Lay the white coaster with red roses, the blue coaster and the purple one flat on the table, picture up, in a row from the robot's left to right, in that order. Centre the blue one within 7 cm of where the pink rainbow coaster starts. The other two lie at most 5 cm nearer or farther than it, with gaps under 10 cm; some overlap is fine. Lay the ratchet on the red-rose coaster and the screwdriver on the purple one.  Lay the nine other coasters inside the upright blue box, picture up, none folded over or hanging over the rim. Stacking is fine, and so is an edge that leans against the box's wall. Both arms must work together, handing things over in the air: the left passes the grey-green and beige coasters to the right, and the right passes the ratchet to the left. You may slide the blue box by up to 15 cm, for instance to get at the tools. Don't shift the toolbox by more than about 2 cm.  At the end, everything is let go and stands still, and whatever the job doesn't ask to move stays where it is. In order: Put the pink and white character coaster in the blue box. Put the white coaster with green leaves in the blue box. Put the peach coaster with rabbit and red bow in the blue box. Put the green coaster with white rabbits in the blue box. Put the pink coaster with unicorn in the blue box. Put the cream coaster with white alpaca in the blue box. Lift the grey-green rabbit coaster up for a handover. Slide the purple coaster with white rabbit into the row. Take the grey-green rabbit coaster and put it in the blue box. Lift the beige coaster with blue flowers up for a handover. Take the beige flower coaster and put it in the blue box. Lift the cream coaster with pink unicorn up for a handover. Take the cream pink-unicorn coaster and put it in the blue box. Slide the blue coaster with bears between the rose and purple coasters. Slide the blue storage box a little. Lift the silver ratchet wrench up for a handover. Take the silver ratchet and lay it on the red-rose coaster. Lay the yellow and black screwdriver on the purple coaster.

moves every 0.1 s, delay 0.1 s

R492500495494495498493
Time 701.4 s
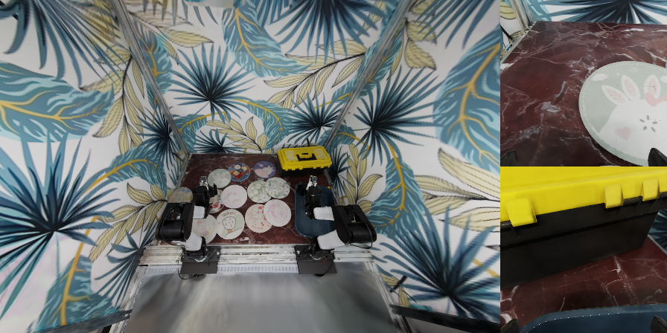C552 R601699371527534590596496473094 L431705372483541589599506516094

R484500491488491495493
R478499487484487493489
R474499487482484492492
R472504487479483491489
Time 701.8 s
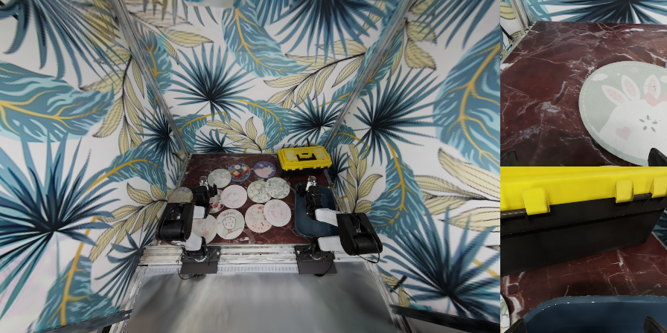C552 R598698368522541588597491480082 L431705372483541589599506516094

R472508485477483490493
R472508483476483490489
R473507481476483490492
R474506480477483491489
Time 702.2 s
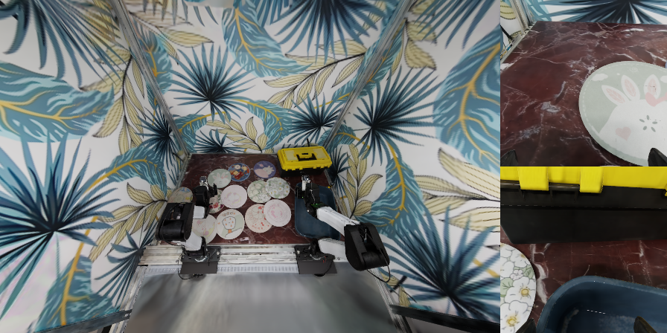C552 R591698366513554583598482496070 L431705372483541589599506516094

R474505480477483491493
R475505479477483491489
R475503479478483490492
R475504478478483490489
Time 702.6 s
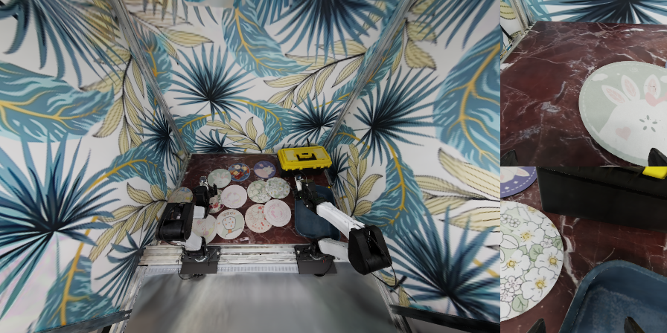C552 R582698362506569572595475516056 L431705372483541589599506516094

R476506477477484490493
R478508477476484490489
R480508478477484490492
R481510478477484490492
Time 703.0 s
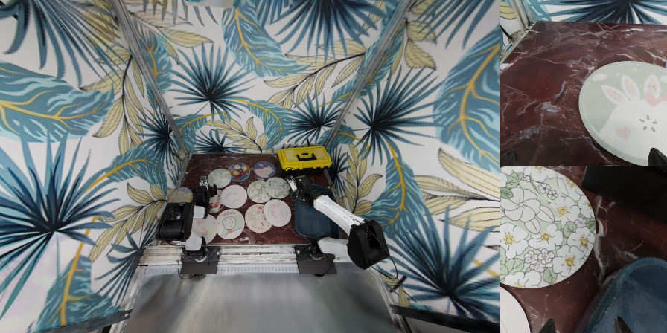C552 R573699357502583555588472539040 L431705372483541589599506516094

R482512478477483491500
R484515479477483491500
R485517480478483491500
R487519481479484492500
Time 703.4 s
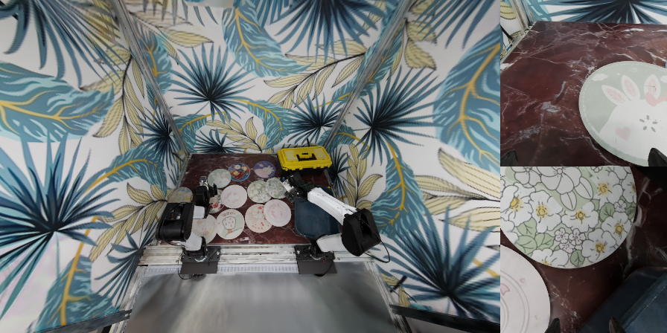C552 R568703354502593537578475557034 L431705372483541589599506516094

R489517484481485493500
R492513486484487494500
R494507489489490496500
R494505490491492497500
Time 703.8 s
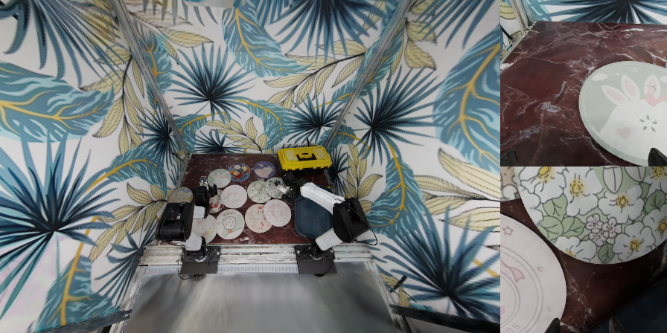C552 R565709351505598522569481570034 L431705372483541589599506516094

R494504491491492497500
R494506492491492497500
R494506492490492497500
R494506492490493497500
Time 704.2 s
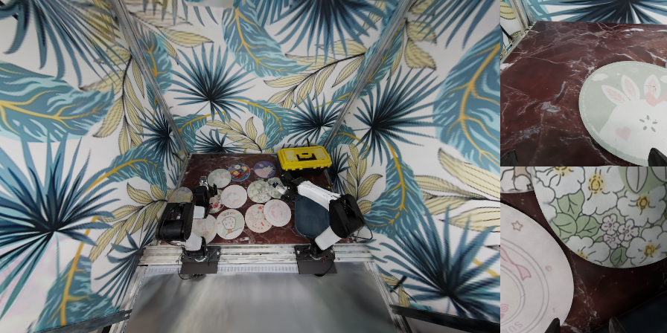C552 R563711350507598516564483575034 L431705372483541589599506516094

R494505492491493497500
R495503492493495498500
R497501492494496499500
R498499493495497499500
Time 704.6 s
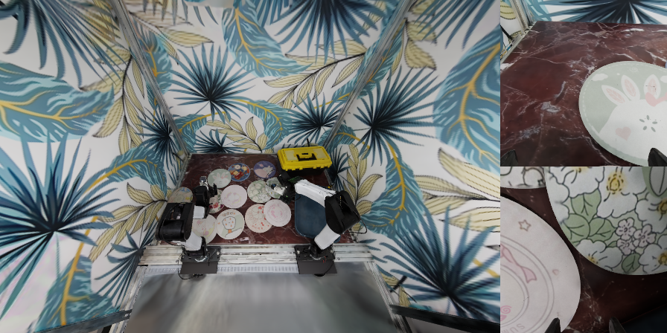C552 R562713349508599511560486579034 L431705372483541589599506516094

R498498494496497499500
R498499494496498499500
R498499495496498499500
R498499495497498500500
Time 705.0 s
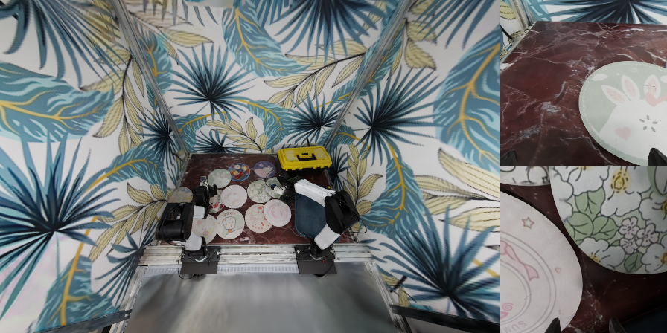C552 R562713349508599510559487580034 L431705372483541589599506516094

R499500496
R500500497
hold
hold
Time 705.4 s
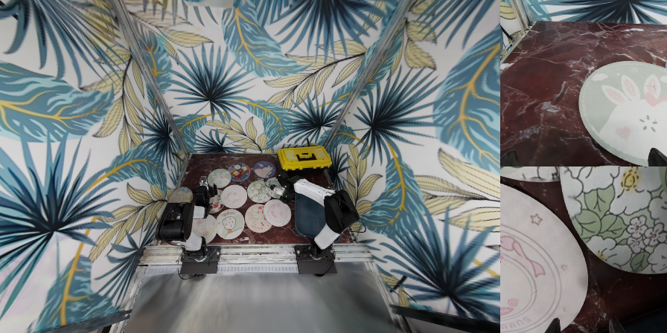C552 R562713348508599508558489581034 L431705372483541589599506516094

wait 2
R500502501
R499505502
R499508502
R498511503
R498513503
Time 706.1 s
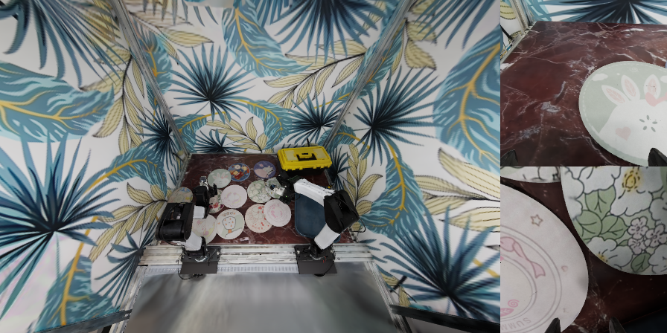C552 R561713348508599508558489581034 L431705372483541589599506516094

R499514502
R499514501
R500515500
R500515500
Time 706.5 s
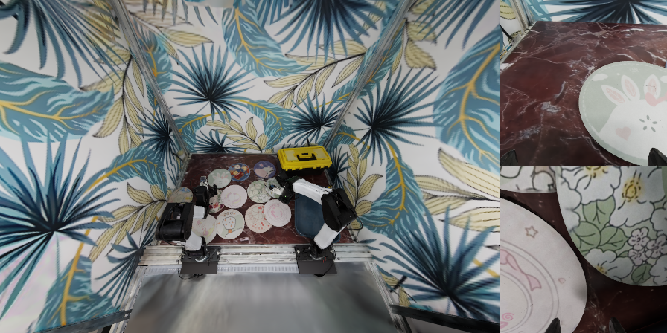C552 R561716350508599509558488581034 L431705372483541589599506516094

R500515499
R500515499
R501516498
R501516498
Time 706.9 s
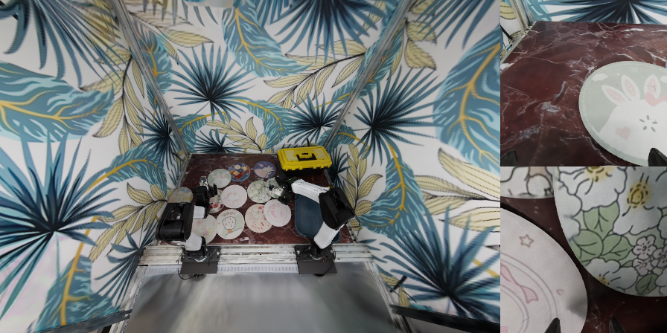C552 R560718350508599509558489581034 L431705372483541589599506516094

R501516498
R501516498
R501515498
R501515497
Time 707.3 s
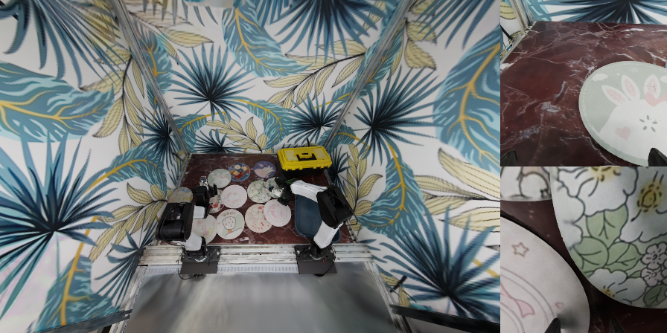C552 R560721350508599508558489581034 L431705372483541589599506516094

R502516497
R502519496
R500500500500500500500
hold
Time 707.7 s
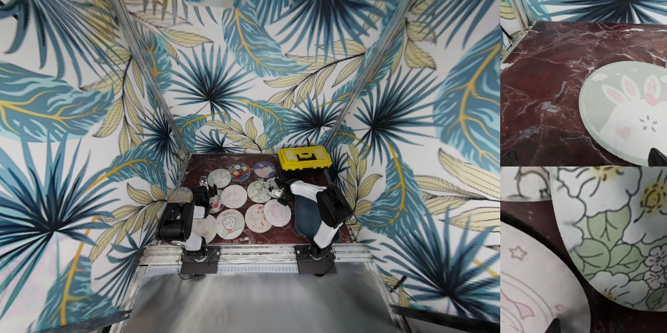C552 R560722350508599509558489581034 L431705372483541589599506516094

R500499500
hold
R499501501
R499503501
R499503501501500500488
R500503501501500500488
R501503502501500500493
R502503502
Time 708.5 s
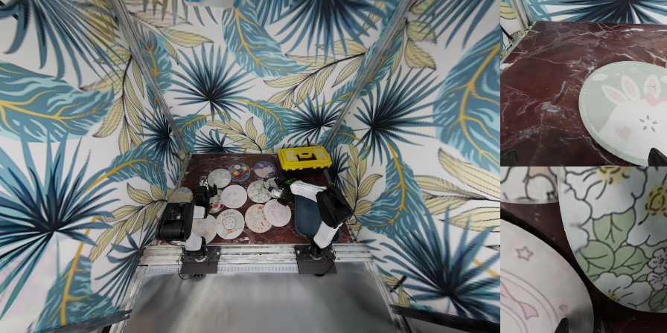C552 R560722350507599508557489581023 L431705372483541589599506516094

R502503501
R502503501
R503503501500501499478
R503503500500501499478
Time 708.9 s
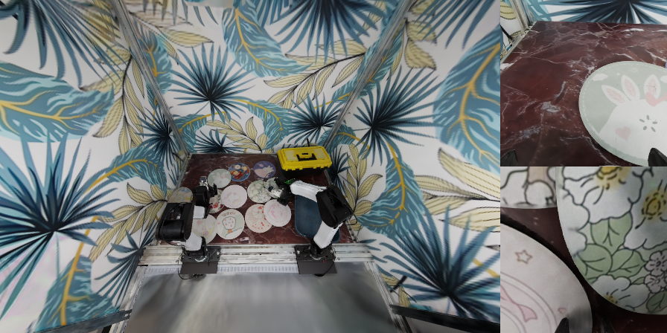C552 R559722350507599509557489581015 L431705372483541589599506516094

R503503499500501499492
R503502499500501499492
R503502498499501499492
R502502498
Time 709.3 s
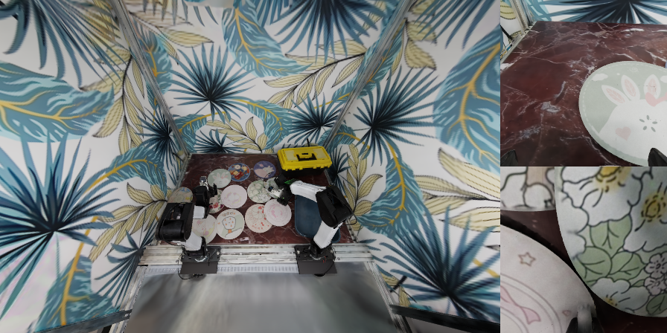C552 R559722351507599509557489581009 L431705372483541589599506516094

R501502498
R501502498
R501501498
R501501498
R501501498
R501501498
R501501498
R501501498
R501501499
R501501498
R501501498
R501501498
R501501499
R501501499
R501501499
R495484491506500495492
R489468484512500491492
R484452477518500487492
R481439480523501487492
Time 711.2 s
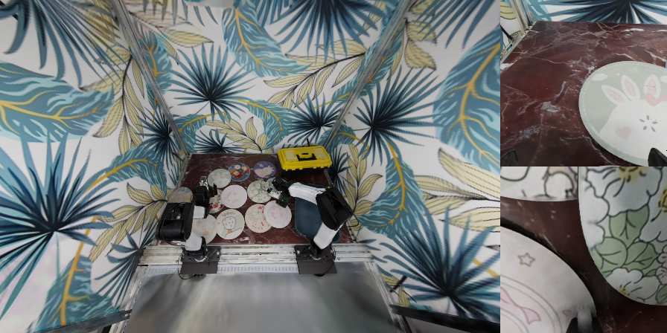C552 R557720346514598513555482581009 L431705372483541589599506516094

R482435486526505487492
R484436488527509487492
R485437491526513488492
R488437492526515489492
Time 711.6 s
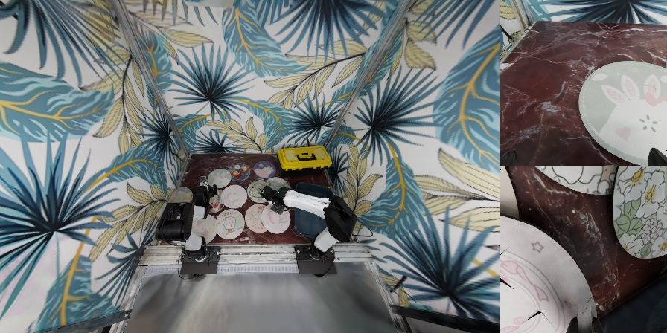C552 R549706337528591531549458577008 L431705372483541589599506516094

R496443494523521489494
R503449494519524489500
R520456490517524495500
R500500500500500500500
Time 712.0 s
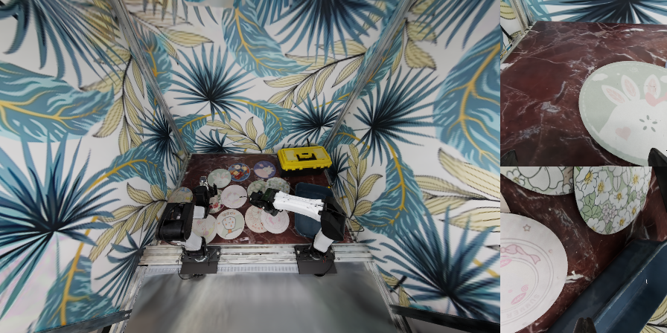C552 R545693334545580540554440559000 L431705372483541589599506516094

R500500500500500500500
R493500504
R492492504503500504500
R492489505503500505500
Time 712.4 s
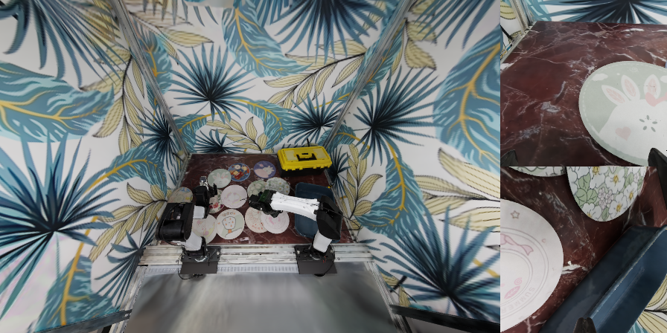C552 R547695332550578538552438559000 L431705372483541589599506516094

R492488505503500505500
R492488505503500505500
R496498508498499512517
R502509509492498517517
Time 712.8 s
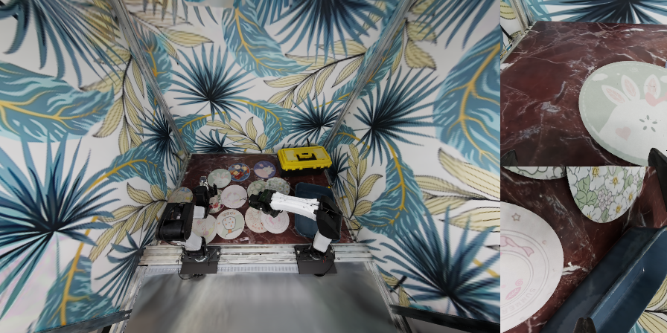C552 R547694333549578538553438558002 L431705372483541589599506516094

R507519510487497521530
R505524509485495523517
R498525508486492524509
R493523507487490523500
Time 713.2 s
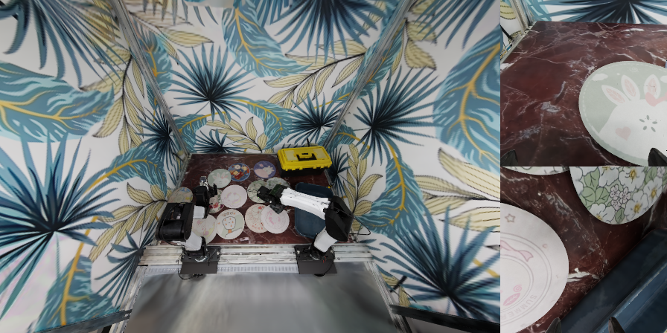C552 R552699335539587529562452562033 L431705372483541589599506516094

R490518506489490521500
R487510506494491516500
R488507504496492514500
R491506504497493513500
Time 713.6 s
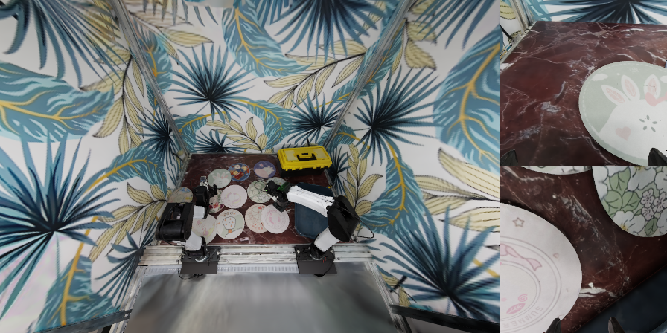C552 R554706337523596517567472569033 L431705372483541589599506516094

R494506503496494513500
R496505505497496512500
R494504504497495512500
R493504504497495512500
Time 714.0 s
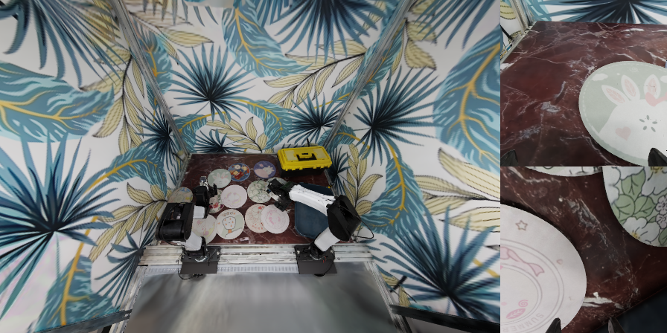C552 R555709338516598512567480572033 L431705372483541589599506516094

R494503503498495510500
R493501502499496508500
R493500501500496506500
R493499501501496505500
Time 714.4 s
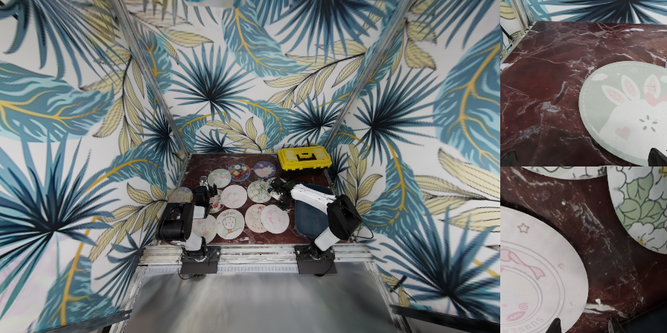C552 R555711339510599509567487573033 L431705372483541589599506516094

R494499501501497505500
R495499501502497504500
R495499501501498504500
R496498502502498504500
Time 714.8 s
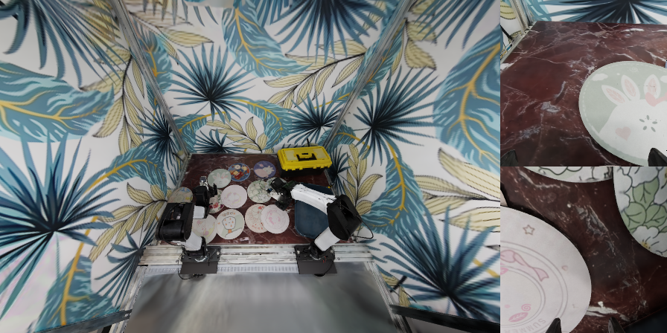C552 R554711339508599508566488574033 L431705372483541589599506516094

R496496502502499503500
R498497502
R499498501
hold
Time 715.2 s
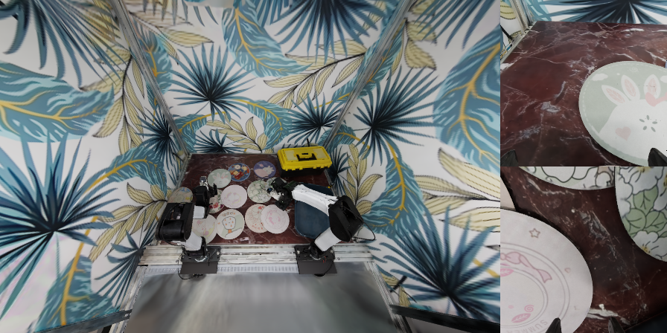C552 R553710339505599510565489575033 L431705372483541589599506516094

hold
R505511499499500498500
R508519498498500497500
R511525497497500496500
R510524498497500496500
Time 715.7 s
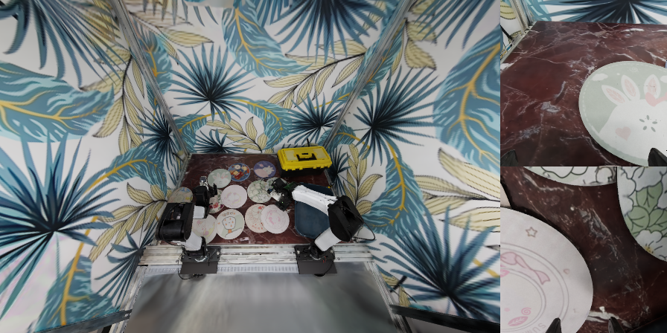C552 R555713338506599509565489575033 L431705372483541589599506516094

R508522499498499496500
R505516501499499497500
R504514502
R504514502
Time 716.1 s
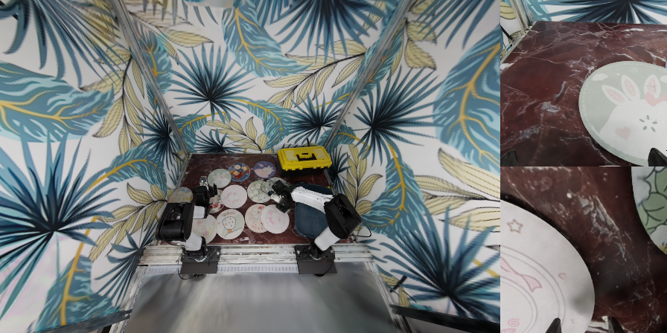C552 R556718338507599508565490576033 L431705372483541589599506516094

R504515500499500497500
R504516500498500497500
R504515500499500497500
R504515500
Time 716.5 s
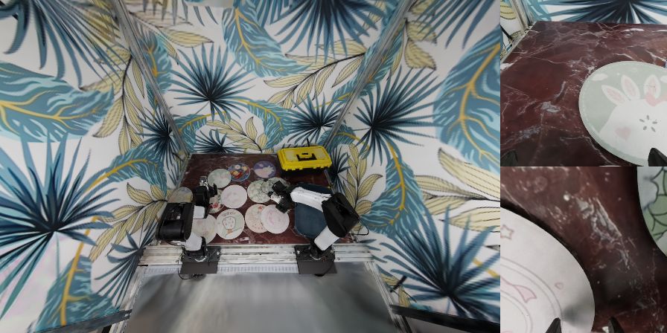C552 R556720338507599508565490576033 L431705372483541589599506516094

R504512500499500498488
R504509500499500498488
R504508500499501497494
R504507499498501497500
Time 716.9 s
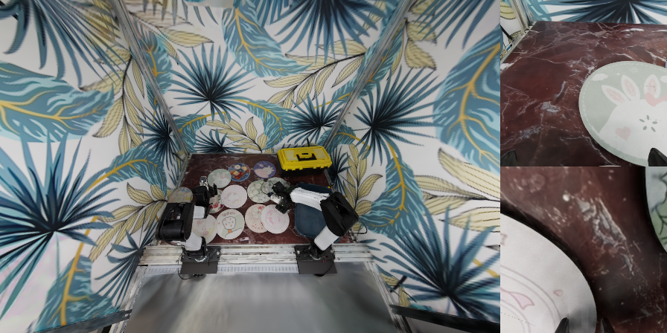C552 R556722338506599508564490576022 L431705372483541589599506516094

R504507499498501497500
R504507499498501497500
R504507499499501497478
R504506499499501497478
R504507499499501497490
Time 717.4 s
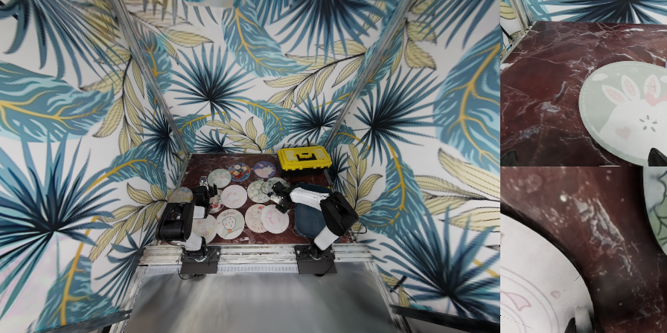C552 R557722338507599508564489576010 L431705372483541589599506516094

R503506498498500498491
R503506498498500498491
R503506498
R503506498
R503506498
R503506498
R503506498
R503506498
R503506498
R503506497
R500488495505501493491
R497469492511501487491
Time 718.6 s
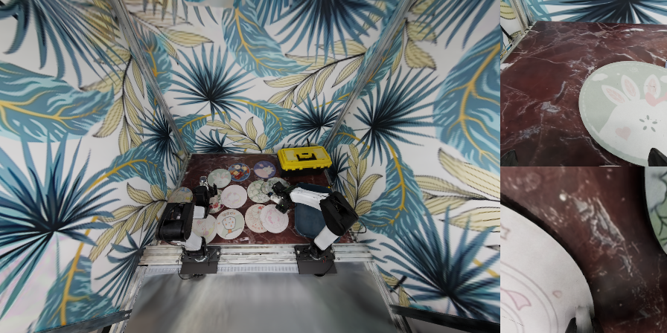C552 R557722338508599508564489576010 L431705372483541589599506516094

R494453491517502483491
R492439492521503482492
R493436493523507482492
R496439489524510480492
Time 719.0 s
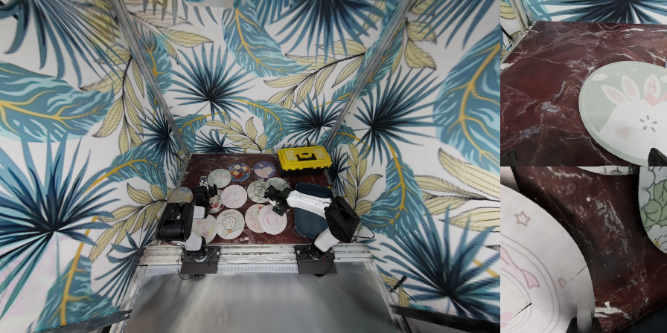C552 R551711335520595522558470575009 L431705372483541589599506516094

R500443487524513481492
R502444487524515482492
R514448489523519486492
R524450490523521490492
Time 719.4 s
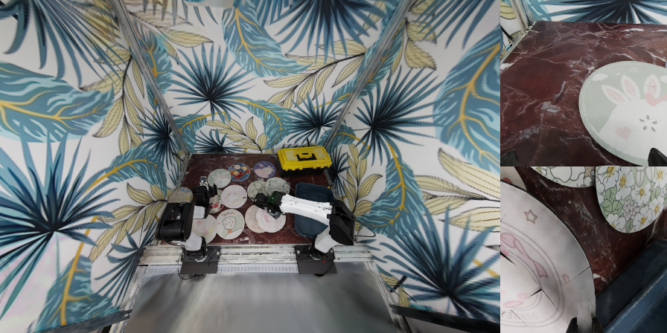C552 R546696330536585538557448563009 L431705372483541589599506516094

R540459491520520495492
R548466491517517499492
R542473493513512501492
R544479494512511501492
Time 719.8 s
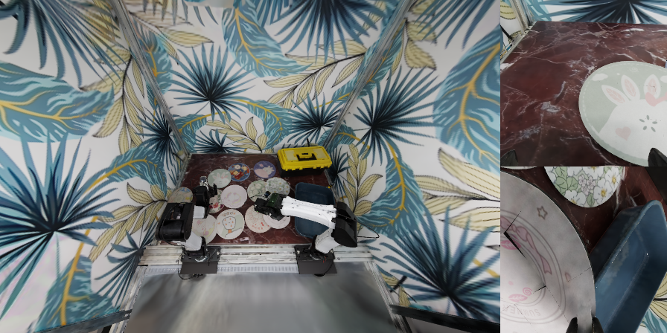C552 R554687326545578543565438544009 L431705372483541589599506516094

R545484496511511501492
R540489497509509499492
R541490500506508500492
R543493504503508501492
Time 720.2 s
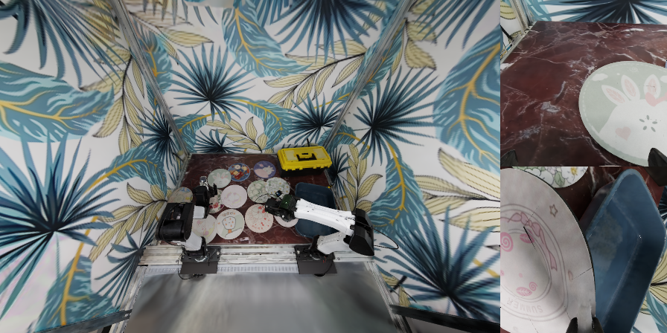C552 R564685324547577543571438534009 L431705372483541589599506516094

R545496505501507501492
R542499507497505502492
R539504509494502502492
R539509511490502502492
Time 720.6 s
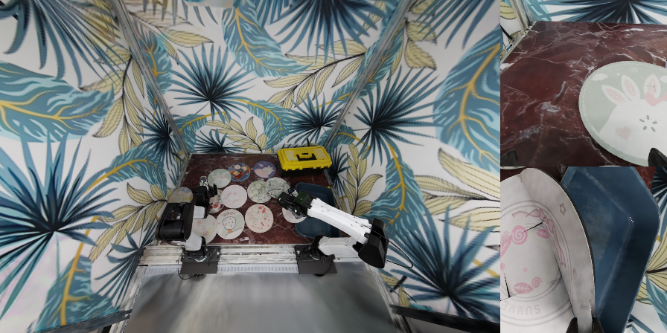C552 R580685325549579536577441523009 L431705372483541589599506516094

R526508508492499502492
R524509510491497503492
R525512511490497504492
R534514512489500504492
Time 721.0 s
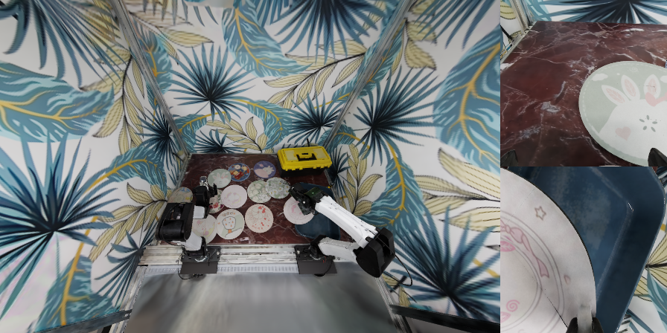C552 R592688328549584525581446524009 L431705372483541589599506516094

R524511510492498503492
R520515512493496505492
R521520513493496506492
R529525513493498507492
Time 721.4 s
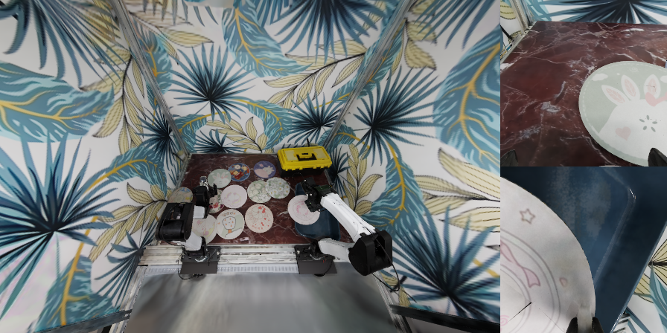C552 R602693331546588514584452525009 L431705372483541589599506516094

R520519512495496506492
R517521514497494507492
R517524516499494509492
R522529515499495510492
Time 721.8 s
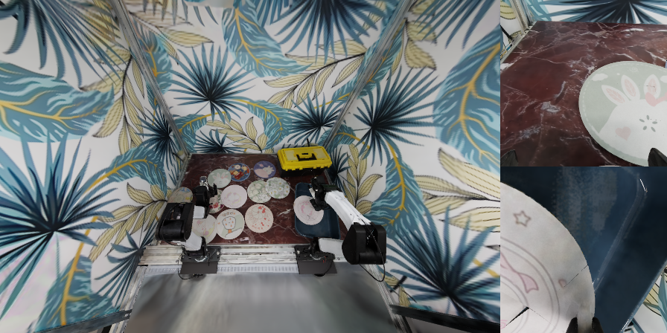C552 R611700333540591507587460527009 L431705372483541589599506516094

R517523514500495508492
R512519516502494507492
R509516515502495506492
R509516513502496506492
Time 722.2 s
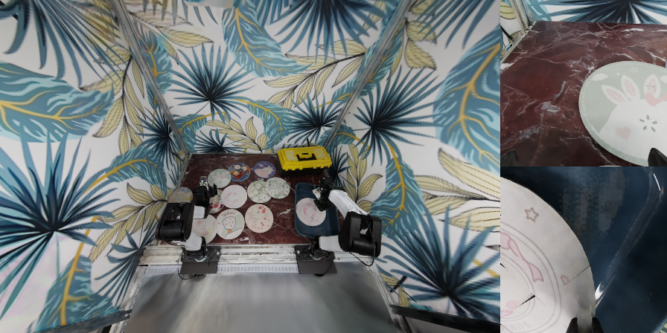C552 R619708335533594504590467528009 L431705372483541589599506516094

R508515510501497505492
R507512509502497504492
R505509508502497504492
R504507507501498503492
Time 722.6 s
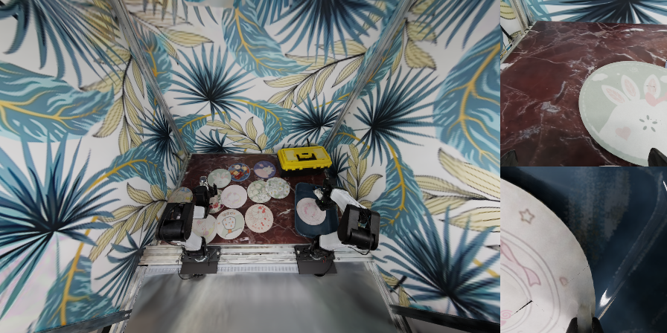C552 R622713336528596504591472530009 L431705372483541589599506516094

R503507507501498503492
R503507506501498503492
R505505506501499503492
R504503506
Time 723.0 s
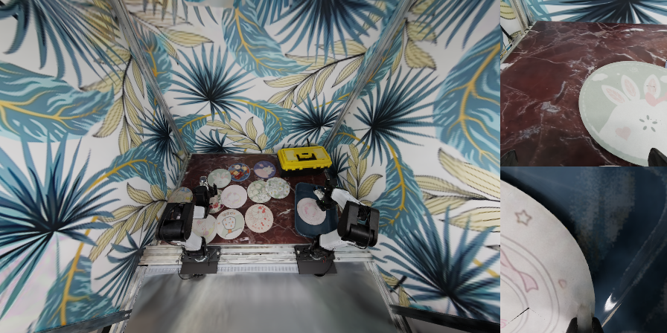C552 R623716337526597504592475530009 L431705372483541589599506516094

R501501506
R500498506
R500497506
R500497506
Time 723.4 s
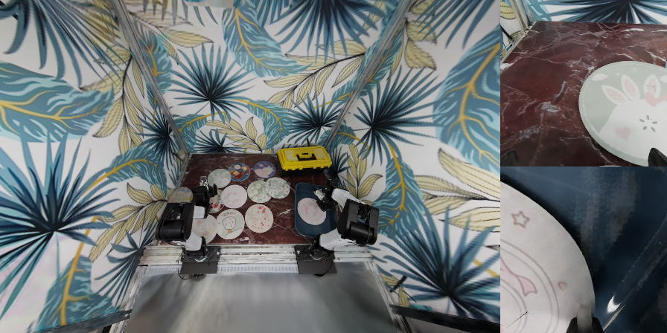C552 R624717337524597503592476531009 L431705372483541589599506516094

R500497506
R500497505
R500497505
R500497504
R501498503
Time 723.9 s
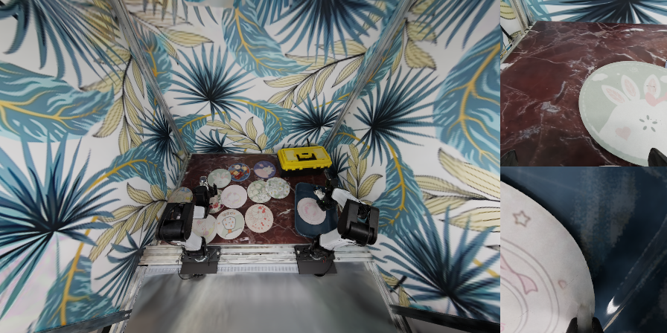C552 R624717338524597504592476531009 L431705372483541589599506516094

R500499502
hold
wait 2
R500500500500500500516
R500500500500500500516
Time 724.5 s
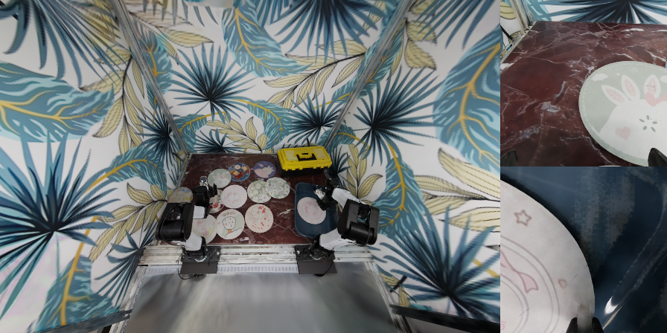C552 R624717338524597505592476531010 L431705372483541589599506516094

R500500500500500500513
hold
hold
hold
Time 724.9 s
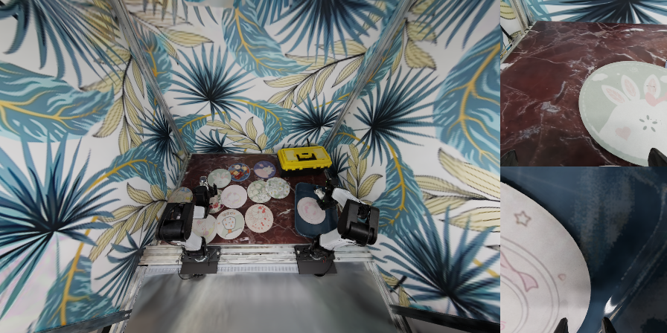C552 R624717339524597505592476531023 L431705372483541589599506516094

R492479497
R483458494
R471448496502503499500
R462448496503507499500
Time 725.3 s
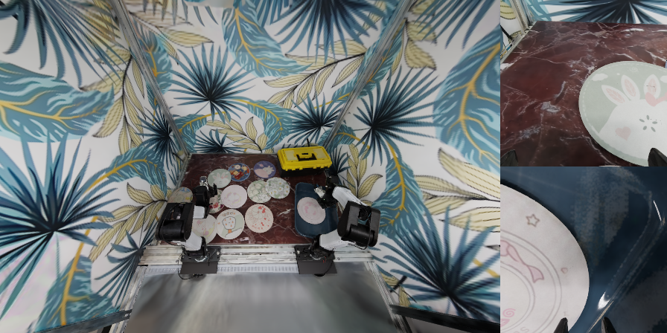C552 R622710340524597507592475531023 L431705372483541589599506516094

R458470496502514500500
R460487497501521500500
R472497496501521499500
R475499502504523499500
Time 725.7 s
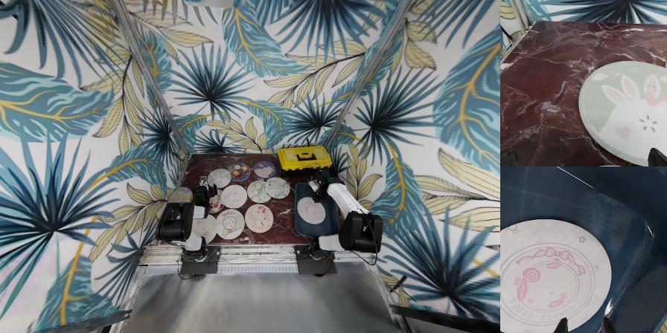C552 R607700344523597512594474524023 L431705372483541589599506516094

R474499508506524498500
R476498510506521497500
R473498513507522497506
R474498513508524496506
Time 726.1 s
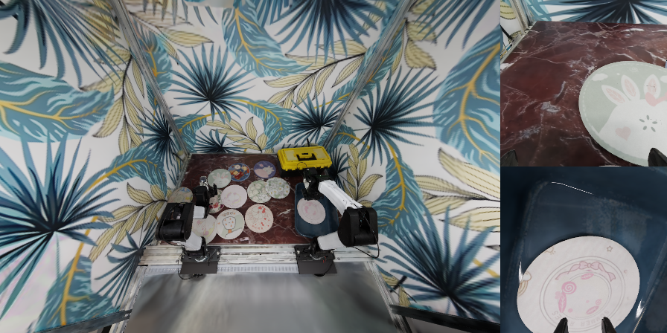C552 R597700347524596512596475507025 L431705372483541589599506516094

R477498511508521496500
R476498512508522496500
R475497513509524496500
R477497513508521496500
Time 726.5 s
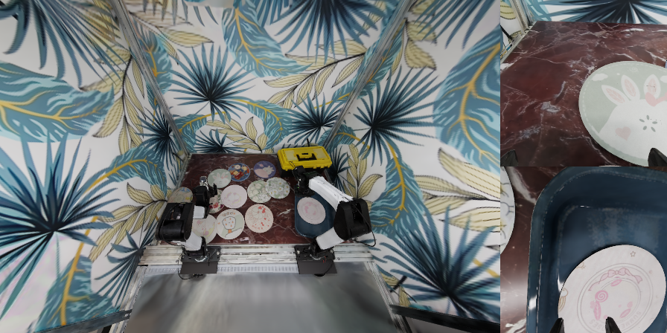C552 R586700352527595514596474489029 L431705372483541589599506516094

R476498513509522496500
R476499512509524495500
R481499510508521495500
R483507509508521495505
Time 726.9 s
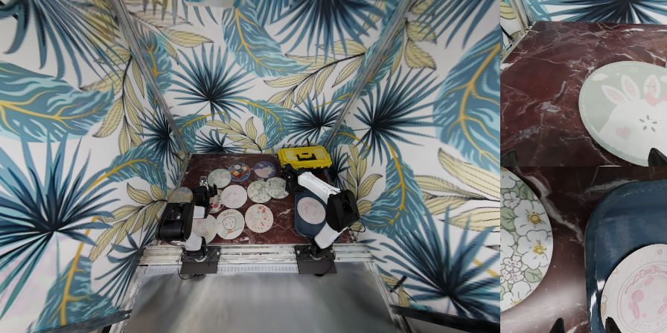C552 R575700358530594516592476470029 L431705372483541589599506516094

R489512506508522495505
R491513505508519495500
R495514504507517495500
R500512504508514495500
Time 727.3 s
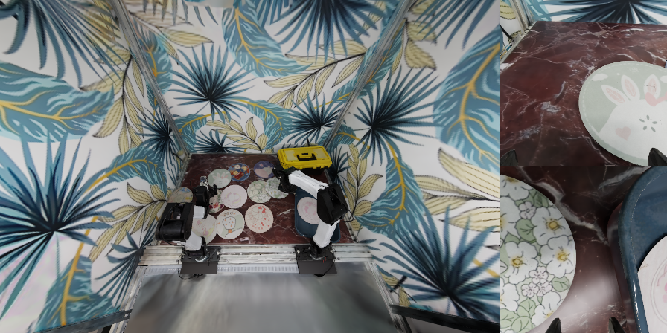C552 R568705360534593515585477453034 L431705372483541589599506516094

R502511505508512495500
R502510504507509495500
R503510502505507495500
R504510500504506495500
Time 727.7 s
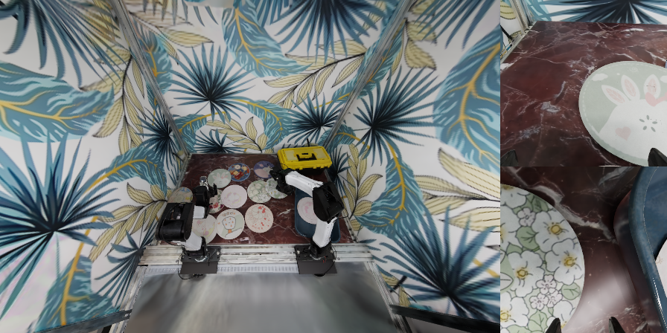C552 R567708361535592516580479444034 L431705372483541589599506516094

R505510499503506495500
R505511498503505494500
R505511497503505494500
R506509496502504494500
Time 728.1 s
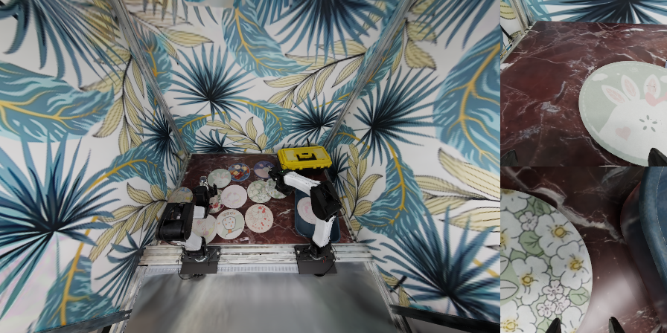C552 R566711363536592517577482439034 L431705372483541589599506516094

R508506495501503494500
R509505495500502494500
R509504495500501494500
R509504495500500494500
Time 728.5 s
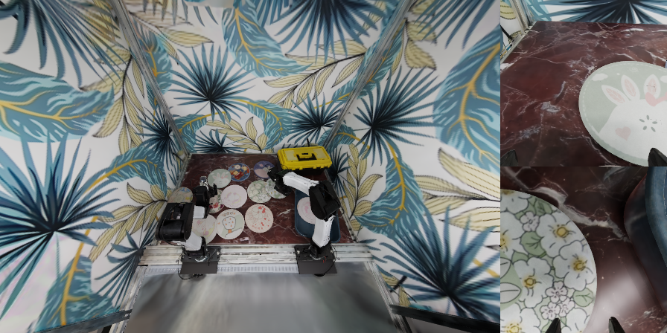C552 R565712363536592518575483437034 L431705372483541589599506516094

R509504494499500493500
R508503495499500494500
R505501497500500496500
R504500497
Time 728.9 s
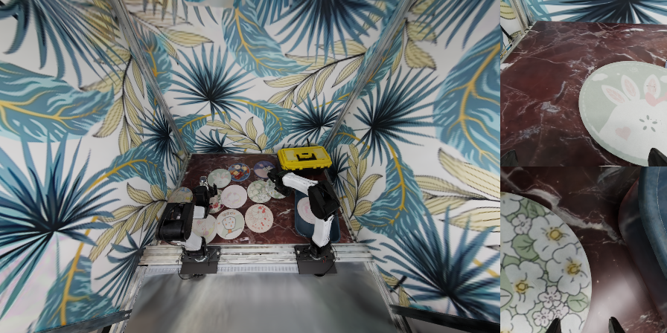C552 R566713362539590518575480437034 L431705372483541589599506516094

R502500497
hold
hold
hold
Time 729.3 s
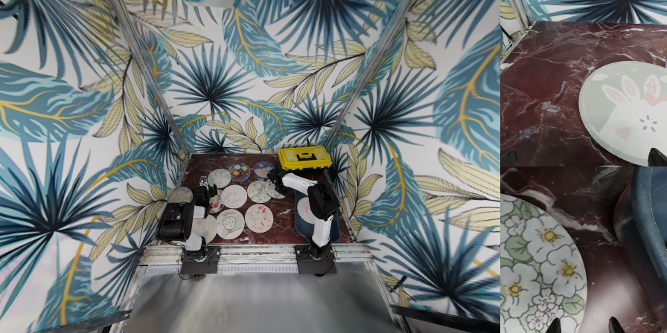C552 R567713362541589518574478436034 L431705372483541589599506516094

hold
R503506500
R504512501
R505516503
R504516507
R502514508
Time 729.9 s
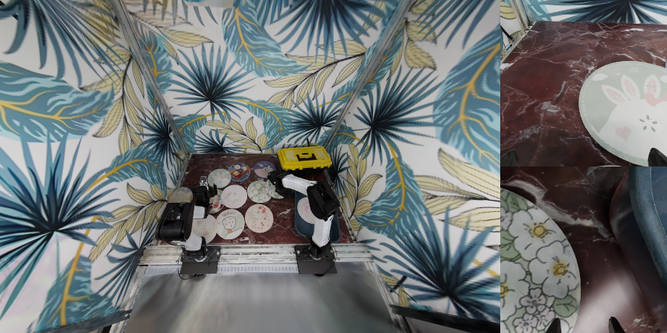C552 R568715360542589517574477437034 L431705372483541589599506516094

R504512508
R504511508
R504511508
R504512508
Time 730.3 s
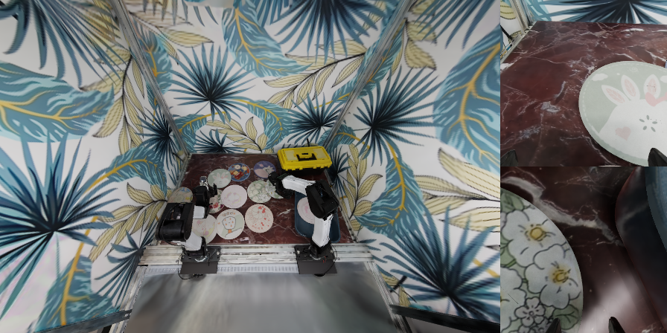C552 R569719361542589517574478436034 L431705372483541589599506516094

R504512507
R503509507500500501488
R503507506500500501488
R504506505499500500493
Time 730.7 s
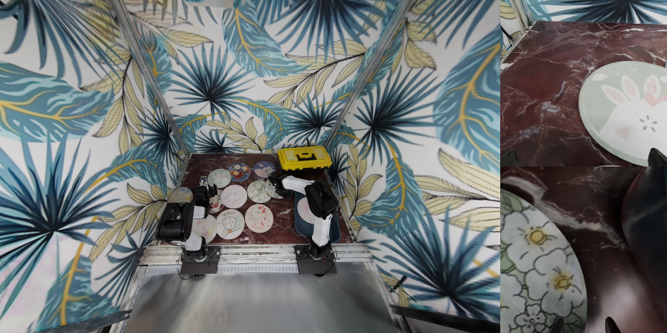C552 R569721362541589518574479436025 L431705372483541589599506516094

R504506503
R504505503
R504505503
R504505503499500500478
R503505503499500500478
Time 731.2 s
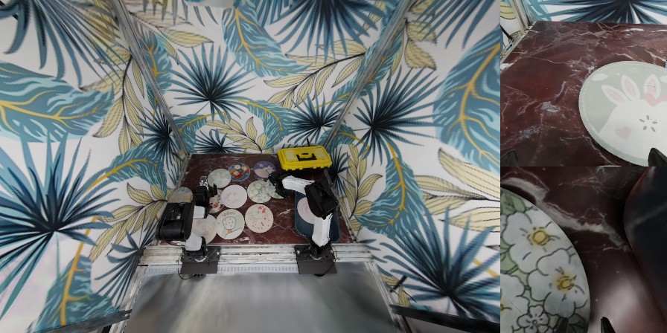C552 R569721362541589519574479437016 L431705372483541589599506516094

R502505501499500501490
R500504500499500501492
R500504500499500501492
R500504500499500501492
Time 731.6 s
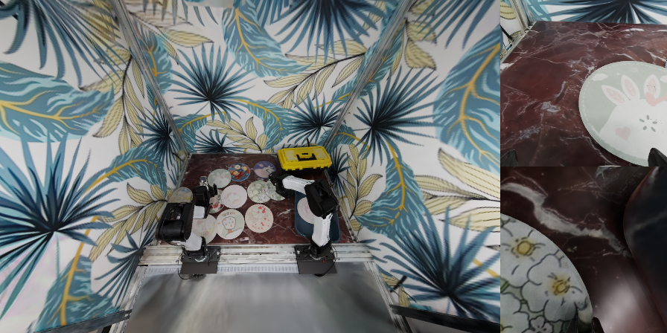C552 R570721362542589518574478437009 L431705372483541589599506516094

R500504500
R500503500
R500504500
R500503500
R500504500
R500503500
R500503500
R500504500
R503479497494501495492
R506455495489502489492
R509433492487503490492
R512418487487503491492
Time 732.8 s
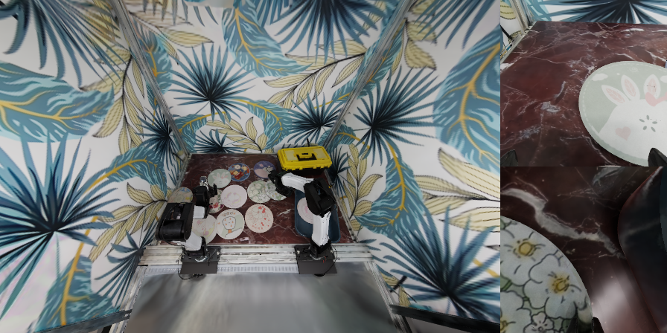C552 R570716364545588513573471438009 L431705372483541589599506516094

R519415478488504498492
R522414473489505504492
R518436474492504505492
R520451468497501502492
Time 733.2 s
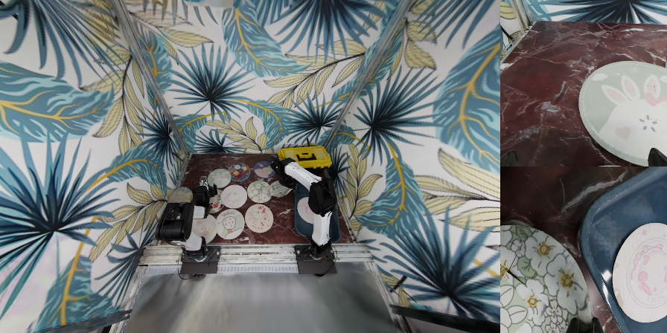C552 R574695364547588502570465437009 L431705372483541589599506516094

R523467463500498498492
R527473461502496496492
R531480465502497496492
R534488469501498496492
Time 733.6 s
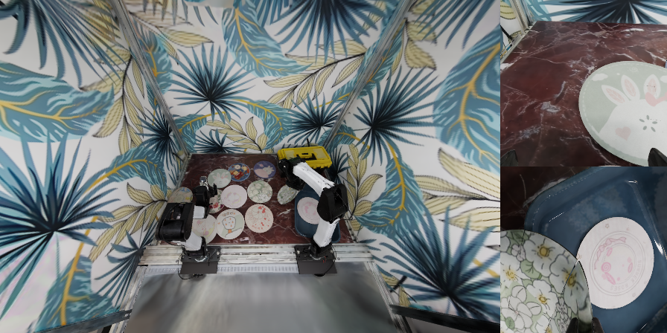C552 R581688353547588499569462439009 L431705372483541589599506516094

R535496472499500497492
R526497480
R524498482501499498492
R525499480501498498492
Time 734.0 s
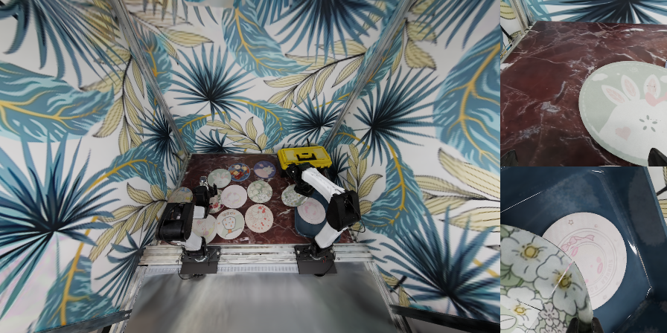C552 R592690344550587493567457440009 L431705372483541589599506516094

R530502475500499498492
R524499481
R523502483504498499492
R523507484505497500492
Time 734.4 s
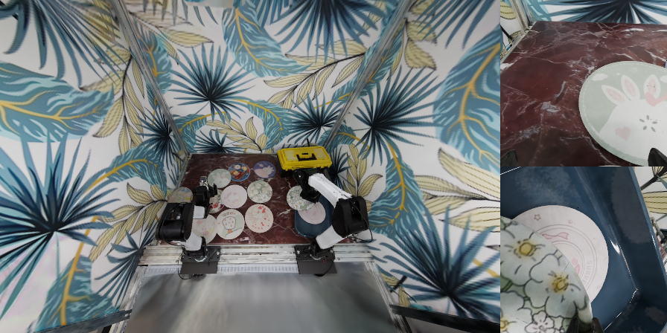C552 R600693336550586488566453441009 L431705372483541589599506516094

R527512480505498501492
R521507488506498500492
R518511492510496502492
R518516493513495503492
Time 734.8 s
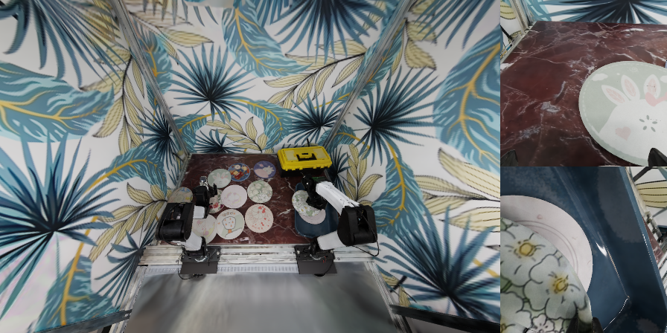C552 R608699328549586487566454441009 L431705372483541589599506516094

R521521488514496504492
R515514496514496504492
R510513504514495504492
R507512507513495504492
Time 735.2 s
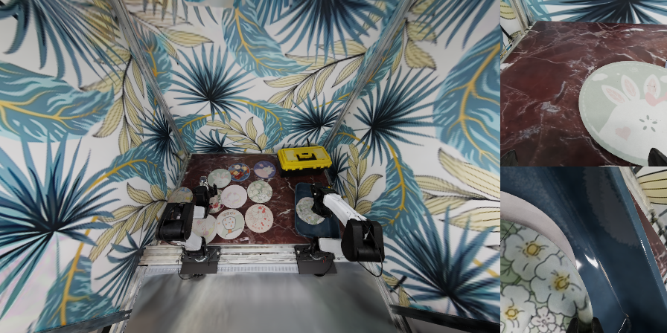C552 R615707320547588493567459438009 L431705372483541589599506516094

R506512504512495504492
R505509506512496504492
R503505508511496504492
R502503509510496503492
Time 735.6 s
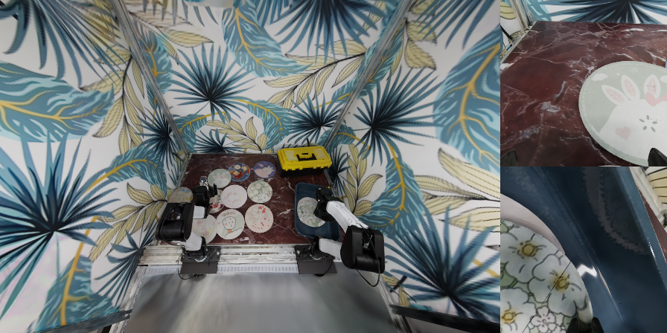C552 R618712318544590498569465437009 L431705372483541589599506516094

R501502509510496502492
R501502508509497502492
R502502507509497502492
R502502507509498502492
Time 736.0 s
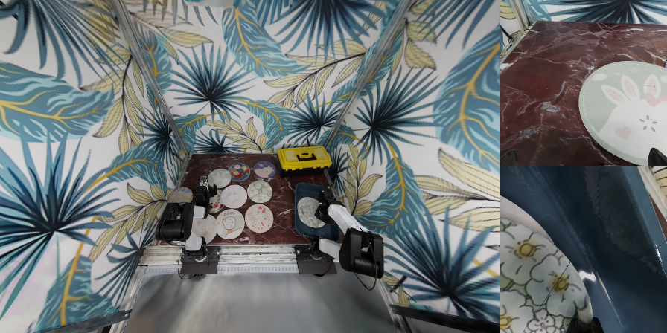C552 R620715317542591501571468437009 L431705372483541589599506516094

R501500508509498502492
R499497510508498501492
R498495511508497501492
R497494510507498500492
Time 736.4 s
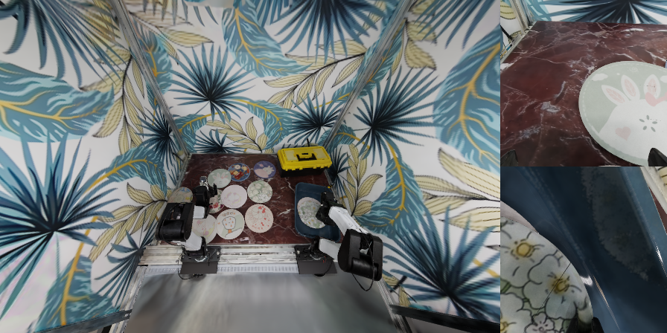C552 R621716316541591502571470437009 L431705372483541589599506516094

R497495509507498500492
R497495509507499501492
R498496508506499501492
R498497506504499501492
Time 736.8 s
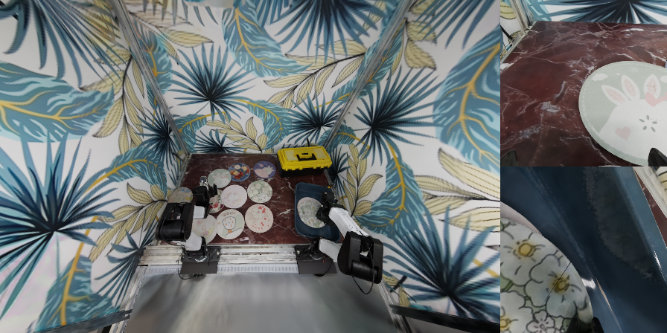C552 R621715317541591506572472436009 L431705372483541589599506516094

R499499504
hold
hold
hold
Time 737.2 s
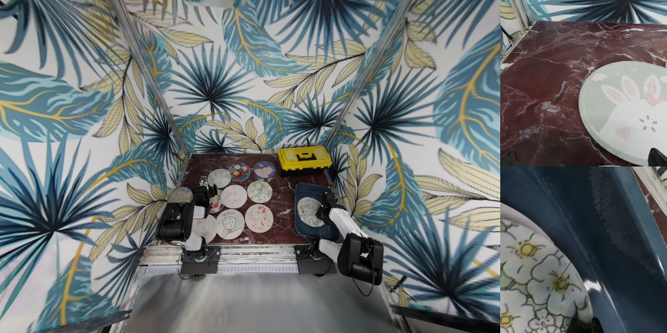C552 R620715318540591509572474436009 L431705372483541589599506516094

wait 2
R500500499500500499516
R500500499500500499516
R500500499500500499513
hold
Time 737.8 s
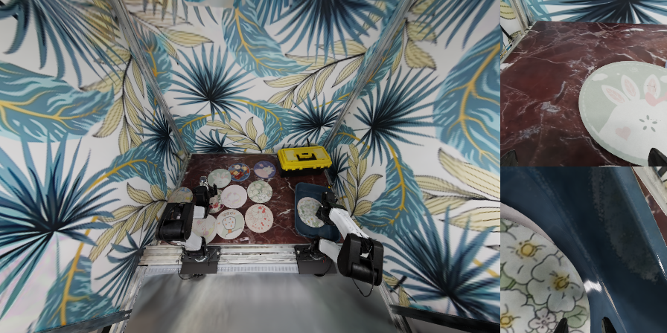C552 R620715318540591509573475436024 L431705372483541589599506516094

hold
hold
R493478506
R485456513
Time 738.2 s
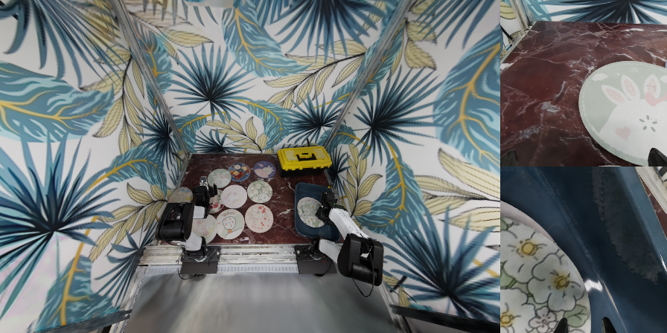C552 R620715318540591509573474437024 L431705372483541589599506516094

R470446516498497501500
R460449512497496502500
R455473496491494503500
R457491486488494503500
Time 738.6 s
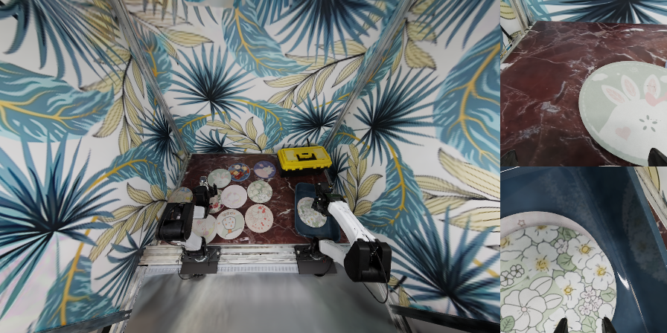C552 R609700328537591517580478444024 L431705372483541589599506516094

R460499485488494502500
R472498490492497502500
R470496495494497503506
R466495497494495504506
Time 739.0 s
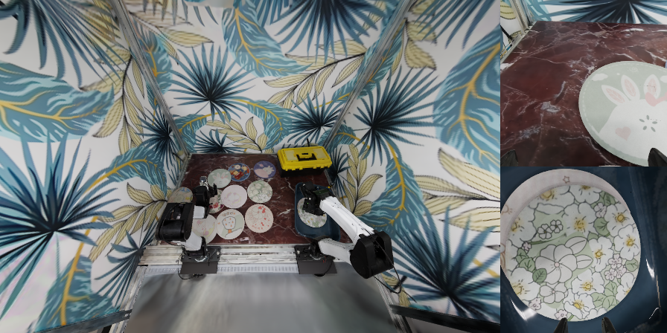C552 R596700325534593512586474456025 L431705372483541589599506516094

R457496498493492505500
R466497498494495504500
R467497497494495504500
R464497496493494504500
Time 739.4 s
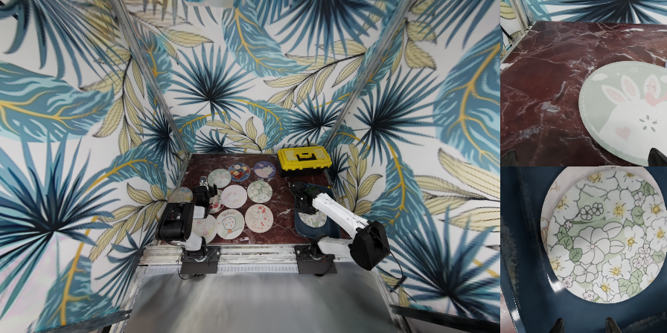C552 R584699326530595511591475467029 L431705372483541589599506516094

R457496497492491505500
R466497497493494504500
R467500497493494504500
R465503496493492504500
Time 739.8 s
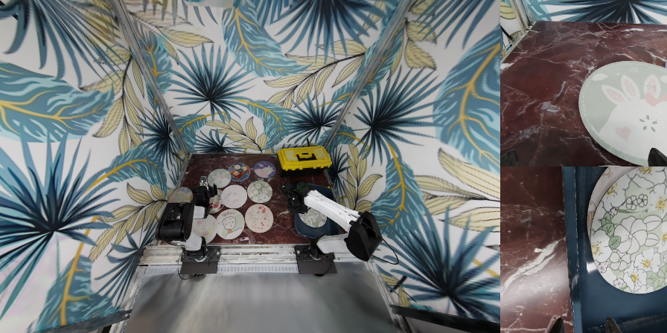C552 R572699327525596510595477479029 L431705372483541589599506516094

R457505497492490504500
R466503498494492504500
R466507500494492505500
R465512500494491505500
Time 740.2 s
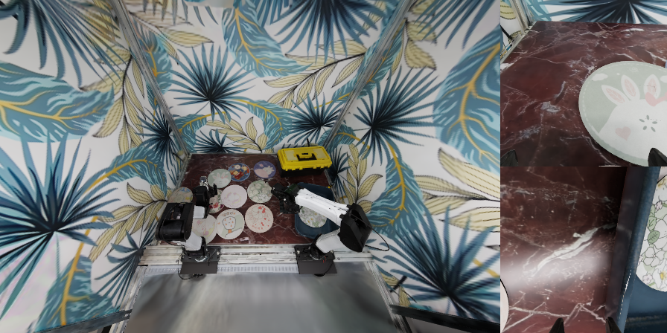C552 R561702326522597507597479491029 L431705372483541589599506516094

R459516501493489505500
R465514501494491505500
R469511502495492505500
R472508502496492505500
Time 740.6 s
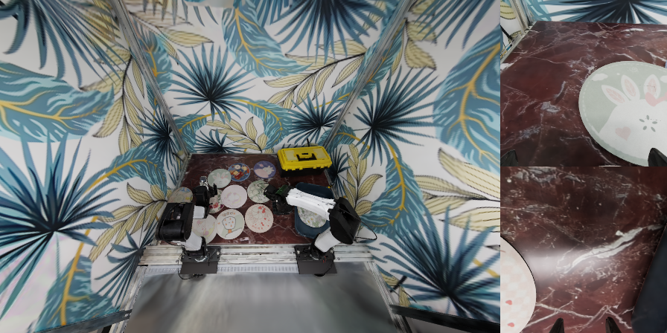C552 R551707326519598504598481501029 L431705372483541589599506516094

R473509502496492504500
R476508501496493503500
R481507500496495503500
R483504500496495503500
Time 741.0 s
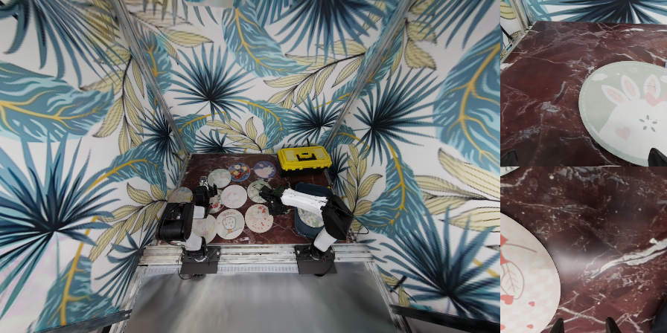C552 R545710326516599503598484509029 L431705372483541589599506516094

R486504500496496502500
R486503500497496502500
R486504500497496502500
R487504500497496502500
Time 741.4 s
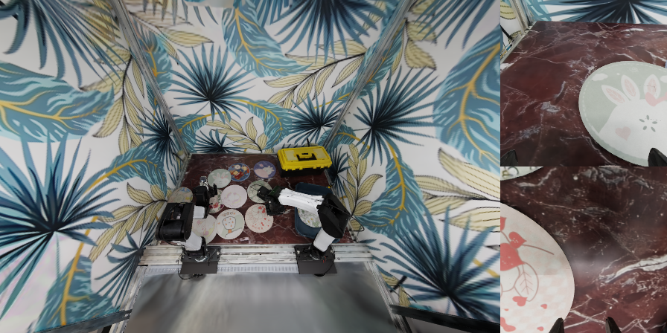C552 R542712327514599502598486512029 L431705372483541589599506516094

R489503500497497501500
R491502500497498501500
R493500499497499501500
R495499499
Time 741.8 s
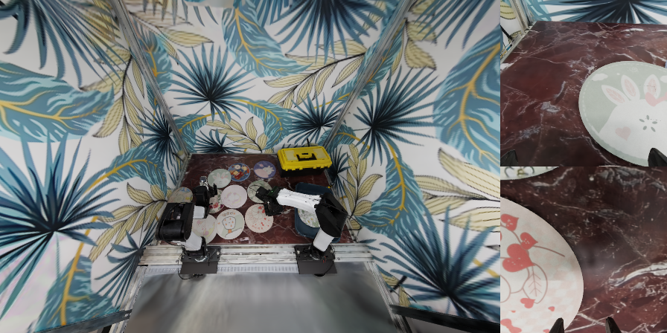C552 R540713327513599501598487514029 L431705372483541589599506516094

R495499499
R496499500
R497500499
R500501498
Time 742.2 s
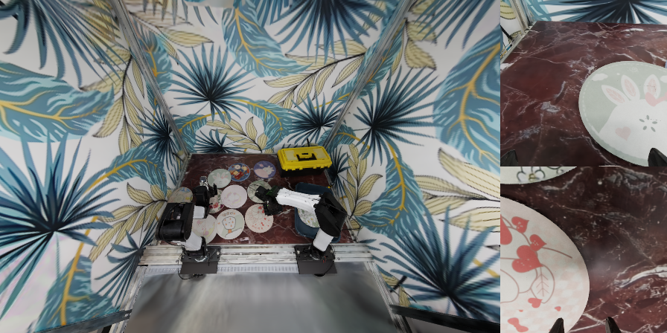C552 R538712327511599501598489515029 L431705372483541589599506516094

R502500497
R502500498
hold
hold
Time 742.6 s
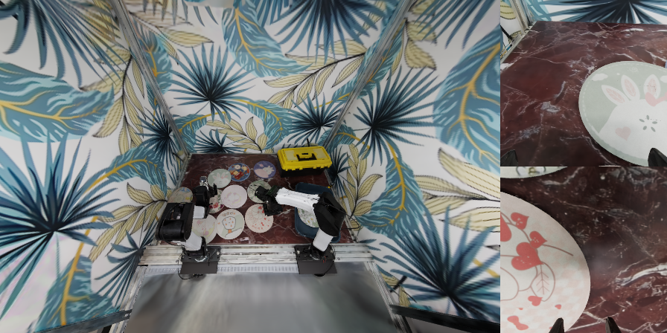C552 R538713327512599499598488515029 L431705372483541589599506516094

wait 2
R501509501
R502516501
R502521501
R504522499
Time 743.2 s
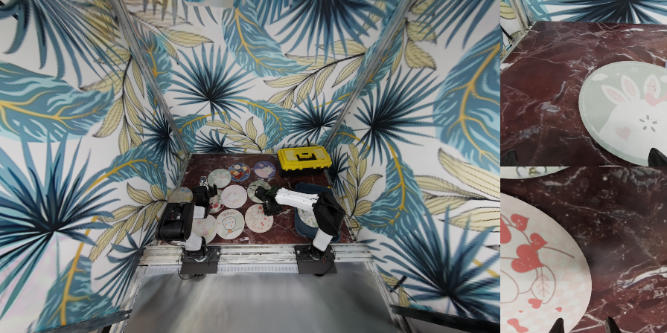C552 R538714327512599499598488516029 L431705372483541589599506516094

R504519500
R503516501
R503515501
R503515500
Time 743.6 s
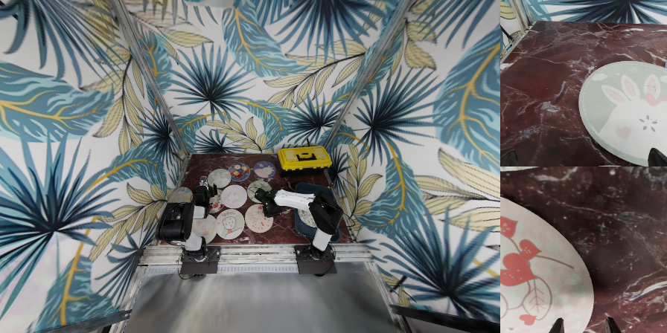C552 R539718326512599499598488516029 L431705372483541589599506516094

R504516500
R504515500
R504512500
R504509500500500500493
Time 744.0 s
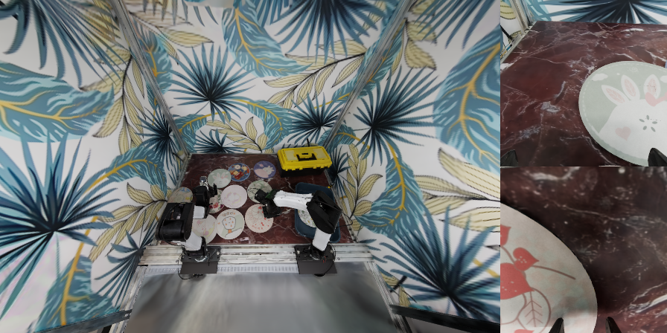C552 R539721326512599499598488517029 L431705372483541589599506516094

R504508500500500500493
R505507500500501499495
R505507499
R505507499
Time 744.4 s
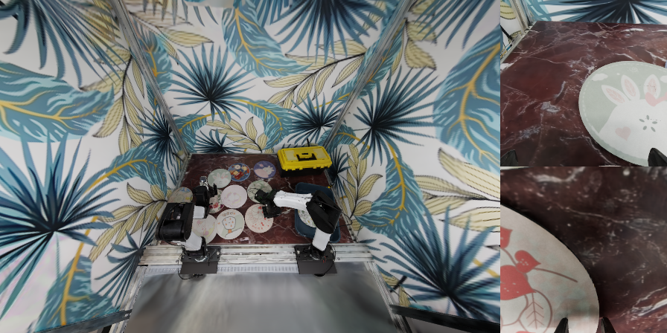C552 R538722326512599499598489517023 L431705372483541589599506516094

R505507499
R505506499500501499477
R505506499500501499477
R503506498500500500490
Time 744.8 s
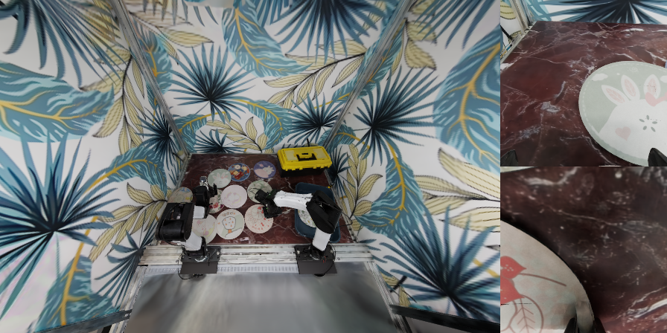C552 R539722327512599500598488516010 L431705372483541589599506516094

R502505497499500500491
R502505497499500500491
R502505497
R502505497
R502505497
R502505497
R502505497
R502505497
R502505497
R502505497
R512484498500501493491
R521462500501501487491
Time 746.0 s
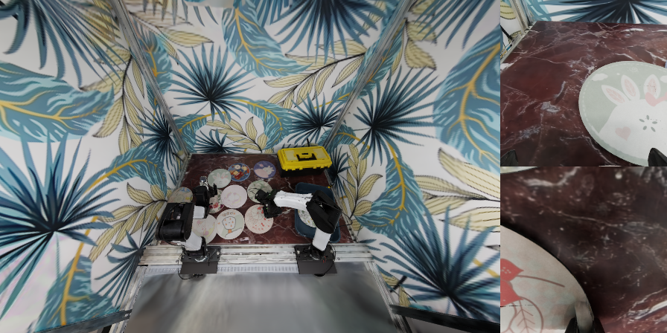C552 R539722327512599500598488516010 L431705372483541589599506516094

R530443501503501481491
R535430503506501478491
R538429501512499478491
R540433498516497478491
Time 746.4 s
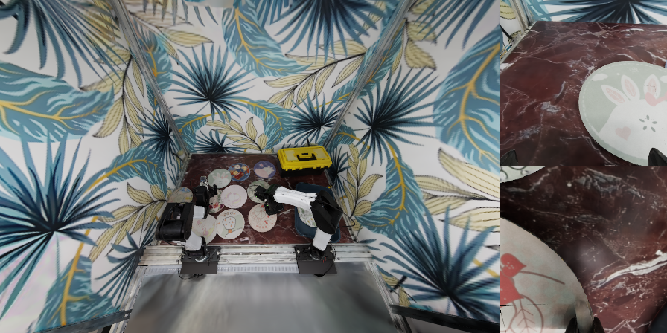C552 R544710329526597502595474516010 L431705372483541589599506516094

R541439497519494478491
R542442500521494479491
R545449504517496484491
R549455505512498489491
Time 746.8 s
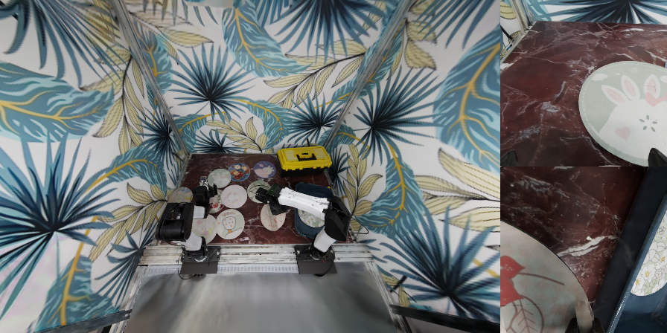C552 R553694327542589517588455517010 L431705372483541589599506516094

R551462505508500492491
R555474504504500494491
R555484503501500494491
R555491503499499495491
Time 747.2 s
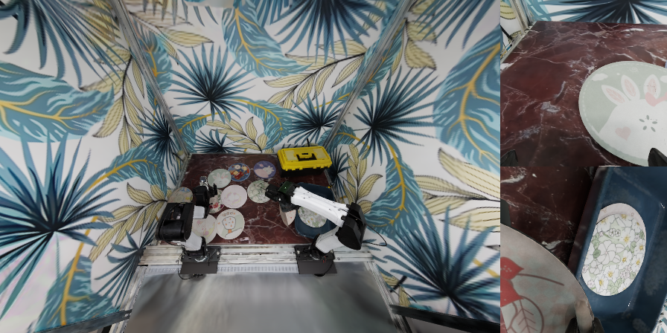C552 R566685328546586522586451512010 L431705372483541589599506516094

R537492504500497496491
R533497506499497498491
R534502507498498499491
R543507507496501500491
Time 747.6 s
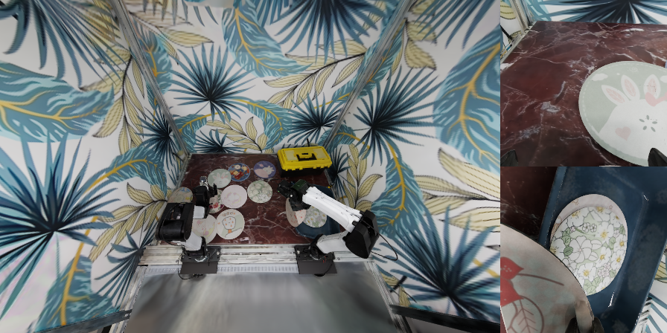C552 R579685329548586518586450512010 L431705372483541589599506516094

R531503505
R527505506497498502491
R528509507497498502491
R538514507495500502491
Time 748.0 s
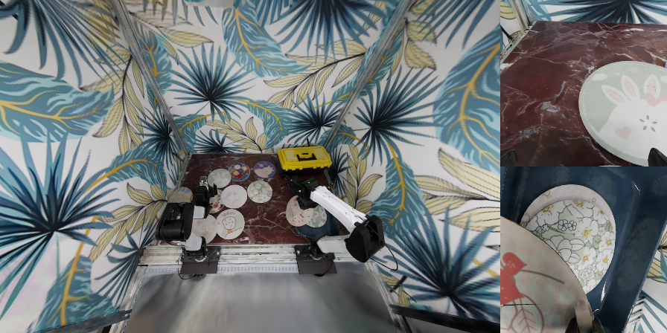C552 R591689330548587511586451512010 L431705372483541589599506516094

R526509506497498502491
R523511507499497504491
R524515508499496506491
R532520507498498507491
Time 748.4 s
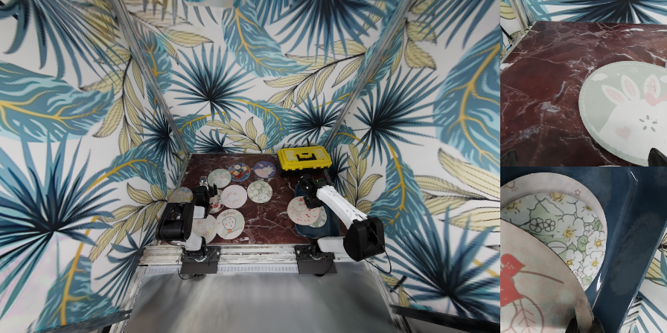C552 R602694331547588503588453512010 L431705372483541589599506516094

R522513508500497505491
R518516511502495507491
R519523512502495509491
R525528510501497510491
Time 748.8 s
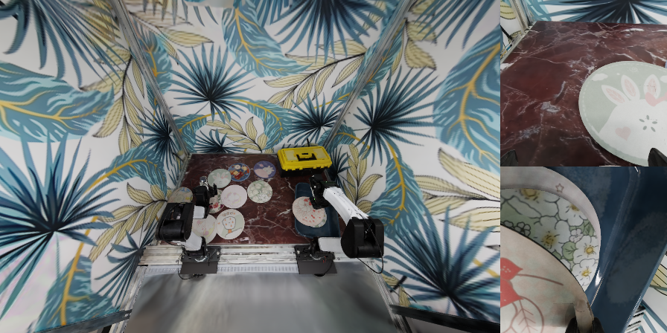C552 R611700332541591500591459512010 L431705372483541589599506516094

R518522511502496508491
R513517513503495507491
R511514513504495506491
R511515510503496506491
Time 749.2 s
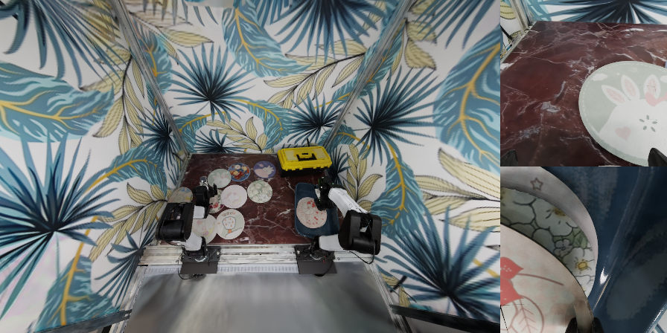C552 R618707332533594498594467513010 L431705372483541589599506516094

R510513508503497505491
R507510508503497504491
R506507508503498504491
R505507507503498503491
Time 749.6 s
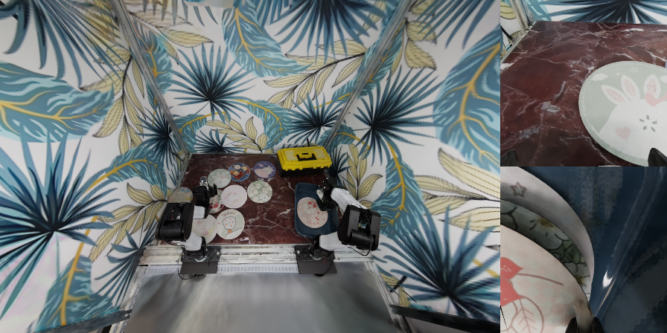C552 R622712333529596498595472514010 L431705372483541589599506516094

R505506505503499503491
R505506505503499502491
R506506505502499503491
R504504504
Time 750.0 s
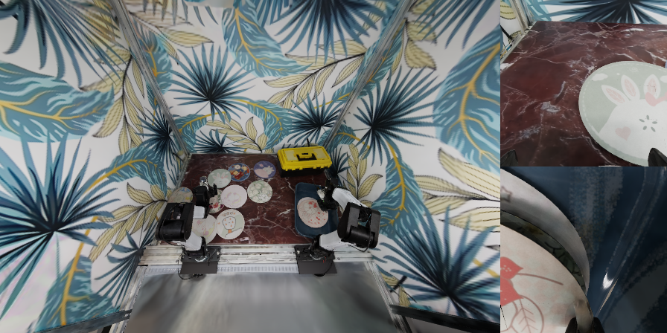C552 R624714334526596499595474514010 L431705372483541589599506516094

R502502504
R500498505503499500491
R500498504
R500498504
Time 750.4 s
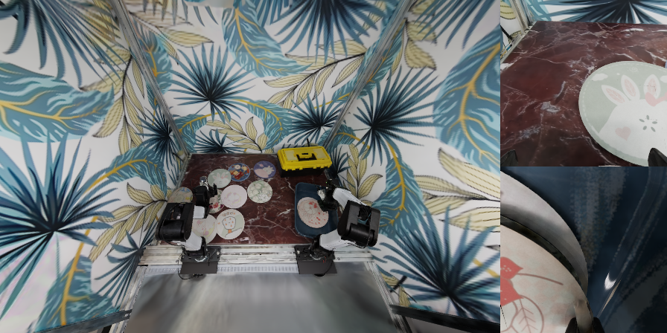C552 R625715334525597498596475515010 L431705372483541589599506516094

R499498504
R499498503
R499498502
R500498501
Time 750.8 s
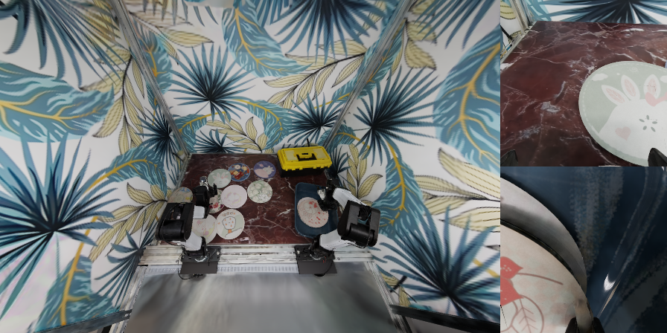C552 R625715335525597499596475515010 L431705372483541589599506516094

R500498501
R500498501
hold
hold
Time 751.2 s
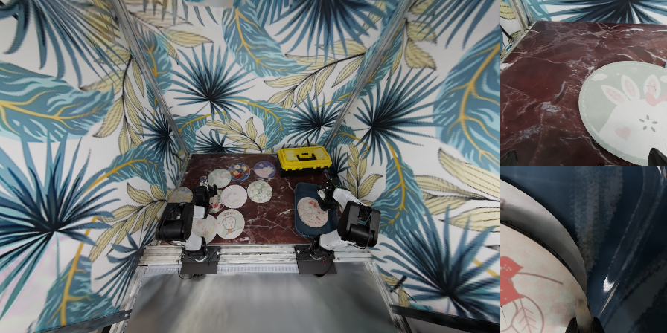C552 R625715335525597501596475515010 L431705372483541589599506516094

hold
hold
R500500500500500500515
R500500500500500500515
R500500499500500500513
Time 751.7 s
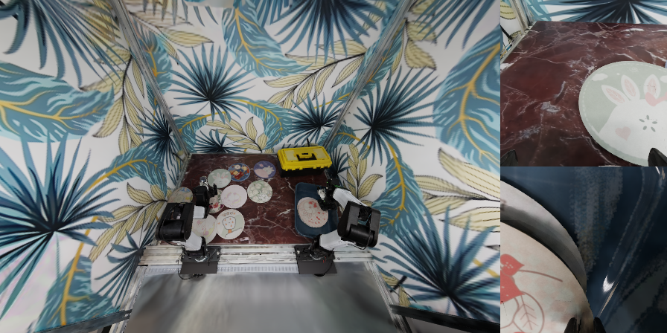C552 R625715335525597501596475515011 L431705372483541589599506516094

hold
hold
hold
R490480499
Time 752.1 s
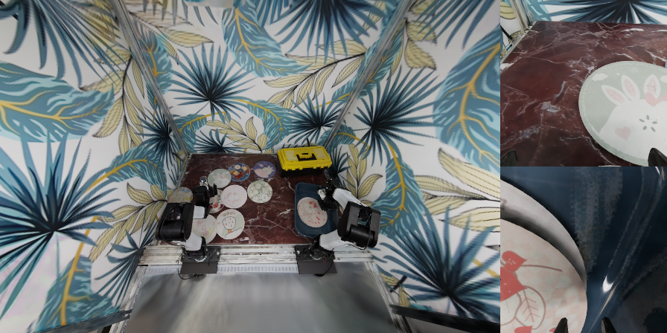C552 R625715335525597501596475515024 L431705372483541589599506516094

R480459497
R463450499500503501500
R452451500500506501500
R449473496497509503510
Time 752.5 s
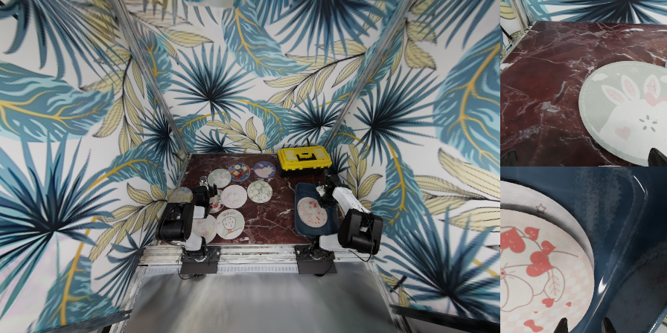C552 R617704337525597506595474516024 L431705372483541589599506516094

R452489491494512503510
R457497493495514502505
R472498497497512501500
R473498502498513501500
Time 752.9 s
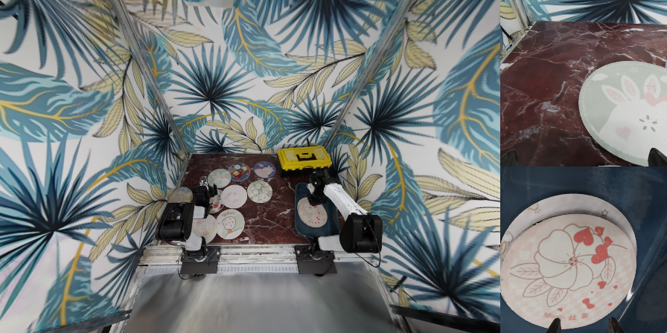C552 R601700337522598502597478513033 L431705372483541589599506516094

R469497506499512501500
R460497511499511501500
R471498508499509501500
R472499507499511501500
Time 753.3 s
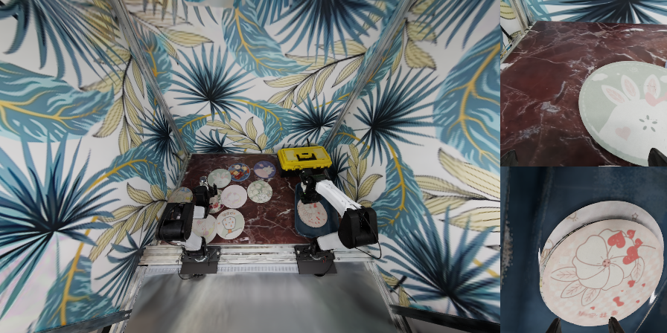C552 R592699339521598501598479507033 L431705372483541589599506516094

R469498508499512501500
R460498513499511501500
R471499510499509501500
R473500510498510500500
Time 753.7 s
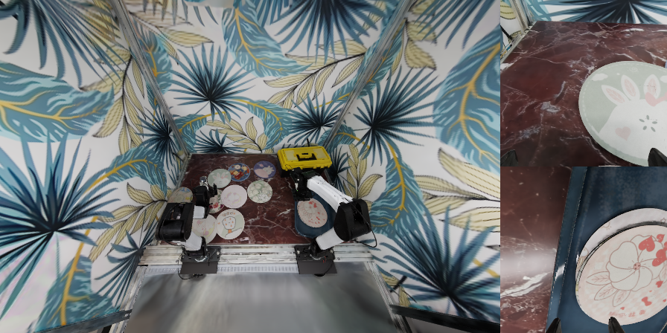C552 R580699343518598500598482500033 L431705372483541589599506516094

R471500511498510500500
R461500517499510501500
R471501511499508500500
R474506511498509500500
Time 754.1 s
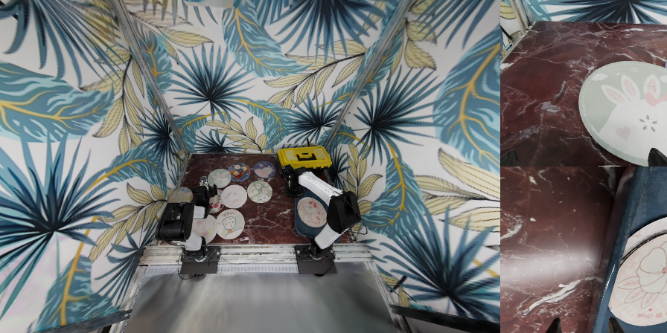C552 R569700347516599499598484494033 L431705372483541589599506516094

R474510513498509500500
R466515518498509500500
R474512513498506500500
R474513514499507500500
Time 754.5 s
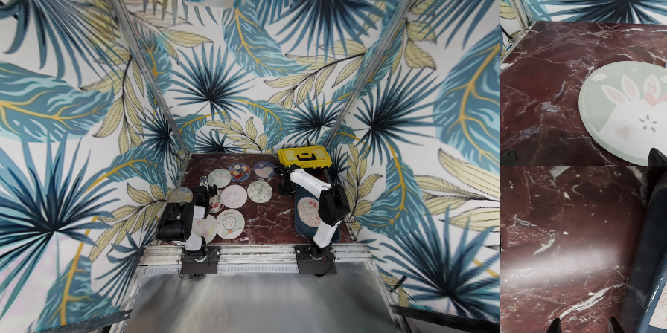C552 R562702351515599497598485488033 L431705372483541589599506516094

R473513518500508501500
R468516522500508501500
R475515516499507500500
R479514513499507500500
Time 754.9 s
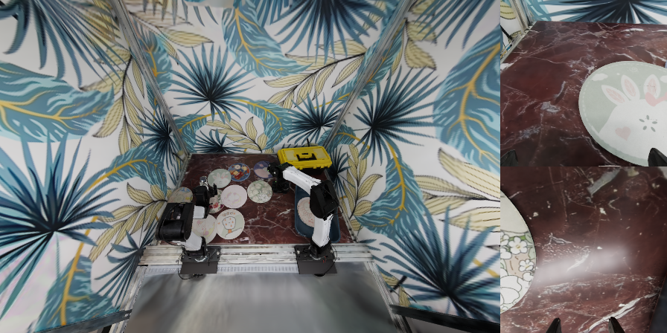C552 R553707357513599496597486482033 L431705372483541589599506516094

R482511512500506500500
R482510512500505500500
R483511510499504499500
R486510508499504499500
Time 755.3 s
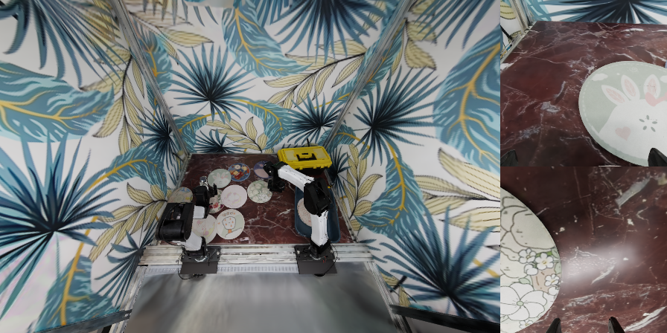C552 R547710361511599496597488477033 L431705372483541589599506516094

R489509506499503499500
R491508504498503499500
R491508504498503499500
R491509504498502498500
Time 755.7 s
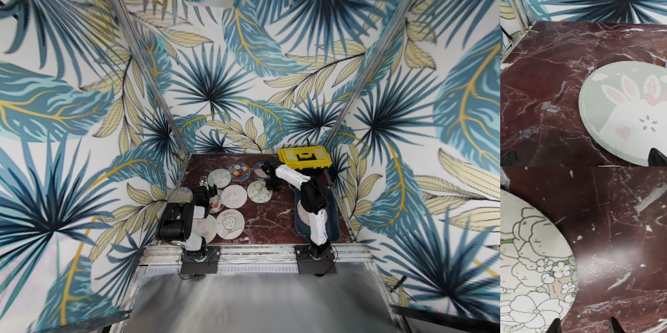C552 R544711364510599496596490475033 L431705372483541589599506516094

R492509502498502498500
R494508500498502498500
R496506499498501498500
R498505499498501497500
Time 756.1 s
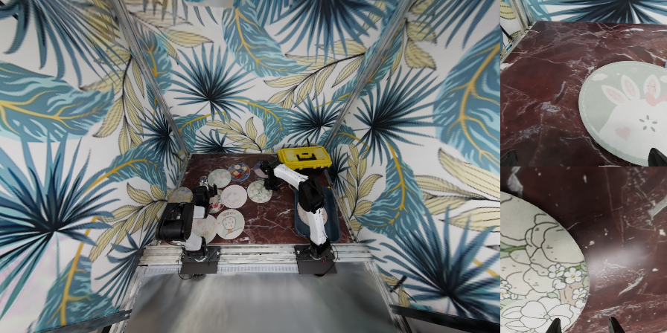C552 R542712365509599496596490474033 L431705372483541589599506516094

R498505499498501497500
R498505498498501497500
R499506498498501497500
R500505498498500497500
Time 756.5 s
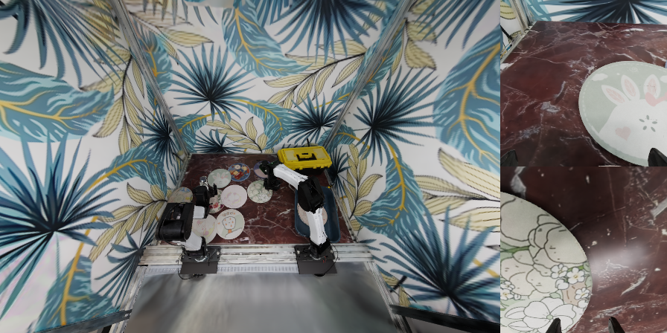C552 R541712365509599495596490473033 L431705372483541589599506516094

R502503499
R502500500
R502499501
R502499501
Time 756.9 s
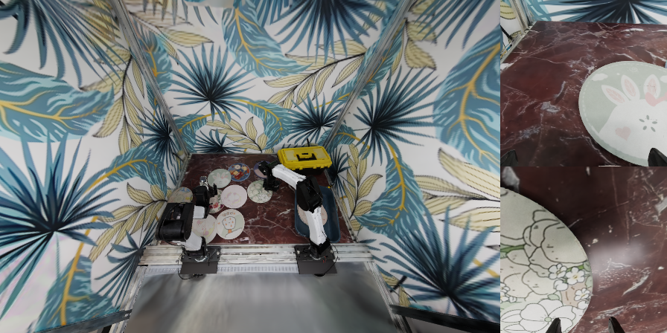C552 R541714364511599493596488473033 L431705372483541589599506516094

hold
hold
hold
hold
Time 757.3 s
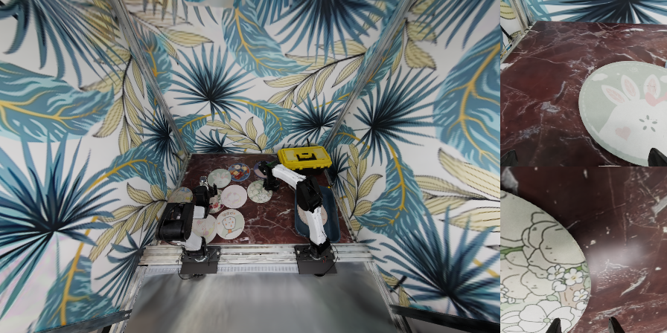C552 R542714364512599494595487473033 L431705372483541589599506516094

hold
R501508500
R502514500
R503519500
R504521500
R503519501
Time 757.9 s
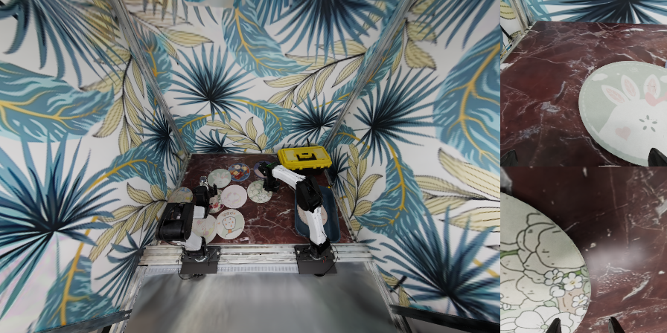C552 R542716364512599494595487473033 L431705372483541589599506516094

R503517502
R503516501
R504516501
R504517500
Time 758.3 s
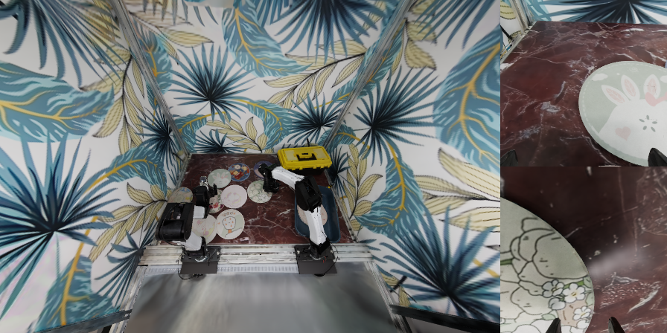C552 R542719364512599495595487473033 L431705372483541589599506516094

R504517500
R504514500499500500489
R504510500499500500489
R504508500499500500493
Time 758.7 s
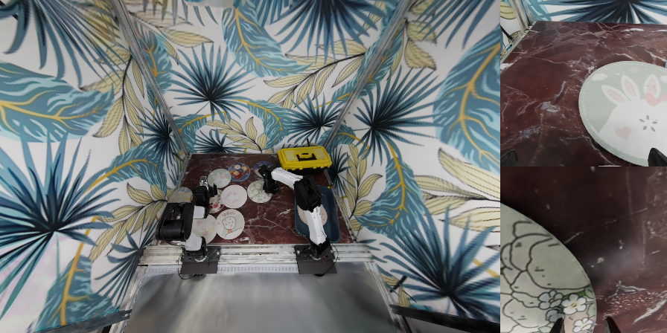C552 R542722364512599494595487473029 L431705372483541589599506516094

R504507500
R504507500
R503507499
R503507499499500500478
R503506499499500500478
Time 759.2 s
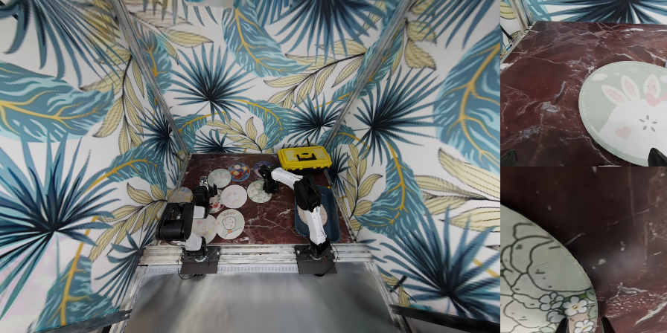C552 R542722364512599495596487473016 L431705372483541589599506516094

R502506499499500501491
R502505499499500500491
R502505499499500500491
R502505499
R502505499
R502505499
R502505499
R502505499
R502505499
R502505499
R502505499
R513484496500504493491
R523462493501507485491
R534441489502510480491
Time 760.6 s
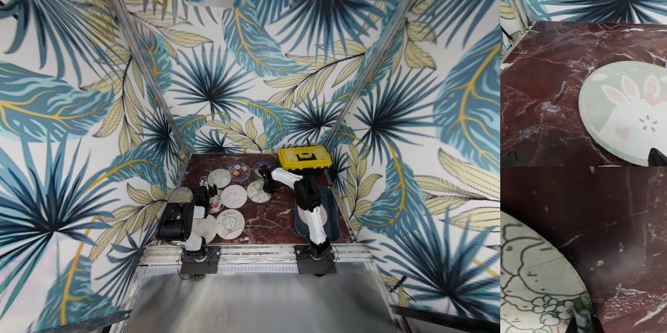C552 R542722364512599494596487473009 L431705372483541589599506516094

R538424487503512479491
R530436489504509485491
R532430486505507494491
R535426482506506501491
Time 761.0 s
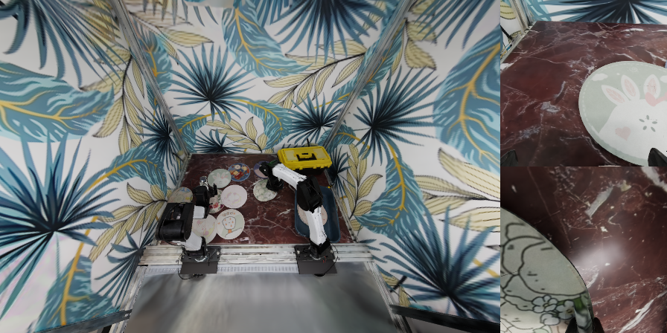C552 R551709362529595493589470465009 L431705372483541589599506516094

R546426477504509507491
R538443480503507506491
R541453475499507508491
R536472473496506509491
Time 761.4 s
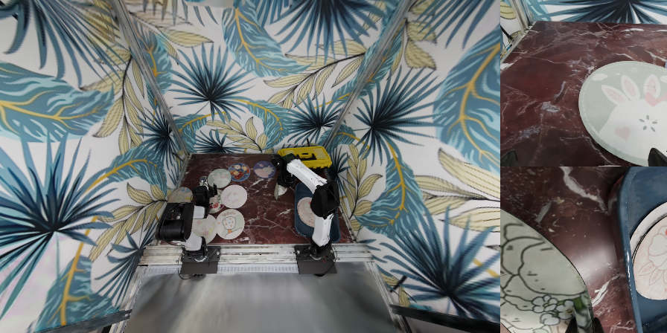C552 R563691359525597497586476456009 L431705372483541589599506516094

R537480469495506511491
R538481470497507512491
R525482477500504511491
R522487478499501504491
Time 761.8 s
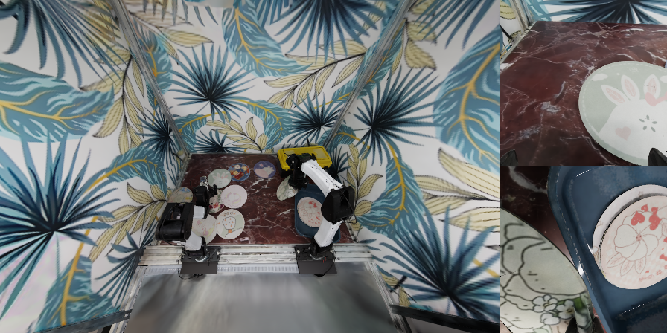C552 R578687351517598489583480448009 L431705372483541589599506516094

R524494477496499497491
R530499474494498492491
R528496479496499492491
R532495478497499491491
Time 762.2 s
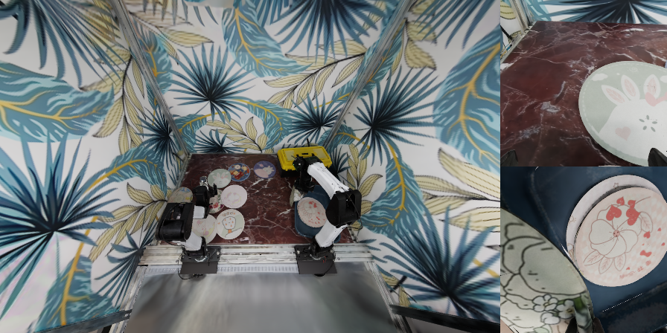C552 R585689345518597482582475449009 L431705372483541589599506516094

R534496478498498490491
R538501474497498488491
R531499481498498490491
R530502484500498491491
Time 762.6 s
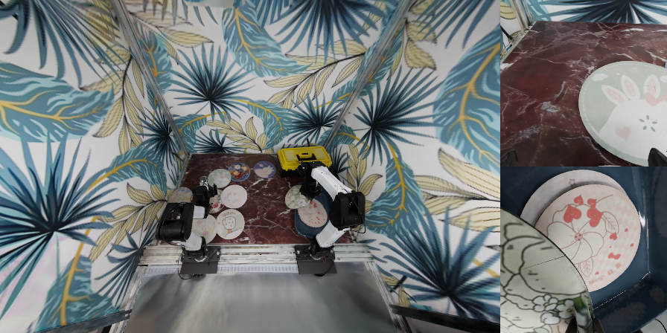C552 R595692338527593475580464451009 L431705372483541589599506516094

R532505485501498493491
R536509481501498493491
R529504487503498494491
R526508490506498498491
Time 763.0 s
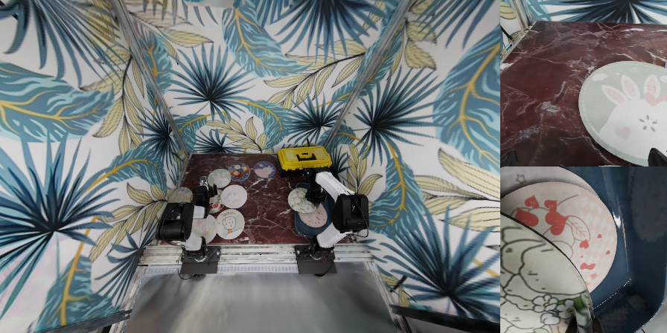C552 R603697332532590471577457453009 L431705372483541589599506516094

R526512491509498503491
R529517489510498506491
R522513495510497505491
R516512501510496506491
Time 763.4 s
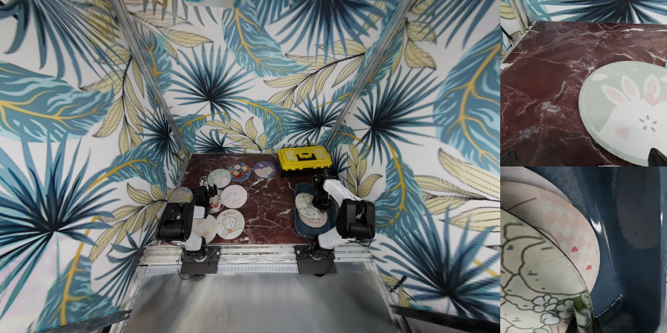C552 R614704324530591472577459451009 L431705372483541589599506516094

R511511504510496506491
R510511502509497506491
R508508502509497505491
R506504504508497504491
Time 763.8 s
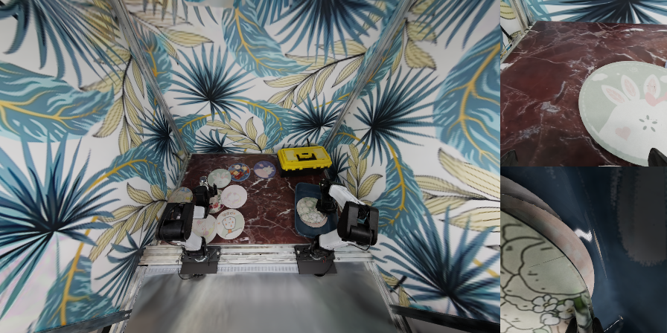C552 R619710322526594476579465450009 L431705372483541589599506516094

R505502505508497504491
R504501505507498503491
R503500504507498503491
R503500503507499503491
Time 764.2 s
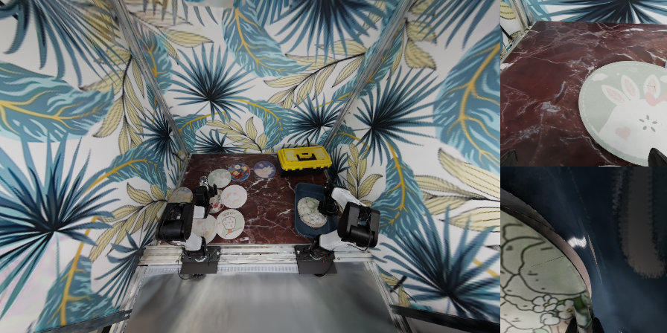C552 R621713321523595478581469450009 L431705372483541589599506516094

R503499503507499503491
R502498504506499502491
R500496505506499501491
R499494506505499501491
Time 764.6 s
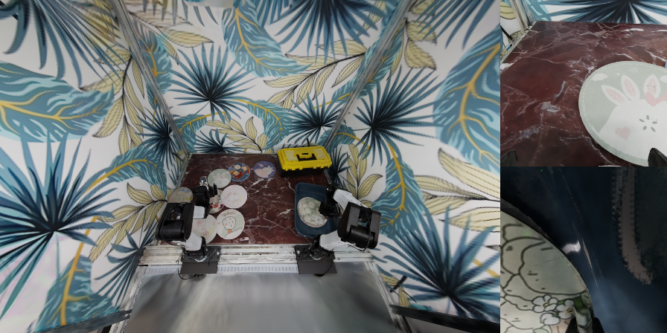C552 R622715320521596480582472450009 L431705372483541589599506516094

R499494505505500501491
R498493505505500501491
R498493505505500501491
R499494505504500500491
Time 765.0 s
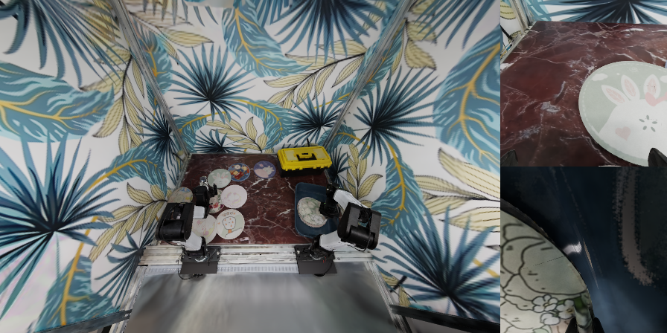C552 R622715321521596482582473450009 L431705372483541589599506516094

R499496503
R499498502
R500499501
hold
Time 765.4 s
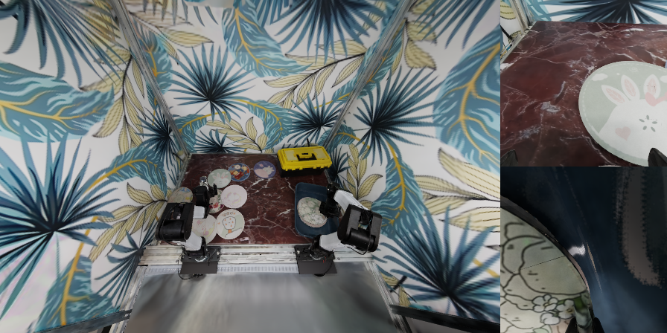C552 R622714321520597484582474450009 L431705372483541589599506516094

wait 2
R500499501500500500515
R500499501500500500515
R500499501500500500513
hold
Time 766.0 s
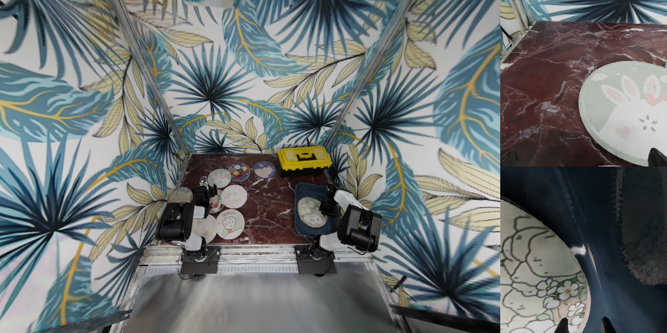C552 R622714321520597484582474450023 L431705372483541589599506516094

hold
hold
R491479506
R481459512
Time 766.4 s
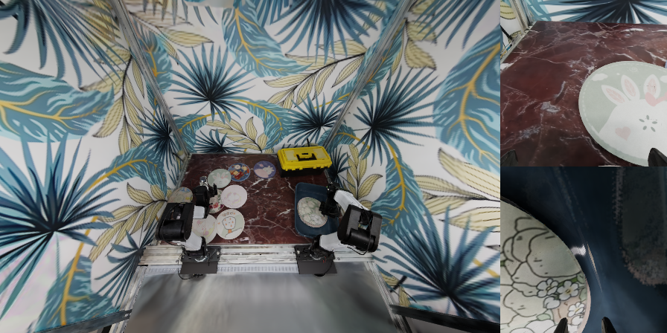C552 R622713321520597484582474450023 L431705372483541589599506516094

R470457514500499501500
R462467508499500502500
R458481499496501503500
R457491498495501504500
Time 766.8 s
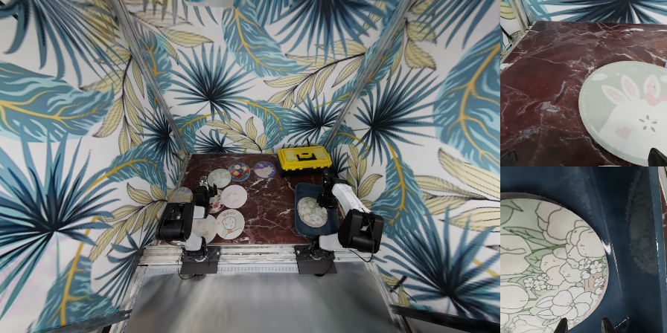C552 R615701329522597490585476452023 L431705372483541589599506516094

R457496502497500503500
R456501504497500503500
R469504501497501502500
R470504503497502502506
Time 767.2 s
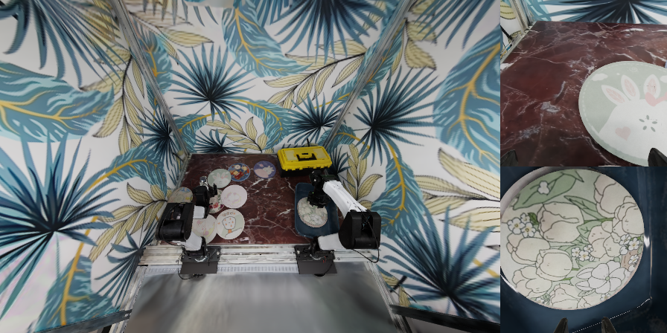C552 R599698331519598490588479458023 L431705372483541589599506516094

R467504505498501502506
R458503509498499502500
R469504506
R470504505498501502500
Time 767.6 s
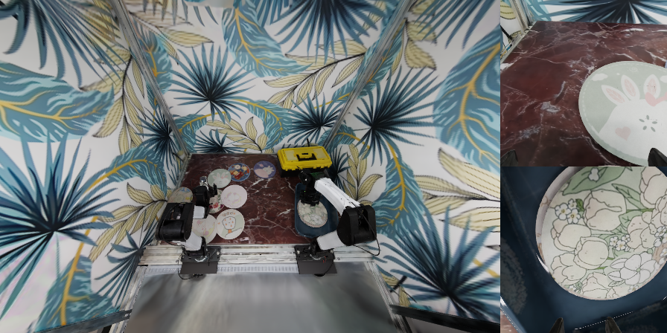C552 R588698334517598491590481461029 L431705372483541589599506516094

R467504505499501502500
R459504508499499502500
R468504506
R470505506498500501505
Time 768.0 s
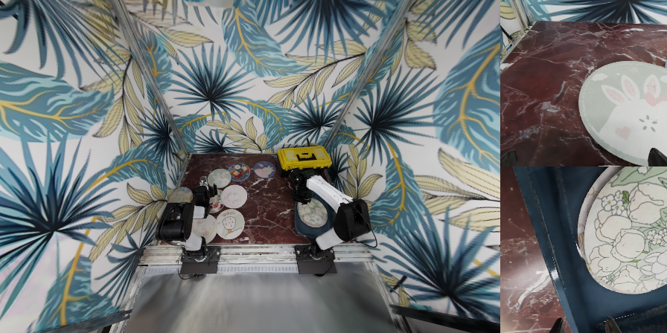C552 R577698337514599492592484464029 L431705372483541589599506516094

R468506506498500501505
R459507508499498502500
R469507505
R470509506499499501500
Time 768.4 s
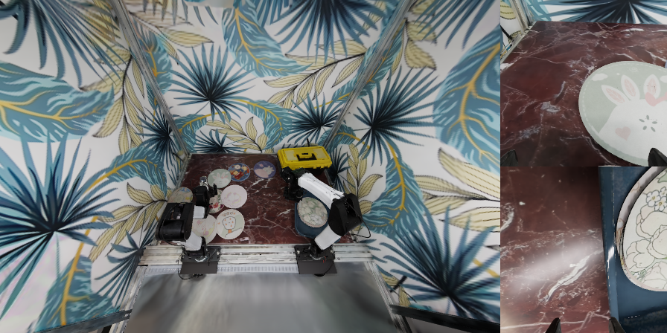C552 R566698340513599493593486467034 L431705372483541589599506516094

R467510509499499501500
R458512511499497502500
R468512508
R469512508500499501500
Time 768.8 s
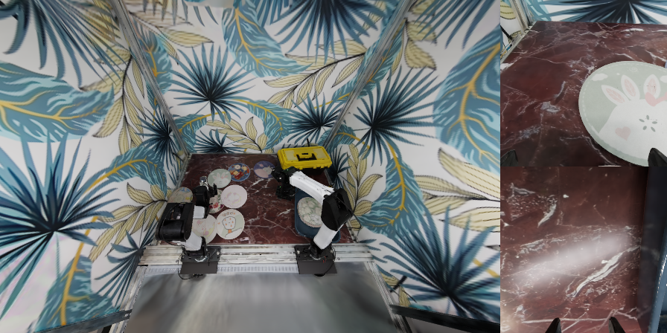C552 R555700343511599493595488471034 L431705372483541589599506516094

R466512509500499501500
R457514511500497502500
R468514507
R469514507499498501500
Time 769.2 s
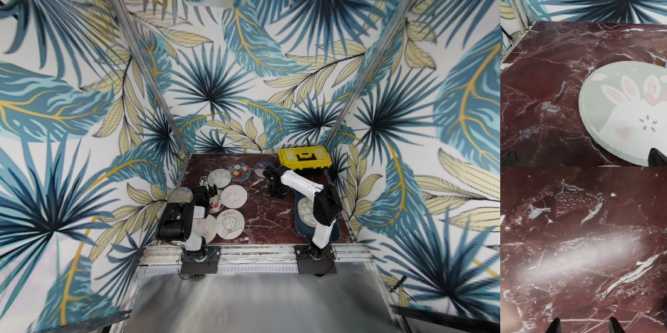C552 R544702346509599494596490474034 L431705372483541589599506516094

R467514509500498501500
R458515511500497502500
R469515505
R469515505499498501500
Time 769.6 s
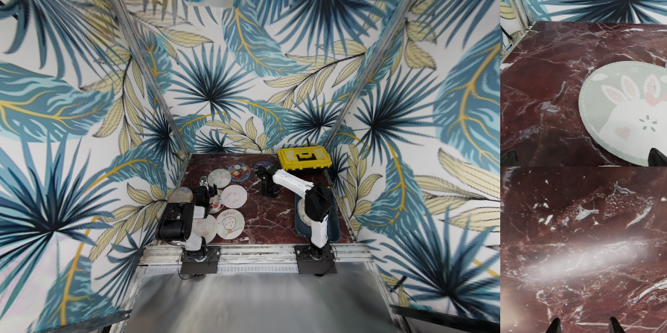C552 R533704349506600496597493478034 L431705372483541589599506516094

R467515507499498501500
R458516510500496501500
R470516504498497500500
R472517502497497499500
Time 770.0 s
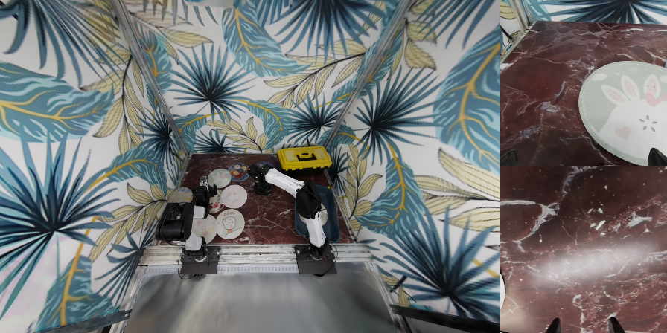C552 R522706354502600498598497481034 L431705372483541589599506516094

R471517503497497499500
R464517506498497500500
R472518500498497499500
R478518497497498498500
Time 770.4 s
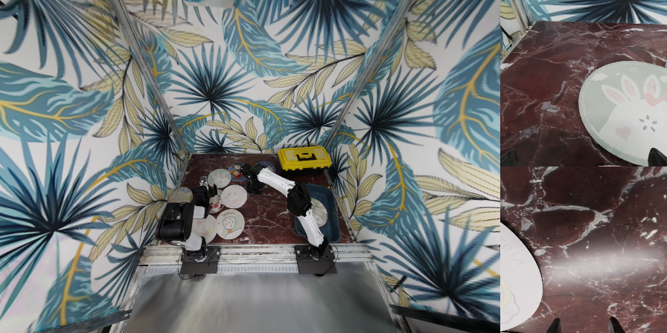C552 R511708357500600499599500485034 L431705372483541589599506516094

R483516498497498497500
R482515501498498498500
R485517499497498497500
R489517496496498497500
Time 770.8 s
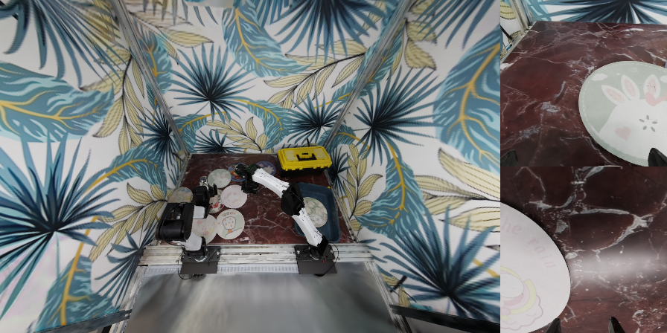C552 R504709359498600500599502487034 L431705372483541589599506516094

R491516495497499497500
R493516495497499497500
R493515495497499497500
R492515496497499497500
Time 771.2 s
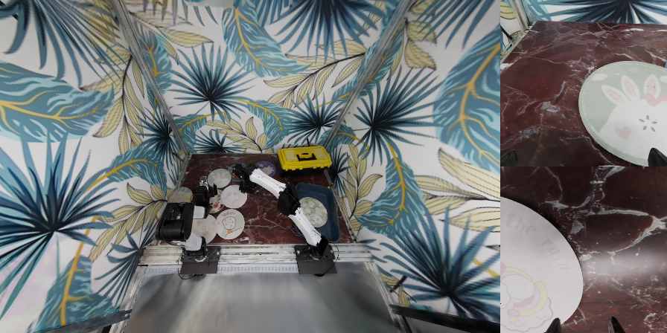C552 R500710360498600500599502489034 L431705372483541589599506516094

R493517496497499497500
R496517494497499496500
R499516493497499496500
R500515493497499496500
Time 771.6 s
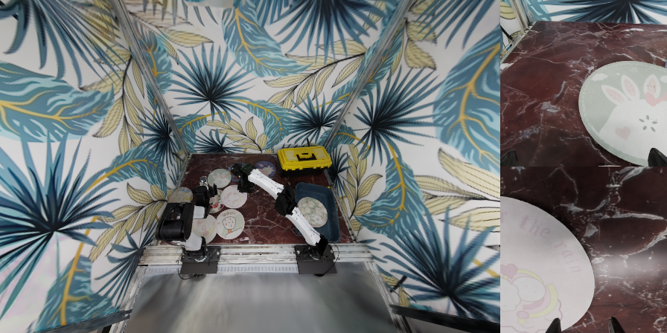C552 R498710360497600500599503489034 L431705372483541589599506516094

R500514494497500497500
R500514496497500497500
R500515496497500497500
R500514496498500497500
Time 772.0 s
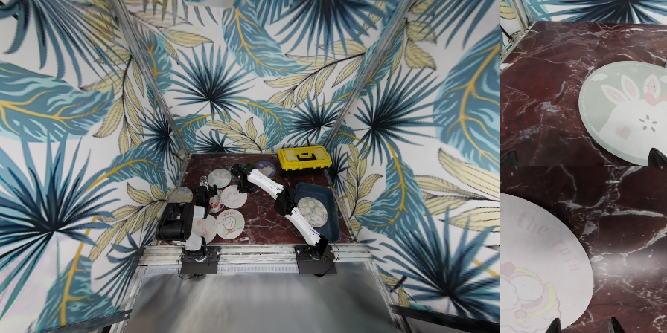C552 R498711360498600499599502490034 L431705372483541589599506516094

R500509496
R500503497
R501502499
R502502500
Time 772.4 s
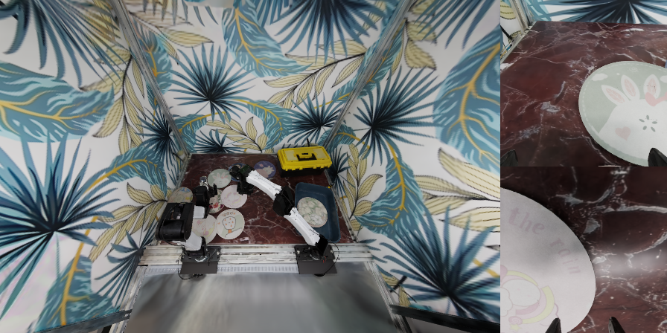C552 R498713359500600498599500490034 L431705372483541589599506516094

R502501501
R502501501
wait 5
R502508501
R502515501
R501516502
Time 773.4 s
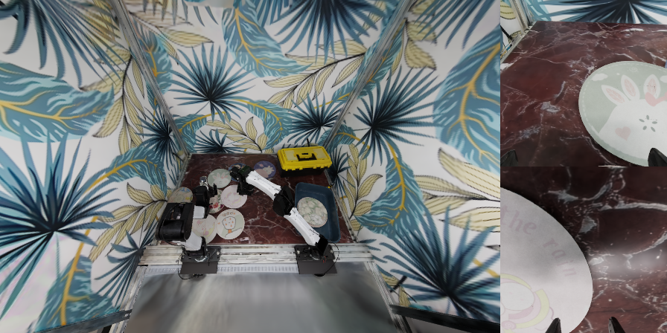C552 R499717357503600495599497490034 L431705372483541589599506516094

R496504508504500505500
R492494511506500507500
R492497510505500506500
R491499510505499505500
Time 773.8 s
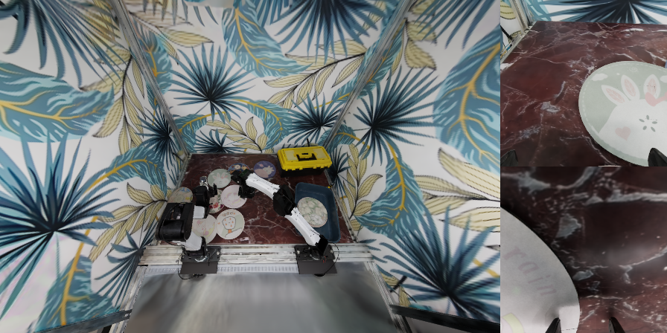C552 R501722356505600493599495490034 L431705372483541589599506516094

R492502509504499505500
R492505509504500504500
R493507509504500504500
R492507509503500504488
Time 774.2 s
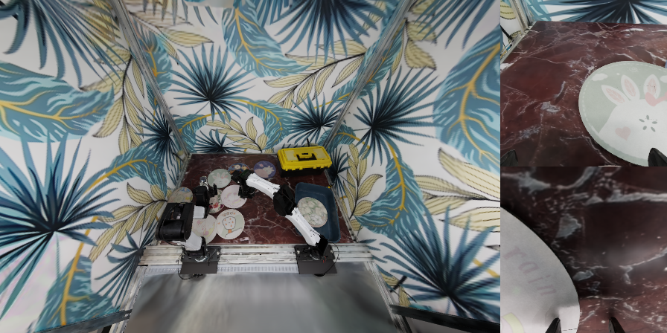C552 R501722356504600494599495490034 L431705372483541589599506516094

R493507509503499504488
R494506508503499503493
R497506508503500502500
R498506507503500501500
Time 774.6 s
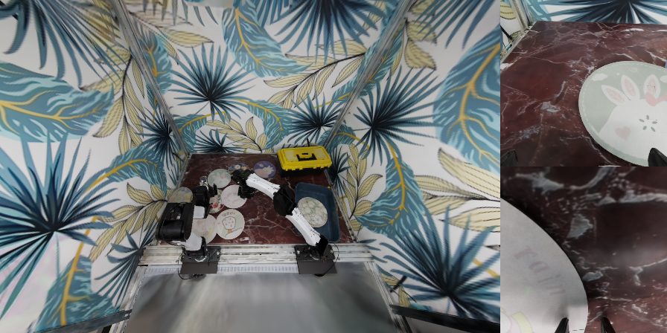C552 R499722356502600494599498490022 L431705372483541589599506516094

R498506507503500501500
R498506508503500501478
R498506508503500501478
R502507507503500499491
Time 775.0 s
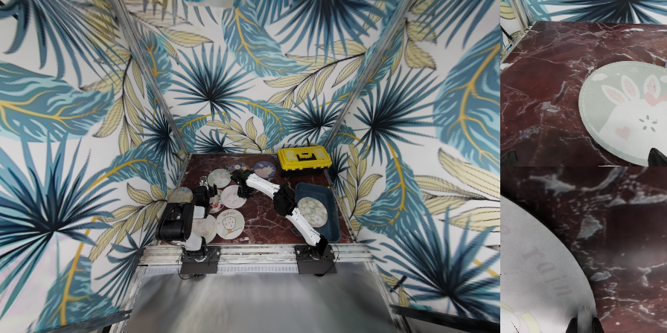C552 R498722357500600495599500490009 L431705372483541589599506516094

R501507507502499500492
R502506506502499499492
R502506505
R502506506
R502506506
R502506506
R502506506
R502506506
R502506506
R502506506
R517487503504496493492
R532468500507491487492
R546452498510487482492
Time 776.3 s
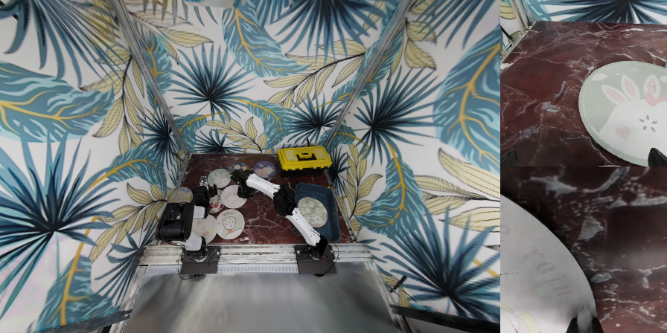C552 R499722357501600496600498491009 L431705372483541589599506516094

R556437494512485478492
R553435493511488483492
R548441490509491487492
R544452487507494488492
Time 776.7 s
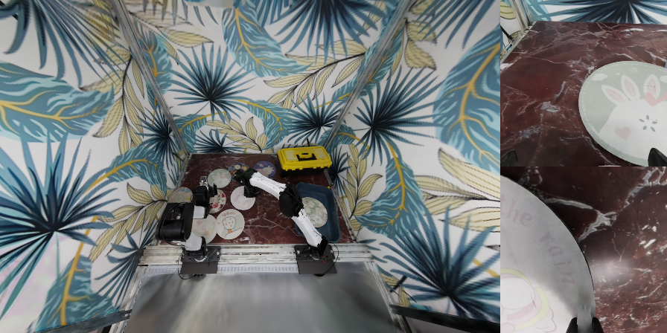C552 R514711355521598504598479500009 L431705372483541589599506516094

R531466490505496492492
R531471489505497492492
R533470487505497492492
R539466485506498492492
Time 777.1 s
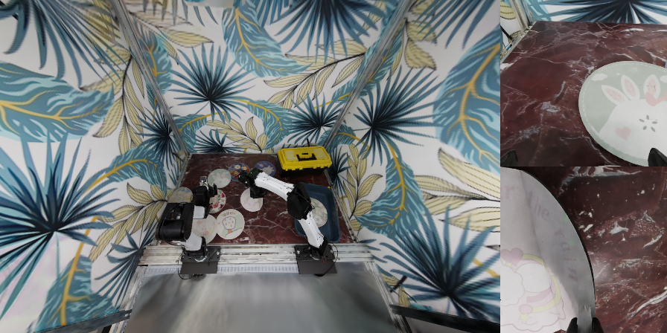C552 R525705351531595507595468502009 L431705372483541589599506516094

R529466490506498495492
R530466490506498495492
R533469489506498493492
R541469485505499491492
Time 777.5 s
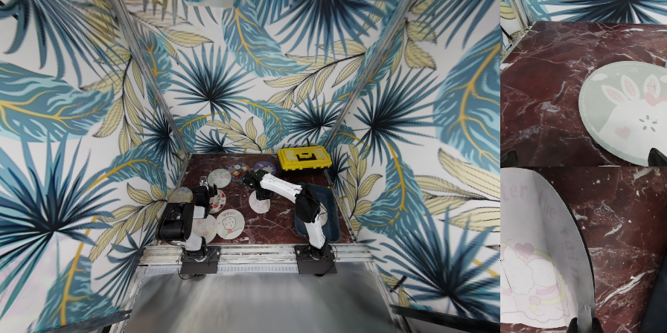C552 R535699347538592511592461503009 L431705372483541589599506516094

R532471489505499493492
R533470490506500493492
R537471489506500492492
R545470485506500490492
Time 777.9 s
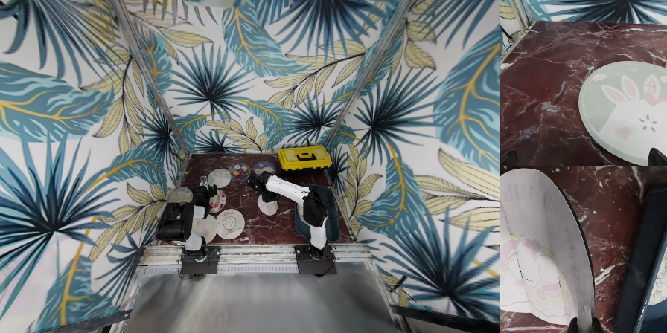C552 R544695342545588513589454503009 L431705372483541589599506516094

R535472488506500492492
R536471489505499495492
R538473489504498498492
R545473486503497499492
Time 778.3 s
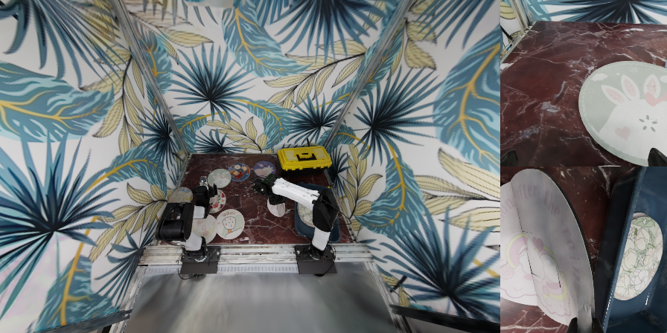C552 R552691339551585516585448502009 L431705372483541589599506516094

R535475491503497500492
R534480493503495500492
R537486494502495499492
R545489492501494499492
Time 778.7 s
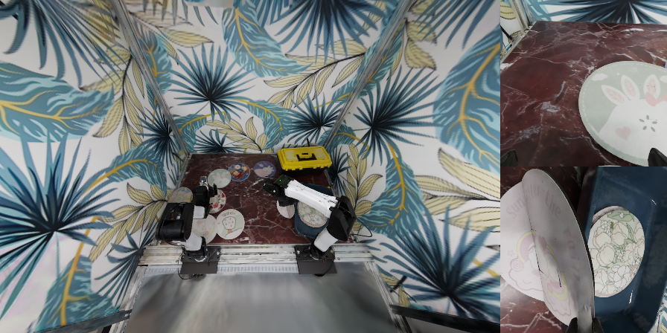C552 R566686334551584517585447503009 L431705372483541589599506516094

R532487497502495501492
R531491500500496502492
R533498503498498502492
R542504501495500502492
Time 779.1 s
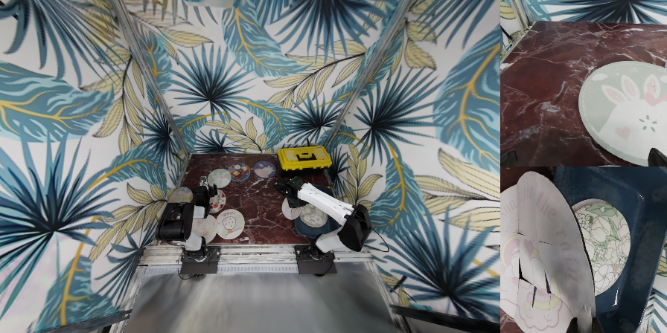C552 R578685332551585516585448504009 L431705372483541589599506516094

R530501500496499502492
R527502502496498504492
R527506503496498505492
R536511502495500505492
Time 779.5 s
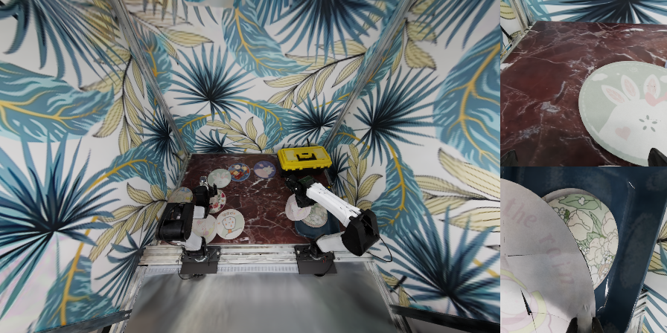C552 R590688332551585508586448504009 L431705372483541589599506516094

R525506502497498504492
R522508505498497506492
R523512506498496507492
R531516506498498508492
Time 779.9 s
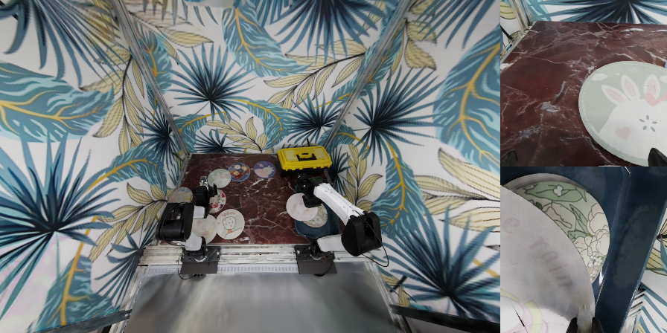C552 R601693332549587500587451504009 L431705372483541589599506516094

R522511506500497507492
R519513510502495509492
R519518511503494512492
R523522510503495513492
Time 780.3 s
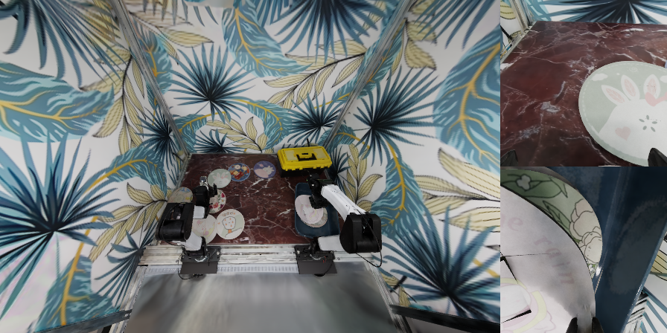C552 R611699331544590495590456503009 L431705372483541589599506516094

R517517511504495511492
R512515514505493510492
R510513514505493509492
R510513513505495509492
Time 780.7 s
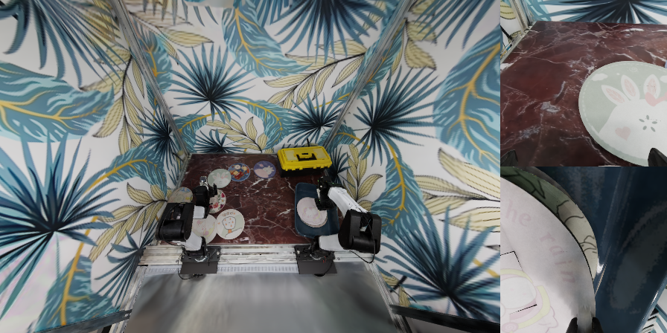C552 R619706330536593494593464503009 L431705372483541589599506516094

R508511512505495507492
R506508512505495506492
R504505511505496505492
R504504511504497505492
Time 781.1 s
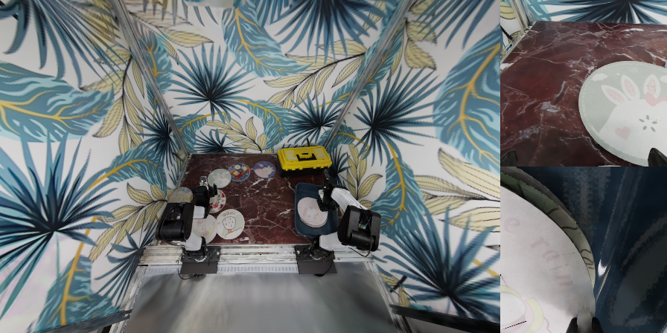C552 R623711331530595495595470504009 L431705372483541589599506516094

R503504509504497505492
R504503509504497505492
R504502509504497504492
R502501509504497503492
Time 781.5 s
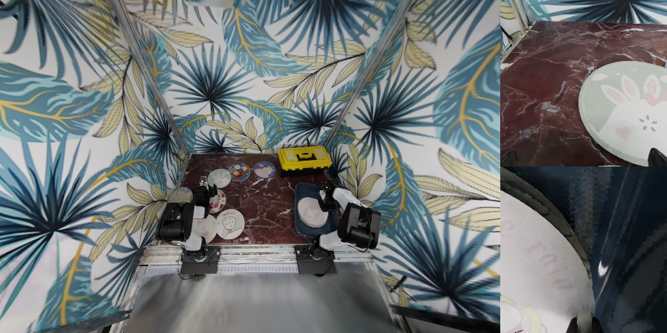C552 R625713331527596495596473505009 L431705372483541589599506516094

R500499508504497503492
R499497508504498502492
R499497507504499502492
R498497507504499502492
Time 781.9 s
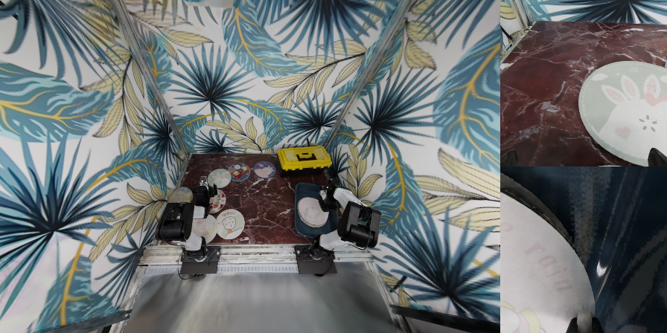C552 R626714332527596495596474506009 L431705372483541589599506516094

R498497507504499502492
R498497506503499502492
R499496505503499501492
R500496504
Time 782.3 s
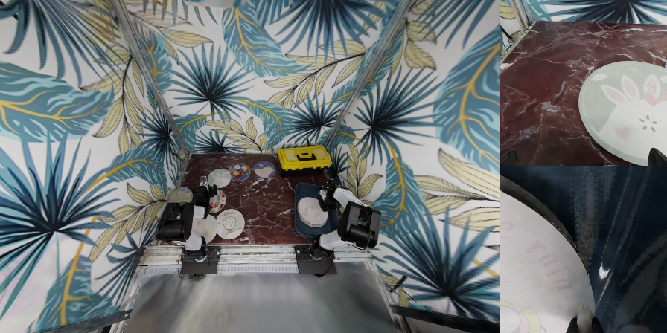C552 R625714332525597496597475506009 L431705372483541589599506516094

R500496503
R501496503
R501496502
R501497502
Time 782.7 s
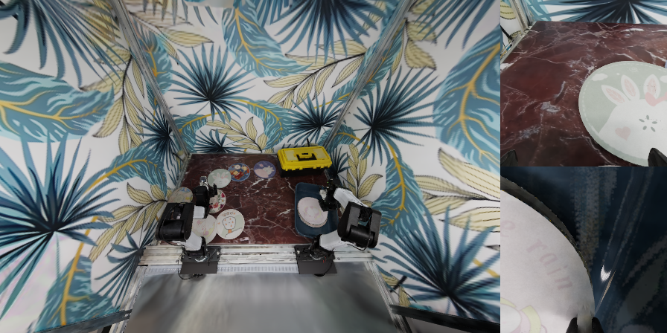C552 R625714333524597498597476506009 L431705372483541589599506516094

R501498502
R501498501
R501499501
R501499501
hold
R501499501
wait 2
R500499501500500500516
R500500501500500500516
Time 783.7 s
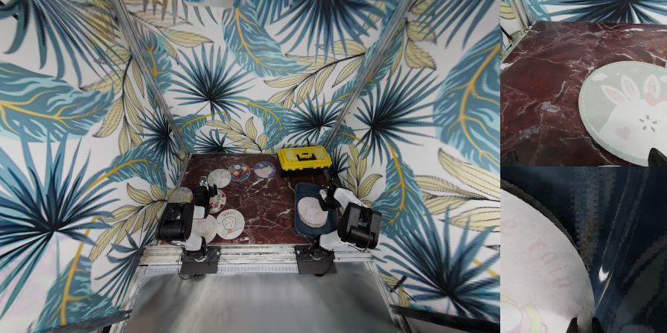C552 R625713333525597498597476506009 L431705372483541589599506516094

R500500500500500500513
hold
hold
hold
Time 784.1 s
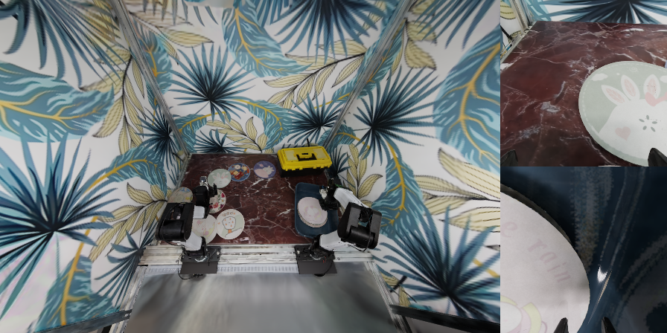C552 R625713334525597499597475506023 L431705372483541589599506516094

R487481498
R475461497
R464458496
R458468490
R456484481494503502500
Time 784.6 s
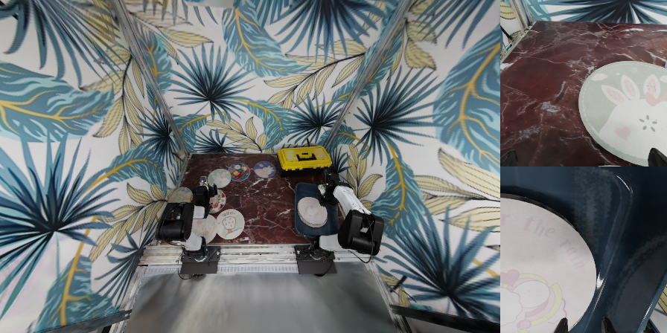C552 R618702337525597506596474508023 L431705372483541589599506516094

R471495480492504502500
R472497483494505501500
R468499487496504500500
R458499488497502500500
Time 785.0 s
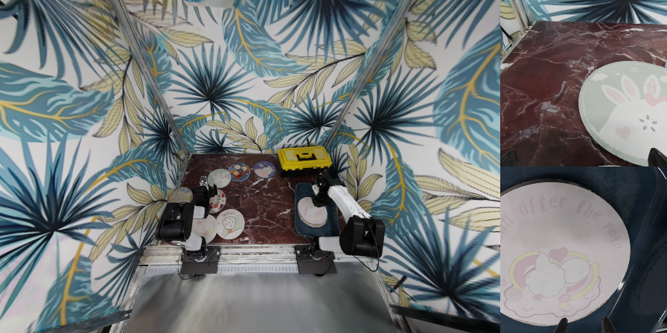C552 R606699334523597502597477509023 L431705372483541589599506516094

R470500489498503500500
R472500488498505500506
R469500488498505500506
R459500488498503500500
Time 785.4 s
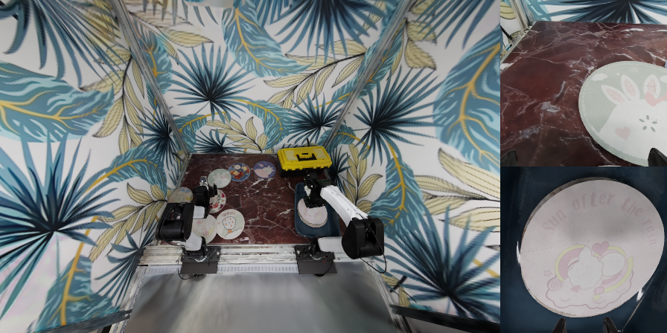C552 R594699332522598502597478511027 L431705372483541589599506516094

R470500490498504500500
R471501490497505500500
R468502489497505500500
R459503488496504500500
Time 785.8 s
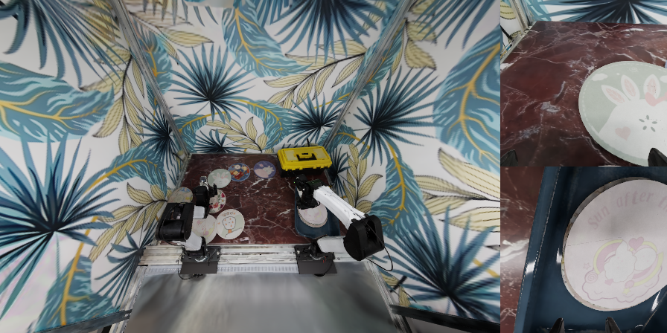C552 R583698331521598503597479512029 L431705372483541589599506516094

R469503490497504500500
R471503491497505500505
R468504490497505499505
R459504489497503499500
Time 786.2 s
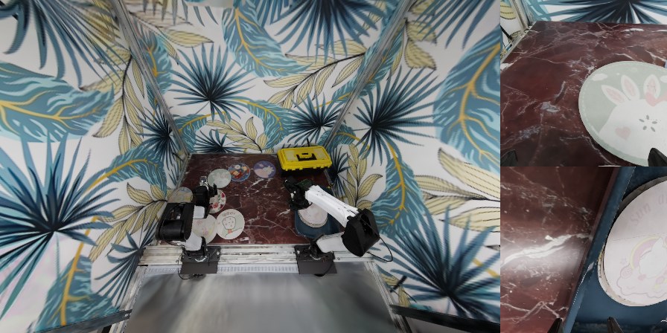C552 R571698329519598503597481512032 L431705372483541589599506516094

R470504491496503499500
R472506490496504499500
R470507490497504499500
R462509488497502499500
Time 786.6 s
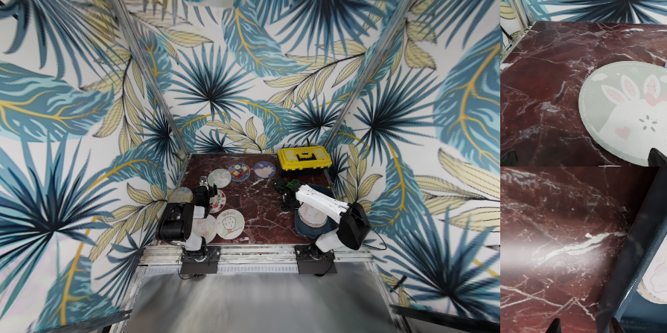C552 R559699328517598502598483513033 L431705372483541589599506516094

R471509490497502498500
R471509492498503499500
R468510493498503499500
R460511492
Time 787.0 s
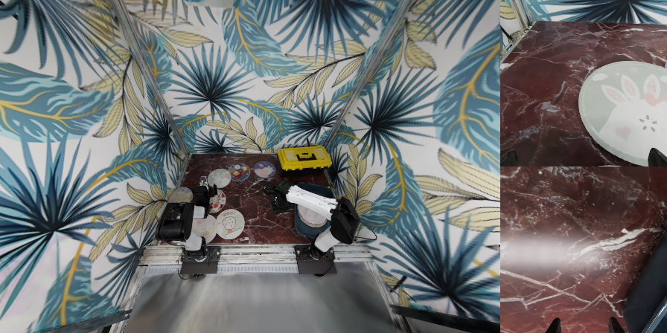C552 R550701326517599501598483514033 L431705372483541589599506516094

R469511493498502499500
R470511493499503499500
R468511493499503499500
R460512492
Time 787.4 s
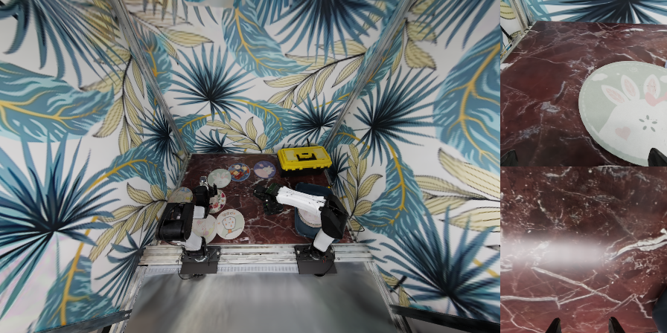C552 R538703324516599501598484514033 L431705372483541589599506516094

R470512493498501499500
R471513492
R470512492
R461514491498501498500
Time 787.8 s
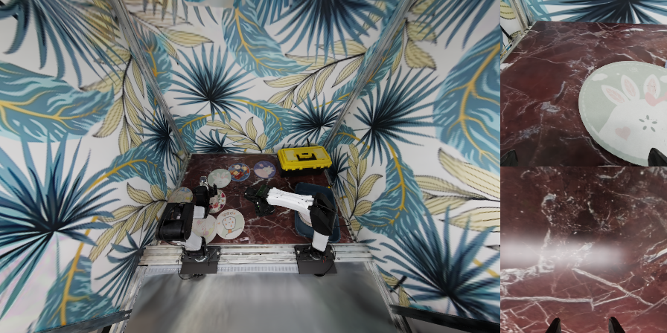C552 R525705324513599501598487514033 L431705372483541589599506516094

R473513490498501497500
R476514489498501496500
R474513490498501496500
R466514490498500497500
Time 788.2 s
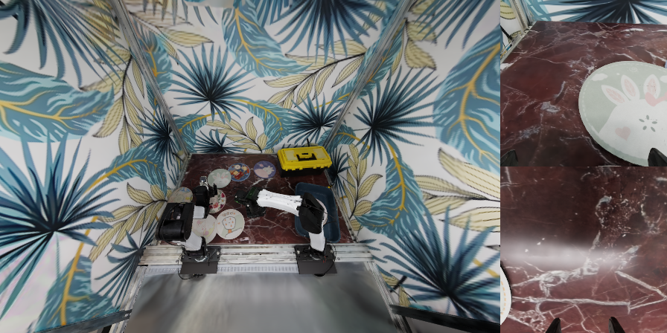C552 R513707323511599502598489515033 L431705372483541589599506516094

R475515489497500496500
R483515489497501495500
R488513490497501494500
R487512491498501495500
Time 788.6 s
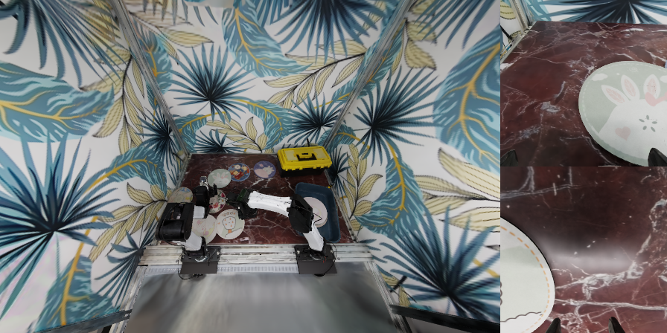C552 R501709322509600501598491516034 L431705372483541589599506516094

R490513490498500495500
R494513490498500494500
R496512491497500494500
R497512492498501494500
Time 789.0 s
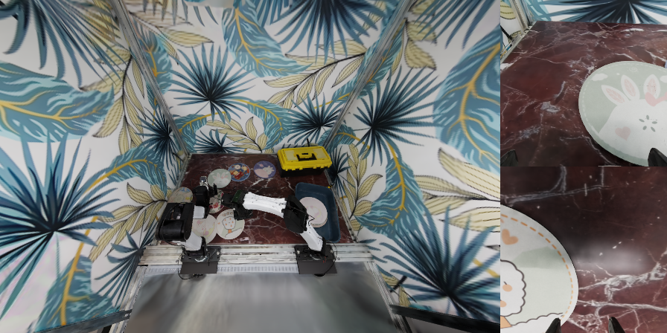C552 R496710321508600502598492516034 L431705372483541589599506516094

R499512491498500494500
R499512491498500494500
R499513491498500494500
R501513492498500494500
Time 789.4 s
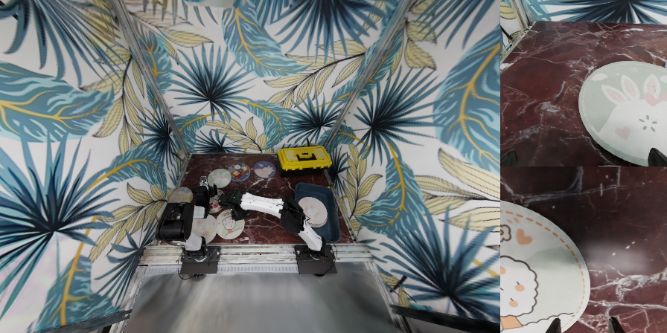C552 R493710320507600501598492516033 L431705372483541589599506516094

R504513493498500494500
R506511493498500494500
R506511493498500494500
R506511493498500494500
R506511493498500494500
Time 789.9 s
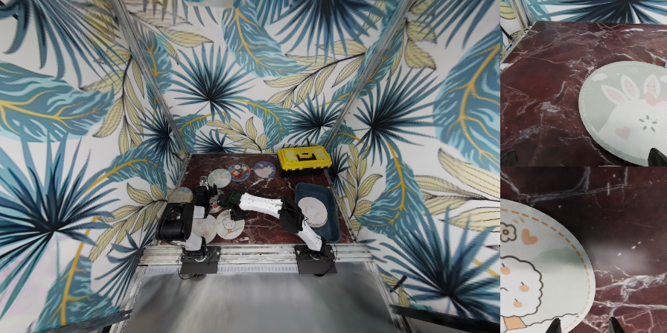C552 R492711320508600501598492516034 L431705372483541589599506516094

R505510494498500495500
R504506496499500496500
R502501499
hold
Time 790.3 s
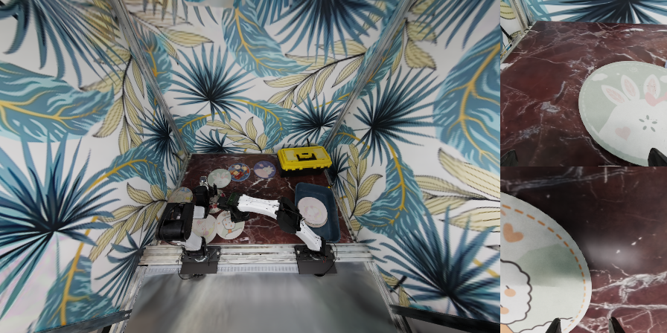C552 R493714318513599499598487516034 L431705372483541589599506516094

hold
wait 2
R501508501
R502515501
R502519501
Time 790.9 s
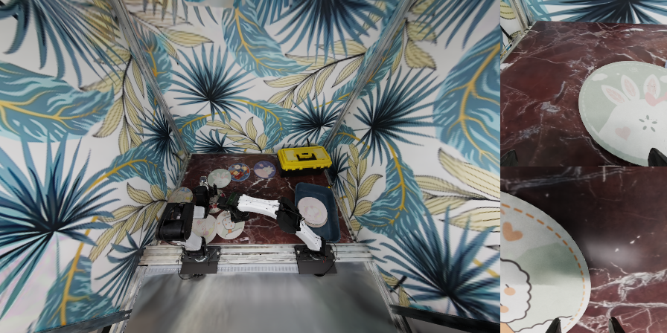C552 R493714318513599499598487516034 L431705372483541589599506516094

R503521500
R501517502
R500516502
R500515502
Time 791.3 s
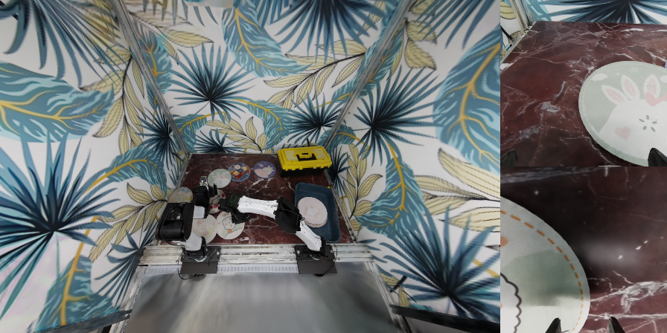C552 R494718318514599499598487516034 L431705372483541589599506516094

R501516502
R503516502
R503516502
R502512502500500500488
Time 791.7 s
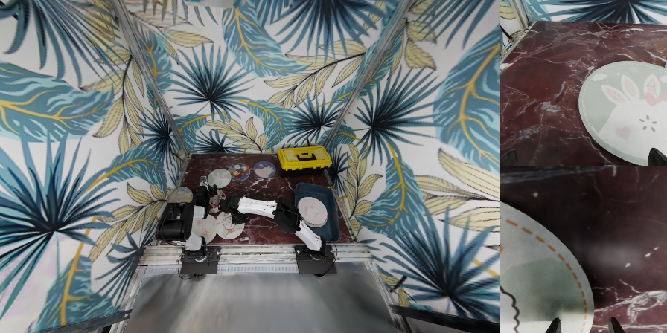C552 R494721318513599499598487516034 L431705372483541589599506516094

R502509502500500500488
R502507502500500500493
R503507502
R503507502
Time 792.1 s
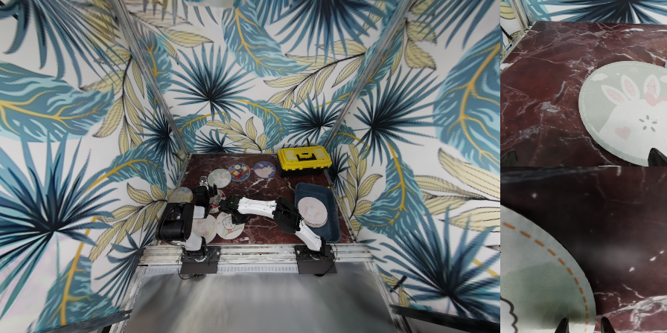C552 R494722318513599499598488516022 L431705372483541589599506516094

R503507502
R503506502500500500478
R503506501500500500478
R503506501500500499492
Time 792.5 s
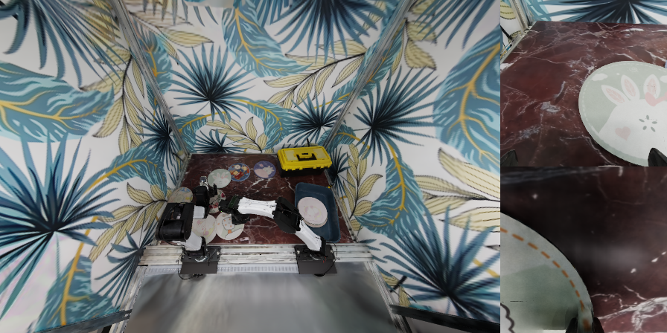C552 R494722318512599499598488516009 L431705372483541589599506516094

R503505501500500499492
R503505501500500499492
R503505501
R504505501
R503505501
R504505501
R503505501
R503505501
R504505501
R503505501
R518486504504500494492
R533468507507500489492
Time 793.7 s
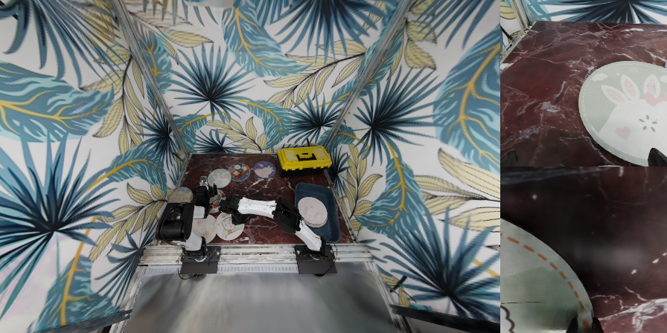C552 R494722318512599500598488516009 L431705372483541589599506516094

R549451509511499483492
R559437511513499481492
R545445509512500486492
R544454508510499489492
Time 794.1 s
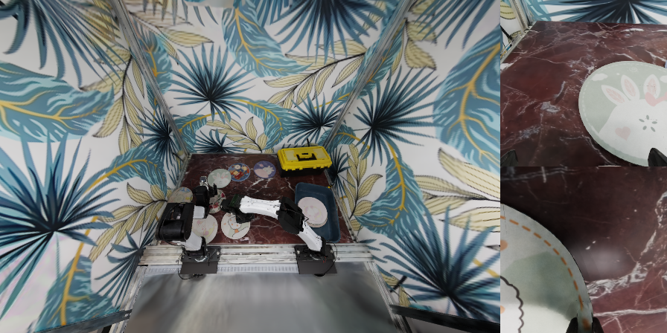C552 R504713320525597506595474516009 L431705372483541589599506516094

R546465507507499490492
R551467508506499490492
R538470508506499494492
R538469511506498495492
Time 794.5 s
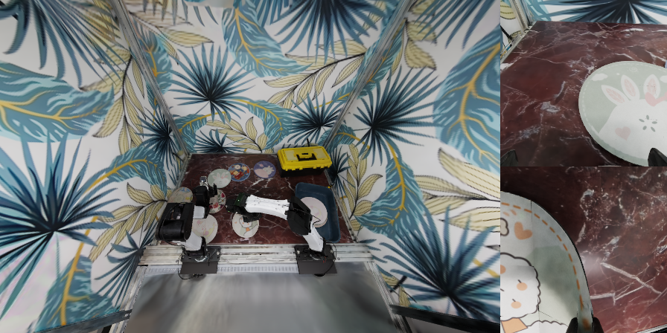C552 R514706320534593511592465515009 L431705372483541589599506516094

R541471510506497495492
R549471510506497493492
R539473509506497495492
R538473510506497495492
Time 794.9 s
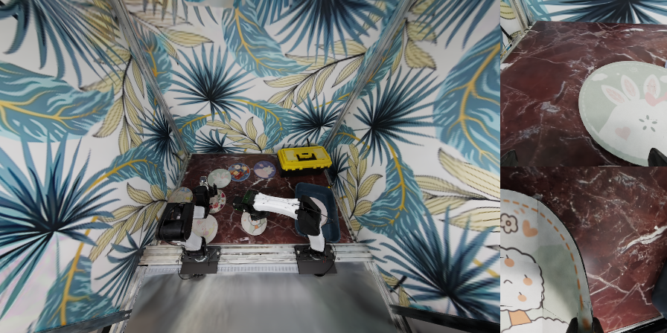C552 R526700321539591515590459514009 L431705372483541589599506516094

R541474509506496494492
R549473509506496493492
R540475509505497494492
R539474509506497494492
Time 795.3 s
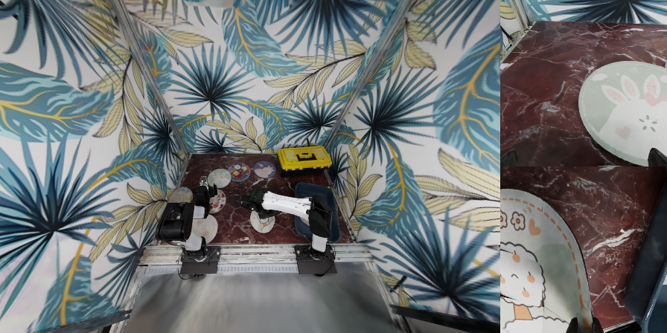C552 R537695323542589518588455513009 L431705372483541589599506516094

R541475509506496493492
R550475508506496491492
R540476508505497493492
R540476508504497495492
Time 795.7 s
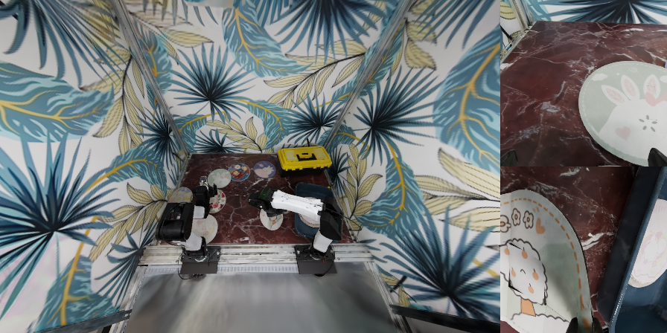C552 R548691325546586522586451513009 L431705372483541589599506516094

R543478508503497496492
R551478507502497497492
R539479507503497498492
R538484507502497498492
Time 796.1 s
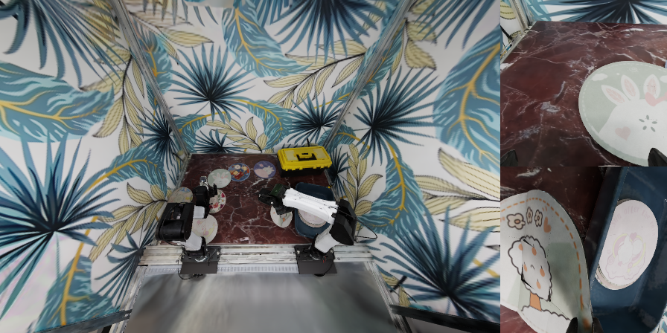C552 R560686326548585522585449511009 L431705372483541589599506516094

R541489507501497497492
R548492507500497497492
R536490507502497499492
R534494508501497500492
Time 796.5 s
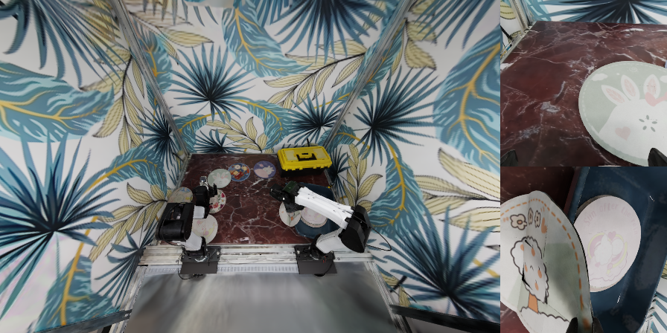C552 R570685327549585520585449511009 L431705372483541589599506516094

R536501509498498500492
R544506509495500500492
R532503507497498500492
R528504507497497501492
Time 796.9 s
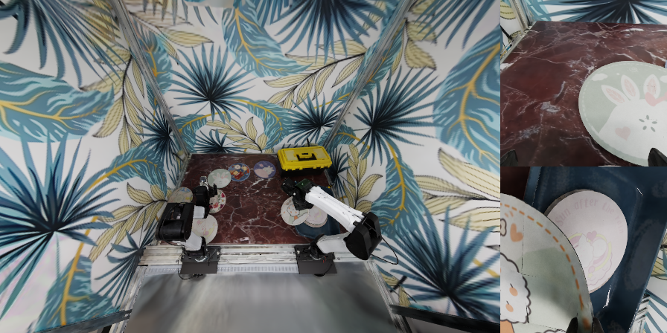C552 R585686329549586515586449509009 L431705372483541589599506516094

R530508507496497502492
R539512507495500503492
R528508506496498503492
R524509507497496504492
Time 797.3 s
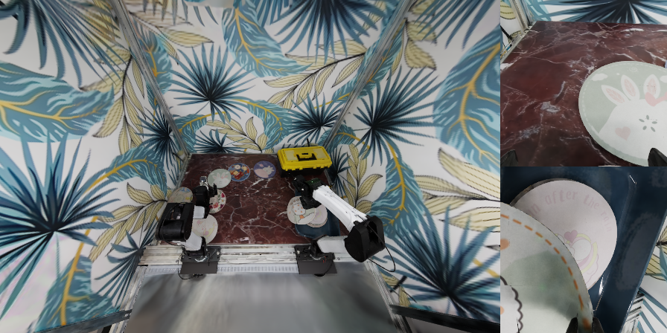C552 R596690331549587507586451509009 L431705372483541589599506516094

R525513508498496505492
R534518507497498506492
R525513507499497505492
R521515511501495507492
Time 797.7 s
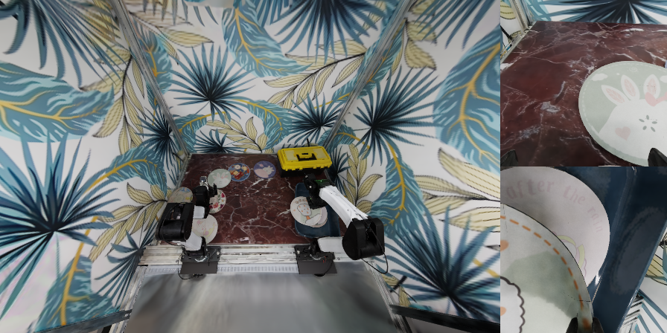C552 R606695331546589500589454510009 L431705372483541589599506516094

R522520512501494510492
R527525511501495511492
R520520512502495509492
R514517514503493509492
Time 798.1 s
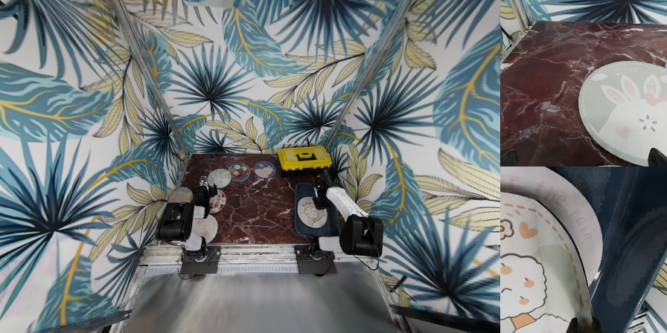C552 R616702331538592497592462510009 L431705372483541589599506516094

R512515514504494508492
R512514511504495507492
R511512510504496506492
R508509510504496505492
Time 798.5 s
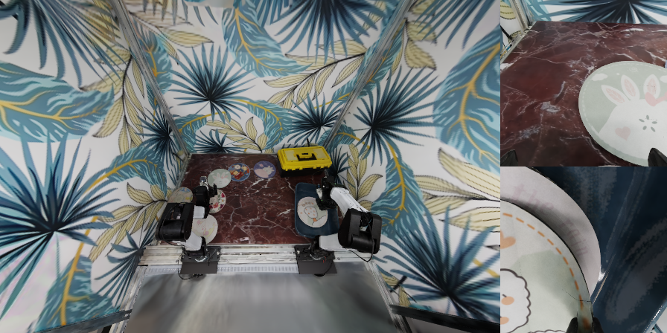C552 R620707332531595497594469512009 L431705372483541589599506516094

R507507510504497504492
R506506508503497504492
R506506507503497504492
R506505506503498503492
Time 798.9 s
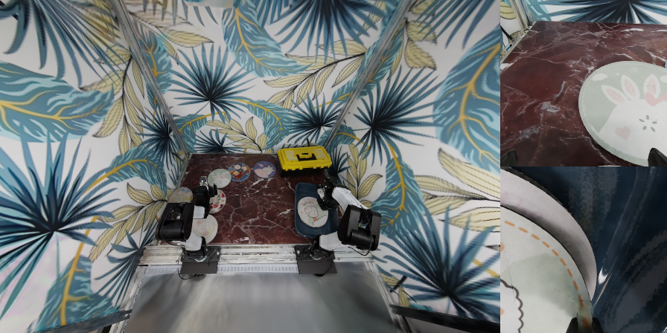C552 R623710333528596498595473513009 L431705372483541589599506516094

R506505506503498503492
R504503506503498502492
R503501505503498502492
R501499505503498501492
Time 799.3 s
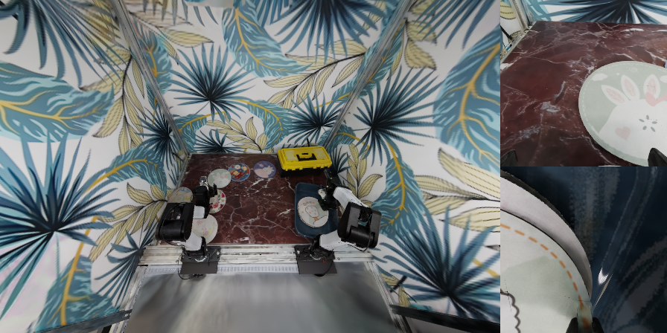C552 R624712334526597498596475514009 L431705372483541589599506516094

R501498504503499501492
R501498504503499501492
R501498504503499501492
R500498504
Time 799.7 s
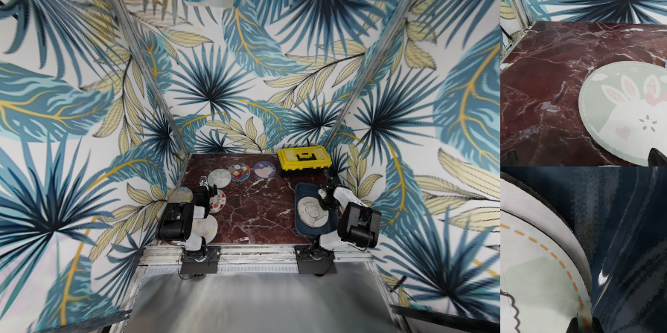C552 R625712334525597498596475514009 L431705372483541589599506516094

R500498503
R500498502
hold
hold
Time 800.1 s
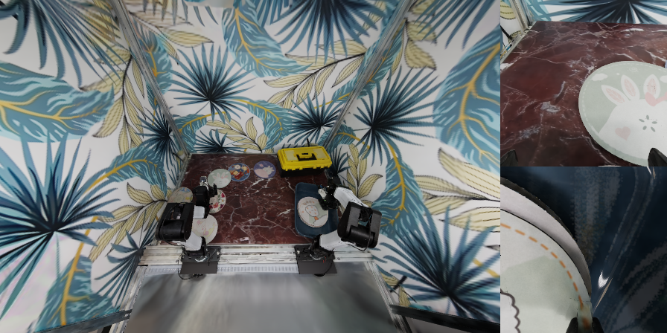C552 R625712335525597500596476515009 L431705372483541589599506516094

hold
hold
hold
hold
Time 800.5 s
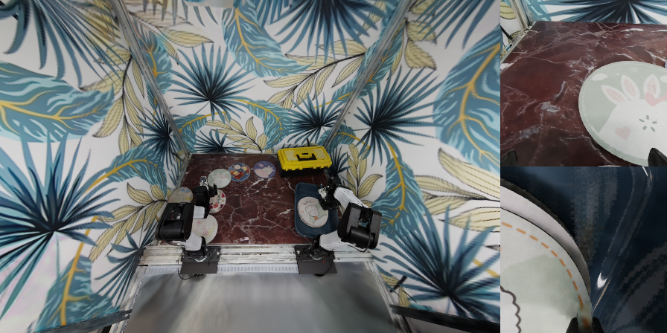C552 R625712335525597501596476515009 L431705372483541589599506516094

hold
R500500500500500500516 L508501504492503500488
R500500500500500500516 L515502509485507499488
R492488499500500500513 L518501511482508499482
R484475498 L519503508480509499488
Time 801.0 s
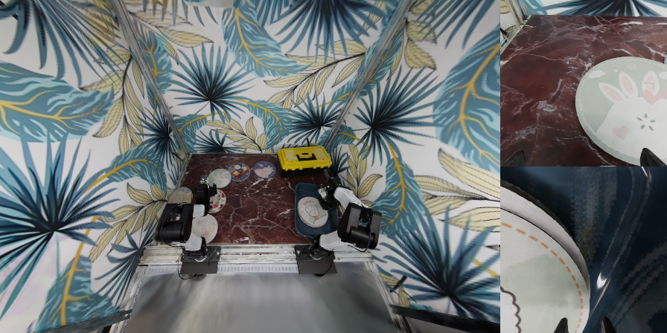C552 R625712335525597501596475515023 L433704374485547587599507513080

R477464498 L519512501478509500494
R481468500 L513516495481506500500
R476476503498498500500 L514514496481507501488
R469484504496494500500 L516513499480507500488
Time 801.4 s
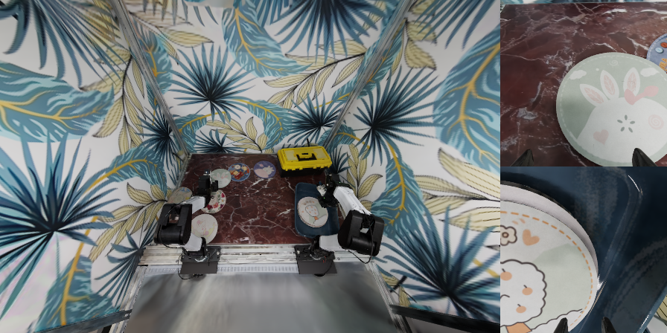C552 R619703336525597505595475516023 L438704378492559580600507505068

R465485507497491500500 L517510502480508500494
R465488512498489499509 L517511502480508500488
R466492515498489499509 L516515498478508501488
R462495518498487499505 L517517497477509501494
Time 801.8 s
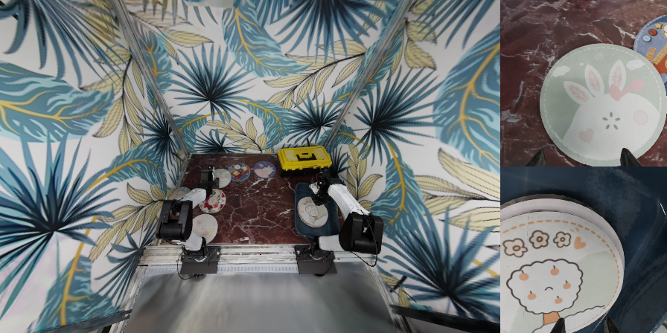C552 R607700339523597506593477528030 L442703381497570571600506498051

R475497514498492499500 L512514494482507501500
R476498515498492498500 L512513494482507500488
R473498518498490498500 L513514494481507500488
R464498524499486499500 L516512499480508500494
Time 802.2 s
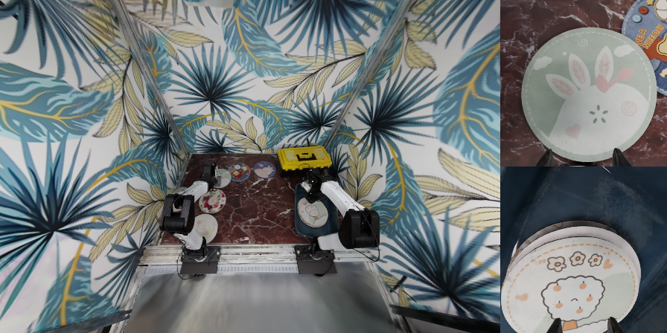C552 R599699343521597508590477538032 L445705382501579561599506492042

R474498518499490499500 L512510496484507500500
R475498518499490499500 L512511493483507500500
R471498522499488499500 L513513493481508500500
R462499527499484499500 L516513497479509500500
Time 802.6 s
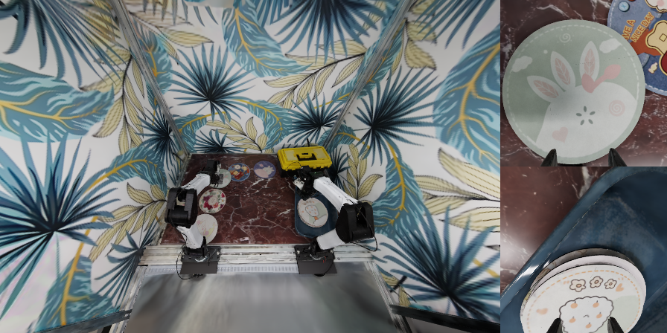C552 R588699349520597510583478550032 L450706385505587549599503485037

R460500528499483499500 L518514497478509500500
R461500527499483499500 L517515493476509500500
R464499526499484499500 L515515490476509500500
R464503526498483499500 L515516489476509500500
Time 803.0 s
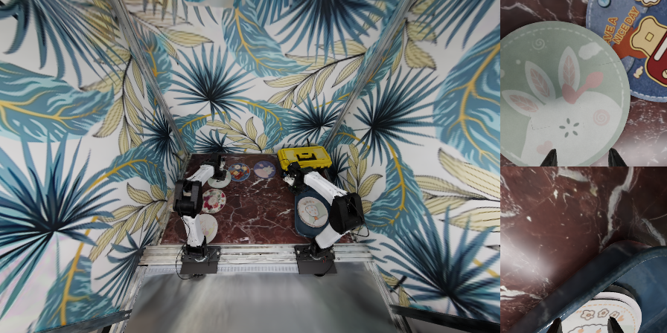C552 R576699358518597513574477563032 L455708390509594534597500477037

R464506527498483499500 L515516487475510500500
R467508525497483499500 L515515487476509500500
R466511525498483499500 L515515486475509500500
R465512527498482500500 L514514483475509500500
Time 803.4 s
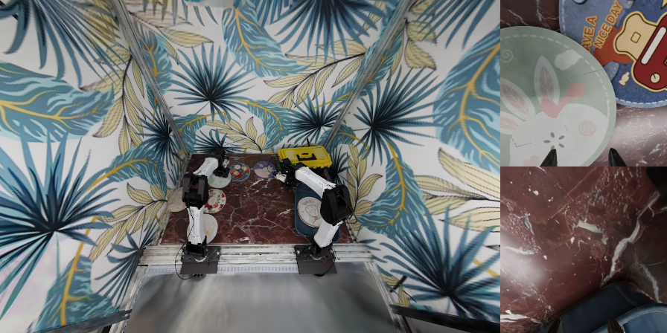C552 R566701366517597516563477574032 L459710393511598518595495470037

R462513529498481500500 L514514484474509500500
R471510521498485500500 L509512479478507500500
R471511520498485500500 L504510475482505500500
R470511522498484500500 L500506471486503501500
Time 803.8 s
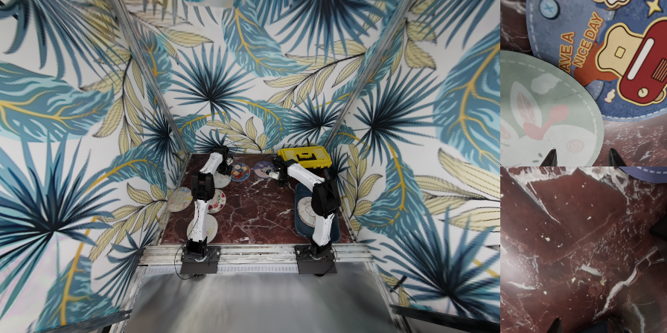C552 R558704374514598517552478582032 L464713397512599506593491465037

R463514529498482500500 L500504478490502501500
R471514518498485500500 L500504484492502500500
R472515516497485499500 L501503486493502500500
R471514518497484499500 L501503488494502500500
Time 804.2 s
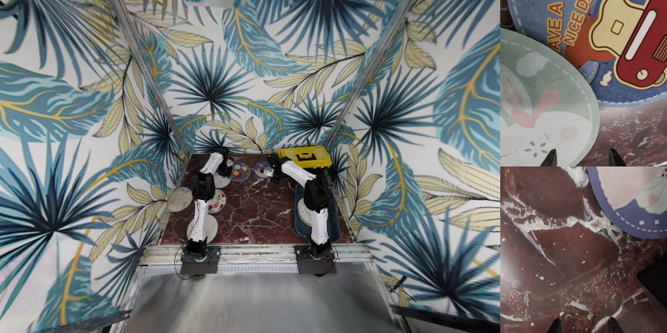C552 R549706383511598519540478589032 L463713393512599498593488464037

R466515526498483500500 L501503493496501500500
R472516517497485500500 L501503497
R477516510495486499500 L500503500
R480513508495487499500 L500501501
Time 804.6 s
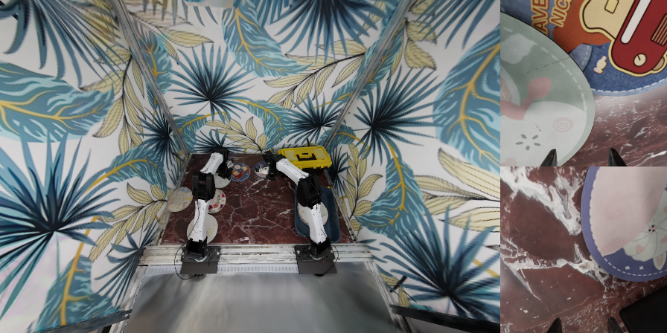C552 R542709391507597522528477593032 L464714390512599493592486464037

R479512509496488499500
R480514505496490499500
R483515501495491498500
R485514500495492498500
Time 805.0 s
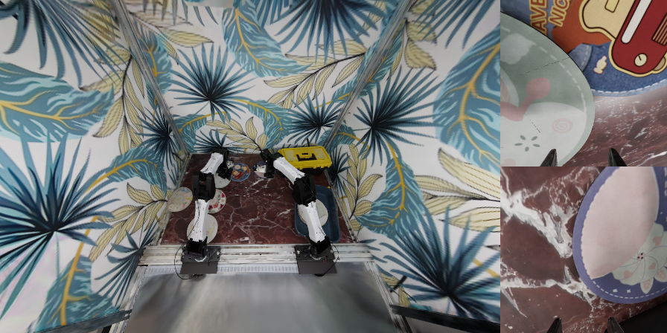C552 R537710396505597522520477595032 L464714390512599493592486464037

R487513499496493498500
R488513498496493499500
R488513498496494499500
R487513500496494499500
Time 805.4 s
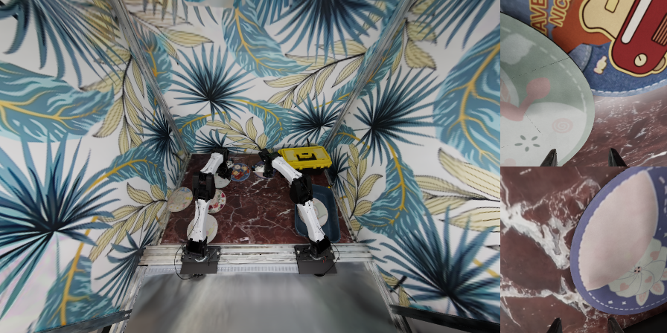C552 R535711398504598522515478596032 L464714390512599493592486464037

R488513498496495499500
R491513494496496499500
R493513492495496498500
R493512493496497499500
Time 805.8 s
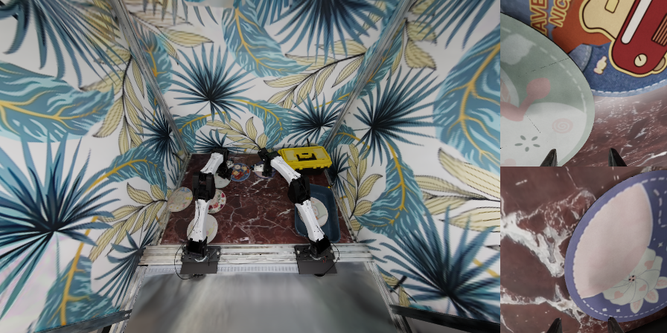C552 R534711399504598522513478597032 L464714390512599493592486464037

R493512493496497499500
R493512493496497499500
R494511494497498499500
R496508496
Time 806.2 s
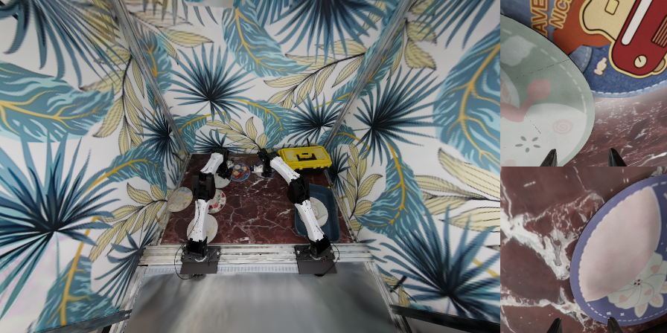C552 R533713398504598520511480597032 L464714390512599493592486463037

R498502499
hold
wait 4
R501506503 L502508500
R501512505 L504514500
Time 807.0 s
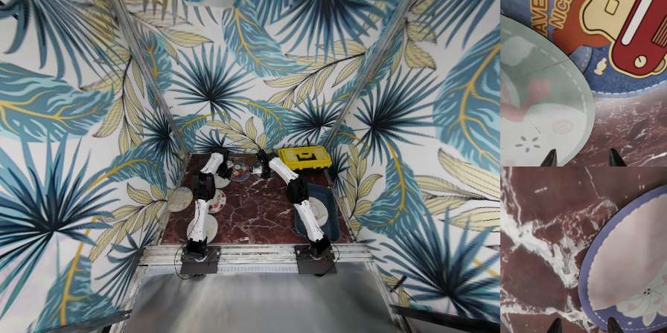C552 R532714397504598518510481598032 L464714390512599493592487463037

R501517506 L506519499
R501520505 L506521498
R502518504 L506519498
R502517503 L504518498
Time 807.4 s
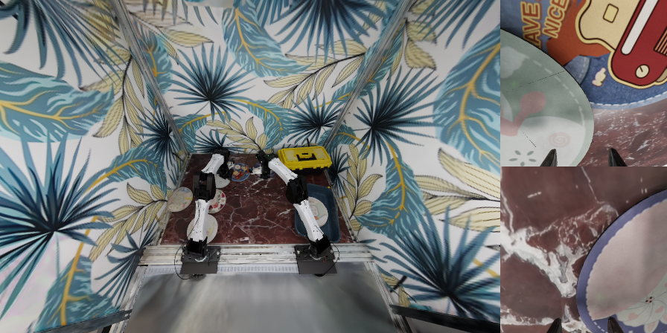C552 R531717398504598519510481598032 L465717391512599495592487463037

R503515503 L502518496
R503516502 L502519495
R503517501 L502519495
R503517501 L502519495
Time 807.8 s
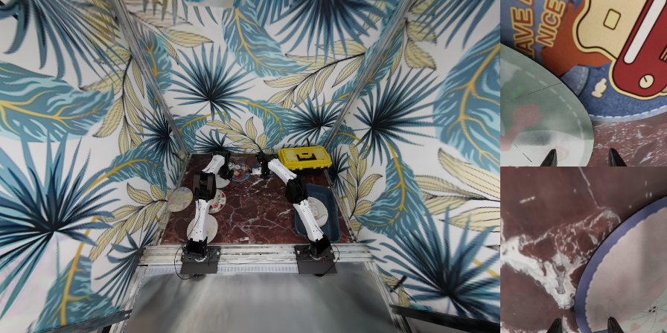C552 R531719399504598519510481598032 L466720391512599495592487463037

R503514501499500499490 L501515496498499501485
R503512501499500499490 L501513495497499501485
R503509501499500500494 L501510495497499501492
R503507501 L501510494497500501500
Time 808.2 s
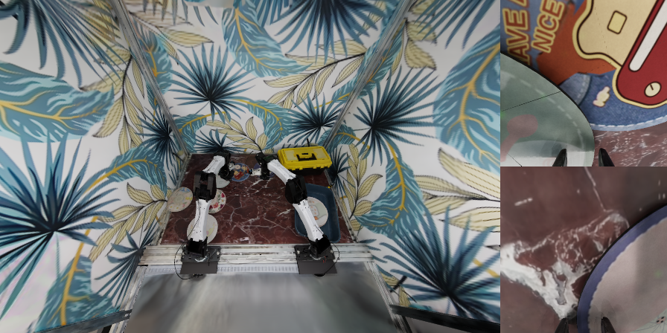C552 R531722399504598518509481598023 L466722392512599496592487463022

R503505501 L501510494497500501500
R503505501 L500510494497500501500
R504504500499500499477 L500509494497500501478
R504503500500500499477 L500509494497500501478
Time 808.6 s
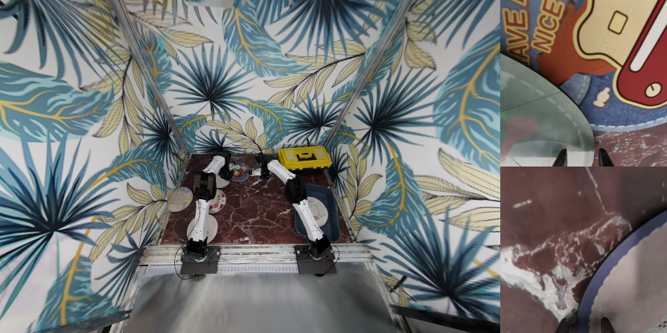C552 R531722399504598519509481598018 L466722391513599495592487463016

R503503500499501499488 L499508495497500501491
R502502500500501499488 L499508495497500501491
R502502500500501499488 L499507495497500501491
R502502500 L499507495
R502502500 L499507495
R502502500 L499507495
R502502500 L499507495
R502502500 L498507495
R502502500 L499507495
R502502500 L499507495
R501502499 L499507495
R501502499 L499507495
R501495486 L499507495
R502487473 L499507495
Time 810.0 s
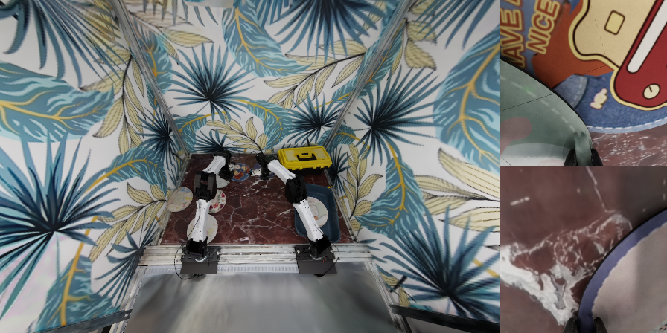C552 R531723399503598519509481598013 L466722391512599495592487463009

R501481464 L499507495
R500481457 L498507495
R494480456 L499507495
R491479454502499502490 L499507495
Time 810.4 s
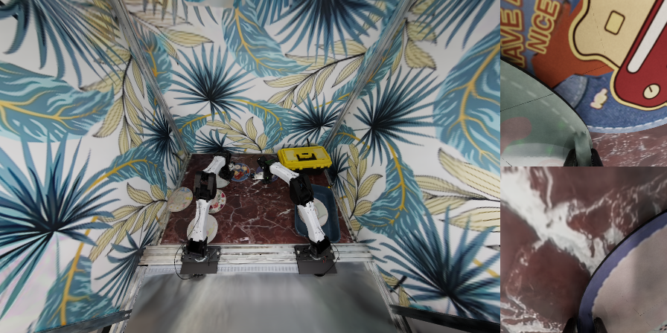C552 R535723391506598517511482598013 L466722391512599495592487463009

R489480455503498503490 L499507495
R489480458504499504490 L499507495
R489480459504499504490 L499507495
R489480460504500504490 L499507495
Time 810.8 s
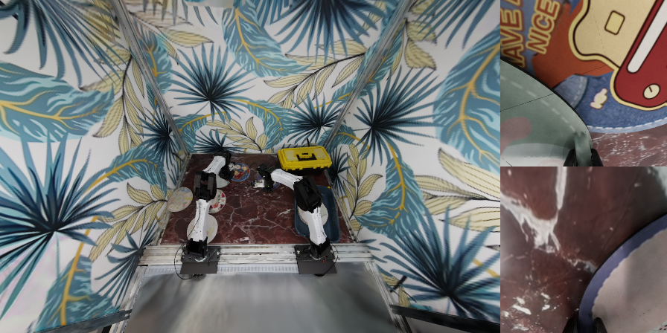C552 R536722372508599515509485598013 L466722391512599495592487463009

R489479460505500504490 L499507495
R490479460505500504490 L499507495
R490480460505500505490 L499507495
R489481462505500505490 L499507495
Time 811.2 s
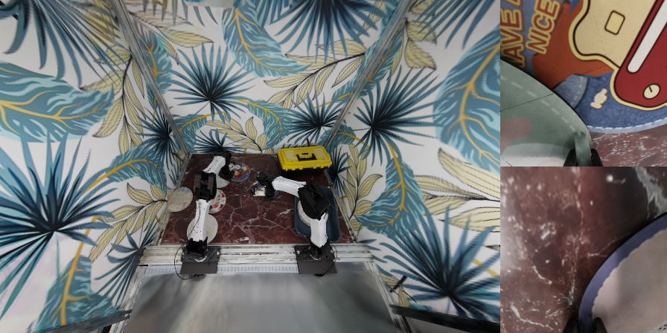C552 R536722357508599514509485599013 L466722391512599495592487463009

R489481466506501505490 L499507495
R489481477505501505490 L499507495
R490484482505501505490 L499507495
R491486486505501505490 L499507495
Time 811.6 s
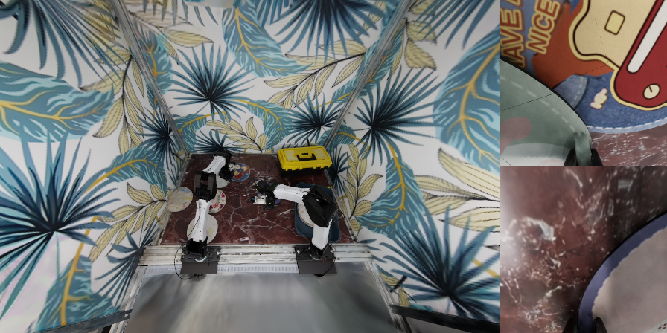C552 R535722345508599514508485599013 L466722391512599495592487463009

R491488485505500505490 L499507495
R490488486505500505490 L499507495
R491489488504500504490 L499507495
R492489489503500504490 L498507495
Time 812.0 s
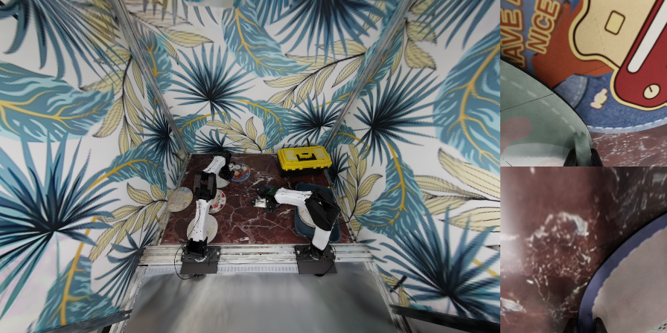C552 R535722340507598517510483598013 L466722391512599495592487463009

R492490489502499503490 L499507495
R493491488501498503490 L499507495
R493491487501498503490 L499507495
R494492487500499503490 L499507495
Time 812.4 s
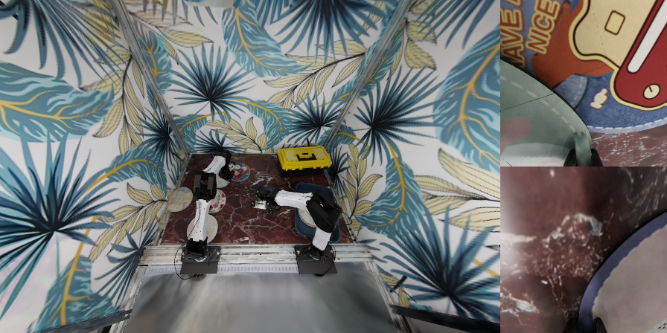C552 R535722339507598519510481598013 L466722391512599495592487463009

R494492488 L498507495
R494492490 L499507495
R494492491499498502490 L499507495
R495492491499498502490 L498507495
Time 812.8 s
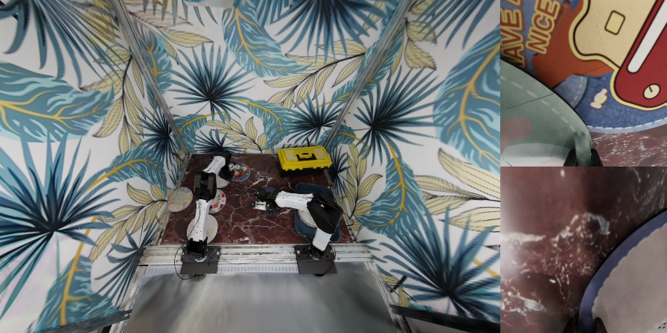C552 R535722337507598520511480597013 L466722391512599495592487463009

R494492492499498502490 L499507495
R495492493499498502490 L499507495
R496492497 L499507495
R497493501 L499507495
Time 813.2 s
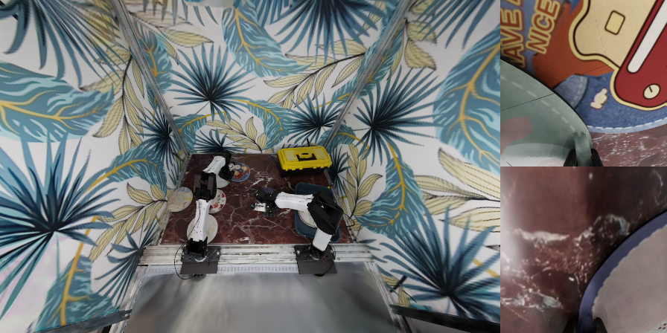C552 R534722335506598518509481598013 L466722391512599495592487463009

R497495503 L499507496
R498498503 L499507495
R498499503 L499507495
R498499503 L499507495
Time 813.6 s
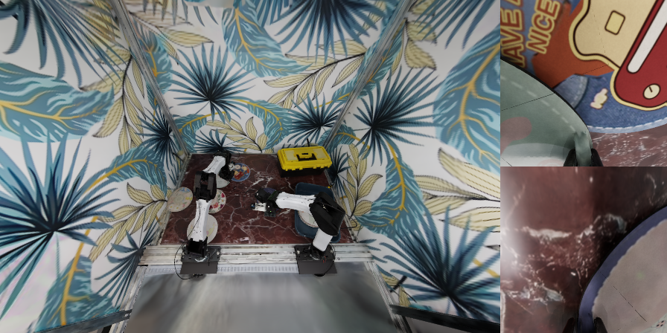C552 R534721335505598518509481598013 L466722391512599495592487463009

R498499503 L499507495
R498499503 L499507496
R498499503 L499507496
R498499503 L499507495
R498499503 L499507496
R498499503 L499507495
R499499502 L499507495
R499499502 L498507495
L499507495
L499507495
L499507495
L499507495
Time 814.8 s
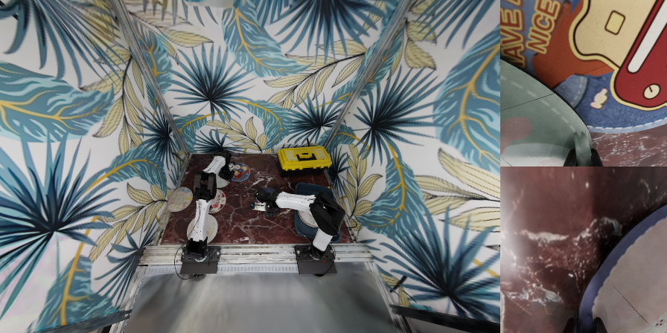C552 R533720335505598519509481598013 L466722391512599495592487463009

L498507495
R501501500500501500514 L499507495
R501501500500501500514 L499507495
R501501500500500500512 L499507495
L499507496
L499507495
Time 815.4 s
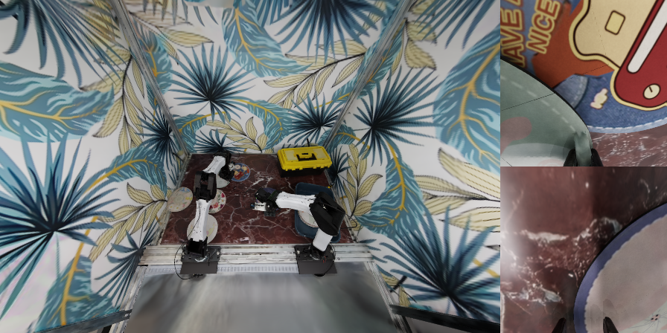C552 R533720335505598519509481598026 L466722391512599495592487463009

L499507495
R501486500 L499507495
R502471501 L499507495
R501456502 L499507495
R502461501 L499507495
R506468500503505505510 L498507495
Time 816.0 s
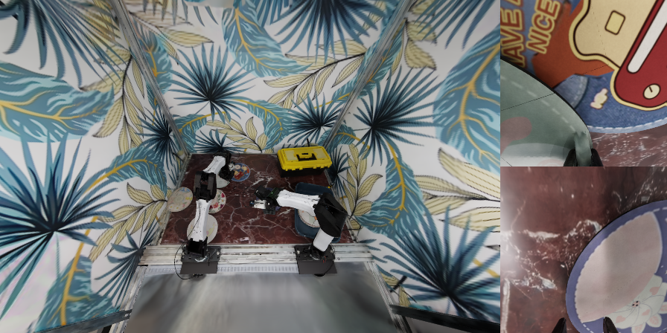C552 R531712337502598521510479597026 L466722391512599495592487463009

R511477498504510508510 L499507495
R512475501507514513515 L499507495
R510473503508516516510 L498507495
R506476505508515516515 L506494492496498497491
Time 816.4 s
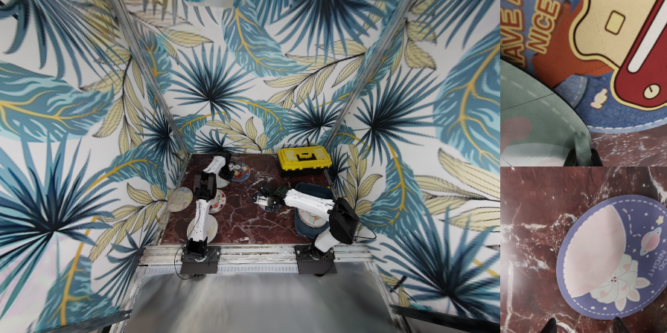C552 R534703337495596527519474595042 L466722391512599495592487463009

R502480507508514515510 L514482488495495493491
R501484506507513513506 L522470485494493489491
R501490505504510510500 L522469485495494489491
R502488506505510510510 L525457484495494487491
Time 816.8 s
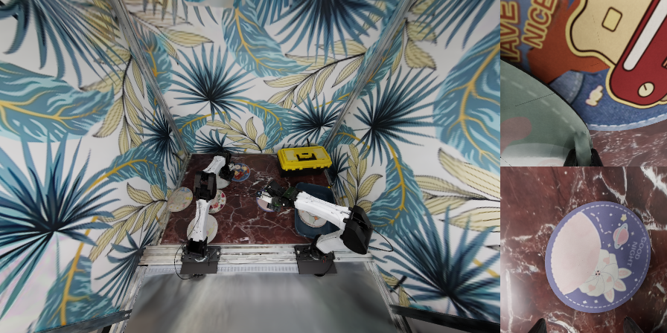C552 R535695339486592536535470589055 L468722390515599493593483468009

R502486507506511511510 L525445487497492486491
R503483507507512513505 L526433489498491484491
R502486506505509510500 L519437497502492487491
R502483508507511512510 L513427500505490483491
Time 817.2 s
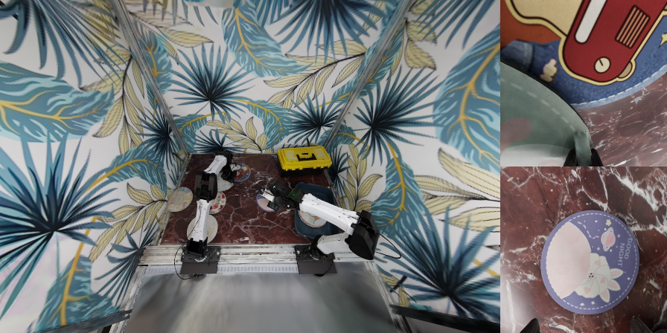C552 R536690340480588542545470584064 L474717385525595484593471477009

R501480509509514515510 L509421501505488480491
R500478509511516517515 L506415502505487477491
R500482509509513514510 L502428504506489482491
R498483510509513514506 L498428504506489482491
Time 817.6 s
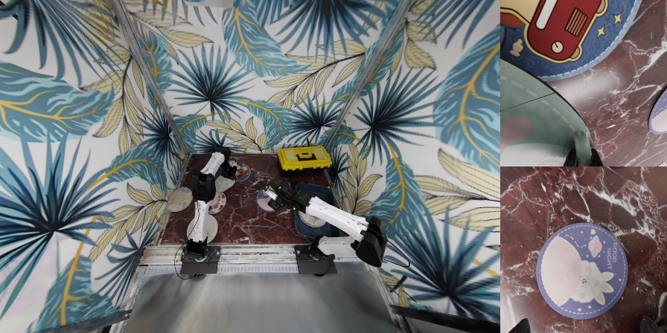C552 R537684341475582551558471576081 L478705384540590486590458486009

R497489508507511511500 L499437502506491485491
R495486507509513514508 L503430500506490481491
R491481506511515517508 L504423499506487478491
R487480506513517519500 L512419494506487477491
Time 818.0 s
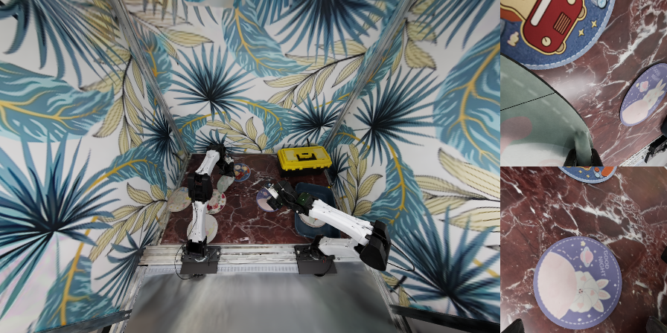C552 R536681343472576559568473568089 L477696384553584489585447496009

R484479506514518521500 L519421487505487477491
R487484507511516517500 L519436489505491482491
R487486506511515516500 L526448487505493485491
R486487506511515516500 L532457485505495488491
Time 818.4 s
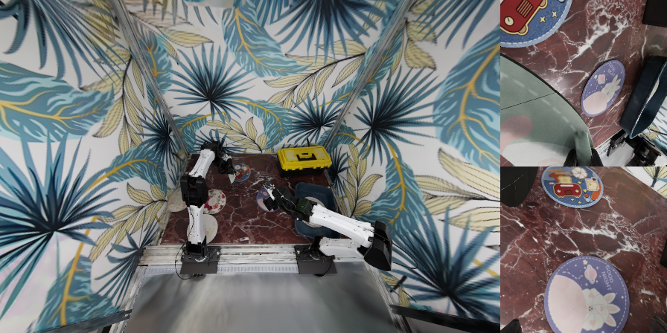C552 R532677342470566569579477557091 L481683381566575495575434508009

R484491503511515516500 L540461478504496490491
R488494504508512512500 L532459486507497491491
R488495505508513512500 L531458488509497491491
R487495504509514513500 L531461488508496490491
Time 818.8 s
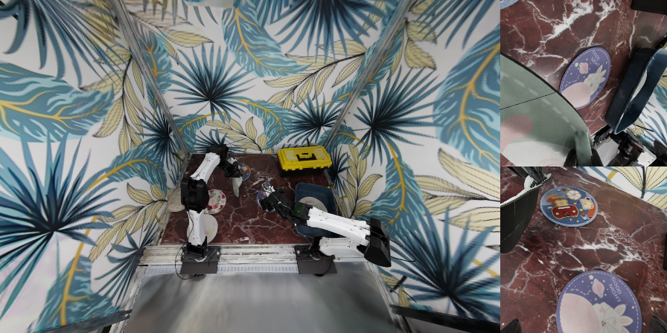C552 R527676341469558576586482548091 L491682373569572492572432514009

R483496501509514514500 L533464484507496491491
R488498501508512512500 L529463488508497491491
R491496503508512512500 L527462491508497491491
R493495503507511511500 L521462495509497491491
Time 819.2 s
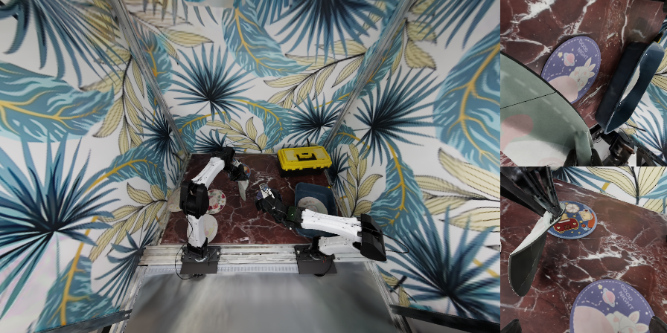C552 R522676341472549582591487539091 L501681367571570493570431517009

R492496501507509510500 L519464494508497491491
R493497501506508509500 L516464496508497492491
R495497501505508508500 L515464496509498492491
R497498501505507507500 L513464497509499492491
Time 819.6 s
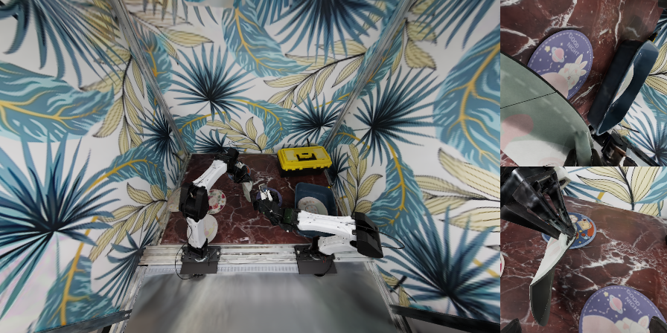C552 R519675341474544586594492533091 L506680364573568494568430520009

R497499501504506506500 L510464498509499493491
R497498501504506506500 L509464498509499493491
R497499500504505505500 L509465498509499493491
R496499500504505505500 L508465497509499493491
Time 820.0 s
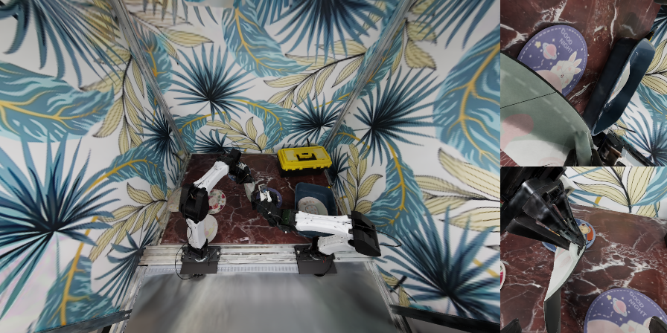C552 R518675341475541588596495529091 L509680362574567494567429522009

R497499500503504505500 L506465499510499493491
R499499501503504504500 L504465501510500494491
R500499501502503503500 L502466502510500494491
R500499500502503503500 L501466503510500494491
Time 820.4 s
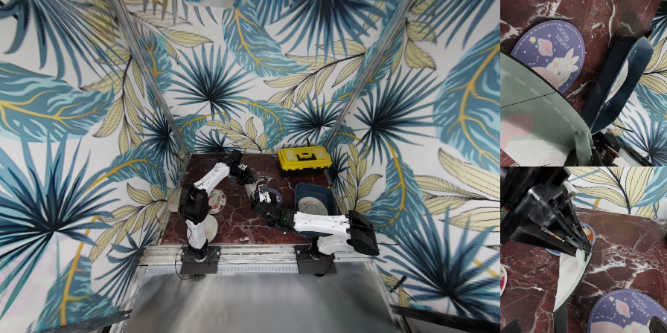C552 R517675341476539589596496527091 L511680361574567494566428522009

R500500500502502502500 L501466503510500494491
R500500500502502502500 L501466503510500494491
L501469502509500495491
L501476502507500496491
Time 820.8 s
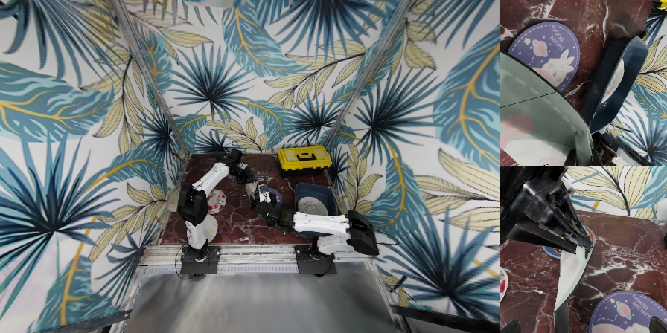C552 R517674341476537590596498526091 L511676361575566497565426520009

R501502500 L501486503504501497491
L501494503
L501499501
hold
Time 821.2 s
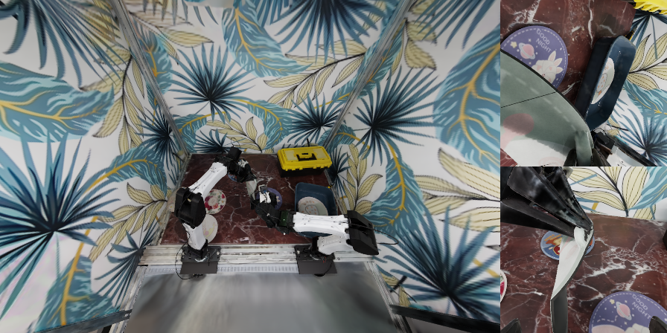C552 R517674341477537590597498525091 L511671362578563500562423516009

L501503500
L500503501
L500503501
L500503501
L500503500
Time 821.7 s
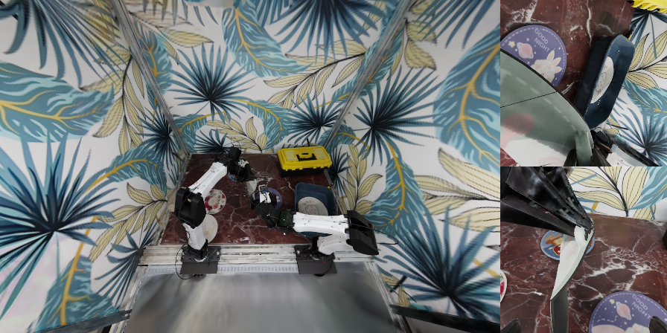C552 R517674341477537590597498525091 L511670361578563500562423515009

L500503500
L500503500
L500503500
L500503500
L500502500
hold
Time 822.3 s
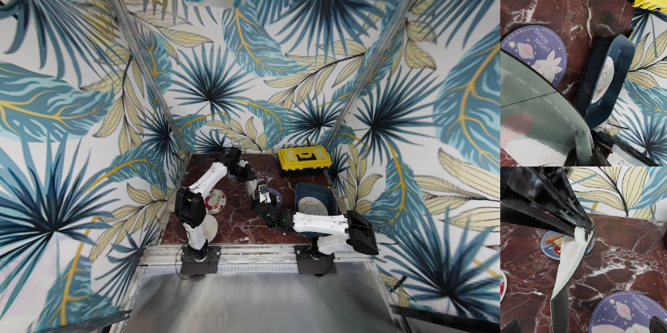C552 R517674341477537590597498525091 L511671361578563500562423515009

hold
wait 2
R498504511
R497508520
R496510525
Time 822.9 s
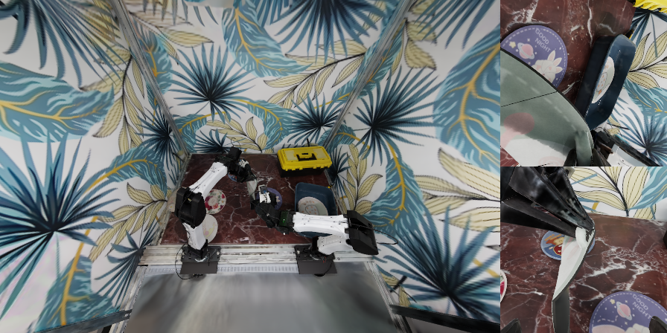C552 R517675342477537590597498525091 L511671362578563499562423515009

R496505519
R494500515
R493499514501498502500
R494500515
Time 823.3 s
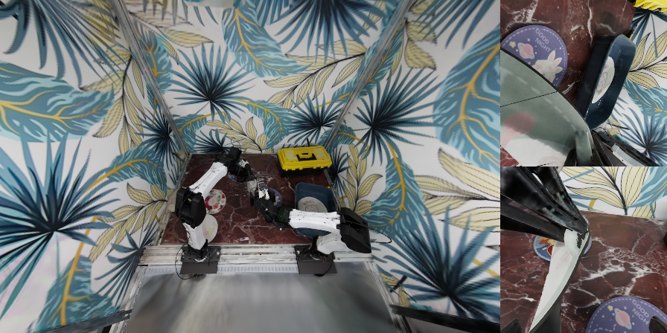C552 R517678347479538590597497524092 L511671361578563499562423515009

R495500515
R494496513501498503500
R493495513501498503500
R493494513501499503500
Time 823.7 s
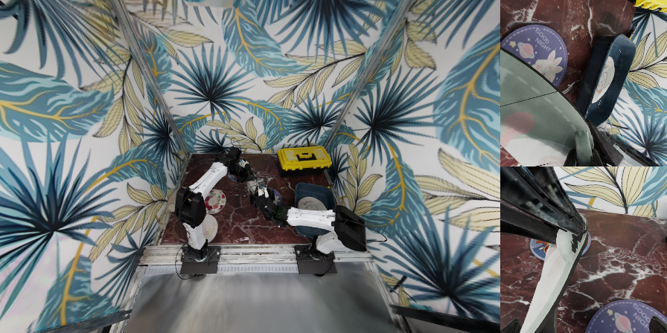C552 R517681350479539590597496524092 L511671361578563499562423515009

R493495513502499503500
R493492511502499503500
R493489509502499504460
R494488507502499504460
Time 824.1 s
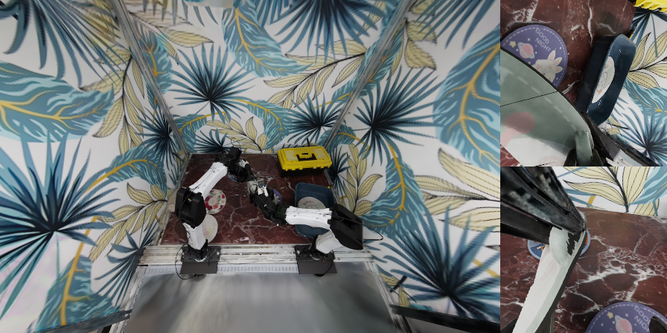C552 R517683352479539590597496524082 L511671361578563499562423515009

R494487506502499504460
R496486507503500504460 L499503500
R497486507503501504460 L499504500
R499484508503502504476 L497507498498499503491
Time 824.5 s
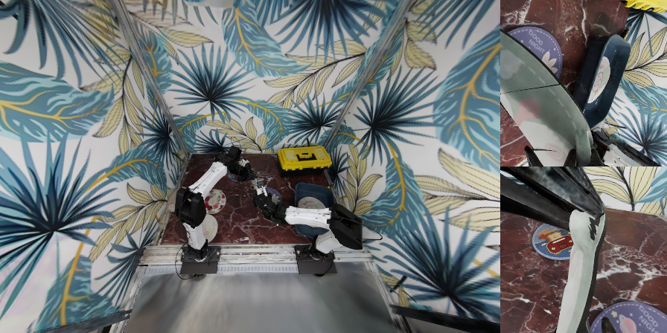C552 R515684352476541588596496528016 L512669362579561500560422514009

R499484508503503504493 L497508497498499503491
R500485507503502504494 L497508497498499503491
R499486506503502504494 L496507497498499503491
R499487505503502504494 L497507497498500503491
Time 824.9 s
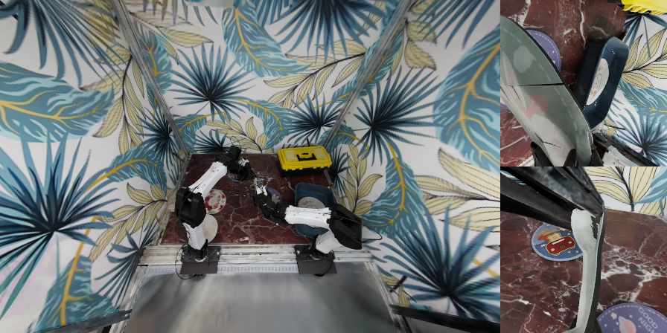C552 R515683353477541588596495527007 L512669363580561501560421514009

R499487504503502504494 L497508496498500503491
R499488504503501504494 L497508496498500503491
R499490503503501503494 L497510495497500503491
R499490503503501503494 L497510494497500504491
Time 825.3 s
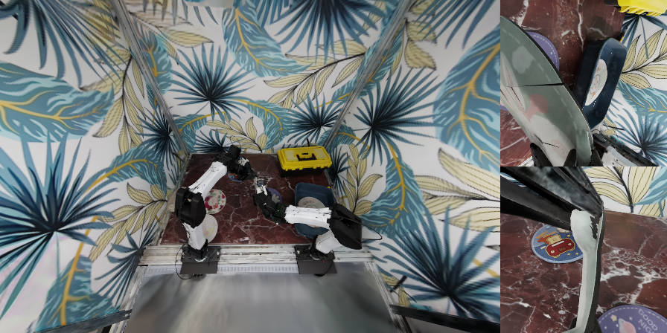C552 R515683353477540589596496527007 L512668364580560502559421513009

R499491502502501503494 L496510494497500504491
R499491502502501503494 L496510494497500504491
R499492502502501503494 L496511494497500504491
R500493502502501503494 L496512494497500504491
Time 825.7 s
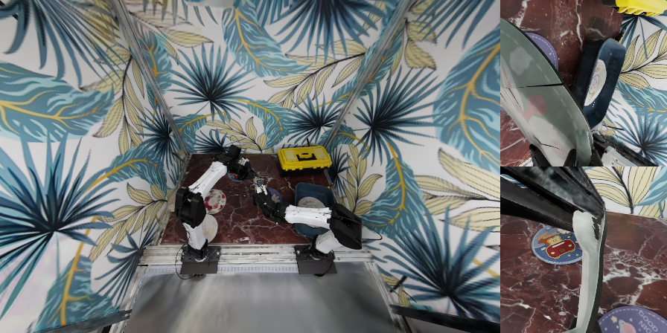C552 R515682354477540589596496527007 L512668364580560502559420513009

R500493501502501503494 L496512493496500504491
R500494501 L495513493496500505491
R501496501 L495514493496499505491
R501496501 L494514493496499505491
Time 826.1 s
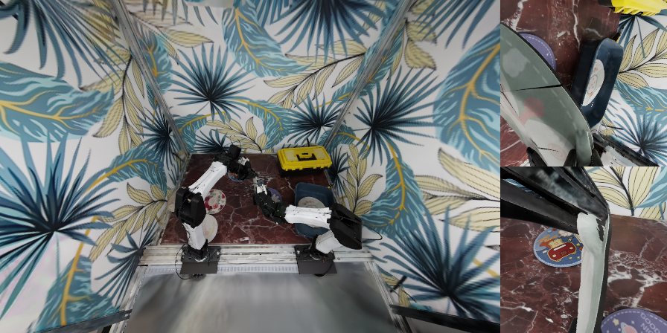C552 R515681354476539589596498527007 L513667364581559502558419512009

R501497500 L494515492495499506491
R502498500 L494516492495499506491
R502499500 L494516492495499506491
R502499500 L493516492495499506491
R502499500 L493516492495499506525
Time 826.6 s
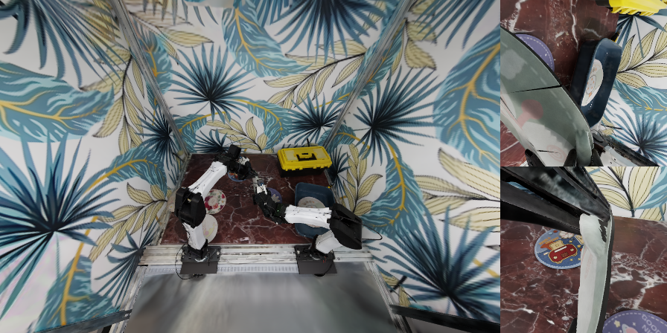C552 R515681354476538589596498527007 L513667364581558502557419511009

R502499500 L493516492495499506525
L494516491495499506519
R501509497497499496494 L495514490495500505500
R501511498497499496494 L495514490494500505500
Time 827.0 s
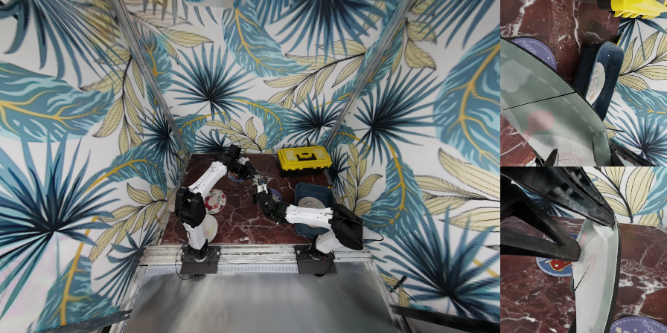C552 R515678355476535591597501525007 L513667365580559504559420511034

R501511497497499496494 L495514489494500505500
R501510498497499496494 L481512495494500504500
R501510498498499496494 L468509502494500504500
R501508498498499497494 L458507506494501504500
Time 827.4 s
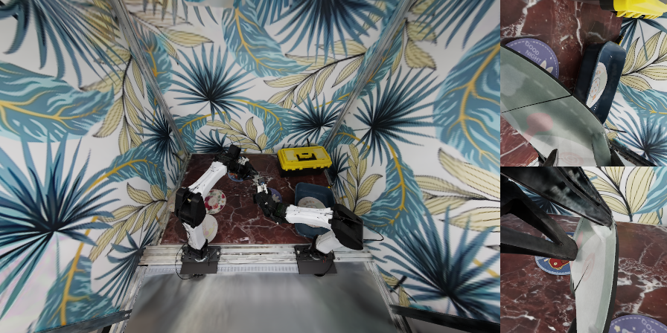C552 R515678354476536590597500525007 L511668365580560503560420511034

R500506499 L465506506494500503500
R512506497495502500494 L464513506497500506500
R522506495491504501494 L461516506500499509500
R534504495488506504494 L453517509502498511500
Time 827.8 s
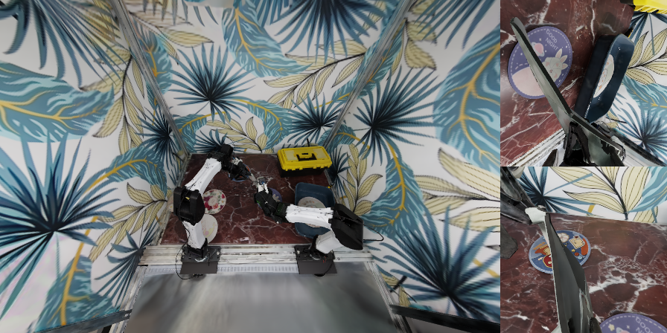C552 R517679355479537591597499523007 L501669363578563497562423516034

R529504494489505503494 L460513511503498510500
R529519490485503499494 L465509506504500508500
R529533488480502496494 L467508504505501507500
R535538487477502495494 L462509504505501507500
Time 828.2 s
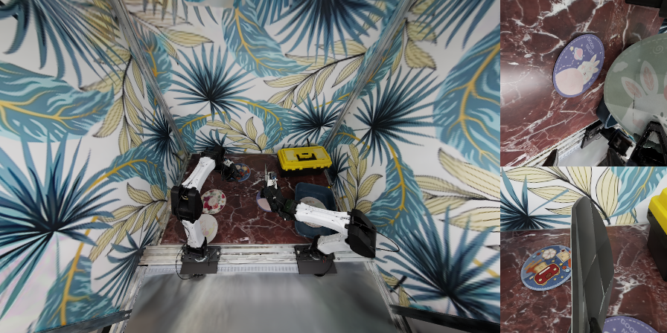C552 R528670357486536592599512511007 L487675364570572497571432520034

R527535487479500495494 L467507505505500505500
R525533484479499497494 L467509503505500506500
R525534483478499497494 L466510501505501507500
R532534483476500498494 L460511502505500508500
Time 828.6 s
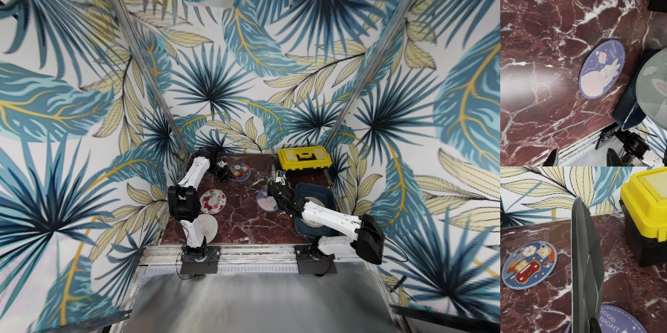C552 R539671358492545589599515501007 L476679364564577497575438520034

R525532484478499498494 L467505504506500506500
R523533483477498498494 L467505503506501506500
R524535482476498499494 L465506502506501507500
R530535482474500500494 L459509502505500508500
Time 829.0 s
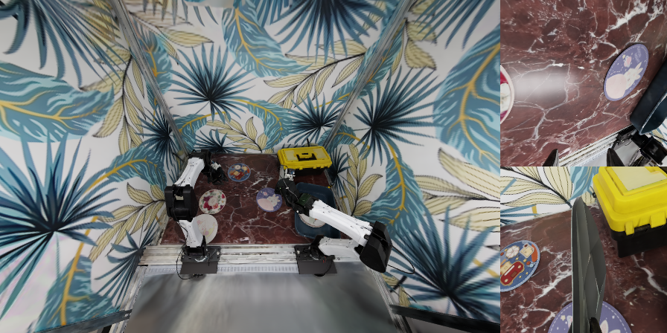C552 R550671358497553585598519491006 L465684363558582497580444521034

R522532481477498499494 L466506503505500507500
R521531479477498500494 L466507503505500507500
R523533479475498501494 L465509503505501508500
R529532479474500502494 L458513502504500509500
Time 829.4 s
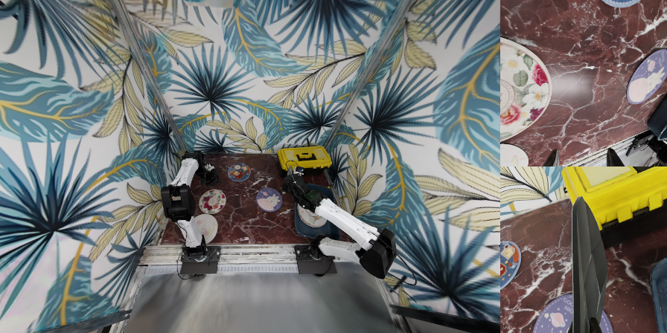C552 R561671358502561579596521481006 L454687362551586498584450521034

R520530479476498502494 L466509504504500507500
R516532476476497503494 L466512504504500507500
R518534474475498504494 L465516504504501508500
R523534473474499505494 L459521503503500509500
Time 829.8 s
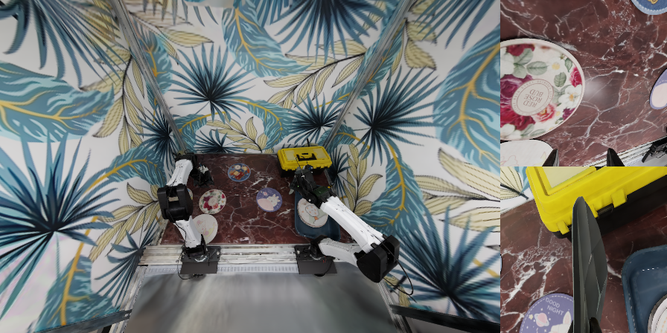C552 R572671358506569572593522471006 L443691361544590498588457521034

R516531474477498505494 L466517506504500508500
R508531472483494508494 L465518508505500508500
R506532471487493512494 L464519509505500509500
R508534471490493515494 L458522508505499510500
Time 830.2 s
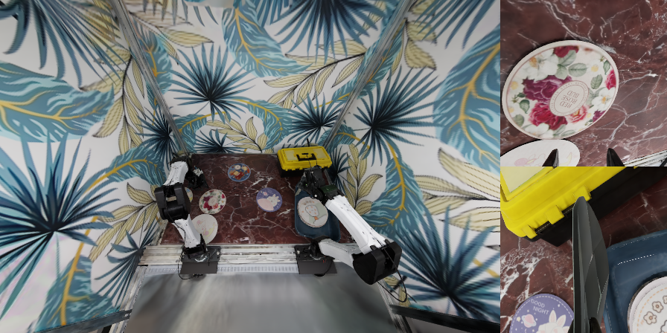C552 R582672356507574567589526462006 L433696359537593497591464522034

R502536475490492512494 L465518509505499508500
R496538477491490514494 L464518509505500509500
R496538477493490515494 L462519509505500510500
R501538475494491518494 L456523508505500511500
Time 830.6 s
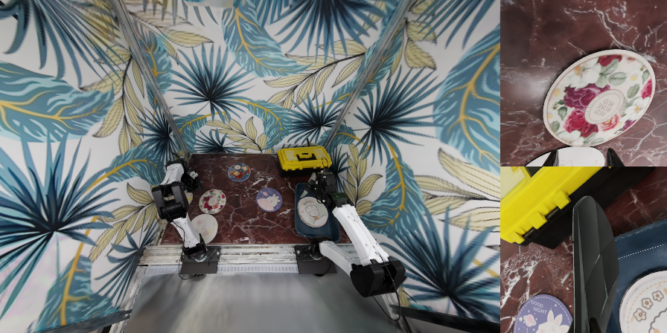C552 R590674352503572569584536460006 L423702358530595497593471522034

R495534479494490515494 L463519508505499509500
R491533481495489516494 L462518509505499509500
R490535481495488518494 L461518510506500510500
R495537477496490520494 L455522509505499511500
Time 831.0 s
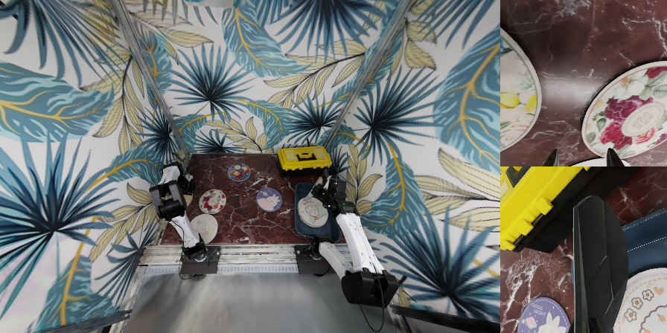C552 R598677348499568573579546458006 L412708357522597497595479523034

R489533481496489518494 L462519508505499509500
R489535480499488521494 L475511509505500507500
R494538478501488524494 L486504511505500505500
R493537479500489522494 L491500511505500503500
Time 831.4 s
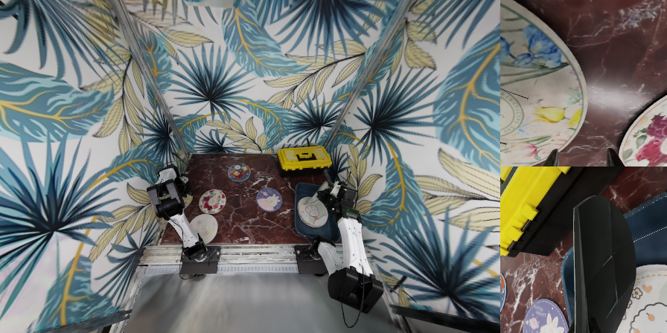C552 R606681343495565576571556457006 L404713357516599496596485523034

R488537481502488521494 L493500511505499502500
R485537483505487520494 L494500511505499502500
R493542480505491521494 L494500511505499502500
R487537484503490519494 L495500510505499502500
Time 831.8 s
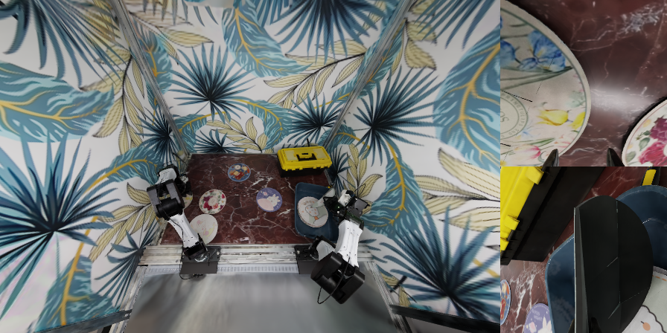C552 R614688338493560580563565457006 L403713357515599498597486522034

R481531488504489518494 L496500507503499501500
R478526490505489517494 L497499504
R480527488505491517494
R478526489505491517494
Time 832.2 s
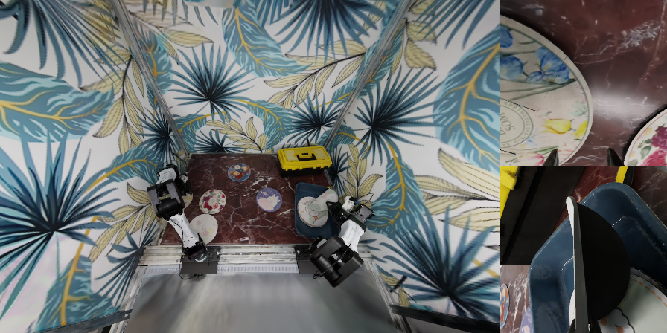C552 R620696334491558581558569457006 L402714359513599500597487522034

R475522491505491517494
R473519493505491517494
R472517493505491517494
R472517493504492517494
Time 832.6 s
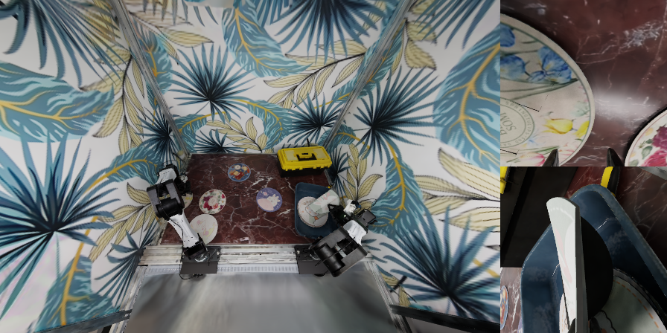C552 R623700333490556582556571458006 L402714359513599500597487522034

R471517493504493517494
R471516493504493517494
R470515494504493517494
R469512495504492516494
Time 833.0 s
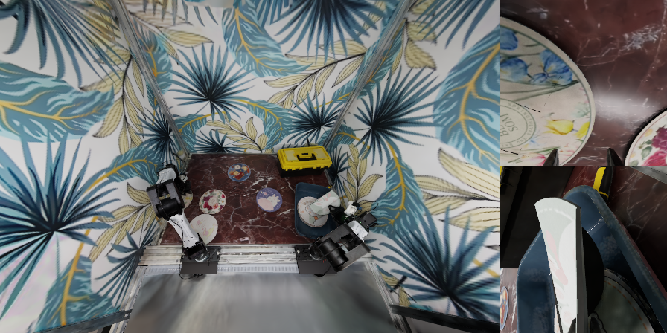C552 R625702332490555583555573459006 L402713360513599501597487522034

R467510496504492516494
R466509496504492516494
R466510496503493516494
R466510496503493517494
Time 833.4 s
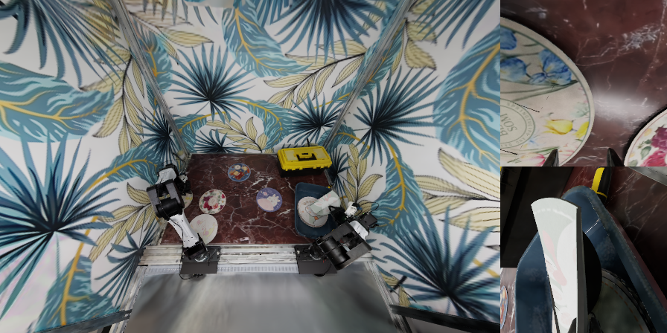C552 R625703331489554583555573460006 L402713360513599501597487522034

R470507497503494515494
R476501499503495512494
R483497500504496508494
R489496501503497506494
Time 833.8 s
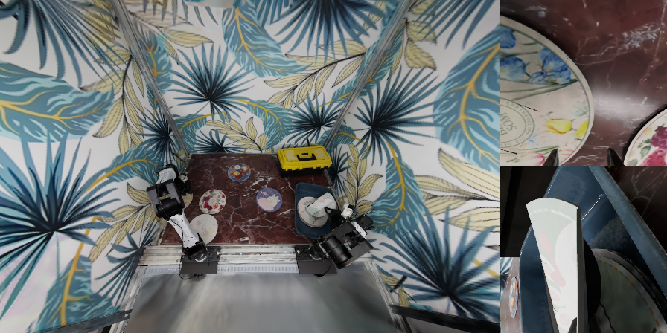C552 R619706330481553583549578462006 L402713359513599501597487522034

R494497501502498503494
R497498501
hold
hold
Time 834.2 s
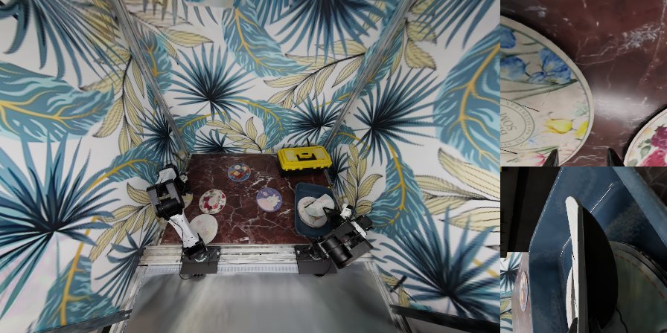C552 R617705330477550584546581464006 L402713359513599501597487522034

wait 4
L502509502
R502500500 L504515503
R502500500 L505520504
R502500500 L506521503
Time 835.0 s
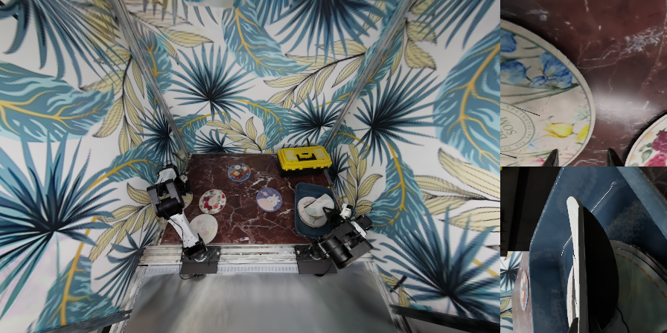C552 R617705330477550584546581465006 L401715360513599501596487523034

L506519501
L506516501
L506514501
R502500500 L506514500
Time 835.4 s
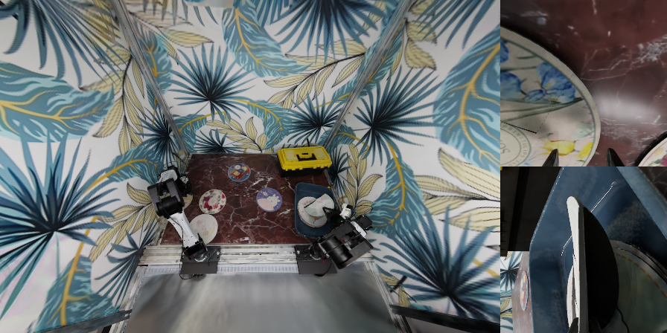C552 R617705330477550584546581465006 L401719360513599501596487524034

L507515500
L507515499
L507513499500502500488
L506509499500502500488
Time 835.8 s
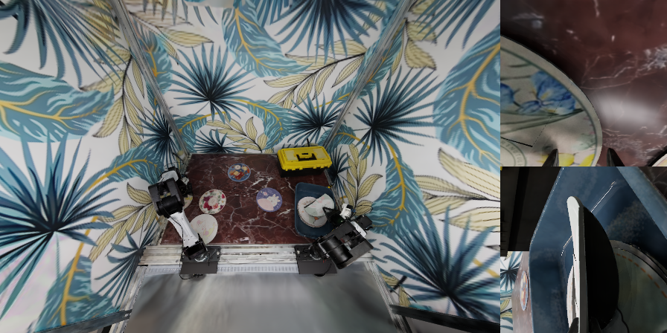C552 R617705330477550584546581465006 L402722361513599502596487524031

L506507499500502500493
L506506499
L506506499
L506506499
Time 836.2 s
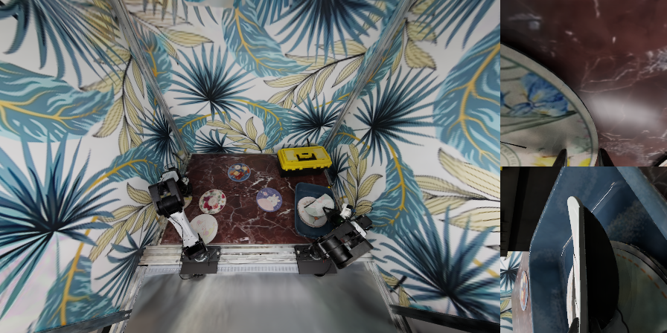C552 R617705330477550584547581465006 L402722361513599502596487524022

L506505498499502500478
L506505498499501499478
L503505497498501500491
L502504497499500500491
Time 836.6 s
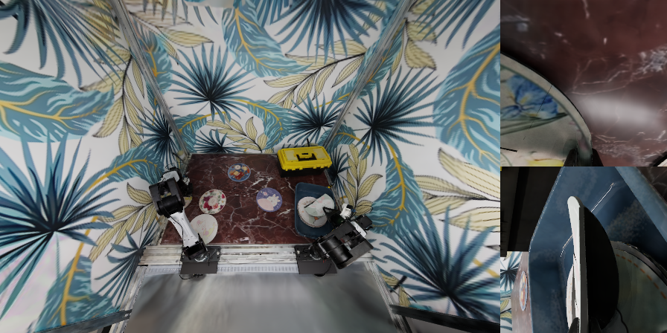C552 R617705330477550584547581465006 L403723361513599502596487523009

L502504497499500500491
L502504497
L502504497
L502504496
L502504496
L502504496
L502504496
L502504496
L502504496
R496484502497500495494 L502504496
R492469504493500490494 L502504496
R483458507491500486494 L502504496
R476461506488501488494 L502504496
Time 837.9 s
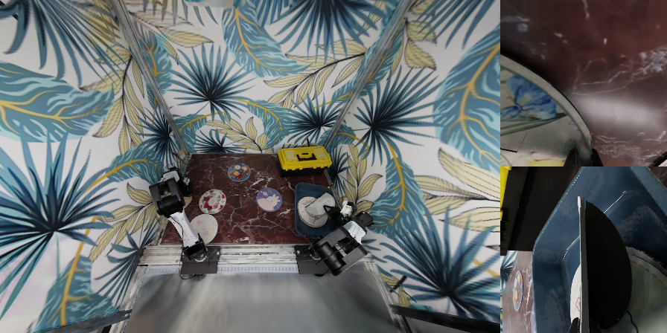C552 R616698332481553583556575465006 L403723361513599502596487523009

R468477505484503493494 L502504496
R467486505483505494494 L502504496
R476495503485507496494 L502504496
R489498500488510496494 L502504496
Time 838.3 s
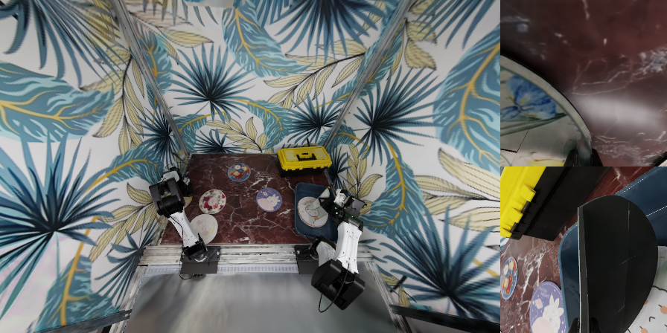C552 R603685337482562576570563466006 L403723361513599502596487523009

R500499499491511497494 L502504496
R502498500494509497494 L502504496
R500496501496506497494 L502504496
R499496502497505497494 L502504496
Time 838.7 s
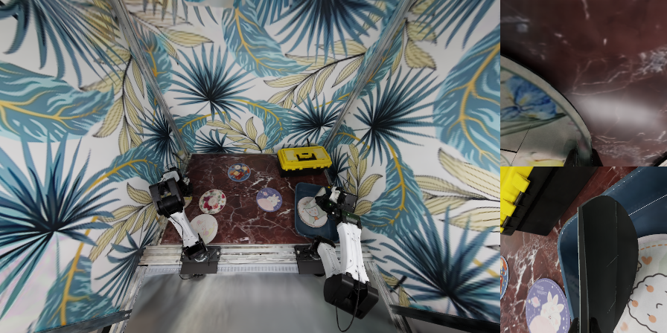C552 R599684338487569572570557458006 L403723361513599502596487523009

R498496502497504497494 L502504496
R498496503498504497494 L502504496
R499496502498504497494 L502504496
R501497501499503498494 L502504496
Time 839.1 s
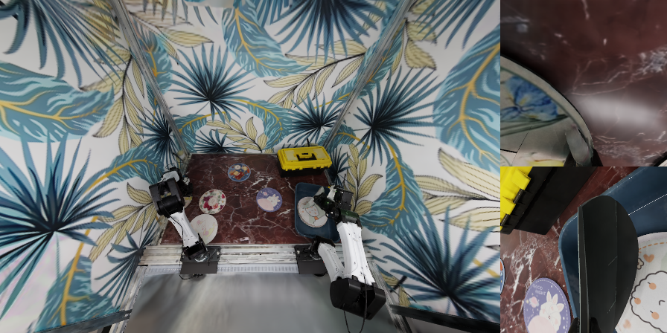C552 R597683338490571570572554456006 L403723361513599502596487523009

R503497501500503499494 L502504496
R504498501500503499494 L502504496
R503498501 L502504496
R503498501 L502504496
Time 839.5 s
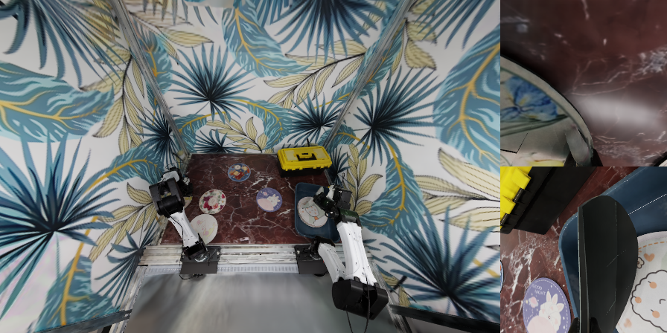C552 R597683338491572569572553455006 L403723361513599502596487523009

R502498501 L502504496
R502498501 L502504496
R501498501 L502504496
L502504496
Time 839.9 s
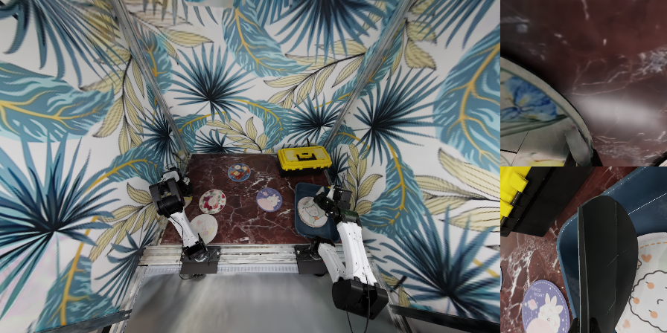C552 R598683338492572569571553454006 L403723361513599502596487523009

L502504496
L502504496
L502504496
R488486507499495498494 L502504496
R476472513497490495494 L502504496
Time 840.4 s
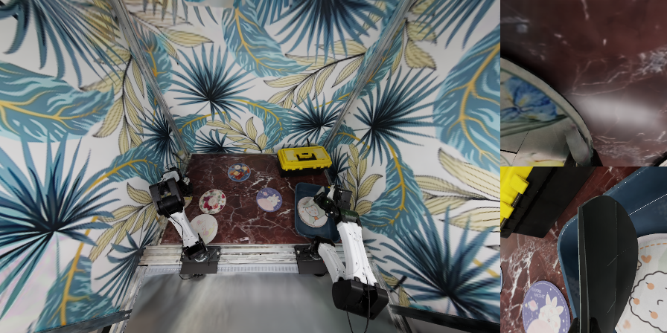C552 R598682338492572569571553454006 L403723361513599502596487523009

R468468518497487493494 L502504496
R469476517496488492494 L502504496
R477490510494492492494 L502504496
R477499510493493491494 L502504496
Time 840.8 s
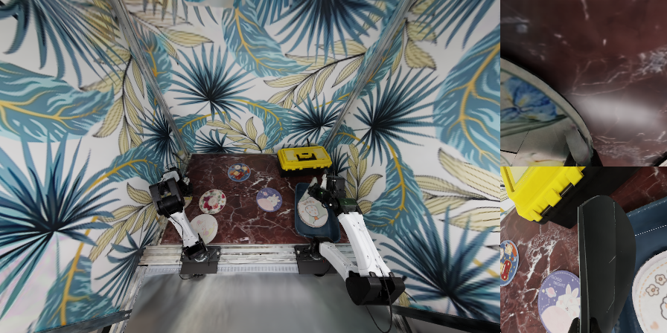C552 R586671346485573567582547467006 L403723361513599502596487523009

R474502512494492490494 L502504496
R475503512496492491494 L502504496
R475505515497492491494 L502504496
R474508517497491490494 L502504496
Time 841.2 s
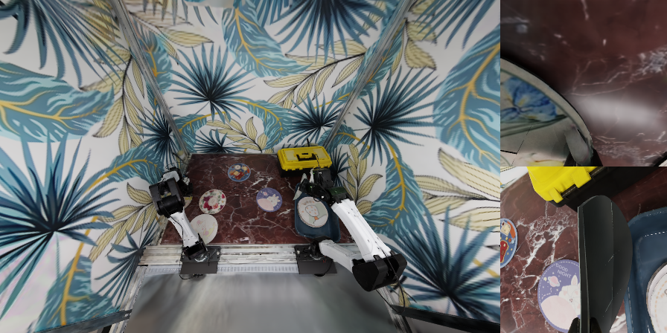C552 R575671351483578560589538475006 L403723361513599502596487523009

R479507515498492491494 L502504496
R490516510500496492494 L502504496
R501524505501499492494 L502504496
R518525500502504497494 L502504496
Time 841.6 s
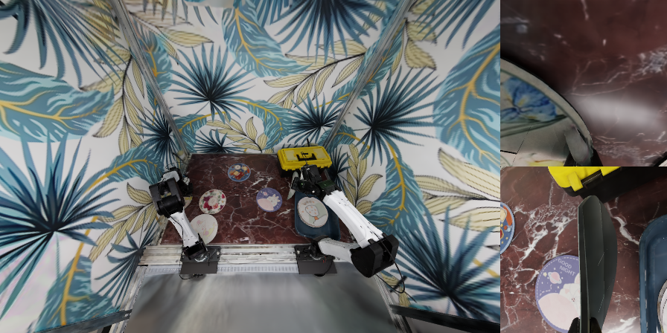C552 R568674355484581556593531481006 L403723361513599502596487523009

R533526494501507501494 L502504496
R533516494502508503494 L502504496
R532509491506507509494 L502504496
R528511489508505514494 L502504496
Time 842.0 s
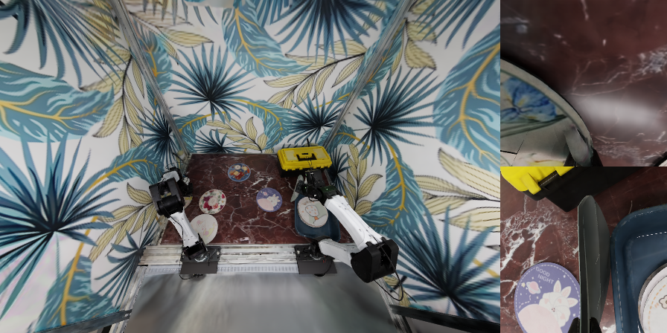C552 R577681353490581558591531473006 L403723361513599502596487523009

R531519482508505519494 L502504496
R530520481509505522494 L502504496
R513513489508500517494 L502504496
R510512490509498517494 L502504496
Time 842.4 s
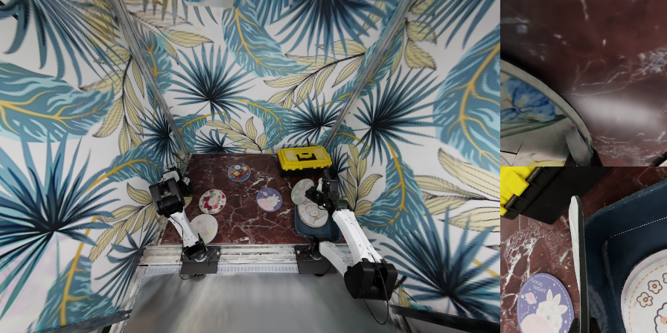C552 R589685348486575565581546464006 L403723361513599502596487523009

R511512489510498519494 L502504496
R511512488508499515494 L502504496
R511512487509499517494 L502504496
R510512487512498519494 L502504496
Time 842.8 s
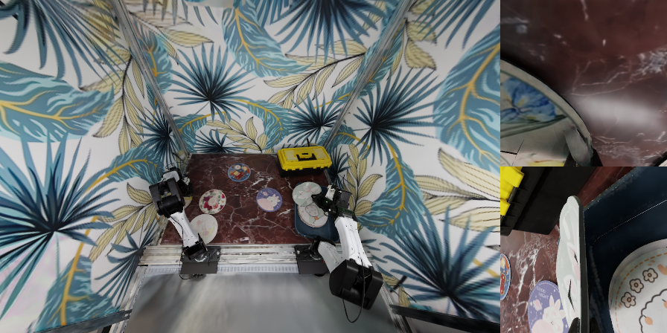C552 R598690343481568571568561460006 L403723361513599502596487523009

R521520482510501517494 L502504496
R519522480509500513494 L502504496
R515518484509498508494 L502504496
R507513488508496505494 L502504496
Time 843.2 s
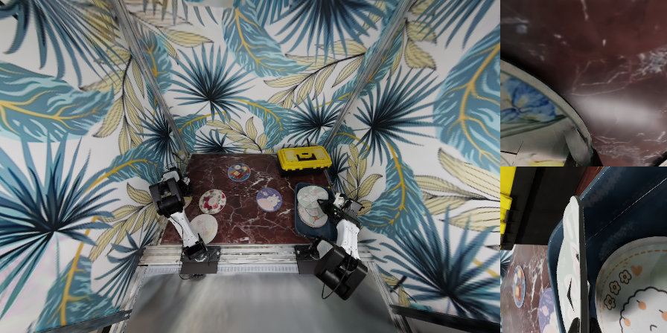C552 R607695338478559578555573460006 L403723361513599502596487523009

R504511490508496503494 L502504496
R503510490507496502494 L502504496
R505512489506498503494 L502504496
R503513490505498503494 L502504496
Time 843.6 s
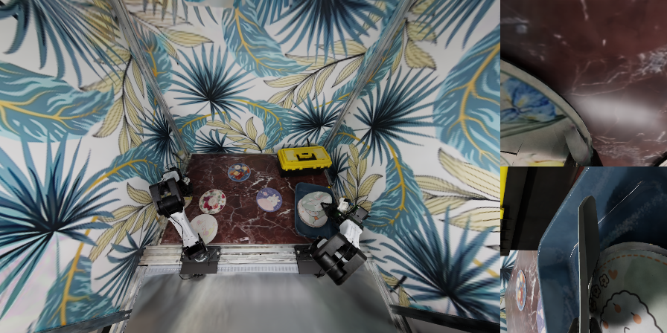C552 R613699335478555581550577461006 L403723361513599502596487523009

R500511491505498503494 L502504496
R498509493505498502494 L502504496
R497507494505498503494 L502504496
R496507494504498503494 L502504496
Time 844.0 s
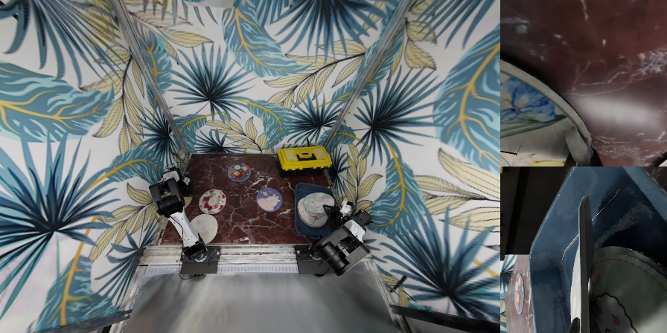C552 R617702333479554582549578461006 L403723361513599502596487523009

R496508493504498504494 L502504496
R496507493504498503494 L502504496
R494506495504498503494 L502504496
R492503496504498503494 L502504496
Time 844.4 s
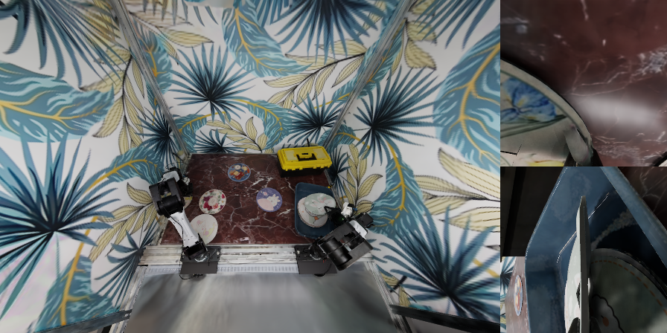C552 R619704331480553582548579461006 L403723361513599502596487523009

R490502497504498503494 L502504496
R490502497503498504494 L502504496
R490503497503498504494 L502504496
R490503497503498504494 L502504496
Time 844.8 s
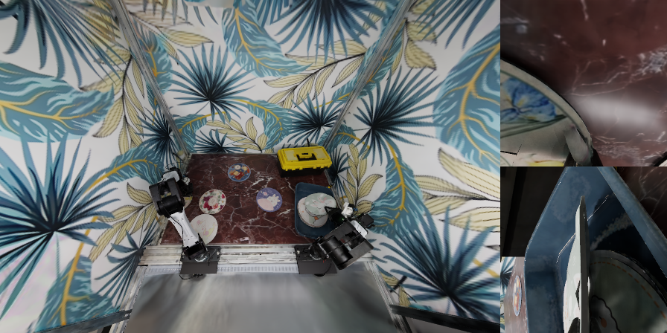C552 R619704331480552583549579462006 L403723361513599502596487523009

R491502497502498504494 L502504496
R493501498502499503494 L502504496
R496500499 L502504496
R497501499 L502504496
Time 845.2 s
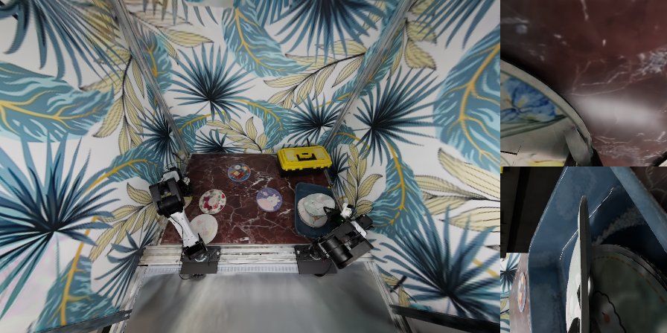C552 R618705331478550584548580465006 L403723361513599502596487523009

L502504496
L502504496
L502504496
R500500500499500500520 L502504496
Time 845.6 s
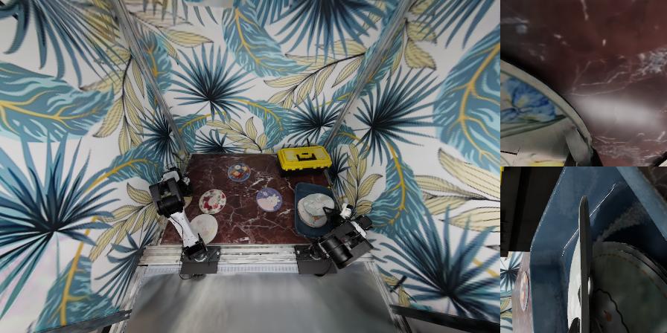C552 R617705331477549584547581465006 L403723361513599502596487523009

R500500500499500500520 L502504496
R500500500499500500516 L502504496
L502504496
L502504496
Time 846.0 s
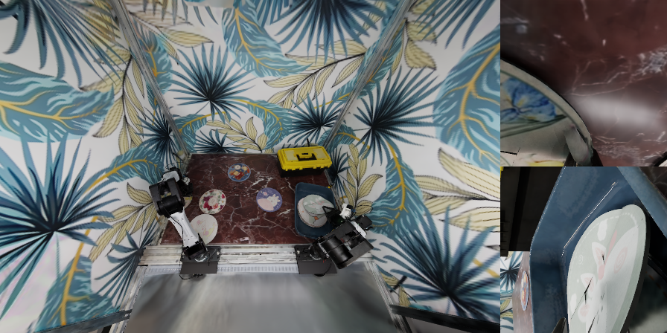C552 R617705331476549584546581465025 L403723361513599502596487523009

L502504496
R515487487500500499510 L517485498500500494492
R529474473500500499510 L532466501501500488492
R527460474500499498511 L543446503503500482492
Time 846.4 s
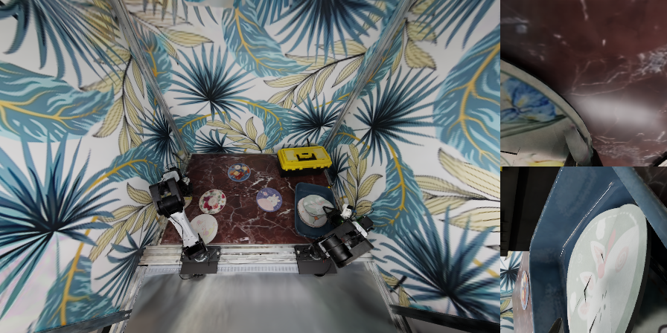C552 R620703328478550584546581463032 L404722361515599502596485523009

R505453482500494498507 L547429505506500479492
R469465498498488496513 L531423506512497482492
R455478507496488494510 L519427501514495484492
R453489512494489493505 L511439498514494486492
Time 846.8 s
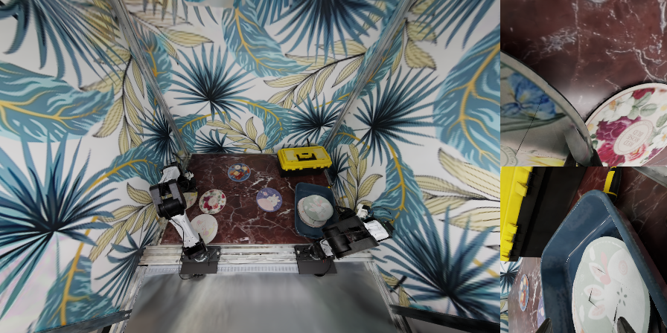C552 R627692324481551584552578464046 L414710363529595505593470521009

R457498513492492493509 L503444497514493487492
R464503513490496494509 L500443499515493488492
R468504515490498492505 L499441500517494488492
R473503516490500490510 L503442501518494489492
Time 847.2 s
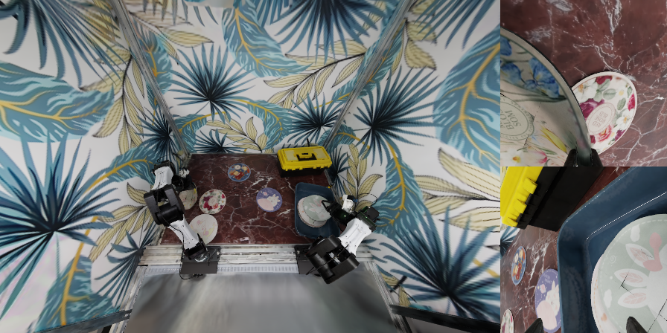C552 R608686330472557577568568474059 L416695362541589520586455524009

R476502518491501488510 L508445501519495489492
R480502519491502488505 L511448501519495489492
R482501521492504486509 L524455500513498489492
R483496523494504484509 L534461499507500490492
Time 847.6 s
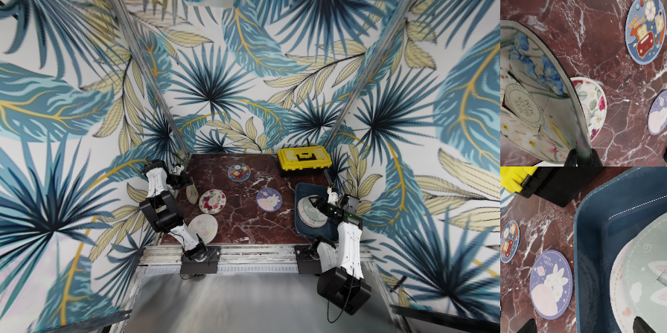C552 R593686334469567568579558479070 L417682362548581535580444521009

R484490527497505483505 L541466499503503491492
R486486528499505483510 L548472499501504491492
R486486527500505483510 L549476499501504493492
R485485525500505484505 L548478499501503494492
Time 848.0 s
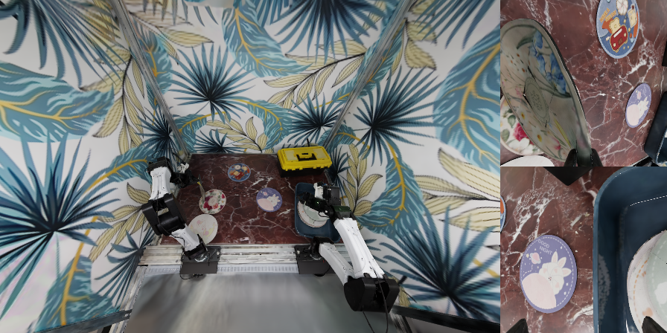C552 R581686338473577558588544482084 L428677362555577533576438519009

R492486522502506487500 L536482498501501495492
R490486518505505489505 L534484499501501495492
R486488515507504489505 L537486500501501495492
R476485515509501489500 L543486500501502495492
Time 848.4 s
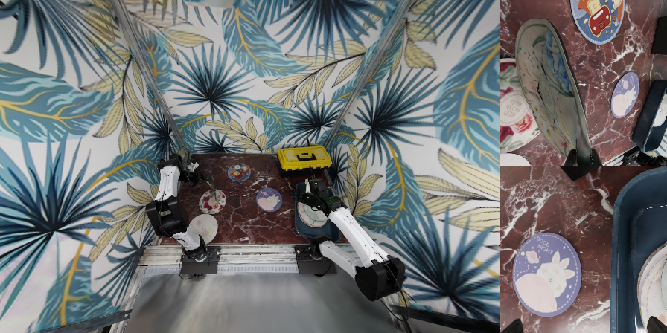C552 R573686342480582554593533485090 L441676362559576527574435518009

R483485517509503492500 L535485500502502495492
R484484517513504494500 L534483502502501495492
R480482516517503495500 L535484502501501495492
R471481514519501495500 L542484502501502494492
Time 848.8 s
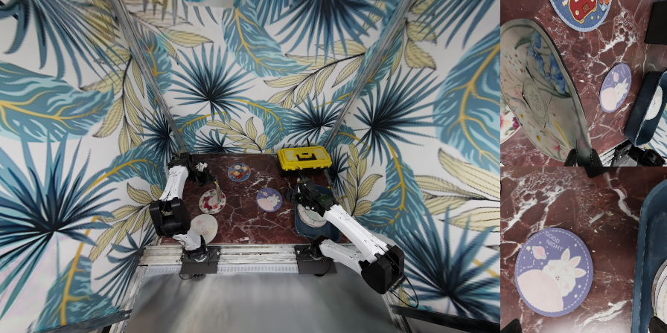C552 R564685343483581556596525492091 L453675361563575522573434518009

R480485514517503496500 L535485501502502495492
R481488513516504496500 L534485501502501495492
R479489511517503496500 L536485502501501494492
R470489507518501496500 L542485502501502494492
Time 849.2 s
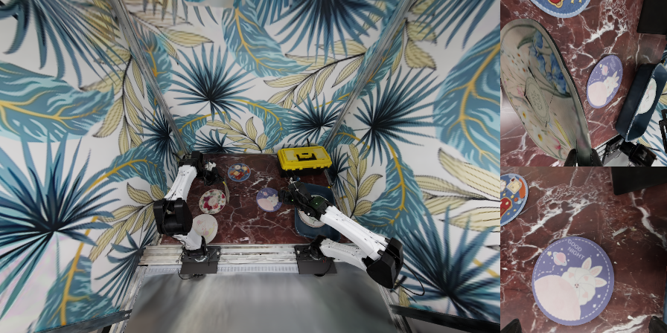C552 R554681343483574565598521502091 L465675361566573516571432517009

R479490508516503497500 L535485502501502495492
R480489509517504498500 L534486504501501494492
R478488509518504498500 L536487506500501494492
R470488506519501497500 L542487507500502493492
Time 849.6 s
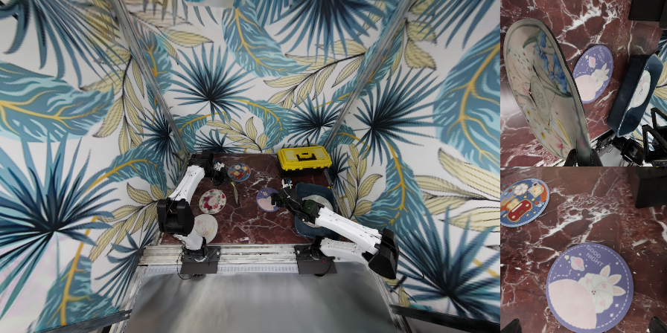C552 R545681342482567572598516510091 L477675360568572512570431517009

R477489507516503498500 L535487507501502494492
R478487507517503499500 L536484509501501493492
R475485506518502498500 L538482510502501493492
R470485504519500498500 L542482510502502493492
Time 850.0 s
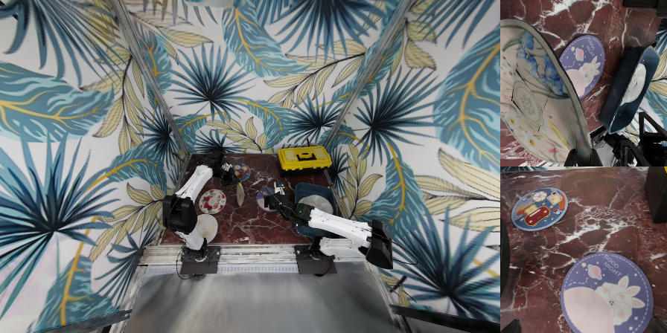C552 R535680341480559578598511517091 L489675359571570506569429518009

R476486505517501498500 L537483508502502493492
R481484506516502499500 L531483508502502493492
R483484506515503500500 L527483509502501494492
R483485505514502500500 L525483509502501494492
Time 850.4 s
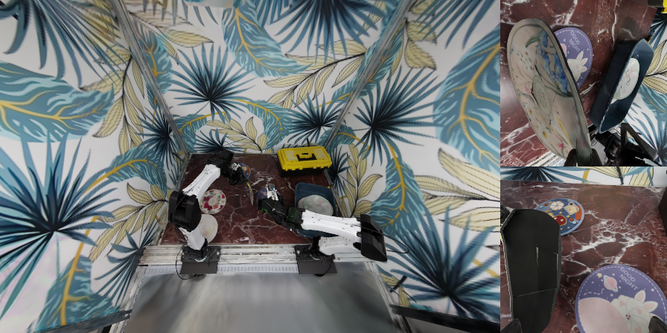C552 R526679340478551583597504523091 L500675359573568502567428518009

R485486505513502501500 L523483508503501494492
R488484505511503502500 L520484506503501494492
R491485505510503502500 L517484507503501495492
R492487504509503502500 L515483508503501495492
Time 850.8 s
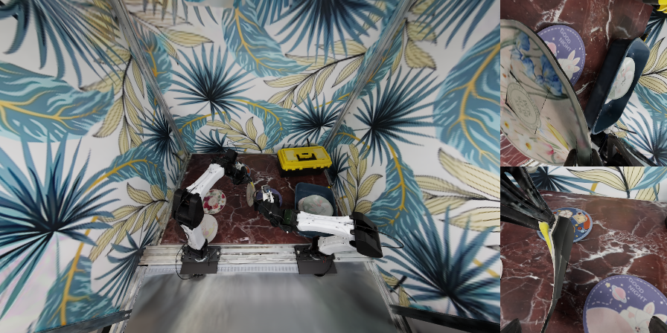C552 R521678340476546586596500527091 L506675360574567500566427519009

R492487504509503502500 L514483507504501495492
R492488503508503502500 L514484506503501495492
R492489503508503502500 L514484505503502495492
R494489504507504502500 L512485506504501495492
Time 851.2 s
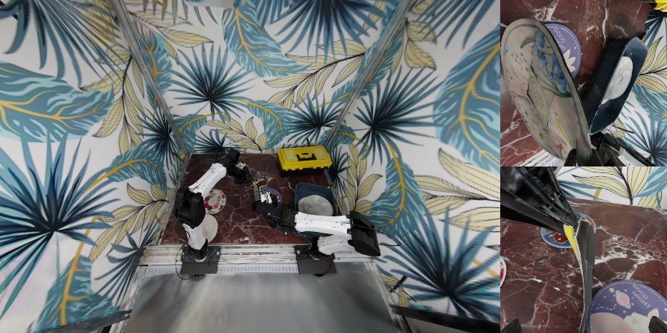C552 R518678340475543587596498528091 L509675360575567499566427519009

R497488504506504503500 L509485506504501495492
R499488504506504503500 L506484505504501495492
R499487504506504503500 L505485505504501496492
R499488504505505504500 L505485505504501496492
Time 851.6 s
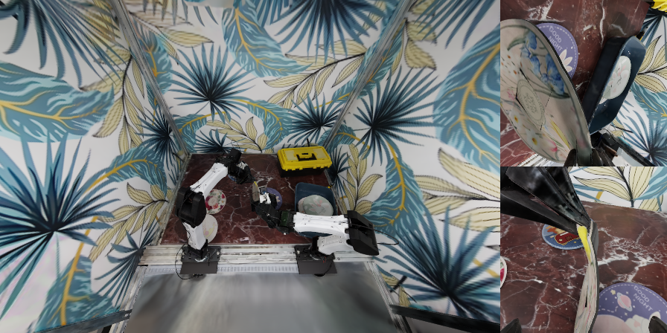C552 R517678340475542587596497529091 L510675361575566498565426519009

R500489504505505503500 L505485505504501496492
R500491503504504503500 L504487504504501496492
R499492503503503503500 L503491503503501497492
R499493502502502503500 L501495501
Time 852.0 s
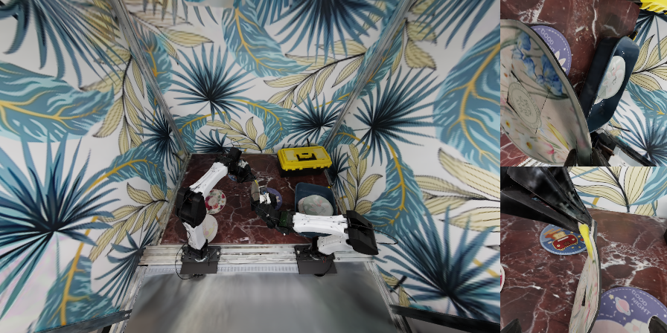C552 R517677340477539589596497526091 L511672362577564499563424517009

R499496501 L500497501
L500498500
L499498500
hold
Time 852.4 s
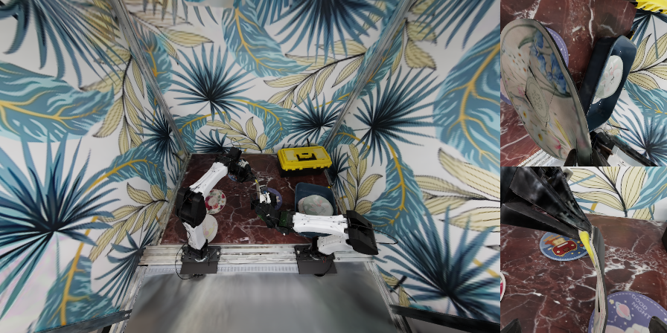C552 R517675341478536591597498524091 L512672362578563499562423516009

hold
hold
hold
hold
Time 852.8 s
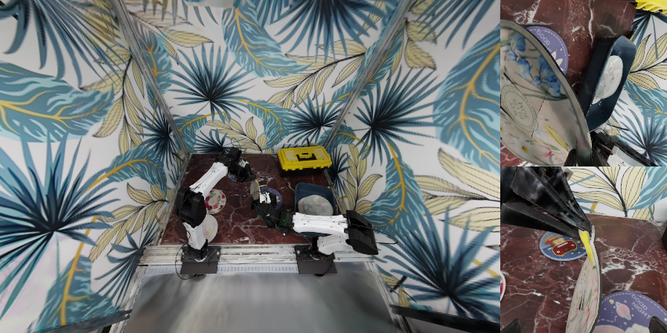C552 R517675341478536591597498524091 L512672362578563500562423516009

hold
hold
hold
hold
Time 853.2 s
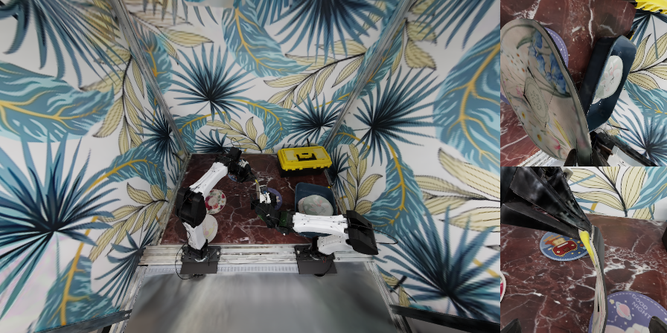C552 R517675341478536591597499524091 L512672362578563500562423516009

hold
hold
hold
hold
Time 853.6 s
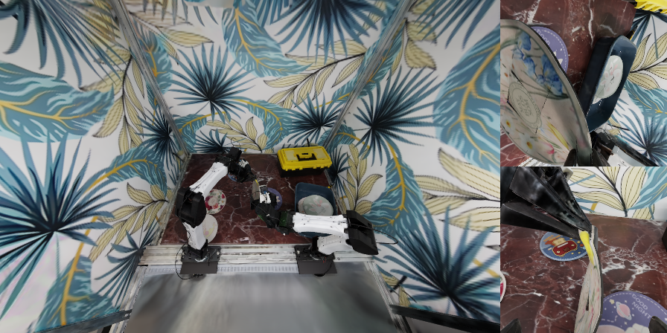C552 R517675341478536591597499524091 L512672362578563500562423515009

hold
hold
hold
hold
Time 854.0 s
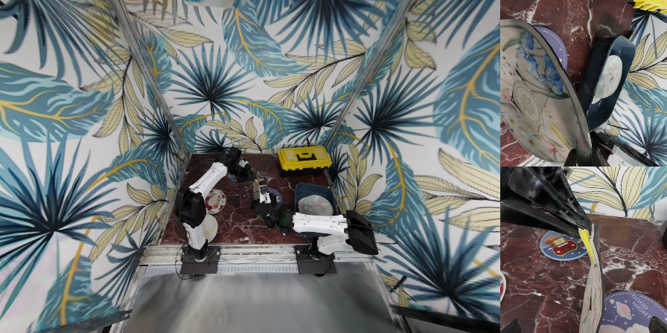C552 R517675341478536591597499524091 L511671362578563500562423515009

R498505511
R497508520
R496509526
R498502521
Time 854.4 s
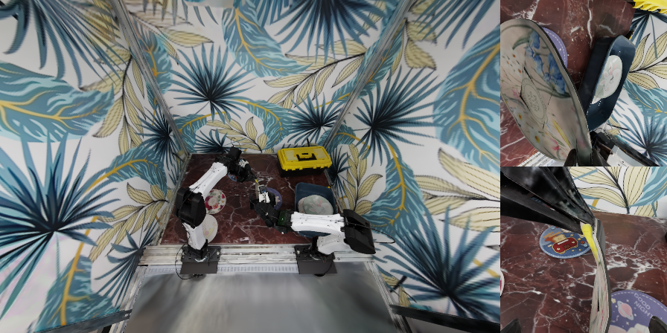C552 R517678343478538590597498525091 L511671362578563500562423515009

R496497517
R495495516502498502500
R495497517
R497498517
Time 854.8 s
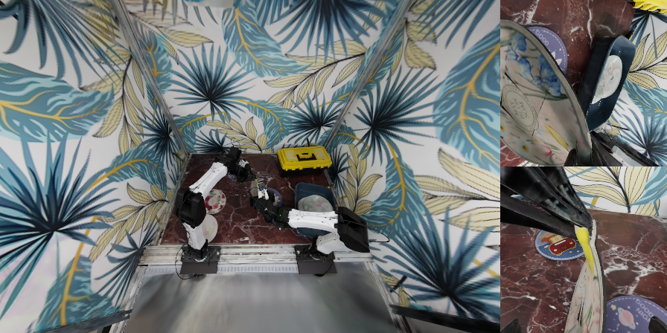C552 R516680348478539589597498525091 L511671362578563500562423515009

R497497514
R497495513502500502500
R497495514502500502500
R498495514502500502500
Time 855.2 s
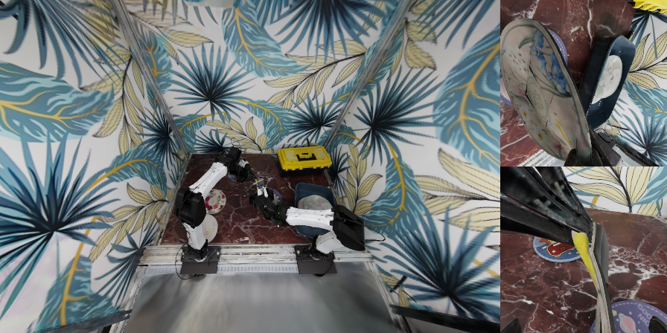C552 R516682351477539589597497526091 L511671362578563500562423515009

R499496512
R500495508503500502460
R499494506503500502460
R500494506502501501460
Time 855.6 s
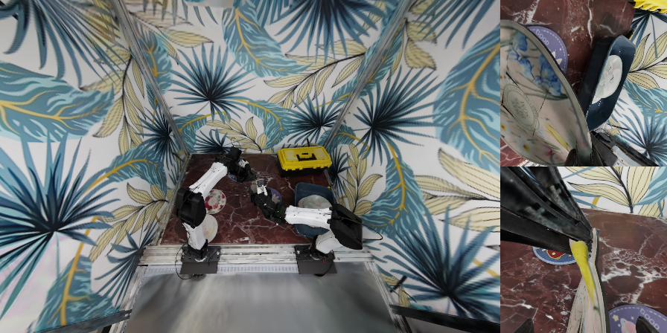C552 R515682353477539589597498526062 L511671362578563500562423515009

R501496505502501501460
R501496505502501501460
R501496504502501500477
R500497502501500500492
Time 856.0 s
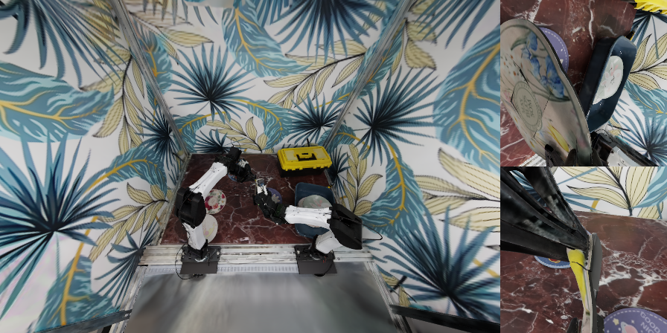C552 R515681354477538590597499525008 L511671362577563500563424515009

R500498502501500500493
R500498502500500500493
hold
hold
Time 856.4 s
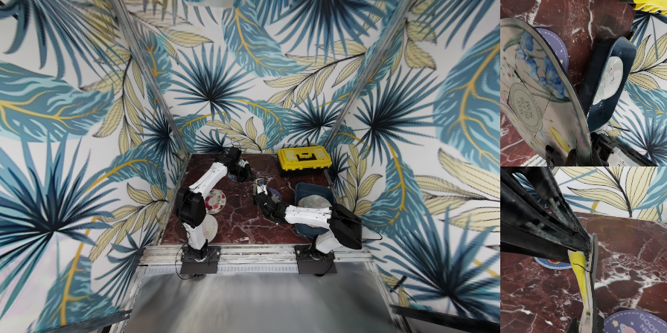C552 R515681354477537590597498525008 L511671362577563501563423515009

hold
hold
hold
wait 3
R501501500
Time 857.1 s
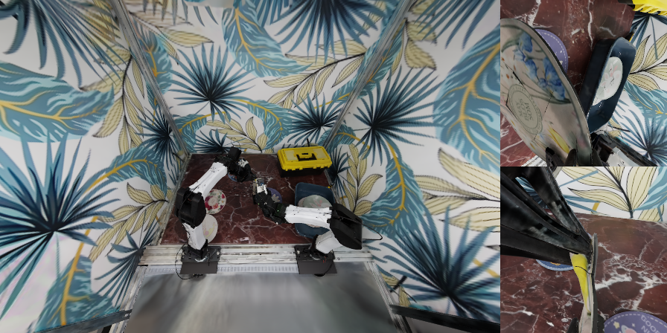C552 R515680354477537590597499526008 L511671362577563501562423514009

hold
hold
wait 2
L500501499498500500526
L501500499499500500526
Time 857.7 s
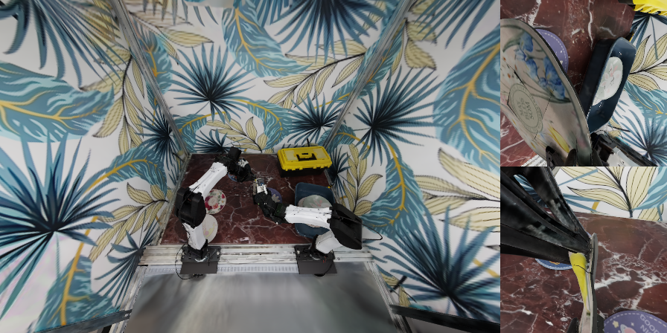C552 R515680354477538590597498526008 L511671362578563500562423515012

L500500500499499500519
L500501505
L500501506502499501500
L500501506503499501500
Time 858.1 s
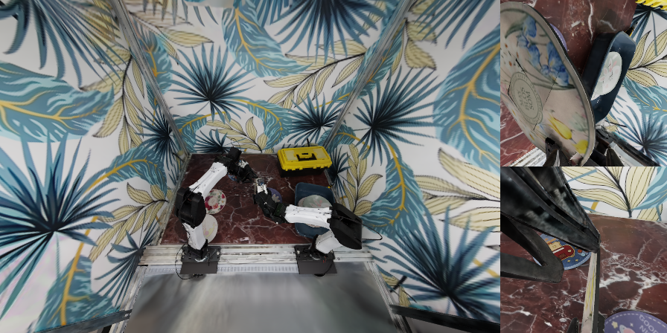C552 R515680355477538590597498525008 L511671361578562498562423517033

L486499510503499501500
L472497515503499501500
L464496516503500501500
R516501499496503502493 L461502504503501505500
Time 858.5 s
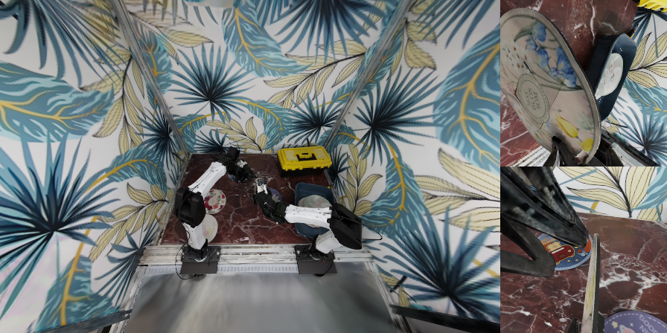C552 R515680355477538590597498525008 L507671362578563499562423517033

R531501499492507505493 L466511487502503509500
R541500498489509506493 L470517474500505512500
R548500497487510507493 L469519467501504514500
R549507494485510506493 L468518467502503514500
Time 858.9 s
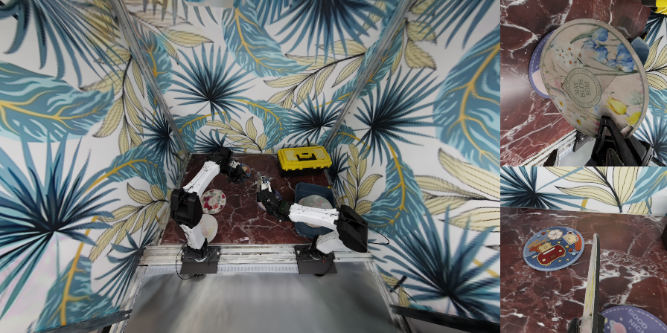C552 R523678356481541589598504519008 L498674360573568499567428516033

R549515491483509505493 L467521468502502514500
R549518490482509505493 L466522470503502515500
R549518489482508505493 L466523471503502515500
R548517489482508505493 L467523471502502515500
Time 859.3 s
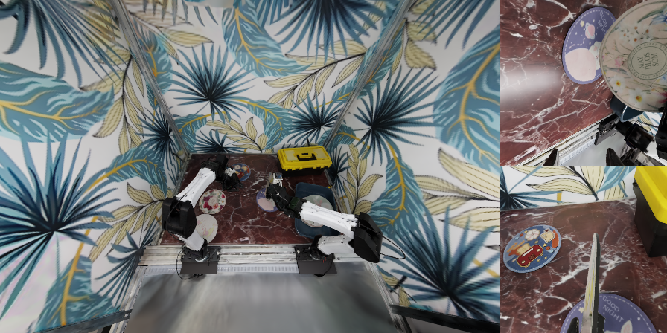C552 R537677357488550586599514506008 L489679348565576498575436514033

R547517488482508505493 L466522471502502515500
R545517487481508505493 L466523471502502515500
R544515487481508506493 L466523470501502515500
R542511487482507507493 L466524470501502515500
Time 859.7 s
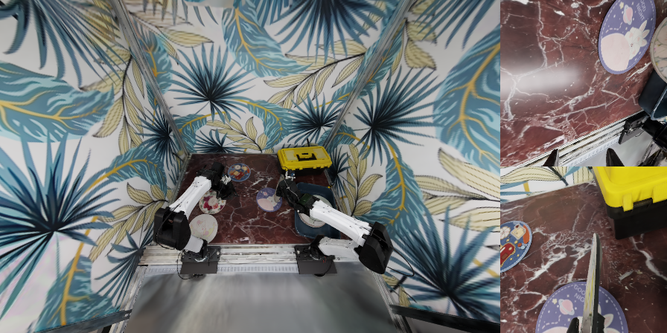C552 R553679356494562578598519492008 L481685338555583498583445512033

R540505489484507508493 L466525470501502515500
R538502489485507508493 L467526471501502515500
R536504487485506509493 L467527472501502516500
R534507485486506509493 L468528473501502516500
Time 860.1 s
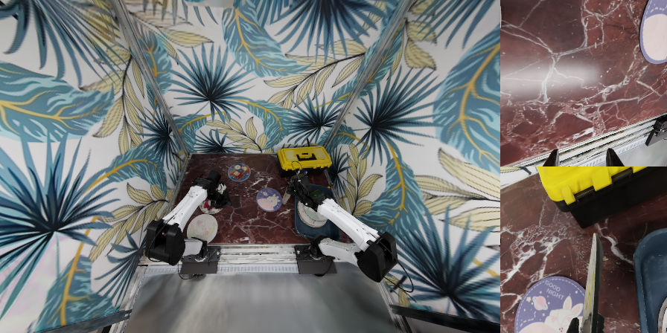C552 R568680356499573569594523477008 L473692328545589498589456510033

R532509483486505510493 L468529473501502516500
R525509482492502512493 L468529474501502515500
R520508483499500515493 L468528475502502515500
R516509483503498516493 L468528476502502515500
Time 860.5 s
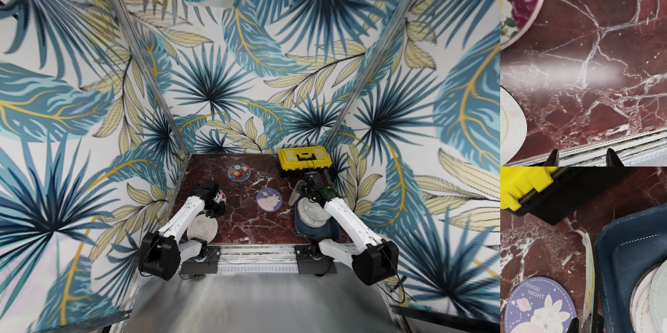C552 R581682353498579561588530464008 L465701318533594497594467509033

R514514482505498517493 L468528476502502516500
R511515485506497517493 L468528475501502516500
R509514487508497518493 L468527475501502516500
R512514486510497520493 L476518484500502512500
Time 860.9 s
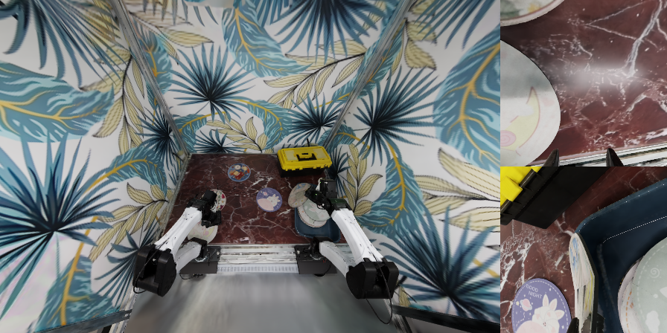C552 R590686348491575565580545460008 L457709309522598498597478507033

R515515485512497522493 L484510493500502509500
R516516483513497524493 L490504499500501506500
R512515484515496525493 L492503499499501505500
R510515485514495519493 L493503498499501504500
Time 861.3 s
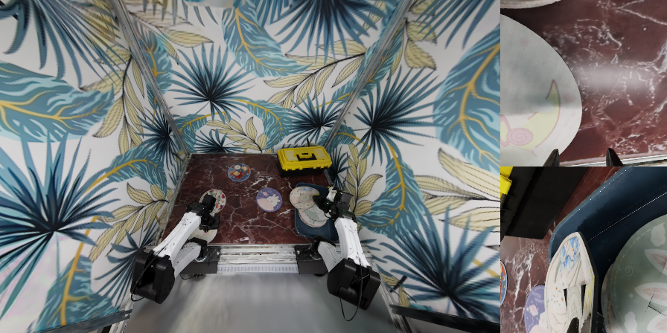C552 R602693342483567573564564457008 L454712307517599500598483506033

R510515485513495514493 L493503498499501504500
R510515485511495509493 L494502498499501503500
R504511489509494506493 L496502498
R501509491509494503493 L498501498
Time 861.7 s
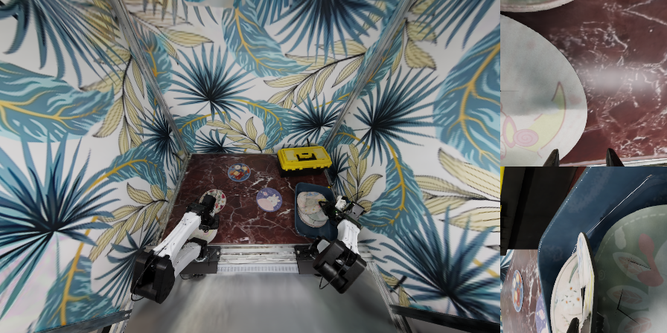C552 R611699336479558579551575458008 L453712307514599500599486505033

R500508491508495502493 L499501498
R502510490507497503493
R500510491506497503493
R497509493505497503493
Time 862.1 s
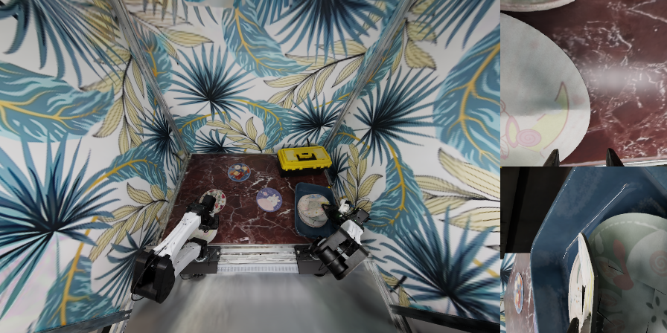C552 R615702334479555581549578460008 L452713307513599500599487505033

R495507494505497502493
R495506495505497502493
R495506495504498503493
R494506495504498504493
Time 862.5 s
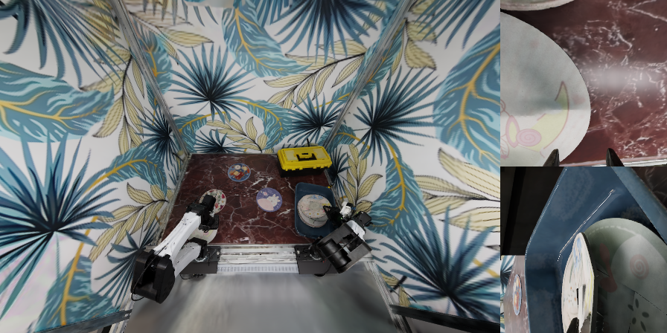C552 R618704332480553582549578461008 L452713307513599500599487505033

R494506494504498504493
R492504495504498504493
R490503497504497503493
R488501498504497503493
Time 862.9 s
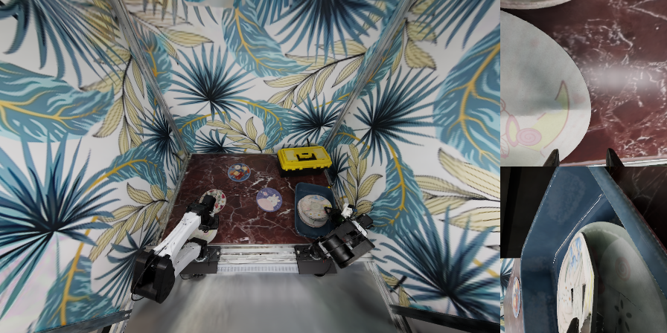C552 R620706331481553583548579461008 L452713307513599499599487505033

R488501498503497504493
R487501498503497504493
R487501498503497504493
R489501498502498504493
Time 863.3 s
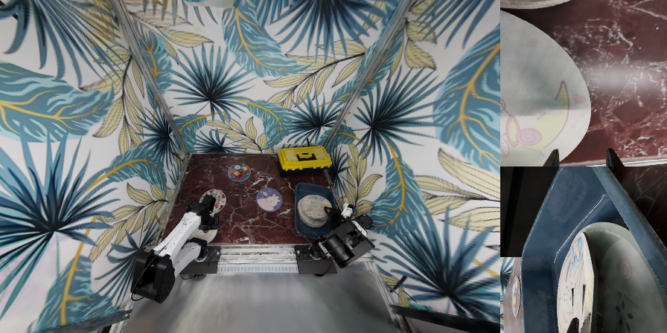C552 R619706331480552583549579463008 L452713306513599499599487505033

R492500499502499503493
R496499499
R497499499
hold
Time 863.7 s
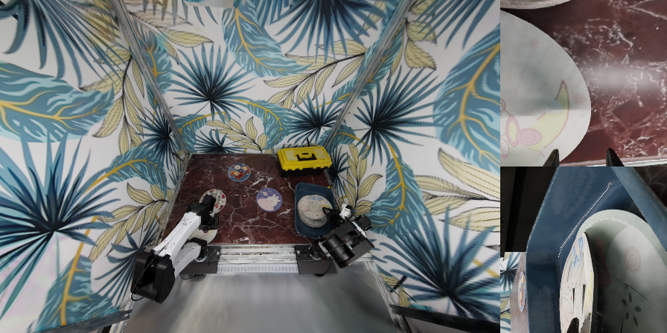C552 R617706331477549584547581465008 L452713306513599499599487505033

hold
hold
hold
hold
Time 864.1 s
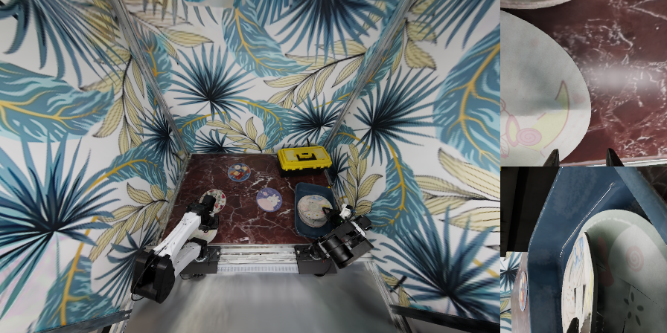C552 R617706331477549584547581465008 L452713306513599499599487505033

L501508503
L502515505
L503519507
L504517510
L504512512503500499500
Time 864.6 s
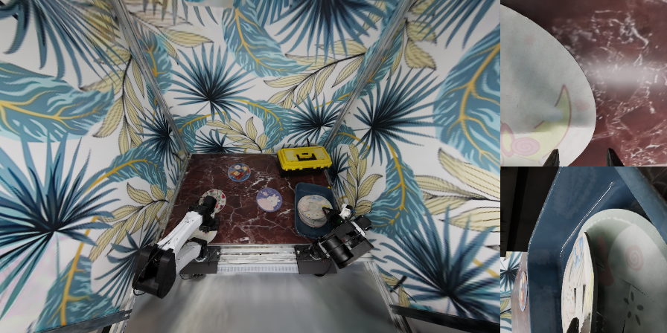C552 R617706331477549584547581465008 L452717306512599496599488505033

L504510512504500499500
L504509509503500499500
L503509507
L503509506
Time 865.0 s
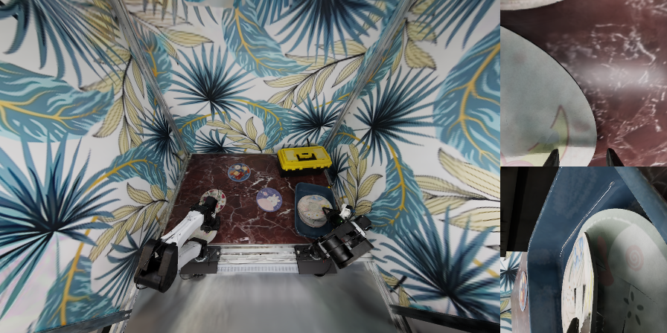C552 R617706331477549584547581465008 L453721307513599497599487505033

L503509506
L503507505
L503507504502500500488
L503506504502500500488
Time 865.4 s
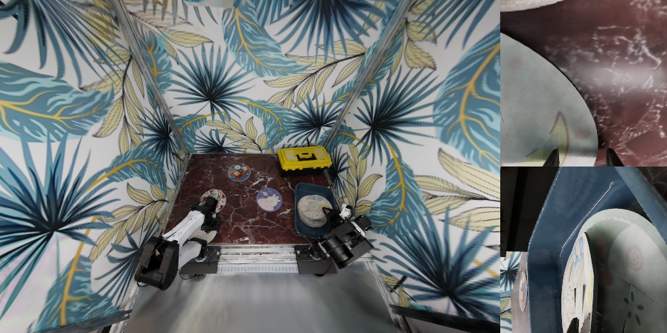C552 R617706331477549584547581465008 L452722307512599497599488505031

L504506504502500499494
L504506504
L503506504
L503506504
L503506504502500499477
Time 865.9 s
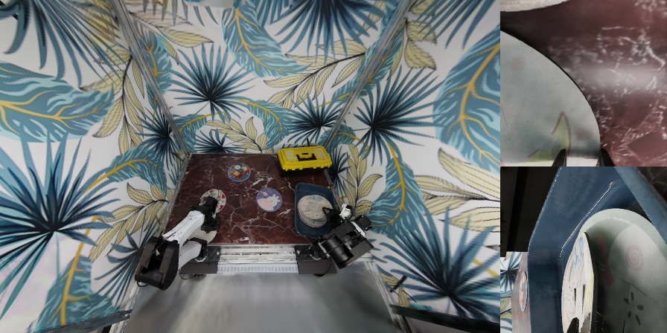C552 R617706331477549584547581465008 L452722307512599497599488506023

L503506504502500499477
L501506503501500500490
L501505501500500500490
L501505501500500500490
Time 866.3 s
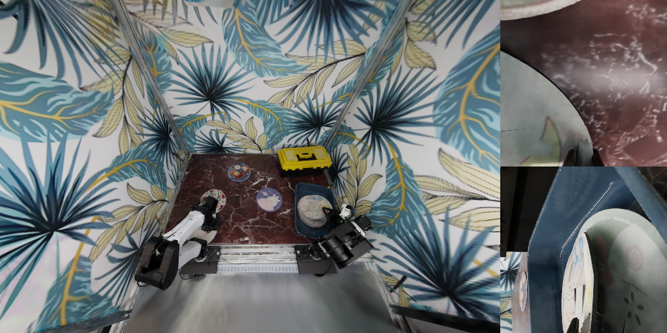C552 R617706331477549584547581465008 L453722308514599498599487505010

L501505501
L501505501
L502505500
L501504501
L501505500
L501505500
L501504500
L501505500
R501500500500499500519 L501505500
R501500500500500500519 L501505500
R501500500500499500515 L501505500
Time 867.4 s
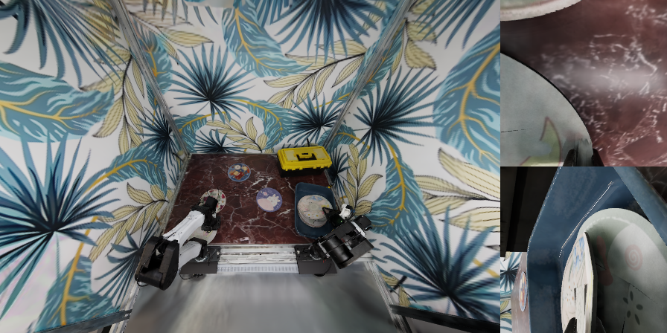C552 R617706330477549584546581465018 L453722308514599498599487505010

L501505500
L501505500
R502498501 L501505500
R511489493501500499510 L501505500
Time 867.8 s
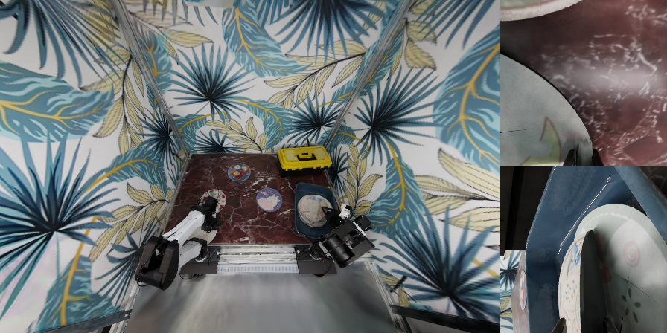C552 R616707330476550583546581464026 L453722308514599498599487505010

R520480485501500499510 L501505500
R525472478501499499505 L501505500
R509478484502496501500 L501505500
R493473488502494502506 L501505500
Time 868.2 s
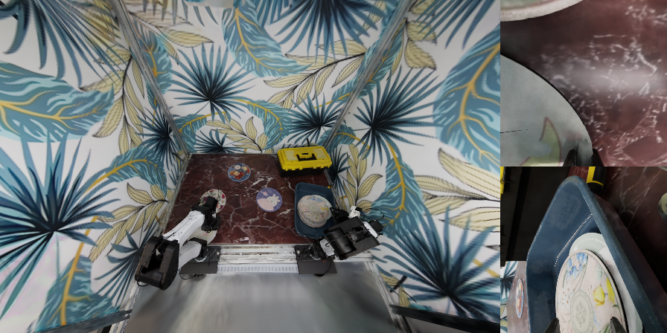C552 R627701325483552584548579461035 L453722308514599498599486505010

R485467491501494503506 L501505500
R488467494502495502500 L501505500
R479474502500494497510 L509492503501498497491
R465485510498492496510 L517479506501495493491
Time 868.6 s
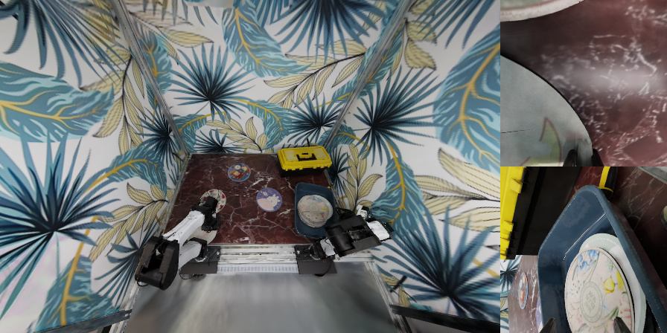C552 R627693323480552583551578464043 L453722308514599498599486506010

R457490515496491493505 L523467510502493489491
R469498509495496497500 L521470511502494490491
R473503509493498497509 L521466509502493489491
R474504512492498496509 L521464506500493488491
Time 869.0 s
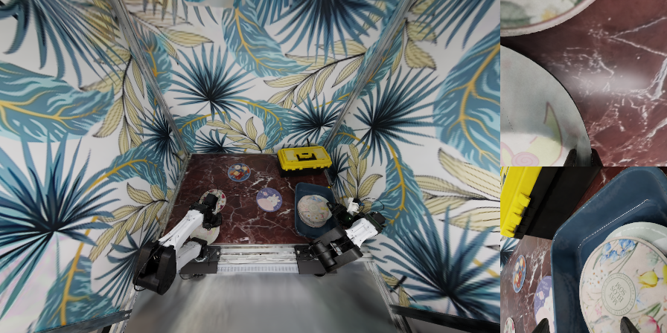C552 R616687327476554580563572471050 L457716311520598502597480511009

R465503516491496493505 L524456508501492486491
R480501511494500494500 L520466507502494489491
R483502512494502493510 L515466504502496487492
R482504515492502492510 L510464502501498486492
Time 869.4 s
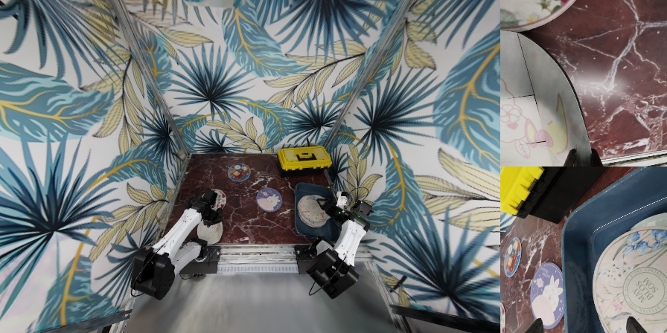C552 R604685331474561575573564474061 L462706313530595506594470518009

R472502518492498490505 L509456504503499483492
R474498519494500487509 L507451506505500481492
R478494522496503485509 L506451503505503480492
R480489525497503485505 L506452501505504481492
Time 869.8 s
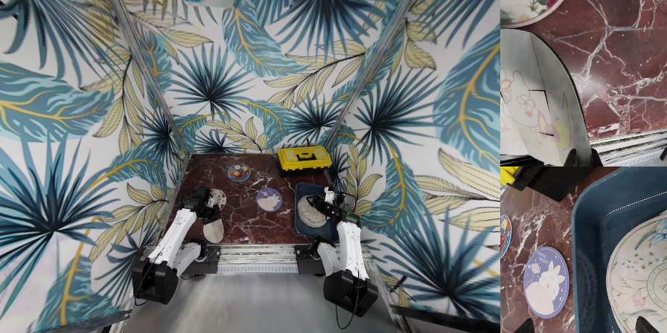C552 R591687335471570565581554478075 L462695315542590509587457523009

R481486527499504484510 L510454503506505480492
R480486527499504484510 L513456504506505479492
R478487524500503485505 L514459506506505480492
R476486521504503486505 L521461514505506482492
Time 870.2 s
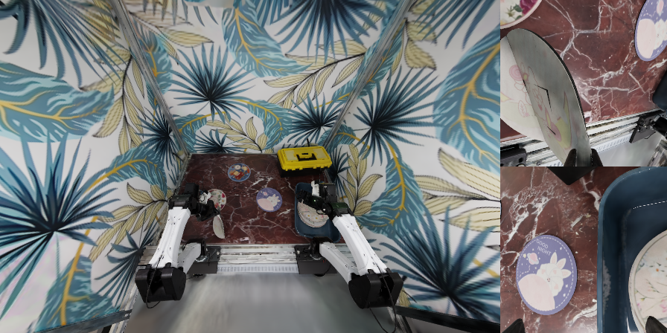C552 R578685340476579557590540483086 L461683316556582513578442523009

R474486518507502487505 L529463521504507484492
R475485515509502489500 L530467524504506487492
R474482516514502491500 L535474529503504489492
R472482515517503494500 L536480533503503491492
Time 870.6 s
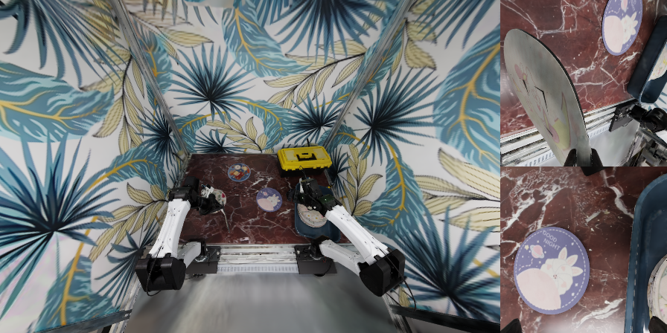C552 R567685343482582554596527491091 L467676321566575510572434519009

R469482513520502495500 L539484538503502492492
R481485514516504498500 L529485531503500493492
R481487512516504498500 L529485532504500493492
R477489508517503497500 L532484534504500493492
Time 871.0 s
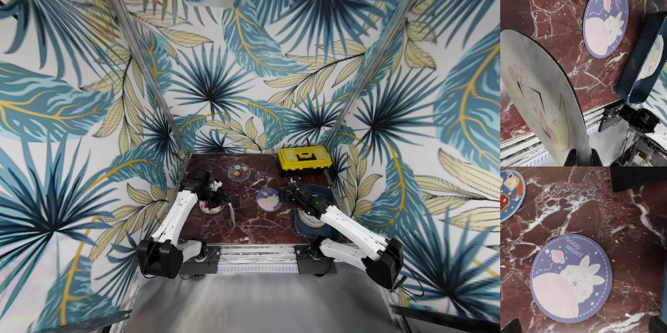C552 R557682344484576563598521500091 L476675328569572506570432519009

R466490504519500497500 L538485539504502493492
R477493505515502498500 L530486530504502494492
R479491507516503499500 L530486531504501494492
R475489505517502499500 L533485532504502494492
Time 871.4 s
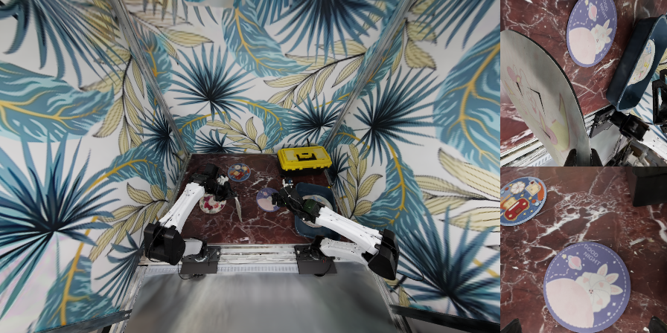C552 R547681343483568571598516508091 L484675337570571505569430520009

R466489502519499498500 L540485537504503493492
R476491503515501499500 L531487530504502494492
R478489504516502499500 L530487529504502494492
R474487503517501499500 L533486530503502493492
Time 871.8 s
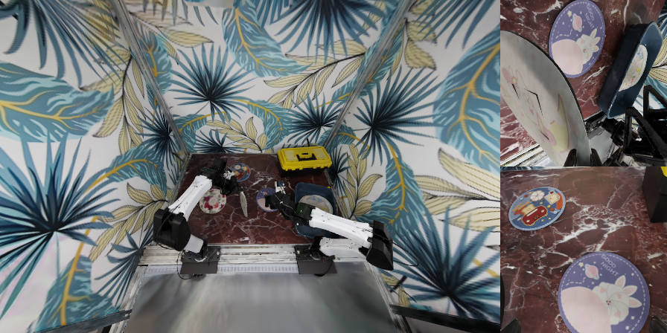C552 R537680342481560577598511515091 L492674345572570503568429519009

R468487501518499498500 L539485534503503493492
R475488502515500499500 L533488527503503494492
R480485504514501501500 L529487522503503494492
R482483503514501502500 L526486519503503494492
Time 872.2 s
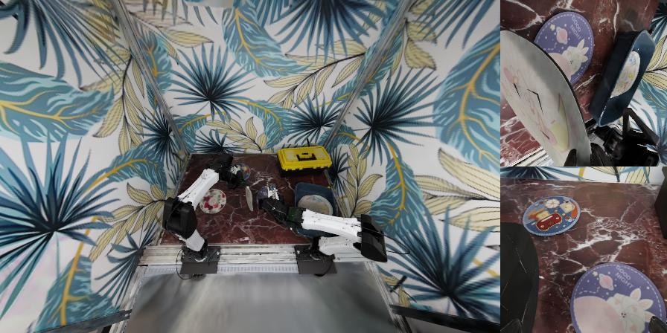C552 R528680341480553582598504522091 L500674353573568501567428519009

R481485502513501502500 L526486519503503493492
R483486501512501502500 L524488516503503494492
R487487502510502502500 L522489513502503494492
R489486502509502503500 L521488512503503494492
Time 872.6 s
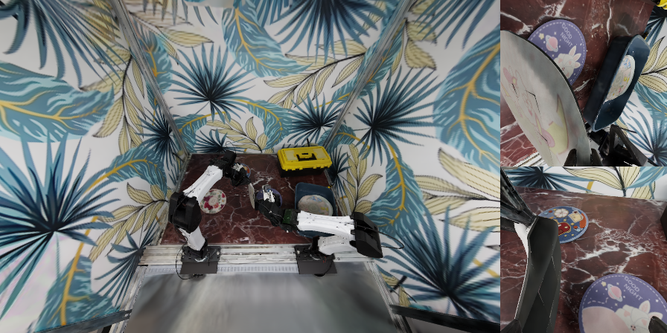C552 R522679340478546586597500525091 L504674357574568501566427519009

R490486502508502503500 L520488511503503494492
R489487501508501503500 L519489509503503494492
R489486501508501503500 L519489510503503494492
R489486501508501504500 L519489510503503494492
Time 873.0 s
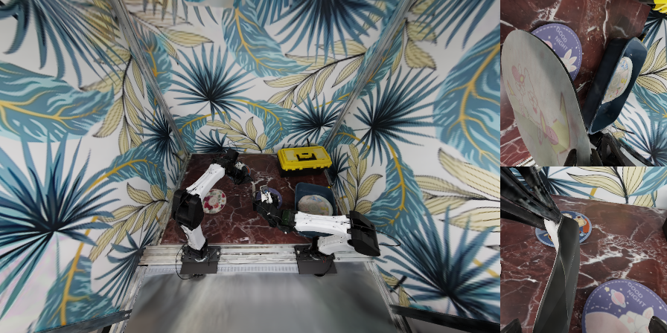C552 R520678340477543587596497527091 L507674360574567500566427519009

R492487501506502504500 L517489508503503495492
R495488502505503505500 L515489506503503495492
R497489502505503504500 L513489504503503495492
R497488502504503505500 L512489503503502495492
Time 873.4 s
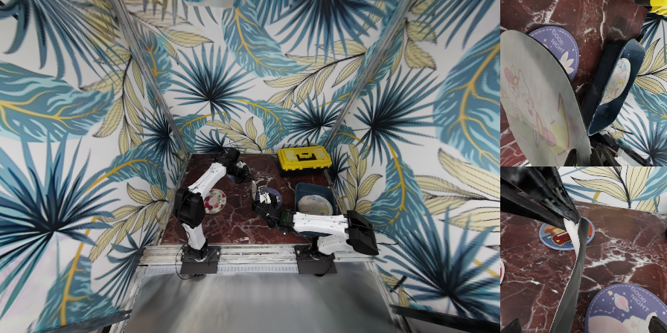C552 R518678340477541588596496528091 L508674361575567500565427519009

R497489501504503505500 L512490503502502495492
R498489501504503504500 L512490503502503495492
R498490501503503504500 L511491503503503496492
R498493501502502503500 L507494503502502497492
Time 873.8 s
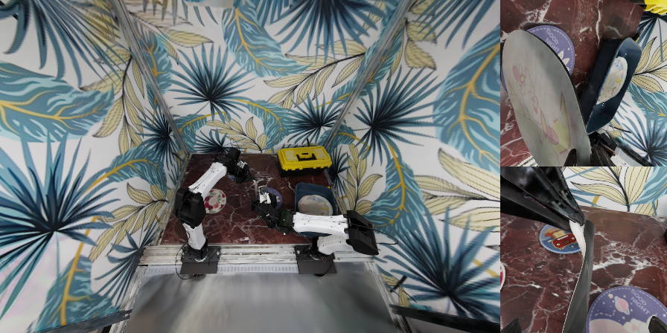C552 R518677340477539589596496527091 L510672362576565500564425518009

R499496501501501502500 L503497501
hold
hold
hold
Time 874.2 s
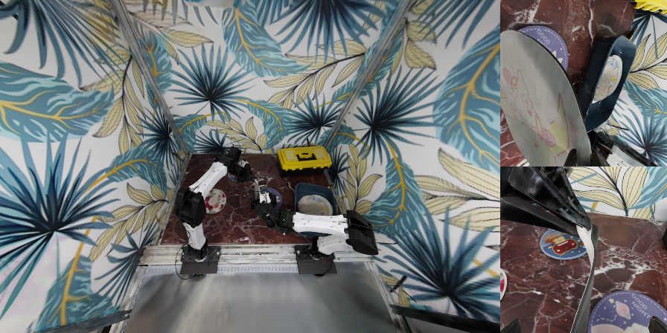C552 R517675341477537590597498525091 L511671362578563499562424516009

hold
hold
hold
hold
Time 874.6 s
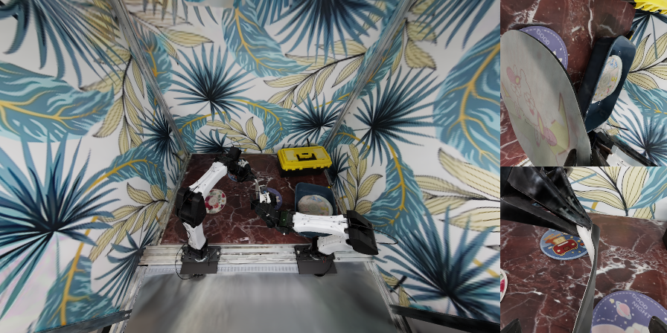C552 R517675341477537590597498525091 L511671362578563500562423516009

hold
hold
hold
hold
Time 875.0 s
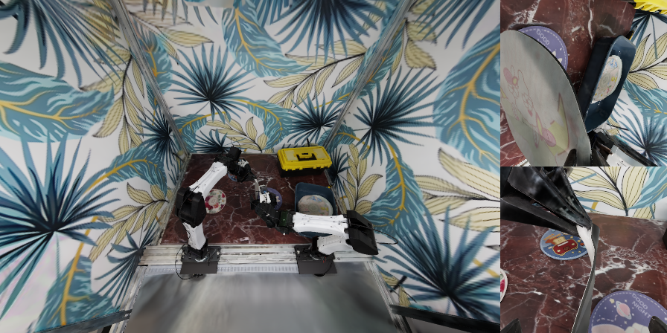C552 R517675341477537590597498525091 L511671362578563500562423516009

hold
hold
hold
hold
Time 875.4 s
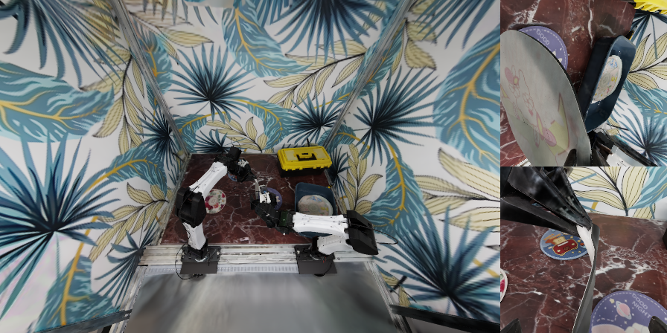C552 R517675341477537590597498525091 L511671362578563500562423516009

hold
R499505511
R497508520
R496510525
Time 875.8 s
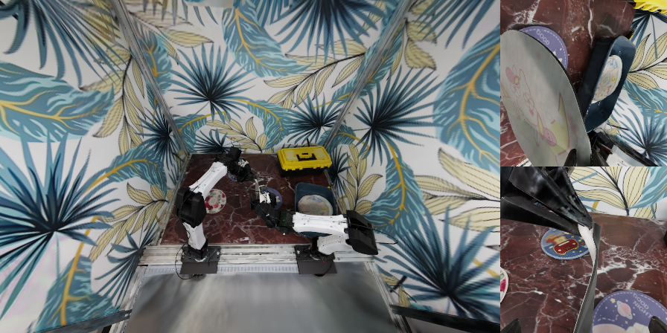C552 R517676341477537590597498525091 L511671362578563500562423516009

R497506520
R495501517
R495498516502499502500
R496500517
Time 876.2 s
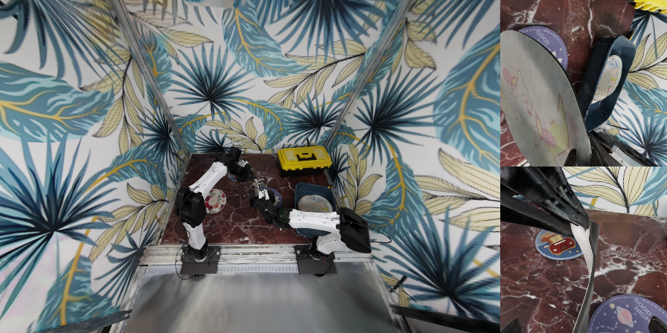C552 R517679346478539590597497525091 L511671362578563500562423516009

R496500516
R495497514
R495495514502499502500
R495495514502499502500
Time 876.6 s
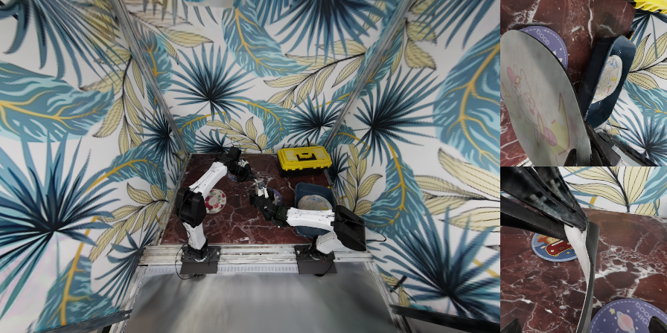C552 R516681350478539589597497525091 L511671362578563499562423516009

R496495514502499502500
R496495512
R497494509502499502460
R497493507502500502460
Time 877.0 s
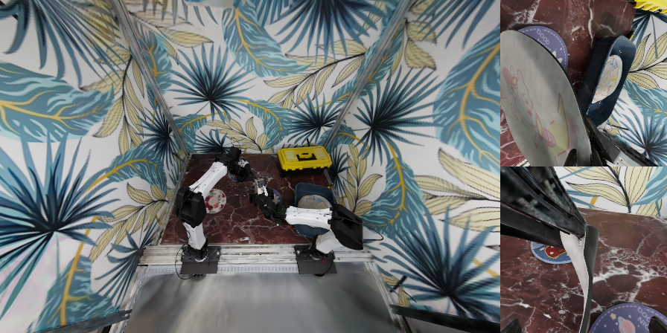C552 R516682353478539589597497525082 L511671362578563499562423516009

R497493506502500502460
R498493506502500501460
R498493506502500501460
R499494505502500501477
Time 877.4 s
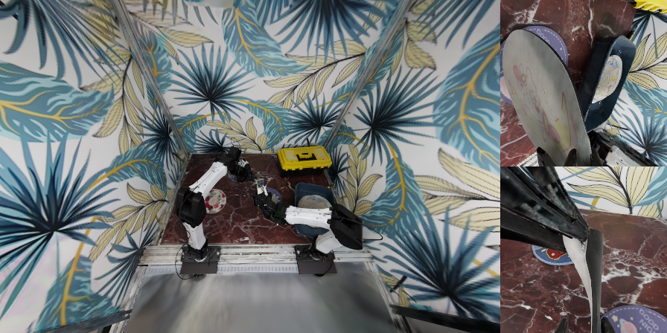C552 R516682353477538590597498525015 L511671362577563500563424516009

R499496503501500501494
R499498502501500501494
R500499502500500500494
hold
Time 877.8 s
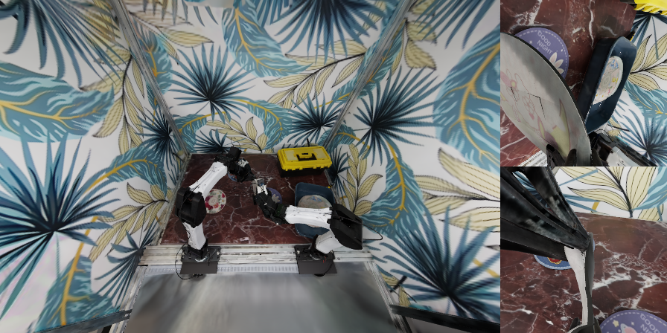C552 R515681354477537590597498526006 L511671362577564500563424515009

hold
L500500498
L500500498
L500500498
L500500498
L500500498
L500500498
L500500498
L500500498
L501500498
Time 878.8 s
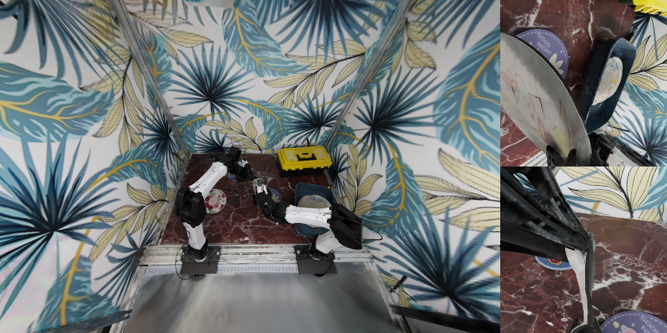C552 R515680354476537590597498526006 L511671363577564501563424515009

L501500498
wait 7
L501500499500500500526
L501500499500500500526
L500500500500500500519
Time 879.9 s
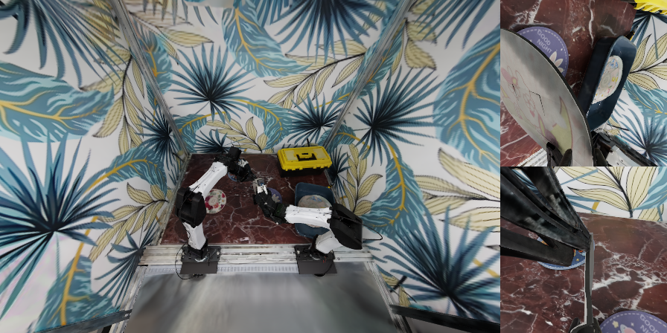C552 R515681354477537590597498526006 L511671361578563499562424516024

R499500498 L499501505503498501500
R499500498 L498501507504498501500
R499500498 L498501507504498501500
L485502515504498501500
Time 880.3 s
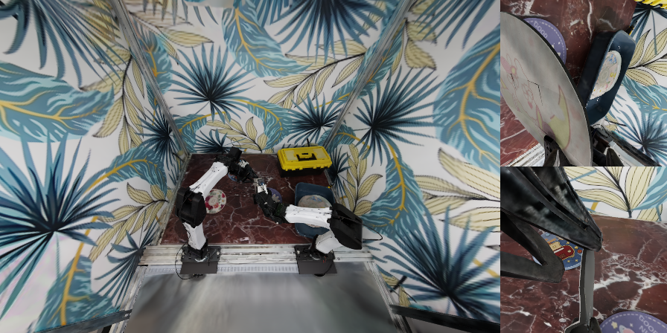C552 R516680355477537590597498525006 L512671361578562497562423517033

L472502522503498502500
L464502526
R515500500496504502494 L470505523504505504500
R530501499492507504494 L482508512505511506500
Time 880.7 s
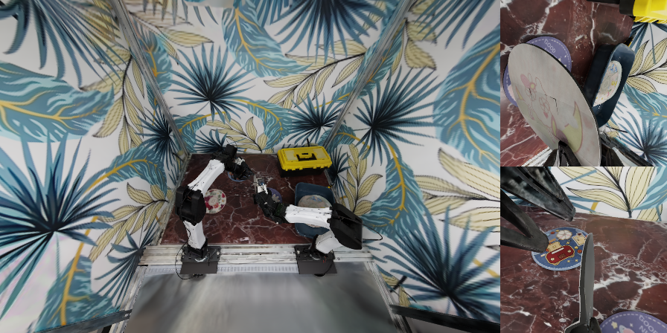C552 R516681355477538590597498525006 L505671367577563502562424517033

R540499498489509506494 L491510502505516507500
R547499498487510508494 L493513499505517509500
R549506495485510508494 L491515500506517510500
R547513493483509506494 L491517500506516511500
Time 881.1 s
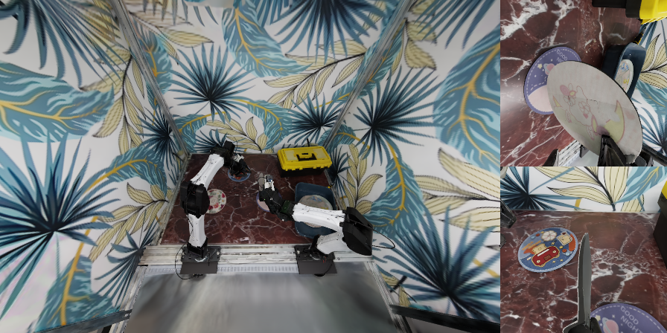C552 R527677356483543589599507515006 L502672372574567497567426504033

R547518491482509505494 L490520501506516512500
R547519490481508505494 L490521502506516512500
R545517490482508505494 L490521502506516512500
R545515489482508506494 L490522502506516512500
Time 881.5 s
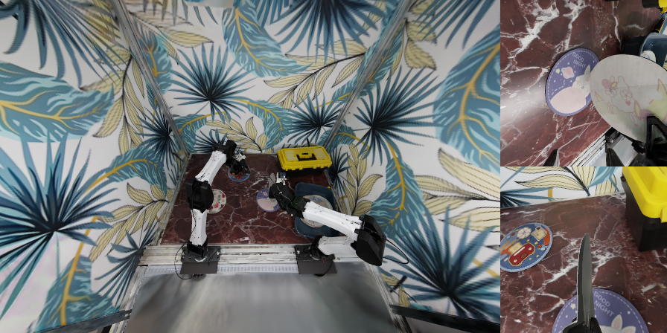C552 R542677356490553584599515502006 L500677374567574492573433490033

R544514489482508507494 L490522501506517512500
R541512489483507507494 L491521501506516512500
R540509490483507508494 L491522501506517512500
R538505490483507508494 L491522502506517512500
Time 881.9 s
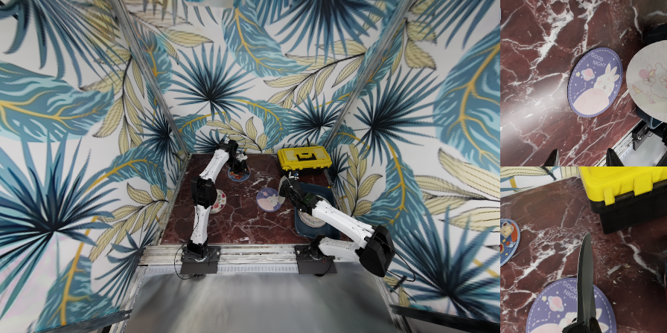C552 R558680356497565576597519488006 L499682377558581490577441474033

R536503491484507509494 L491521502506516512500
R535505488485506510494 L490523502506517512500
R535509485485506511494 L489523502506518513500
R530509484487505510494 L490521503505516512500
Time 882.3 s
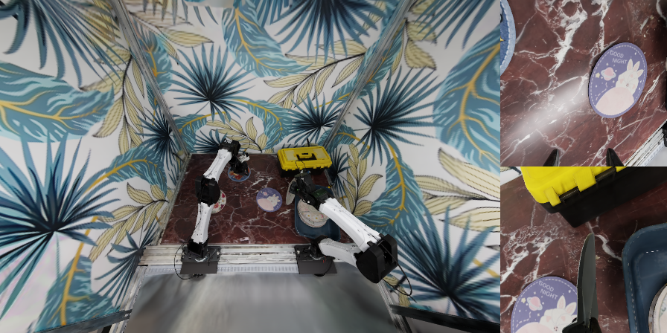C552 R572681355500575566593524472006 L497687380549586489577451459033

R526509483494502515494 L489524504506518513500
R523509482501500519494 L488526504507520515500
R525514479507500523494 L488528506508522516500
R521519479509498525494 L487529507508523517500
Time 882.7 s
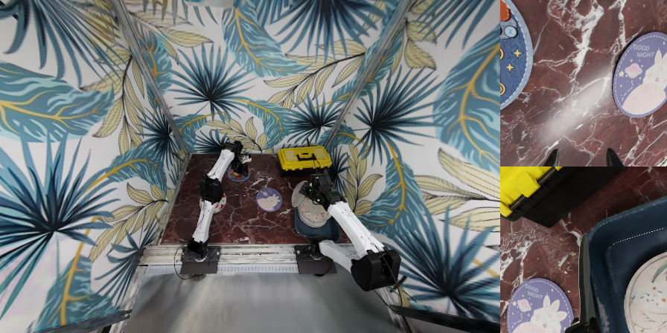C552 R586683350496578563585536461006 L496693383538592490574463443033

R516520482511497526494 L486530507508523518500
R513517485513496526494 L485530507508523518500
R511514486515494526494 L484529507508523518500
R510512487517494525494 L485528510509524517500
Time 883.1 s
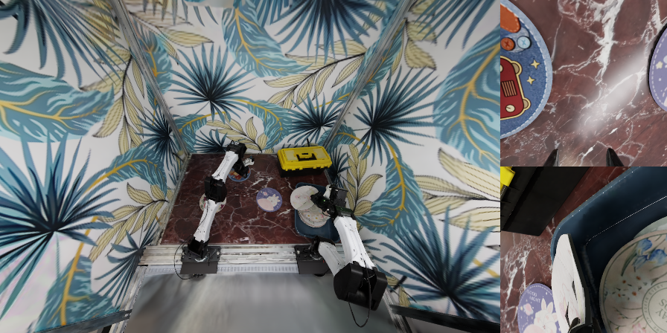C552 R597690343487572568571555456006 L494700386524597492565478428033

R511512487516494520494 L487528511509522516500
R510513486514494514494 L488529510507520515500
R511513487512495509494 L490524510507517513500
R503509491510494506494 L492515508506513510500
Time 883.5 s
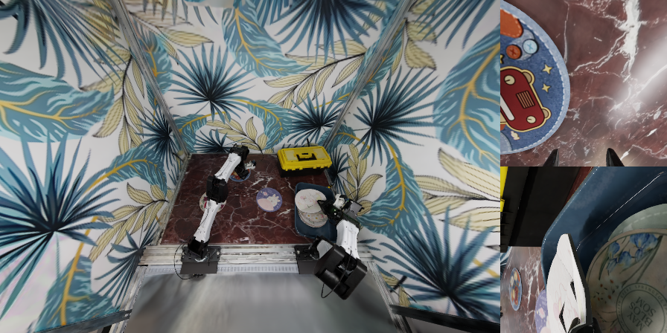C552 R609697337479559578553574458006 L492707389509600498550494414033

R501508492509494504494 L492513506505511509500
R501507493508495502494 L493509506504509508500
R503509491507497503494 L494506505504509507500
R501509492506497503494 L495503504504508506500
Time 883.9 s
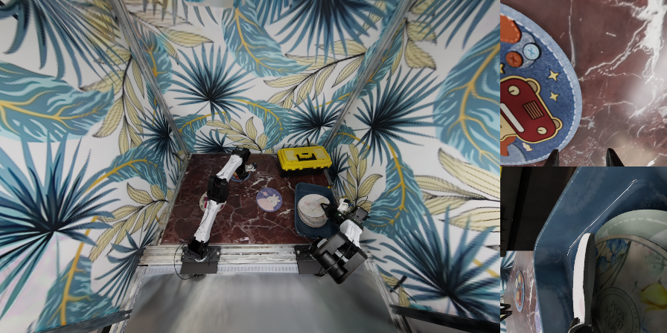C552 R614701334478555580550577460006 L490712391502600502542501409033

R498507493506497503494 L495505502503507505500
R496506495506497502494 L495503501502506505500
R496505495505497502494 L495498501503505504500
R495505496505497503494 L496495502503505504500
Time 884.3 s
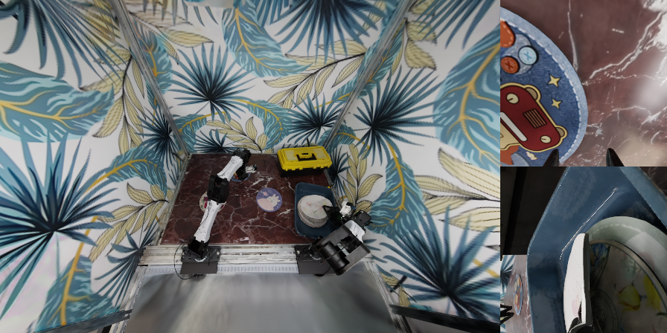C552 R617703332480554582549578461006 L490715391499600504537504407033

R496505496505498504494 L496495501503505504500
R496504496505498503494 L497493501503505503500
R494503497505497503494 L497493500502504503500
R491501498504497503494 L497492499502503503500
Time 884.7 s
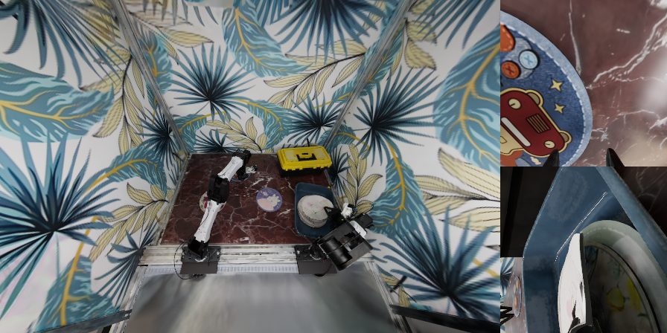C552 R619705331480553582548578461006 L489717392497600505534506406033

R489500499504497503494 L497490499502502502500
R489499499504497503494 L498490499501502502500
R489499499504497503494 L498490498
R489499499504497504494 L498489499
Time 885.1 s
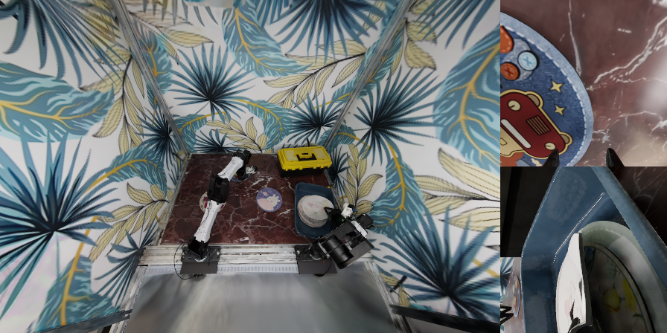C552 R619705331480553582548578461006 L489717392497600506533507406033

R491499499503498503494 L498491499
R493499499502498503494 L498491499
R496499499 L499492500
R497500499 L500493501
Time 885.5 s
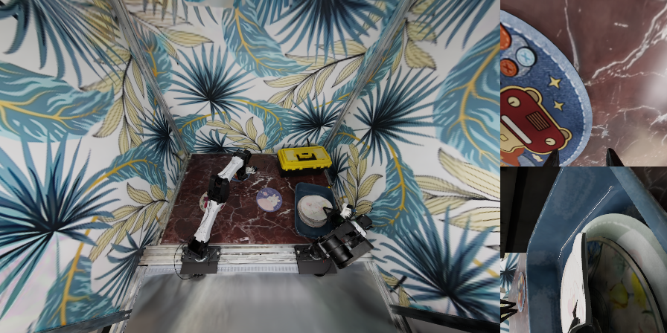C552 R617705331477550584548580465006 L489716392495600506532507405033

L500494501
L500498500
hold
L500502499
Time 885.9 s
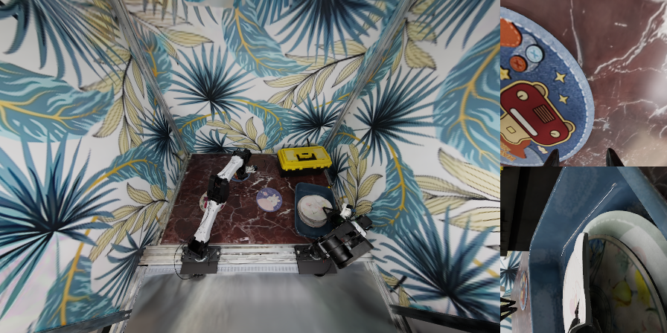C552 R617705331477549584547581465006 L489714392495600507531508405033

L500503499
L500503499
L500503499
L500503499
L500503499
L500503499
L500502500
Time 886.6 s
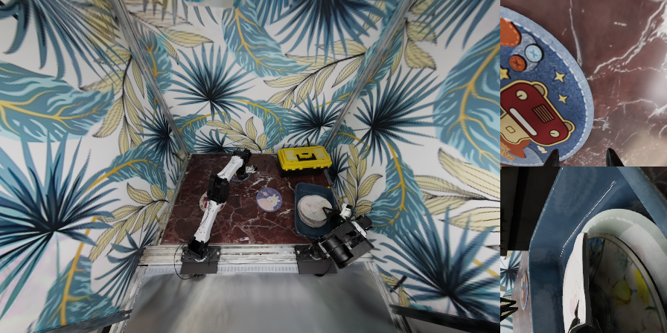C552 R617705330476550584547581465006 L489714392495600507531508405033

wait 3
L503508502
L505515504
L506520504
L505524504
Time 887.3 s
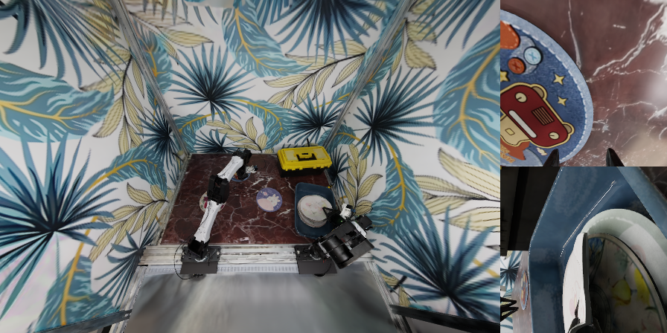C552 R617705330476550584547581465006 L490714392496600507531508405033

L504526502
L501529501497499501500
L500530499497499501500
L499531499497499502500
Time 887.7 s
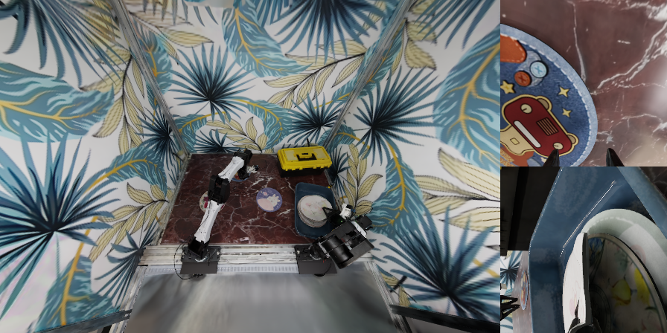C552 R617705330476550584547581465006 L491716394497599510531510405033

L498530499497499502500
L499526501
L499525499497499501488
L498522498496499501488
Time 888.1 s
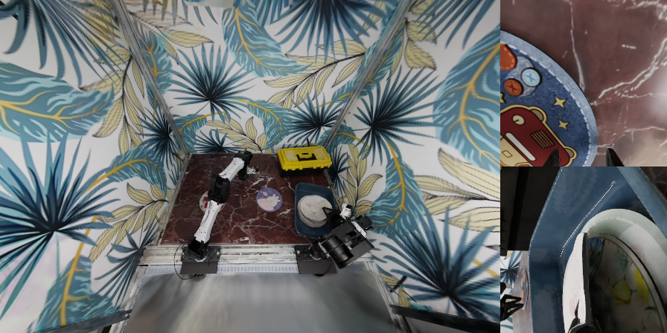C552 R617705330476550584547581465006 L491719394497599510531510405031

L498520498496499501494
L498520498496499502500
L497520498496499502500
L498519498497499502500
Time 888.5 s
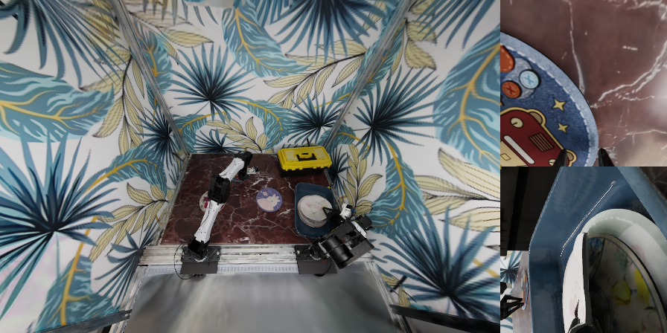C552 R617705330476550584547581465006 L491720394497599509531510405022

L498515499498499501478
L499507500499499501478
L498507500499499500487
L499507499499499500487
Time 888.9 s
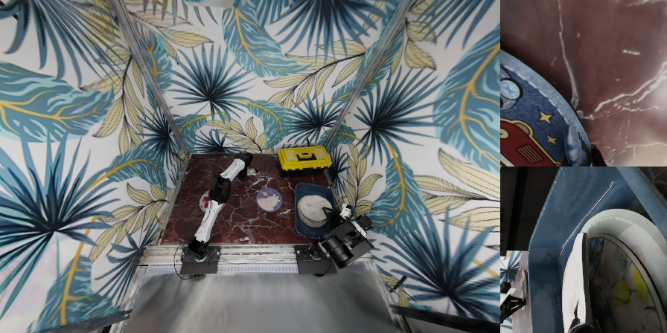C552 R617705330476550583547581465006 L491723394495600508530509405013

L499506499499499500488
L500506499
L499506499
L500506499
L500506499
L500506499
L500505499
L500505499
L500505499
R501499501500500500520 L501498486
R501500500500500500520 L502490473
R501500500500501500516 L501483462
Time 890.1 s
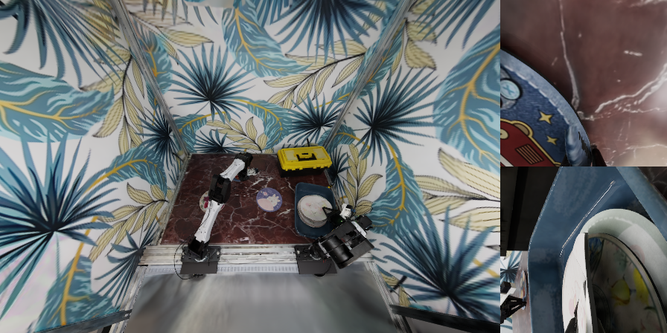C552 R617705330476550583547581465017 L491723393496599510532510406013

L500482463496501501490
R509490492501500499511 L503483458496501501490
R518481484501500499511 L504482457
R524474477501499499506 L504482447
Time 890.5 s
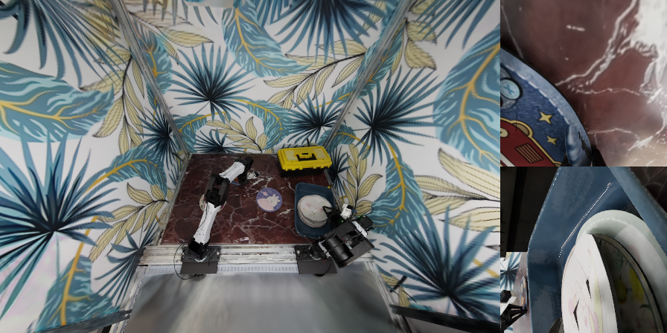C552 R619704329478551583546581463033 L491723384495599509532511406013

R511478481502496501500 L505481457
R498479486502494502500 L506481460
R491478492501493502500 L506481461
R496474494501494501500 L505481453
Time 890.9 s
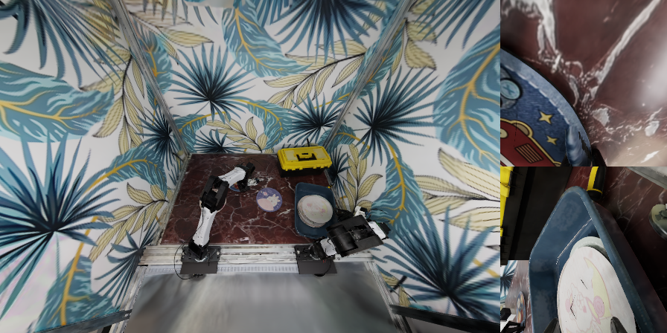C552 R629698324481553583550578462036 L491723371493599507531509405013

R498479496500496502500 L506481462
R496490497497495500493 L506481464
R493498499494493498493 L506481464502500497490
R495501500492492494500 L505482455
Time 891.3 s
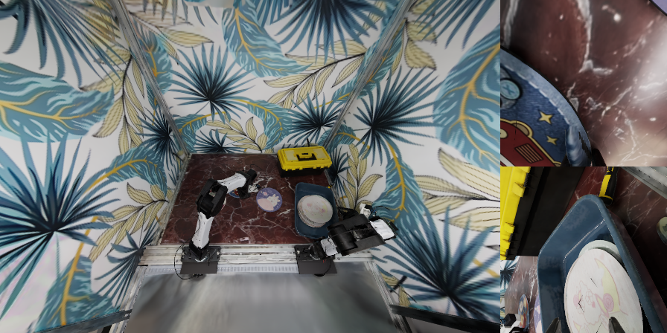C552 R630691323480554582554576464032 L492723359493599507531509405013

R496502501493493494500 L506482463
R497503501492493493492 L506486466501499497490
R499503501491493492492 L505490466502499497490
R502502502490492489500 L504494457501499497490
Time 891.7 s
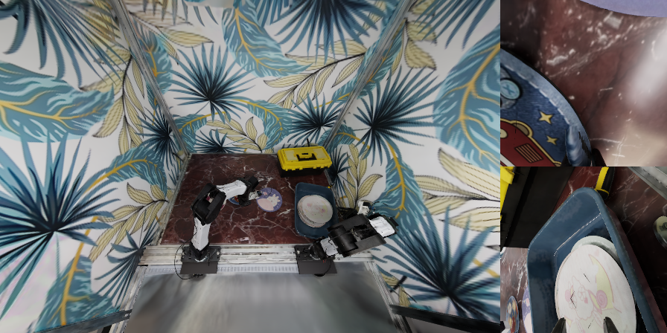C552 R630692324478561576561570462024 L493723347493599508531509405013

R502501501492494490500 L504495462
R504503502491492488491 L502495474
R506504504488490485491 L500494484497499499490
R509504506486488481490 L499494486496500499490
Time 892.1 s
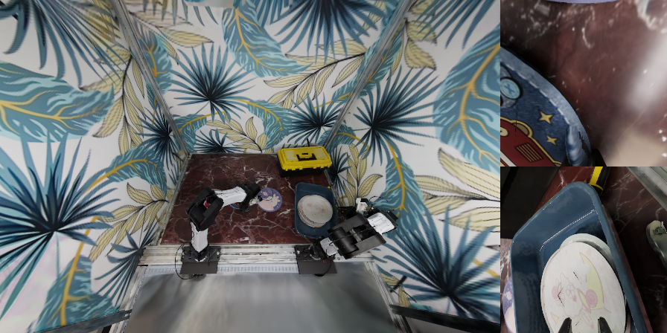C552 R631693325479570569571559461016 L494723340494599512531513406013

R511506506485487480494 L499494486496501499490
R514509505484488479490 L499494486496501499490
R516510505484488479494 L499494486496501499490
R519512507483488479500 L499494486496501499490
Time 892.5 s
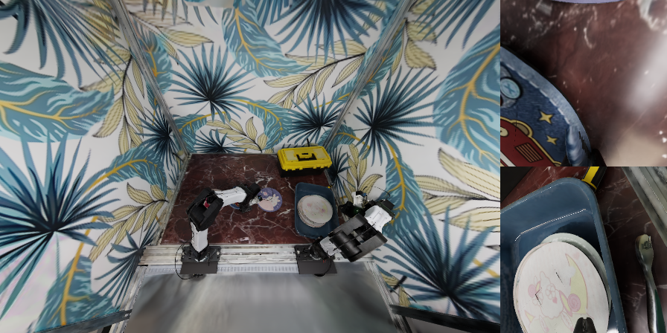C552 R633693328485582556585539465000 L494723340494599512532513406013

R523512509483488479500 L499494486495502499490
R525513511483488478500 L499494486495502499490
R525514511484488478500 L499494486495502499490
R520518506488492483500 L499494486495502499490
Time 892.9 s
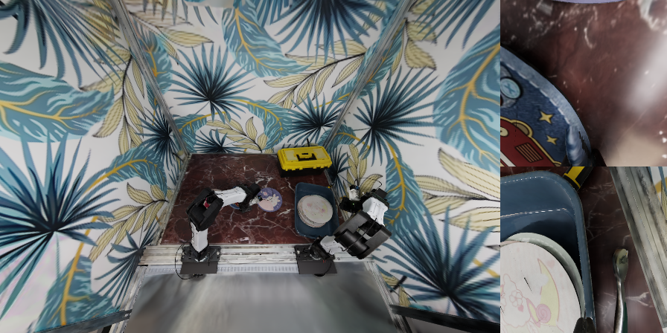C552 R638697333495591540595517474000 L494723340494599512532513406013

R515520502492495488500 L499494486495502499490
R511521499495498493500 L499494486495502499490
R505522499496498496500 L499494486495502499490
R500522498497498498500 L499494486495502499490
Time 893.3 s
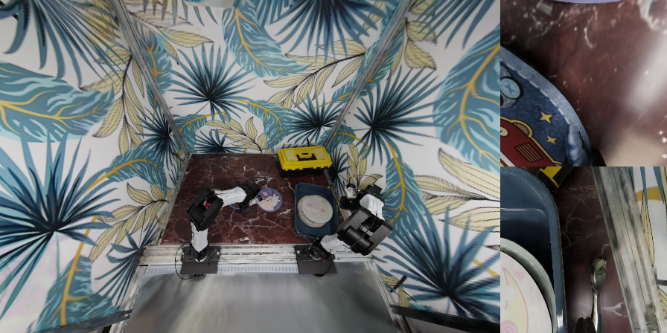C552 R643701335505594534597503477000 L494723340494599512532513406013

R499519499498498499500 L499494486495502499490
R498517499 L499494486495502499490
R499516499 L499494486495502499490
R498517498497498500500 L499494486495502499490
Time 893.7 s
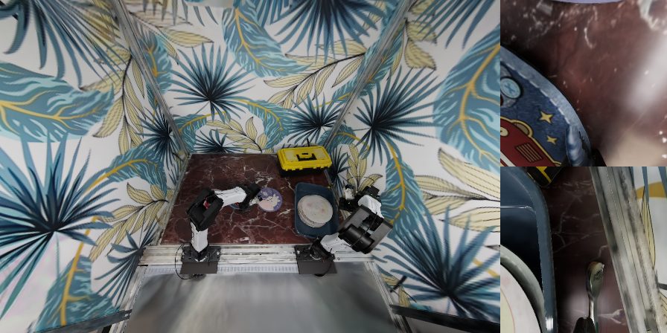C552 R644704335506594533597502478000 L494723340494599512532513406013

R497516498497498500500 L499494486495502499490
R496514497497498500500 L499494486495502499490
R495511497 L499494486495502499490
R495509497 L499494486495502499490
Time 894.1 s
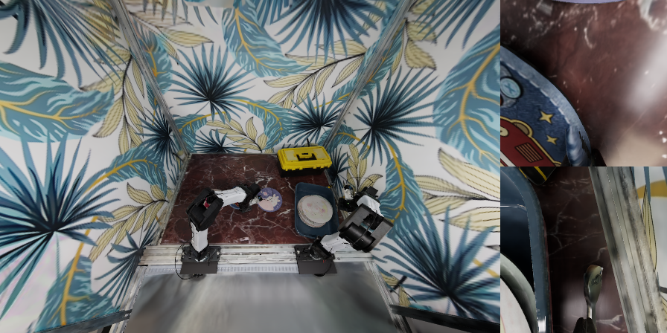C552 R644707335507594533598501478000 L494723340494599512532513406013

R495509497 L499494486495502499490
R495509496 L499494486495502499490
R495509496 L499494486495502499490
R495508496 L499494486495502499490
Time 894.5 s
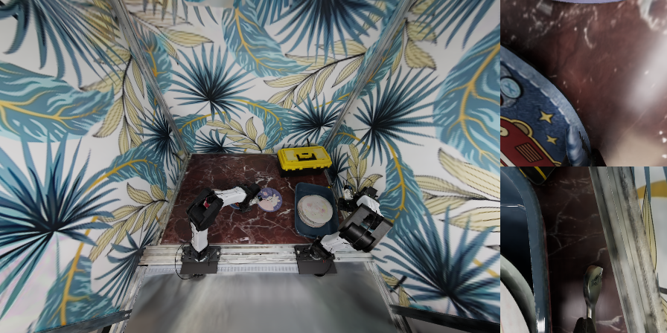C552 R644707335507594532598500478000 L494723340494599512532513406013

R497505498 L499494486495502499490
R499502499 L499494486495502499490
L499494486495502499490
L499494486495502499490
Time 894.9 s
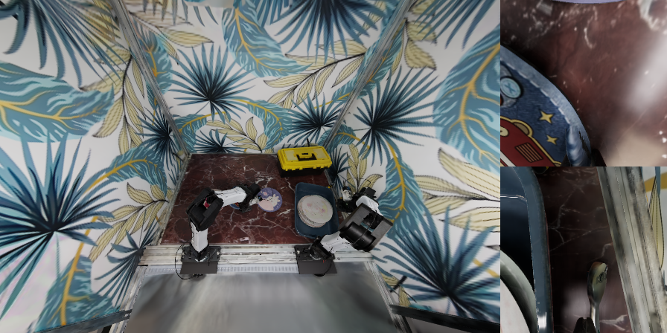C552 R643709334506595531598501479000 L494723340494599512532513406013

R491500499 L499494486495502499490
R483500498 L499494486495502499490
R476499497 L499494486495502499490
R476493498 L499494486495502499490
R483493498502503500500 L499494486495502499490
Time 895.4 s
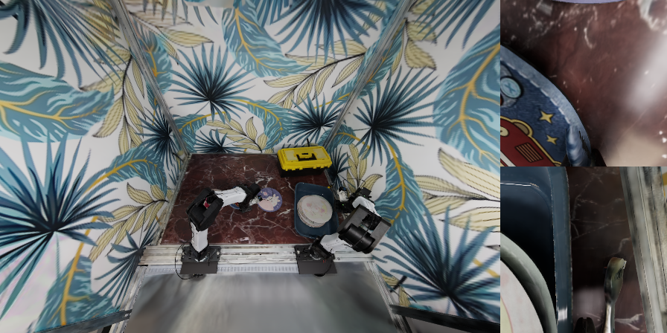C552 R638710334506595530598500482000 L494723340494599512532513406013

R481496498501503502500 L499494486495502499490
R481498496501503503500 L499494486495502499490
R478499496500503503500 L499494486495502499490
R482499496500502504500 L499494486495502499490
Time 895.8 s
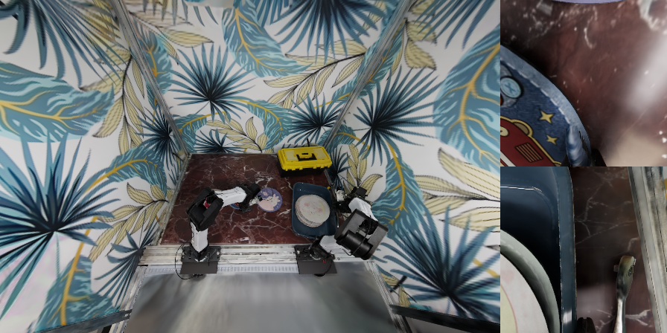C552 R635709334509595531598497482000 L494723340494599512532513406013

R483499496500503504500 L499494486495502499490
R484500495500503505500 L499494486495502499490
R482500494500502505500 L499494486495502499490
R481500495500502505500 L499494486495502499490
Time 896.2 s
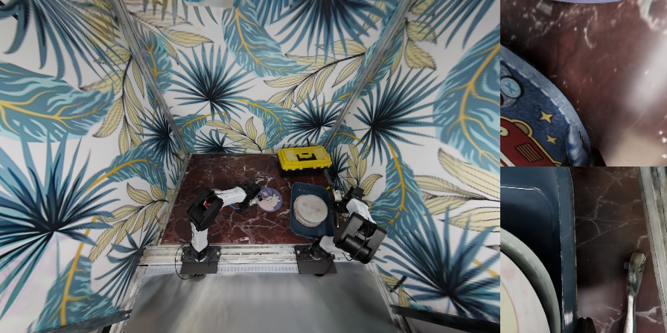C552 R632709334510594532598496481000 L494723340494599512532513406013

R481500495499502505500 L499494486495502499490
R482500495499502505500 L499494486495502499490
R485500495499502505500 L499494486495502499490
R488501494499502505500 L499494486495502499490
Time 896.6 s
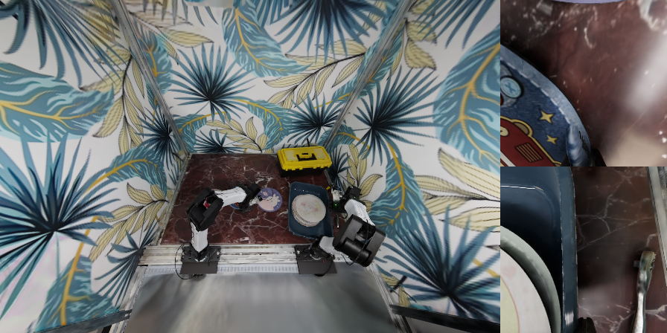C552 R629708334510594532598496481000 L494723340494599512532513406013

R489501494499502505500 L499494486495502499490
R490501494499501505500 L499494486495502499490
R490501494499501505500 L499494486495502499490
R490501494499501505500 L499494486495502499490
R490501495499501504500 L499494486495502499490
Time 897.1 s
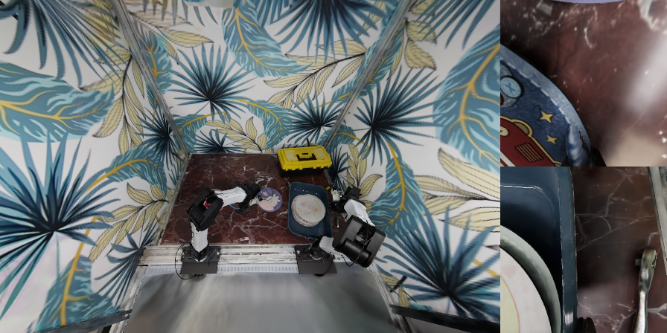C552 R629708334509594532598497480000 L494723340494599512532513406013

R492501497500501504500 L499494486495502499490
R494500499 L499494486495502499490
R497500500 L499494486495502499490
R498500501 L499494486495502499490
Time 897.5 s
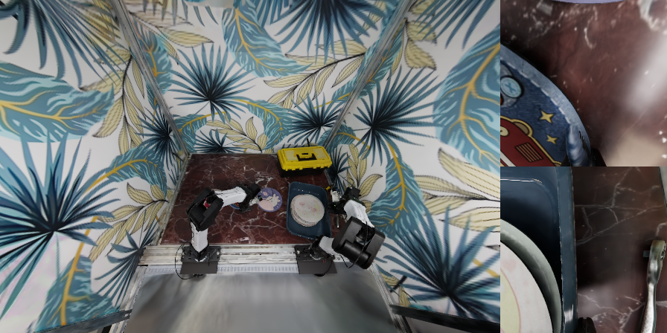C552 R627709333507595531598499479000 L494723340494599512533513406013

L499494486495502499490
L499494486495502499490
L499494486495502499490
L499494486495502499490
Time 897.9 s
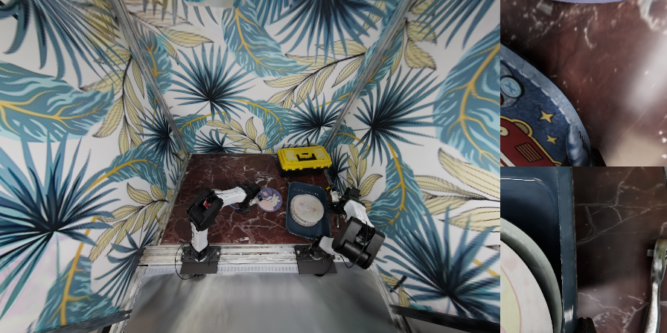C552 R626709333506595531598501479000 L494723340494599512533513406013

R501499502 L499494486495502499490
L499494486495502499490
L499494486495502499490
R512485496499500500514 L499494486496502499490
R523470492498500500507 L499494486495502499490
R528470481493501501529 L499494486495502499490
R530479472487502501523 L499494486495502499490
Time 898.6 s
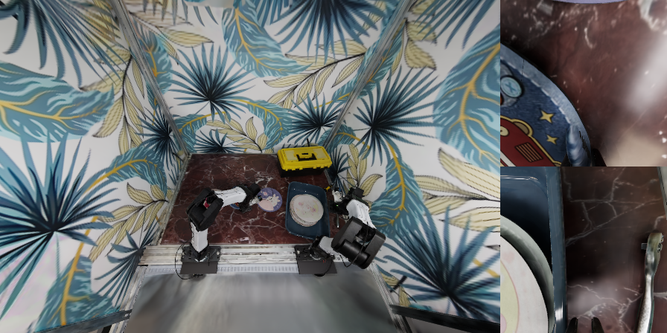C552 R629705331504595530597503477013 L494723340494599512533513406013

R518493473487500501515 L499494486495502499490
R514505471484500501500 L499494486495502499490
R515508473484501499500 L499494486495502499490
R521507475485502498500 L499494486495502499490
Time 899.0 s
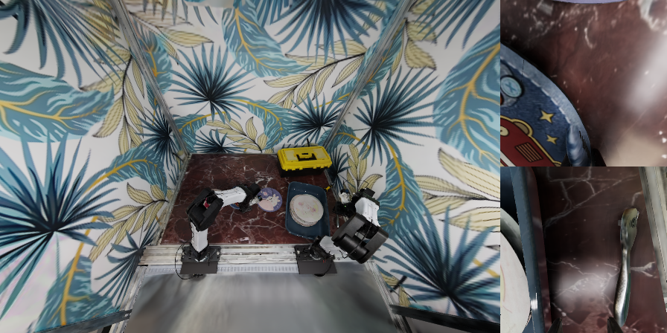C552 R632703324498598520597507475031 L494723340494599512533513406013

R522506478486502496500 L499494486495502499490
R522503482488501495500 L499494486495502499490
R521502484490500495500 L499494486495502499490
R521501486491500495500 L499494486495502499490
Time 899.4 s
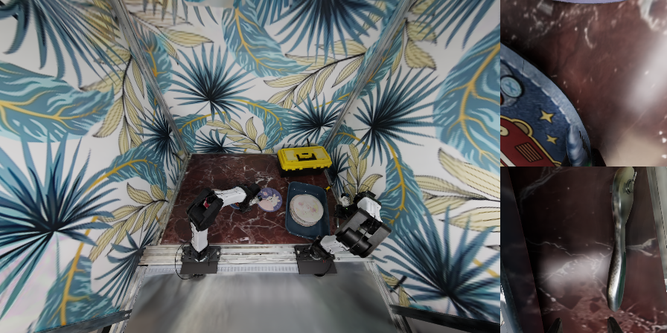C552 R633707319495599509596508472031 L494723340494599512533513406012

R521501487492500494500 L499494486495502499490
R520501488492500494500 L499494486495502500490
R519501488492500495500 L499494486495502500490
R519501488492500495500 L499494486495502499490
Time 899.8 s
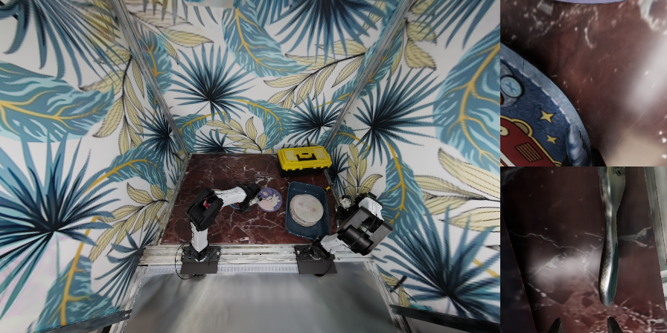C552 R635709316494600504595507470031 L494723340494599512533513406012

R518499490493500495500 L499494487495502499490
R517497492495499494500 L499494486495502499490
R517496494496499494500 L499494486495502500490
R516496495496499494500 L499494486495502499490
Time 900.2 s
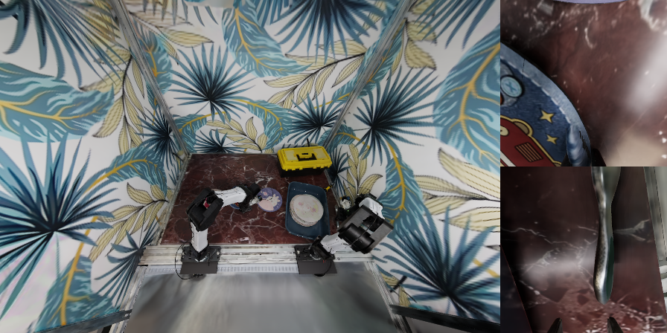C552 R635710314494600501595506469031 L494723340494599512533513406012

R516496495496499494500 L499494487495502499490
R516496496496499494500 L499494486495502499490
R513496496497499495500 L499494486495502499490
R509498497498500497500 L499494486495502500490
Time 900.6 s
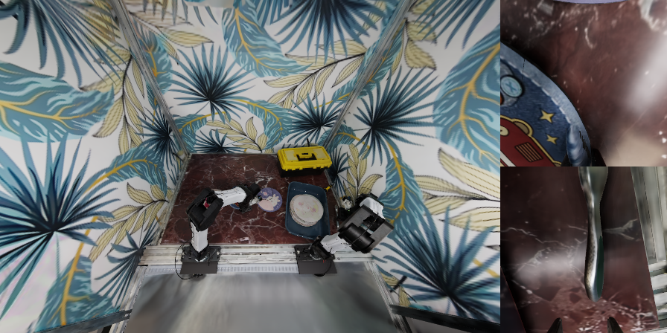C552 R638709314497600500595503470031 L494723340494599512533513406012

R505499498 L499494486495502500490
R502500500 L499494487495502499490
L499494486495502499490
L499494486495502500490
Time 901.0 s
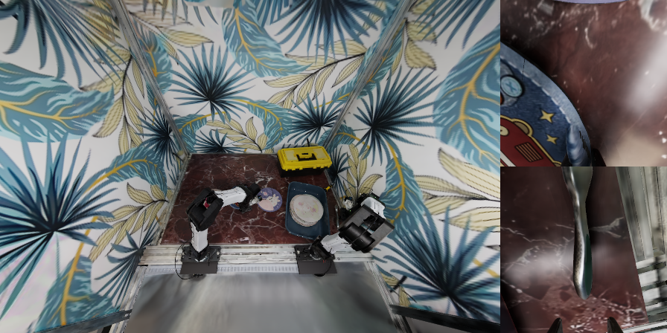C552 R640709313499600498595500470031 L494723340494599512533513407012

L499494486495502500490
R499512500 L499494487495502499490
R498521499500499500500 L499494486495502499490
R496528498 L499494486495502500490
R495528496 L499494486495502500490
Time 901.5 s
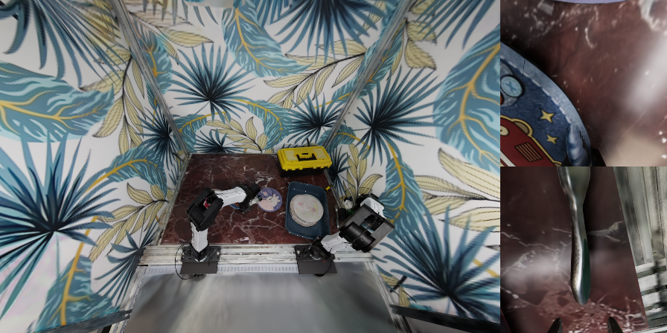C552 R640712313499600498595500470031 L494723340494599512533513407012

R497522498501498500500 L499494486495502500490
R499518500 L499494487495502499490
R499516500 L499494487495502500490
R498516499 L499494486495503500490
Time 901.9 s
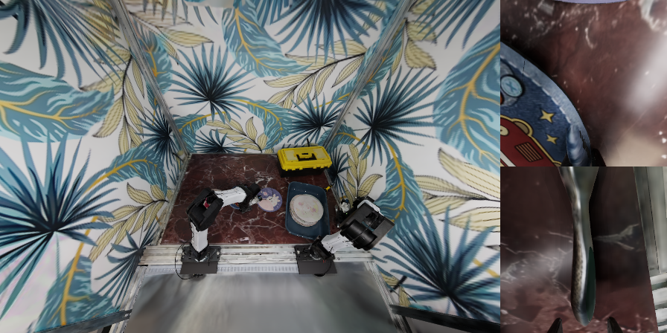C552 R639717312499600498596500471031 L494723340494599512533513407012

R497515499 L499494486495503500490
R496515498 L499494486495503500490
R496514498 L499494487495502499490
R496513498 L499494487495503500490
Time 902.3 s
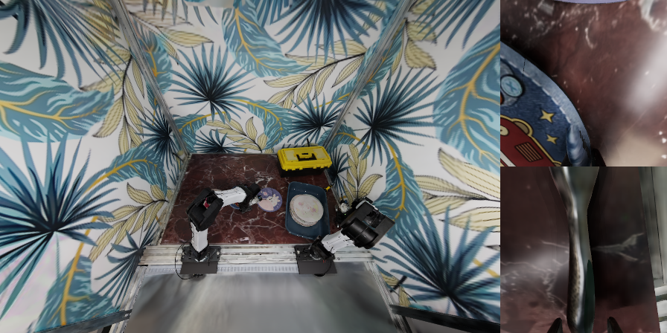C552 R640721313500600498596500472031 L494723340494599512533513407012

R496510498500500501489 L499494486495503500490
R495508498500500501489 L499494486495503500490
R495506497500500501494 L499494487495503500490
R494506497 L499494487495502500490
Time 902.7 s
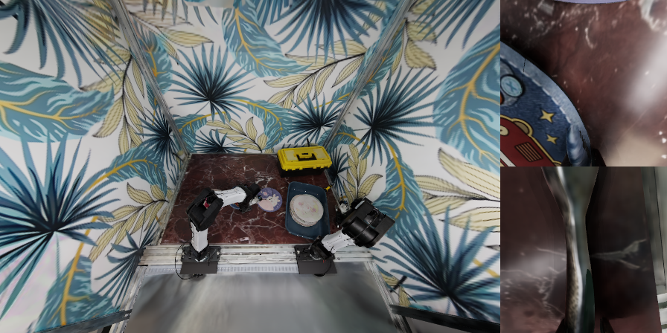C552 R640722313500600499596499472021 L494723340494599512533513407012

R494505497 L499494486495503500490
R494505496 L499494487495503500490
R495504497499500502479 L499494487495503500490
R497502499500500501479 L499494486495503500490
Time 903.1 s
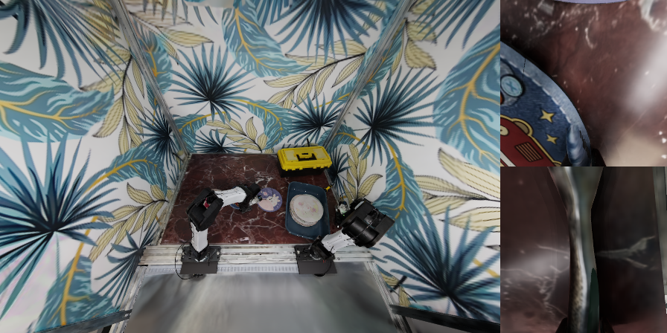C552 R639723312499600498596500472019 L494723340494599512533513407012

R498501500500501501484 L499494486495503500490
R498501500500501501484 L499494486495502500490
R499501500500501501484 L499494487495503499490
L499494487495503499490
L499494487495503500490
L499494486495502500490
L499494487495503500490
L499494487495503499490
L499494486495503500490
L499494486495503500490
L499494487495503500490
R499486500 L499490487495503499490
R498471500 L499487487495503500490
R499463500 L499486486495503500490
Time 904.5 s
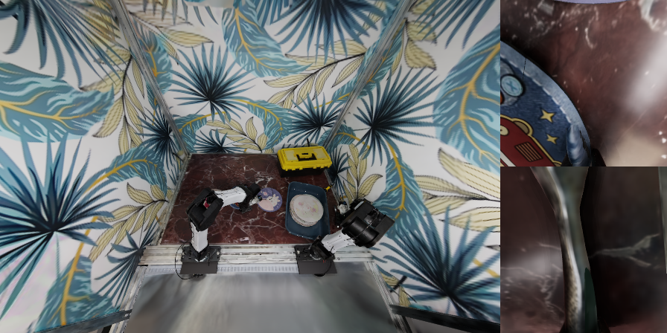C552 R638723312498600497596501472017 L494723340494599512533513407012

R501451503 L499486486495503500514
R500445505502500497490 L499486487496503499514
R497442504 L499486488496502499512
R495457502 L499486490497502499500
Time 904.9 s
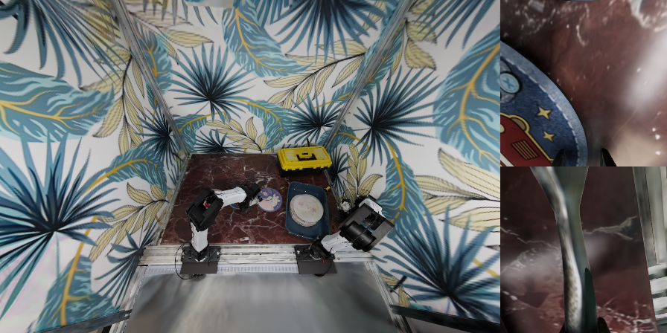C552 R639711312498600497596501471017 L494723339494599510533512406025

R478458504501499502490 L501467494497501499500
R462456508502498506490 L503448502497500498500
R453459513503497508490 L507447508498496494500
R452466514505499508490 L507454510498492490500
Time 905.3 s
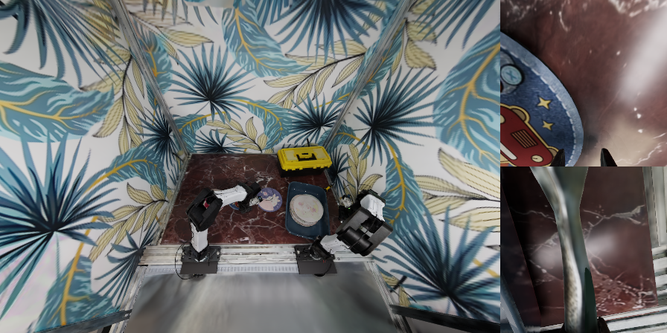C552 R632701314494600496596505473017 L495718337494600505532507406025

R451478511504500509490 L501468505495489490500
R463484507503501507490 L497477503495490492500
R463486508503501507490 L502477507496490491507
R461488509503501508490 L506476508497490490507
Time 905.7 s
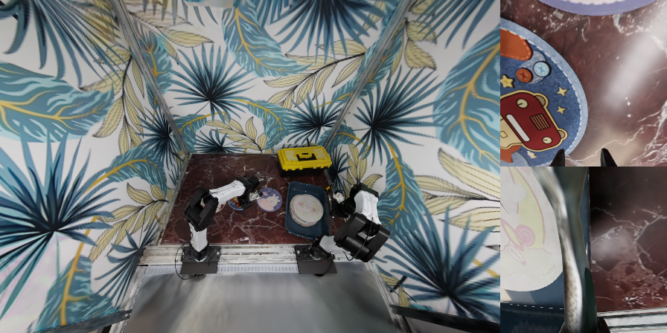C552 R620696318486599498596513475017 L496712338500600499541499409027

R454488511504500509490 L507474511496488488500
R463489508504501507490 L506478510497490490500
R462490507504501508490 L505479510497490490500
R460490509504501508490 L506480510496489490500
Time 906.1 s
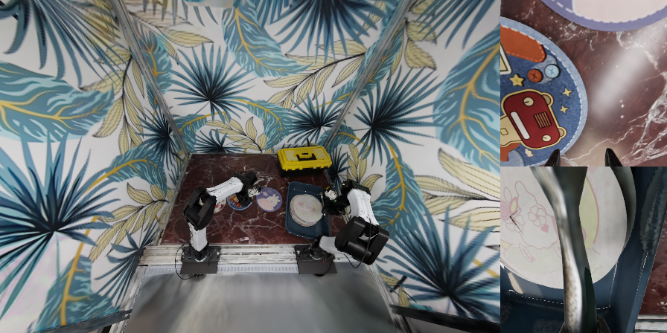C552 R608695321478598499595521477017 L497709340509599494550490414032

R453490511504500509490 L507479512495488489500
R464490509504501508490 L507481511496490491500
R464491510505502508490 L507481510496490491506
R462492511505502508490 L507481509495490490506
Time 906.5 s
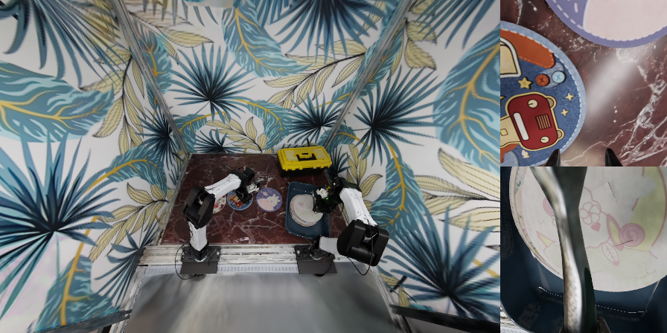C552 R596695324471596499594528479016 L498706343518598490557482420033

R454492514506500509490 L507479512494488489500
R465491513506501508490 L505481511496490491500
R466491515507502508490 L506481511496490491500
R463491516507502509490 L507481510495489490500
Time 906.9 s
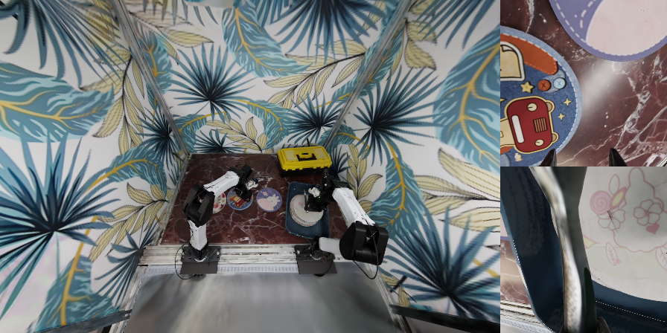C552 R584695326464593498591535480016 L499704345526596486564472428037

R454492517507500510490 L507479513494488489500
R464491515507501509490 L506481511496490490500
R464491517507502509490 L506480511496490490506
R461492518507501510490 L507479510496489490506
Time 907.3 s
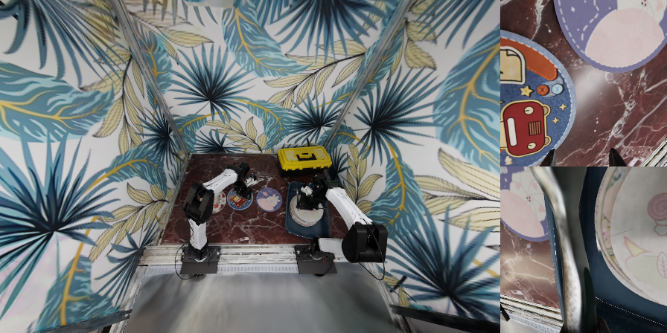C552 R573695329457590500589542481016 L500702347534592483568463437039

R453492518507499511490 L508478514495488488500
R463492517506500509490 L507479513497490490500
R463492518506501510490 L507480513497490490500
R461491520507501510490 L508479513496489489500
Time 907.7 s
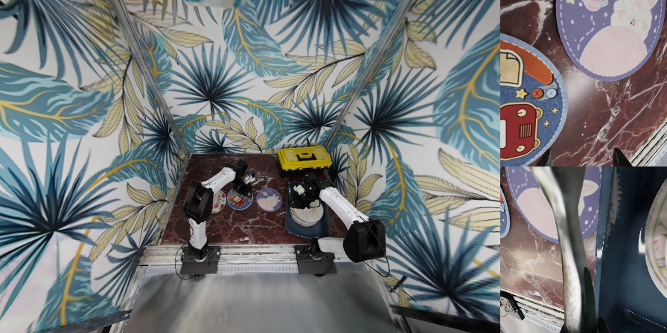C552 R562695331451587500586548482016 L502700349543588481572454447043

R453491521507500512490 L508477516496488488500
R462490518507500510490 L507479515498490490500
R461489520507500511490 L507478515498490489506
R458488521508500512490 L509477515497489489506
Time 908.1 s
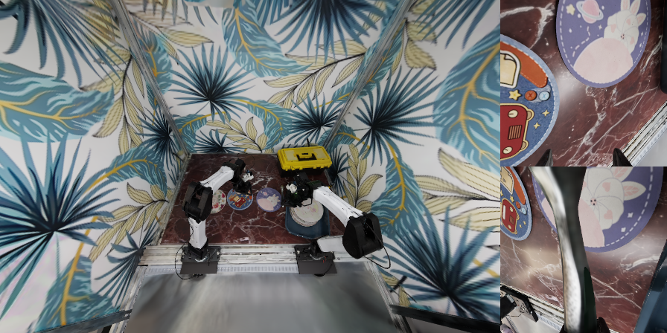C552 R551696334445584500582554483016 L503698351551584480573446459044

R450488522508499513490 L509476517496488487500
R459486520509499511490 L507478516498490489500
R459484522509500512490 L507478516498490489500
R456482524510500513490 L508477516498489489500
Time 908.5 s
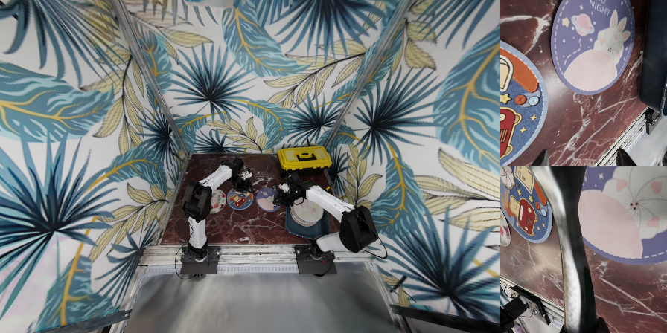C552 R540698337440580499579559483016 L504695353559579481573438471048

R450482524510499514490 L508476517497488488500
R456480523510498513490 L506478516499490489500
R460476524511499513490 L505479514499491490506
R463472525512499513490 L505480512499492491506
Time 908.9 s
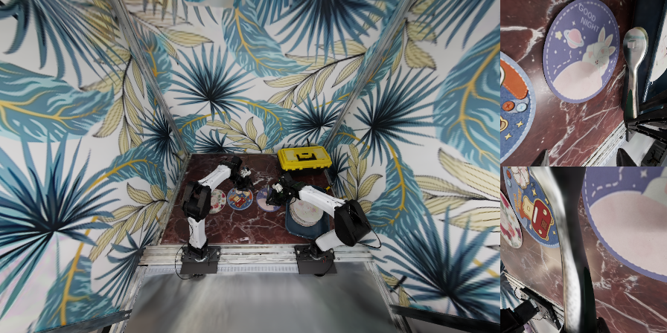C552 R530700339435576499575563483016 L506693356566573484571432482050

R464472523512499513490 L504481510499493492500
R466473521512498512490 L503482509500494492500
R470474520511498511490 L502483508501495493500
R473473519511498510490 L501484507501496494500
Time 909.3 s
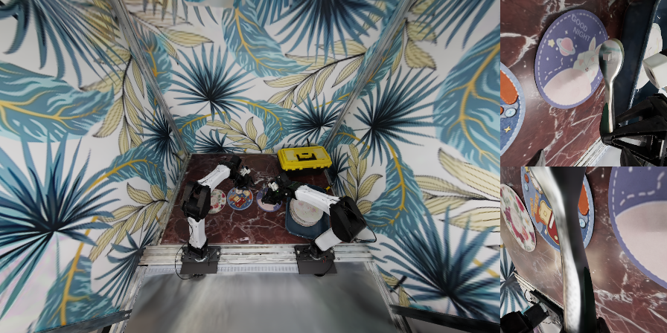C552 R523700341432573500572568484016 L507691358571569485568428489054

R475473518511498510490 L501483507502496494500
R476473517511498510490 L500483507502497494500
R476474516511498509490 L500483507503497494500
R476473516510498509490 L500482507503497495500
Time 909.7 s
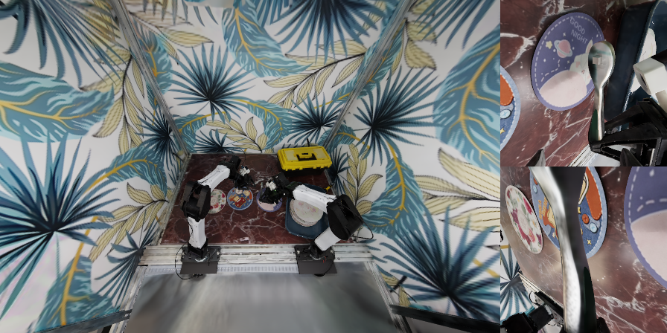C552 R520700343430571501570570484016 L507691359573567486567426493054

R478473515510498509490 L500483507503497495500
R482473515510498508490 L500483506504498496500
R484474514510498508490 L499483505504499496500
R485474513510498507490 L499484504504499496500
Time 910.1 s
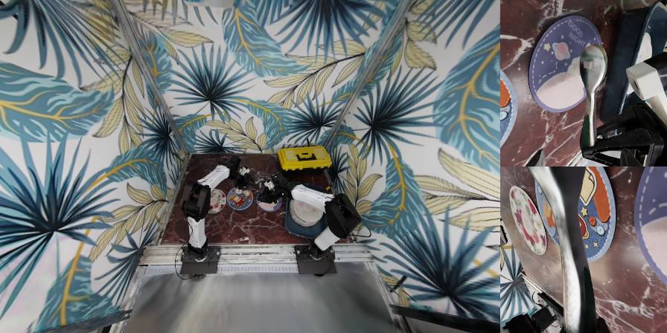C552 R518700343429570501569571484016 L508691359574566487566425496054

R486474513510498507490 L499484504505500496500
R486474512510498507490 L499484504505500497500
R488477511509498506490 L499486502504500498500
R492484507507499505490 L500489501503500498500
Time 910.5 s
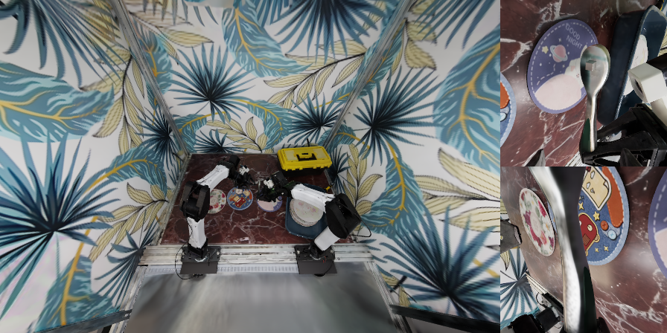C552 R516697345427568503567573487016 L507689360575565488565424495054

R496490503504499503490 L501493501
R499494501503499501490 L500498501
R500495499 L500500501
R501496499
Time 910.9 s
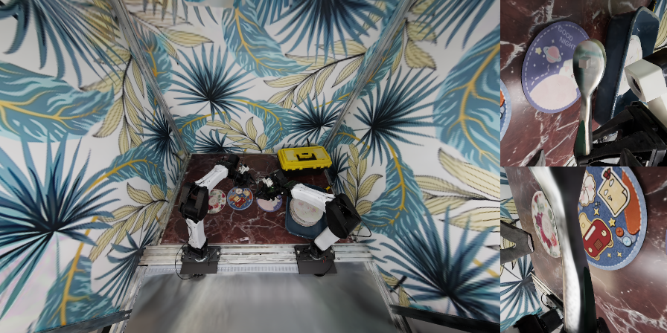C552 R514695347425566505565575490016 L508687360576564489564423494054

R501496499
hold
hold
R501502500
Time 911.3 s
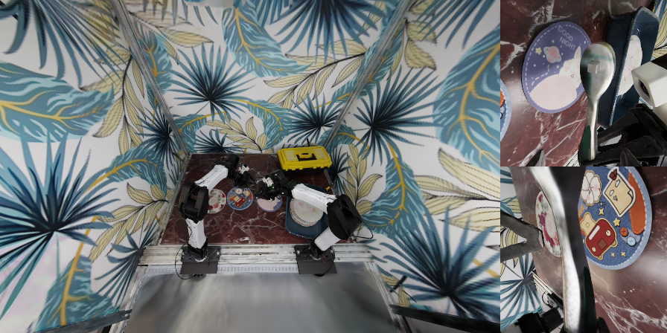C552 R514693347424565506564576492016 L507687360576564489564423494054

R501502500
R501502500
R501502500
R501502500
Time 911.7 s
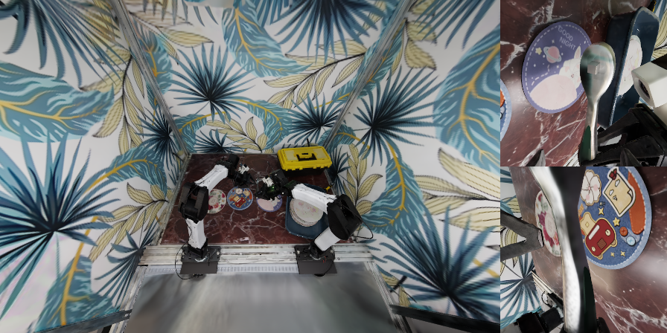C552 R514693347424565506565576493016 L507687360576564489563423494054

R501502500
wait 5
L508505500501500500491
L515510499501500500491
L519513498500500501495
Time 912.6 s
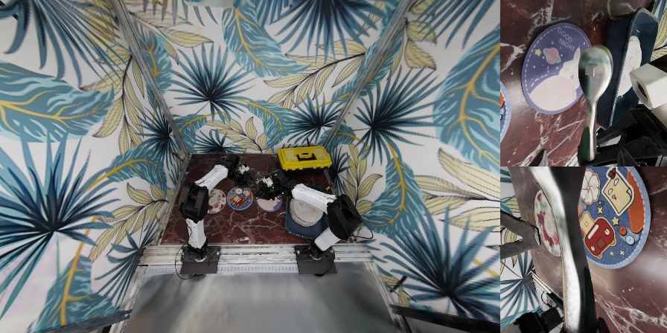C552 R514694346424565506565576492016 L508687361577563491563423493048

L518517496
L516520495497500502500
L512523496496499503500
L509525496496499504500
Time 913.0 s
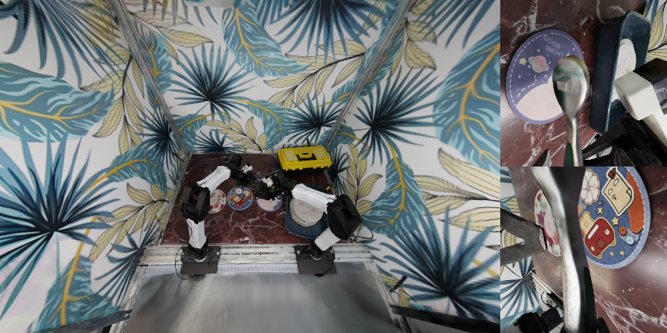C552 R514694346424565506565576492016 L513686361578562492561422490045

L507523496496499504500
L507522496496499504495
L507523496496499504495
L508525495496499504500
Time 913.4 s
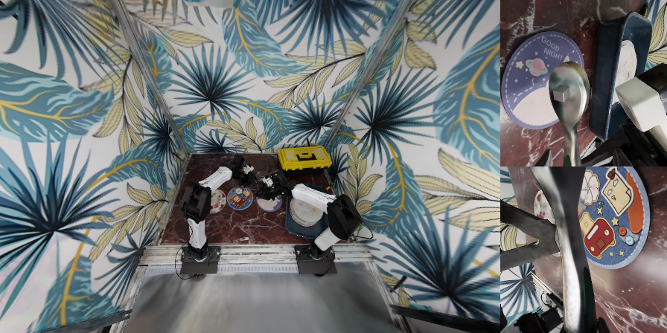C552 R514694347425565506565576492016 L515688361578562492561422490042

L506524495495499504485
L503521495496499504485
L501519496496499503492
L502516495496500502500
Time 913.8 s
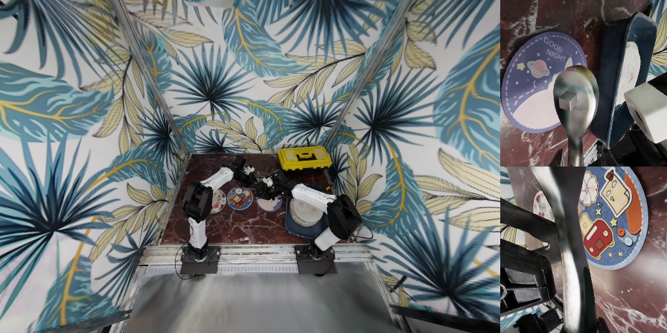C552 R514694347425566506565575492016 L516690361577563492562422491026

L502516495496500502500
L502515495496500502500
L502514495496500502474
L501510495497500502474
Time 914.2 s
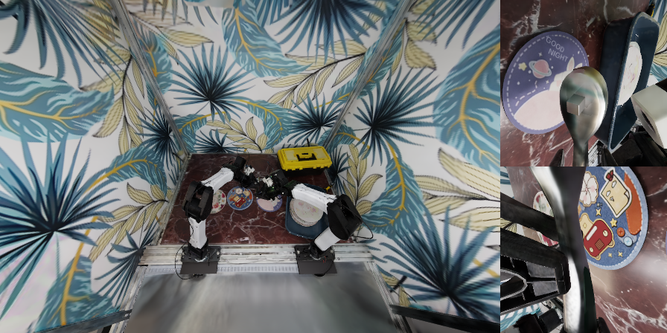C552 R515694347425566506565575492016 L517692361577563491563422492021

L500506498499500502486
L500505498499500502486
L500505498499500502486
L500505498
L500505498
R498499501 L499504499
R498499501 L499504499
R498498501 L499503499
R498498501 L499502499
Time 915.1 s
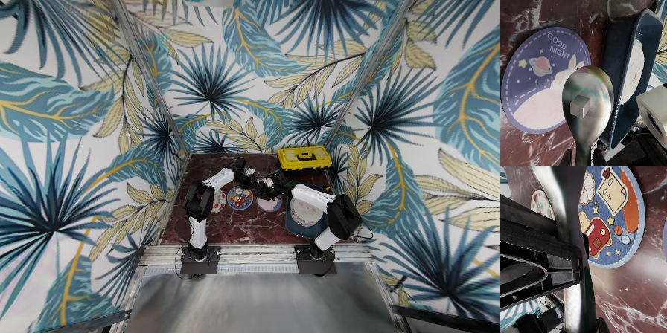C552 R515695346425566505566575491016 L517693360577563490563423493015

R498498501 L499502499
R498497501 L499502499
R498497501 L499502499
R498497501
R498497502
R498497501501500501528
R498497501501500501528
R499497501501500501523
R503503498 L501490503502500496490
R503503499 L502486504503500495490
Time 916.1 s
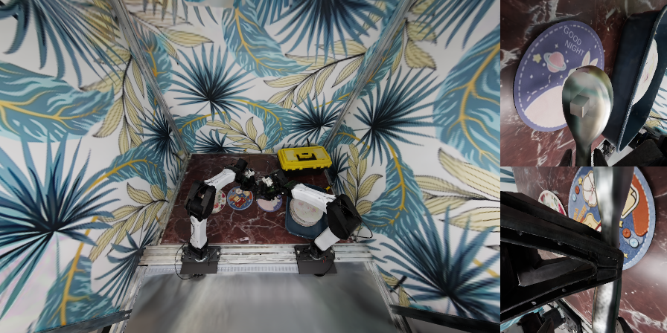C552 R514693347423564506564577493044 L516697359573567489567426496015

R503503499 L502487504503500495490
R516495498 L502487503503501495490
R528486498 L503487503503501495490
R539478497 L504487502503501495490
R533484497498501498500 L503488501503501496490
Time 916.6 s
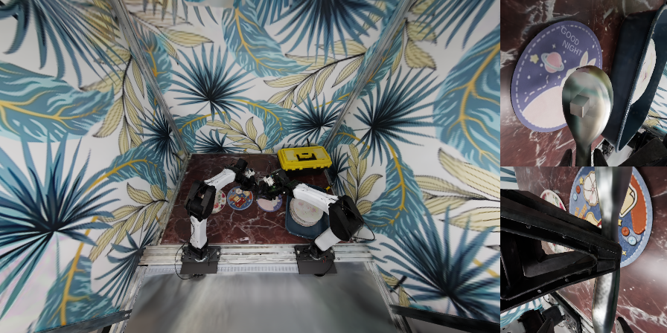C552 R515692347423564506564577494044 L517697359574566489566425495015

R534496496496503494500 L487493499503501502490
R538509496493506490500 L471500497502500508490
R546513498492509487500 L457507495501500514490
R541511500494509488500 L459512495500499514490
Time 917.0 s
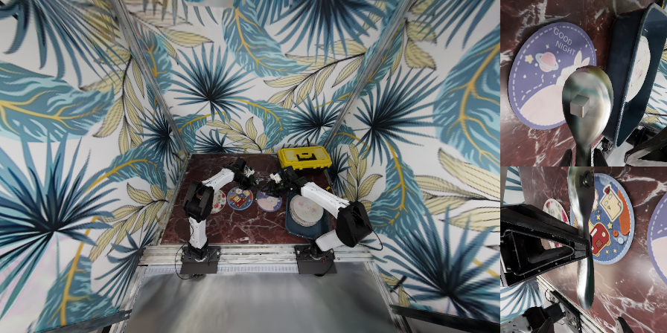C552 R524685349424564510564577494044 L516694359575565490565424492015

R542511501495509487500 L456516493500500517490
R544512502495509487500 L454518490500500518490
R551514504494511486500 L449518490500500520490
R544513502495510487500 L456515492500500518490
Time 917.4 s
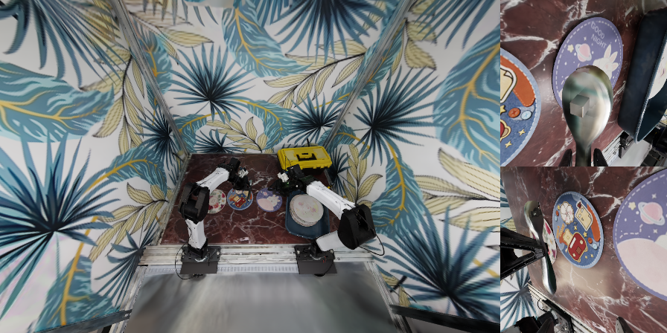C552 R537686351431571516569571486044 L503696358567574492574433491015

R543513500495509487500 L455515492500500518490
R544513501495509486500 L452517491500501519490
R550513503494511486500 L446518489499500521490
R543512501494509487500 L454515491499500518490
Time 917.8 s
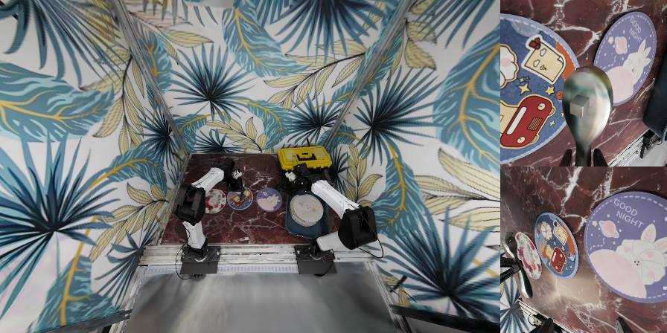C552 R549688354439576521573564479044 L491699357556582494582443490015

R543513499494509487500 L454515490499501519490
R544514498493509487500 L451515489499501519490
R550515500493511486500 L445516488499501521490
R543514499493509488500 L452514489498500519490
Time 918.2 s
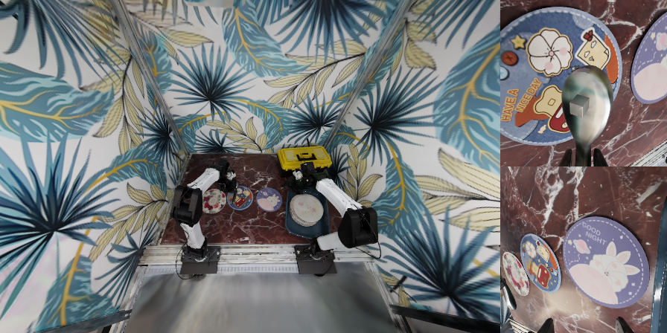C552 R560689358448581526576558472044 L479702356545589496588455489015

R542515498492509488500 L453513488498501519490
R544517498491509487500 L451514488498501520490
R550519499491511486500 L444515486498501521490
R542519496491509488500 L452512488498500519490
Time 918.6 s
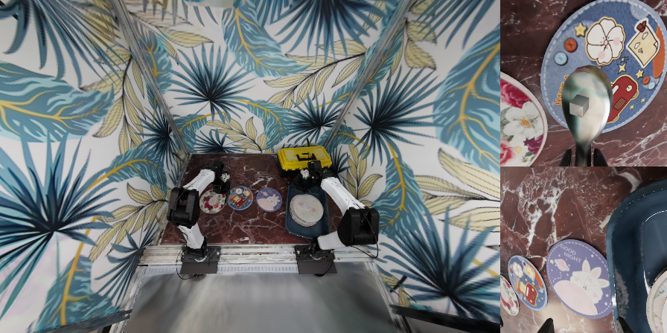C552 R572689361458585531578552465044 L467705355533594498594467488015

R542518496491509488500 L452513488498501519490
R544518497490510488500 L451513488498501520490
R551518499490512487500 L445515487498501522490
R542517496490510489500 L453512490498500519490
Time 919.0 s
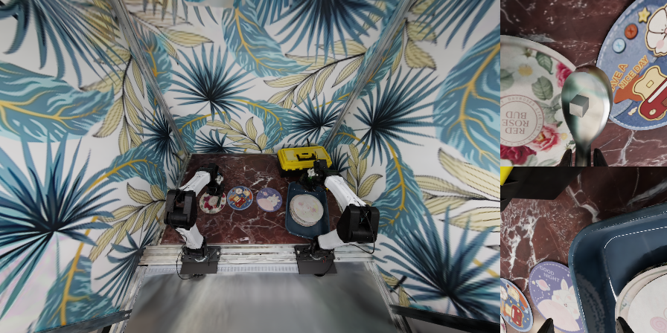C552 R583691364469589534579544457044 L455708353520598499597480488015

R542517494490509489500 L462514492498501516490
R544517495491510489500 L469517493498501514490
R551518497491512487500 L470522492498501513490
R540517495491510490500 L474517494497500511490
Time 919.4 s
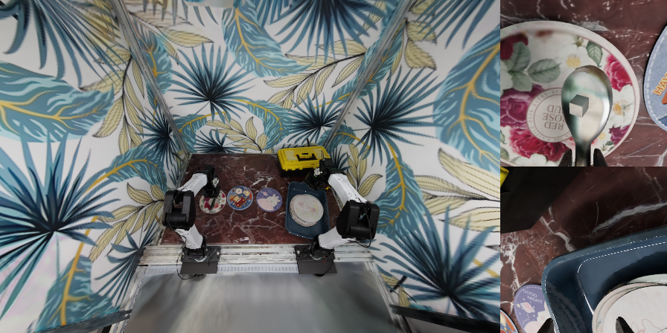C552 R595692366479591535578537450044 L447712352510600500599490488015

R540516497491509489500 L480519495497500509490
R543515498492510489500 L485523497497500507490
R551516500492512488500 L487530494496500507490
R542516496492510490500 L488527493495500507490
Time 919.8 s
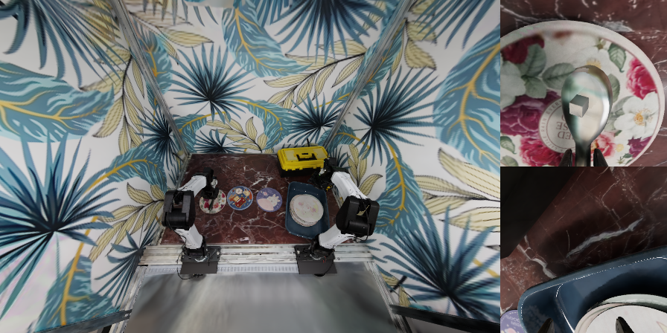C552 R604693368488593534577531444044 L444715352507600502599493487015

R542516497492510489500 L488520493495499507490
R544515498492511489500 L488513494495499506490
R551515500492513488500 L488510494495499506490
R543515496492511490500 L488510492494499506490
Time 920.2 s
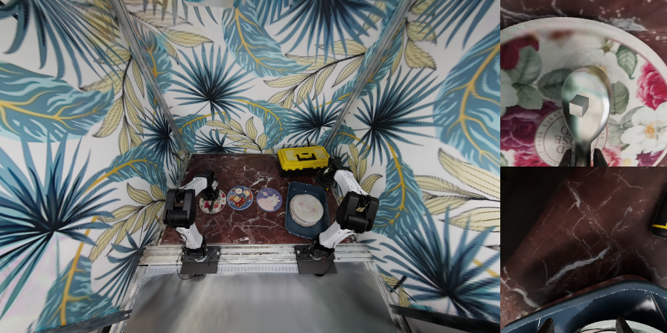C552 R617695371501594534573522435044 L444719352506600502599494487015

R541518495492511490500 L488510491493499506490
R543520496492512489500 L488510490493499506490
R548521498492513488500 L490508492494499505490
R541520496492512490500 L493504494497500504490
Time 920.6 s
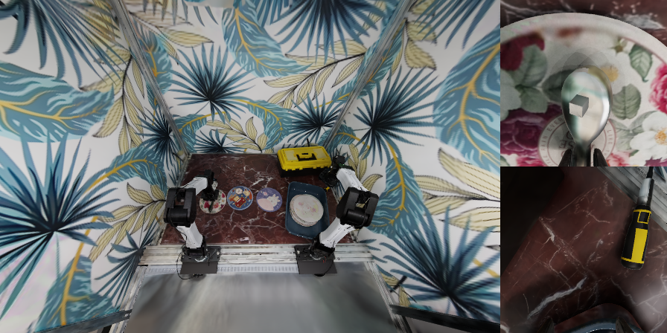C552 R628698374512594532569515429044 L443721352504600500599496488015

R535521493492511491500 L495501496498500503490
R529521492493510492500 L497501497
R527523492493510492500 L499501497
R525523491493510493500
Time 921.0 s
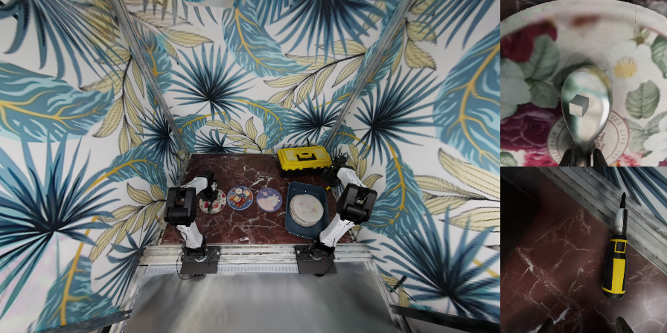C552 R636701376521593530565509425044 L441722351501600498599499488015

R523522490493510494500
R521520489494509495500
R519518488494509496500
R518518487494508496500
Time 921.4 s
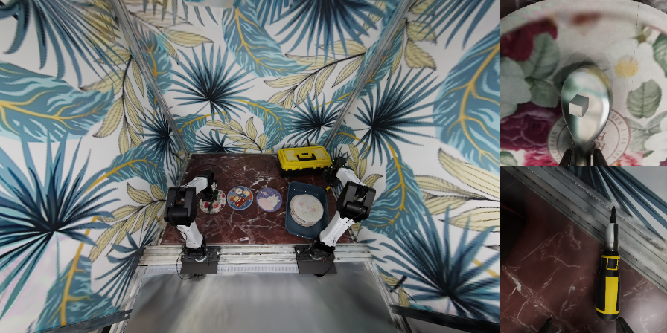C552 R640704377526592529563506423044 L441722350500600498599499488015

R517520487493508497500
R516522486492508497500
R514521485492508498500
R511517485492507498500
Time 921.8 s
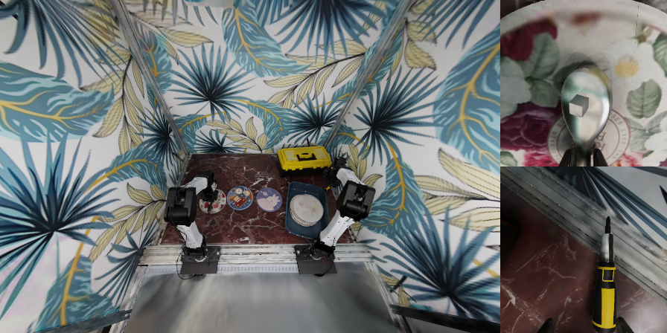C552 R643706378528592528561505421044 L441722350500600498599499488015

R510513485493507498500
R509513485493506498500
R509513485493506499500
R509513485493506499500
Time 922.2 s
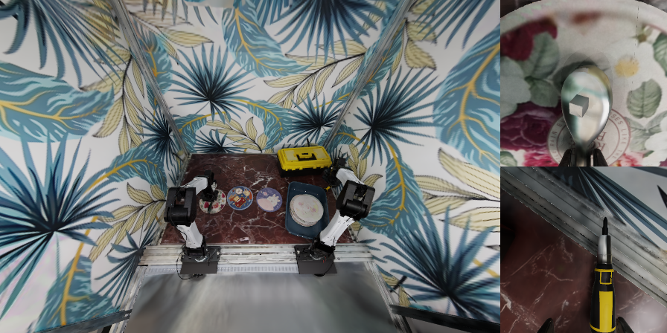C552 R644706378530591527561504420044 L441722350500600498599499488015

R507512486494505499500
R504509489495504500500
R500505492497502500500
R499504494
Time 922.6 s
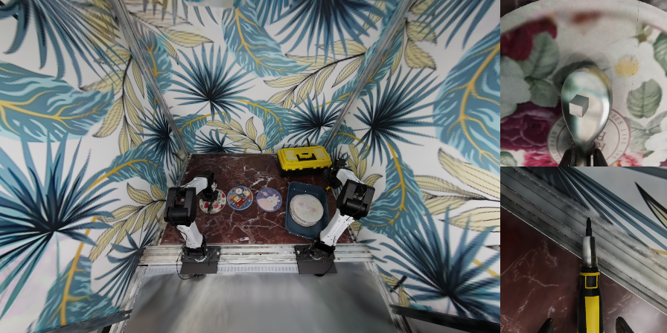C552 R646709375532592523557500418044 L441722350500600498599499488015

R499503496
R498503497
R498503498
R498503498
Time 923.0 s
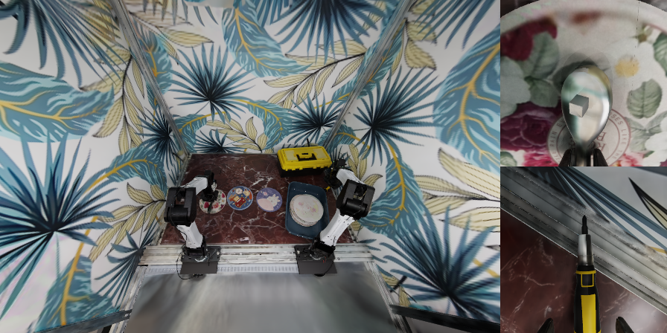C552 R646709375532592521556500417044 L441722350500600498599499488015

R499502498
hold
hold
hold
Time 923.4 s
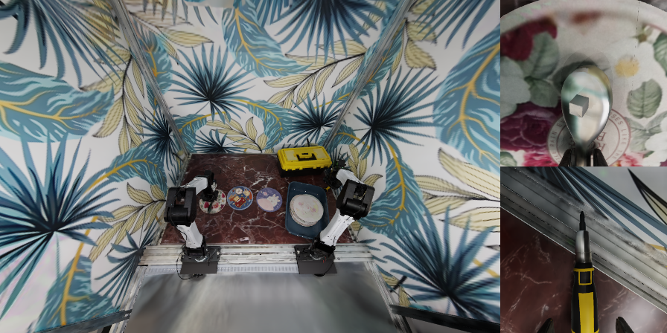C552 R646710374532593521556499417044 L441722350500600498599499488015

hold
R500514501 L501499500500500500528
R500529501 L500499500500500500528
R500527502 L500499500500500500521
R501524504 L500484502
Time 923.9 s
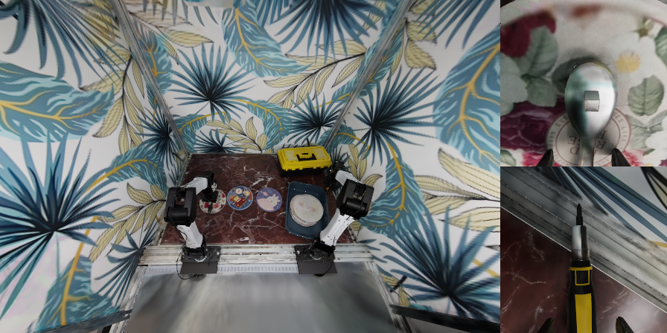C552 R645715372531593519556498417044 L441722350500600497599499488041

R502516508503500499500 L499469503
R503513509504500499500 L498458504
R502510508503500499489 L491453505
R501506506502500499489 L485456499
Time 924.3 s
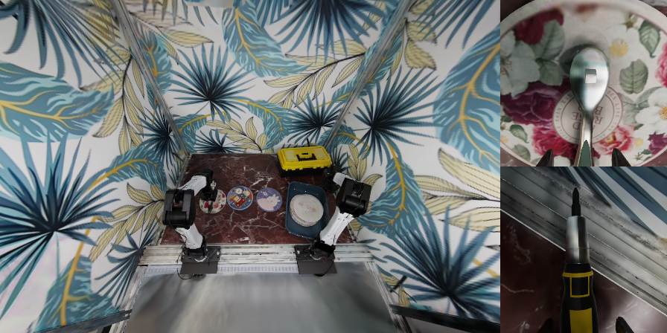C552 R645721373531593519556498417041 L441714350500600498599499488041

R501501506502500499494 L483462494
R501500505 L488473494
R501500504 L491477496
R501500504 L491480497
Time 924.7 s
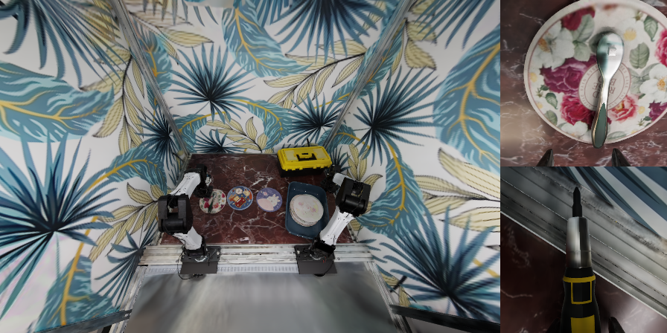C552 R645722373531593520556498417033 L435704348500600498599500489041

R500501503 L491479500
R500501502 L492479502
L494481503
L495484503
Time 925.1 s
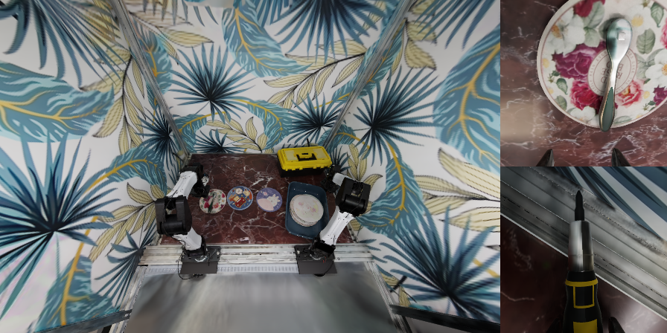C552 R646722374532593520556499417033 L432700347500600496599499489041

L495486503
L495486504
L495485505
L496486505503501499500
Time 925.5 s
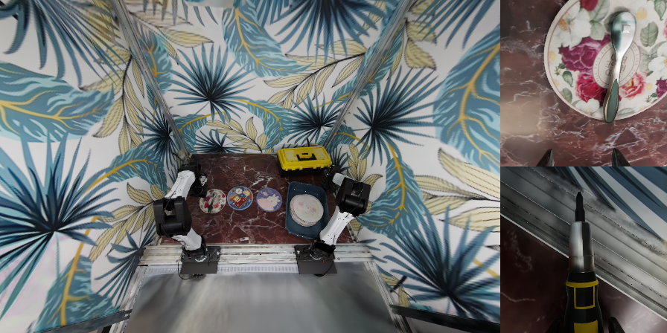C552 R646722374532593521556499417033 L431697346500600495599499488041

R500500500500500500467 L498488506503501499500
R500500500500500500467 L500491506
R500500500500500500474 L501492507503500499500
R500500500500500500474 L500493507503500500500
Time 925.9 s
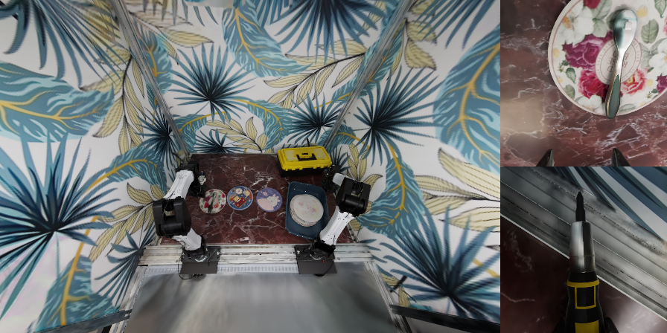C552 R646722374532592521556499417026 L430696345501600495599499488041

R500500500500500500474 L500493507503500500500
L500494506
L500497504
L500499502
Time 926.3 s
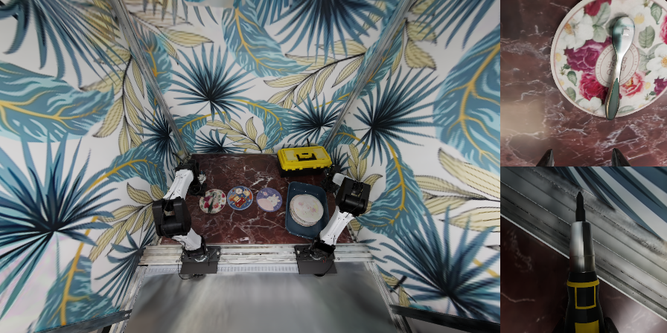C552 R646722374532592521556499417026 L430695347501600497599499488041

hold
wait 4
R500476500
R500452500
R496430500
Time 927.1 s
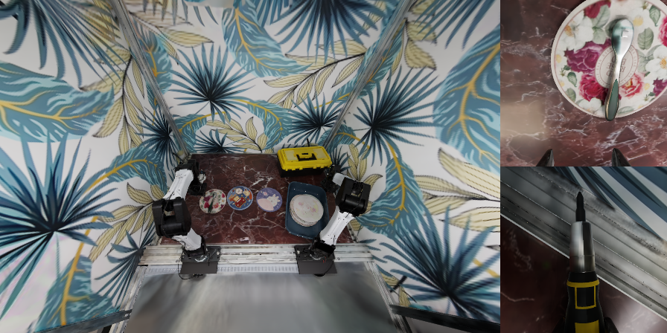C552 R645721373531593519556498417026 L430694347501600497599499488041

R494411502503499499490
R495425500504500499490
R479449494502497499490
R464474488499495500490
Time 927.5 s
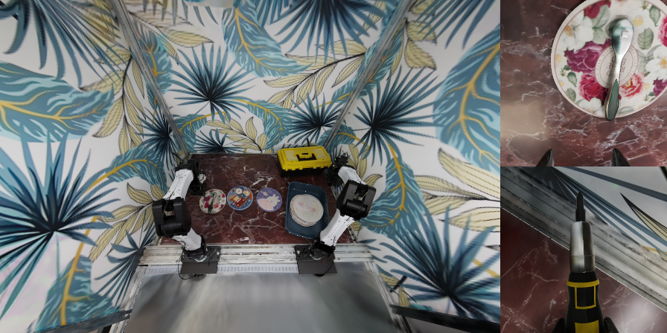C552 R646702375532592521556500417026 L430694347501600497599499488041

R453484485498493501490
R464484488500495500490
R468481490503496499490
R467481491504497499490
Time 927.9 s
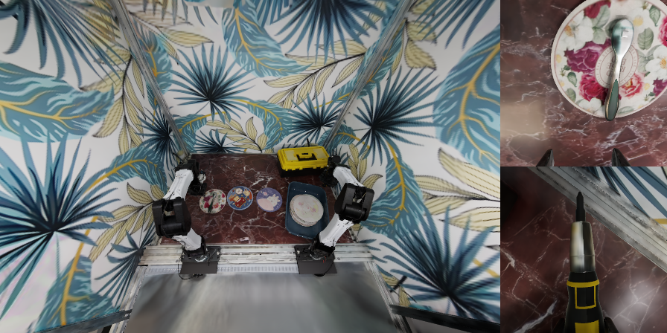C552 R633701372529594520562497421026 L430694347501600497599499488041

R461484488503496499490
R467484493504496499490
R468485492504497499490
R467486490504497498490
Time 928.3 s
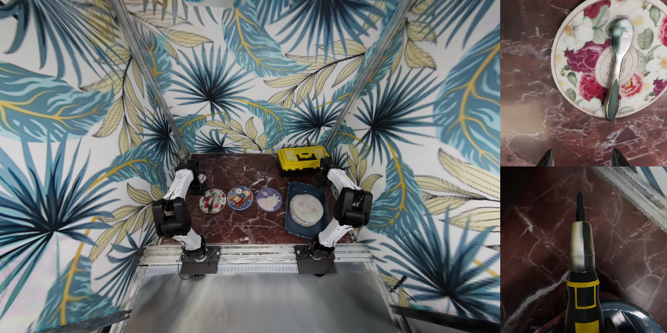C552 R621700369527594521566498425026 L430694347501600497599499488041

R461486489503496498490
R468485492504497499490
R470485492504498499490
R469487489503498499490
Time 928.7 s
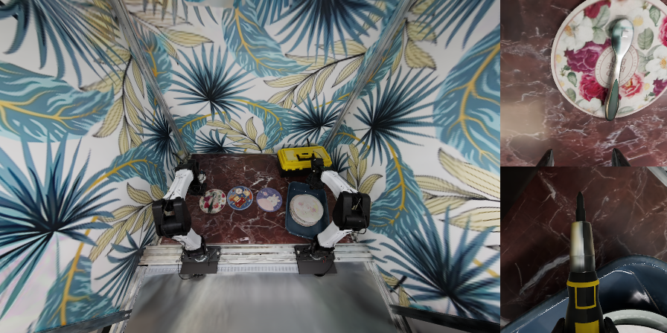C552 R609699367526594524570498429026 L430694347501600497599499488041

R462488487503497498490
R468488489503497499490
R470488489503498499490
R470488488503498499490
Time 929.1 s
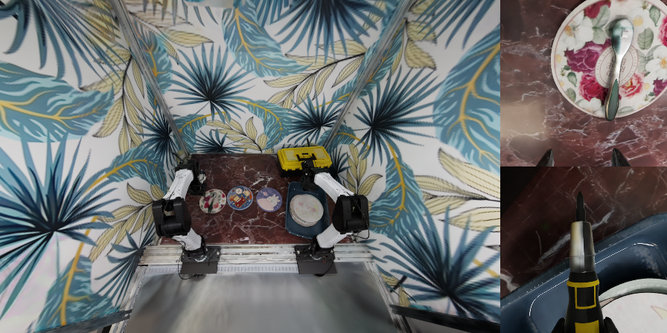C552 R597699365525593525574498433026 L430694347501600497599499488041

R464488487502497499490
R470489488502498499490
R472489488502499499490
R471488488503499499490
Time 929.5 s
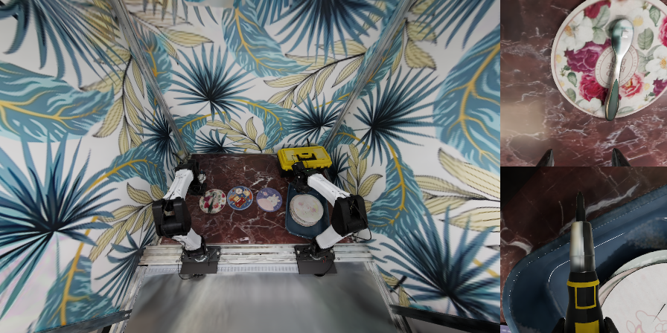C552 R585699362524593527577498437026 L430694347501600497599499488041

R464488487503497499490
R471488490503498500490
R473488490502498499490
R471488491502498499490
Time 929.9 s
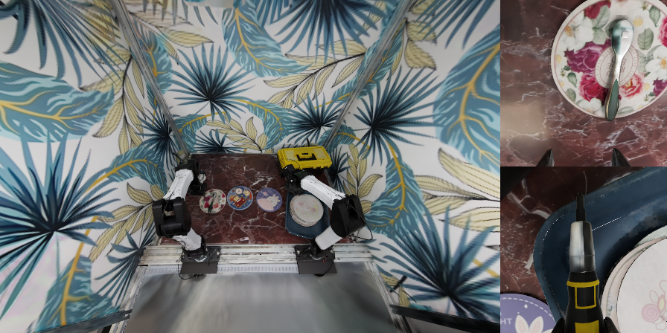C552 R574699359523593528581498441026 L430694347501600498599499488041

R463488491503497499490
R469489495503498500490
R471492495502498499490
R470494494502498499490
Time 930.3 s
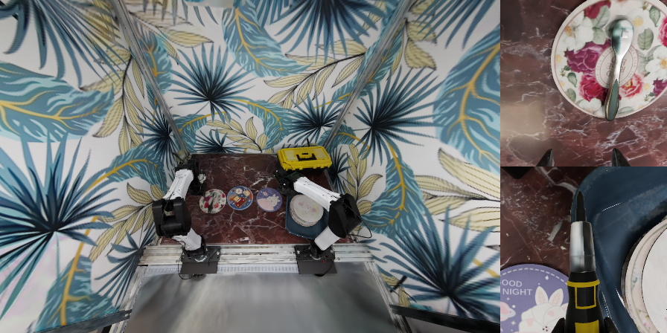C552 R562699356521593530584499445026 L430694347501600498599499488041

R462495492502496499490
R470494494502497499490
R474500495
R475507496503501499490
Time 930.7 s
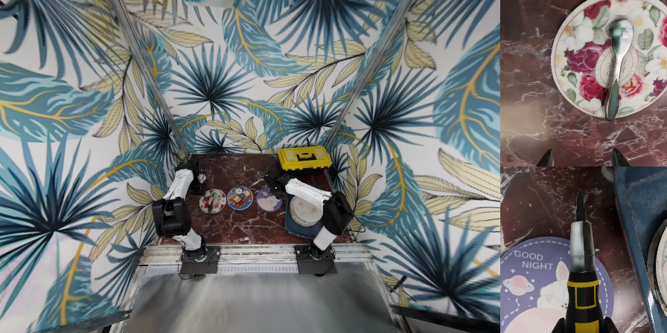C552 R551700353519593531586499450026 L430694347501600498599499488041

R470514494
R474510497
R478512500504502501490
R481511503504503501490
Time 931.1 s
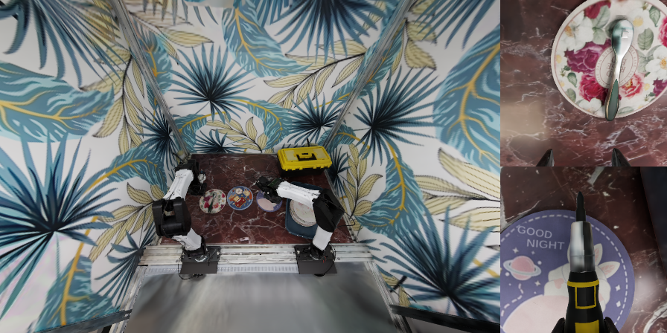C552 R543707350521593529587496450026 L430694347501600498599499488041

R481514503504502501490
R482514501503501500490
R486507503504501501490
R491505503504501501490
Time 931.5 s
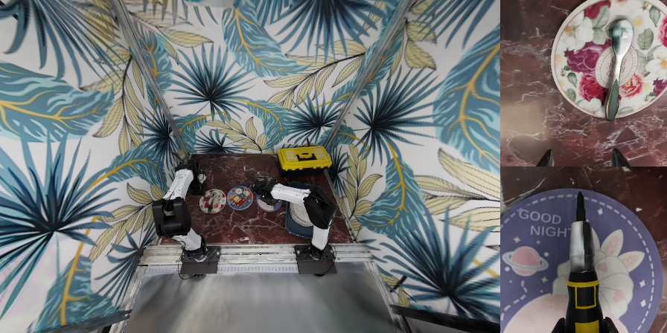C552 R538715349521593529586497449026 L430694347501600498599499488041

R495504504504500501490
R498505503
R500507500
R501507499
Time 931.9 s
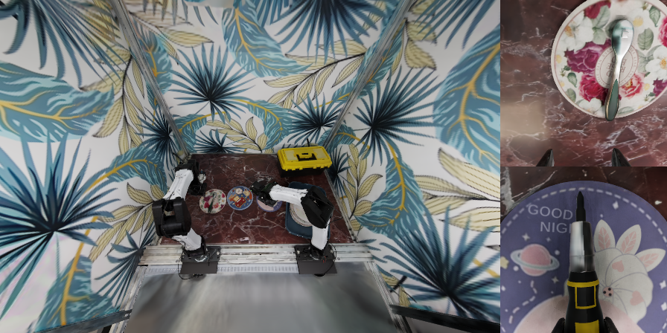C552 R535717350519593532586500448026 L430694347501600498599499488041

R501507499
R501506499
R501504499
R502502499
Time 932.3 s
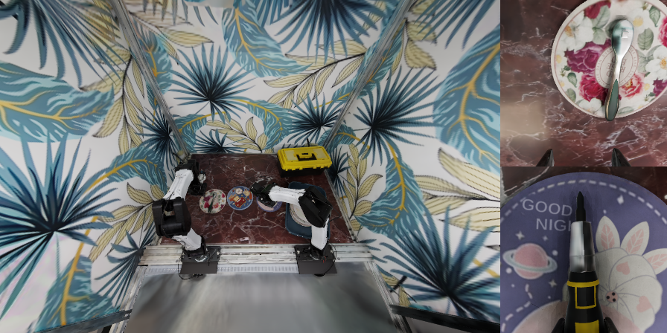C552 R535720350519593532586500448026 L430694347501600498599499488041

R502499499
R502498499
R503498498501500497490
R503498498501500497490
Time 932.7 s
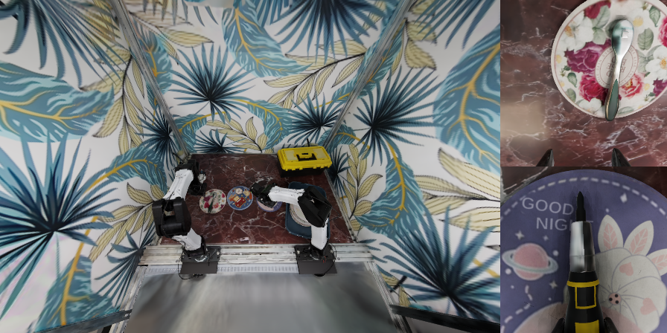C552 R535721350519593532586501448026 L430694347501600498599499488041

R503498498
R503499498
R503499499
R502499499
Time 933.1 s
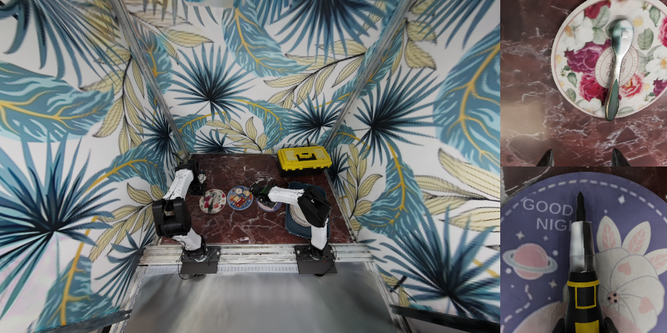C552 R535720350520592533586500448026 L430694347501600498599499488041

hold
hold
hold
hold
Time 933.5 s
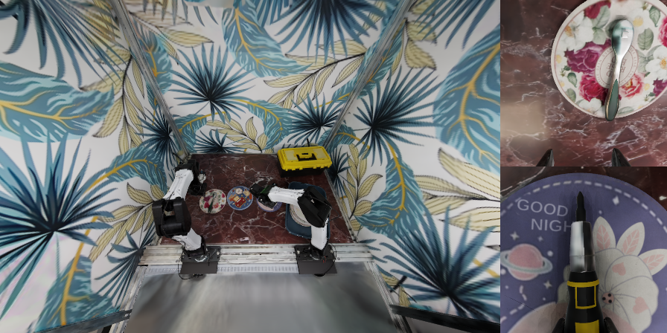C552 R536720350521592533586499448026 L430694347501600498599499488041

hold
R499499501500500501522
R499500501500500501522
R499500501500500501520
hold
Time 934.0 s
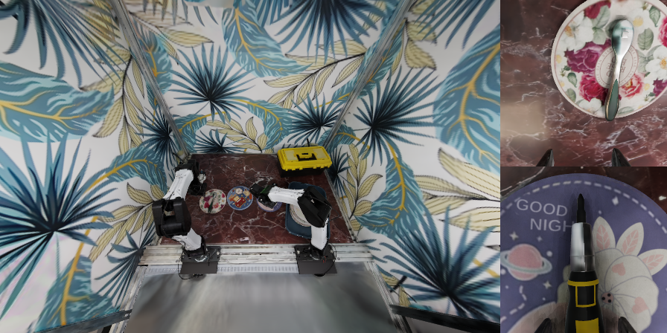C552 R536720350521592533586498448047 L430694347501600498599499488041

hold
hold
R501476499
R502453498
R513434492
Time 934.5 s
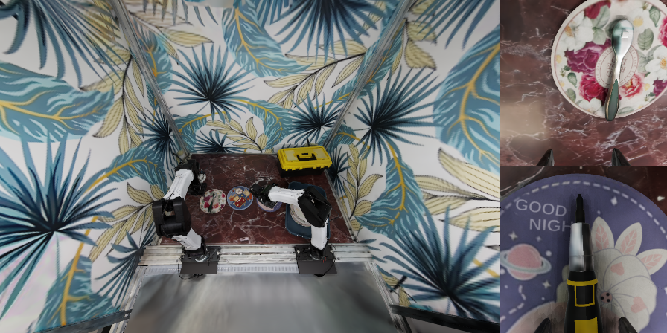C552 R536719350522592532586498448048 L430694347501600498599499488041

R524424485
R537427476
R542434473497499498500
R532458480496499497500
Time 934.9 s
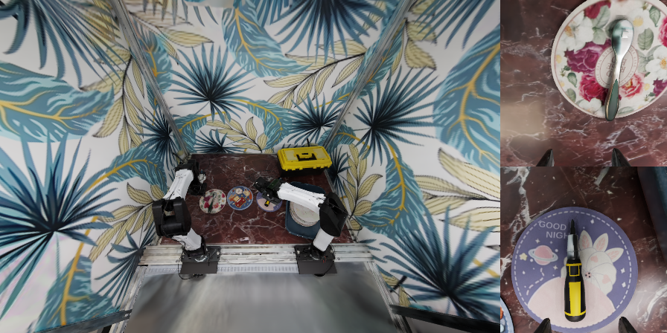C552 R539699347518592535585503448048 L430694347501600498599499488041

R521479487496499496500
R511494492496499497500
R507499495497499498500
R504498497
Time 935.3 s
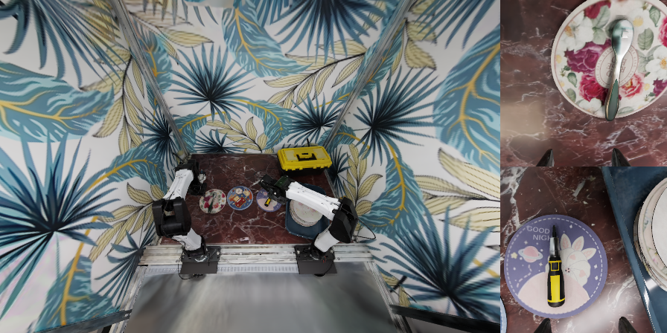C552 R546689343520592534585500448048 L430694347501600498599499488041

R503498498
R502498499
R501498500
R500498500
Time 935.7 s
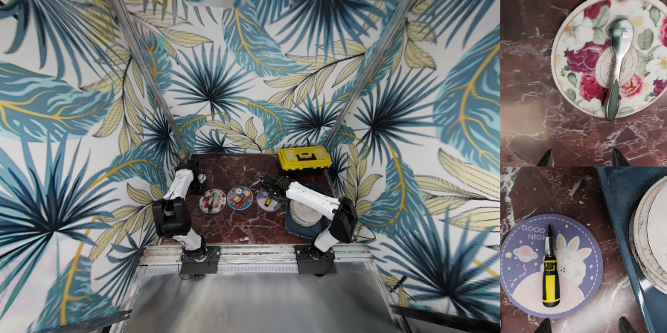C552 R547689342521592533586498449048 L430694347501600498599499488041

R499498500
R498498500
R498498500
R499498500
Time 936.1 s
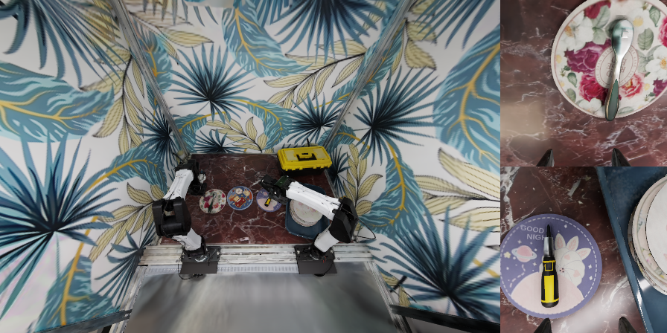C552 R547689342521592532586498449048 L430694347501600498599499488041

hold
hold
hold
hold
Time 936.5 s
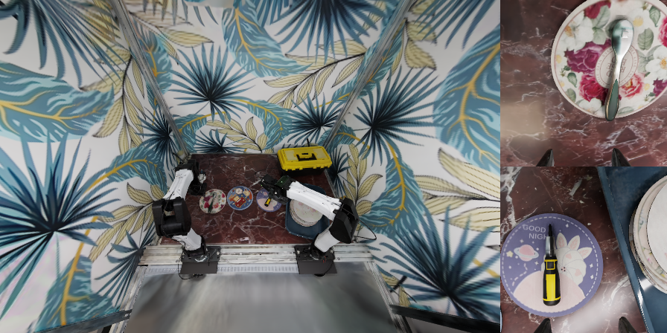C552 R547689342520592532586499449048 L430694347501600498599499488041

hold
hold
hold
hold
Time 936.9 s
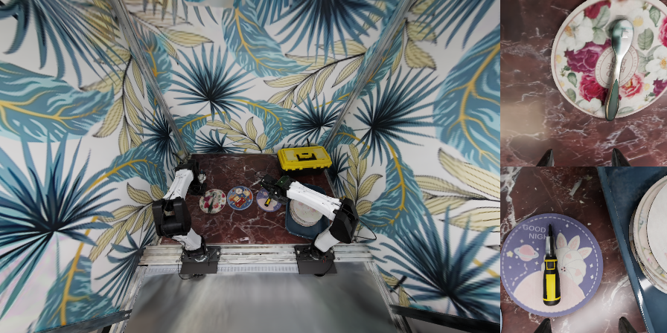C552 R547689342520592532586499449048 L430694347501600498599499488041

hold
hold
hold
hold
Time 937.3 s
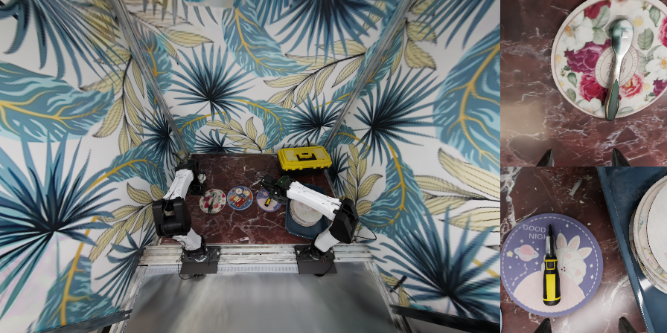C552 R547689342520592532586499449048 L430694347501600498599499488041

hold
hold
hold
hold
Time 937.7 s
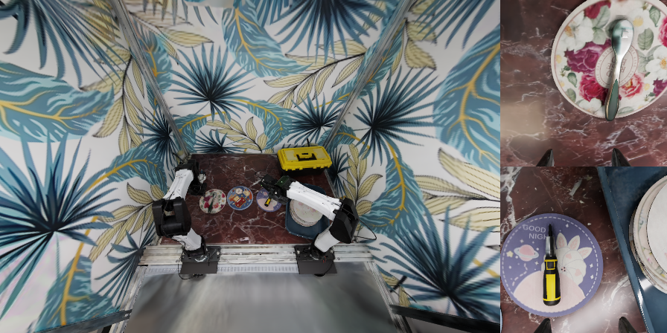C552 R547689342520592532586499449048 L430694347501600498599499488041

done
